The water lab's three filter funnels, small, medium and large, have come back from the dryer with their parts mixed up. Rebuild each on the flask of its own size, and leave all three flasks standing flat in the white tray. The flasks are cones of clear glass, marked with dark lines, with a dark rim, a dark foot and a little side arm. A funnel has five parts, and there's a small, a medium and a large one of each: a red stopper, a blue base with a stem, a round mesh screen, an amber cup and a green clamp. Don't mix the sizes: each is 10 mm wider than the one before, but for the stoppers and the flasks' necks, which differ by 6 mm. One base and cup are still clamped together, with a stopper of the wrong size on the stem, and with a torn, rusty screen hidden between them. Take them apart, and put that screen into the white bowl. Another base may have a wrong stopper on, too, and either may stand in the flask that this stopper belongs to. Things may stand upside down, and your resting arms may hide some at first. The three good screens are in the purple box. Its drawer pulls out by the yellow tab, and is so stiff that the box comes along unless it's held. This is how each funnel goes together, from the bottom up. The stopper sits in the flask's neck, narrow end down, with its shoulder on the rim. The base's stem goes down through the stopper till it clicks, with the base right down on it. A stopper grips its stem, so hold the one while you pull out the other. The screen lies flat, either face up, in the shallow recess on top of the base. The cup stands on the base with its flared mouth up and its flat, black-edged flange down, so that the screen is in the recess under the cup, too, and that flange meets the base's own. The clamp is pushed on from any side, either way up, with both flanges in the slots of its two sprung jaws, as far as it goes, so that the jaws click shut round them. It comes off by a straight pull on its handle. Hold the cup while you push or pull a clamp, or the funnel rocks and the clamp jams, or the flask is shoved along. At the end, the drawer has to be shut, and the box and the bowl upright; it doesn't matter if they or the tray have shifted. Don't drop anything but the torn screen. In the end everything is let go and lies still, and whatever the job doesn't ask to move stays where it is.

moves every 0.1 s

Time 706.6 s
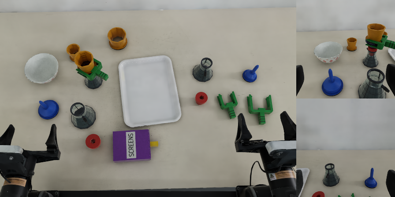C568 R576656301495515599600501505104 L428664302499530595600504499104

R493502503494496496460 L498490505499500505500
R486505507489492493460 L496480510498501510500
R480506510485488489460 L495470518498502517500
R478505511485487488471 L495465524499504521500
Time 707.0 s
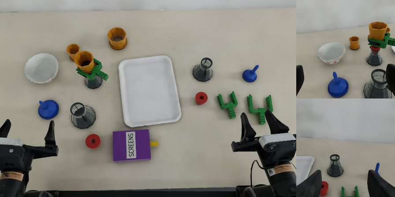C568 R572658302488527596599494514052 L427660305498535594599515497104

R476506510485486487484 L498468529500506523500
R476507510485486487495 L501473532500508523500
R474508510486485487500 L508479533500510522500
R474509509487485487500 L514484534501513522500
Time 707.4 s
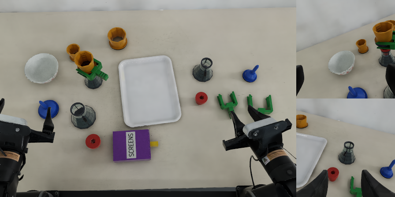C568 R565660305477545586594486532041 L427654314497537593591539488104

R473510509487484487500 L521490533501515520500
R473511508488484487500 L526495532501517518500
R472512507488483487500 L532502528501519515500
R471513506488482487500 L535507525500520513500
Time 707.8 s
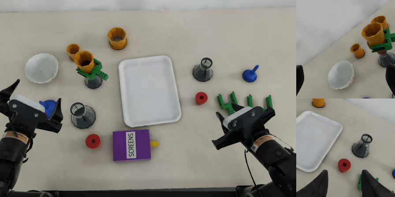C568 R557663308470560574583478551041 L434656323507540591578555470104

R469515505488482488500 L538512520499522510500
R469516504489482489500 L539515516498522508500
R478511502493487493500 L529510510499517504500
R479511501493487493500 L530513505497517502500
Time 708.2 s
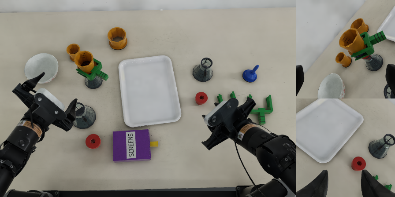C568 R549667309466571562571476566041 L444661327519545587564561454104

R476513500492486492500 L533518503496518501500
R479511501493488493500 L527515502496514500500
R478512499493487493500 L528517499495515499500
R475515498492486493500 L531522495493516499500
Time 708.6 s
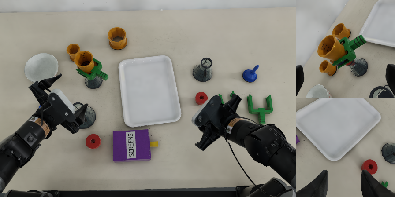C568 R542671309464579550558477578041 L453669327533551579553559439104

R478513498493487494500 L528519495494514499500
R477515497493487494500 L527521492493515498500
R475517495493485493500 L528524489491516498500
R478514496494487494500 L525522489492514498500
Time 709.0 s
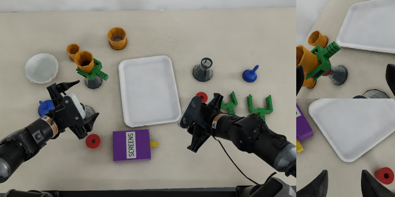C568 R535677309464585538544480588041 L461677324546558568541553426104

R477516494493486494500 L524523485491514497500
R475519492492485494500 L525525482489514496500
R478517493493487495500 L522522483490513496500
R478518491493486494500 L522524479488513496500
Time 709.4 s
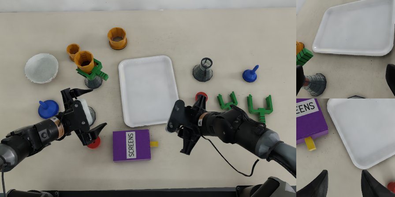C568 R529682307465590527530484594041 L467684319555562556532546417104

R476521489493485494500 L522526475487513496500
R479518490494487495500 L519522478489511496500
R479520488493486495500 L518522474487511496500
R476523486492484494500 L518524470485512495500
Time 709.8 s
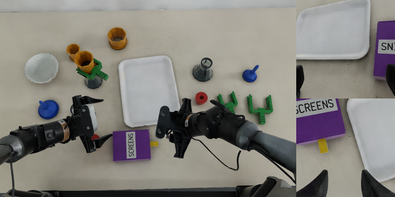C568 R523688305468593516516489598041 L472691313562566541523534409104

R480519487493486495500 L515520474487510496500
R482519486494487496500 L514519473487510496500
R484518487494488496500 L512517474487509496500
R485517487494489496500 L511517474487508496500
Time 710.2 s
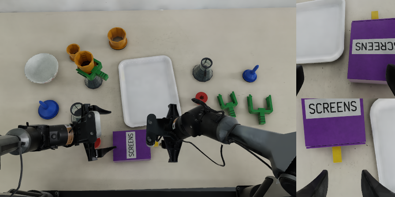C568 R516695301472596504499495600041 L476699304569569523513519403104

R488513490495491497500 L509512479489506497500
R493508493497495498500 L508510482491505497500
R496504496498497499500 L506508483491504497500
R497501498 L506507485492504497500
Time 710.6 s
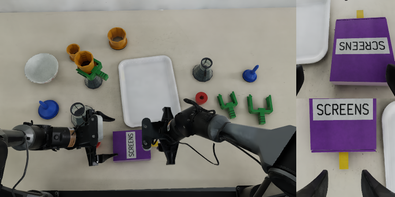C568 R514697299473596501494498600041 L478702299571569514508511401104

R497501499 L505506486493503498500
R498501499 L505506487493503498500
R498501498 L505506488494502498500
R498501498 L505505488494502498500
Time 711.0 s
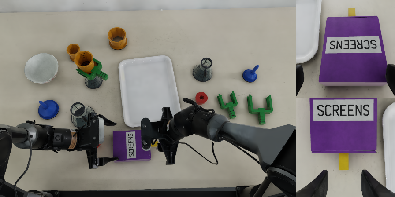C568 R514697299474596500493498600041 L479704296571569508506506400104

L504504489494502498500
L504502491495502498500
L503501493497502498500
L503500494498501498500
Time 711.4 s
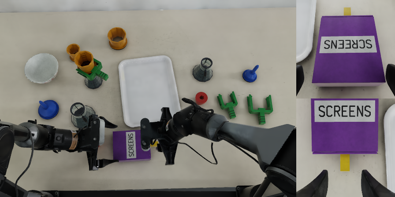C568 R514698299474596499493499600041 L479705295572569506505503400104

L503500496
L503500496
L502500496
L501500497
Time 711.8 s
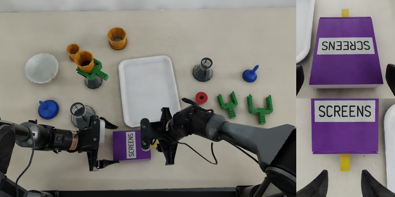C568 R514698299474596499493499600041 L480705294573568504504502400104

hold
hold
hold
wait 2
R498509501 L502501502
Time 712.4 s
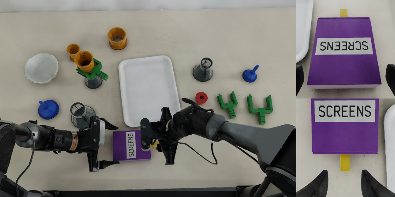C568 R514698299474597499493499600041 L480705293573568504504501400104

R495518501501500500500 L504502503500500499500
R493524501 L506503503
R492525503502500501500 L507503504
R495521503 L507503505
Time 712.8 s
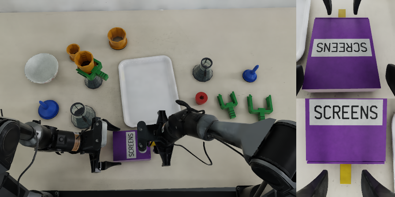C568 R511705299474597498492500600041 L481706293573568503504500400104

R498516502 L506503506
R500510501 L506503506
R501505501 L507503506
R502503500 L507504505
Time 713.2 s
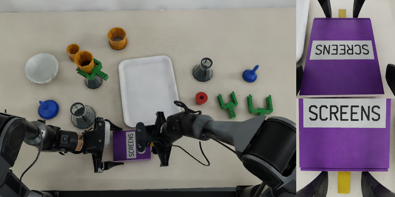C568 R510707299473596498492499600041 L483708293573568503504500400104

R503502500 L507504505
R503502500501500500460 L507503505
R503502500501500500460 L507503506
R502502501501500500475 L507503506
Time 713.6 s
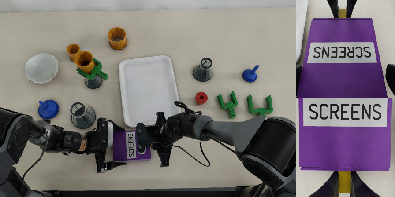C568 R510708299473596499492499600014 L485709293573568503504500400104

R501501501501500500488 L507503506
R502501501501500500488 L507504505
R501501501501500500488 L507504505
L508504505
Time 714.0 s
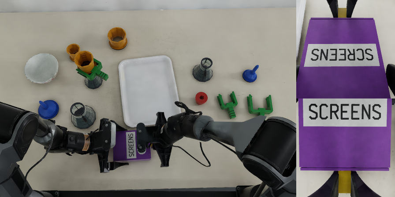C568 R510708299473596499492499600014 L487711293573568503504500400104

L508504506
L506502506
L504500505
L503499505
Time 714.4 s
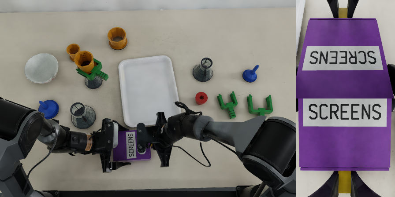C568 R510708299473596499492499600014 L488712294573568503504500400104

L502499505
L502499505502501499478
L502499505502501499478
L501499502502501500488
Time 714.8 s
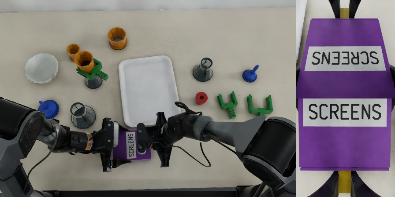C568 R510708299473596499492499600014 L488712294573568503504500400096

L501499502502501500487
L501499502501501500487
L501499502
L501499502
L501499502
L501499502
R505501501
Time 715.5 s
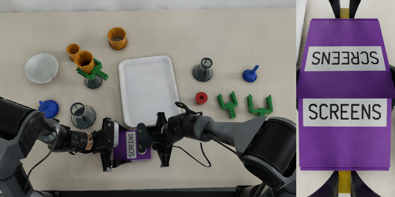C568 R511708299473596499492498600014 L488712294573568503504500400096

R509501501
R517501500
R524501500
R532501500 L498500499
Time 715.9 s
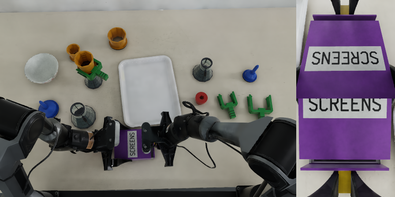C568 R515708299472596501494497600014 L489712295574568503503502400096

R537501499 L498500498
R527501499 L498500498
R525500499 L498501497
R524500498 L498501497
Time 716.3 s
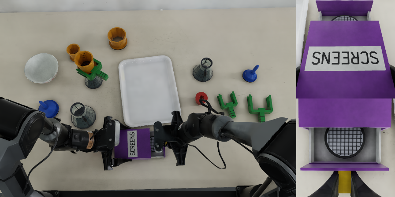C568 R523708300472596501493497600014 L489712295574568504503502400096

R525500498 L498500498
R518500498
R515500498
R514500498
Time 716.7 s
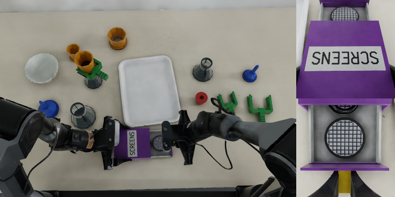C568 R528708301472596501493497600014 L489712296573568504503502400096

R514499497
R513499497
R513499497
R512499498
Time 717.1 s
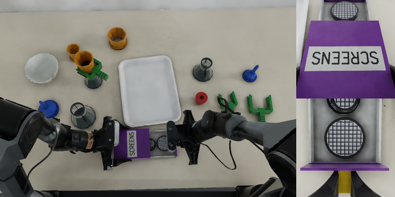C568 R532708301472596501493497600014 L489712295573568504503502400096

R512499498
R508499498
R505499498
R503498498
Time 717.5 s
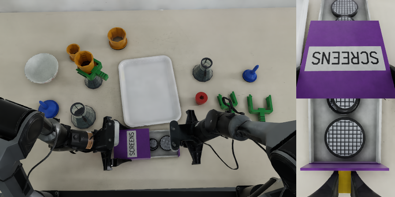C568 R533708301472596501493497600014 L489712295573568504504502400096

R503498498
R503499498
R503499498
R502499498
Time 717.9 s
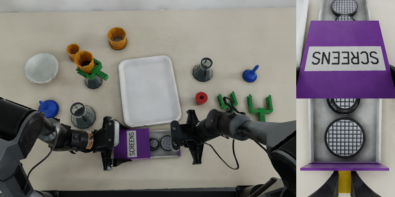C568 R534708301473596501493497600014 L489712295573568504504502400096

R501498498
R500499499
hold
hold
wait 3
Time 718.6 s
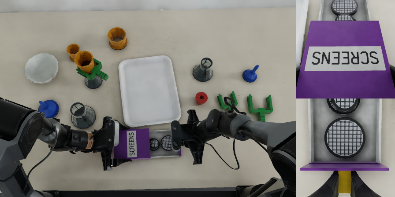C568 R535708301473596500493497600014 L489712295573568504504502400096

R499499499500500500524 L501500500500500500514
R499499499500500500524 L501500500501500500510
R499499499500500500517 L500500501501500500507
R498499500
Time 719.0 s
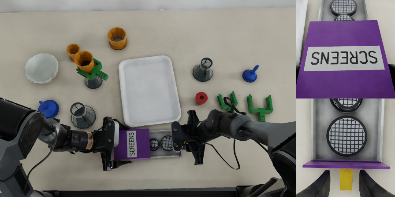C568 R535708301473596500490497599036 L489712295573568504503502400104

R497499501
R497499501
R498499500
hold
hold
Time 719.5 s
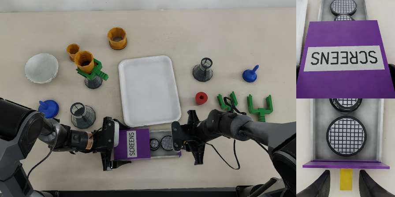C568 R535708301473596500491497600036 L489712295573568504503502400104

R500489501 L496490500
R502477501 L491480500
R502467510500503502500 L487472507502498501500
R500463519501506504500 L483471512505496503500
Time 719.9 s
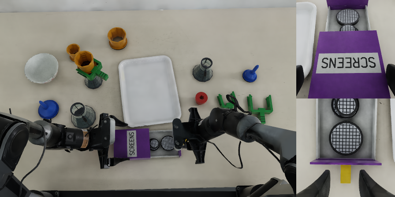C568 R535702301472596500492498600036 L488705296575566506504505400104

R500468531501511506500 L484477522508493505500
R499474538502514507500 L485484530510491506500
R500481537502514506500 L487490531510491506500
R501484539502515506530 L486490534511489506500
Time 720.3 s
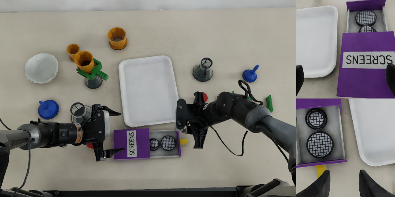C568 R535692312465593507507495600043 L483698304571568520512517402104

R503486541502516507530 L485488538511487506500
R504489539501515506516 L485489536510487506500
R507491540501516506500 L482488536510486507468
R510492541501516506500 L479487536509485507468
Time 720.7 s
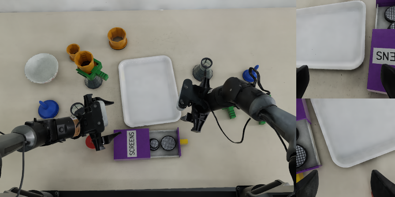C568 R536688323461591515524494597065 L478694315563569537523528407082

R511493539501515505500 L480488534508486507482
R514493540502516505500 L478487533507485507500
R517494541502517506500 L475487532506484507500
R518495539502516505500 L475487529506484506500
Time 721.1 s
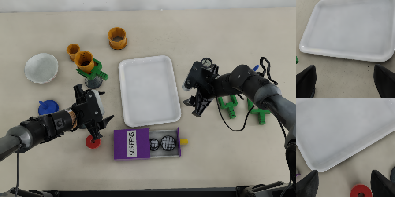C568 R540686334459588523540495591065 L472690325552569551535537414073

R521496540502516505500 L473488527504484506500
R524496541503517505500 L471487525504483506500
R524497539502517505500 L472488523503483505500
R528499539502517504500 L471488520501483505500
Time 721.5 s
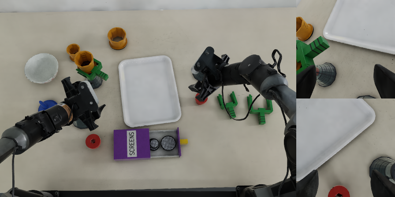C568 R546684345458585531555497583065 L464687332538569561546543422073

R531500539503518504500 L470489518500482505500
R532501537503517503500 L470490516499482504500
R534504535502517503500 L467491512497480503500
R536507534502517502500 L465491509495478503500
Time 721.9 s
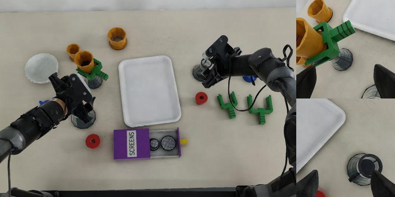C568 R555685354460583539568498573065 L454684336523571566558544432073

R527507525501513501500 L465492503492477502500
R517505516501508500500 L466494498490476500500
R509502509501504500500 L472498491488477497500
R506501507502503500500 L477500486486479495500
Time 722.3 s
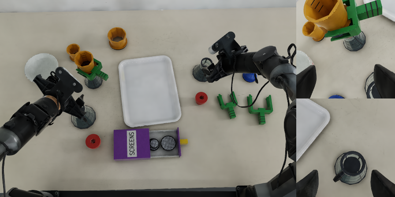C568 R559686357462583542574499568065 L445683335508578562574537444073

R506501507502503499500 L485503481485481493500
R506502506 L492504477484483491500
R505502505 L500506476485485489500
R503502503 L504505477486488489500
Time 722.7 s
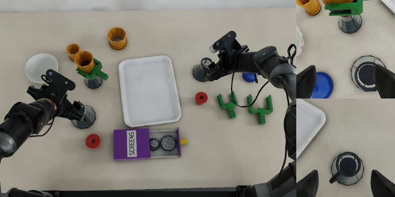C568 R560687359464582544575498566065 L443685327507586550587520454073

R502501502 L505504482489491491500
L506504486491494492500
L505504490493495494500
L505504491494496495500
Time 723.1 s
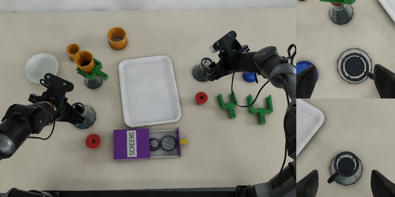C568 R560687359464582544575498566065 L445686323511590543591508459073

L504505491495497496500
L503506491495497496500
L503506490494497496500
L503506491494497496500
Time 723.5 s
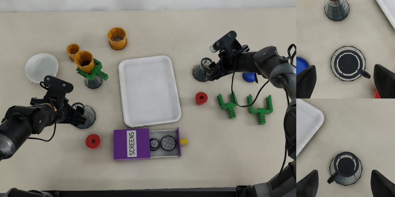C568 R560687359464582544575498566065 L447687321514590541593502463073

L502505492495498498500
L501504494497499499500
L500503495
L500503496
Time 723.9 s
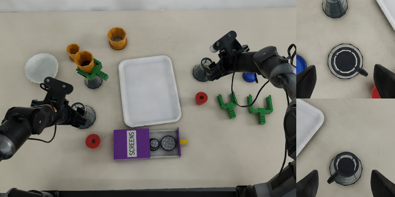C568 R560687359464582544575498566065 L447688320515591539593500464073

L500502497
L500501498
L500501498
L500501498
hold
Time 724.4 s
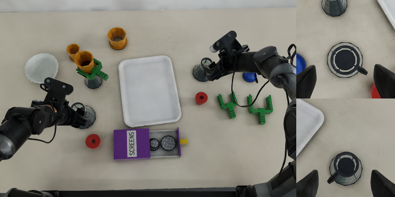C568 R560687359464582544575498566065 L447688320515591538593500464073

hold
hold
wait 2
R497505503 L501506504
R495511507 L502512507
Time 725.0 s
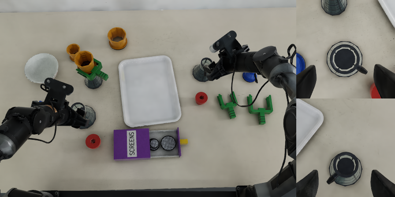C568 R560688360464582544576498565065 L447689319515592537593499464073

R492516510 L504518510
R490518510 L504520511
R490516509 L504518510
R492513508 L504515508
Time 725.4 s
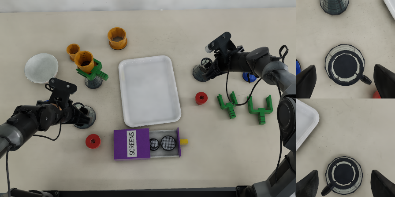C568 R558693362465583544576498565065 L448694322515592537594499465073

R493509506 L504512507
R493507505 L503510506
R495504503 L502507504
R496502501 L501504502
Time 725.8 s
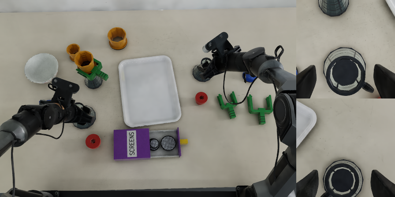C568 R557696364465582544576498565065 L448697324515592537594499465073

R497500500 L501503501
R497500499 L501502501
R497500499500498500461 L501502501501502501460
R497500499500498500461 L501502501501502501460
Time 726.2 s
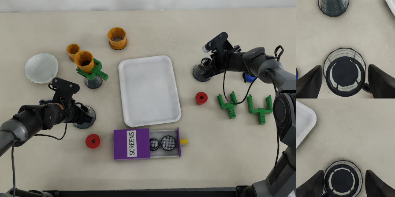C568 R557696365465582544576498565051 L448698324515591537594499465058

R497500499500499500476 L501502500501501500475
R498500499500499500488 L500501500501501500488
R498500499500499500488 L500501500500500500488
R498500499500499500488 L499501500500500500487
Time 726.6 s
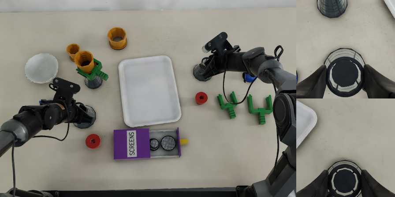C568 R557696365465582544576497565040 L449698324516591538593499464046

hold
hold
hold
hold
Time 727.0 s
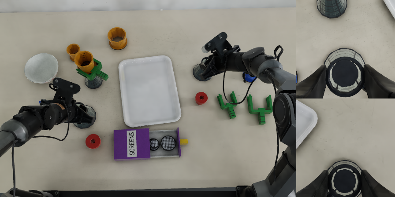C568 R557696365465582544575497566040 L449698324516591538593499464046

R500489500 L500492499
R500478500 L500483499
R495465502501499501490 L500473499
R490453505503498502490 L500463502
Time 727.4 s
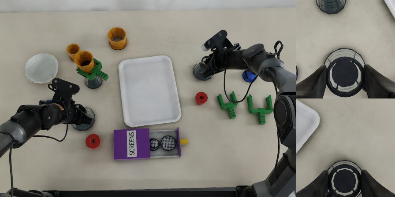C568 R556692365465583543575497567040 L449695322516592535593498464046

R478452508504495503490 L501468506
R470458509504493503490 L500477506
R467465508504492503490 L500485505
R464471506504492502490 L500488505
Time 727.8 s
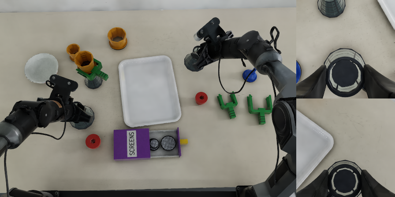C568 R546681368458580543569497572040 L449692322516592535593498464046

R462475505503492502490 L501487506503500500490
R460478505502492502490 L501487506503500500490
R459485503501493501490 L500490505
R459491501500493501490 L500494503
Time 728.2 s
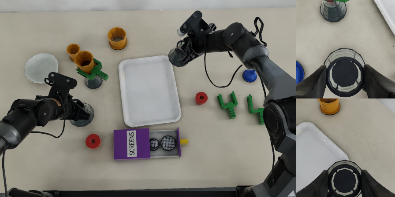C568 R532676369453578540561496579040 L449689324515592537593499464046

R459494500499494501490 L500498501
R460498499499494500490
R460501498499495500490
R460503497499495500490
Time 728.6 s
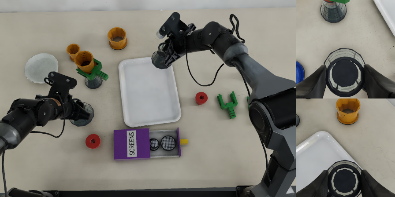C568 R519677368450579535555498584040 L449689324515592537593499464046

R461507496499496499490
R463509496500497499490
R466510496500498499490
R479504501
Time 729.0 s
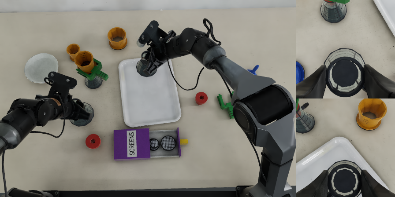C568 R504683363449581528548500588040 L449689324515591537593499464046

R484504503502501500490
R487504504503501500490
R487505505503501500490
R488504504
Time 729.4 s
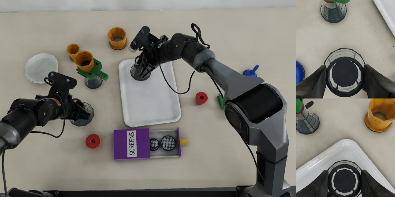C568 R500687362449582527547500588040 L449689324515591537593499464046

R491499505
R495498506503502500490
R497498507503502500490
R497499508503502500490
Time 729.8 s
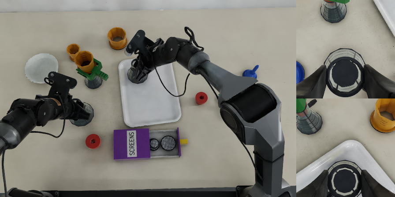C568 R497690361450583526547500588040 L449689324515591537593499464046

R497499507502502500490
R497499507502502500490
R497498507503503500490
R498497507503503500490
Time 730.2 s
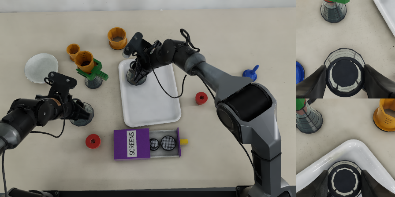C568 R495692361451583526547500588040 L449689324515591537593499464046

R499494507503502501490
R501493508503502501490
R502493508503502501490
R502492508503502501490
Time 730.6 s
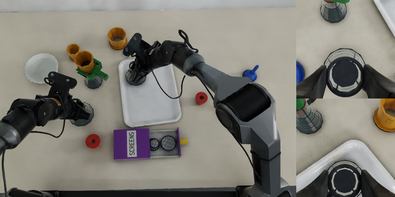C568 R495693361451583527547499588040 L449689324515591537593499464046

R502492508503502501490
R501493506
R500494504
R500494503
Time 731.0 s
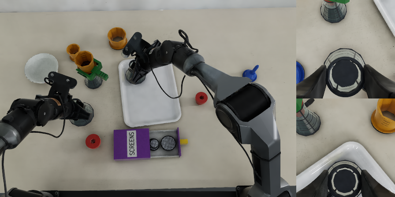C568 R495692362451583528548498588040 L449689324515591537593499464046

R500495502
R500496501
R501497501
R501497501
R500498500
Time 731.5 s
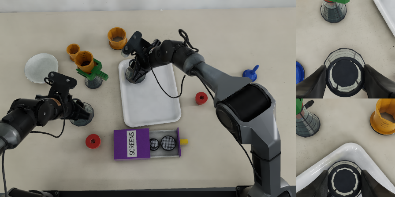C568 R494691362451582529548498588040 L449689324515591537593499464046

R501498500
R501499500
hold
hold
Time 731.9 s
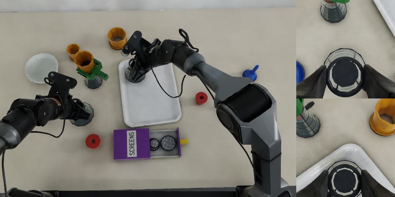C568 R494691362451582529548498588040 L449689324515591537593499464046

hold
R501505501
R502508502500499499490
R502510502
R502512501
R501514500
R501516499
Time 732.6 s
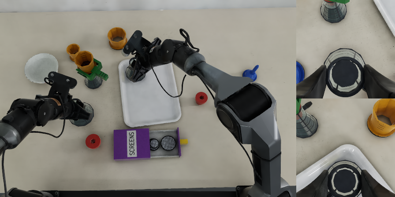C568 R495691363451582530547496588040 L449689324515591537593499464046

R501516498
R501515497
R501513497
R502511497
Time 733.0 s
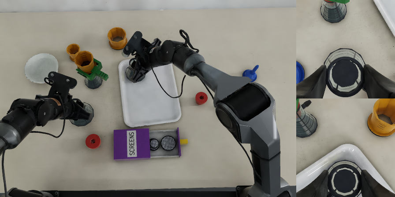C568 R495692363451581530547496588040 L449689324515591537593499464046

R501511497498500499524
R501510497498500499524
R501507498498500499515
R501507497
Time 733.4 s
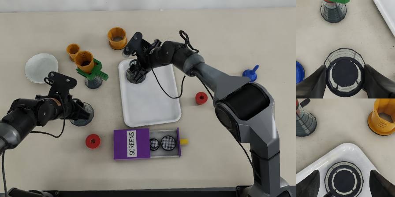C568 R495694363451582530548496588062 L449689324515591537593499464046

R501506497
R501504497
R500502498
R500501498
R502498497
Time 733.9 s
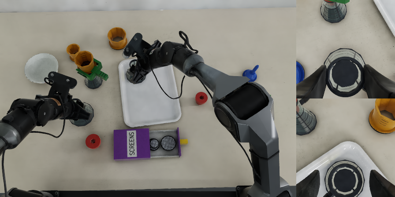C568 R495695363451582529548497588062 L449689324515591537593499464046

R503494497
R503491497
R504488498
R505483497 L498493492
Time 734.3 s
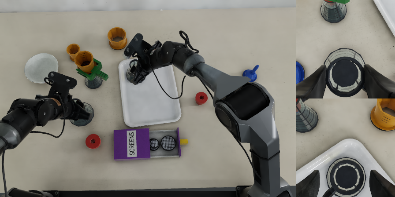C568 R496694362452583528547498588062 L449688324515591538593499464046

R507480496 L496486484
R511477494 L510483485500506500490
R515475493502501500500 L525485488499512500490
R515477493 L529488493498513500490
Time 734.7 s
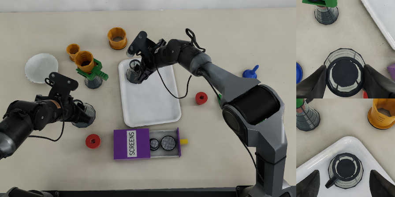C568 R499689360452583529548497588062 L453683321518591538590499457046

R521487496502506499500 L534491501499514500490
R527497499501510498500 L538496506499514500490
R532503501502513497500 L543501508499514500490
R524500504503510498500 L531504505498510500490
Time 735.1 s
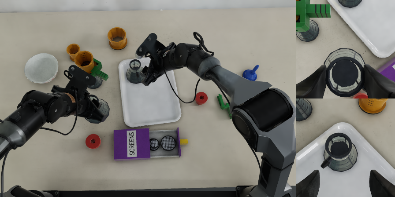C568 R507690358458585532556497583062 L465680323524591535583500444046

R525500504505510498506 L531505507499509500490
R528500503505512498506 L535506510499509500490
R534503503506514498500 L542507513499510500490
R526500504505511499500 L531505511500507500490
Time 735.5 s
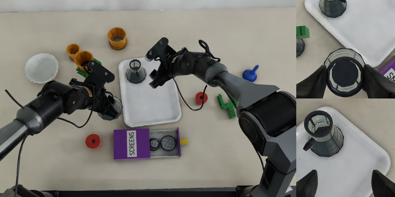C568 R516693357465586538566494575067 L475682326527591531577499436046

R527499502506511499500 L531506512500507500490
R531499499506512499500 L534508514500507500490
R537501496507514499500 L540509517500508500490
R527498499506510500500 L530508512501506500490
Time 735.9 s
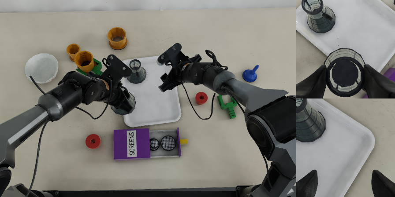C568 R527696354472585544575490566067 L486684331529591529572499431046

R526497496507510501500 L529508513501505499490
R529497492508510501500 L532509515500505500490
R534499489508512502500 L538510519500506500490
R526497494507509501500 L529508513500505500490
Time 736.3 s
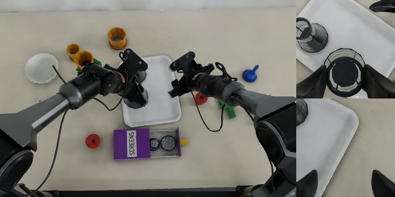C568 R536698349478583551582487556067 L496686338531591529568500427046

R524496490508509503500 L527510512500505500490
R526496484508509505500 L529512514499504500490
R529497479509510507500 L534513517499505500490
R525496475508508508500 L531512516499504500490
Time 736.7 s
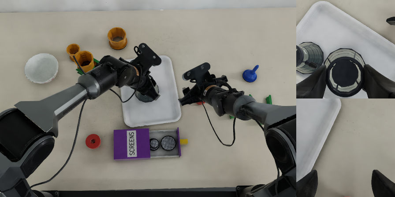C568 R546700342482580557588488546067 L505689344532590528565501424046

R518494476508506508500 L525510513498503500490
R514493479507505508500 L519509510
R510493484507504507500 L515508507
R505492492506503505500 L510505502
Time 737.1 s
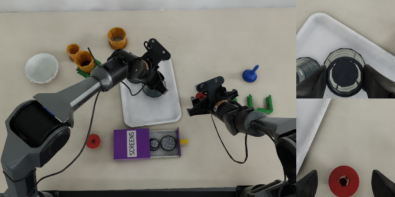C568 R551700334481577561591492540067 L511692349533590527564500423046

R502492493505502504500 L506504498
R502492493505501504500 L503502496
R502493492504501504500 L503502496
R501493494504501504500 L503502496
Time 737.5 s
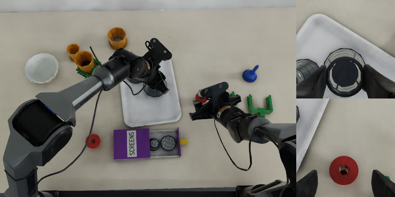C568 R553700330479575563593494537067 L512692349533591527563500423046

R500493495504501504500 L502502496
R500493495504501504500 L502501497
R501493495504501504500 L501501498
R501493496504500503500
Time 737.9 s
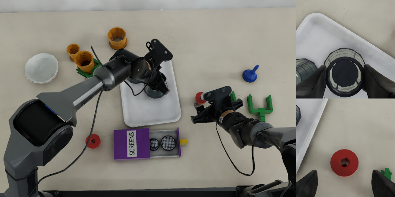C568 R554700327478574563593497535067 L512692348533591526563499423046

R499493499504500503500
R498493501503499502500
R498493503503499501500
R498493503503499501500
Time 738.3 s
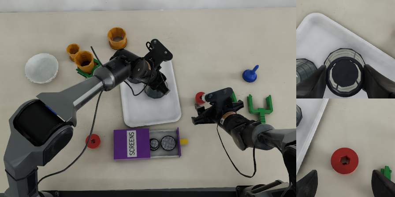C568 R554700327478574564594498535067 L512692348533591526564499423046

R498494502503499501500
R498494502503500501500
R499495502
R499497502
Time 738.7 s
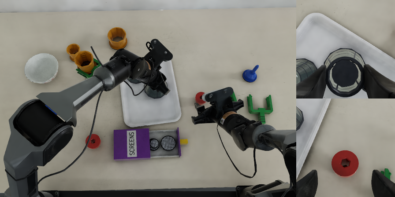C568 R554699327477572565593498536067 L512692348533591526564499423046

hold
hold
hold
hold
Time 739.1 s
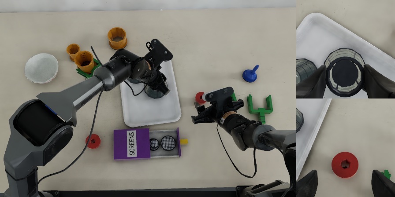C568 R553699327477572566594498535067 L512692348533591526563499423046

R499505504 L500504500
R497510509 L501508499
R496515514 L501510499
R494516518 L501510500
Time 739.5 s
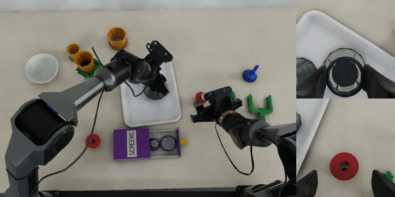C568 R553702329477572566594498535067 L512695348532591525563499423046

R494513517501499499500 L501509501500500500490
R495512515 L500508501
R496510512 L500505501
R496509510 L500502501
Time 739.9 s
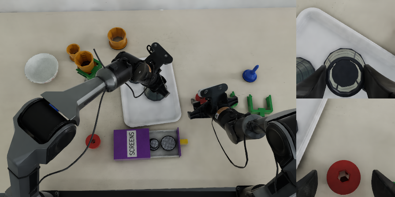C568 R552705333477572566594498535067 L512697348532592524563499422046

R497506507 L500502501
R498503505 L500502501
R498502504 L500502501500500500524
R498502504 L500502501500500500524
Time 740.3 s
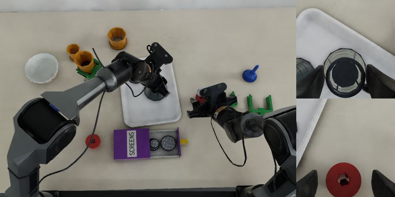C568 R551706334477571566594498535067 L512696348532591525563499422060

R498502503 L500502500500500500515
R499503503 L499502500
R499503502 L499502500
R499502501 L499502499
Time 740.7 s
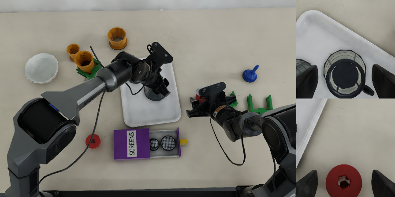C568 R551706335477571566594498535067 L513696348533591525563499422068

R500500501500499500461 L499502499
R500500500500500500461 L499502499
R500500500500500500475 L499502499
R500500499500500500488 L499502499
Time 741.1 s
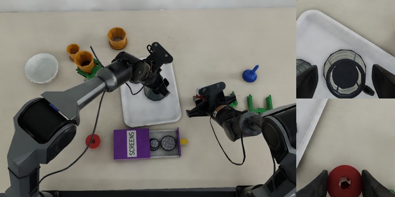C568 R551706335477571566594497535041 L513696348533591525563499422068

R500500499500500500488 L499502499
R500501500500500500488
L498497499
L497494498
L497491498
L497488497
R500489500 L496483497
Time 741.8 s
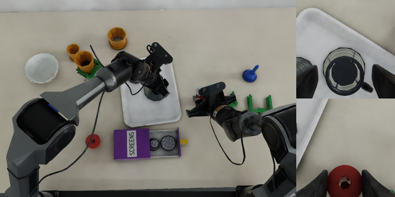C568 R551706335477571566594497535041 L512696348532592524563498422068

R500477500 L495480497
R500462506500500498490 L489475493
R499451512500499496490 L483470490
R493453518499497495490 L474478487500501501500
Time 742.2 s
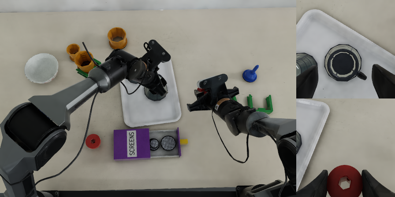C568 R550695338478572566593495536041 L509688345533591524563498422068

R488460521498496495490 L468488485500502502500
R485465522497495495490 L465496484499503502500
R488474515498496496490 L475498488499503502500
R483477514498494497490 L475498488500503501506
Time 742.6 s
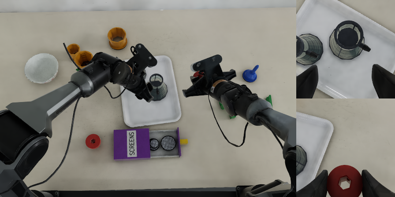C568 R546685345479574563591492540041 L499687340531593522560499420069

R477477516498492498490 L472499485500503501506
R471475520498489499490 L466501480500504501500
R477483514498491500490 L475500487
R473488511498490501490 L476501486501503500500
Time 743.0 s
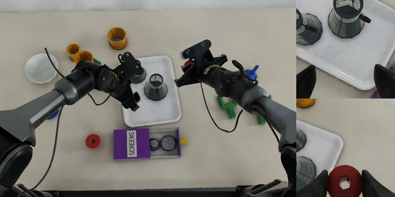C568 R538678352474575561587490549041 L490689333530594518557498418073

R468489511498489502490 L474501484
R462487514498487501490 L469503479501503500500
R470488510498489501490 L477501485
R469490509499489502490 L478502484
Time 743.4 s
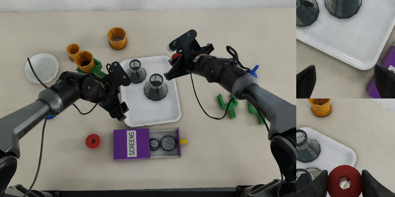C568 R528675357466575556580492560041 L481690326530594517554498416073

R465492509499488503490 L476503481502502500500
R459491511500486503490 L471506476
R467492506500489503490 L478504482501502500500
R467494504500488503490 L479505481501502500500
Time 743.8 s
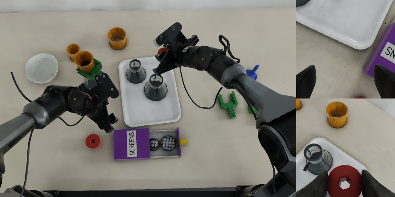C568 R517674361457574552572493569041 L473692318530594516553498415073

R463497505500486504490 L478506478502502500500
R457498506501484504490 L473508472502502501500
R467497503501488503490 L481505481
R470501500500489503490 L483506481501501500500
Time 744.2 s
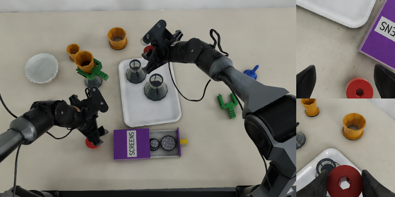C568 R506675364448572546562494579041 L466695310529594515551498414073

R473504499500490503490 L484506481501501500500
R473506498500489503490 L483508479
R476505498499491503490 L485507481501501501500
R482500497499493502490 L490504489
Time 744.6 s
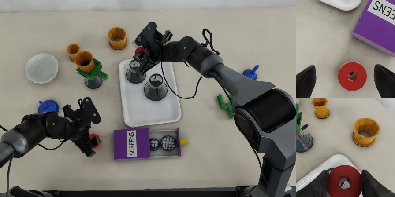C568 R500679365443572541554495584041 L461698303529595514549498413073

R487500497499495502490 L492502492
R490501496499496502490 L493502492
R491503496499497501490 L493503492502501500500
R492502496499497501490 L493503492
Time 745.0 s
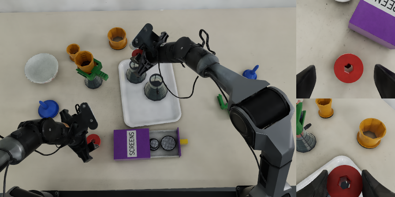C568 R497682364442572539552496585041 L459699299529595515549499413073

R492501496499497502490 L494503494
R493500497499497502490 L495502494
R493500497499498502490 L495502494
R493500497 L495502494
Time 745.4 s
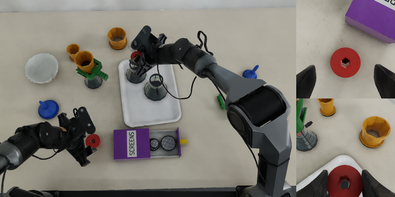C568 R496684364442572537551497586041 L458700297529595515548499412073

R494497497 L496501497
R495495498 L498500499
R496494499
R497493499
R497493499
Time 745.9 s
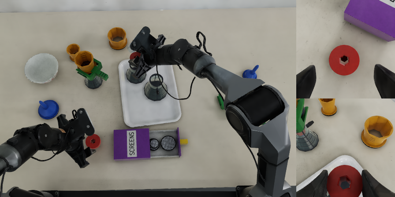C568 R496685364441572537550497586041 L457700296529595515548499412073

R497494498
R498495498
R498496499
R499496499
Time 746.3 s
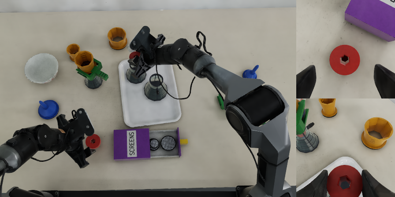C568 R495684364441572537550497586041 L457700297529594516548500412073

R499497499
R500498499
hold
hold
hold
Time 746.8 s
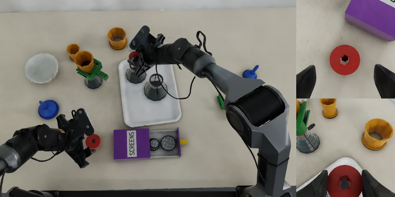C568 R495684364440571537550497586041 L457700297529594516548500413073

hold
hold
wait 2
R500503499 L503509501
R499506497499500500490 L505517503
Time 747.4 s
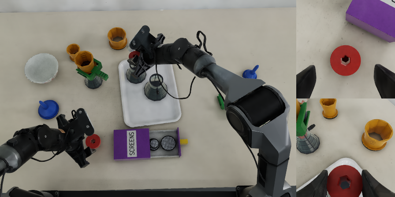C568 R495683364440571537550497587041 L457701297529594517549500413073

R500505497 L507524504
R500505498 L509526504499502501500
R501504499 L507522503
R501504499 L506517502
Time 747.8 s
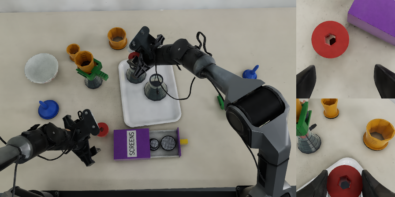C568 R495684363440571536550498587041 L460708299529594516549500413073

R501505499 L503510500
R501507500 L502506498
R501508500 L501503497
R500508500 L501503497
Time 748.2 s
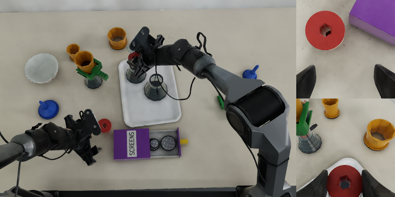C568 R495684363439571536550498587041 L460709300529594517549501413073

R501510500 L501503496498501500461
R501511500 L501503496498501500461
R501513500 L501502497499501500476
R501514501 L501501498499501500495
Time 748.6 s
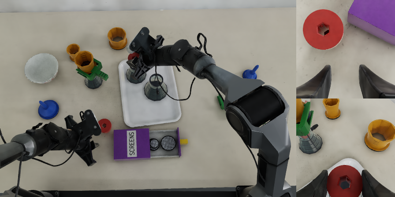C568 R494684363439570536549498587041 L460710299529594516549500413035

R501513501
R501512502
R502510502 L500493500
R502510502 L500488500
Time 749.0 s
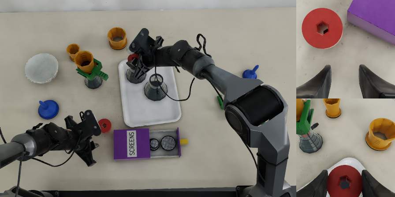C568 R494685363439571535549499587041 L460710299528595516549500413035

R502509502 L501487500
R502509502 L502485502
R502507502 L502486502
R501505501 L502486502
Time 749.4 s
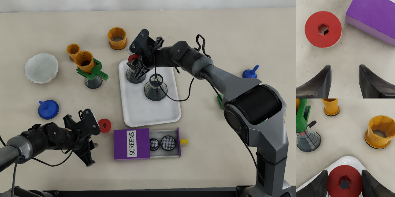C568 R494687363440571536550498587041 L460706298528595515549499413035

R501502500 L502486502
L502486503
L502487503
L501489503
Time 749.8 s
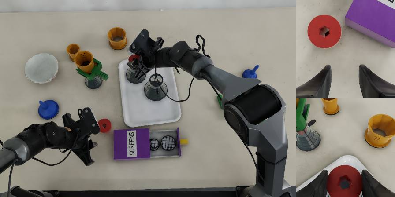C568 R495687363440571536550498587041 L460703298528595515548499412035

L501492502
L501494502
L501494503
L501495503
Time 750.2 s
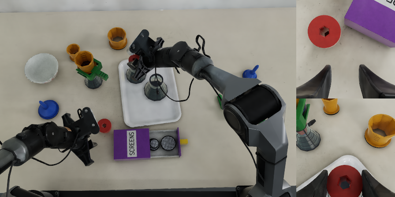C568 R495687363440572536550498587041 L460703298528595514548499412035

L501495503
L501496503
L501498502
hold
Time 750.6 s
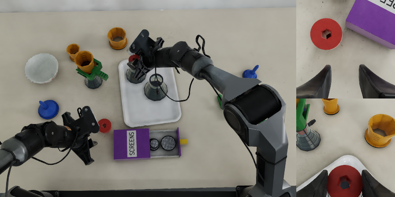C568 R495687363440572536550498587041 L460701299529595515548500412035

hold
hold
R501504500 L504497510500500500539
R502508501 L509495520500500500539
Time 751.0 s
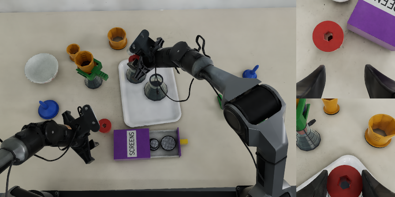C568 R495688363440571536550498587041 L461700301529594516548500412059

R501511501 L514495529500500500525
R500513501 L516497532499500500505
R500511500 L511500521
R500509500 L505502509
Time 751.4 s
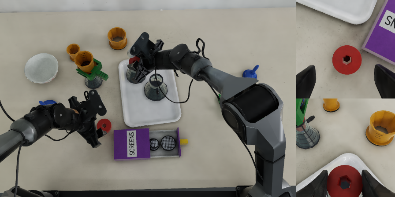C568 R495691363440571536549498587041 L465698311530594517549501413074

R499509501 L501504500
R499507501 L500504497
R499505500 L500504498
R500502500 L500504498
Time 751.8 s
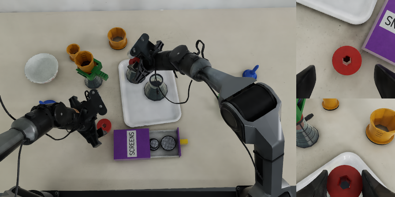C568 R495692363440571536550498587041 L465699310529594516548500412074

L500503499
R500502500499500500524
R500502500499500500524
R500501500499500500516
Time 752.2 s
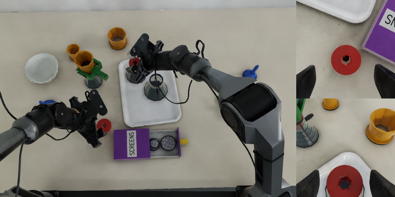C568 R495692363440571536550498587063 L465699310529594516548500412074

hold
hold
hold
hold
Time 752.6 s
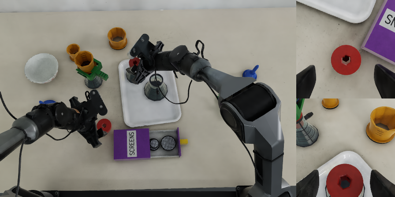C568 R495693363440572535550499587064 L465699310529594515548500412074

hold
hold
R500496499
R502494498
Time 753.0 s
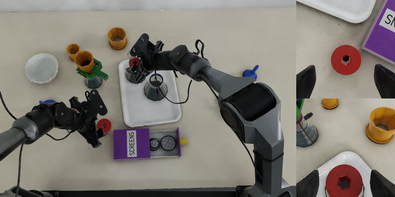C568 R495693363440572536550498587064 L465699310529594515548500412074

R503491497
R504488497
R507484495
R510483493
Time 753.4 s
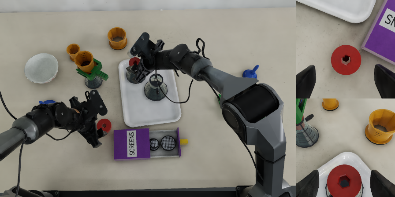C568 R495691363440572536550498587064 L465699310529594515548500412074

R512484492
R512487492
R511489493
R509490493
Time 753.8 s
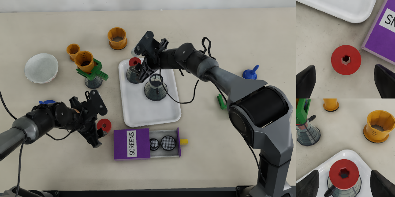C568 R498687361440572536550498587064 L465699310529594516548500412074

R509490493
R508490493
R509490494
R507492495
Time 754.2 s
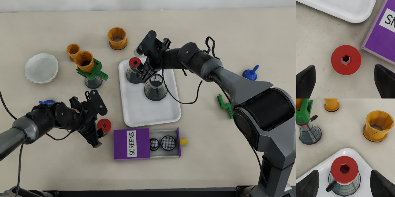C568 R500684360440572536550498587064 L465699310529594516548500412074

R505495496
R504496497
R503497497
R503497497
R503497497
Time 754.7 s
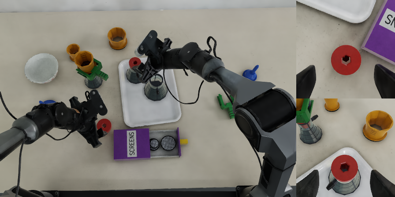C568 R501684360440572536549498587064 L465699310529594516548500412074

R503497497
R502498499
hold
hold
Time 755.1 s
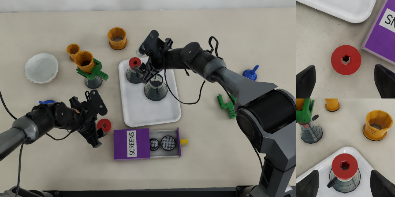C568 R501683360440572536550498587064 L465699310529594516548500412074

hold
R510494498501504500500 L502507501
R520487496501508500500 L504513502
R530481495502513500500 L506516503
R536478496502516500500 L505516504
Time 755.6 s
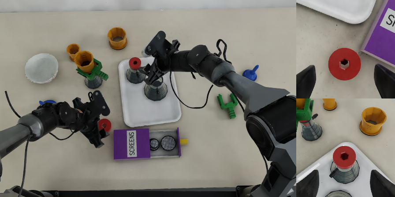C568 R506680356442572538554499584064 L467702310529595514548498412074

R538479497503517500500 L504516503
R539481495503517500500 L502514502
R540482493504517500500 L501511501
R541482491504517501500 L501510501
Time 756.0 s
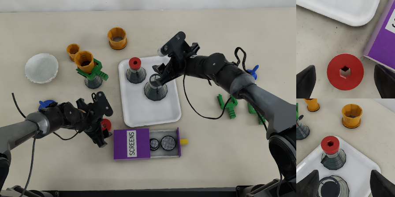C568 R519672352450570550569498572064 L468707312530594514548498412074

R530487495503513500500 L500507500
R530488494504513501500 L500507500
R534488490504514501500 L499507500
R539486487505515501500 L499507500
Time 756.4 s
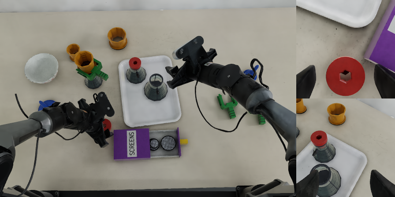C568 R529668347456568559578497562064 L469709312530594515548499412074

R530488492504513501500 L499506499
R530490491505513502500 L498504499
R533491488505514502500 L498503499
R538490484506515502500 L497502499
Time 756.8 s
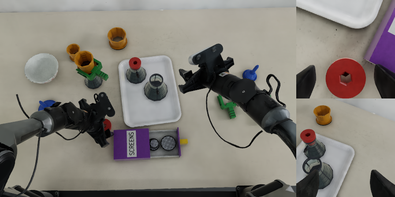C568 R539665342463565567586497551064 L469709312530594515548499412074

R540489483507516503500 L497502498
R540490481507517503500 L497502498
R528494489506512502500 L497502499
R516496497503508502500 L498502499500499501461
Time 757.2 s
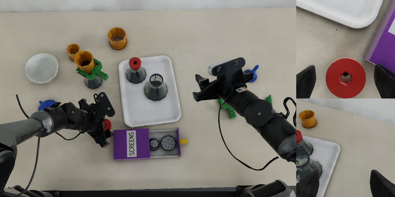C568 R549663335471560575592497539064 L469709312530594515548499412067

R507497502502504501500 L498502499500500501461
R504498503501503500500 L499501499500500501476
R504499503 L500500500500500500488
R504499503 L500499500500500500488
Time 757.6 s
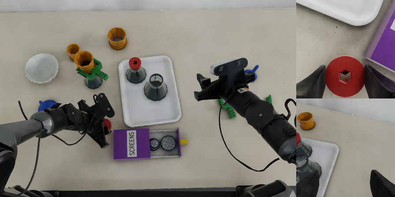C568 R549662335471559575593498536064 L469710312529594515549499413047

R503499503 L500499500500501500488
R502499502
hold
hold
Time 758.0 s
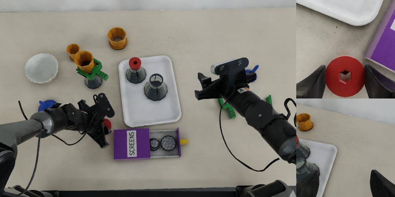C568 R550662335473559576593498535064 L469710312529595515549499413047

hold
L501487500
L502475501
L507463504500501498490
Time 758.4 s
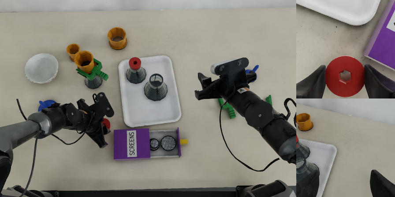C568 R550662336473559576593498535064 L468706312528595515547500412047

L513457507501501496490
L513465506501501496490
L517467509500502496490
L522467511500503495490
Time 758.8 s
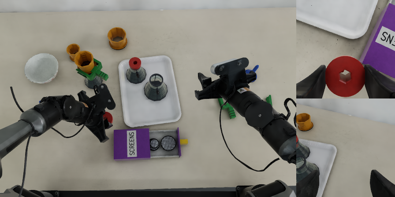C568 R550662336473559576593498535064 L472696314532594514545498411047

L525463514501504494490
L527462516501504495490
L528462518500503496490
L528463518500503497490
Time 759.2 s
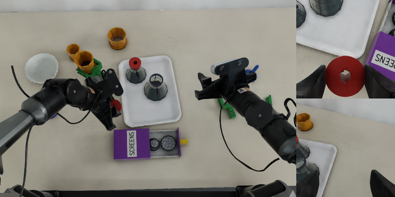C568 R550662336473559576593498535064 L480684320536592514541498409047

L528468519499502498490
L529471520498502498490
L529473521
L531477523498501500490
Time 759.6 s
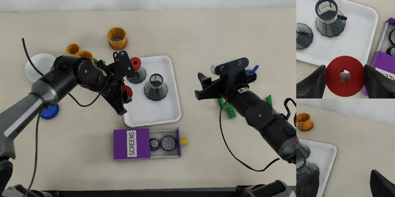C568 R550662336473559576593498535064 L489675328537592512538496408047

L532481524
L533484524499499501490
L533492525499497502490
L535499525499495502490
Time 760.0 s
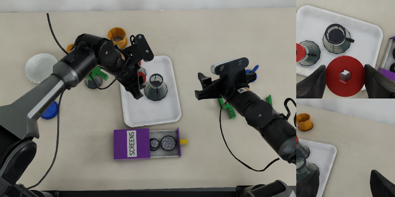C568 R550662336473559576593498535064 L499672337535593512539497408047

L534504524499495502490
L529510520500495502490
L523512515501495501490
L518512511501496501490
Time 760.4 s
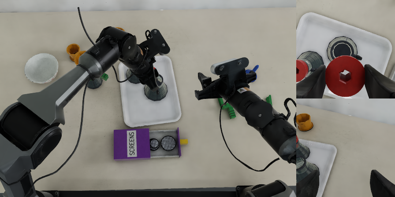C568 R550662336473559576593498535064 L506677343531594512544497410047

L516509510501496499490
L513502509502497498490
L511500508502498498490
L510500506502499498490
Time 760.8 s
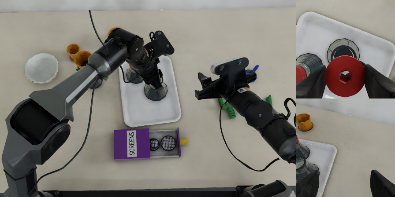C568 R550662336473559576593498535064 L509682345528595512546498411047

L509501506502499497490
L509502505502498497490
L509502505502498497490
L509503504502498498490
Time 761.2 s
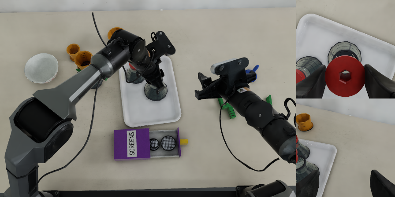C568 R550662336473559576593498535064 L510684346528595513547498412047

L508503503
L506500502
L506497502
L505496502
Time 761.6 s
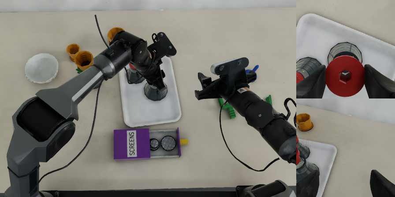C568 R550662336473559576593498535064 L511685347528595514548499412047

L505496502
L505496502
L505496501
L504497501
L503497501
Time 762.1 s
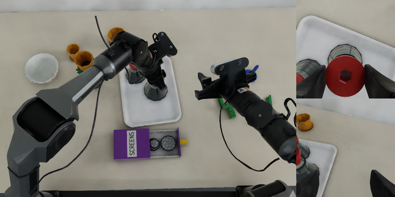C568 R550662336473559576593498535064 L511685347528595515548499412047

L502497501
L501498500
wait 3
L500503499
L499506498
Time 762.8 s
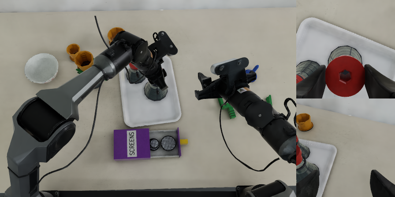C568 R550662336473559576593498535064 L512685347529594515548499412047

L499505498501500500490
L499504498
L499501498
L499501499
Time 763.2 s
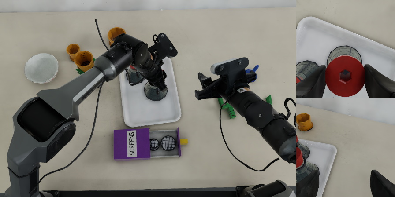C568 R550662336473559576593498535064 L512686347529594516548500412047

L498502499
L498502499
L499503499
L499503499
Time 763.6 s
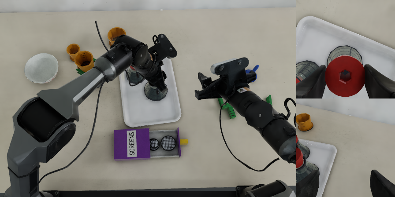C568 R550662336473559576593498535064 L512687347529594516549500413047

L499504499
L499506499
L500506500
L500505499
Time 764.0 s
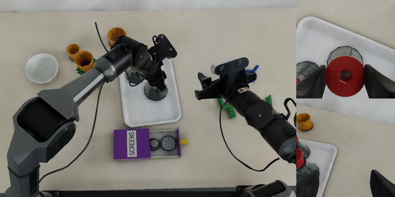C568 R550662336473559576593498535064 L512688347530594517549500413047

L500505499
L499505499
L499505499
L499505499
L500505499
L500504499
L499503500
hold
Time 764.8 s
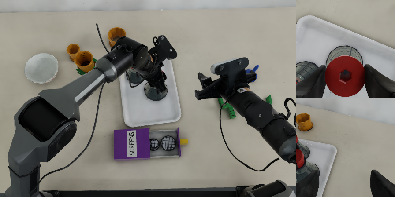C568 R550662336473559576593498535064 L512689347529594516549500413047

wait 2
L499503500
L498508500500500499490
L498510501
L499511501
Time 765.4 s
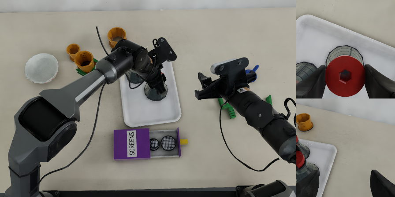C568 R550662336473559576593498535064 L512691347530594516548500412047

L500509501
L501509501
L500506501
L499503501
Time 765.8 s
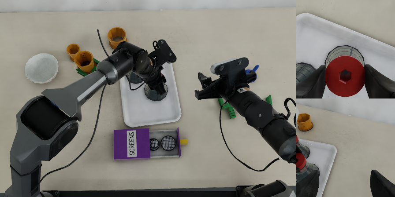C568 R550662336473559576593498535064 L512693347530594516548500412047

hold
hold
L499501501500499500524
L499501501500499500524
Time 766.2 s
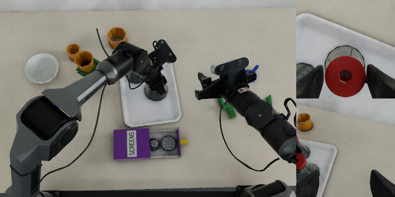C568 R550662336473559576593498535064 L512693347530594517548500412062

L499501501499499500516
hold
hold
hold
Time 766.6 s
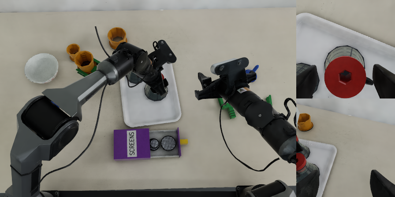C568 R550662336473559576593498535064 L513694347530594516548500412070

hold
hold
hold
L499496499
L498493499
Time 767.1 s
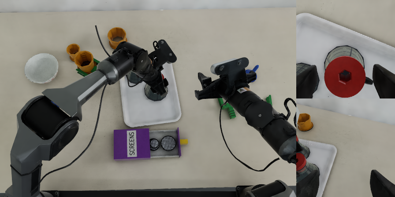C568 R550662336473559576593498535064 L513694347530594516548499412070

L498490499
L497487499
L496482498
L495478498
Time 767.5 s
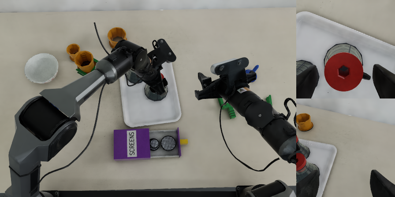C568 R550662336473559576593498535064 L512692346529594515548499412070

L489470497501497500500
L484464496501495501500
L477469499501488503500
L472477503500482504500
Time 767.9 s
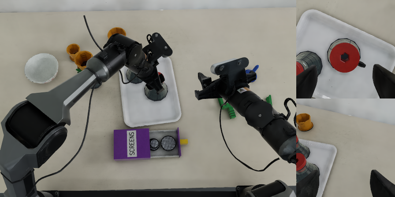C568 R550662336473559576593498535064 L508682345528595516554499416070

L469486505500477505500
L466491505500476506500
L466493504501475506516
L466493505502475506516
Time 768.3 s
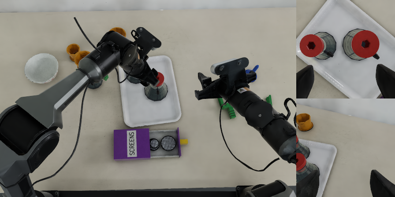C568 R550662336473559576593498535064 L498679347517596522575502433082

L466492505503475505507
L466492505504475504500
L466492505505475503500
L467491506506475503500
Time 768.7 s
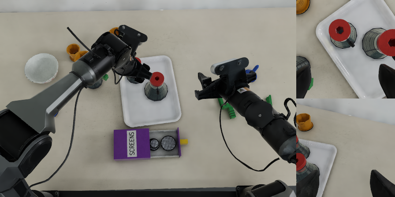C568 R550662336473559576593498535064 L488677349506596528590507457086

L467491506507476503500
L467491506508476502500
L467491505508476502500
L468491505509476501500
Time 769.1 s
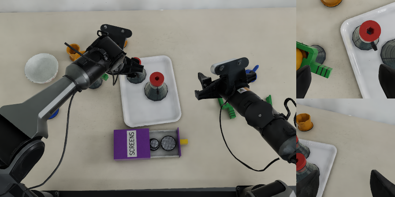C568 R550662336473559576593498535064 L480675350497594534597511479086

L469490506510476500500
L469490505511477500500
L469490506512477499500
L470491505513478499500
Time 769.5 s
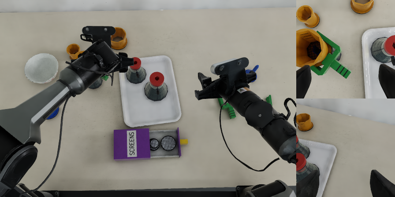C568 R550662336473559576593498535064 L469673352485590542599511511086

L479492505510485499500
L483493505510488499500
L484493505510489498500
L484493504510489498500
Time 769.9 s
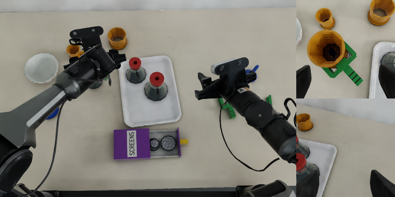C568 R550662336473559576593498535064 L463672353479586547596509527086

L488494504508492498500
L491495504507494499500
L491496503507494499500
L490497503507494499500
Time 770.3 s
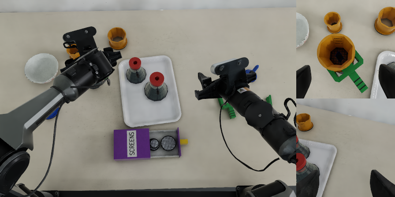C568 R550662336473559576593498535064 L459671353475583549593506537086

L490497502507494498500
L490497503507494498500
L492496503507495499500
L495496503505498500500
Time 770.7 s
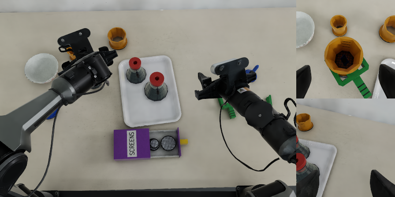C568 R550662336473559576593498535064 L457671354473581551590502543086

L497496502504500500500
L499496501
L499496501
L499496502
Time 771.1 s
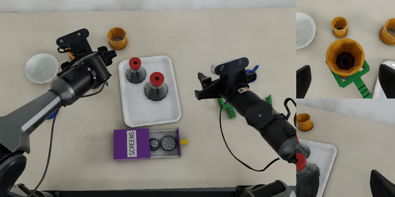C568 R550662336473559576593498535064 L456671354473580553590501544086

L500497502
hold
hold
hold
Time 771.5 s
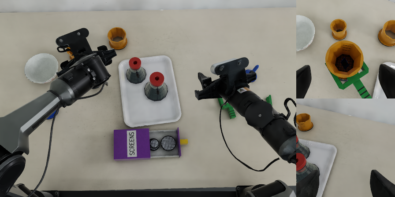C568 R550662336473559576593498535064 L456670354473579554590501543086

hold
L498506504
L496511509
L493515512
L492519514500499500500
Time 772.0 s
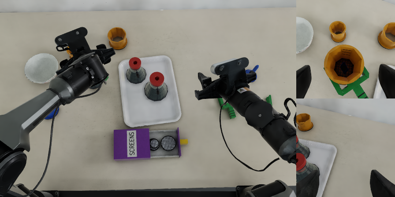C568 R550662336473559576593498535064 L454672357474579555590500543086

L493519512
L495517511
L496514508
L497513507
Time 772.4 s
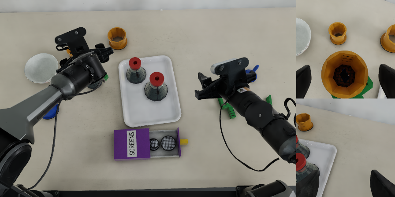C568 R550662336473559576593498535064 L453676360474579556590499544086

L498510504
L498507502
L499505501
L499505501
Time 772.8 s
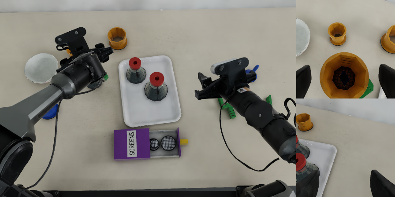C568 R550662336473559576593498535064 L453677361474579556590499544086

L499505501499500501461
L499505501499500501461
L499504500500500501476
L499503500500500500488
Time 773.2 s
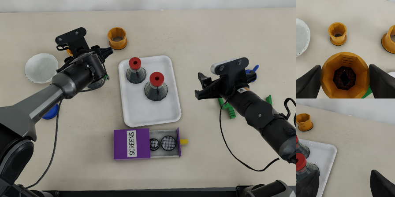C568 R550662336473559576593498535064 L452677361473579556590500544059

L500503500500500500488
L500502500499500500488
L500502499
L500502499
L500502500
hold
L500497500
L499491502
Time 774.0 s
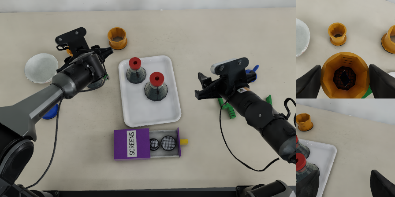C568 R550662336473559576593498535064 L452677361473579556590500544059

L499486502
L500480501
L500474500
L500469500
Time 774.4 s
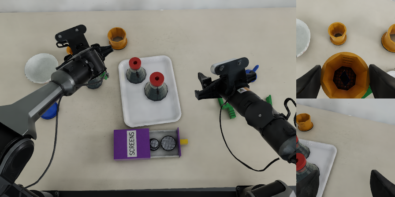C568 R550662336473559576593498535064 L452676361474580553590501543059

L501459501503499499490
L502451502504499497490
L513450503507500490490
L523452504510501484490
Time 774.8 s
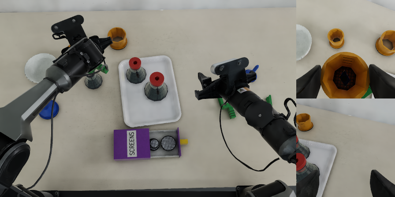C568 R550662336473559576593498535064 L454667362476581554590497544059

L531459503511502479490
L537463503511504476490
R494499504496502507500 L540466502511505474490
R487498509493504513500 L541467501511506474490
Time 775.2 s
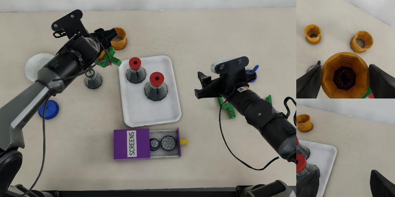C568 R550662336473559576594498535064 L463661363493580560588477541059

R482497511489505518500 L541468498511506473490
R479497511487505520500 L540470496511505473490
R478497510486505521500 L538469495511504473490
R478497510486505520500 L537468494511504472490
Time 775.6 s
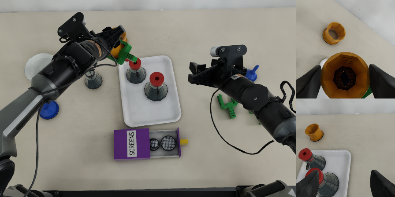C568 R543660341464562570593525526064 L475657362517573566580450534059

R478496509487504520486 L535466493511504472490
R477495509486504520486 L534465492512504472490
R476494509486504520493 L530464492512502471490
R476493509486504521500 L527463492512501471490
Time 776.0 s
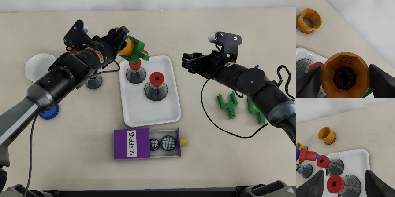C568 R535658345455563563587546516051 L483654360535561571565430528059

R476493509486504521500 L523462493513500471490
R476492509486503521500 L519461493513499471490
R475490509485503521500 L514461494514498471490
R475489508485502521500 L509461494515497471490
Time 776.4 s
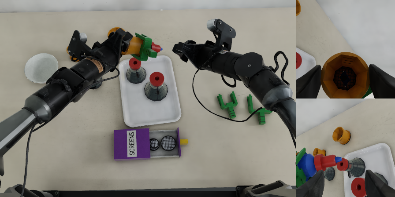C568 R528656349445561556576565503051 L488651358547544576544413523059

R475488508485502521500 L500462496516494473490
R476487507485501520500 L495463496517493474490
R476486507484501520500 L488467497518491475490
R476485506484501521500 L483470497519489476490
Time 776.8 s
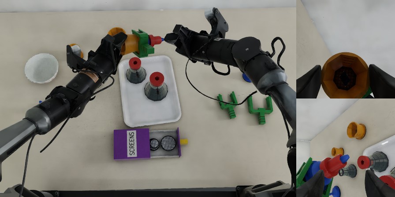C568 R521652353434557549560579488051 L485648357548524585521403515059

R477485505484500520500 L477477497519488479490
R479485505486499519500 L476484498517488482490
R484488503489499514500 L481486499514491487490
R484487502489499514500 L490483499511495491490
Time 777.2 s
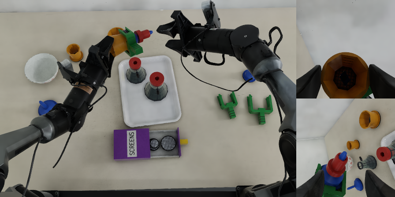C568 R516648356426552543547585477051 L477649356540508591508400505059

R485487501489499513500 L497478499508498493490
R486487501490498513500 L500477500507499494490
R490490499493498510500 L501478500506500495490
R491491499494498509500 L501478500506500495490
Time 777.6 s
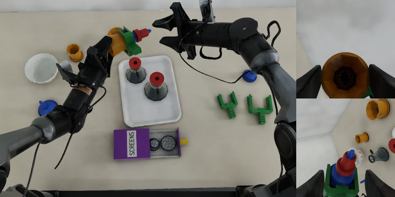C568 R512645357421548538537587468051 L476649356539506592506400503059

R491491499494498508500 L501479499506500495490
R491490499494498508500 L501481500505500496490
R491490499493498508500 L502484500504500497490
R491489498493498509500 L502489500503500498490
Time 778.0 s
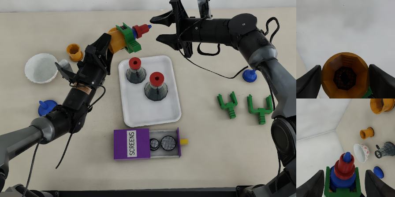C568 R510643359417544534531587462051 L476645356539501592503400499059

R492491498494498508500 L501494500
R494493497497498506500 L500497500
R496494497498498504500
R497495496499498502500
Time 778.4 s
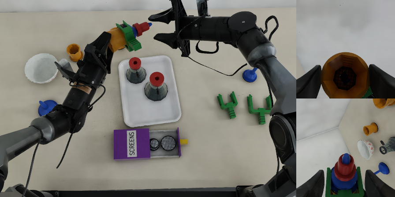C568 R509642359415542533527587459051 L476644356538499592502400498059

R498496496
R498496496
R498497496
R498497496
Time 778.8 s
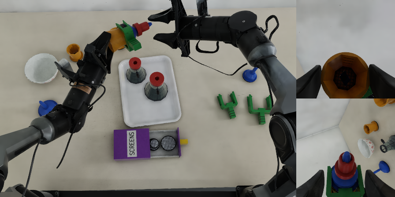C568 R509642359415542532527587459051 L476644356538499592502400498059

R499498498
R499498499
R499498500
hold
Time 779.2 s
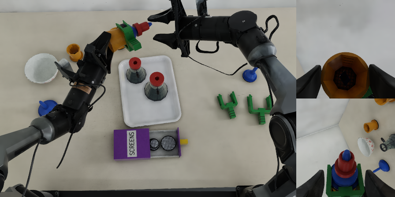C568 R509641358414541531527587459051 L476644356538499592502400498059

hold
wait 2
R495505505500501503500
R490510511499502505500
R484514514500501505500
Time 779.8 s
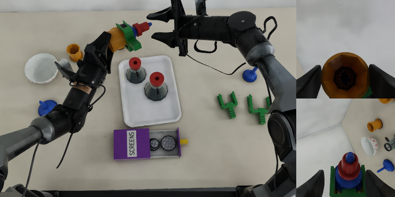C568 R507642360413538531523588457051 L477644356538499592502400498059

R481516514
R482512511
R486508509
R492504506
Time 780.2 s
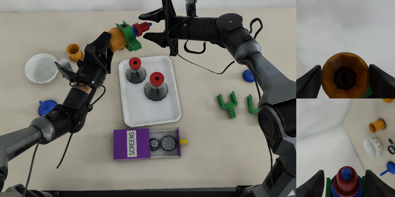C568 R502646363412536531521588457051 L477644356538499592502400498059

R496503503
R498503502
R499503502
R499503503501501499460
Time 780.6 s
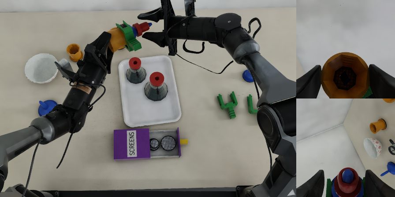C568 R501646363412536531521588457043 L477644356538499592502400498059

R499503502501501499460
R499503502500501499475
R500502501500501499488
R500501501500501499488
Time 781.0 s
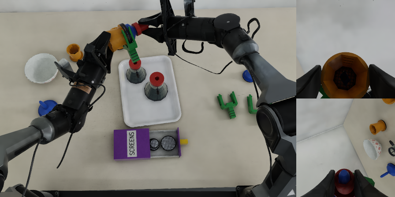C568 R501646363412536532521588458023 L476644356538499593501400498059

R500501500500500500488
hold
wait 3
R503501502 L497501498
R506501503 L495500496
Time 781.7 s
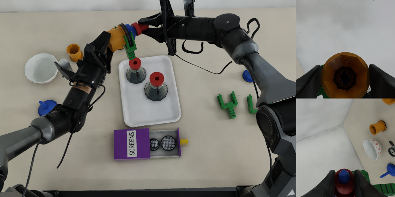C568 R501646363413536532521588458023 L476644356538499593502400499059

R508501504 L492500495
R510501505 L491500494
R515501509 L489500494
R519501512 L487499494
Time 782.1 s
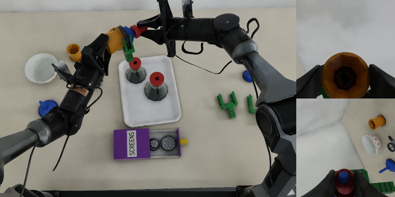C568 R500646361411536527522588457023 L475644354539499592502400498059

R521500515501503499490 L486499494
R522501517501505498490 L488500496
R526502520502506498490 L486501497
R529503522501507498490 L485502497
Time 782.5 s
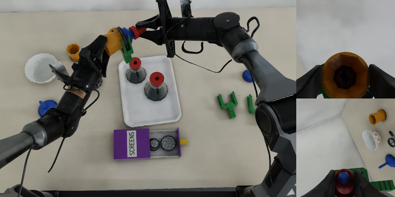C568 R500646360409535524522588458023 L474643353541499591503400497059

R532504524501508497490 L482502496
R534504527502509497490 L481502497499497500490
R534504528502510497490 L482502498499496499490
R535505529502511497490 L483503500499496499490
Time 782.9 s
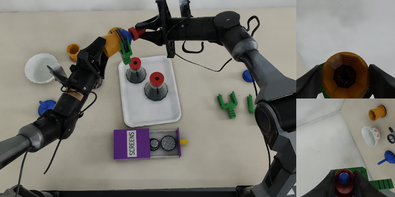C568 R501646360409534522523588458023 L473643351542499591503400497059

R535505530502512497490 L483503501499495499490
R525503522502509497490 L487502502499496499490
R515502513501505498490 L491501501
R510501508501503498490 L493501501
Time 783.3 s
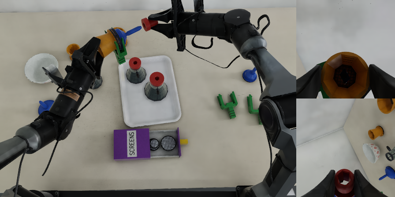C568 R508647368413537533521588457023 L470643351539499592502400498059

R503499501 L496501500
R498498498 L498501500
R498498498
R498498497
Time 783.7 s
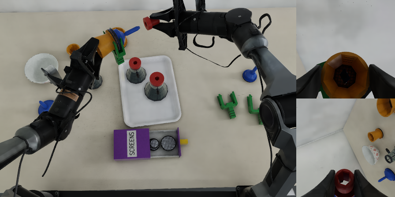C568 R509647368413537533521588457023 L469644351538500592502400499059

R498499497
R498499497
R498499498
R498499498
R499499498
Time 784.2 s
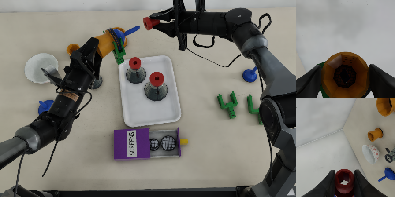C568 R509647368413537533521588457023 L469643351538499592502400498059

hold
hold
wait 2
R507504496504499493490
R515508493507497486490
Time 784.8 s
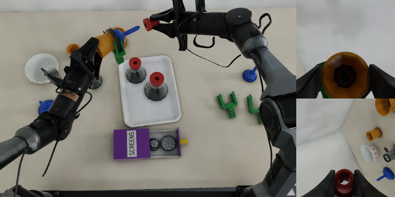C568 R509647368413538532522588457023 L469643351538499592502400498059

R522511490509496481490 L512500506498504505490
R528512491511497479490 L524501511496507511490
R533512492511498478490 L533504515494509517490
R535511494512498478490 L539509515493511522490
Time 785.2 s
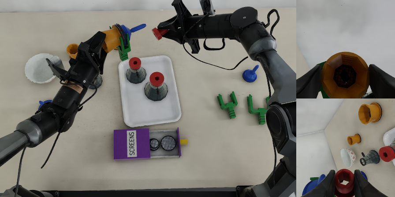C568 R515651363420552531543585469023 L473642355542504591508400501059

R536510495512498477490 L539513513492512525490
R538509496512498477490 L538515512492512526490
R539508497511498477490 L534515510493512526490
R540507497511498477490 L531516509494512526490
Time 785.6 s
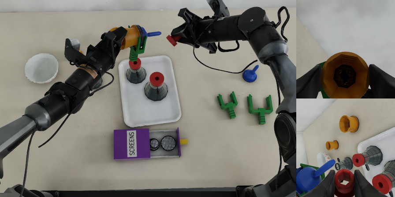C568 R525653361433566533564575481023 L485645360549523584532405507059

R541506498511498477490 L527515508495511526490
R542504498512498477490 L524515507496511526490
R543502498512498477490 L520514506496511527490
R544501498511498477490 L518513506496510527490
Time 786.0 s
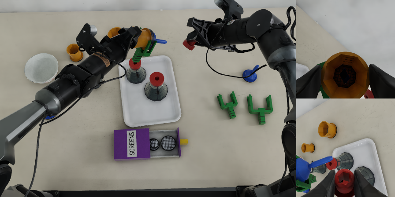C568 R537655359448577538581559492023 L493650363550540577555417507059

R545499498511498477490 L514513505497509527490
R545497498511498477490 L511512505497509527490
R546495498511497476490 L507512505497508527490
R546493499511497476490 L504511504497507527490
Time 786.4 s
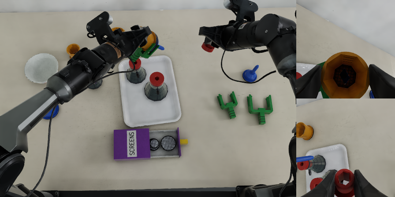C568 R551654357468584545594535503023 L498653366543557570578438503059

R546492498510497476490 L502510503496507527490
R543491498510498478490 L499509503497506526490
R532492500508499484490 L498507501498505520490
R527492501507499486490 L496506500498504518490
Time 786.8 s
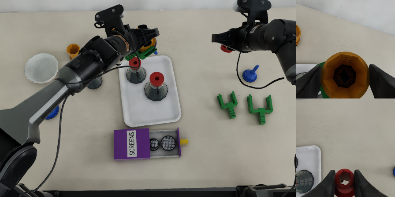C568 R562652355484585550599514508023 L498656367533568565590456500059

R524492501506499487490 L495505500498503517490
R523491500506499488490 L495504500498503516490
R521492501506499490490 L495503500498503514490
R517493502506499492490 L496503499499502512490
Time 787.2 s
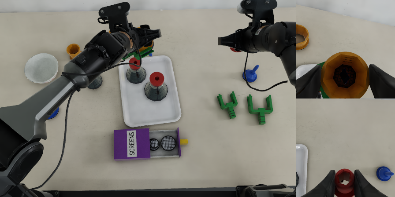C568 R567650354492585552599503510023 L498657367527573563594467499059

R512495503505499495490 L493503499498503517490
R508496503504500497490 L490504499497504522490
R505496503503500498490 L491503499497503519490
R504496503503500499490 L489504498497502519490
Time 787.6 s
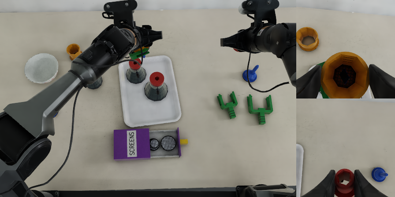C568 R569650354494584553599500511023 L496657368516578561598483496059

R504496503503501499490 L488505497497502519490
R504496503503501499490 L488505496497503520490
R504497503503501499490 L490504496497502515490
R503498502 L492502497498501510490
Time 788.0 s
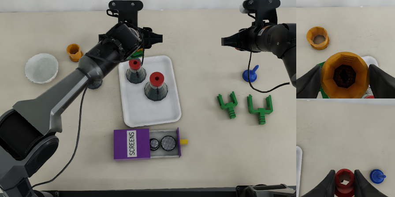C568 R570649355495583555599498511023 L494659367507581558600496494059

L494501498499500506490
L495500498499500505490
L495501498499500505490
L495501498500500505490
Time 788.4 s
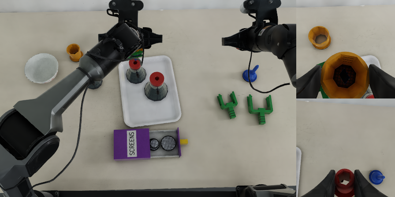C568 R570649355495583556599498511023 L494659367505582558600498494059

L496501498500500504490
L497501499
L498501499
hold
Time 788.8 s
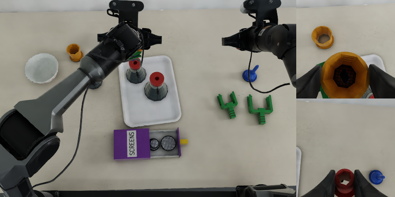C568 R570649355496583556599498511023 L493659366503582558600501494059

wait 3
L502502498499500499490
L504504497499500498490
L504504497
L503504497
L503502499
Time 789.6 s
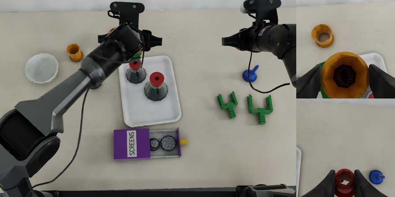C568 R570649355496583556599498511023 L493660366502582557600502493059

L503501500
L503501500
L503503500
L503505500
L502505500
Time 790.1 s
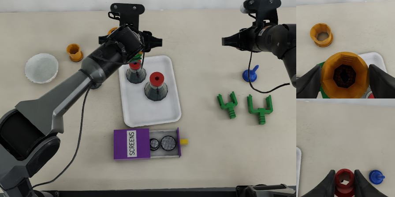C568 R570649355496583556599498511023 L493661366503582557600501493059

L501504501
L501504501
L500504502
L499504503
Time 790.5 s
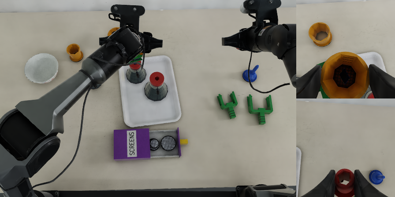C568 R570649355496583556599498511023 L494662366504582557600500493059

L499503503
L499502502
L499502502
L499502502
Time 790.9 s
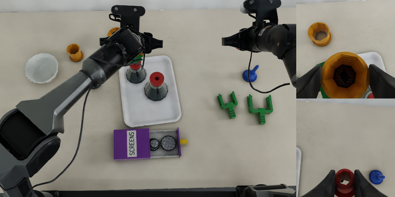C568 R570649355496583556599498511023 L494663366504582557600500493059

L499501502
hold
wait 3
L498506500
L497512499499500500490
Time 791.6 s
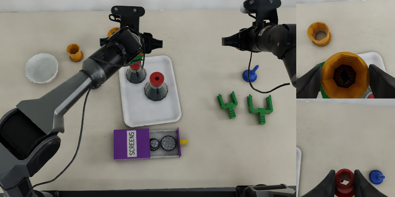C568 R570649355496583556599498511023 L494663366504582557600499493059

L498517499
L498519499
L499524499
L499524499
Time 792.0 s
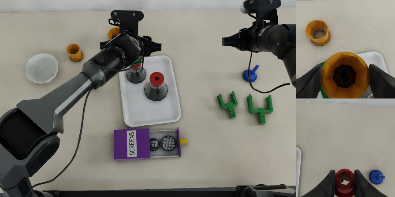C568 R570649355496583556599498511023 L493667366505582557600498493059

L500523500
L500522501
L499521499497500501490
L498521497496499502490
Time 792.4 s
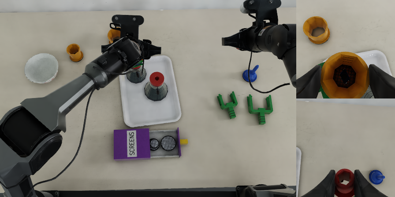C568 R570649355496583556599498511023 L493672366505582557600498493059

L497521495495499503490
L497521494494499503490
L497519494495499503490
L497516494495499503490
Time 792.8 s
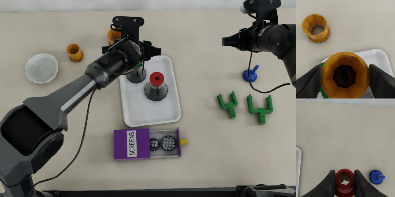C568 R570649355496583556599498511023 L493674366505582556600499493059

L497516494495499503490
L497512495496499502490
L498508496497500501490
L499504497498500501490
L499501498499500500490
L499501498
L499502498
L499502498
L499502498
L499502498
L500502497
L500502498
L500501498
L500501498
L499501498
L499501498
L499501498
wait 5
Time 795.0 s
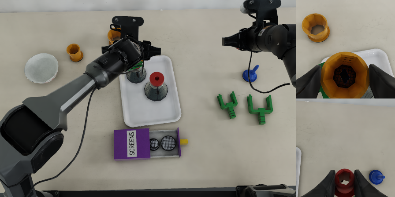C568 R570649355496583556599498511023 L493674366505583556600498494059

hold
hold
L499501500500500501524
L499501500500500501524
L500501500500500500516
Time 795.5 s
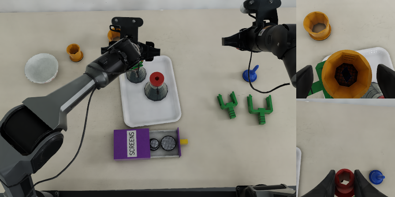C568 R570649355496583556599498511023 L493675366504583555600499494080

L501499502
L502499502
L502498502
L502498502
L502499502
L502499501
L502495500
L502492498
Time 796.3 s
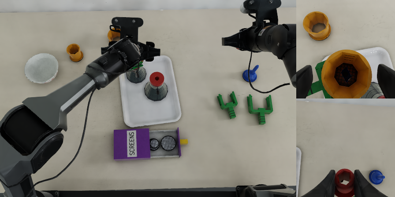C568 R570649355496583556599498511023 L493675366504583555600499494082

L501490497
L500487496
L499485493
L499484491
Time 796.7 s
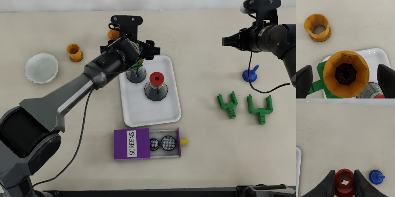C568 R570649355496583556599498511023 L493672365505583556600498494082

L497478487
L496471484501500501500
L484472495504499502500
L474477508506499502500
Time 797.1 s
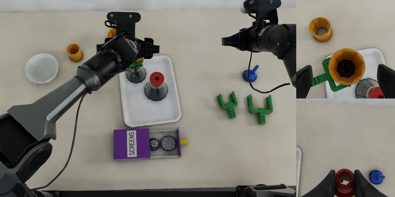C568 R570649355496583556599498511023 L491663362505581558600498494082

L471485514506499503500
L465494518507501504479
L463498519508503505479
L460500520509504505489
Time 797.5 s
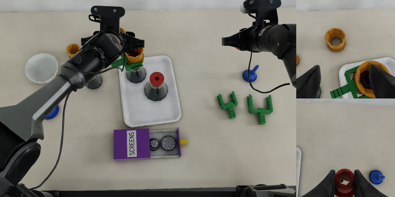C568 R570649355496583556599498511023 L480662368503578563600502494062

L459504517509505505500
L459507513509506505500
L460510509509507505500
L463515503507509504500
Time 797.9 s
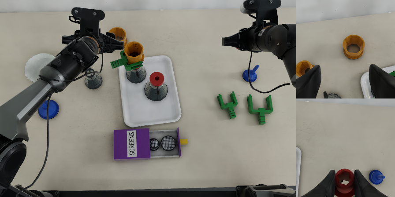C568 R570649355496583556599498511023 L467664371503573569599506490061

L466520497506511503500
L469523493505512503500
L475526487503512502500
L481528482502512501500
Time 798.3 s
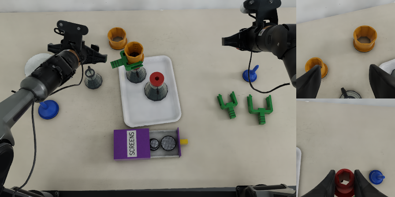C568 R570649355496583556599498511023 L455674368510570571597509478061

L485529480501511500500
L490529478500511498500
L494527479499509497500
L497523480499508497500
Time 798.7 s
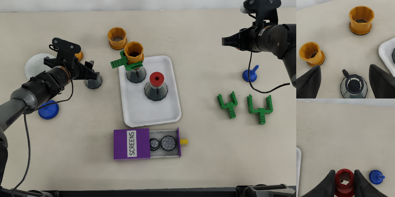C568 R570649355496583556599498511023 L452684360519571568594507467061

L499518484499507498500
L499511490499504498500
L500511491499503498500
L501512491498502498500
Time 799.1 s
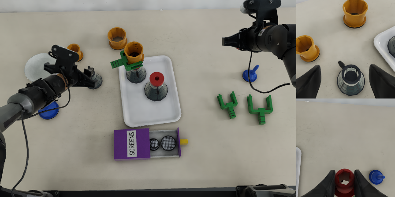C568 R570649355496583556599498511023 L452687357523570567593505463061

L501513491497502498500
L500513492497501498500
L500512493497501498500
L501513492498502499500
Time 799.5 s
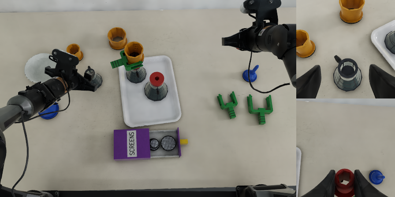C568 R570649355496583556599498511023 L452690355526571566592502461061

L501512492498502499500
L501512492498502499500
L500509495
L499506497
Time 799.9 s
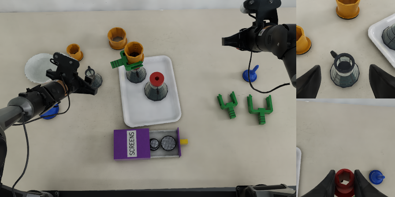C568 R570649355496583556599498511023 L453692353528571564591501459061

L499505498
L499505498
L500505498
L500505498
L500504498
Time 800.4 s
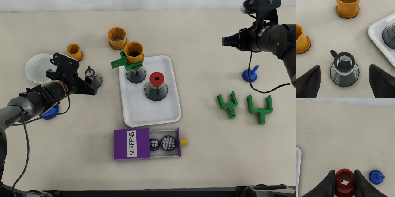C568 R570649355496583556599498511023 L452692353528571564591501459061

L500502498
hold
hold
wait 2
L502505505
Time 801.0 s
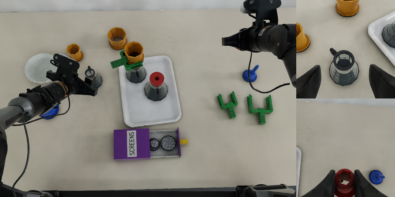C568 R570649355496583556599498511023 L452693352528572563591500459061

L504510510
L506513514
L508512517
L509509516
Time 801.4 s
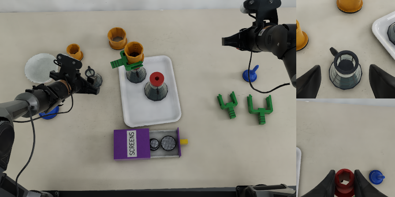C568 R570649355496583556599498511023 L453699355527573563592500460061

L509508515
L507505512
L506503511
L505500508
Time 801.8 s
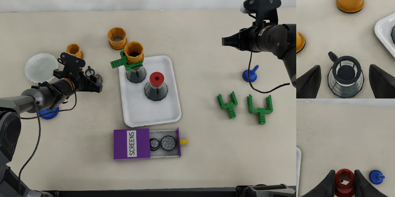C568 R570649355496583556599498511023 L454701358527573563592500460061

L505498506
L505497504
L504496503
L504496503501501499460
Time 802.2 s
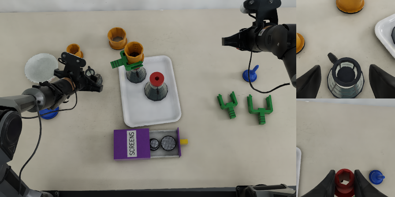C568 R570649355496583556599498511023 L454702359527573563592500460053

L504496503501501499460
L503497503501501500475
L502498502501501500488
L502498502501501500488
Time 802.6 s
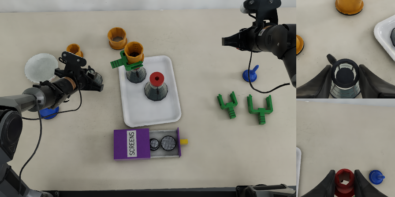C568 R570649355496583556599498511023 L455702359528573563592499460034

L501498501501501500488
L501498501
hold
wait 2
L500487501
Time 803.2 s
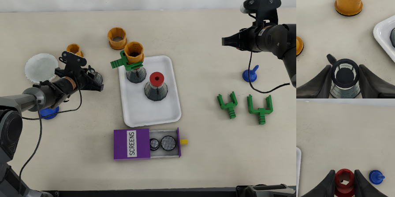C568 R570649355496583556599498511023 L455701359528572563591500459034

L500475500
L498464496501499500490
L495459492502498501490
L502458478505500502490
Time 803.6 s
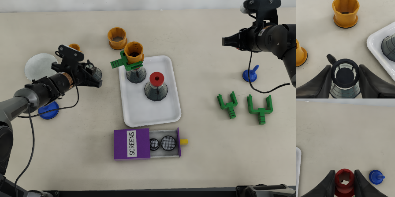C568 R570649355496583556599498511023 L456689358530570565591501458034

L511459465507503503490
L521474460505507504490
L526487463502508503490
L527496467500508503490
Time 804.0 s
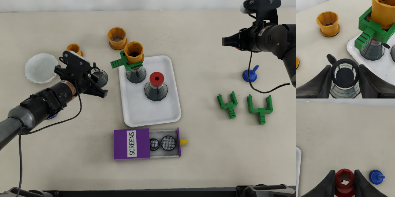C568 R570649355496583556599498511023 L465679347535566567586506449034

L517500477499505502490
L518504479498506502490
L523508478497507502490
L529511474497509502490
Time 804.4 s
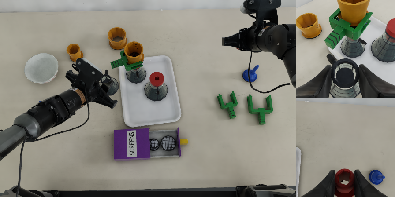C568 R570649355496583556599498511023 L475679340541567562580507440034

L520510480498506501490
L520514481497506501490
L524519481496508501490
L531522478495510501490
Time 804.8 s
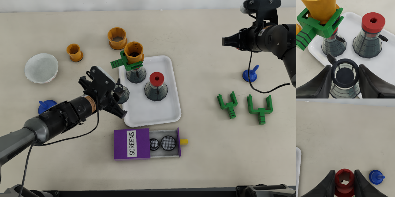C568 R570649355496583556599498511023 L484683334546568557573507432034

L522518483496507500490
L520518487496506500490
L519518491496505500490
L519519492496505500490
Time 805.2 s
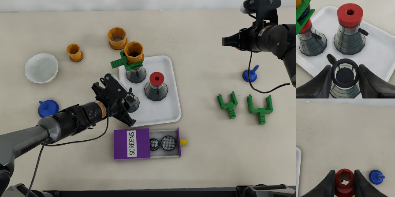C568 R570649355496583556599498511023 L491689330550571549567504426034

L517515494497504500490
L511509497
L509508499498501499490
L508508501
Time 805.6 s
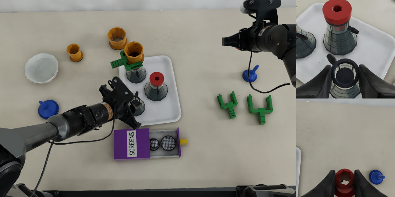C568 R570649355496583556599498511023 L495693328552572546564502423034

L507508501
L507507501499501499490
L506507501
L506507501
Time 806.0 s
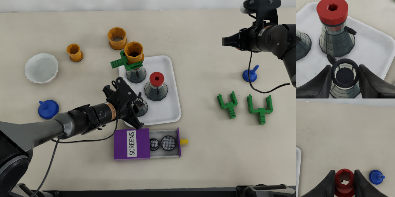C568 R570649355496583556599498511023 L498695329553572545563501423034

L506507501499501500490
L504505501
L502502501
hold
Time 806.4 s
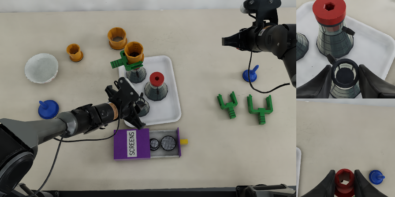C568 R570649355496583556599498511023 L499696329554572544563501422034

hold
hold
R486501501502501506490 L499505499
R472501502505503511490 L498509498498500500490
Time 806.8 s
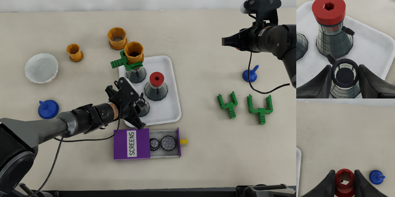C568 R569649355495582557600500510023 L499697329554572544563501422034

R460500501507505517490 L497510498
R452498501508506521490 L496510498
R464498501506505517490 L496508498
R463497499505505518490 L495509498
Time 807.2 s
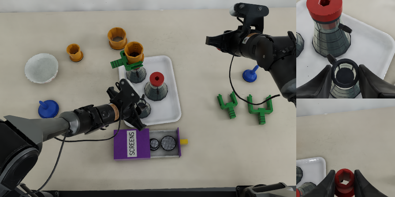C568 R557650355484576563598518504023 L500699328555572543561500421034

R460497496505506520490 L495509499
R469497497504505515490 L494508499
R468497495503505517490 L494506499
R466496493503506519490 L495504500
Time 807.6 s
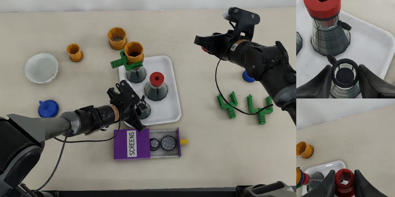C568 R547651353475570567594534499023 L500700328555572542561500421034

R462496491503507523490 L495503500
R460495489503507525490 L495503500
R463495487502508526490 L495503500499498501524
R465495486501508525490 L495503500499498501524
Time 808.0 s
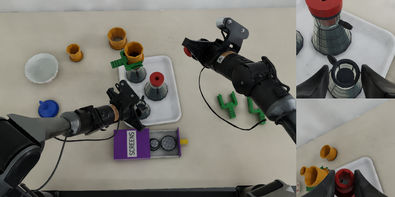C568 R535650348464561571582557492023 L499700328555572543562500421048

R468494485500508525490 L496503499499499501515
R470494484499508526490 L497503498
R473494483499507525490 L497499497
R475495483499507525490 L496495497
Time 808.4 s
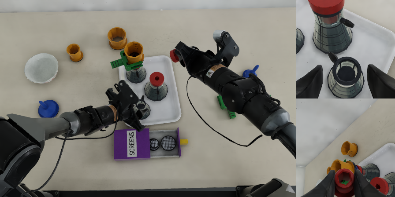C568 R525650342455551573562577485023 L499700328554572543563499422056

R478495482498507525490 L495491497
R481495482497508525490 L494490496
R484495481496508525490 L491489493
R486496481496508525490 L489488491
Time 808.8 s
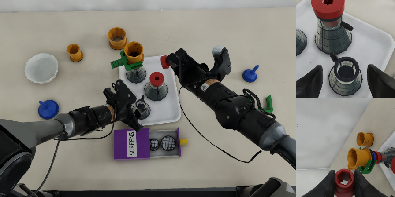C568 R519649336449541576538590477023 L497696327555572543562499422056

R489497481496508525490 L489481487498499499500
R491497481496507524490 L490476483497497495500
R494497480495507524490 L501474484495495489500
R496497480495507524490 L512476487493493484500
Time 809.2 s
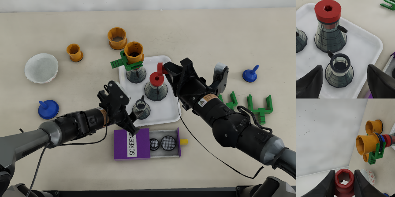C568 R516648329446532578511595469023 L496689322559568543565492424056

R499498480494508525490 L520475490493493480506
R502499481494508525490 L524472490493493478506
R504499481494507524490 L523470490492492477500
R506499482495507524490 L521469491492492476500
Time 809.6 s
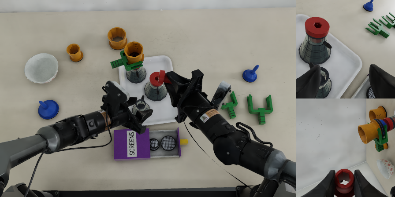C568 R516648322445523581483591463023 L503680320570557544567471432061

R509499482495507524490 L519468492492492476500
R511500482494507524490 L518467493492492476500
R508500489496505517490 L516466494492493476500
R504500495498503509490 L513466494492493476500
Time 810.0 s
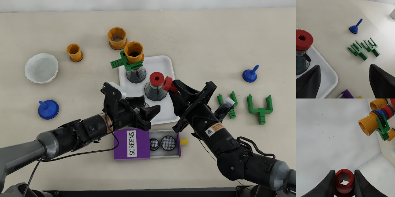C568 R519647317447515583462583460023 L507671319577543547563452440061

R501500498499501503490 L511466494492493476500
L509465495492493476500
L507464496492493476500
R499501499 L505464497492493476500
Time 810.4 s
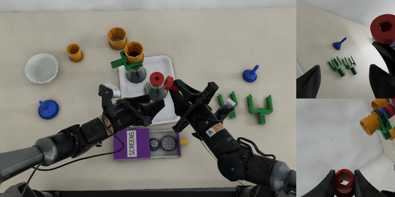C568 R519647317447514584459582460023 L510659318582524552551430451061

L503475497494496484500
L501477498495497485500
L500479497495497486500
L500478497496497485500
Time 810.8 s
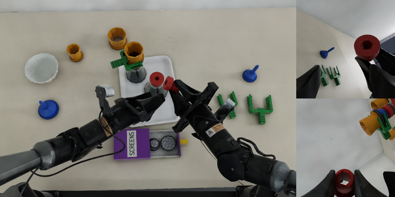C568 R519647317447514584459582460023 L510651318582513555541419458061

L500483497497498489500
L500485498498498491500
L500487497498499492500
L499487497498499492500
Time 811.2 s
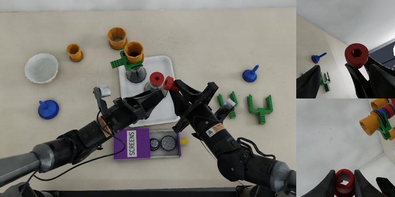C568 R519647317447514584459582460023 L510647318582506557534414461061

L499487497498499491500
L499487497498499492500
L499487498498499492500
L500489498498499493500
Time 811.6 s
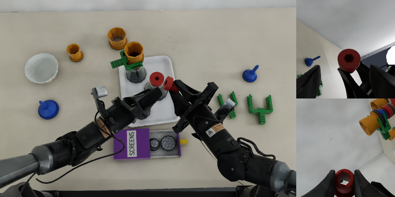C568 R519647317447515584459582460023 L509644318581501559528411464061

L501492497499500495500
L501495497
L501496497
L502497497
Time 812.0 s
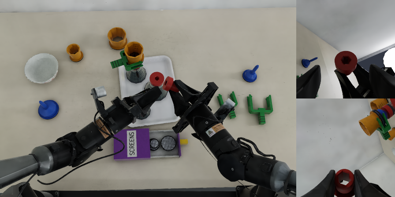C568 R519647317447515584459582460023 L508643318580500560526410464061

L502497497
L501497498
L501498499
L500499499
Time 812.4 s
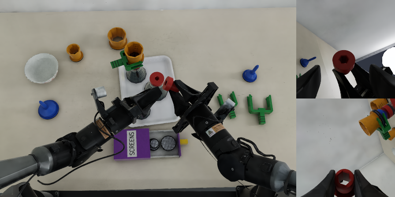C568 R519647317447515584459582460023 L509643318581499559525410464061

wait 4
L506500505
L511500510500501500500
L515500513
L515501514
L513502513500501501500
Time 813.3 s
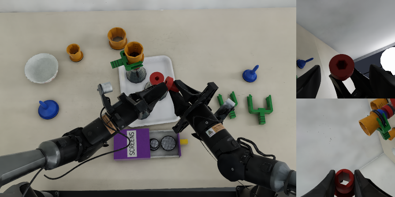C568 R519647317447515584459582460023 L513642321581498558523410464061

L509502509
L508503508
L508504507
L508504508
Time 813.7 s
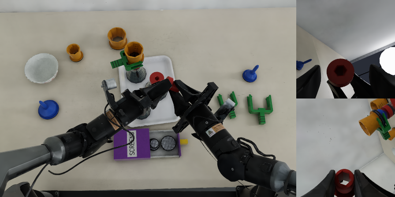C568 R519647317447515584459582460023 L515641323581497558523410464061

L507504507
L507504507
L508505507
L506506506
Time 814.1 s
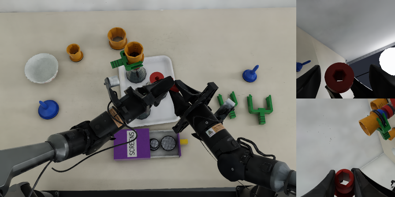C568 R519647317447515584459582460023 L516641324581497558522410463061

L504506505
L502506504
L502505504
L502505504499500502461
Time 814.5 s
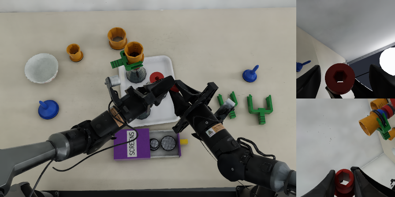C568 R519647317447515584459582460023 L517641325581497558523410464054

L502505503499500502461
L502505502499501502476
L502500501500501501488
L502500501501501500488
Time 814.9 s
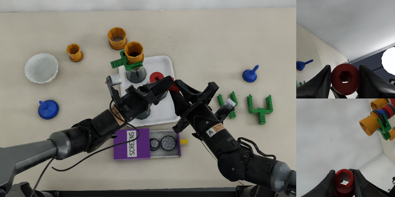C568 R519647317448515584458582460023 L517643325581499558524409465035

L501500500501500500488
hold
hold
hold
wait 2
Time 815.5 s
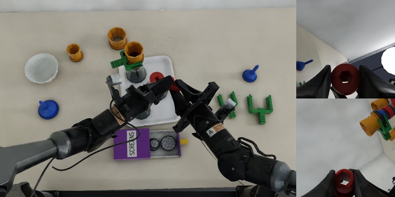C568 R520647317448515584459582460023 L517643326581499558524409465035

hold
hold
hold
hold
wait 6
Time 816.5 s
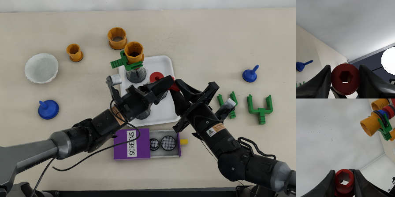C568 R520647317448514584459582460023 L517642326581498558524410464035

R499501499500500500524
R499501499500500500524
R500501501500500500516
R504501503
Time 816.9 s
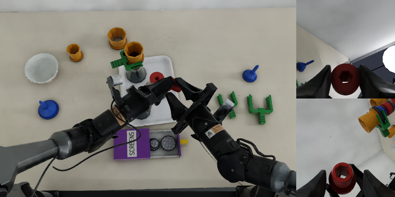C568 R518647316446514583460582460046 L518643325582499558525411463035

R504501503
R504502503
R503502502
R502502501
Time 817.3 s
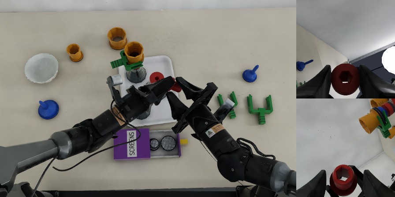C568 R519647317446514583459582460046 L518643325582499558524410464035

hold
R507500493
R513500486
R518498478
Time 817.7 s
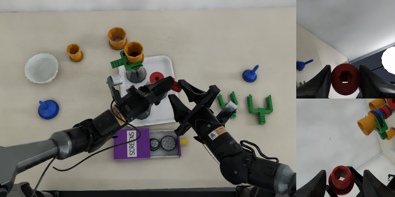C568 R521648314447515583460582459046 L518643325582499558524410464035

R521495474
R516495482 L498508503503499507490
R511496493 L495518506507498515490
R506496499 L493527508510498521490
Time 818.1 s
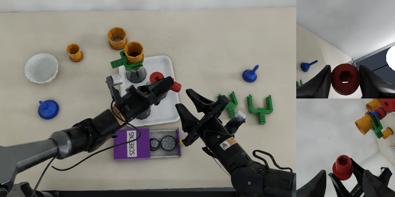C568 R525647309446516583460582459046 L517645326581502559531413461035

R503495499 L492531509511498524490
R503495499 L491534508510499525490
R503495500 L491536507510499526490
R503496500 L490537507510500526490
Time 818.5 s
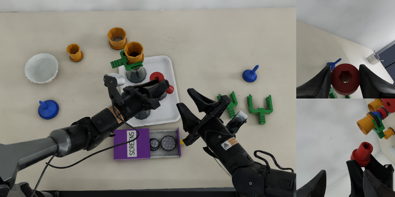C568 R525647309447515583459582460046 L514654328578516561552429452035

R501498500 L489537506510501526490
L487536507509501525490
L487536506508502525490
L486535505508503525490
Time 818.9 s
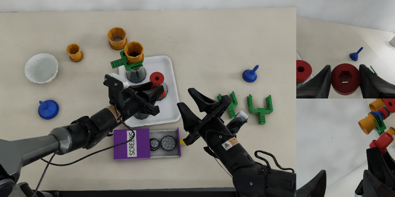C568 R526646309447514584459582460046 L511664330573529561566450444035

L485535504507504526490
L484535502507505526490
L484535502507505526490
L484533500506506524490
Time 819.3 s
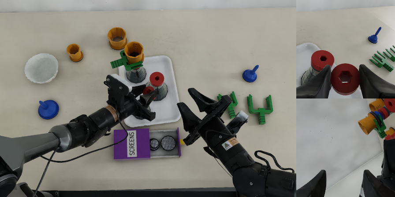C568 R526646309447514584459582460046 L507673330568541561573471438035

L486530500505506521490
L487525500503504518490
L491518499502503512490
L492516499501503510490
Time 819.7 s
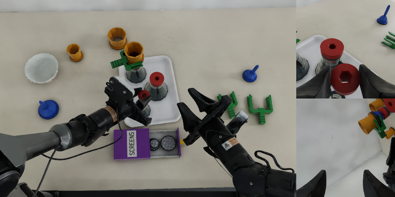C568 R526646309447514584459582460046 L503680330563551559573490432035

L492515500500502509490
L492515499500502509490
L493515498500503509490
L493515499501503509490
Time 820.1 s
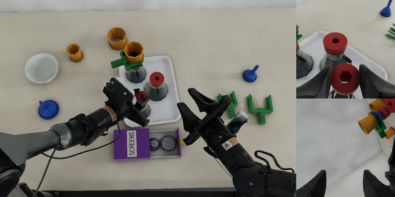C568 R526646309447514584459582460046 L502683330560554559572495430035

L492515499500503509490
L493513498500502508490
L495511498499501506490
L497509498499501504490
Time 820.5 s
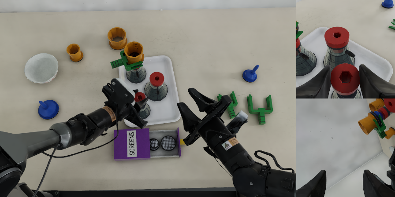C568 R526646309447514584459582460046 L500685330558557558570502428035

L497507499
L497506499
L498506499
L498506499
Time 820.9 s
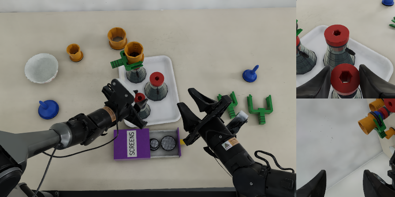C568 R526646309447514584459582460046 L500686330558558557570502428035

L499504499
hold
hold
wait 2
L502503499
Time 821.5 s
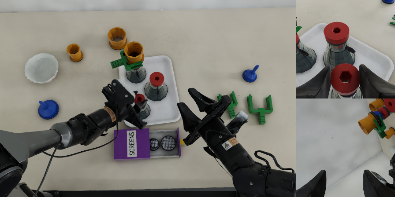C568 R526646309447514584459582460046 L499687329557559557570502428035

L504505498500500501490
L503504499
L504500500
L503498500
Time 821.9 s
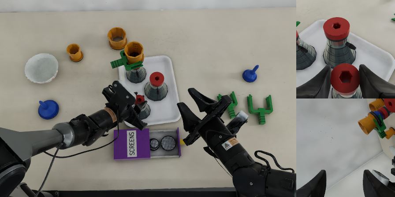C568 R526646309447514584459582460046 L499689329556561557570503428035

L503499500
L503500500
L503501500
L503502500
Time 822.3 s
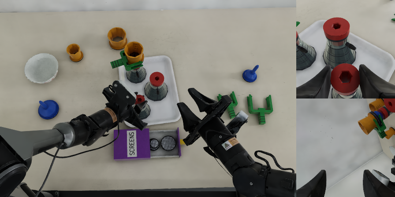C568 R526646309447514584459582460046 L499689329556560557570503428035

L503504500
L502505499
L502506499
L502508499
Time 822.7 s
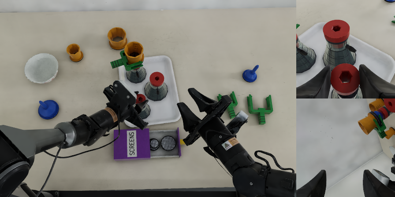C568 R526646309447514584459582460046 L500689330557559558570503428035

L501507499
L500507498
L501502499
hold
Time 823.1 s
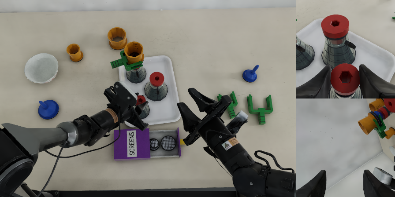C568 R526646309447514584459582460046 L500691330556560557570503428035

hold
hold
L499505500
L498510501499500499490
L498512501
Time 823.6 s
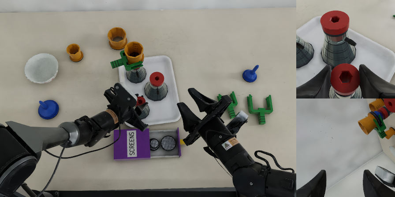C568 R526646309447514584459582460046 L500693329556560557570502428035

L500511502
L501506502
L501502502
hold
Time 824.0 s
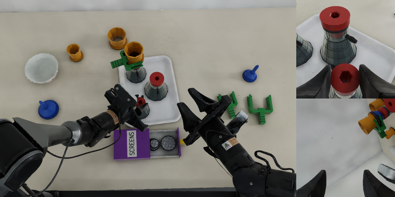C568 R526646309447514584459582460046 L500695330557560557570502428035

hold
L500501500500500501524
L500501500499500501524
L500501500500500501516
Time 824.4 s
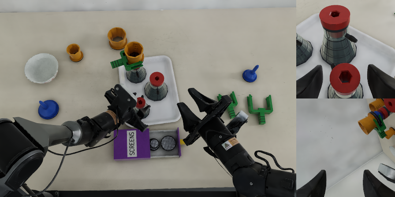C568 R526646309447514584459582460046 L500696330556560556570502428057

hold
hold
hold
hold
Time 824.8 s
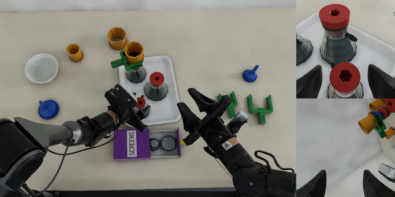C568 R526646309447514584459582460046 L500696330556561556570502428058

hold
hold
L499496500
L497493498
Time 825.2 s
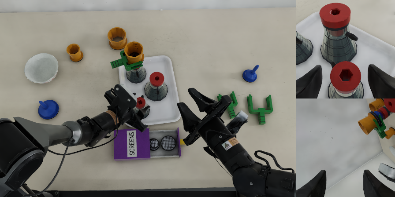C568 R526646309447514584459582460046 L500696330556561556570502428058

L496490496
L495488495
L491488491
L488487487
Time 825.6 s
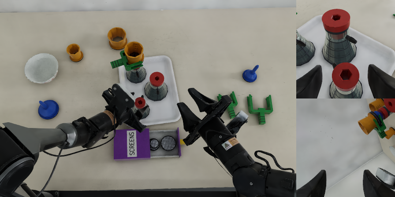C568 R526646309447514584459582460046 L498692328556560557570503428058

L480481487499499500500
L473476489499497500500
L466477500499494501500
L463481509499492502500
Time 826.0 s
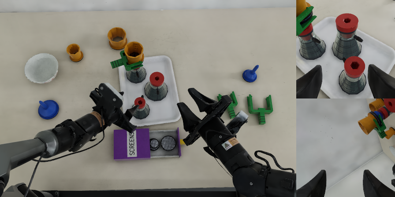C568 R526646309447514584459582460046 L489685327553561559573503432058

L461484515498491502500
L474490509499494502500
L474491510499493502480
L470490513501492502480
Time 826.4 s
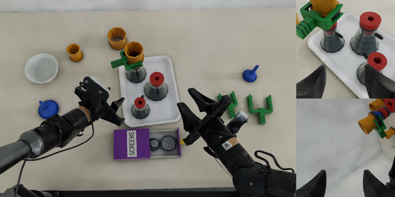C568 R526646309447514584459582460046 L480682330547563562578503438048

L462488517501489502491
L472490512501492501500
L471491510501492501500
L466491511501491502500
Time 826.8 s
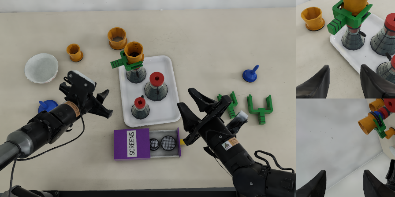C568 R526646309447514584459582460046 L468679335537564567585505448039

L460490512502489502500
L470493509501491502500
L469494507501491501500
L464495506501490502500
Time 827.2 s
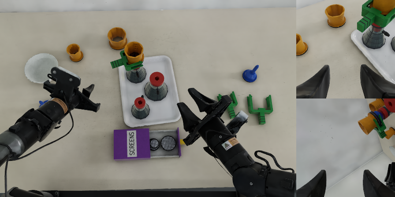C568 R526646309447514584459582460046 L458678338529564571590507457039

L458495506501488502500
L469497503501492502500
L468501499499491501500
L463503497499490501500
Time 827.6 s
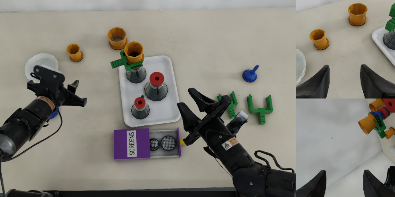C568 R526646309447514584459582460046 L444677340518564575595509469039

L457504496499488501500
L469504496499492501500
L471507492498492500500
L468510489497491499500
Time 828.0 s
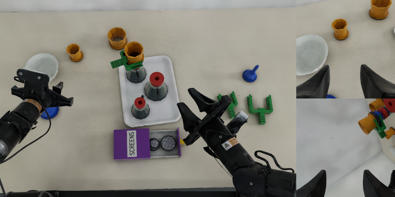C568 R526646309447514584459582460046 L432679339508566575598510481039

L463513486496490499500
L475509490498493499500
L481514487496494497500
L484518484495495496500
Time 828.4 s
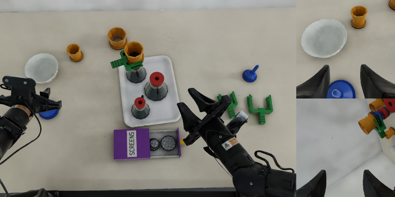C568 R526646309447514584459582460046 L421683335501569572599509491039

L484521482494494496500
L488521483494496496500
L493514489496497497500
L498513491496499497500
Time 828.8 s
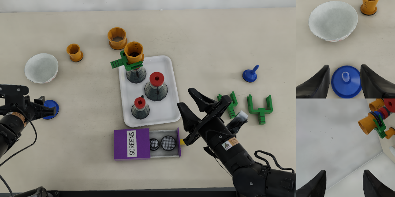C568 R526646309447514584459582460046 L417688330499573568600506496039

L501513491496500497500
L501514490496499496500
L502513491496499496500
L502511492497500497500
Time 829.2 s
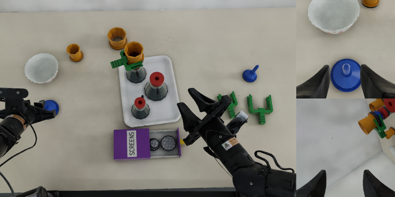C568 R526646309447514584459582460046 L416691328499575566600503498039

L502510493497500497500
L503510492497500497500
L503511492497500497500
L503508494497500497500
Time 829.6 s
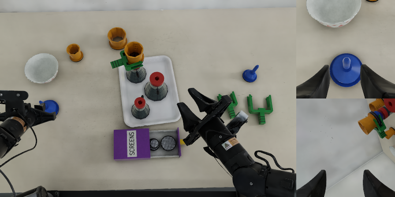C568 R526646309447514584459582460046 L416694326500577564600501499039

L503506496
L503503497
L503503498
L502502498
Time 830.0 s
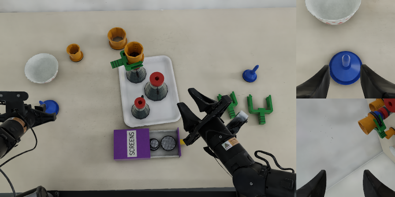C568 R526646309447514584459582460046 L416694326501578563600500499039

L502502498
L502502499
L502502499
L502502499
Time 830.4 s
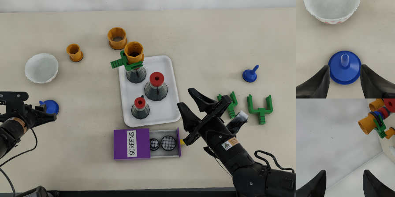C568 R526646309447514584459582460046 L416695326501578563600500498039

L501501499
hold
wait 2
R494492505506499497500 L500504505
R488485511512498495500 L500509509
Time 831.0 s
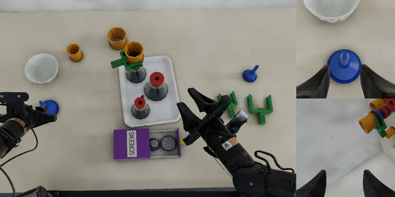C568 R525646309446513584460584462046 L416696325502579562600499499039

R482478516517496493540 L500513513501500501500
R477476519520495491540 L500513517
R474478519520494490533 L499511518503500502500
R472481519520492489514 L499509518
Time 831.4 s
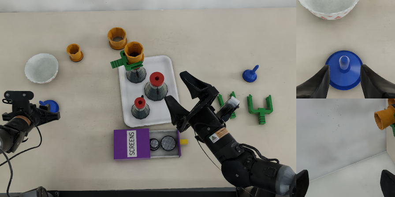C568 R518642315442503582472593477092 L417702329501579561600499499039

R471487518518491489505 L499505516
R470491517517489489500 L499503513
R470498516515488488500 L499500510
R471503516514487488500 L500499507
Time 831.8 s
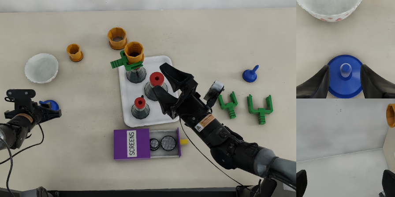C568 R510642320434499575486599490094 L416704331501579562600500499039

R473510515512486487500 L500497506
R476515515510485487500 L500497506
R484509509507489492500 L500497505501501500462
R492502505504494497500 L501496505501501500462
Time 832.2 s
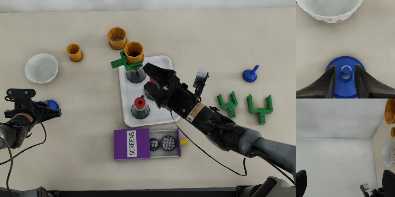C568 R503649324423503563503600499094 L416704332501578562600500499018

R497496502503498500500 L501497504501501500477
R499494504 L500498502500501500490
R500494504 L500499501500500500490
R500494504 L500499501500500500490
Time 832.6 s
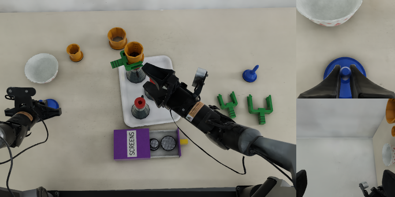C568 R503649325422502563502600500094 L416703333502578563600500498012

R500495502
R500497501
hold
hold
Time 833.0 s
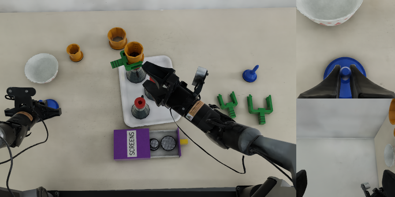C568 R502648325422501563502600501094 L416704333501578562600500498012

L500489500
L500478500
L506472503502500497490
L513472505503500495490
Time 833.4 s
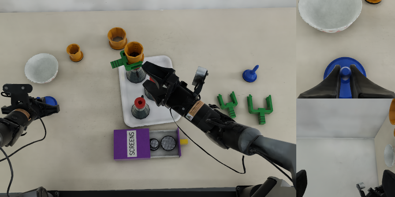C568 R502648325422501563502600501094 L417697333502577564600498499012

L525477508505499489490
L533480511506498485490
L529485510506498486490
L533483511507498484490
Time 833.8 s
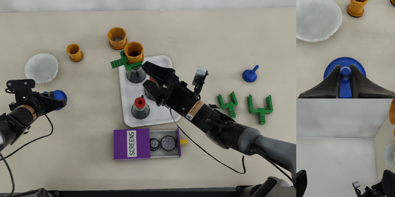C568 R502648325422501563502600501094 L426692336511573567599485500012

L536480512508498482490
L531482510507498484490
L532480509508498482490
L535478509508497480490
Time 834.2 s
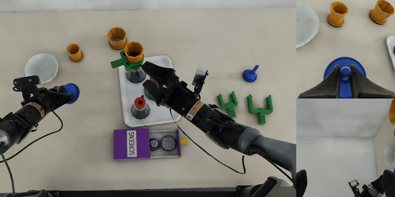C568 R502648325422501563502600501094 L437686340522566572595469500012

L529481507506498483490
L530480505506498482490
L533478504505498480490
L527480503505498484490
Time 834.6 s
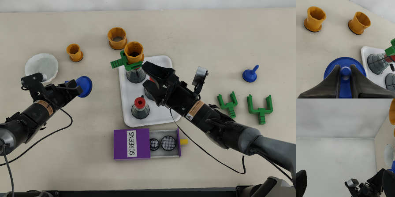C568 R502648325422501563502600501094 L445681342530558576589453500012

L528478502505498482490
L531475501505498479490
L525480501504499483490
L526478499504499481490
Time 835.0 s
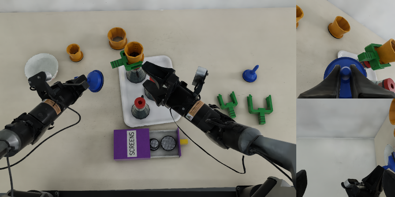C568 R502648325422501563502600501094 L455675343539548579578437500012

L528475498504499479490
L533470497504499475490
L533467496504498474490
L531466494503498473490
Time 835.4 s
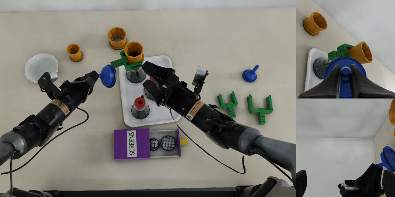C568 R502648325422501563502600501094 L466666342549534580559419498012

L528466493503499473490
L526466492502499473490
L524467491502499474490
L515475493502499481490
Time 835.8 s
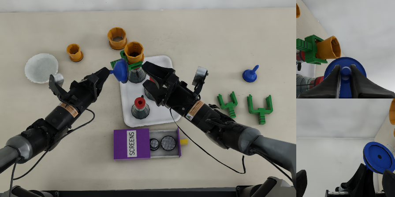C568 R502648325422501563502600501094 L475658340555520581537407498012

L511478494501499483490
L510479493501500484490
L510479493501500484490
L506482495502500488490
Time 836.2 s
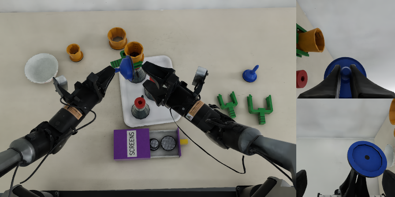C568 R502648325422501563502600501094 L479652338558511581521402499012

L504484495502499490490
L503485495502499490490
L503486495501500490490
L503486496501500491490
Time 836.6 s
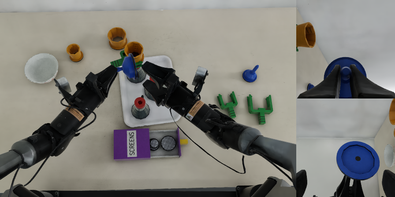C568 R502648325422501563502600501094 L481648337559506581511401499012

L503487496502500492490
L503487496502499492490
L502487496502499492490
L500490497502499494490
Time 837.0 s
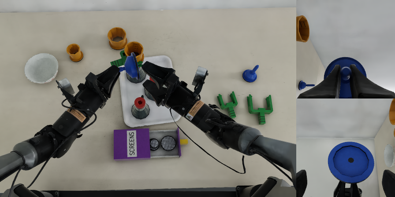C568 R502648325422501563502600501094 L483646336559502581504400500012

L498492498502499496490
L498493499502499497490
L497494499502499498490
L497494499503500498490
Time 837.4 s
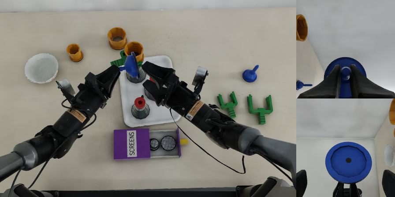C568 R502648325422501563502600501094 L483646336559501581502400500012

L498494499503500498490
L498495499
L499497500
hold
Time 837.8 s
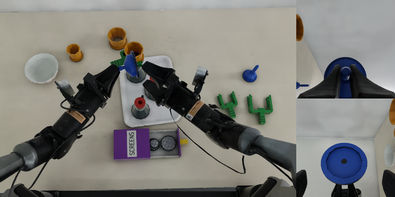C568 R502648325422501563502600501094 L483644335559498581500400498012

hold
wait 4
R495499506
R490497511
R486498514
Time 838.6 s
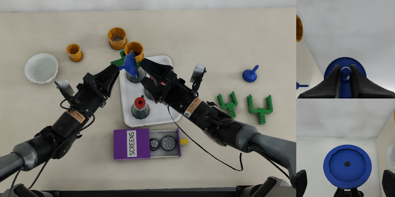C568 R501646327422499563501600503094 L482644336559498581500400497012

R487501513
R488504511
R492505506498499498500
R493506504498499498500
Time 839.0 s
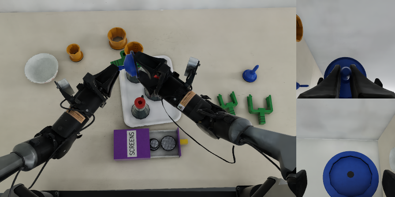C568 R497645331422499563501600503094 L482644336559498581500400497012

R492506504
R492506505
R492505503
R492505503
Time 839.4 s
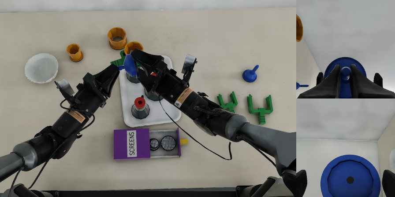C568 R496645333422499563501600503094 L482644336559498581500400497012

R492505503
R494506502
R495506500
R497506499
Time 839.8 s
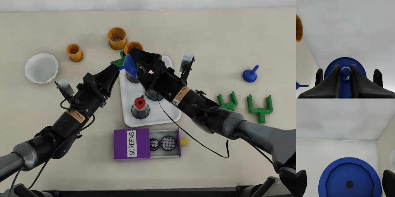C568 R495646334422499563501600503094 L482644336559498581500400497012

R497505499
R497505498498500499464
R497505499498500499464
R498504499498500499479
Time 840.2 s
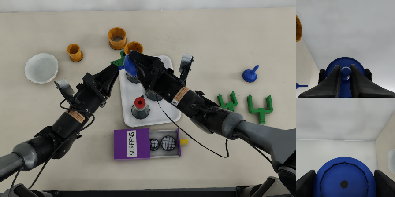C568 R494647334422501563503600502072 L482644335559497581500400497012

R498500498499499500488
R498500499499499500488
R499500499500500500488
hold
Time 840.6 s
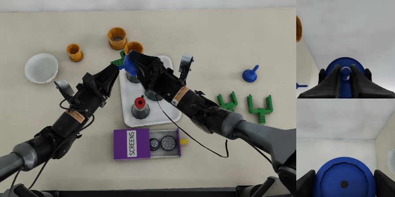C568 R494647334422501563503600502072 L482644336558497581499400497012

hold
hold
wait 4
L500501500500500501524
L500501500500500501524
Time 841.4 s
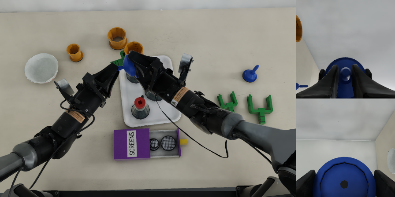C568 R494647333422501563503600501072 L482644336558498581500400497025

L500501500499500501517
R503500502
R503500503
R503500502 L500498500
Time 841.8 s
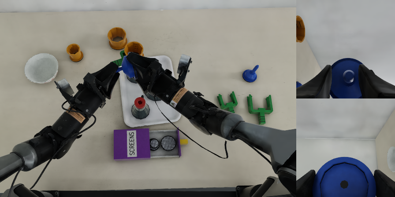C568 R493647333422501562503600501072 L482645336559499581502400498034

R502500501 L500497500
R502499501
R502499501
R501499501 L493500493
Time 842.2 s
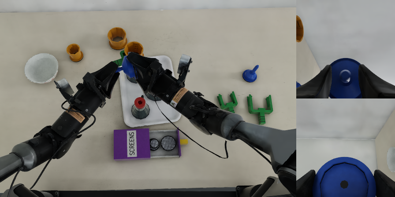C568 R493647333422502562503600501072 L482644335559498581501400498034

L487501486
L480503479
L477505476
R499500500503498493490 L484506483
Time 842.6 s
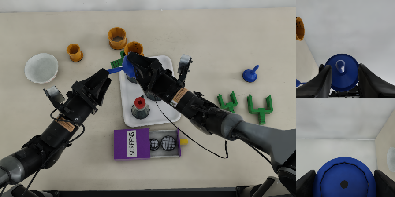C568 R493647333422502562503600501072 L477642330559497581500400497034

R497500500506497486490 L492505491
R496503500509496481490 L497505497
R495500500511495479490 L498505499
R497500501512494479490 L498505499
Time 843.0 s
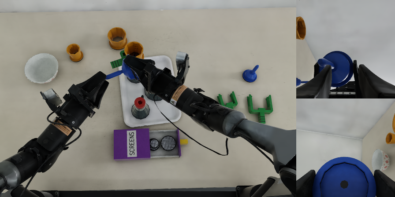C568 R493650333421512559522597510072 L476643328559497581500400497034

R498501501512495479490 L498505499
R500502502513495479490 L499504499
R502503503513495479490 L499502500
R504503504513495480490
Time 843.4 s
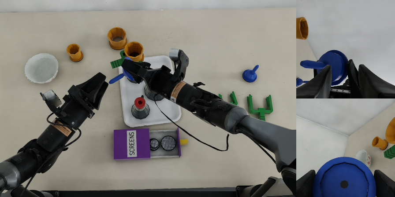C568 R494654334421523556542587524072 L475644328559498581500400498034

R505503505513496480490
R506503506513496479490
R507503507514496479490
R509503508514496479490
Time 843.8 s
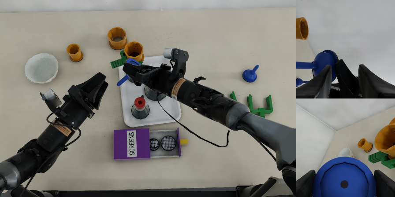C568 R496657336424533556559572537072 L475644328559498581500400498034

R510503509513496479490
R511504510513496479490
R512505510513496479490
R513506510513496479490
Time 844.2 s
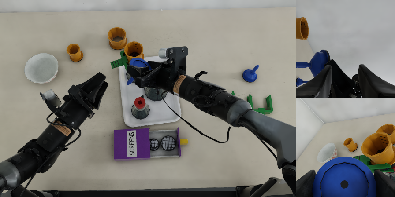C568 R500660339429542556570552550072 L475644328559498581500400498034

R514507511513497479490
R515508512512497478490
R516509513512497478490
R517511513511497478490
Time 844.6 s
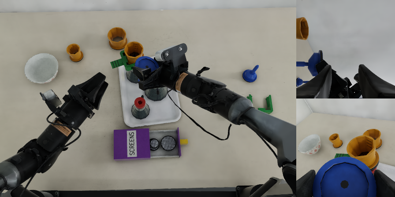C568 R504662342435548559575531558072 L475644328559498581500400498034

R516511512509497480490
R514509510507498484490
R511508509505498487490
R509506507504499489490
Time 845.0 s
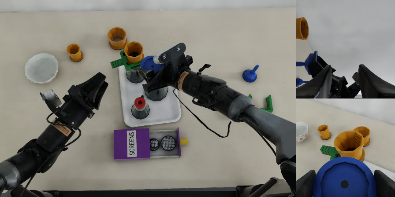C568 R509666344441554560576511564072 L475644328559498581500400498034

R509506507504499490490
R509505507503500491490
R509505507503500492490
R509506507503500492490
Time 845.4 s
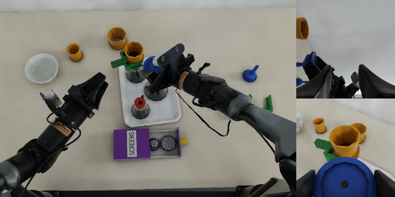C568 R511668345444557560575503566072 L475644328559498581500400498034

R507503506502501494490
R505501505502501496490
R504500505501502498490
R503499504
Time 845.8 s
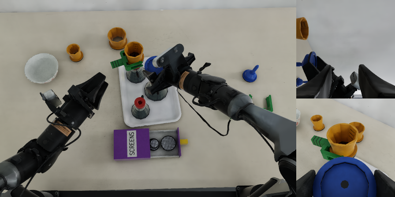C568 R511668346446558561574499567072 L475644328559498581500400498034

R503500504
R503500504
R502499503
R502499502
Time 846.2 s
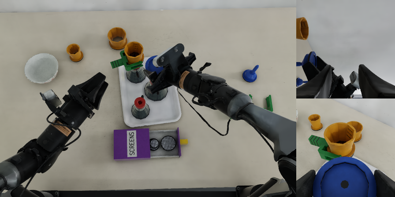C568 R512668346447558562575498566072 L475644328559498581500400498034

R501499502
hold
hold
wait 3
R501502500
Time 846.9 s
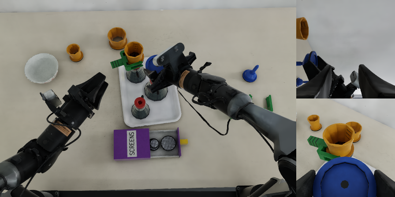C568 R512668347447558562575498566072 L475644328559498581500400498034

R501504499
R501503499
R500503498
R500506497
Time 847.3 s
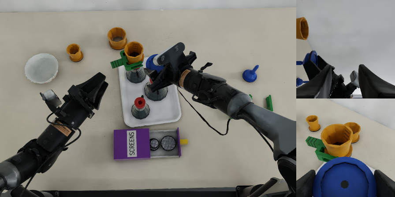C568 R512668347448558563576498565072 L475644328559498581500400498034

R499508497
R499510497
R498510496
R497509496
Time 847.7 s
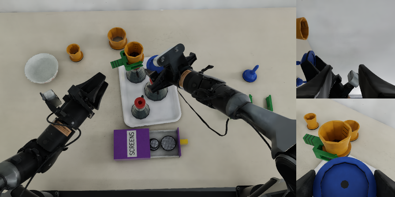C568 R513670347449558563576497565072 L475644328559498581500400498034

R496507497
R496507496
R497507495
R498507495
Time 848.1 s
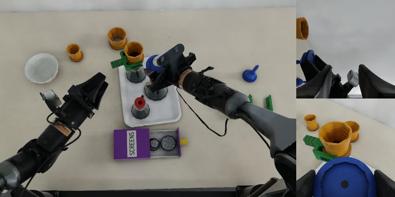C568 R512670348448557563576498564072 L475644328559498581500400498034

R498506495
R498506495
R498506495
R498505496
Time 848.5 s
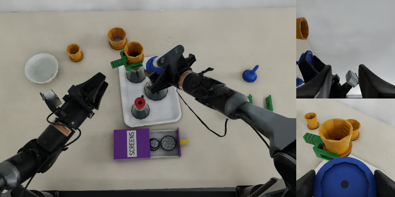C568 R512672347448558562576498565072 L475644328559498581501400498034

R498502497
R498499498
hold
hold
R500505499
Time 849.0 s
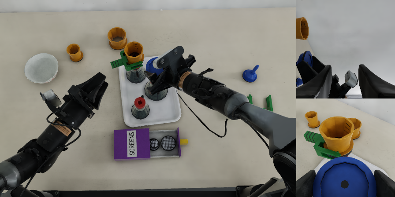C568 R512672347448559562576498565072 L475644328559498581500400498034

R501512498
R501517499
R501521500
R502526500
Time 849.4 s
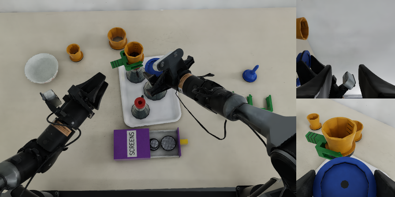C568 R511674347446555563575498566072 L475644328559498581501400498034

R503530499498502499490
R504529499497502498490
R503526499497501497490
R505525497495501496490
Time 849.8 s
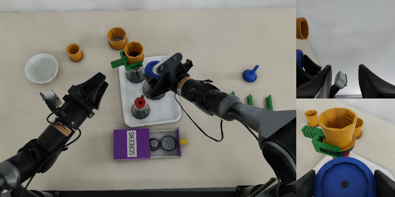C568 R511679347445555564575498566072 L475644328559498581501400498034

R506526495494501495490
R508529494492502494490
R510533493491502493490
R509533493491502493490
R509532493492502493490
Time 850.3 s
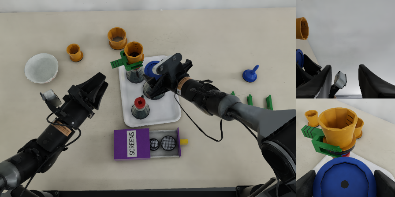C568 R511679347445554564575498566072 L475644328559498581501400498034

R509531493492502493490
R508527494493501494490
R507521495494501495490
R506516496495501497490
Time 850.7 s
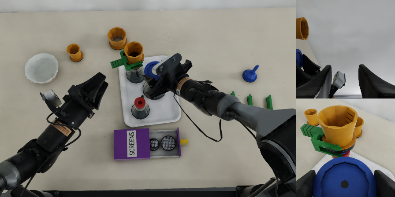C568 R511680347446555564575498566072 L475644328559498581501400498034

R504512497497501497490
R504513497496501497490
R504513497496501497490
R505513497496501497490
R505513497496501497490
R505513497496501497490
R505513497496501497490
R504513497496501497490
R504512497497501498490
R504511497497501498490
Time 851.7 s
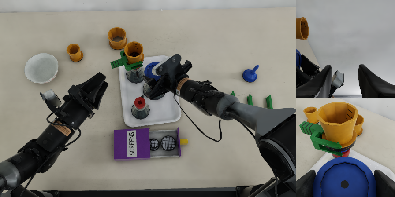C568 R511681347446556563575498566072 L475644328559498581501400498034

R503507498
R503504498
R502502499
hold
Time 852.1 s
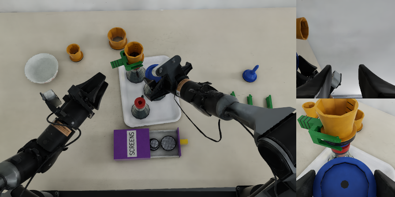C568 R512683347447558562575498566072 L475644328559498581501400498034

hold
R500499500500500500524
R500499500500500500524
R499497501501500501516
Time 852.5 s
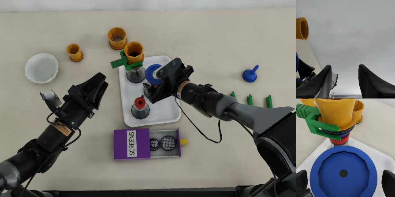C568 R513686345450562560576498565094 L475644328559498581501400498034

R495488505504499503500
R494486506504499503500
R494487505504499503500
R495488505504499503500
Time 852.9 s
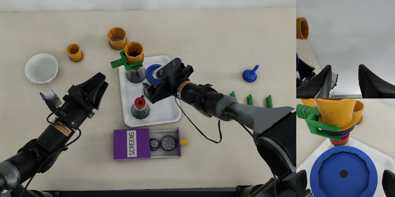C568 R513686345449561561576498565094 L475644328559498581501400498034

R496490504503500503500
R497492502
R500492500
R502491498
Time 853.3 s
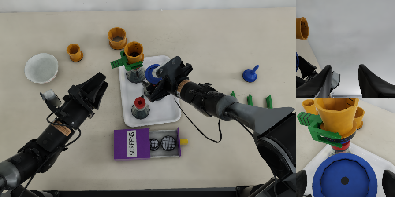C568 R512683346447558562576498566094 L475644328559498581501400498034

R504490496
R505493494
R509494490
R513496486498500497500
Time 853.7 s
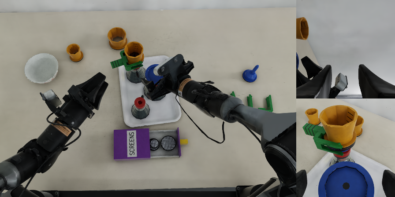C568 R512678345446556563575499566094 L475644328559498581501400498034

R521492484498501497500
R529488485498503496500
R536489498499507495500
R540492510499510495500
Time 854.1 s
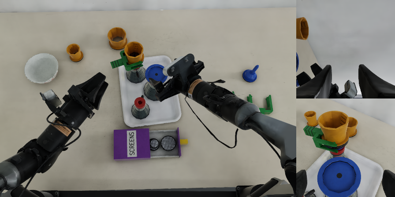C568 R520672343449556566578497563094 L475644328559498581501400498034

R540496516499511495500
R542497518499512495500
R543496519500512495500
R544496520500512495500
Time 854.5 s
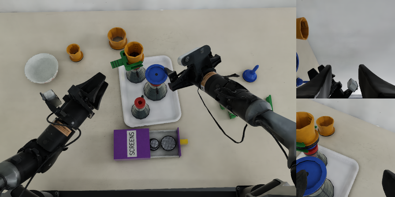C568 R532670349459557572585494553094 L475644328559498581501400498034

R531499513500508496500
R532500511500508496460
R537501511499509496460
R545501514499511496460
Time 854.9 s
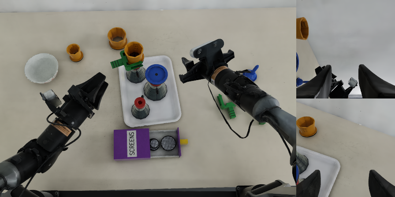C568 R542669354468557576589491545054 L475644328559498581501400498034

R533501509499508497479
R534503507499508497492
R538505507499509497500
R546505509498511497500
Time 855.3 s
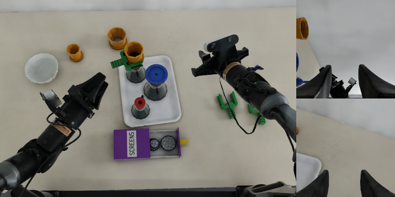C568 R552668357476557578593490536039 L475644328559498581501400498034

R534506505498508497500
R533508504498508498500
R538511503497509497500
R546514503496510498500
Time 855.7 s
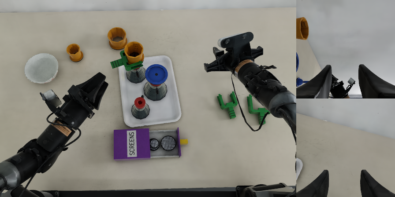C568 R563668359484557580595488527039 L475644328559498581501400498034

R533514501496507498500
R532517499496507499500
R534519498496507499500
R542523496495509499500
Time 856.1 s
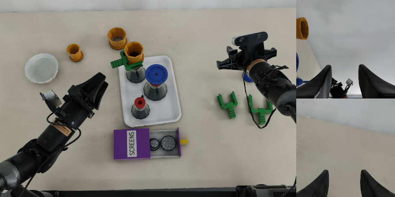C568 R574670360492559581597488519039 L475644328559498581501400498034

R530521495495507500500
R529525492494506500500
R531528490493506501500
R537532488493507502500
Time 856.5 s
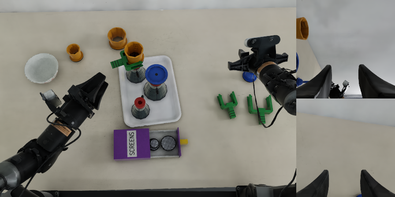C568 R584675359497561579599489512039 L475644328559498581501400498034

R527526489494506502500
R523528487493505502500
R521529487493505503500
R522531486492505503500
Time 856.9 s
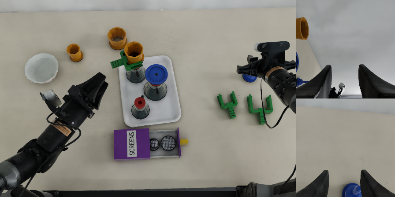C568 R591680357500564577599491507039 L475644328559498581501400498034

R519530486493504503500
R512523488494503502500
R508521489495502503500
R506521489495502503500
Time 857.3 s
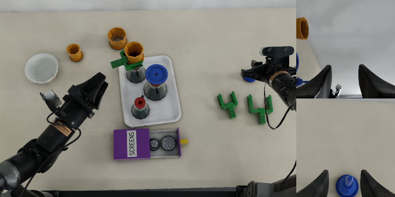C568 R596685355502567574600494504039 L475644328559498581501400498034

R505522489495502503500
R505521490495501502500
R505519490495501502500
R505518490495501502500
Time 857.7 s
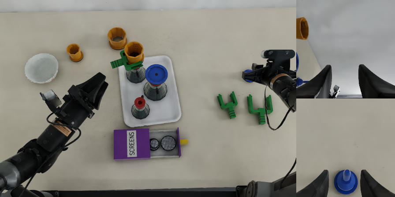C568 R597688354501568573600496503039 L475644328559498581501400498034

R504518490495501502500
R503518490495501502500
R502516491496501502500
R501513492496501502500
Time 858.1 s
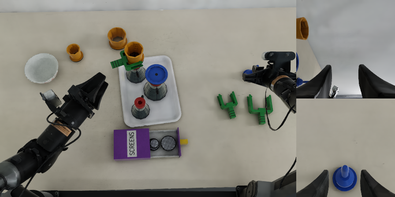C568 R598690353500570572600497502039 L475644328559498581501400498034

R501512493496501501500
R501511493496501501500
R501511493497501501500
R501511493497501500500
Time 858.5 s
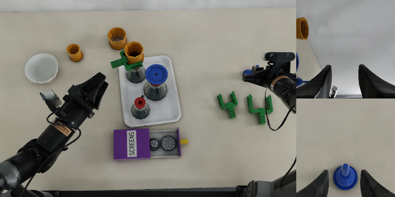C568 R598691352500570571600498502039 L475644328559498581501400498034

R501509494
R501505496
R501502498
hold
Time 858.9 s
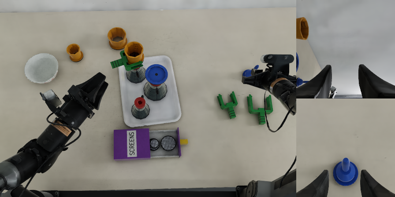C568 R598693351500571570600498502039 L475644328559498581501400498034

hold
hold
R501507506 L501501500500500500540
R500514514 L502501501500500500540
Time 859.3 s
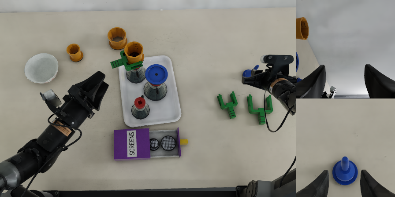C568 R598695351501572569600498501039 L475644328559498581501400498059

R499517519 L502501501500499500529
R498514524 L502501501500499500509
R497508522503498500500
R497504519503498500500
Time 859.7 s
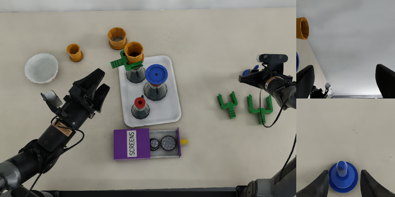C568 R599701356501574568600498501039 L475644328558499581501400498078

R496499514503498500500
R496496511503498500500
R496494509503498500500
R496494508503499500500
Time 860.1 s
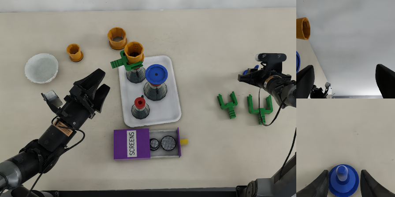C568 R599702357501574568600498501039 L475645328558499581501400498078

R496494508503499500461 L500498501
R496494507503498500461 L500498500
R497495506503498500477
R498496504502499500490
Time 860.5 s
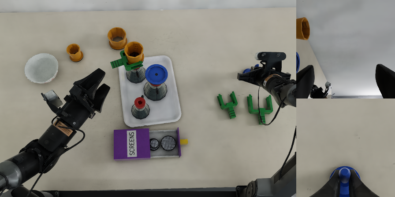C568 R598702358500572569600498501011 L475644328558499581501400498078

R499497503501499500490
R499499501501500500490
hold
hold
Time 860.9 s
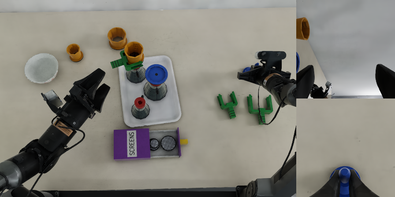C568 R598701359500571570600498502011 L476644328558499581501400498078

hold
hold
R500489499
R500478499
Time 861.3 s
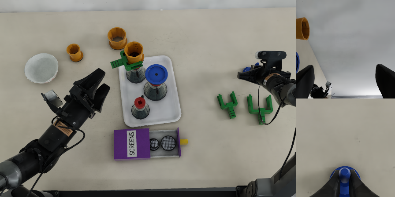C568 R598701359500571570600498502011 L476644328558499581501400498078

R491468502501500503490
R483462507504500504490
R485470508504501503490
R479476509505501505490
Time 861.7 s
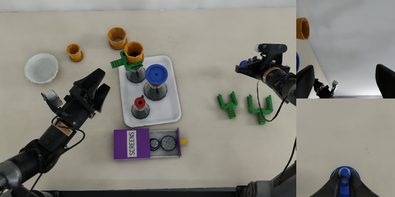C568 R592691361495569572600503503011 L476644328558499581501400498078

R473478509505501508490
R468477510506501510490
R477481508505502508490
R475480508506501509490
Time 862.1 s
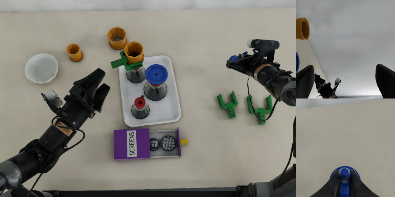C568 R582687363490566575599512503011 L476644328558499581501400498078

R470478508506501511490
R463475508507501513490
R473479506506501510490
R472479504505500511490
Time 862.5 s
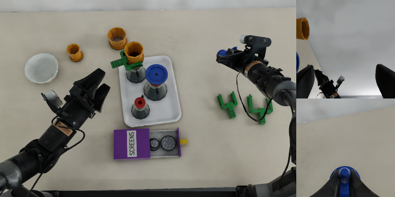C568 R572683364482560578597523505011 L476644328558499581501400498078

R469479502505500512490
R462478501505500515490
R472482501504500511490
R473482499503500511490
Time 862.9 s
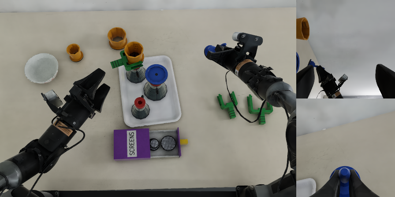C568 R562679365475555580594534506011 L476644328558499581501400498078

R469481497503500513490
R463479496504500515490
R459477494504499517490
R460476493503499517490
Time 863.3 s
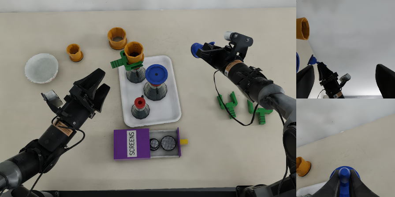C568 R549674364466548580587548508011 L476644328558499581501400498078

R462477493503499517490
R462477491502499518490
R462477489502498518490
R465478489501498517490
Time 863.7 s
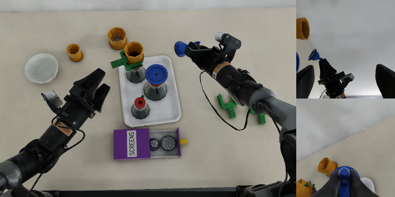C568 R536669361456541580577563510011 L476644328558499581501400498078

R465477487501498517490
R465477485500498518490
R468479486500498516490
R469478484500498517490
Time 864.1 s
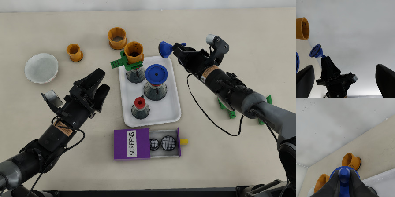C568 R526665357448534578566574511011 L476644328558499581501400498078

R468477482500498518490
R472479484499498517490
R472479483499498518490
R471478480498498519490
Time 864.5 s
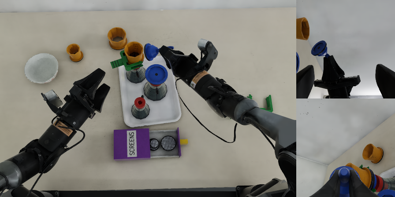C568 R515660351441526576552585511011 L476644328558499581501400498078

R477480483498498516490
R476479480498498517490
R474478477497497519490
R480481481498498516490
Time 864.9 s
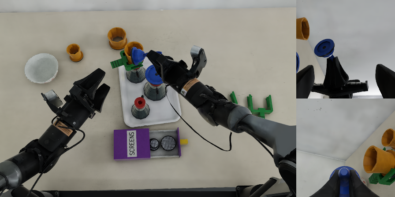C568 R505655343434517573533594508011 L476644328558499581501400498078

R482482481498498516490
R484483481498498515490
R486484482497498515490
R489485486498498511490
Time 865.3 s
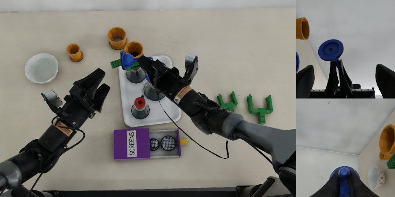C568 R499652338431510571520598506011 L476644328558499581501400498078

R492487488498499510490
R494489489499499509490
R494490489499499509490
R495490491499499508490
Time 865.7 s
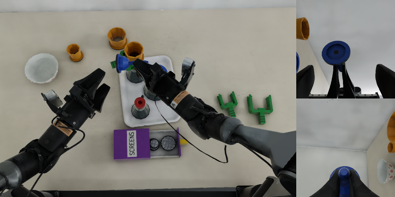C568 R496650334429506570511599503011 L476644328558499581501400498078

R496491492499499507490
R496492492499500506490
R496493492499500506490
R497493493499500506490
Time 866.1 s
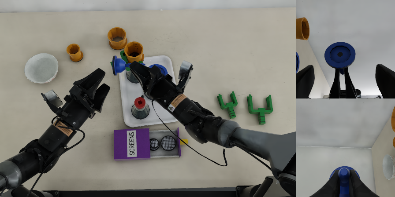C568 R494649332428503570505600501011 L476644328558499581501400498078

R499494495500500504490
R501495497
R501496498
R501496499
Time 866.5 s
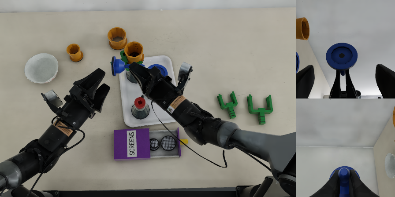C568 R494649331428502570504600501011 L476644328558499581501400498078

R501496499
R501496499
R501496499
R501497499
R501497499
hold
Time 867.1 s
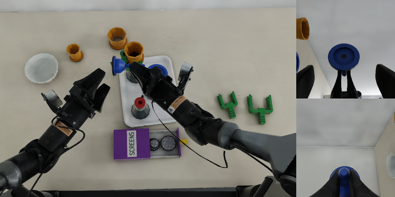C568 R494648331428501570503600501011 L476644328558499581501400498078

hold
hold
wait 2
L504500507501501500500
L508500515501502499500
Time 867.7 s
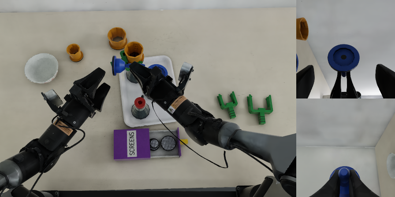C568 R494648331428501570502600501011 L476644329558498581500400497078

L511500519
L512502518500503499500
L510503514
L509504512
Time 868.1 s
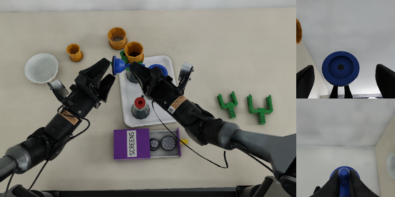C568 R494648331428501570502600501011 L479643335559496580498400496078

L508504509
L507504509
L507504508
L507504508
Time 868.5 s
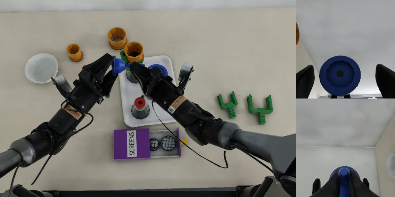C568 R494648331428501570502600501011 L481643338560496580498400496078

L507505507
L506505505
L504505503
L502505501
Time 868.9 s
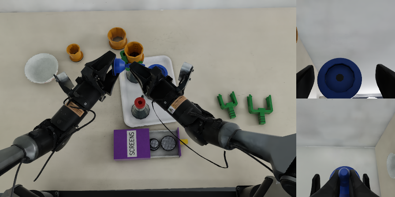C568 R494648331428501570502600501011 L482643339560496580498400496078

L502505501
L502505501
L501504500499501501461
L501503500499500501461
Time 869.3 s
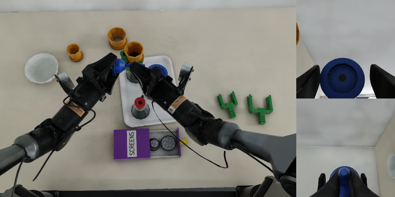C568 R494647331428501570502600501011 L482644339560497580499400497057

L501502500500500501476
R499502501 L500500500500500500488
R499502501 L500500500500500500488
R500502501 L500500500500500500488
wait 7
R499501500499499500524
R499501500499499500524
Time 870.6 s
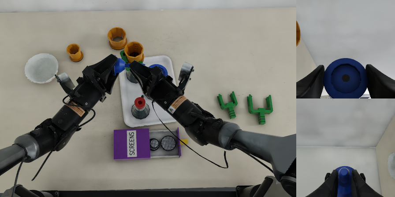C568 R494647331428500570502600501025 L482644340560497580499400497051

R499501500500500500517
hold
hold
hold
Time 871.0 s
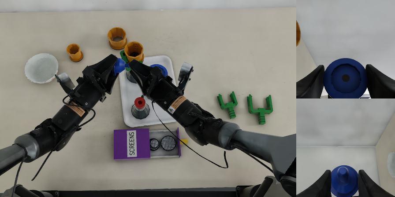C568 R494648331428501569502600501034 L482644340560497580499400497051

hold
hold
hold
R509499493
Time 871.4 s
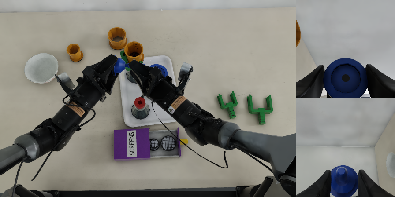C568 R494648331428501569503600501034 L482644340560497580499400497051

R518499486
R528502482501500496500
R534502482503501493500
R532505490506502486500 L501504502502499508490
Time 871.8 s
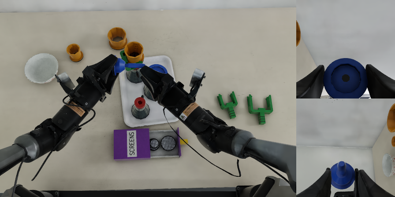C568 R502648326429502570506600503034 L482644340560497580500400497051

R528511496507502480500 L503508504505498515490
R525516500508502477500 L503512505506498521490
R524518501507502476500 L503513506507498522490
R525518500507501475500 L503514506506498523490
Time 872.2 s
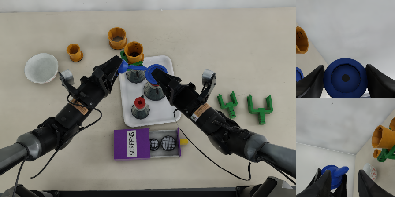C568 R511652327433512573529595512034 L484647341559505580521403490051

R526517499507501475500 L503515506506498523490
R526518498507501475500 L503515505506499523490
R526519497506500475500 L503515504506500523490
R527519497505500475500 L504515502505501523490
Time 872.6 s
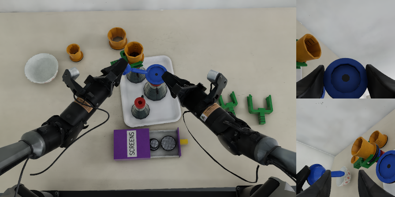C568 R519657328438522575553583519034 L486652342557514581545412484051

R528519496505500475500 L504515502505502523490
R529519495505499474500 L504516501505503523490
R529519495505499474500 L505516500505503523490
R530520494504499474500 L506516499504504523490
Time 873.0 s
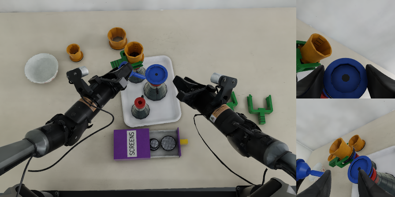C568 R528662328445533577573564525034 L488657341555524580565427477051

R530520493503499474500 L506515498504505523490
R531520492503498474500 L506515497504506523490
R531520491502498474500 L506515496504507522490
R532520489501498474500 L507515495504508522490
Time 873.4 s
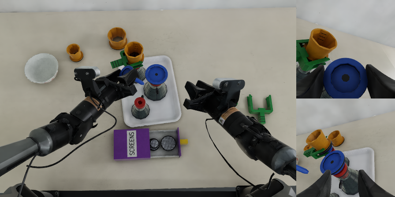C568 R538667327454543578587541529034 L491662340554534577579447468051

R532520489501497475500 L507515494503508521490
R533520488500497475500 L508515493503509521490
R532520487500497475500 L508515492503510521490
R531519486499497475500 L508514491503511520490
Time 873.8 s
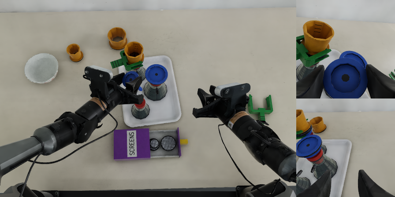C568 R548671324464552577593515533034 L494666338553544572585468457051

R529517487499497478500 L507512492503510517490
R525514489498498483500 L506510493502508513490
R516510492498499489500 L506509492502508513490
R509506494499500494500 L507509492501509513490
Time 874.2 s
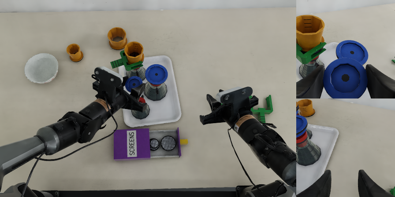C568 R554674323471558576593499536034 L496670335553551568583484447051

R505504495 L507509492501509512490
R504503496 L504506495500505507490
R503503496 L503505495500505506490
R503503496 L503505495500505506490
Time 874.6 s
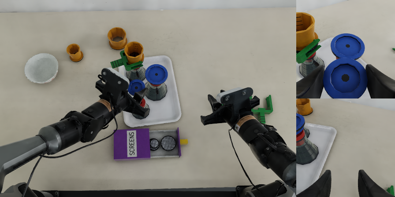C568 R555674322473558577593497535034 L498672333553555565580492441051

R502502496 L504506494501506507490
R501502497 L505506493501507508490
R500501498 L504505494501505507490
L503504496500503504490
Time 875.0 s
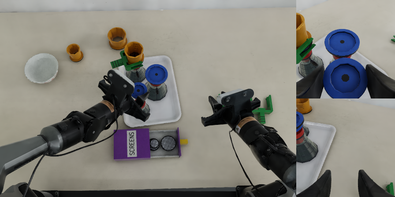C568 R555675322473559576594498535034 L499673331553558562576500435051

L501503498
L500502499
hold
hold
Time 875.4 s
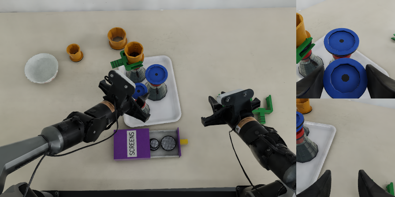C568 R555675321473559576594498535034 L500674331553558562576500435051

L500503499498500499490
L500505498
L500505499
L499504500
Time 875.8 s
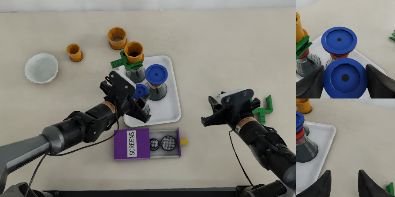C568 R555675321473559576594498535034 L500674330554559561576499435051

L498505500
L498506501
L498507501500499499490
L498507501
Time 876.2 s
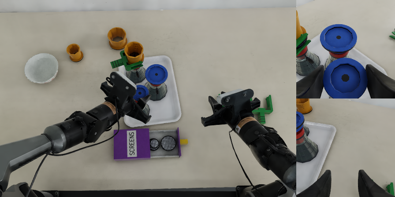C568 R555675321473559576594498535034 L500676330554559560576498434051

L498507501
L498506502
L498505502
L497503501
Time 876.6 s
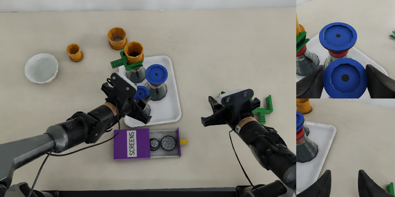C568 R555675321473559576594498535034 L501678330554559560575498434051

L497502501
L497501501
L497501501
L498501501
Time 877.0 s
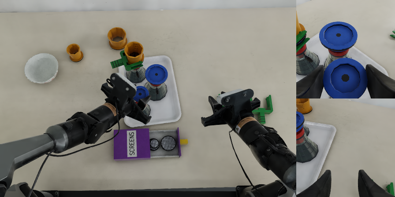C568 R555675321473559576594498535034 L500678330554559560576498435051

hold
hold
hold
hold
L500506499
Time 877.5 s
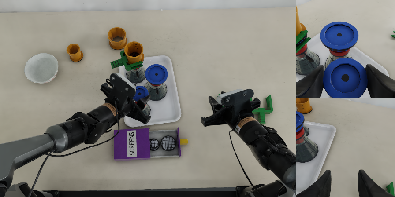C568 R555675321473559576594498535034 L500678330554559561576498435051

L500512498
L500517498
L500522497
L499526496497501502490
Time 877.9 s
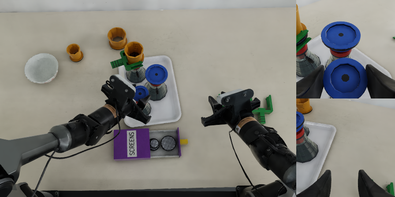C568 R555675321473559576594498535034 L500680331554556563577498436051

L498528496497501502490
L498526496496501503490
L499524496496500503490
L497523494495500504490
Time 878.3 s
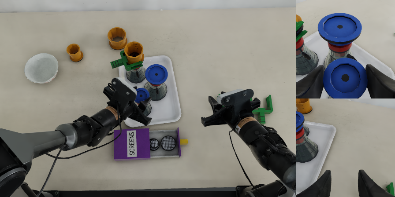C568 R555675321473559576594498535034 L501685332555556562576498435051

L495523492494500505490
L493523491493501506490
L492525489492501507490
L492524489492500506490
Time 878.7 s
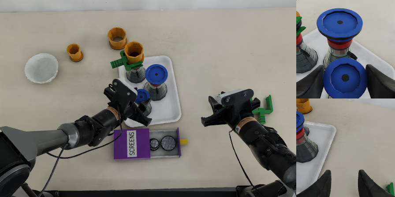C568 R555675321473559576594498535034 L501687332554557562576498435051

L493522489493500506490
L493521489493500506490
L494516491494501505490
L495512493496500503490
L496509494497500503490
L497505495498500502490
L497506495498500502490
L497506495497500502490
L497506495497500502490
L497506495497500502490
L497506495498500502490
L497506495498500502490
L497506496498500502490
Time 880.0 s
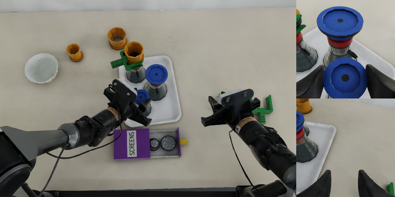C568 R555675321473559576594498535034 L501688332554557562576498435051

L497506496
L498505496
L498505497
L499503498
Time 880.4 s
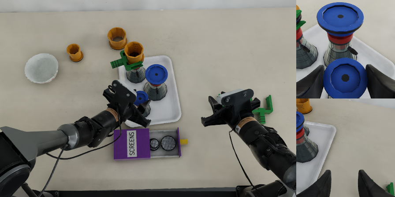C568 R555675321473559576594498535034 L500689331553559561576498436051

hold
hold
hold
R496496510499499499500 L500501499499501500524
R491491520499498497500 L500501499499501500524
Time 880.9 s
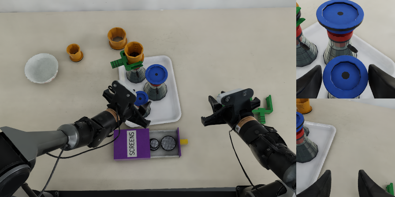C568 R555675322473559576594497535034 L500689330553560560576498435059

R483486530499497497500 L501499501500500500515
R478485535498496496500 L504493505503500498500
R478488533498495495500 L504492506503500497500
R475490532497495496540 L503490505503500497500
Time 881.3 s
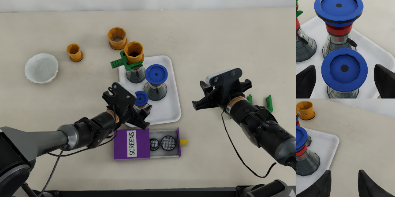C568 R548669333472561574592494539041 L499691329552562558576497435074

R472492531497494496540 L502489503503500498500
R470492532497494496537 L501489501
R478495523498495497518 L500489501
R476497521497494498506 L499490500
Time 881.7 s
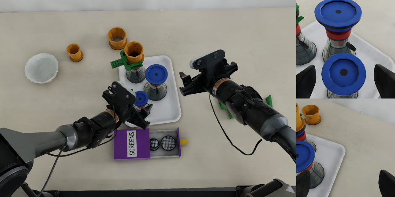C568 R539666342470564571589491545085 L500689329553560559576497435074

R471497521496493499500 L497491499
R465497525496491498500 L496491498
R472498518497493499500 L496494498
R470499516498493499500 L494493495
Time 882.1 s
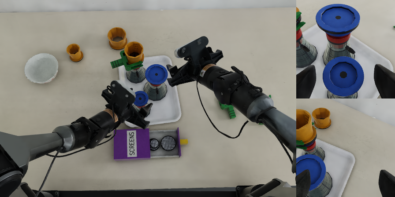C568 R531665348466567566585492552086 L500687329554559560575498434074

R466500516497492500500 L491492492
R460499519497491500500 L489490490
R470500514498493499500 L491493492
R469500511498492500500 L490489496499499502500
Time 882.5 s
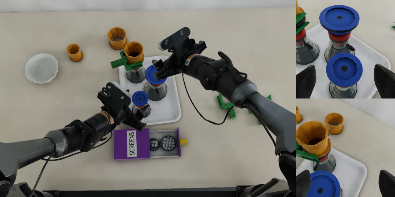C568 R519664353460569561580493560086 L497684327554560560576498435074

R465501511498491500500 L488484499498500505500
R459501512498489500500 L486480501498500506500
R458501510498489501500 L486479515496502510468
R460502508498489501500 L486481528495504514468
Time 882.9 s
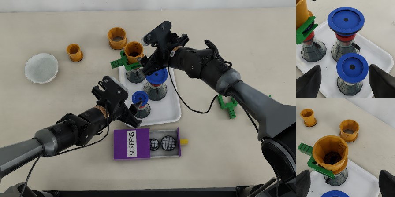C568 R507665356453570554572495569086 L493679329549566557575501434052

R469502506498492501500 L488485527495504513482
R482502503499495500500 L487489528495509513500
R492501502 L485494530492513514500
R497501502 L489496524493512510500
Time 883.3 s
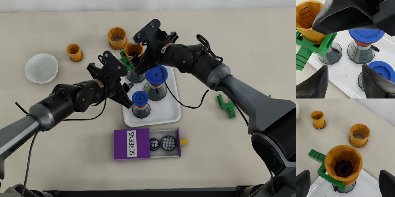C568 R501665357450570551568496573086 L488675339543576549568508427043

R498501503 L488496524493514507500
R498501503 L485497527493518506500
R498501503 L488498521494515504500
R499501502 L488498518496516501500
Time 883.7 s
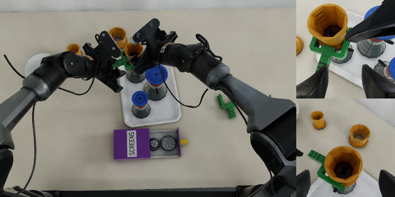C568 R501665357450570551568496573086 L482674348544582537555508417043

L489500515497515499500
L488500515498516498500
L492499510498512498500
L494501506498509498500
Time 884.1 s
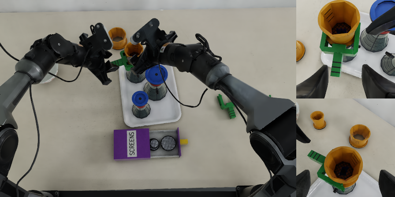C568 R501665357450570551568496573086 L478675353549582529543506410043

L495502504498507497500
L496503504499507497500
L495503503499506497500
L497502503499505497500
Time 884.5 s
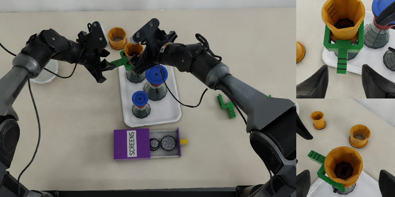C568 R501665357450570551568496573086 L475677355552582525538505407043

L497502503499505497500
L497501503499505497500
L497501502499504497500
L499499500499503498500
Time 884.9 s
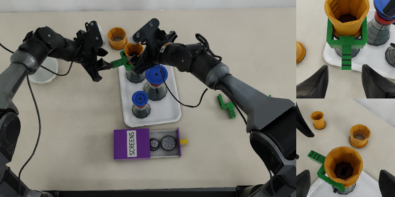C568 R501665357450570551568496573086 L473678356554581523534504406043

L501498499
L503497499
L503497499
L503497498
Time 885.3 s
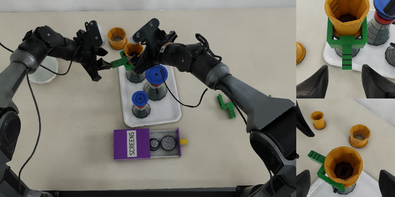C568 R501665357450570550568496573086 L474678356555581522533504406043

L502498498
L501498499
hold
hold
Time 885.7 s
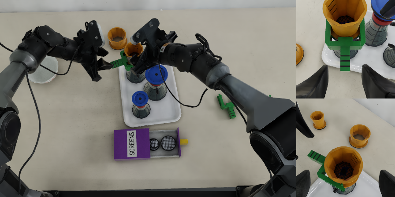C568 R501665357450570550568496573086 L474677355555580521533503405043

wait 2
R496505503 L504506502
R491509506500501501500 L508512504
R489511509 L511515505
R489510510 L511515506
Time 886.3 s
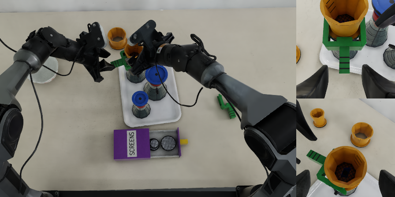C568 R499669358450571549568497574086 L476681356556580520532501405043

R491506511 L510513506501501500500
R494501509 L507508505
R495500507 L506506504
R495500507 L506506504
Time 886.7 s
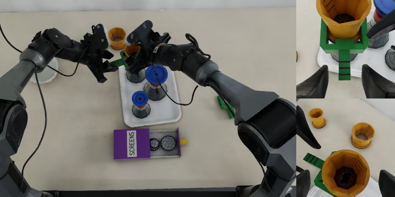C568 R497671360450571549568497573086 L477684356557580519531500405043

R495501508 L507507505
R496500507 L506506504
R496500507 L506506504
R495500507 L506506504
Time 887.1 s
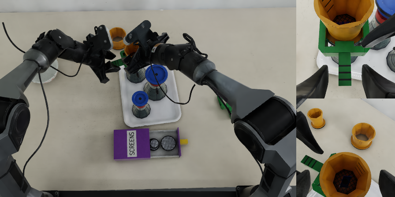C568 R496673362450571549568497573086 L479685357557580519531500405043

R496499506 L505505504
R497498504 L503503503
R498497504 L502501503
R499496504 L502500503
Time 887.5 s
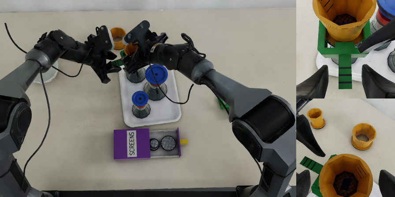C568 R495674362450571549568497573086 L479686357557580519531501405043

R499496504502502501461 L502500503502499500464
R499496503502502501461 L502501502502499501464
R499497503501501501476 L501501501501500501479
R500498502501500500488 L500501500500500500492
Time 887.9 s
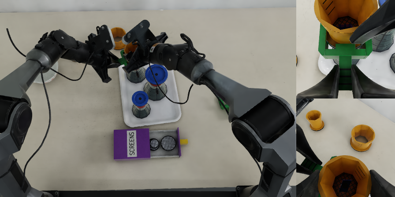C568 R495673362450571550569497573059 L480686358556580520531502405015

R500498501501500500488 L500501499500500500492
R500498501500501500488 L500501499500500500492
hold
hold
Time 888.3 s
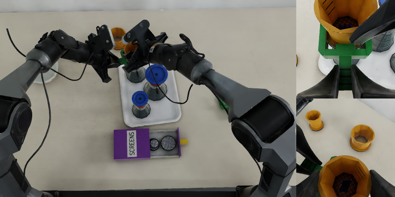C568 R495673363450571551569497572059 L480686358556580521532502405015

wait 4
R500501499
R500504499499500500490
R501506498499499499490
R501508497498499498490
R502508498 L497501499
R503508499 L495501498
R504508500 L494501498
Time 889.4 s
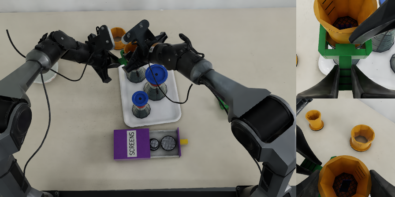C568 R495673363451571550569496573059 L480686358557580521532502405015

R504508499499500498490 L494501498
R505508500 L494500498
R506508501 L493500498
R506508501 L493501498
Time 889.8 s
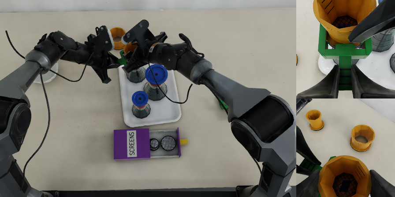C568 R494673363451571550569496573059 L480686358557579521532502405015

R506508501 L493500498
R507508502 L493500498
R507508502 L492500498
R507509501 L492500498
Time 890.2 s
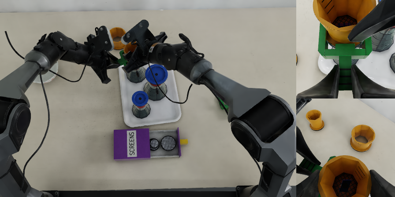C568 R494673363450571550568496573059 L479686358557579521532502405015

R507508502 L491500498
R507508502 L491500498
R507508502 L491500498
R507508502 L490500498
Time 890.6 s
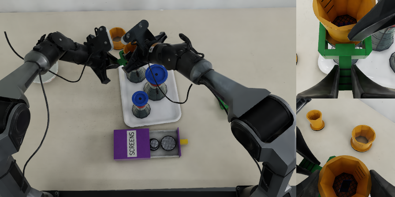C568 R494673362450571550568496573059 L479686358557579521532502405015

R506507501 L490500498
R505506500 L491500498
R503506499 L491500498
R501506498 L491500498
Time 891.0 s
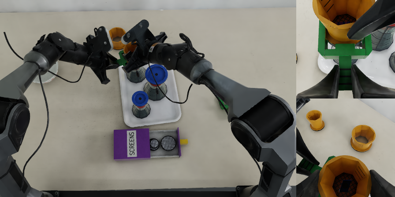C568 R494673363450571550569497573059 L479686357557579521533502405015

R500505497 L491500499
R500505497 L492500499
R500506497 L494500499
R500505497 L498499500
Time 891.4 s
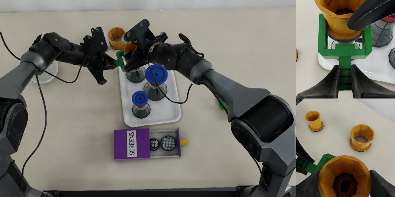C568 R494673363451571551570498571059 L476686357557580521532502405015

R500505497
R499506497
R499506497 L502500501
R499505497 L502500501
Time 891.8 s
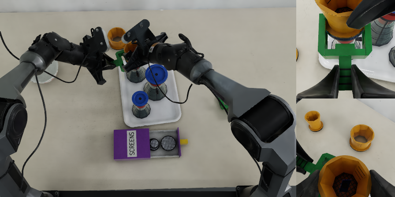C568 R494673363451571551570498571059 L476686357557580521532502405015

R500505497 L502500501
R500505497
R500504497
R500504497
R500504497
R500504497
R500504497
R500504497
R500504497
R500504497
R500503497
R500504497
R499504497499498500490 L497500499
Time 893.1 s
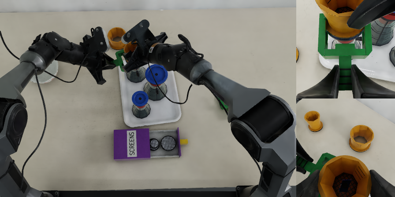C568 R494673363451570551570497572059 L476686357556580521531503405015

R498503496 L493500498
R498503496 L490500496
R499503497 L488500495
R499503497 L484500494
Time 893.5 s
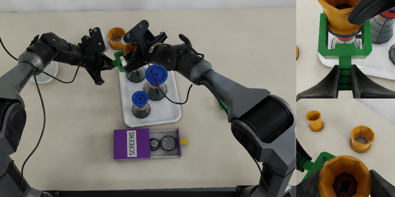C568 R494673363450570551569496573059 L474686357557580521531502405015

R499503497 L481499493
R499503497 L479499492
R499503497 L479499490
R499503497 L487496492
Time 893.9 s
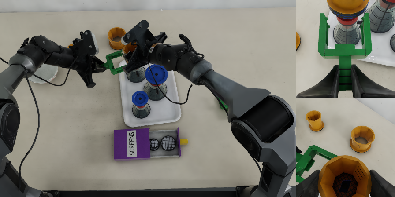C568 R494673363450570551568496573059 L467688355555581521532502405015

R499503497 L494494494
R499500498 L500493496
R499498499499500501490 L501493496
R499495500 L501493496
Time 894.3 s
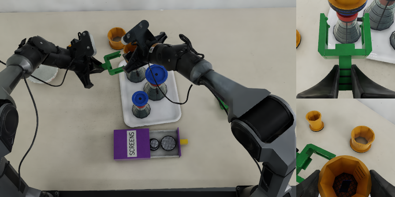C568 R494673363450570551569496573059 L466688355555581521532502405015

R498492501501501502490 L501494496
R498491501 L501495498
R498490502 L501497499
R498490501
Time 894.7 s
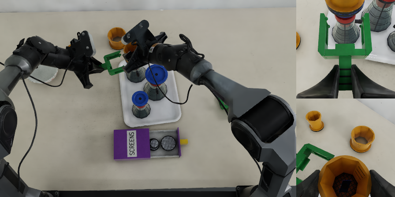C568 R494673363450570551569496573059 L467686354556580521531502405015

R497488501
R497486502
R497485502
R496485502
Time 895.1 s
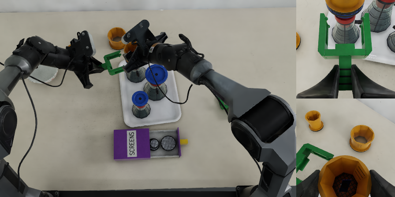C568 R495673363451571551569497572059 L467686354556580521532502405015

R496485502
R496482502
R496479503
R496477503
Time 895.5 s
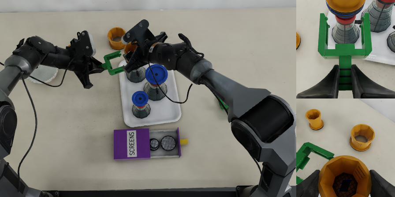C568 R495673362451572550569496573059 L467686354556580521532502405015

R496474503502500502490
R496472504502501503490
R496470504503501503490
R495471504504501504490
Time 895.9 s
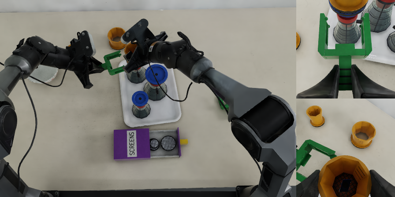C568 R495673362452574548568496573059 L467686354556580521532502405015

R495471505504501505490
R494471505504501505490
R494471505504501505490
R494471505505501505490
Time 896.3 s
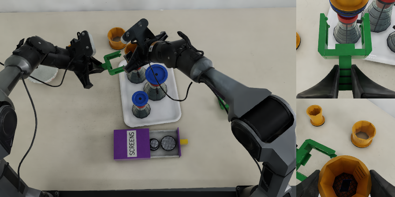C568 R495673362452574547568497573059 L467686354556580521532502405015

R494472506505501505490
R495473506505501505490
R496475505505501504490
R497481504504501503490
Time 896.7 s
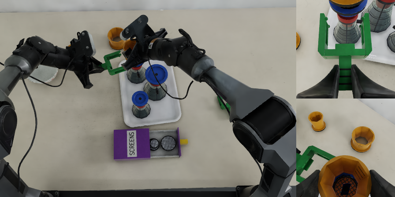C568 R494668362451572549568497573059 L467686354556580521532502405015

R498489503503501502490
R498496502
R499499501
hold
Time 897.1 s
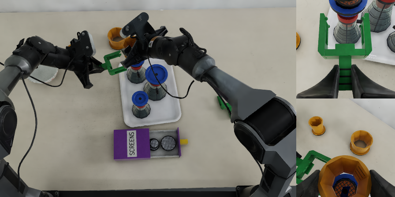C568 R494667363450571550569497572059 L467686354556580521532502405015

hold
hold
hold
hold
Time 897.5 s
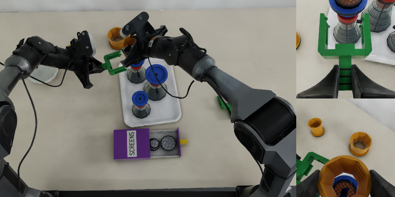C568 R494666363450570551569496572059 L467686354556580521532502405015

hold
R510499503500502499490 L491495499499496504490
R520497507500505499490 L482490498499492508490
R531500510500508498490 L473493496497488511490
R541504513500511497490 L468499496497486513490
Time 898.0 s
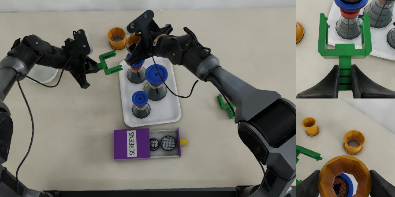C568 R498665364453570553571495570059 L464684352551583522536502407015

R539506513500511497490 L471503497497487512490
R540509511501511498490 L472505498498487511490
R541511509501511498490 L472505498499487511490
R544512508501511498490 L470505498499487511490
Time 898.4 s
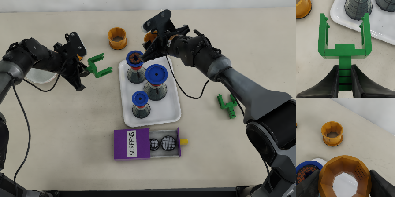C568 R510668367462571559579492561059 L455685350538589524548503412015

R545514506501511498490 L469505498500486511490
R545515504501510498490 L469505499500486511490
R544516503501510498490 L469504499501486510490
R543518500502509498490 L469504500502486510490
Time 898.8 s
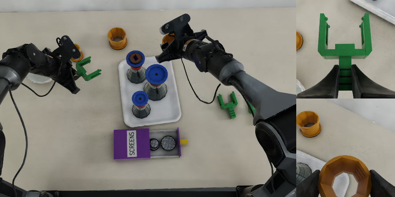C568 R524672369471571563585490551059 L446687348525594525560506420015

R542519497502509499490 L469503500504486510490
R541520495502508499490 L470503500505486510490
R538522492501507500490 L470503501506486510490
R536524489500507501490 L470502502507486509490
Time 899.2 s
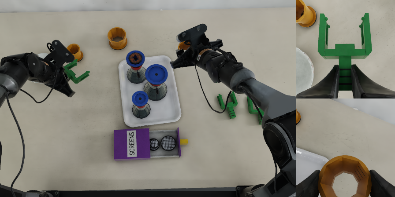C568 R538680366478571567590488542059 L436689345509595530571514431015

R534525487500506502490 L471501503508486509490
R530528484500505503490 L472501504511487508490
R526530482499503505490 L474501505513487507490
R521528483499502505490 L477500506513489506490
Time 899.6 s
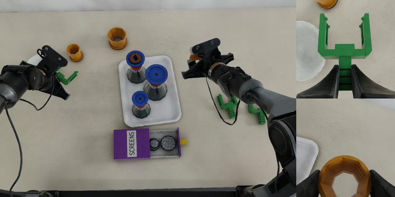C568 R547688361480570568592490537059 L428691344498593536578524443015

R515529482498501505490 L485502506516490502490
R512532480497501505490 L492505506520492498490
R508533483496501505490 L509512501519496491490
R505531487496501504490 L523517498517501485490
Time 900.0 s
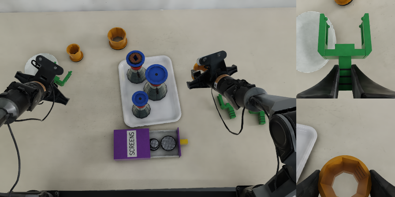C568 R551696355476569568593496537059 L425695343494586551585531457015

R503522493497500502490 L523511500512503487490
R503518496 L526511496507504486490
R504517498 L528516492503505485490
R504518497 L530520488501506485490
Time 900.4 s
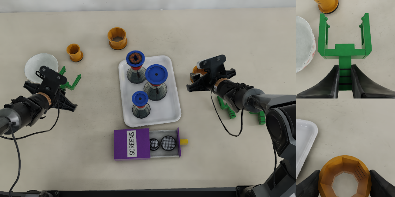C568 R551699355474569567593498537059 L432699341505582557587524458015

R504519497497501499490 L531522485498506485490
R505519496497501499490 L528520485497505486490
R505518497497502499490 L526518486496504487490
R505515497497502499490 L522516488497504489490
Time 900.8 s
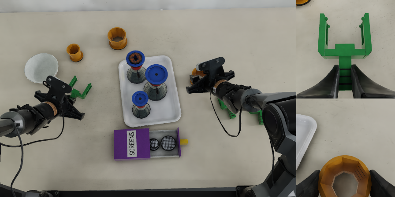C568 R551703354474570567593498537059 L440706335520582553588509454015

R505512497 L518515490497504491490
R504510497 L515511493498503493490
R503509497 L511510497499503495490
R503509497 L508510499500502497490
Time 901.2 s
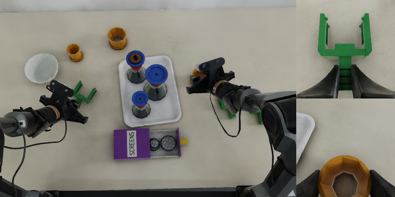C568 R551703354475570567593499537059 L443710333525583550588503453015

R503507497 L507510499501503497490
R502505498 L506507500501502498490
R501503498 L505506501
R501502499 L505507501
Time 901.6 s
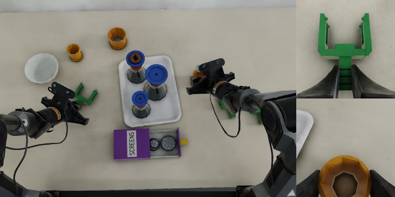C568 R552705354475571566593498536059 L444713333525583550588502452015

R501502499 L505509500
R501502499 L505506500
R501502499 L504504500
L504504499
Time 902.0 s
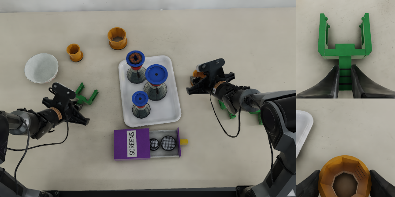C568 R552705354475571566593498536059 L444714333526582551588502452015

L504504498
L504503498
L504503498
L503503498
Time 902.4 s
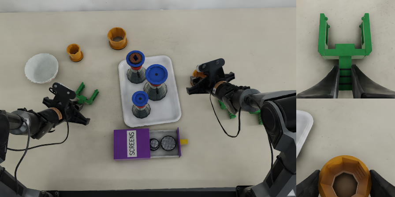C568 R552705354475571566593499536059 L444714333527582551588501452015

L502503498
L501502497
L500502497
L500502497
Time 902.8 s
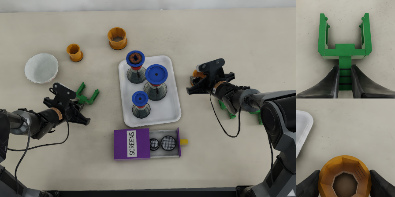C568 R552705354475571566593499536059 L445714334528581551588501452015

L500502498
L500502498
L499502498
L499501498
L500501498
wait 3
R500500499500500500524 L499501499499500501523
R500500499500500500524 L499501500499500501523
R500499500500499500516 L500500500500500500516
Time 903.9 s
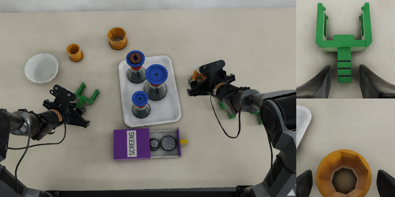C568 R552706353476572565593499536081 L444716331526583548588501452036

R498495503 L502495506
R497494504 L503494507503500498500
R497494504 L503494507503500498500
R497494504 L502495506503500499500
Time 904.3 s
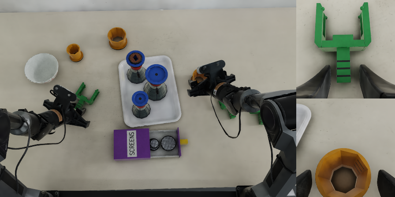C568 R553706353476572565593498536082 L444716331527583548587501451036

R498495504 L501495506
R498495503 L501496505
R499493501 L500494503
R500491498 L499491500
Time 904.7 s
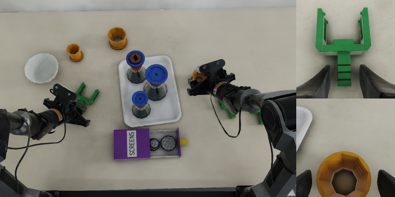C568 R552705353475572565593499537082 L445714332527582550587501451036

R501489496 L498490498
R502490494 L497491495
R503491490 L495491491
R505492487 L493491488497499501500
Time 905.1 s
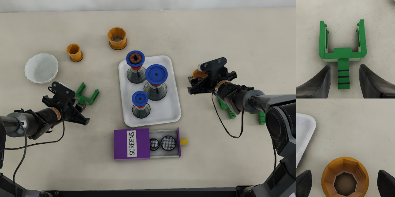C568 R552701353475570566593498537082 L445710333529580552587502450036

R508487480499500498500 L489484486498498501500
R510481474499500496500 L487478484498498502500
R506485475497497492500 L492476499500497504500
R501493478496495488500 L497478514502496505500
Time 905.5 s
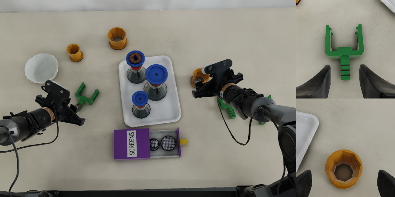C568 R554694347477572566592494538082 L443702331527580553587503451036

R498500481495493487500 L500480524503495505500
R494503480495491487500 L506479529504494504515
R493505480494491489500 L512480530503494503515
R491505479494490489500 L515480530503494503507
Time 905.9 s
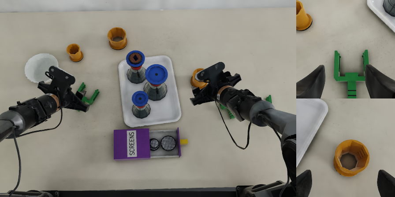C568 R553693343481577561587485546082 L446695340523578558588509453051

R494504484495494492500 L508487521502494502500
R492504483495492493479 L511490518501494501500
R490504481494491493479 L517491518500494500500
R487505478494489493489 L523487522501493500500
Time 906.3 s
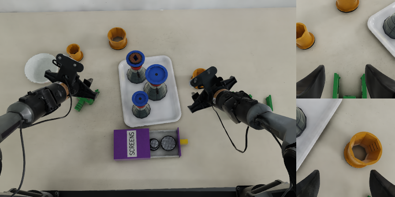C568 R550694337483582555580480556062 L453688350520575563590511457051

R491504484495492495500 L515492515500494500500
R490504483495490495500 L517492513500494499500
R488504480494488495500 L522492512499493498500
R486505476493487495500 L529489514500493497500
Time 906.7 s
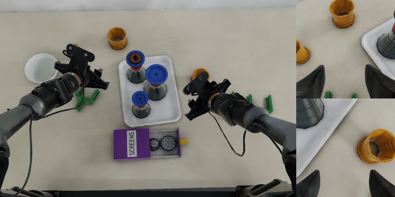C568 R546694332483586549572477566061 L462684355520573565591510461051

R490504482494490497500 L519493510500494498500
R488504481494490498500 L520494507499494498500
R486504479494489498500 L525493506499494499500
R483504475493487498500 L533490507500494498500
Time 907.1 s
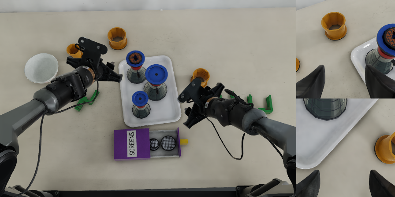C568 R543695327480589542564479574061 L470680358520572566593508463051

R488503482495490498500 L522494505499494498500
R487503480495489499500 L522496502499494497500
R485503477495488499500 L526496500499495497500
R483503474494486499500 L531496499498494496500
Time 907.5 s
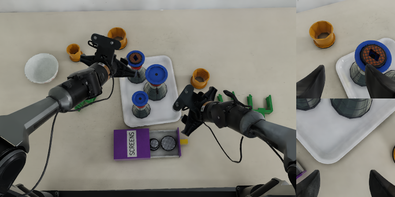C568 R538696321476591534552483584061 L482677360521570568594503467051

R480505468492483499500 L533497496498495497500
R478506462491481499500 L533500493497495497500
R484505471494486500500 L520503494497495498500
R486504472494487500500 L507504497497496499500
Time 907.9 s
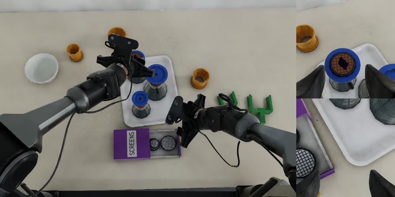C568 R532697313472593523536488593061 L494675358524570567595499468051

R487504472494487501500 L497505500498496501500
R488505471494486500500 L494504501499497501500
R491505477495490500500 L493504501499497502500
R494505479495492500500 L494504501499497502500
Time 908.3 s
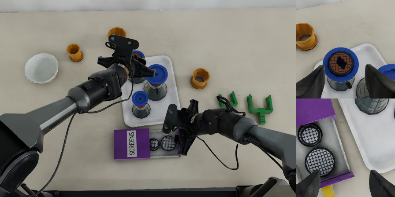C568 R528697307469594515524492597061 L494676358523571567595498470051

R495505481496493500500 L495504501
R496506481496493500500 L497502501
R497506482496494500500
R498506483496495500500
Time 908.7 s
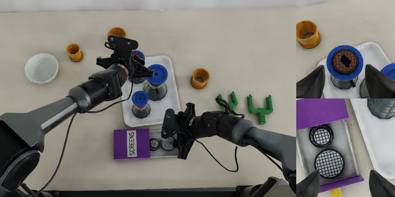C568 R527697304468594512518493598061 L492676358520571567596499471051

R498506484496495500500
R498506484496495500500
R498506485496495499500
R500506487496496499500
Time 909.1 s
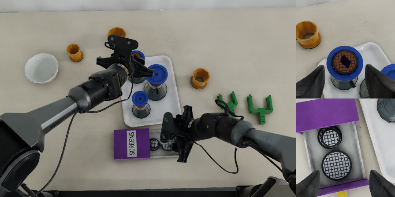C568 R525698302466594510514495599061 L492676358520571567596499472051

R501506489496498499500
R502506491497499499500
R502506492497499499500
R502506492497499499500
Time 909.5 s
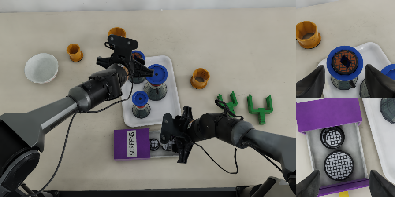C568 R525698301466594509512495599061 L492676358520571567596499472051

R502505493497499499500
R502505494497500499500
R502504495
R501502497
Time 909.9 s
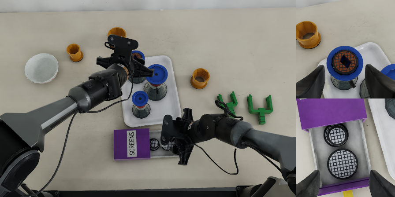C568 R526699300467594507512497599061 L492676358520571567596499472051

hold
hold
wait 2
R497508501 L501506506
R495515501500499500500 L502511511
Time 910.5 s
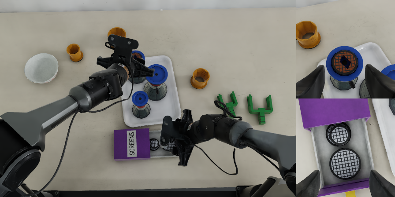C568 R525701299467594504512499599061 L493677359520572567596499472051

R495513502 L503510510
R495512504 L504509510
R495511505 L505506510
R496511505 L505505509
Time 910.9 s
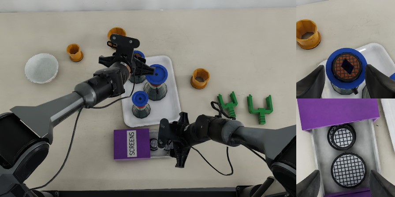C568 R524705298467594503510500599061 L493681362519572567596500473051

R497509505 L505505507
R498507505 L504504507
R498507505 L505504506
R498507505 L504504507
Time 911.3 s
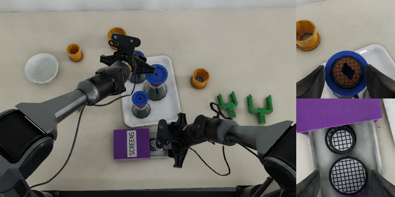C568 R522708299467594503510500599061 L493683364519572567596500473051

R498507505 L504504506
R498507505 L504504507
R499505505 L504502505
R500502505 L504501503
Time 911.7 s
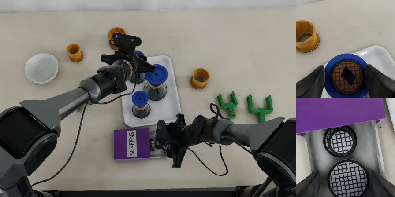C568 R522710299467594503511500599061 L494684366519572567596500473051

R500500504 L503499501
R501500504 L503499501
R501500504 L503499501
R501500504 L503499500
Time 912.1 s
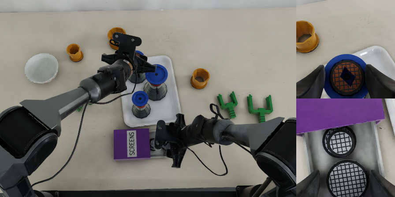C568 R522710299467594504511500599061 L494684366520572567596499472051

R501500503502500500477 L502499500501501500478
R501500502501500501477 L501500500501501500478
R500500501500500501489 L500500500500500500488
R500500500500500500489 L500501499500500500489
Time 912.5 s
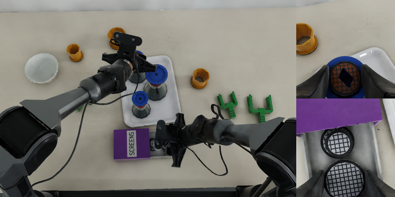C568 R521710299466594505510498599051 L495684366520571567596499472041

R501500500500500500489 L500501499500500500489
hold
hold
hold
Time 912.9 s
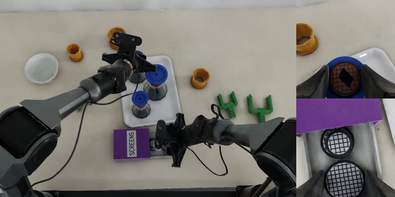C568 R521710299466594505510498599051 L495684366520571568596499472041

hold
hold
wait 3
R500489500 L496488502
R500479500 L493476504
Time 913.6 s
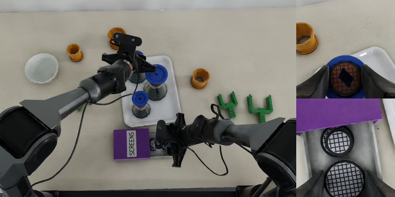C568 R522709300467594505510498599051 L494684366520571567596500471041

R498470501 L480476511501498501490
R493465502499500503490 L468480517502496501490
R490463503499500504490 L460487521502494501490
R485462506499499505490 L456494519501494501490
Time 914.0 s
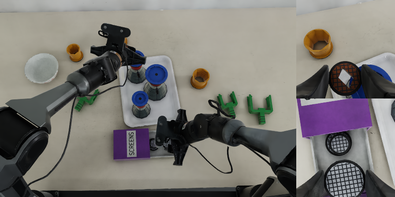C568 R521700300466594505510499599051 L484679371516571568597502475041

R481460509499500506490 L457498515501495500490
R479459511499500506490 L459500513501496500490
R484467508500500505490 L471498509
R485467511500501504490 L471498508502498500490
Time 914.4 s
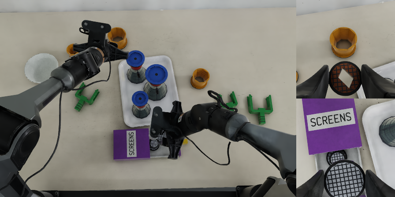C568 R516690303461592503510501600051 L471681375512572569598502481041

R484465515500502504490 L467499508502498500490
R482460520499503505490 L462501508501498500490
R486467516500502504490 L469499507
R488469518499504502490 L469499505501498501490
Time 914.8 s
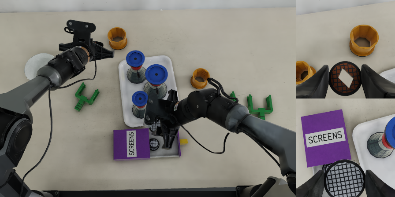C568 R512682307458591504512502599051 L460683377510572569598503483041

R489469522499505501490 L467500503502497500490
R489466528498507500490 L462502503502497499490
R492475521498505500490 L469501503
R495480524498508498490 L469501501501498500490
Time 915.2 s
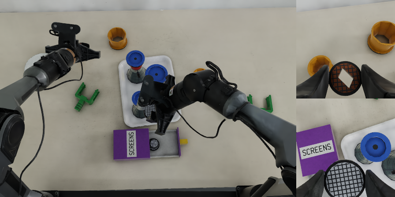C568 R509673315457590505518503598051 L447686377507572569599503487041

R497483529498510497490 L467502500501498500490
R497481537499513497490 L462504499501498500490
R499484529499510497490 L469501499
R501489527499510497490 L470502497501498500490
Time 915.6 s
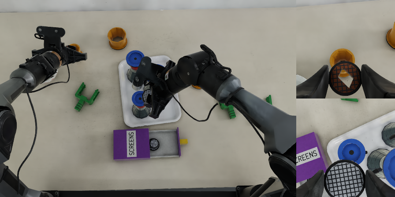C568 R508669324461592508529503596051 L436689376505573569600502491041

R502493529500512497490 L468504495501498500490
R503494534500514497490 L463506494502498500490
R503494527500512498490 L470504496
R504498526501512498490 L471505494502498500490
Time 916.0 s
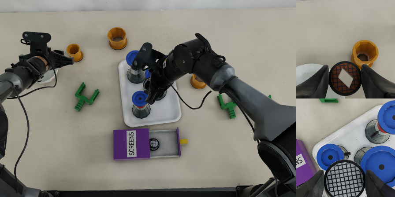C568 R508668333466593512541503591051 L425692374503573569600503493041

R505502527501512497490 L470508492501497499490
R506504529501513497490 L469510490501496499490
R504502524501511498490 L475509492501496499490
R503502520502509499490 L480509493501498499490
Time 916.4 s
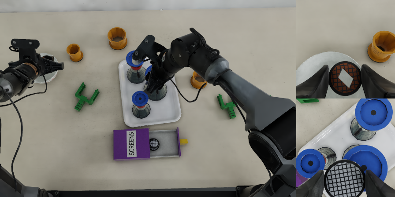C568 R511672340472595516552501585051 L416695370501573569600503496041

R502502517503507500490 L484508494501498498490
R501501516503506500490 L485508494500498498490
R500500515503506500490 L487507495
R500499514503505500490 L490506496500499499490
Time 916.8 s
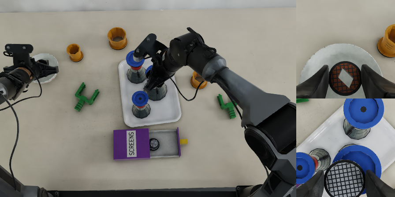C568 R512674343474595517557501582051 L411698368500573569600501498041

R499496512503504501490 L494504497
R498497511503503501490 L497502499
R498498511504503501490
R498499511504504501490
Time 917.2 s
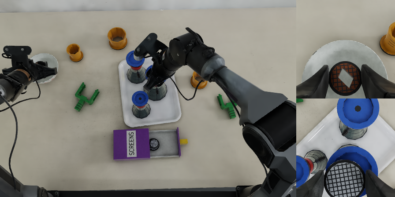C568 R512676345475595518559500581051 L410698367500573568600500499041

R499500511503504501490
R499500508502503501490
R499499506
R498497505
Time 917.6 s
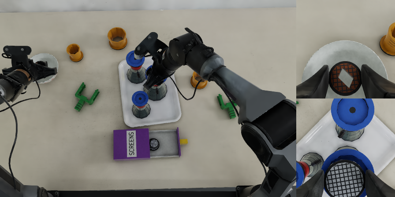C568 R512677346475595520560499580051 L410698367501573569600500499041

R498496505
R498496504
R498496504
R498496503
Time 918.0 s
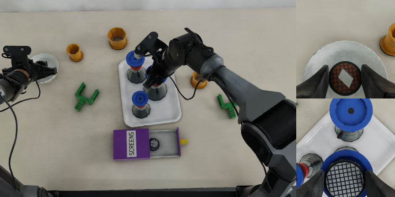C568 R512677346475595520561499579051 L410698367501572569600500499041

R498497503
R498498502
R499498501
hold
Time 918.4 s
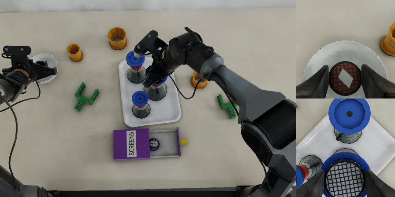C568 R512676347475594521562499579051 L410698367501572569600500499041

hold
hold
R500503500 L500500500500500500525
R501505500501500500490 L500500500500500500525
R501505500 L500500500500500500516
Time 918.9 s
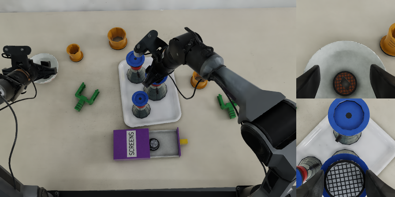C568 R512676348474594522562498579051 L410698367501572569600500499064

R501505498
R501505497 L500497498
R501506497 L500494496
R501507496 L500491495
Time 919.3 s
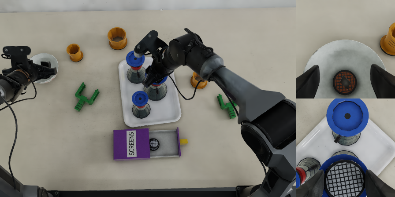C568 R512677348474594523562498579051 L410698367501573569600500499064

R501508496 L500488495
R501508496 L499490496
R501506496 L498492495
R501505496 L498492494
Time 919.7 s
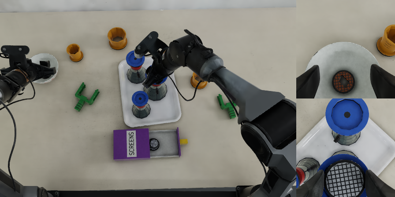C568 R512678348474594523562498578051 L410695366502572570600499499064

R501505496 L498491493
R501504497 L498491493
R501505497 L497492493
R501504497 L497495495
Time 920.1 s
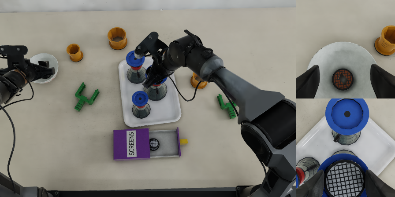C568 R512678348474594523562498578051 L410693364502572570600499498064

R501503497 L497497497
R501503497 L497498498
R501503497 L497498498
R501503497 L497498498
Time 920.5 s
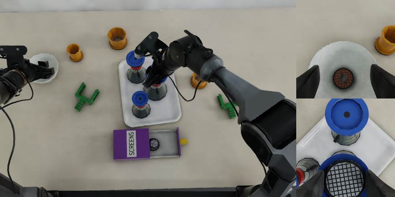C568 R512678348474594524562497578051 L410693364501572569600499499064

R501502497 L498498498
R501502497 L499499499
R501502497
R501502498
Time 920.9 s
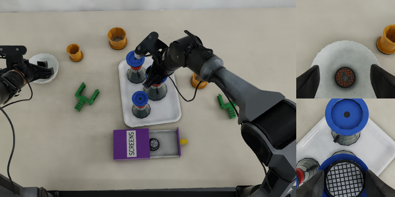C568 R512678348474594524562497578051 L409692364500572569600500499064

R501502498
R501502498
R501502498
R501502498
R501502499
hold
R500499500
R500497500
R500494500
R499492500
R499493500
R498492504
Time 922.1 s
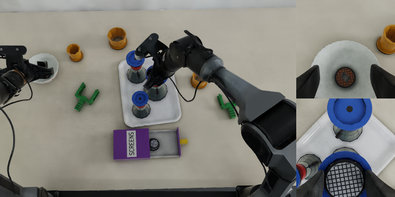C568 R512678346475595521562498579051 L409692364500572569600500499064

R497491505
R497491505
R497491505
R497491505
R497492505503500501490
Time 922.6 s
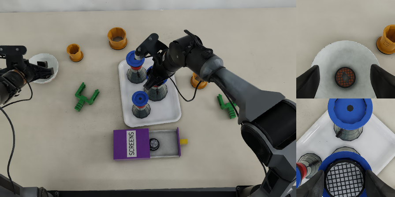C568 R513678346476595521562499579051 L409692364500572569600500499064

R498493505503500502490
R498494505503500502490
R498494505
R498495504
R498495504
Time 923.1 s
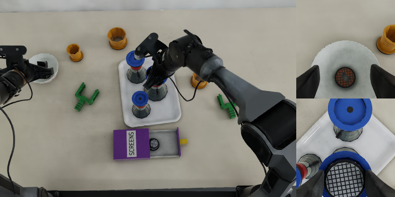C568 R512678346476595521562498579051 L409692364500572569600500499064

R499496503
R499497502
R499497501
R499498500
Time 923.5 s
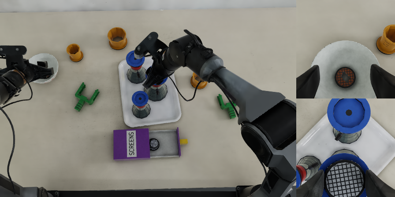C568 R512677347475594522562498579051 L409692364500572569600500499064

hold
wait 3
R501501499
R502502498498500500490
R502502498
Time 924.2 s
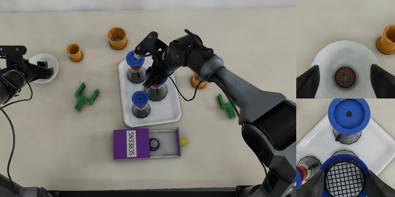C568 R512677347474594523561498579051 L409692364500572569600500499064

R502503498
R502504498
R502506498
R502507498
R502509497
R502508497
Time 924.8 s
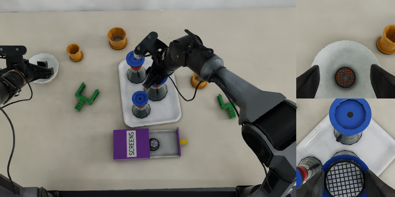C568 R512677347474594523561498579051 L409692364500572569600500499064

R503508497
R502507498
R502507498
R502506498
R502506498
R502506498
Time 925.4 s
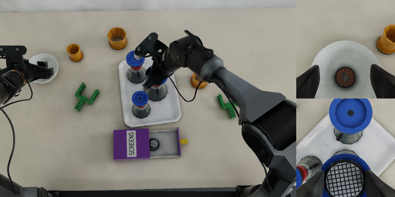C568 R512678347474594522561498579051 L409692364500572569600500499064

R502505499
R501504499
R501503500
R501502500
R501502500
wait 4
R500501500500500499515
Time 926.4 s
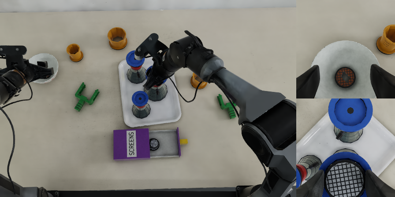C568 R512678346474594522562499579051 L409692364500572569600500499064

R500501500500500499515
R500501500500500500510
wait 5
R500496499
R501493499
R502490498
R502487497
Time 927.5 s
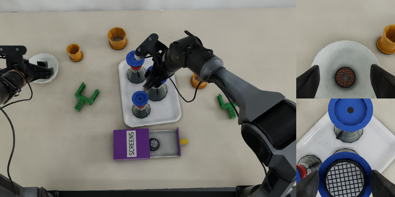C568 R512679346475594521562499579064 L409692364500572569600500499064

R503483497
R503479497
R503469494501498500500
R503462491501497500500
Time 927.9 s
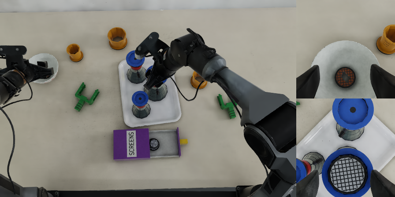C568 R513674345475595520561499580064 L409692364500572569600500499064

R496466480500490501500
R489475470500484502500
R485488462500479502477
R482497455499476503477
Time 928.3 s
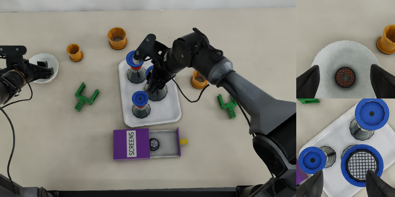C568 R511668337471594516548500588048 L409692364500572569600500499064

R488499466499483502488
R490502468500484503500
R490505466501484503500
R491504469501485503500
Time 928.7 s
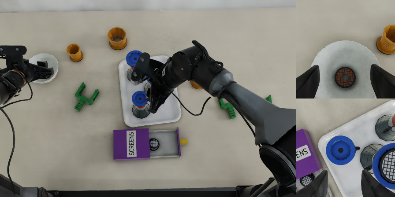C568 R508672327467594508531503595042 L409692364500572569600500499064

R492508468502485503500
R494511467502485504500
R495513466503485504500
R497517466503486503500
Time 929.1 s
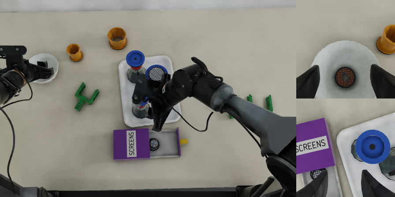C568 R508678316465594502515503599042 L409692364500572569600500499064

R499519468503487503500
R501521469503488502500
R504523473503489502500
R505521477503491501500
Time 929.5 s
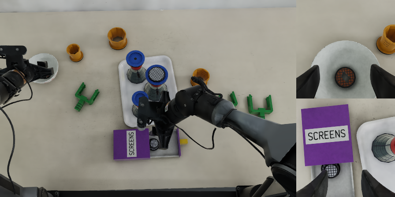C568 R510687307465594499502502600042 L409692364500572569600500499064

R505518482503493501500
R504513486503495501500
R501506492502497501500
R501504494
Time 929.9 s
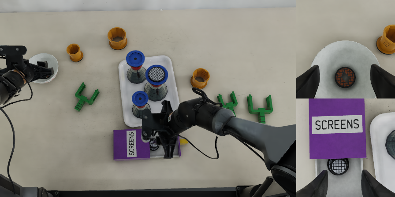C568 R512693303465594499497500600042 L409692364500572569600500499064

R501505495502498500500
R502506495
R502506495
R502506496
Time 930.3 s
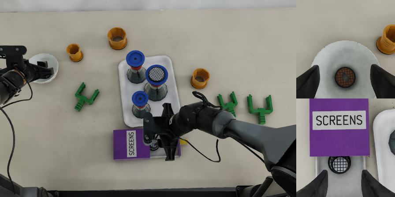C568 R513695302466594500496498600042 L409692364500572569600500499064

R502506496500499500500
R502506496500498499500
R502506496
R501505496
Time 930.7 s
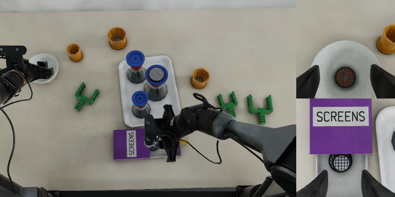C568 R514697301467594500495498600042 L409692364500572569600500499064

R500503496
R499501497
R499501497
R499501498
R499501498
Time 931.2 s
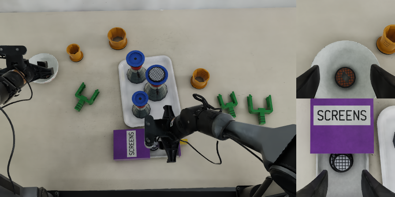C568 R514697301467594500494498600042 L409692364500572569600500499064

R499500498
hold
hold
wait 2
R497508499
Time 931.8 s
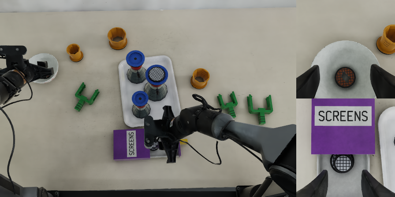C568 R514697300467594500494498600042 L409692364500572569600500499064

R495515498
R495514499500499500500
R495513500
R495511501
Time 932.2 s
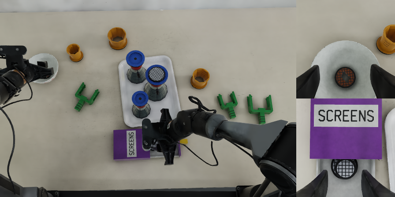C568 R512702299467594499493499600042 L409692364500572569600500499064

R496510501
R496509501
R497508501
R497508501
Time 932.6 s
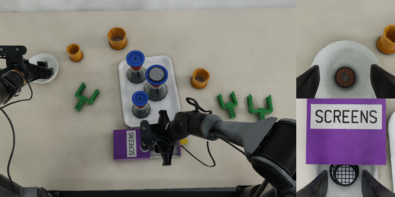C568 R511705299467594499493499600042 L409692364500572569600500499064

R497507501
R497507501
R497507501
R498505502
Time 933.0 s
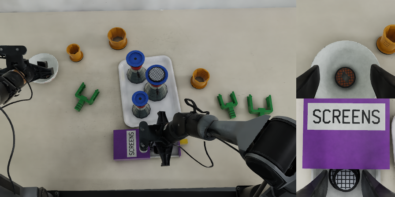C568 R510707299467594499493499600042 L409692364500572569600500499064

R499502502
hold
hold
hold
hold
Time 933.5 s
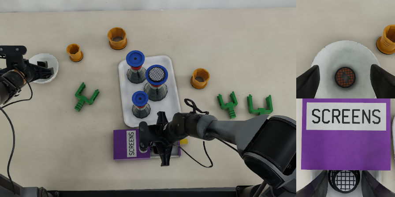C568 R510708299467594499493499600042 L409692364500572569600500499064

R500500501501499500477
R500500501501499500477
R500500501501499500489
R500500500500500500489
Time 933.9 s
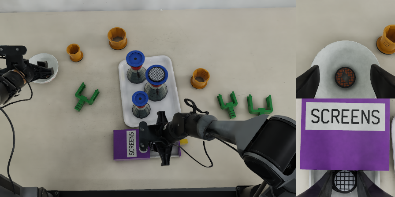C568 R510708300467594499492498600031 L409692364500572569600500499064

R500500500500500500489
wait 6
R502496500
R505493500
R509484499
R511474500
R510466500
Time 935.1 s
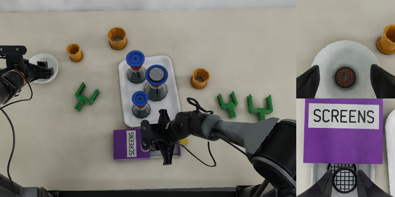C568 R512703300466594500492497600031 L409692364500572569600500499064

R507462500499500501490
R494454508498501503490
R482448517498503505490
R475445528498507505490
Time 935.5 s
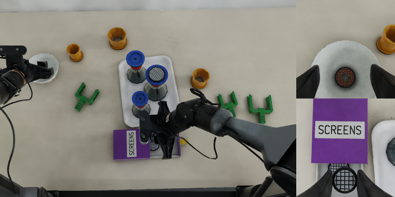C568 R508690303463593499494499600031 L409692364500572569600500499064

R474446536498511503490
R481458540498514500490
R487473541498516498490
R493485537498515496490
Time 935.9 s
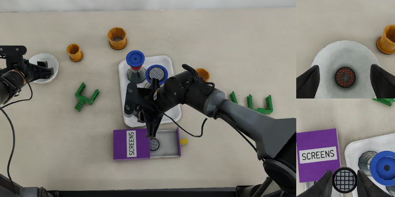C568 R501677315462592503508500600031 L409692364500572569600500499064

R497492525498511497490
R499497522499510497490
R500501521499510497490
R500503522500510497490
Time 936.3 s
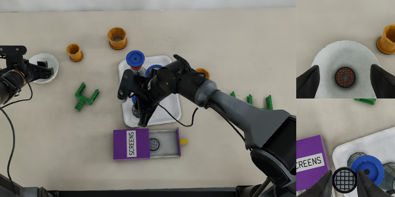C568 R499677322465593506519501598031 L409692364500572569600500499064

R501503520500510498490
R501501517500508498490
R501501514501506499490
R502502512501505499490
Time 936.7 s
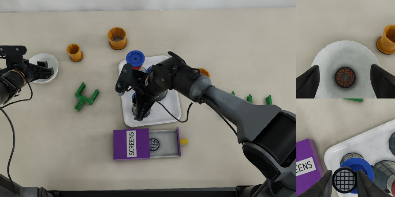C568 R498679326467594508526501596030 L409692364500572569600500499064

R502503511501504499490
R501503512502505500490
R501502513502505500490
R501500512502504500490
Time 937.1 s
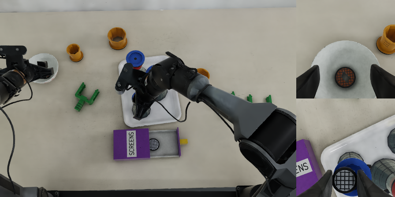C568 R499681327469595508530501596030 L409692364500572569600500499064

R501499509502502500490
R500497508502502501490
R500496507503501501490
R500496507
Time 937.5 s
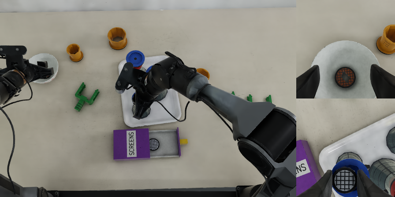C568 R499681328469595509531501595031 L409692364500572569600500499064

R501496506
R501496505
R500497503
R500497502
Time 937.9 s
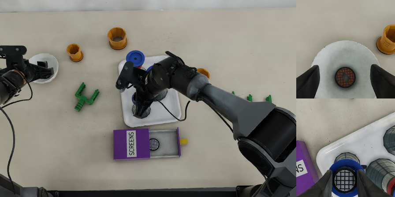C568 R499681329469595510531500595031 L409692364500572569600500499064

R499497501
R499498501
R499498501
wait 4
R501501500
R502503500500500502490
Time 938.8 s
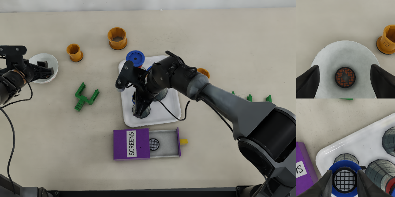C568 R499681329469594511531499595031 L409692364500572569600500499064

R502503500
R502503499
R501504496
R500505495
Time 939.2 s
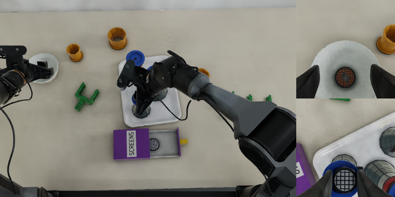C568 R499681330468594512532499595031 L409692364500572569600500499064

R500506495
R500507495
R500506495
R500505495
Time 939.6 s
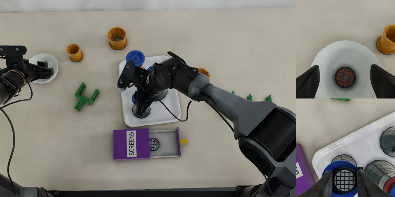C568 R499682330467594513532498595031 L409692364500572569600500499064

R500504495
R500504495
R500504495
R501503496
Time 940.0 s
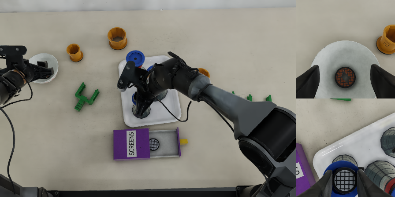C568 R499682330467593512532499595031 L409692364500572569600500499064

R501503496
R501503497
R501503498
R502503498
R502502498
R501502498
R501502498
R501502499
R501502499
R501501499
R501502499
R501502499
R500499500
R500497500
R500494500
R499492500
R499493501
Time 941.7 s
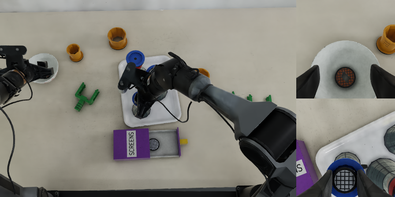C568 R500683328468594510531501595031 L409692364500572569600500499064

R498492504
R497492506503500502490
R497491506503500502490
R497492506503500502490
R497492505
R497492505
R497493504
R497493504
R497494504
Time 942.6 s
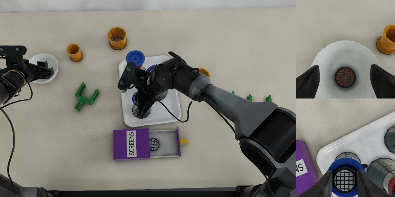C568 R500682328467594510531501595031 L409692364500572569600500499064

R498495503
R499497502
R499499502
hold
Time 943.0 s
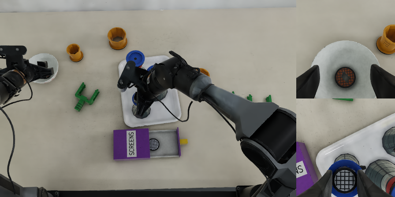C568 R499681329467594511532500595031 L409692364500572569600500499064

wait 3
R501502499
R502504499501500501490
R502504499
R502503498
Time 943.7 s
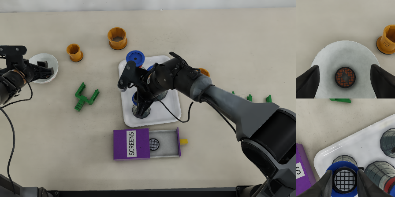C568 R499681330466593513532498595031 L409692364500572569600500499064

R502504497
R501505496
R501507496
R501507495
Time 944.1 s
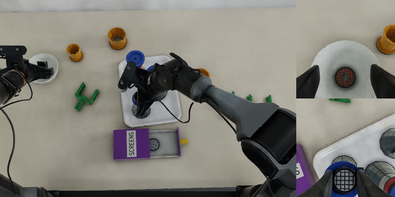C568 R499682330465593514532498595031 L409692364500572569600500499064

R501506495
R501506496
R501505496
R502504496
R502505496
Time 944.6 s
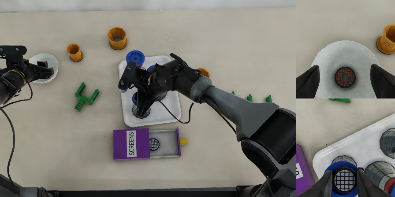C568 R499682330465593514532498595031 L409692364500572569600500499064

R502505496
R501503496
R501503497
R501502498
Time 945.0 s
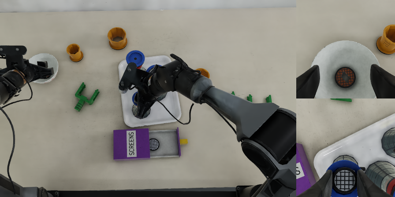C568 R499683329465593513532498595031 L409692364500572569600500499064

R501502498
hold
hold
R500500500499499500515
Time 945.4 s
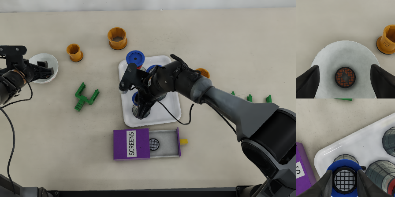C568 R499683329465593513532499595032 L409692364500572569600500499064

R500500500499499500515
R500500499499499499510
hold
hold
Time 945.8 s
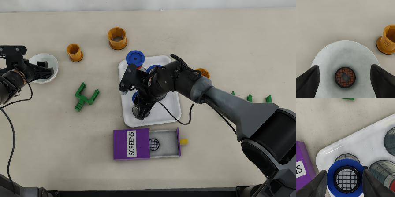C568 R499683328465593512531500595044 L409692364500572569600500499064

hold
hold
hold
R501498500
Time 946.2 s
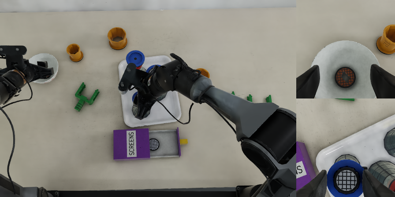C568 R499683328465593512531500595044 L409692364500572569600500499064

R502494500
R503491500
R503488500
R505483500
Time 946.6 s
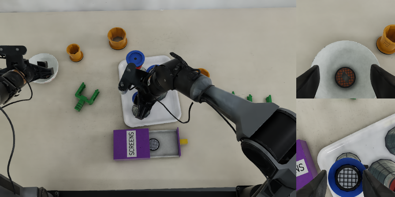C568 R500682328466594510530500595044 L409692364500572569600500499064

R506478500
R505469494501498503500
R504463487501494504500
R500472475500487506507
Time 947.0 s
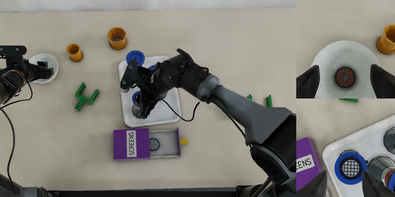C568 R501675326466593509528501596044 L409692364500572569600500499064

R496482465500481508507
R497500459500480509500
R499512457501480509500
R500514464502484508500
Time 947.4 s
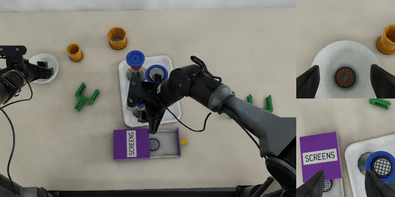C568 R502674315458591499508504600051 L409692364500572569600500499064

R503518472504488507500
R507522476504492505500
R510528477505494504500
R507520484504496503500
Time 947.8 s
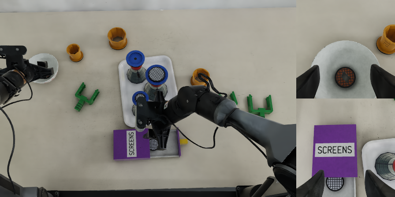C568 R505684305454588495494503600051 L409692364500572569600500499064

R510521488504497501500
R512522491504499500500
R514524491504499499500
R512521493503500498500
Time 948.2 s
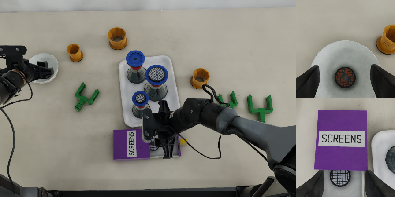C568 R509691302454589496492500600051 L409692364500572569600500499064

R507513496
R507512497
R508513497501501498500
R508514496
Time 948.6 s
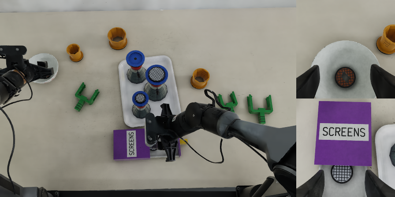C568 R511694301455590498492498600051 L409692364500572569600500499064

R508513497500501497500
R507512497
R507512497500501498500
R507512497
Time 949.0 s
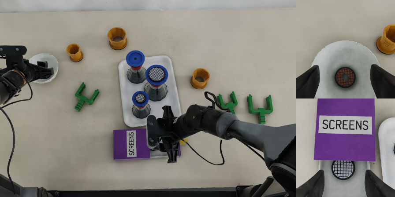C568 R512697300457590498492499600051 L409692364500572569600500499064

R507511497501501498500
R506509498
R504506499
R503505499
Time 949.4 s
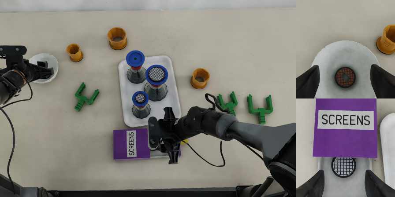C568 R513698300458591499492498600051 L409692364500572569600500499064

R503504498
R503504498
R502504498
R502503499
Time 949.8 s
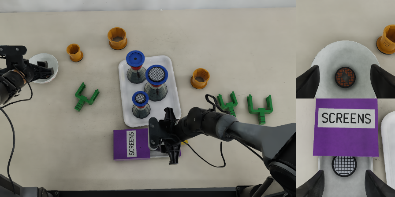C568 R514699300458591499492498600051 L409692364500572569600500499064

hold
hold
hold
hold
R496507499
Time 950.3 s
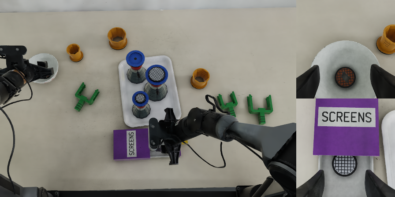C568 R514700299459591499492498600051 L409692364500572569600500499064

R493514499
R493513499
R494512499
R494511500
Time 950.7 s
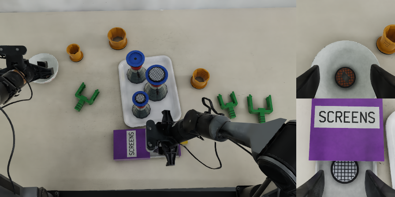C568 R512704299459591499493498600051 L409692364500572569600500499064

R495509500
R496507500
R496506500
R495506499
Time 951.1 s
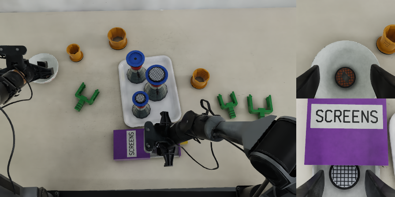C568 R511707299459591499493497600051 L409692364500572569600500499064

R495506500
R495506500
R495506501
R496503501
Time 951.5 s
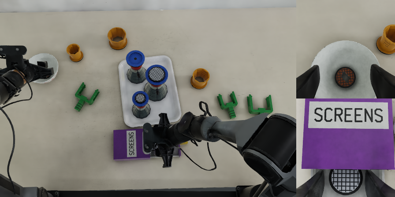C568 R510709299459591499493498600051 L409692364500572569600500499064

R497501501
R497499501
R497499501
R497498501
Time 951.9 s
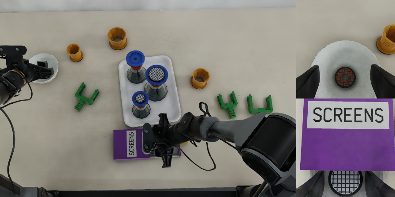C568 R510710299459591499493498600051 L409692364500572569600500499064

R498498501
R498498501500499500478
R498498501500499500478
R498498501500500500488
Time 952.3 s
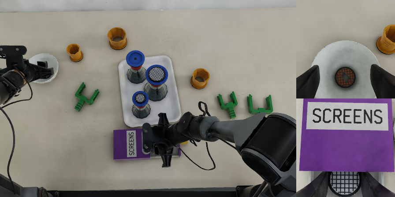C568 R510710299459591500493497600041 L409692364500572569600500499064

R499499500499500500489
R499499500499500500489
hold
hold
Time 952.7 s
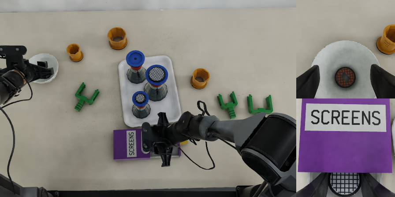C568 R509710299460591500493497600041 L409692364500572569600500499064

hold
hold
hold
hold
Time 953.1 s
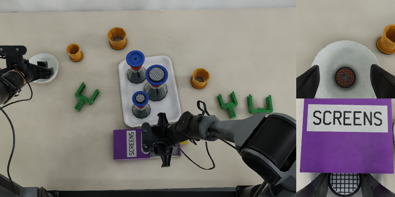C568 R509710299460591499493498600041 L409692364500572569600500499064

hold
R503497500
R506495500
R510492500
R514488501
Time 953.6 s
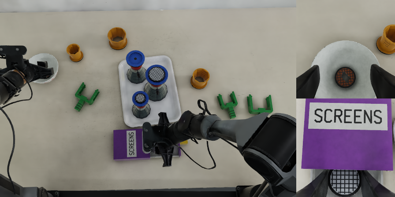C568 R510709299460592498492498600041 L409692364500572569600500499064

R516479500
R515471500501500501490
R506463503501500503490
R497460506501500505490
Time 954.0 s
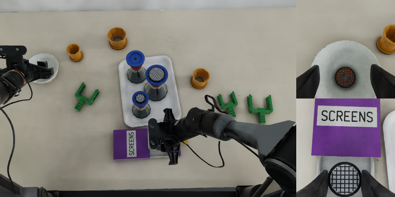C568 R513700300458591498491498600041 L409692364500572569600500499064

R483453515500501508490
R472447523500502510490
R468445531500503509490
R468445536499505507490
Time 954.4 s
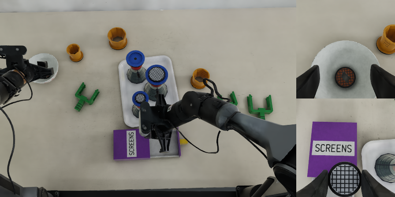C568 R504684307449586498492498600041 L409692364500572569600500499064

R472450543498508504490
R476457548496511500490
R484470547496513498490
R490480545496514496490
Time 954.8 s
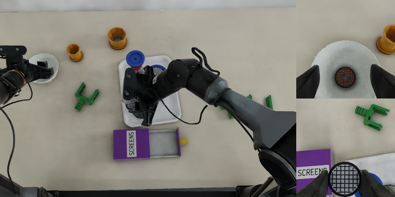C568 R495670322448586501503501600041 L409692364500572569600500499064

R493486543497514496490
R496491531498510497490
R499494532499512497490
R499496537499514497490
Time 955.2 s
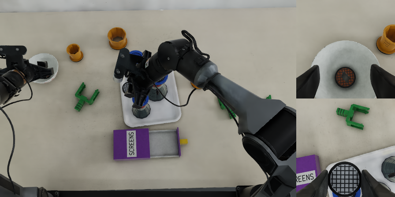C568 R493668332453588504515503599041 L409692364500572569600500499064

R500496541499516497490
R502499543500518497490
R504502545500519496490
R504502538501517497490
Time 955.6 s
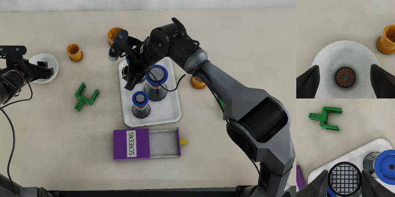C568 R492668345459591512534503594041 L409692364500572569600500499064

R506506537501517498490
R507508535502517499490
R506509534502516499490
R506508530503514500490
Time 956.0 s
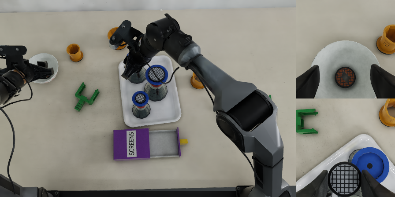C568 R494672354466592518550502587041 L409692364500572569600500499064

R504506526504512501490
R503504522504509501490
R501502520504508502490
R501500517504506502490
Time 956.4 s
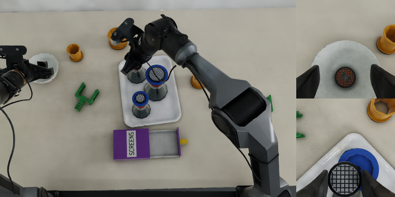C568 R495676358469593521557500582041 L409692364500572569600500499064

R501500515504505502490
R500500514504504502490
R500500513504504502490
R500501513504504502490
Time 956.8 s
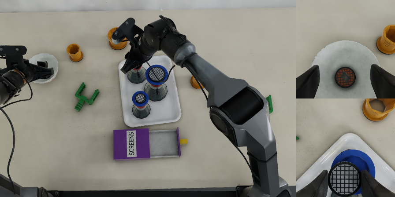C568 R495678359470593522560500580041 L409692364500572569600500499064

R500500512504503502490
R500498511504503502490
R500496509504502502490
R500495508504501503490
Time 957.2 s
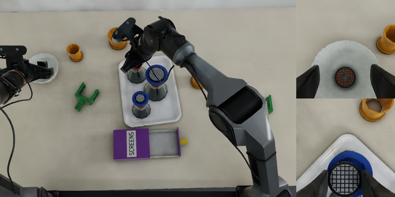C568 R495679360471593524562499579041 L409692364500572569600500499064

R499495507503501502490
R500495507503501502490
R500496505502501502490
R499496504
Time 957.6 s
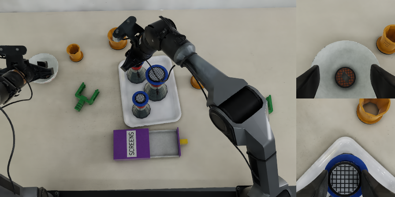C568 R495679362470592526563498578041 L409692364500572569600500499064

R499497502
R500498500
hold
hold
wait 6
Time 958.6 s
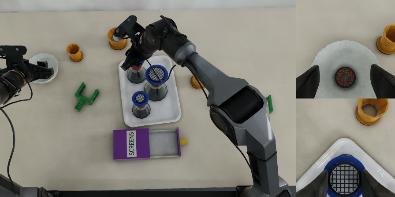C568 R495678362469591527563499578041 L409692364500572569600500499064

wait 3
R500502499
R501504499
R501505499501500500490
R501505499
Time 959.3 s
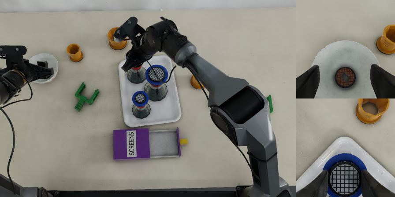C568 R496679362469591527563498578041 L409692364500572569600500499064

R500503499
hold
R499501500
R499502500
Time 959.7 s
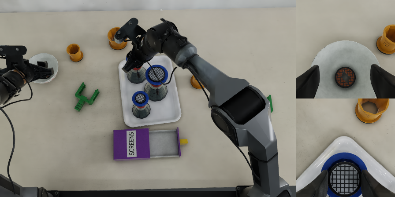C568 R496680362469591527563498578041 L409692364500572569600500499064

R499503500
R499503500
R499504499
R499505499
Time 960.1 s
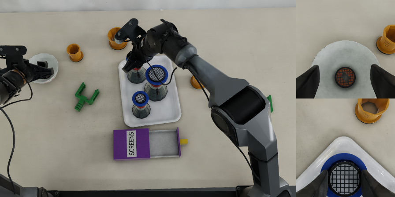C568 R496681362469591528563498578041 L409692364500572569600500499064

R499504498
R499503499
R499503498
R499503498
R499503498
R499503498
R500502498
R500502499
R500502499
R500502499
R501502499
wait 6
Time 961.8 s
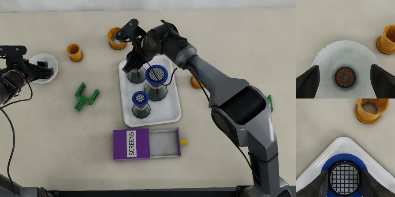C568 R496681362469591528563498577041 L409692364500572569600500499064

R500501500500500500515 L502489502503503503500
R500501500500500500515 L504477504505505506500
R500501500500500500510 L511469504508511509500
L519466503508514511500
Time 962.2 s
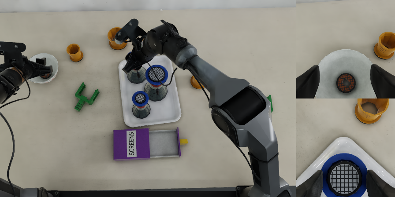C568 R496681362469591528563498578054 L410687364500569572600505496064

R501498499 L527470500508518512500
R502494498 L533475497507520511500
R502491498 L536482492506522511540
R502488497 L538485490506522510540
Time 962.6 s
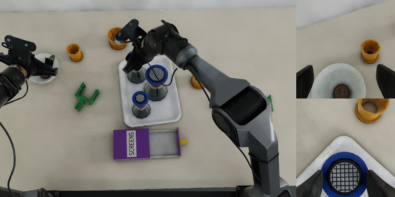C568 R496681361469591528563498578054 L420677364508563577594521474089

R503484497 L540490487505523509525
R503479497 L541493486505523508506
R506469493501498500500 L542497482504523507500
R508461489501496500500 L543501479503524506500
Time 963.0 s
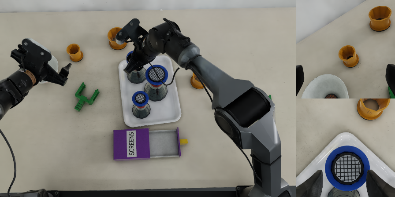C568 R498677359470592526562498579054 L433675359521561576582531452104

R513465480501490498500 L543504476502524505500
R518472472500485497500 L542506474502523504500
R515482477500487498500 L531505480501517502500
R516491474499486498486 L528506479501516502500
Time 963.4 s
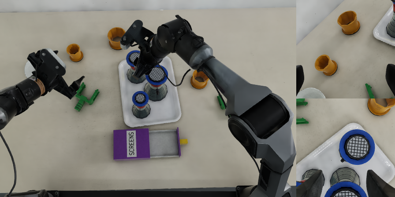C568 R502670352469593522551497586054 L444677352534561571569535437104

R517496470500485499486 L528508477500516502500
R517497471500486499493 L527508477500516501500
R517498471501487499500 L527510475499516501500
R517500472502487500500 L527511473499516500500
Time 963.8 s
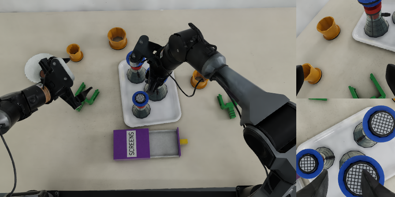C568 R509672341470594512534498594041 L453680344545563564556536425104

R518502470502487500500 L528513471498516500500
R518505470502487501500 L527514469498516500500
R518506471502488501500 L526515467497516499500
R518508471502488501500 L525516466496516499500
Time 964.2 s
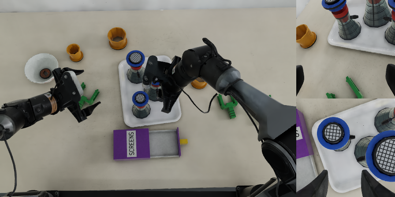C568 R517676329470595506518499598041 L461684334555564554542535416104

R511503483503493502500 L518511476497512499500
R511504484503494502500 L516513474496511499500
R513507482503494502500 L517517469494512498500
R517512476502492501500 L520522463492514498500
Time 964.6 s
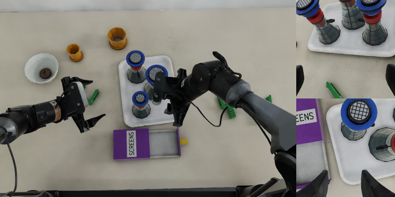C568 R522680321469595503509500600041 L466688326561566544531531410104

R511507485502494501500 L515516472494511498500
R511508485502495501500 L514516471493510498500
R513510483503495501500 L514518467492511498500
R517515477502494500500 L516522460490513498500
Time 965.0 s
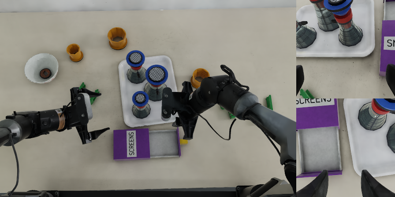C568 R526684314470595501502500600041 L470692318566567534523526406104

R512510486502496500500 L511516470492510498500
R511511488502497500500 L510516470492509498500
R511511489503498500500 L509516470491508498500
R513513488503497500500 L509517468490508498500
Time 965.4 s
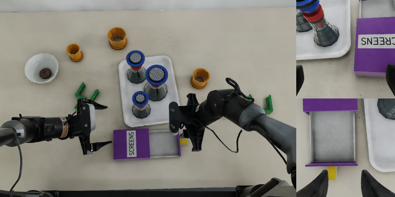C568 R532691306472596498495500600041 L473698307570569520512517402104

R511511490502498500500 L508515471491507498500
R506505496 L506510480493505498500
R504503499502500501500 L504509483494504498500
R504503500 L504508483493503498500
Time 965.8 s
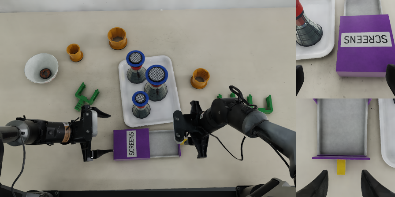C568 R535694302473596497492500600041 L474701302571569513508510401104

R504504500502500500500 L504509483493503498500
R503504501 L503508484494503498500
R503503502 L503507485494503498500
R503503501 L503506486495503499500
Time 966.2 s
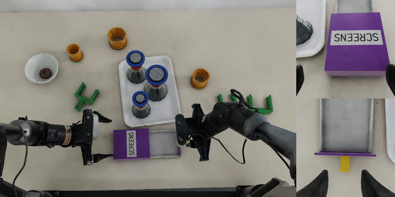C568 R537696301474596498491500600041 L475703299572569508505506400104

R503503501502501500500 L503506486495502499500
R502503501 L503506486494502499500
R501501503 L503504489495502499500
R499499504 L503503492496501498500
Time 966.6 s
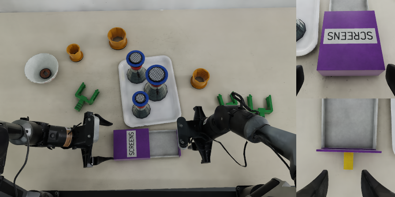C568 R538698300474597498491500600041 L475704296572570505504503400104

R498497505 L502501493497501498500
R498497505 L502501494
R498497505 L502501494
R498497505 L502501495
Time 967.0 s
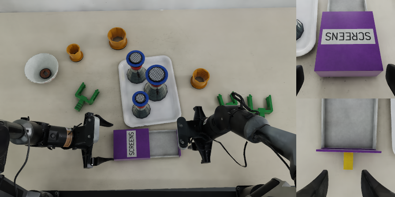C568 R538698300474597498491500600041 L475704296572569504503502400104

R498497504 L501501496
R498497504 L501500497
R499498503 L500500498
R499498503
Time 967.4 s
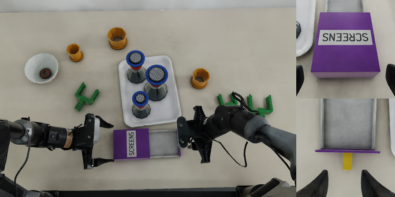C568 R538698300474597499492499600041 L476704295573568503503500400104

R499498503
R499499502
hold
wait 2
R497509500 L502502500
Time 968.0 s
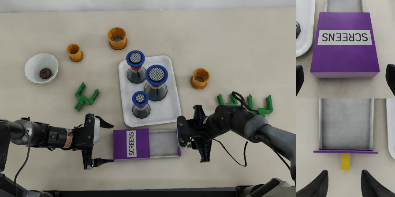C568 R538697301473596500492498600041 L476705295573568502503500400104

R494518500 L504503500
R492525499 L506505500
R493530495 L507505502
R496526493 L507505503
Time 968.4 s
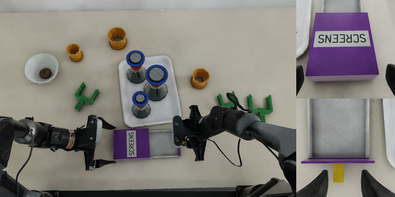C568 R535702303472596502494496600041 L477706294573568501501500400104

R498522493 L506505503
R500515492 L506506503
R501510492498499499500 L506506504
R502507491497499499500 L506506504
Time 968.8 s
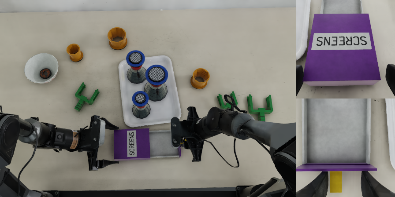C568 R534706303472596503494496600041 L480707294574568501501501400104

R503507491497498498500 L505507504
R503507492497498498460 L505508503
R503507492497498498460 L506507504
R502505493498498498476 L506506505
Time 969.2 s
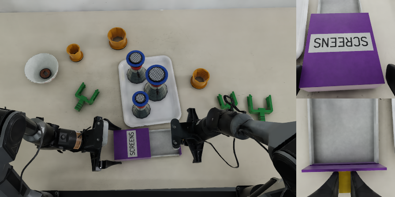C568 R534707302472596501493497600014 L482709294574568501502499400104

R502503496499499499487 L506506505
R502502498499500499488 L506507504
R502502498500500499488 L507508504
R501502499 L506506504
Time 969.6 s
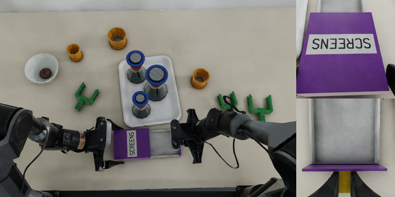C568 R534707301472596500493498600014 L483711294573568501502499400104

R501502499 L504503504
R501502500 L502501504
L501501504
L501501504501500500478
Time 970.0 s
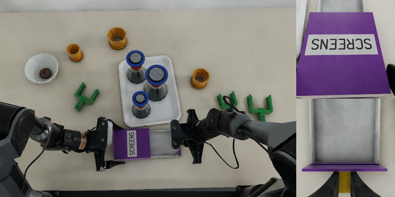C568 R534707301473596500493498600014 L484711294573568502503500400100

L501501504501500500478
L501501501501501500487
L501501501501501500487
L501501500501501500487
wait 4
R490501500
R480501499
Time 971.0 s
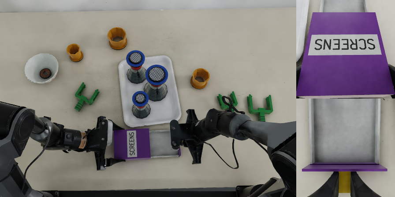C568 R533707301473596500493498600014 L484711295573568502503500400096

R469501499
R465501500
R465502500
R468502500
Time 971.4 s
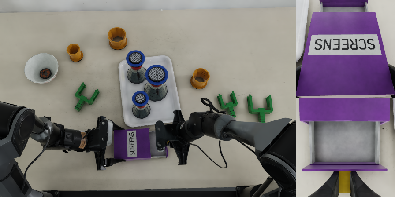C568 R522707300473596500493498600014 L484711295573568502503500400096

R476502500
R480503500
R483503500
R486503501
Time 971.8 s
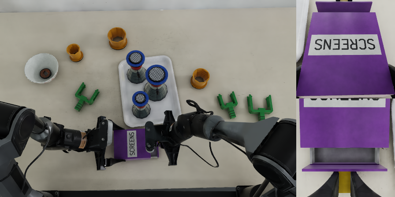C568 R516707300473596501493497600014 L484711295573568502503500400096

R488504501
R489504501
R490504501
R490504501
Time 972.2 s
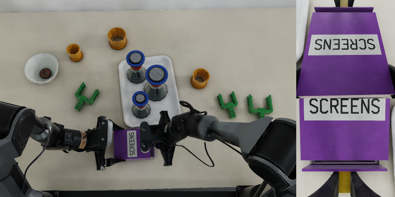C568 R512707300473596501493497600014 L484711295573568502503500400096

R490504501
R490504501
R493504501
R496504501
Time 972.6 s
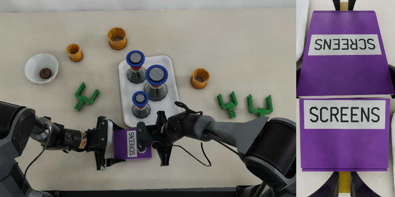C568 R511707300473596500493498600014 L484712295573568502503500400096

R497504501
R497504501
R497504501
R497504501
R496504501
R497504501
R497504501
R497504501
R497504501
R497504501
R497504501
R498502501 L500500501500501500514
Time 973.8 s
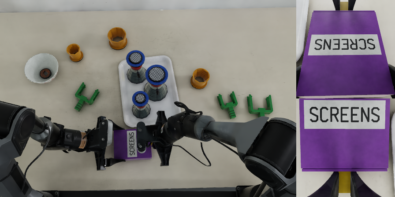C568 R511707300473596500493498600014 L484712295573568502503500400097

R500499500 L500500500500501500510
R500500500500500500524 L500500500500500500507
R500500500500499500524
R499500500500499500517
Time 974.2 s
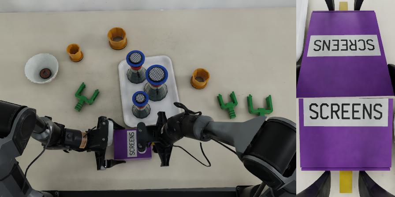C568 R511708299474597500494498600035 L484712295573568502502500400104

R498497501
R497496501
R497495501
R497495501
R497496502 L495489500
R498496501 L491480500
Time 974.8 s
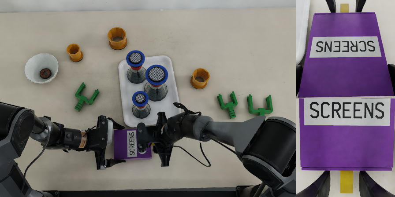C568 R511708299475597500493498600036 L484710296574568503502501400104

R499486502 L487472507502497501500
R501475502 L484470512503495502500
R504467508499502502500 L481477523504488503500
R508465513498505502500 L480484532505483503500
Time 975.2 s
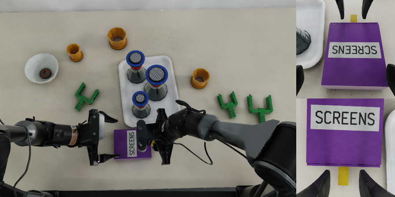C568 R511701301473596501492497600036 L479701300573568510509506401104

R508476512498505501500 L486492528504486502500
R510483521498507502500 L486494527503486502460
R513488529498509503500 L485495528503485502460
R515488536498510504500 L483494530504483502460
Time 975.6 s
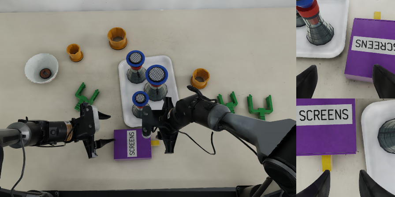C568 R515695308471596502499498600036 L475699307569569522522509403063

R516488537498510505540 L481495530503482502472
R518490537498510505540 L479495529502482502485
R520493536498511505535 L478496527502483503495
R522496535498511505515 L478497526501482502500
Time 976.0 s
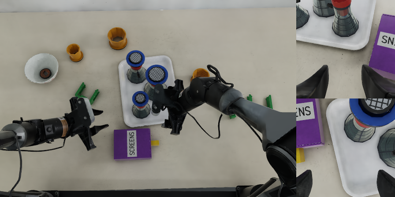C568 R520691320466594506509497600081 L470699314563570534537512408042

R524497534498511505505 L477497525500482502500
R524498533498510505500 L476498524500482502500
R526499532498510505500 L475499521499482502500
R527500532499510505500 L474499520499482501500
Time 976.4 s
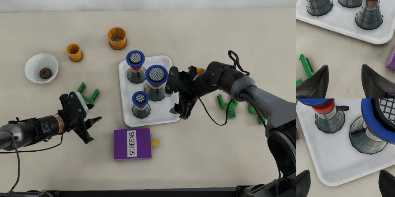C568 R529690333462592510522498598085 L462699321553572544553512416042

R528500531499510505500 L474500519499482501500
R530500529500510505500 L474501516498482500500
R531501528500510505500 L474502514497482500500
R532502527500510505500 L475503512497482500500
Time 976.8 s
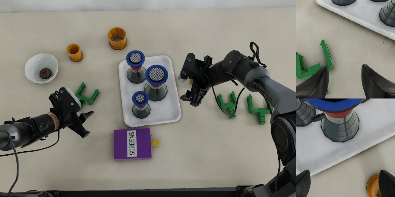C568 R538690341460590516531497595085 L455699325545573551566511425042

R532503524500510505500 L475505509496482500500
R530504521500509504500 L477506507496483499500
R526504517500507504500 L480507504495486499500
R521503514500506503500 L483508502495488499500
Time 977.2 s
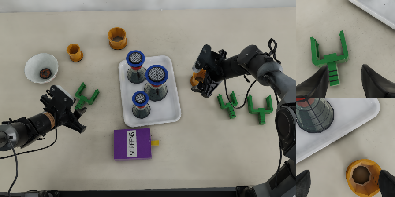C568 R548691349459589521540496592085 L449700328537575555577508437042

R512502508499504503500 L488507501496491499500
R510503506499504503500 L489508500496492499500
R509504505499504503500 L489509499496492499500
R510505504499504502500 L490509498495492499500
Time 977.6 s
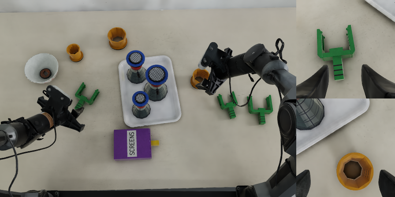C568 R553692352459588524544496590085 L445702328534576556582505443042

R509504504499504502500 L490509497496492499500
R509504504499504502500 L491509498496493499500
R509504505499504502500 L491509498496493499500
R509505505499504502500 L492507498496494499500
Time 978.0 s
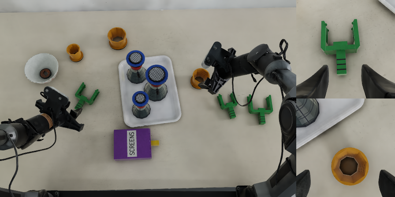C568 R556692352459588525546496589085 L443704328531577555586502448042

R508504505499503502500 L493507498497494499500
R505503504499502502500 L494506498497496499500
R503502503 L495505498498497500500
R501501501 L497503499
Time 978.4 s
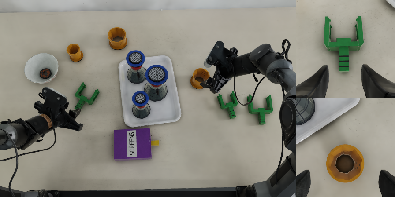C568 R557693353459588525547496588085 L442705328530578555587501451042

L498502499
L498502499
L498502499
L498502499
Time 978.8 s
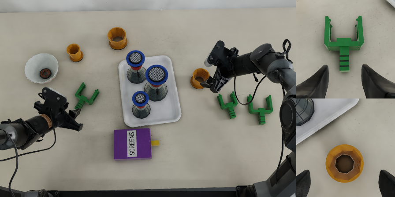C568 R557693353458587525548498588085 L442705328530578555587501451042

L499502499
L499502499
hold
hold
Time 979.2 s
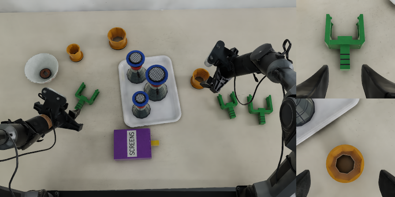C568 R557693353458587525548498588085 L442706327529578555588500452042

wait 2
R497507503 L503507506
R493513505 L507514511
R490517506 L509517516
R489519508 L511514521503501499500
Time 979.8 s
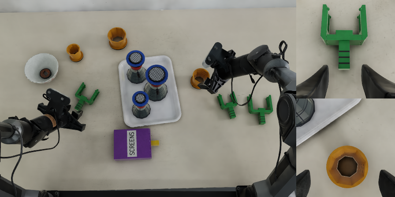C568 R555697354457587523548501588085 L442712328528581552588499453042

R490517509503500498500 L509509521504502499500
R492514509503500498500 L508505518504502499500
R494511507503500498500 L506500513504501499500
R495509506 L505497509503501498500
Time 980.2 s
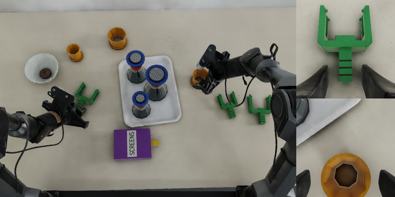C568 R553702356458587524548499587085 L444715331529580552588500452042

R496506504 L504495508503501498500
R498503503 L504495508503501499500
R499501503 L504495507503501499464
R500500502 L504495507503501499464
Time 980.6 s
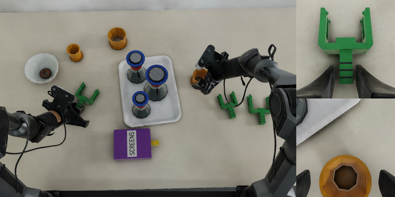C568 R552703356458587525549499587085 L444715332529580553588500452021

R500500502 L504496505502501499480
R500500502 L503497503502501499492
L502498502501500499492
L501499501501500499492
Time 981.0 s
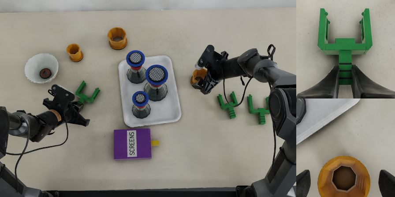C568 R552703356459587526548497587085 L445714333530579554588500452015

R500500500500500500461
R500500500500500500461
R500500500500500500476
R500500500500500500488
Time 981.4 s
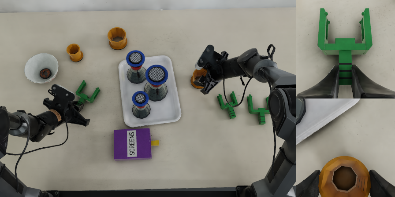C568 R552703356459587526548497587059 L445714334530578554588500452015

R500500500500500500488
R500500500500500500488
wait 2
L500489500
L499478500
R500490500 L490468509502498506490
R499479500 L480464518505497511490
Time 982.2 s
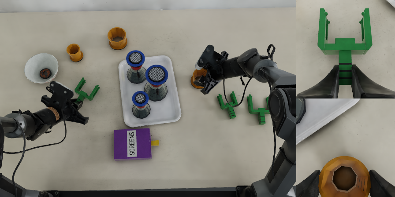C568 R553703357459588526549497587059 L444707335529578555587503451015

R495465502501498501490 L468465526506495517490
R490453504502497502490 L461466530506493520490
R483451506503496503490 L462472526503493520490
R478454507503495503490 L464476522500494519490
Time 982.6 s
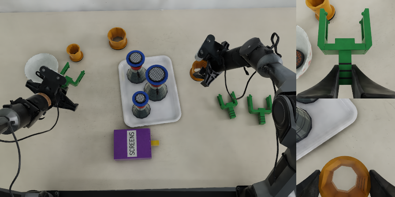C568 R550692359457586527547496588059 L434699343512578561587521456015

R476459507502494503490 L469479517498495516490
R474461506502494503490 L474481514495496514490
R473461505501495503490 L477482511493497513490
R472462505501495502490 L480483509491498513490
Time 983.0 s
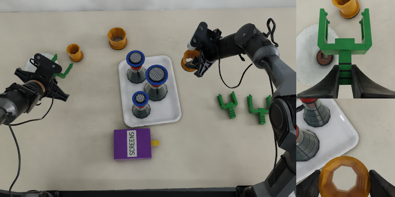C568 R541680363452584526541494591059 L423693349494582557583535458015

R470462504500495502490 L489487506489501509490
R469464504500496501490 L497490504487503505490
R469467503499496501490 L502494502485505503490
R467473502498497500490 L510497500485507500490
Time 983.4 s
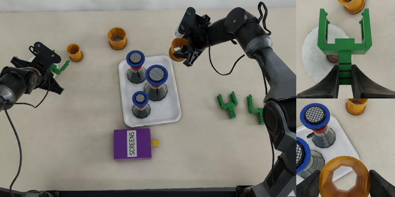C568 R530667365449582526536493593059 L421690351490588546579536450015

R465478501496498499490 L515499499486508498490
R464481500496499498490 L519499499487510497490
R463486499496501497490 L522499499488511495490
R462490498496503497490 L525498499490512494490
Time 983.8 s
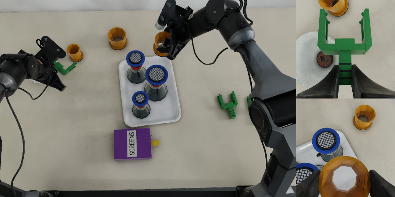C568 R516661366450584522534495594059 L426690352497593536574526437015

R462493499496504497490 L526498500491512493490
R462501498497507497490 L530496501492514492490
R462507497497509497490 L533495501492516490490
R472508498498508498490 L528496500494513492490
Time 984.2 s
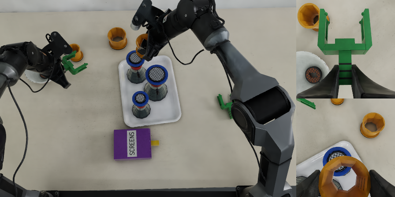C568 R504662364454586521538498593059 L433689353508595529566517427015

R478511502499508499490 L531495500495515490490
R481513504501508499490 L535494501495516489490
R487514505502508500490 L540492502497519487490
R491514505502508500490 L542491502498520486490
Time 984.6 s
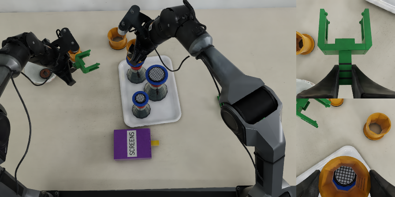C568 R497667363457587523544498590059 L443688355522595523554508416015

R496510504501505500490 L543491502499521485490
R500505504501503500490 L542490502500521485490
R501502503 L531492499499515489490
R502500503 L528492498500513489490
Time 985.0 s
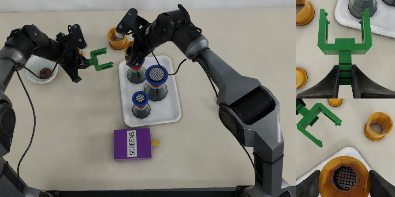C568 R495669362457587524546498589059 L454686357540590519536503407015

R502499503 L527493498500512489490
R502499503 L527493498501512489490
R502499502 L521493497500509491490
L519495496500508492490
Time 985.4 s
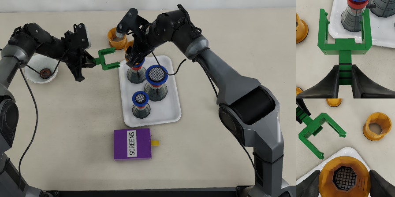C568 R495669363457587525547498588059 L460686358549586516527503404015

L517496496500507493490
L517497496500507493490
L517497496499507493490
L517496496499507493490
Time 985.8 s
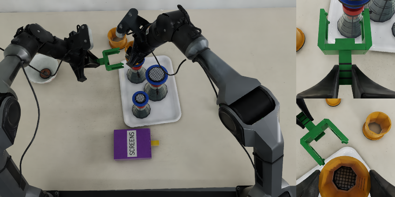C568 R495670363458587525547498588059 L463687358553583514522503402015

L516496496499507493490
L515496496499506493490
L513495495499505494490
L510494495499503496490
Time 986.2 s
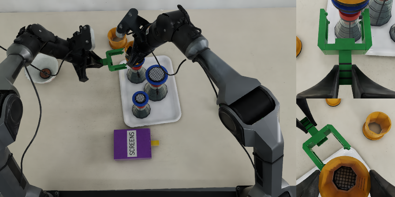C568 R495670363458587525547498588059 L465687358557581513518502402015

L508493495499503496490
L507493495499502497490
L507493495499502497490
L507494495498502497490
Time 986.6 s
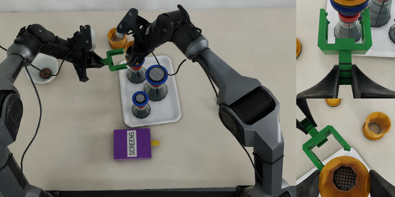C568 R495669363458587525547498588059 L466687358558581512517502402015

L506494496499502497490
L504495497
L502497499
L501498500
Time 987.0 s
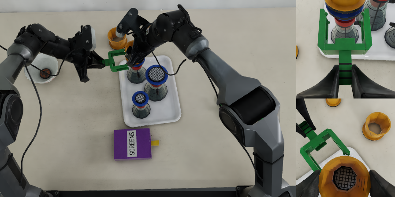C568 R495669363458587525547497588059 L467686357560580510516501401015

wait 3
R502502501500500499490
R504503502500501498490
R504503502
R503502501
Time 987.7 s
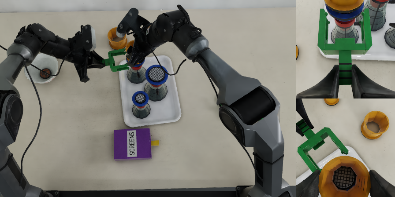C568 R496670363459587526548496588059 L467686357560579511516501401015

R502502501
R501502500
R501502500
R501502500
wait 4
R499502499
R497502497
R497502498
R497501498
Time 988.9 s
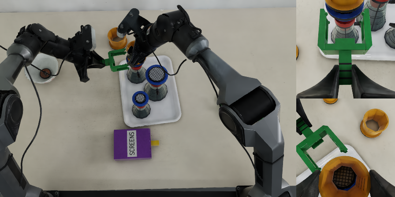C568 R497670363460588526549497587059 L467686357560579511516501401015

R497500498
R496500498
R496500498
R497500499
R498500500
R498500499
R498500499
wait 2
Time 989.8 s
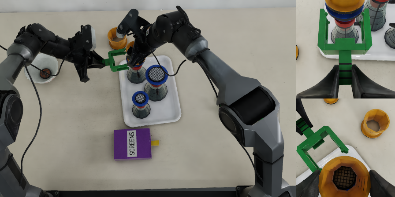C568 R496670363459588526548497587059 L467686357560579511516501401015

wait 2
R499501500 L501501501500500501490
R499502500 L502502501
R499502500 L502502502500499502490
R499504500 L502503503501499503490
R500504500 L500503503501499503490
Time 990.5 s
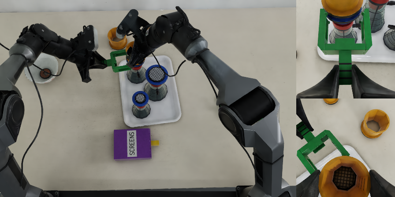C568 R496671363459588526549496587059 L469686356560580510515501401015

R500505500 L498502504501499503490
R499505500 L497502504
R499505501499500500490 L497501504
R499505500 L497501504
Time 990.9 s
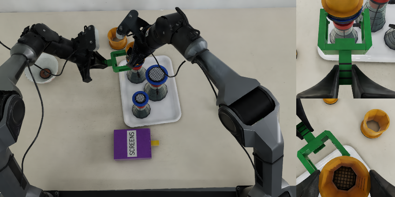C568 R496671363459587527549496587059 L469686357559580510515501401015

R499504500 L497501503
R499504500 L498501502
R499504500
R499504500
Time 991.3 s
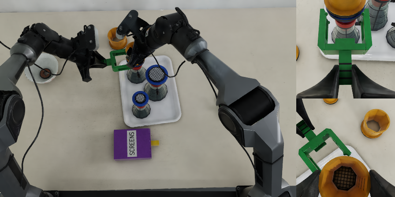C568 R496672363459588526549496587059 L469686357558581511516502401015

R500504501
hold
hold
hold
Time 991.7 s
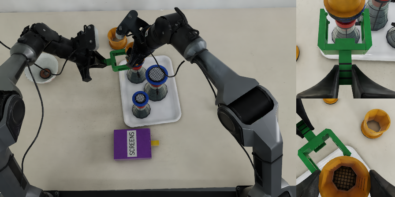C568 R495672363459587526549496587059 L469686357557581511516502401015

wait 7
R500503498499500499490 L501501499499500500490
R501505498 L502501498498500500490
R502507498498500499490 L501501498
R503509498497500498490 L502501498
R502508498497500498490 L504502497
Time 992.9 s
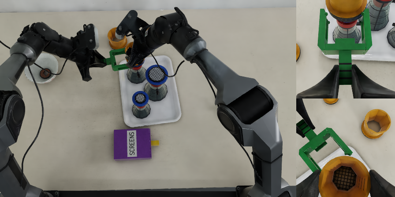C568 R495672363459588526549497587059 L468686358557581512517502401015

R502508497 L507502498
R502508497 L509502498
R502508497 L509501499
R502508497 L509501499
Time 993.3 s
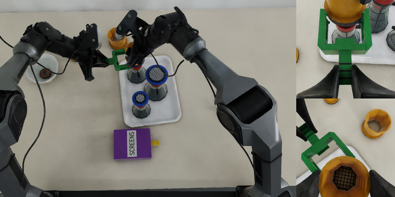C568 R495672363459588526548497588059 L470686358557581511517501401015

R502508497 L509502500
R502508498 L509502500
R502507498 L509501501
R501506498 L509500501
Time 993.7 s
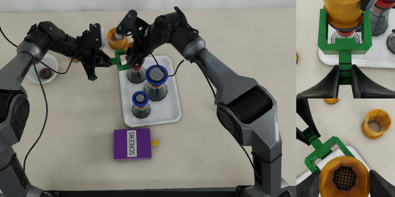C568 R495672363459588526548497588059 L473686358557581510516501401015

R500505498 L510500500
R499505497499500500490 L511500500
R498504498 L512499500
R498504497 L515499499
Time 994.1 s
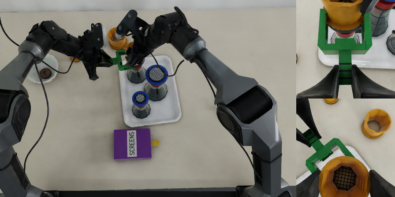C568 R495672363459588526549497587059 L473686358556582510516501401015

R497504496499499500490 L517499499500501498490
R496504496 L518499499
R495504495498499501490 L518499499500501497490
R494503495 L518499499500501497490
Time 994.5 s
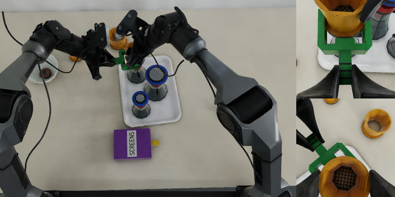C568 R495672363459588525549497587059 L476686358557582510516501401015

R494503494 L518498499500501497490
R494503495 L514498499
R494503495 L510498499
R494503495 L508498499
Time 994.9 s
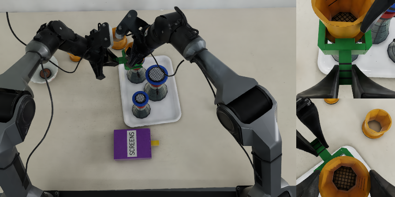C568 R495672363459588525549497587059 L478686359557581510516501401015

R494503496 L507498499
R496504496 L505499499
R499504498 L504499499500500499490
R501502499500500500490 L502500500
R502500500 L501500500
R502499501501500500490 L501500500
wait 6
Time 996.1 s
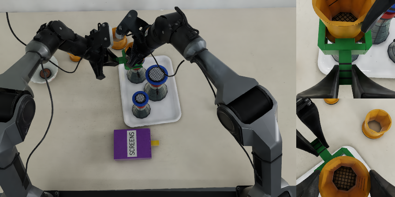C568 R495672363459588526549497587059 L478686359557581510516501401015

hold
hold
hold
hold
R501500500500500499524 L500500499500500501523
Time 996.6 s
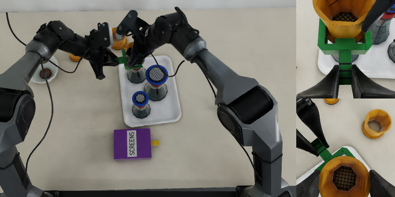C568 R495672363459588525549497587063 L478686359558581510516501401018

R501500500500500500524 L500500499500500501523
R500498501500500500516 L500500499500500501516
R499489504
R498485504503500502500
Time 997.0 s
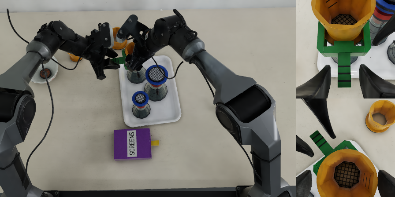C568 R496676362461589522548499588082 L479686359558581510516501401036

R498487504503500502500
R498489503503500501500
R498491502
R499493502
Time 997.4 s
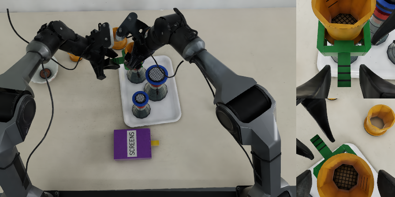C568 R495674363460588524548498588082 L479686359558581510516501401036

R501492501 L498497500
R503491499 L497493499
R504489498 L496490500
R504489498 L495489500
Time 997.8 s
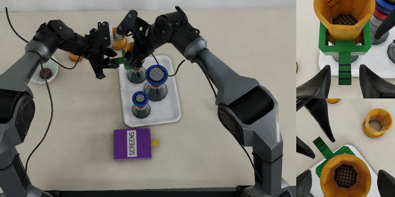C568 R496671362459588525548497588082 L478685359557581511516502401036

R505487497 L493488498
R506485496 L491487497
R517481501500503499500 L490477500500501499500
R526478506501506498500 L490468502501501498500
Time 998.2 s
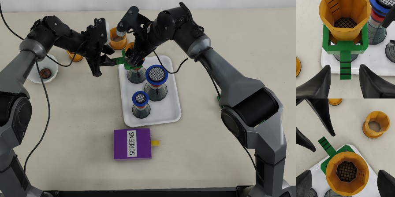C568 R497665362459588525548497588082 L477680359557581511516503401036

R537485514501510497500 L495464511503500497500
R542494519502513496500 L500465518504499496500
R544501521502514495500 L503467522505498496500
R532505515501510496500 L502480515502499497500
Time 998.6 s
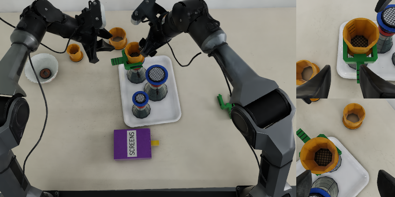C568 R508661366465588531556493582082 L477668365560578518517509402036

R533506515501510496500 L501492520500496497540
R537506516502512496500 L501499528499493497540
R543506518503514496500 L502500536500489496540
R535505515503511497500 L501500528500491496521
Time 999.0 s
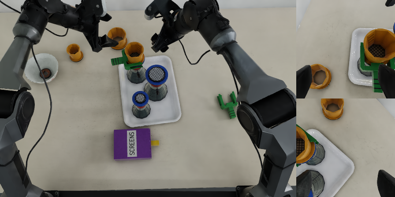C568 R518662370473589536564489576082 L478665373561576522523510403084

R535505514503510497500 L499509526499490497508
R538506513503511497500 L497518528498488497500
R544506514504513496500 L497524532498486497500
R535505511503510497500 L497520525498489497500
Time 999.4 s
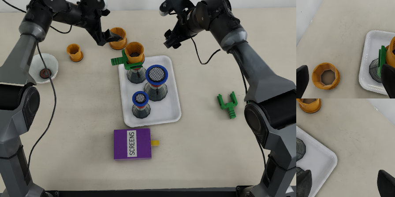C568 R531663374482589542573484567082 L477670383559575530536508407091

R536504510503510497460 L495523522498489498500
R539505509503511496460 L494528522497488498500
R545506509504512496474 L493534524497486498500
R536505508503510497494 L494528518497489498500
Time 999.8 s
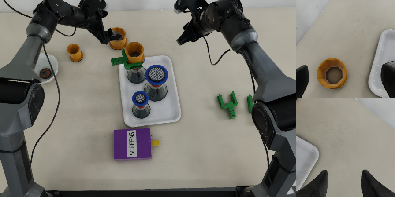C568 R542663376490588546579479558042 L476678389556575535547505412091

R537505506504509497500 L493529515497490499500
R540505504504510496500 L493532513497490499500
R546505504504511496500 L492539513496489499500
R536504504503509497500 L493533510496491499500
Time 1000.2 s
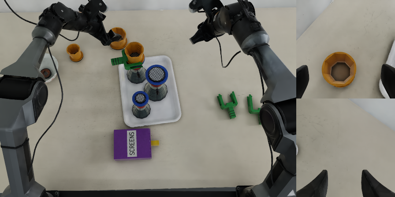C568 R554664377498587550583474549042 L473687394552576539556503417091

R536504502503509497500 L494529507496493499500
R539505500504509496500 L495526505497494499500
R546505499504511496500 L494527506497494500500
R537505500504509497500 L495523504497495500500
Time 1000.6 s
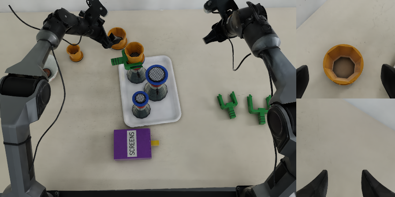C568 R566665377507585552586469540042 L472695395550577539561501421091

R536505498504508497500 L497515502498496499500
R538505496504508497500 L498508501
R544505494504509496500 L499505501
R535504495503507497500 L499504501
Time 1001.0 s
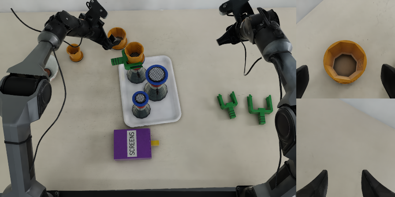C568 R577666375514583554588464531042 L471697396549578540562501422091

R535504493504507497500 L500503500
R537505491504507497500 L500503500
R543506488505509496500 L499503500
R533506491504507497500 L499503500
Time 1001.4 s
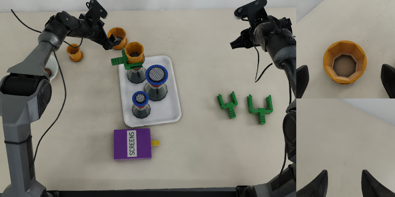C568 R589667372522580556589460523042 L471697396549577540563500423091

R532506489504506497500 L499502500
R534507486504506498500
R539508482504507497500
R531506486503506498500
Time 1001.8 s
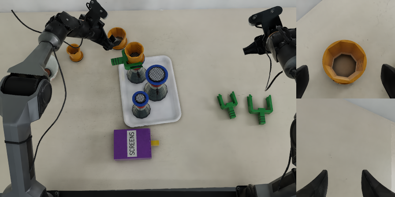C568 R598668368528578557589457516042 L471698396549578540563499423091

R528507484503505498500
R529509480504505499500
R533511475504505499500
R526509481503504499500
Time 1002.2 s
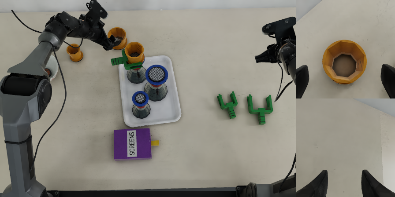C568 R609671360533575557588454508042 L471698396549578540563500422091

R522510478503503500500
R521513473504503501500
R523516467504503501500
R517513476503503501500
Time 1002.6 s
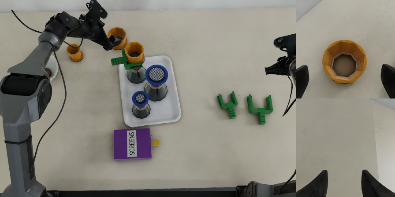C568 R617674351536573558589454503042 L471698396549578540563500422091

R511514475502502503500
R507517470503501504500
R507521463502501505500
R504518473502501505500
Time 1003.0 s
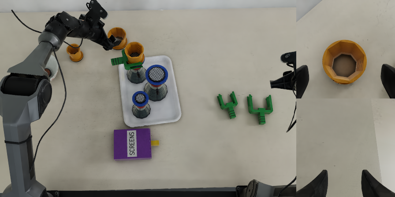C568 R620679341535573559590457500042 L471698396549578540563500422091

R498518473502501506500
R494520471502500508500
R491524465501500510500
R491520473501500509500
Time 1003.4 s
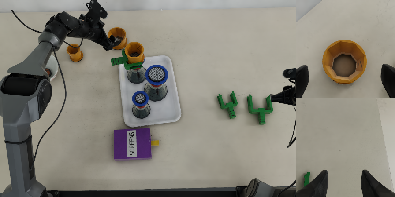C568 R620684333532574560592461499042 L471698396549578540563500422091

R485520475500499510500
R481522473500499511500
R477526469500500514500
R481521476500500511500
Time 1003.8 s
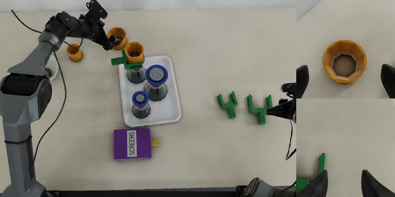C568 R615690323523577559596472499042 L471698396549578540563500422091

R478520477500500512500
R476519478499500512500
R474520477499500513500
R476518480499500512500
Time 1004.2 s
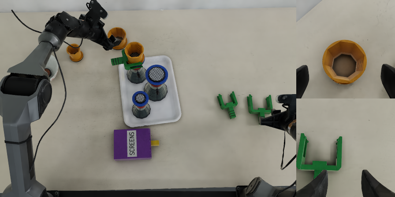C568 R610696316514580559599483499042 L471698396549578540563500422091

R483512487500500508500
R485511489499500508500
R486511490499500507500
R485512489498500508500
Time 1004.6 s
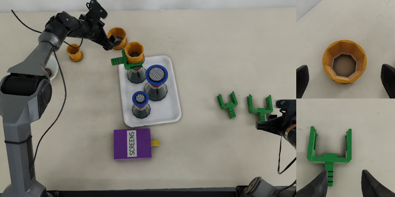C568 R607697314510580559599488499042 L471698396549578540563500422091

R485512490498500508500
R486512490498501507500
R486512490498500507500
R487512490498500507500
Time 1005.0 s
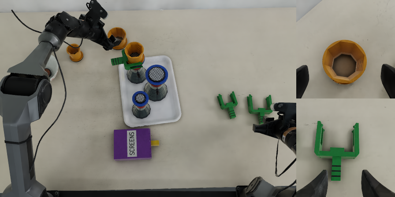C568 R604699312507581558600492499042 L471698396549578540563500422091

R488511491498501507500
R489510493498500506500
R491509494498500505500
R492508495498500505500
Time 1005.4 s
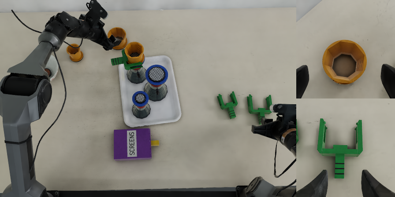C568 R603700311505581558600494499042 L471698396549578540563500422091

R492507494498500504500
R493507495498500504500
R493507495499500504500
R494506496499501504500
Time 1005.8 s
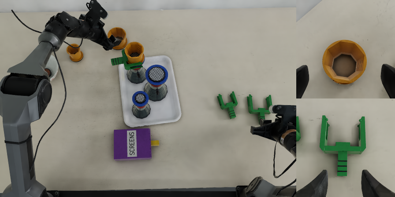C568 R602701310504582557600496499042 L471698396549578540563500422091

R496503497
R498501499
hold
hold
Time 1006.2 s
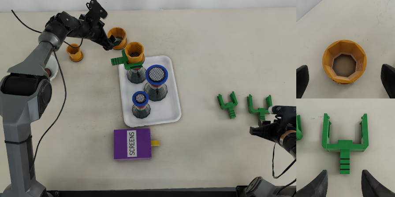C568 R601702310502582557600498499042 L471698396549578540563500422091

R500508506 L505507504
R501516512 L510515508
R502520516 L512519511
R504519519501500497500 L514520511
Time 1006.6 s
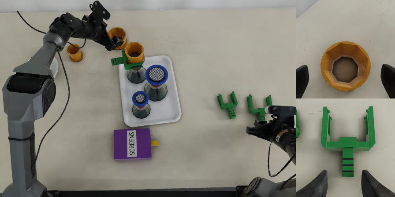C568 R600707311500584555600501498042 L473702398550578539563499422091

R505513519502500497500 L511516510
R505508516502500497500 L508511509
R505503512502500497500 L504505506
R504500509502499498500 L502501504
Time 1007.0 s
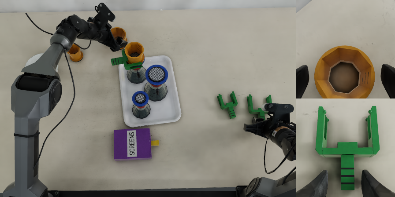C568 R601712314502584555600499498042 L476707400550578539563499422091

R504498507 L500499503
R503497506 L500499503
R503497506502499498464 L500499502501499501465
R503497505501499498464 L500500501501500500465
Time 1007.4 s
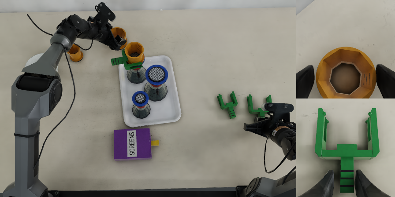C568 R601711315502583555600499498027 L476706400549578539563499422078

R502498505501499499479 L500500501500500500479
R501499503501500499492 L500500500500500500488
R500499501500500500492 L500500500500500500488
R500500500500500500492 L500500500500500500488
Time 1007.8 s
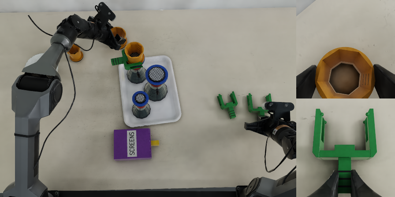C568 R601711316503583556600498499015 L476706400549577540563500422070

hold
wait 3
R500489500 L500488500
R500477500 L500477500
R511469504500500493490 L505461498501502500490
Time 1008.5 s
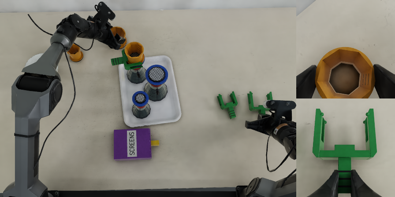C568 R601708316502582557600498499014 L476706401549578539564499423070

R522467507500500487490 L510446496502503499490
R528473508498500483490 L516442493503504498490
R527478508497500483490 L520445490503505498490
R526482507496500484490 L521451488503506498490
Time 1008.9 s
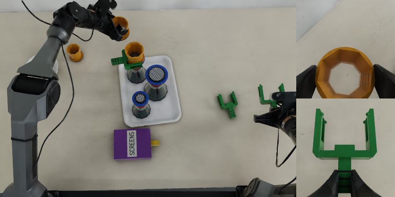C568 R608699320515581556598482500014 L481689399551576540560501420070

R519487504497500488490 L516465490501504498490
R518487504496500489490 L516466488501504499490
R517486505495499488490 L517463486501504499490
R519484507493499487490 L520458484502505499490
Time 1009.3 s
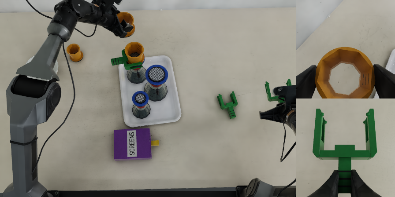C568 R613695322524582553595470503014 L486680396553575539557502418070

R515487504495499490490 L517465487502504499490
R511488504493498492490 L517465485502503499490
R506488505491497492490 L518465482501503499490
R506487506489495492490 L521462479501504499490
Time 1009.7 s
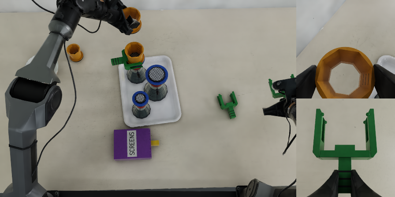C568 R616692325531582548591460509014 L492670392555574538554503416070

R505489503491496494490 L517469483500503499490
R497492503491494497490 L517470480500503499490
R491495504490493499490 L518469477
R487495506489492500490 L520466472500502500490
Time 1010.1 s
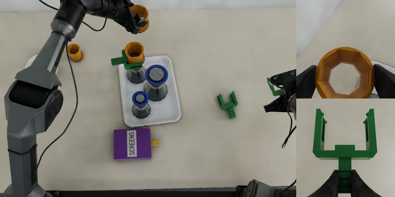C568 R615689328531585542589458519015 L499661387557574537552503414070

R490496504491494500490 L516474477
R486499503491493502490 L515479474
R482501503491492503490 L516482469497500500490
R478501505490489504490 L518481465497499501490
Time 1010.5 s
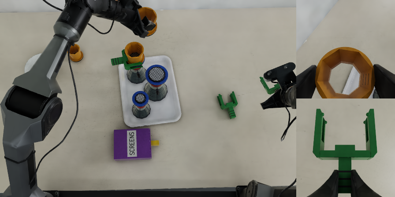C568 R611687330527589537587461531015 L505655378557575535550502414070

R483501503492492503490 L515482474
R481501503493492504490 L512488471499497500490
R477501504493491505490 L511495467498496500490
R473500506493488506490 L511499462498495500490
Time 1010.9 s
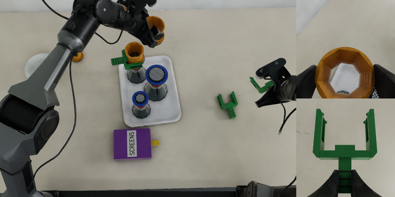C568 R605687333520592533584467542015 L510653367555577534552500415070

R479500503494491504490 L510496472499496499490
R478500503495490505490 L507503474500495499490
R474500504494489506490 L504511473501494499490
R470500505494487507490 L503517471501493499490
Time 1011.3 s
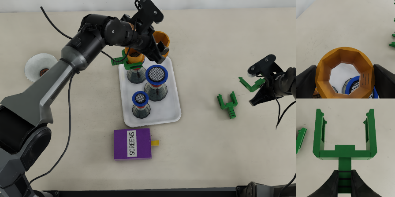C568 R598687335511595530580473554015 L513657357552578535556499417070

R463499506494485508490 L503521473501494499490
R459498506495483509490 L501523478501495499490
R468498504496487507490 L499514487502496499490
R467497504496486508490 L499511493502497499490
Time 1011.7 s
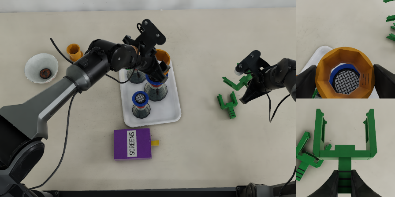C568 R587686339499596527572482567015 L513666349550578537560499420070

R462497504497484509490 L498509496502497499490
R469497502497487508490 L499505497502498499490
R465496502498485508490 L499506497502498499490
R461495502498483509490 L499507498502498499490
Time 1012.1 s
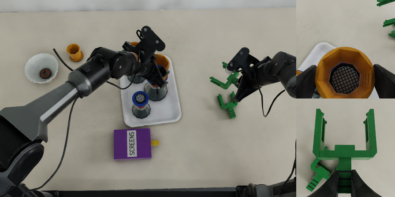C568 R578685341487596525562488578015 L513670348549578538562499421070

R469496501498486508490 L499504499502498499490
R465495500499485509490
R461493500499484510490 L499496501
R469494500499487508490 L500495501
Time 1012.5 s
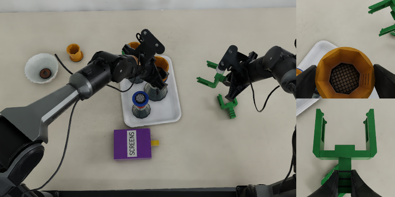C568 R568684343476594523549492587015 L513672348549578539563500422070

R465493499500486509490 L500495500
R460492498500484511490 L500495500
R468493498500487509490 L500497500
R468493497500487509490
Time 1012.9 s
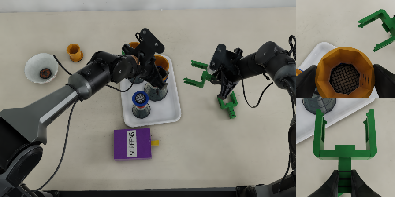C568 R558682344464591519537495593015 L513671348549577540563500422070

R470493496500487509490
R470493496500487509490
R476494496500490507490
R479495495500492506490
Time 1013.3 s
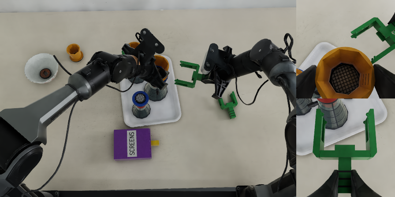C568 R551681344456588516527495596015 L513671348549577540563500422070

R482496495500493506490
R483497495499493506490
R484497495499493505490
R485497494499494505490
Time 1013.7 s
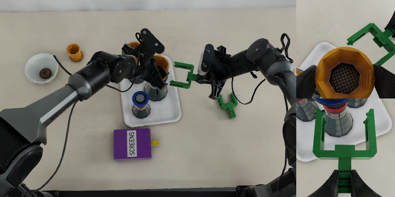C568 R547681344452587515521495598015 L513671348549577540563500422070

R486497495499494505490
R486497495499494505490
R487497495499495504490
R490497495499496503490
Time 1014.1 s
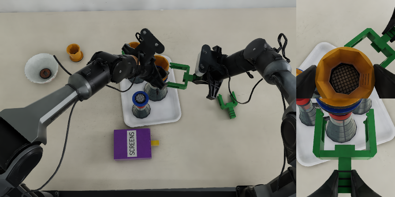C568 R544681344449585513517495598015 L513671348549577540563500422070

R493497495499497503490
R495497496499498503490
R495497496498498503490
R496498495498498502490
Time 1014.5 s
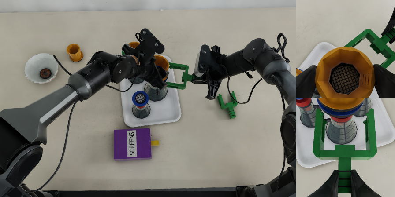C568 R543681344449585513517495598015 L513671348549577540563500422070

R496498495498498502490
R497498496
R498498498
hold
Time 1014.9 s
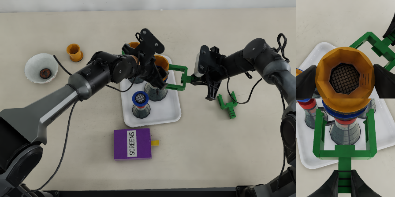C568 R542681343447584511515497599015 L513671348549577540563500422070

hold
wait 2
L499500500
L497501500499500499490
L498501500
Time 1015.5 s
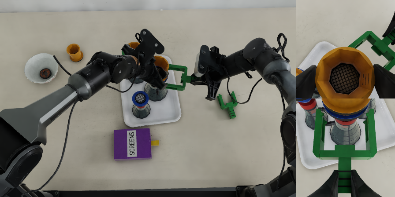C568 R542680343447584510515497599015 L513671347549578540563500422070

hold
hold
L499499501
L499499501
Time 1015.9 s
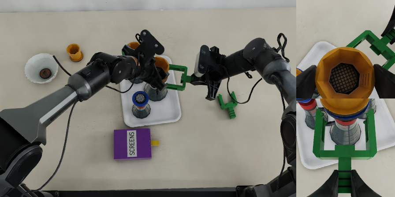C568 R542680343447584510515497599015 L513671347550577539562499422070

L499500501
L499500501
hold
hold
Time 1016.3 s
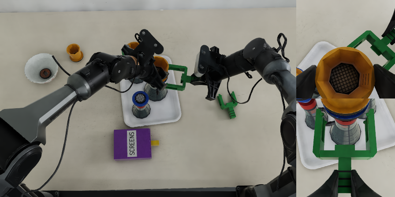C568 R542680343447584510515497599015 L512671347550577539563499422070

hold
R499500501 L500501501
R497500501 L500502501
R497500502 L500503501
R496501502 L500504500
R498501501 L500505500
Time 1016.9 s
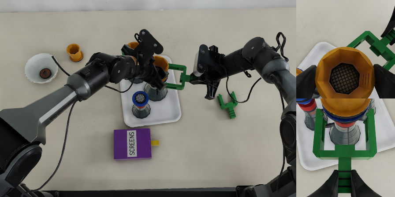C568 R541680343447584511514496599015 L512671347550577540563499422070

R499502501 L500506500
L501506500
L501507500
L501506500
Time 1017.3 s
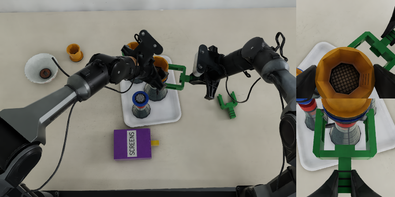C568 R541680343447584510514497599015 L512672348550577540563499422070

L501506500
L501506500
L501506500
L501505500
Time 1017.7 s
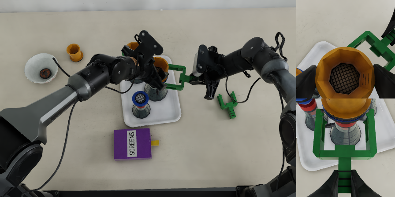C568 R541680343447584510514497599015 L512672348550577540563499422070

L501503500
hold
hold
R498500501 L500503499499500501490
R495500502 L499505499
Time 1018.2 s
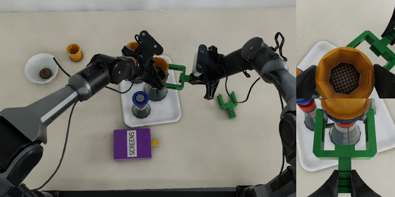C568 R541680343447584510515497599015 L512673348550577540563499422070

R494500502 L499507498498501502490
R493500502 L498509498498501502490
R493500502 L498509498498501502490
R493499502 L498508497498501502490
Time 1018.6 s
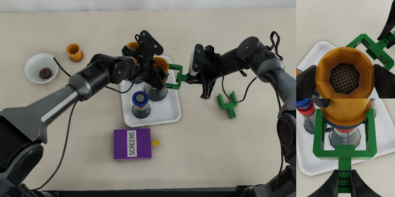C568 R539681344447584510515497599015 L513673348550577540563499422070

R494500502 L499508497498500502490
R494500503 L499508497498500502490
R494500502 L498508497498500502490
R493500502 L498509498498500502490
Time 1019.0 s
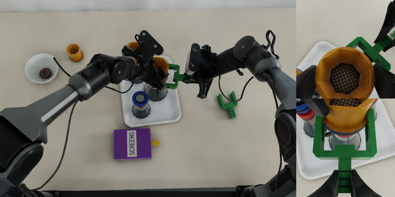C568 R536681344447584510514497599015 L513673348550577540563499422070

R493499502 L499508497498501502490
R492499502 L499507497
R490498502500500501490 L500507497
R489498502 L501506496
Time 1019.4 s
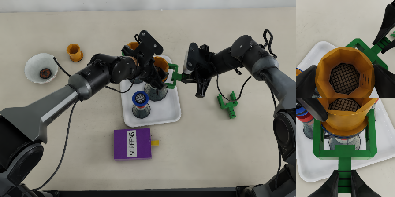C568 R535681345447584510515498599015 L512673348550577540563499422070

R489498501 L501506496498501501490
R489498501 L502506495
R489498501 L502506495
R489497502 L503506495
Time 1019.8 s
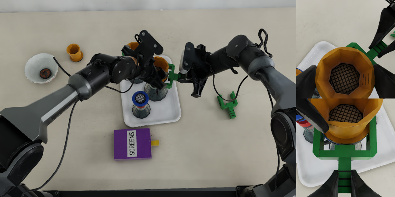C568 R532681345447584510515498599015 L512673348550577540563499422070

R490497502 L503506494
R491497501500500502490 L504505494
R494497501 L504505494
R496498501 L503505494
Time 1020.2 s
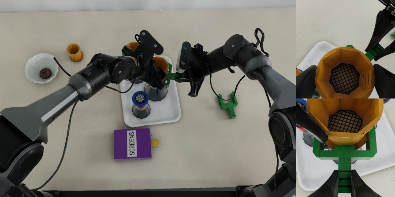C568 R530680345447584510515498599015 L513673348550577540563499423070

R496498501 L503505494
R497497501 L503505494
R498498501501500501490 L502506495
R499499501 L501506496
R500499501501500500490 L500503498
R501500501 L499501499500501501490
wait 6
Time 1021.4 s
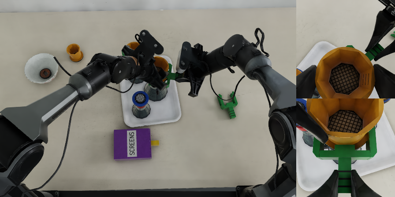C568 R530681345446584510515498599015 L513673348550577540563499423070

hold
hold
R500500499500500500524
R500500499500500499524
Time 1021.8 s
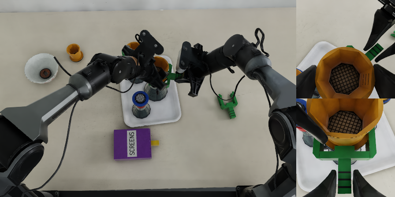C568 R530680346446584510515498599028 L513673348550577540563499422070

R501500500500500499516
R502501499
R502501499
R502501499
hold
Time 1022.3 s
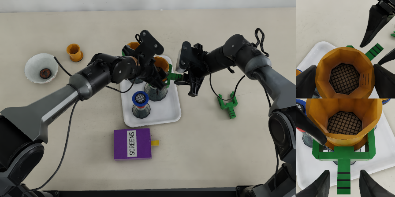C568 R530680346446584510515498599037 L513673348550577540563499422070

L499501500500500500524
L499500500500500500524
L500498501500500499515
L502489505502499497500
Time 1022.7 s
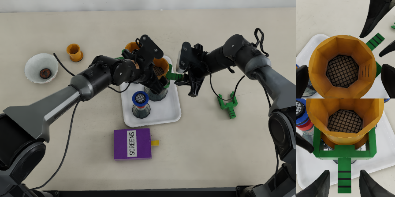C568 R530681345447584510515498599037 L512677346548580536562498421092

L503486506503499497500
L502487506503498497500
R501495500 L502488505503498497500
R503492500 L501490504502499498500
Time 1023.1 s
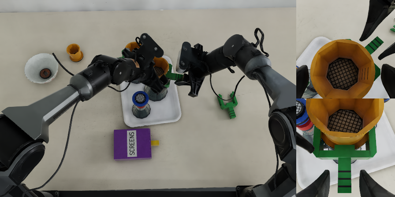C568 R530680345447584510515498599037 L512675347549579538562499422092

R504489500 L500490503
R504487499 L498490501
R507485497 L496490498
R510483496 L495491496
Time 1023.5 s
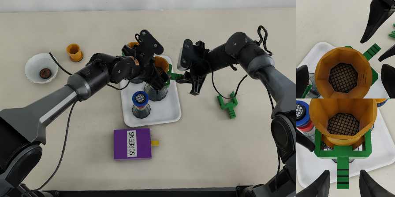C568 R531677346447584511515496599037 L513671347551577539562499422092

R521485498498505498500 L493490494
R531488500498510495500 L491489493
R540498501497516491500 L486480496
R545507501497519489500 L482472498499502502500
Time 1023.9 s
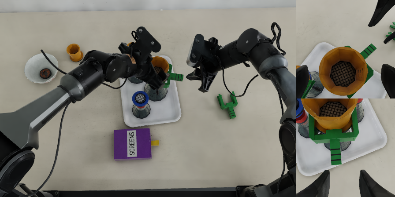C568 R539673346452587515524496597037 L511666346551577539562499422092

R532509499497514492500 L485479499
R528510500499513494500 L482485509499503502500
R528510499499513494500 L477491518498504502500
R532511499499515493500 L472491525498504502500
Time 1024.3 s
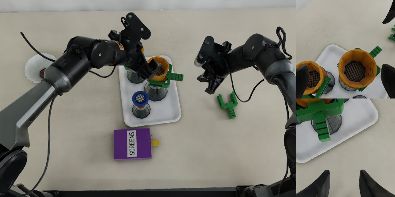C568 R549676345464591520539495592037 L504657351551576539561500421092

R533511499500516493500 L470498527498504501485
R533511498500515493500 L469505526498504501485
R533511497500515493500 L468510525498504501492
R525508498500511495500 L478510516498503501500
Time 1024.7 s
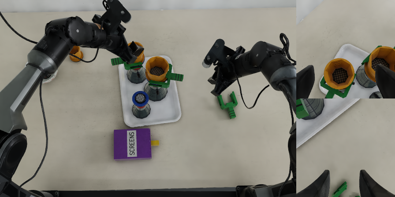C568 R558678344474593525552492585037 L494655359552576539559500419077

R525507497501511495500 L477512515499502500500
R528508496502512494500 L474514517
R532509495502515494500 L469516520499501500500
R525507496501512495500 L476515515
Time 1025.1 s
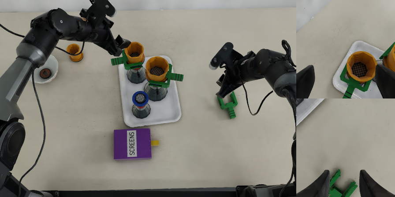C568 R566681343484594529563487577037 L483657367552575540559502420077

R525507495502512495500 L476516513499500500500
R528507494503512495500 L474519514500500499500
R532508493503514494500 L469522516
R525506495503511495500 L475520511499500500500
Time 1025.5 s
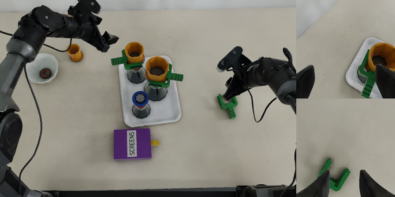C568 R574683341494594533571481568037 L474660372552574543560503420077

R524506494503511496500 L475523510498498500500
R526507492505512496500 L472525509498497500500
R530508490505514496500 L468529511499497499500
R524506493504511496500 L474525509
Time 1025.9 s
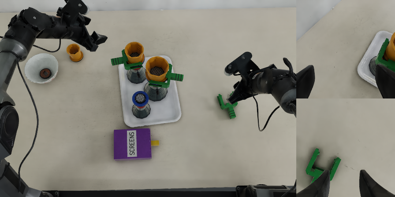C568 R580685338501593537578476558037 L466665376551573544562504422077

R523505492506511497500 L474526508499497500500
R523506490507511497500 L472528507498496500500
R526507488508513497500 L469532507498496500500
R520506491506510498500 L474527505497497500500
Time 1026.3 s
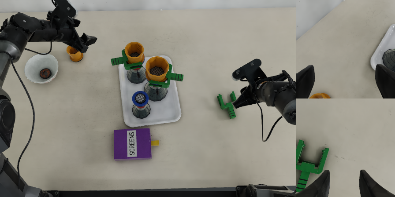C568 R586687334509590542583470547037 L457671379549573547566504425077

R516506490508509500500 L475529504497496500500
R514507488510509502500 L474531502497496500500
R514509485511510503500 L469536502497495500500
R511507489509508502500 L476530501497497500500
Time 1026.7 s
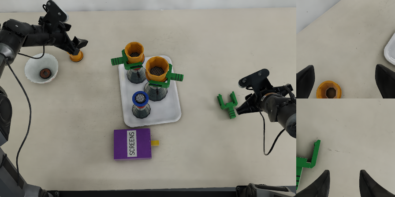C568 R591690329513586550588466535037 L446679381546574549570504428077

R503508488509507505500 L477532499496496500500
R496510486510506509500 L477534498496496500500
R493513483511506511500 L474539497495495500500
R485515481509504516500 L475540495495496500500
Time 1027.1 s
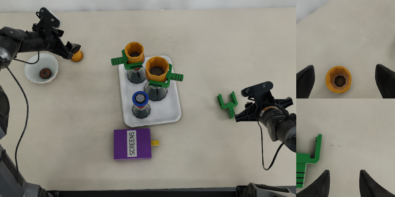C568 R590694324511581557593471524037 L438688382543575550573503432077

R479514482507501517500 L479536494495496500500
R477513484505500516500 L485531494495497499500
R483510488503500511500 L491524494496498499500
R486510490501501509500 L496517494496499499500
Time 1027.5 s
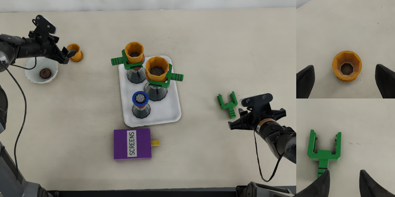C568 R584698319498578563596484522037 L433695381541577549576502434077

R488511490499501508500 L500512495497500499500
R489511490498500508500 L501509495497500499500
R490510491498500507500 L501509495
R491509492498500506500 L501509495
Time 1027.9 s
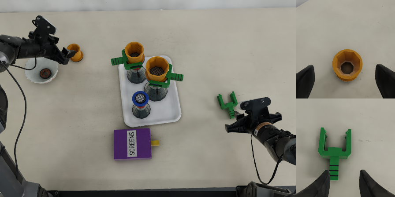C568 R581700318493578562597491522037 L433696381541577549576502435077

R492509492498500505500 L501509495
R493509492498500505500 L501508495
R492509491498500505500 L501505496
R494508492498500504500 L500503498
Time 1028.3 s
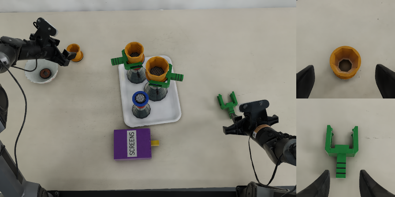C568 R579701316489578562597495523037 L433698380541578548576500435077

R496507494498501503500
R498505495
R499505496
R499505496
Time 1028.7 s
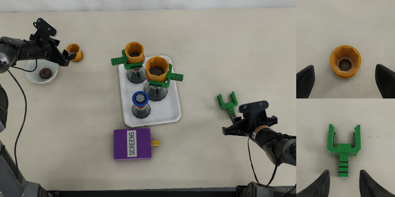C568 R579702316488578562597496523037 L433698380541578548576500435077

R499505496
R499503497
R500502498
hold
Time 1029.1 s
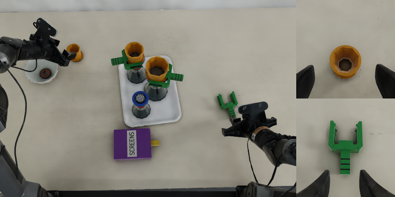C568 R578703315488578561597498523037 L433698380541578548576500435077

hold
hold
hold
R499507506 L504505504
R498515512 L507510507
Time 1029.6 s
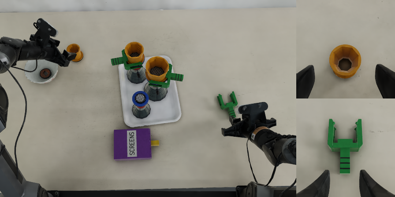C568 R578703315488579560598499521037 L433698380541578547576500435077

R498518518 L510514511
R498516522503499499500 L512514514
R498511521503499499500 L512511514
R498508517503499498500 L511508512
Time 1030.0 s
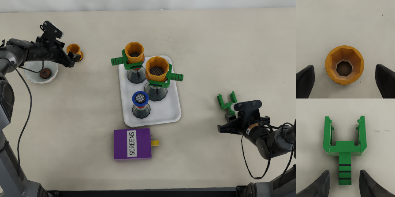C568 R577711319488580559598500520037 L435705382541579546576498435077

R499503512503499498500 L509504511
R499500509 L507502510
R499498507 L506500508
R499498506 L505498506
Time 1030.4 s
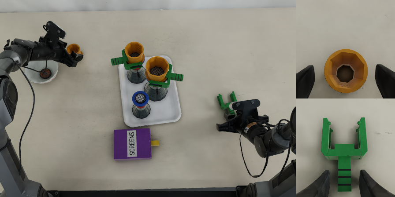C568 R577712320489579560598499520037 L436707384541579547576499436077

R499498506501498499469 L504496505
R499497505501498500469 L503495505
R499498504501498500484 L503495505
R499499501500499500492 L503497503
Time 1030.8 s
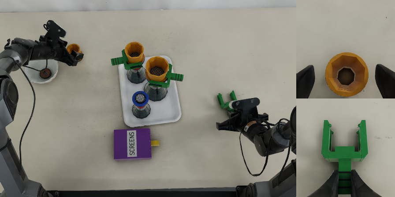C568 R577711322488578561598498521014 L436707385541578547576499435077

R500500500500499500493 L502498502
R500500500500500500493
L500500500500501500460
L500500500500501500460
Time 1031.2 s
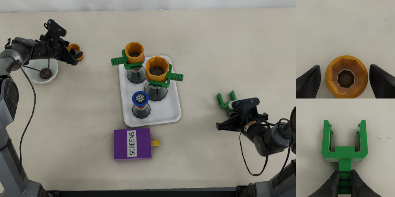C568 R577711322488578561598498521014 L437706386541578548576500435056

L500500499500501500475
L500501499500500500488
L500501499500500500488
L500500499500500500488
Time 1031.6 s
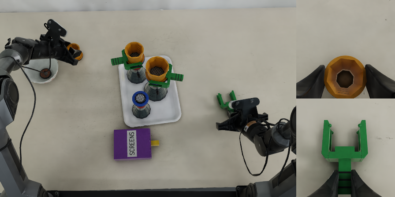C568 R577711322488578561598498521014 L437706386541578548576500435049

hold
hold
R501488500
R502475499500500499490
R513467494500502492490 L500489499
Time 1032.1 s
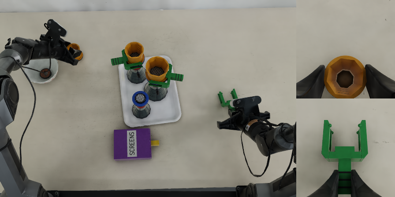C568 R577708322488578561598497522014 L437706386541578548576500435049

R524465489499503486490 L500479498
R525471484495501482490 L501466494
R521476480492499481490 L504456489
R514484484493498485490 L504464489
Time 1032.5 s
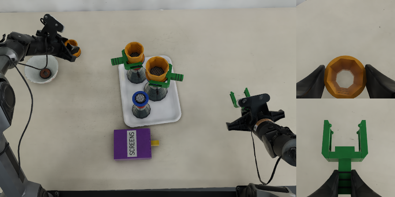C568 R584696317504581558596479521014 L437697384540577549576501435049

R500490487493494490490 L509468484501502499490
R488492490493490495490 L514469479
R482491491492488496490 L518466476501503500490
R478491493493486499490 L522463476502504499490
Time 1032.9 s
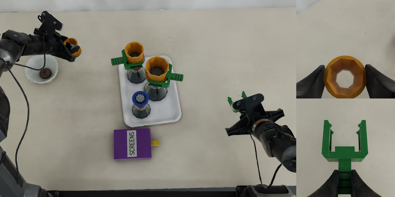C568 R582694314507585553591474531014 L440688379541577549576501435049

R474492494493484501490 L524465475502504499490
R469493496495483503490 L525467475502504499490
R477494498497488503490 L518477482501503500490
R477494499498489503490 L519479482501504500490
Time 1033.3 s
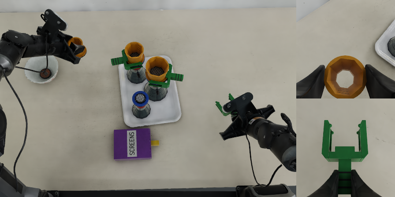C568 R574692313496588547585478548014 L448677372544575550573502432049

R474493499498487503490 L522478479502505500490
R469492500498485504490 L527474475502506500490
R478494500499489503490 L520480482501504500490
R477494500500489503490 L521481481501504499490
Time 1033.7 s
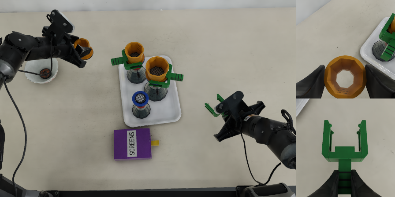C568 R567690313487589544579482559014 L456671366547573549570504428049

R473494500499487504490 L523481478501505499490
R467493500499485505490 L528478473501506499490
R476495500499489504490 L521483481501505500490
R476496499499489504490 L522485480501505500490
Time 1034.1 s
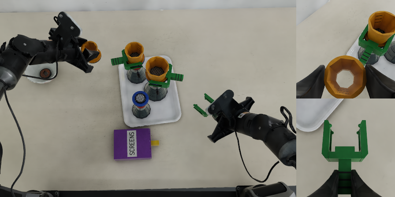C568 R559688314477588541570486569015 L463665359550572548566504425049

R472496499499487504490 L524486476501506500490
R466495500499485505490 L529483471501507499490
R475497500499489504490 L521486479501505500490
R475497500499489504490 L521489479500505500490
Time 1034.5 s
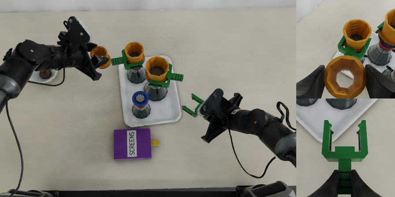C568 R551686315468587538561488578015 L472661352554571545561504421049

R471496500499488505490 L524490475500506500490
R465495500499485506490 L529490470500507500490
R474496500499489505490 L521491479500505500490
R473497500499489506490 L520494479500505500490
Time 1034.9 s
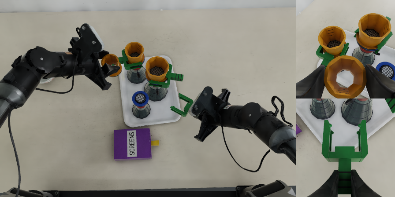C568 R542685316459585534551491585015 L480659344557571540555503416049

R469496501500488507490 L523497475500505500490
R463495502500485508490 L528497470500507500490
R473496501500489506490 L520497480500504500490
R475499503499491505490 L518502482500503501490
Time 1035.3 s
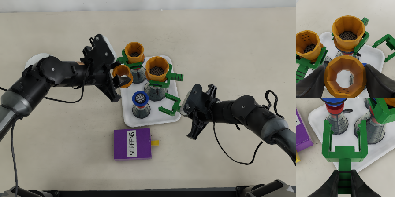C568 R534684317450582529541493591015 L489659335561572534549501413049

R474502505498491506490 L521507480500503502490
R471504507498490506490 L524510477500504502490
R479502504499493505490 L521516482499502503490
R488500500499496503490 L516518490
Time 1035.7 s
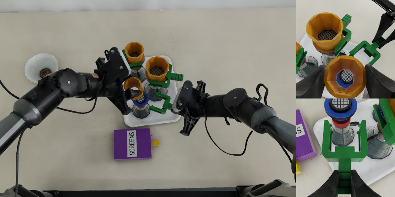C568 R527685320445580524534496594015 L496663328561574530544500410049

R494500498499498502490 L512519496500498503490
R495500497 L507514500500498503490
R496500497 L505513503500498502490
R496500497 L503512505500498502490
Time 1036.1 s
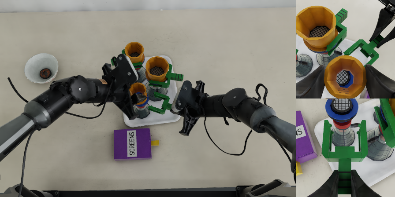C568 R526685320444580523534496594015 L499669326558576530545500411049

R497500498 L503513506501498502490
R498500499 L503510505
L502508505501498502490
L501507505
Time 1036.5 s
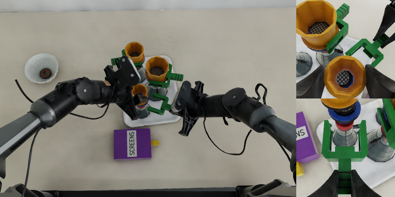C568 R526685320443579522533497594015 L500672327557577530546500411049

L501508506500498501490
L501508507500498502490
L501507506
L501503505
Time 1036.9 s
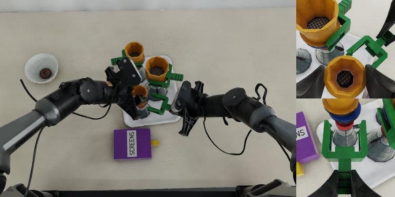C568 R526685320443579522533497594015 L500675327555578529548500412049

L501499505
L501498504
L501498504
L501498504
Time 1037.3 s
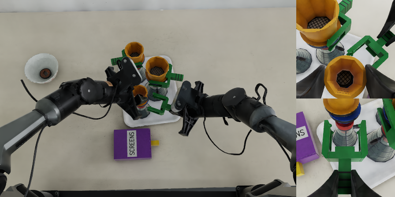C568 R526685320443579522533497594015 L500675328555578530548500412049

L501498504
L501498503
L501498502
hold
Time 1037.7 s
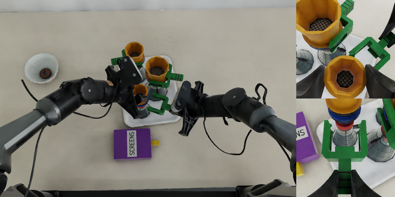C568 R526685320443579522533497594015 L500675328554578531548501412049

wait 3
R498500501 L500502500
R497500501 L500504500
R496500502 L500504500
R496500503 L500505499
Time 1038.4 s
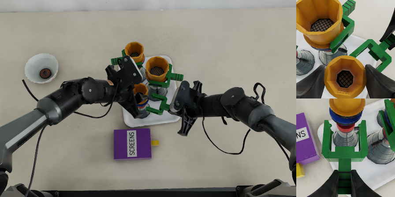C568 R525685320443579522532497595015 L500675329554578531548502413049

R496500503499501501490 L500505498
R496500503 L500505497
R498500503 L499506497
L500506497
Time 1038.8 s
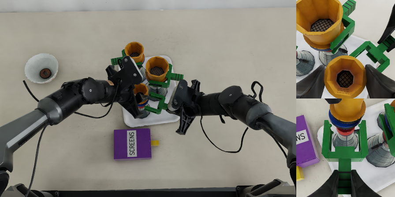C568 R523685321442579521531497595015 L500676329554578532548502413049

L500507497
L500507498
L499506497
L499506497
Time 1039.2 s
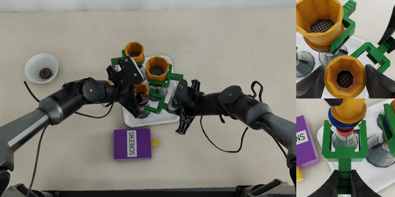C568 R523685321442579521532498595015 L500676330555577532549502413049

L499506496
L498506496
L498506496
L498506496
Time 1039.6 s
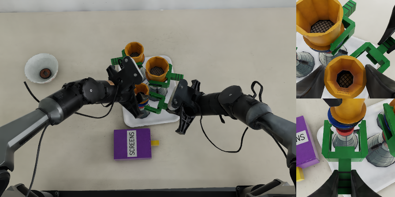C568 R523685321442579521532498595015 L501676330555577532549502413049

L498506496
L498505497
L498505497
L498505497
L499505497
L499504497
L499504497
L499504498
L499504498
L499504498
L499503498
L499503498
L499503498
L499503498
L499503498
L499503498
L499503498
L499501499
L499498499
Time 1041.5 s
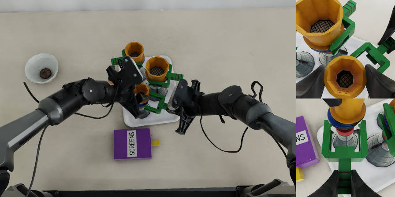C568 R523685321442579521532498595015 L501676330555577532549502413049

L499495500
L500492501501500500490
L500493501
L501493501
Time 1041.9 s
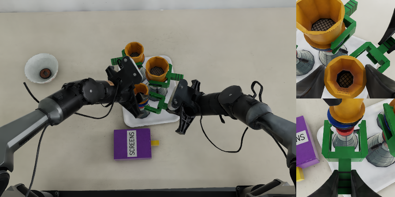C568 R523685321442579521532498595015 L500676330554577532550501414049

L501493501
L501493501
L501493501
L501493501
L501493501
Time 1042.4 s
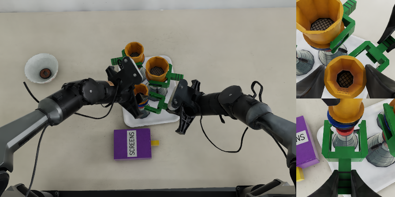C568 R523685321442579521532498595015 L500676329554578532549501413049

L501493502
L501494503
L502494503
L502494504
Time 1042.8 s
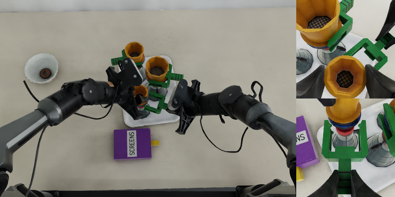C568 R523685321442579521532498595015 L500676328554578531548502412049

L502494504
L502494504
L502494504
L501495503
L501497502
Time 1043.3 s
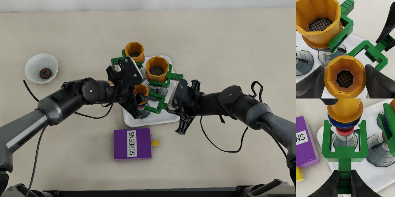C568 R523685321442579521532498595015 L500676329554578531548502412049

L500498502
L500498502
L500498502
L500498501
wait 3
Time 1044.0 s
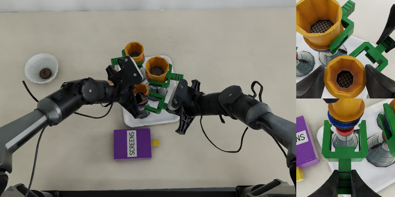C568 R523685321442579521532498595015 L500675329555577532548502413049

hold
L499501498
L498502497
L498503497
L498504497
L498504497
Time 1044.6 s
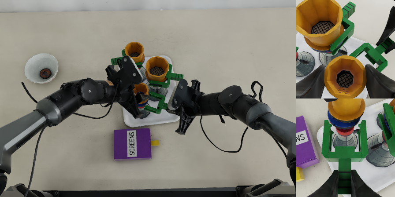C568 R523685321442579521532498595015 L500675329555577533549502413049

L498504497
L498504497
L498504498
L499503498
L499502499
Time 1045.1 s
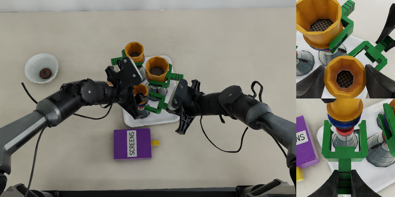C568 R523685321442579521532498595015 L500675329555577532549502413049

hold
hold
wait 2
R500501500 L500501500
R499501500 L500502500
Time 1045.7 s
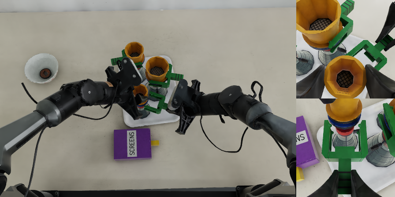C568 R523685321442579521532498595015 L500675328555577532549502413049

L499504500
L499505501
L500505501
L500505501
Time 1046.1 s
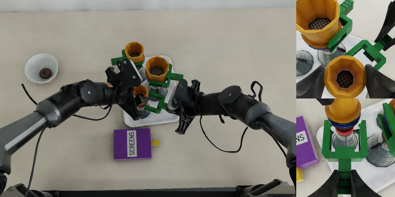C568 R523686321442579521533498594015 L500676328555577532548502412049

L500506501
L501507501499500502490
L501506501
L500505501
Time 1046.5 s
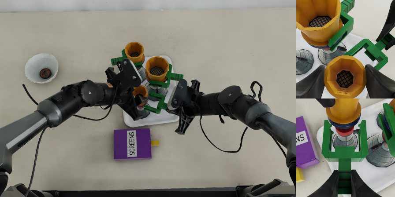C568 R523686321442579521533498594015 L500677328554577532549502413049

L501503501
L501502501
L501503501
L501502501
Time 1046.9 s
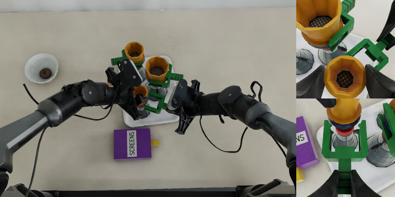C568 R523686321442579521533498594015 L500677329554578532549502413049

L501502500
hold
hold
hold
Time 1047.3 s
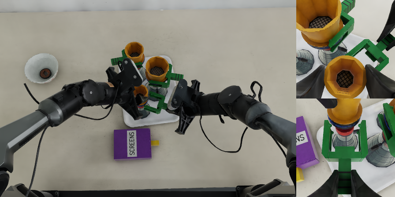C568 R523686321442579521533498594015 L500677329554578532549502413049

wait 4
L499503499
R500500499 L499504499
L499505498499501501490
L498506498
R498500500 L498506498
R496500501 L498506498
R494500502 L498506498
R493499504 L498506498
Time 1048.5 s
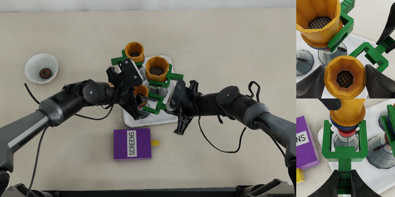C568 R522686321442579521532498595015 L500677329554578532548503412049

R492498505 L498506498
R492498505 L498506498
R493499505 L498506498
R493499504 L498505497
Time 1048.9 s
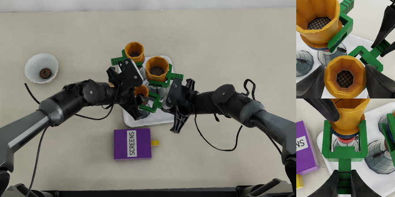C568 R520686322442579521532498595015 L500677329555577532548503412049

R494499504 L499505497
R494499504 L499505496498500501490
R493499503 L500504496
R492498503 L500504496
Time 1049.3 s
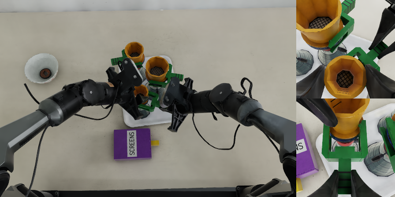C568 R518686322442579522533498594015 L500677329555577532549502413049

R491498503501500500490 L501504495498501501490
R491498503 L501504495
R491498504 L502504494
R491497504 L502504493498502500490
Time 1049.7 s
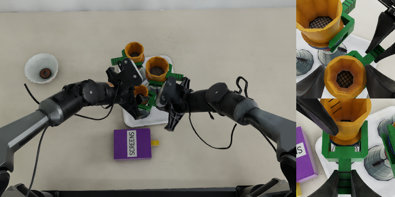C568 R516686323443579522533498594015 L500677329554577532549501413049

R491497503 L502504493497502500490
R492497503 L503504493498502501490
R495498502 L502504493497501501490
R497498501 L502504493497501501490
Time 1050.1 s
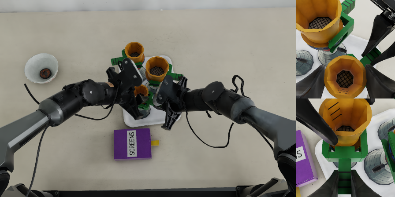C568 R514685324443579522533498594015 L500677329555577532549501413049

R497498501 L502504493497502500490
R497498501 L502504493498502501490
R498498501 L501504495
R499499501 L500503496
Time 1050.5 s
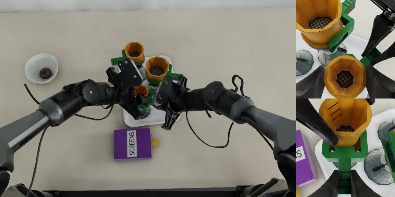C568 R514685324443579522533497594015 L500677329555577532549501413049

R500500501 L499501499500501501490
L499499501501500500490
hold
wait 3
R500500500500501500524
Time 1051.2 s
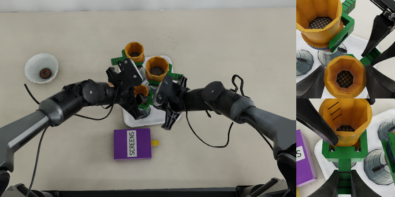C568 R514685324443579522533497594017 L500677329555577532549502413049

R501500500500501500524
R501500500500501500517
R502501499
R502502499
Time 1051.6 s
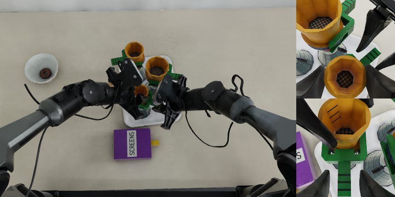C568 R514685324442579522533497594037 L500677329555577532549502413049

R502501499
R502501499
R501501499 L499500499500501501524
R501501499 L499500499500501501524
R501501498 L500497501500500500515
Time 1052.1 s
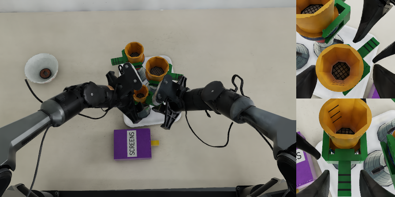C568 R514685324442579522533497594037 L499681326552580528547501412071

R501501498 L504487507503499497500
L505485508503498496500
L504486507503498497500
R502496500 L503488506503498497500
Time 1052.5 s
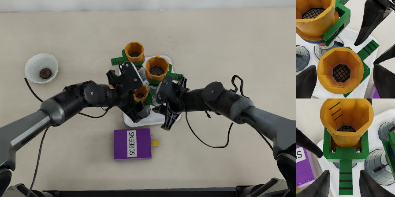C568 R514686324443579522533498594037 L499680327553579529547501412072

R503493499 L502492504502499498500
R504490499 L500493502
R504488499 L498492501
R506486497 L497490499
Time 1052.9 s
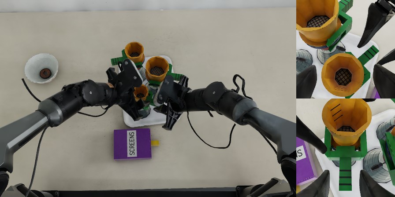C568 R515683323444579523533496594037 L500677328554578532548502412072

R509483496 L495491497
R513481488499503500500 L494492495
R517480480499506498500 L493491494
R518481474501511498500 L489488489499499501500
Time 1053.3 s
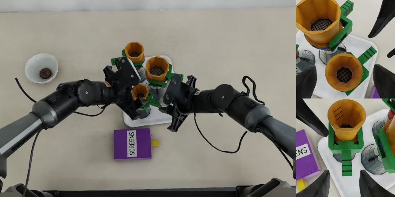C568 R519677319445579526537496593037 L498673327555577532548502412072

R517484473502514499500 L484485485500497501500
R513484478505514501500 L481496475502493500500
R511483485506514504500 L480511465503491499500
R508484489506511505500 L483519465503490498500
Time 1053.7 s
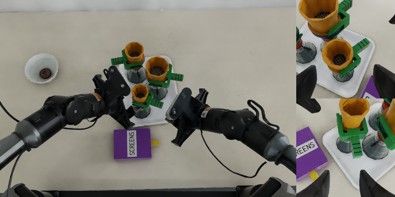C568 R524672310449578536550492586037 L493671320553575539555504417072

R506483490506510508500 L485517467505491494500
R504483491506508509500 L487512470506493492500
R503483492506507509500 L489509473506495492500
R502485494505506508500 L491507477505496492500
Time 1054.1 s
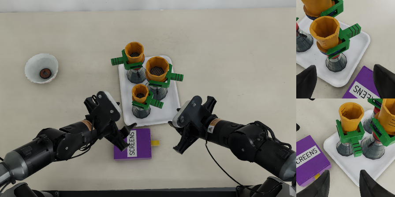C568 R525668306446571545558493581037 L489674309555569547561505421072

R501490498504504505500 L494504486503498495500
R500490497503503506500 L496504488502499495500
R499489496503502507500 L496504488501499495500
R499488495503502507500 L496505487501500495500
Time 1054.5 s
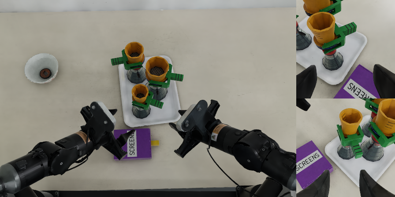C568 R526666304443567548560494579037 L488674305558564551564503423072

R499489496503502507500 L496505489501501496500
R499490497503502507500 L497504490501502496500
R500490497503502506500 L498504490501502496500
R499490497503501506500 L498504490501502496500
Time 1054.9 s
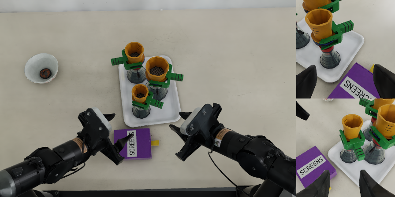C568 R526664302440562550562497578037 L487675303561561551564501423072

R499490498503502505500 L498504490501502497500
R499493500503501504500 L499503493
R499495501502501503500 L500502495
R499496501 L500502497
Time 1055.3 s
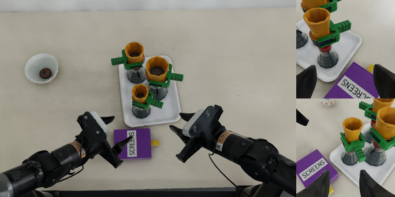C568 R526663301439560551563498577037 L487675301562559551564500423072

R499496502 L500502497
R500495502 L500503498
R500496502 L500503498
R500497501 L499503498
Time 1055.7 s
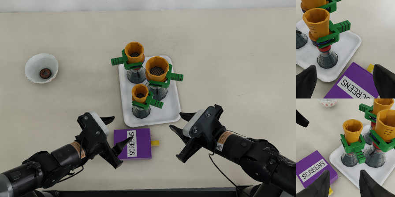C568 R526663301438559552563497578037 L487675301563559551563500423072

L500502498
hold
hold
hold
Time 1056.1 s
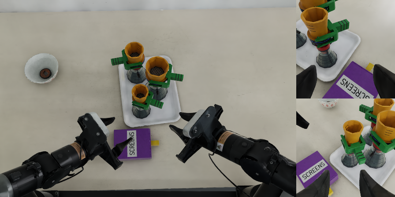C568 R526662301438559552563498578037 L487676300563559551563500422072

hold
hold
hold
hold
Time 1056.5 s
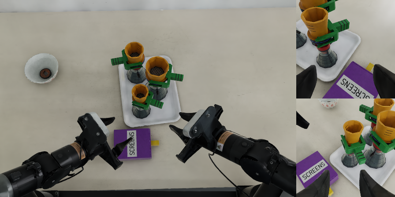C568 R526662301438559552563498578037 L487676300563559551563501422072

hold
hold
hold
hold
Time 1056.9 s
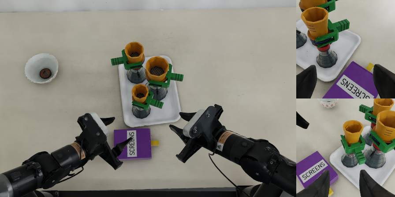C568 R526662301438559552563498578037 L487676300563559551563500422072

hold
hold
hold
hold
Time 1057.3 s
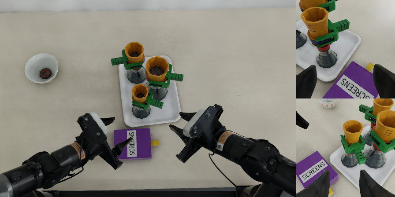C568 R526662301438559552563498578037 L487676300563559551563500422072

done
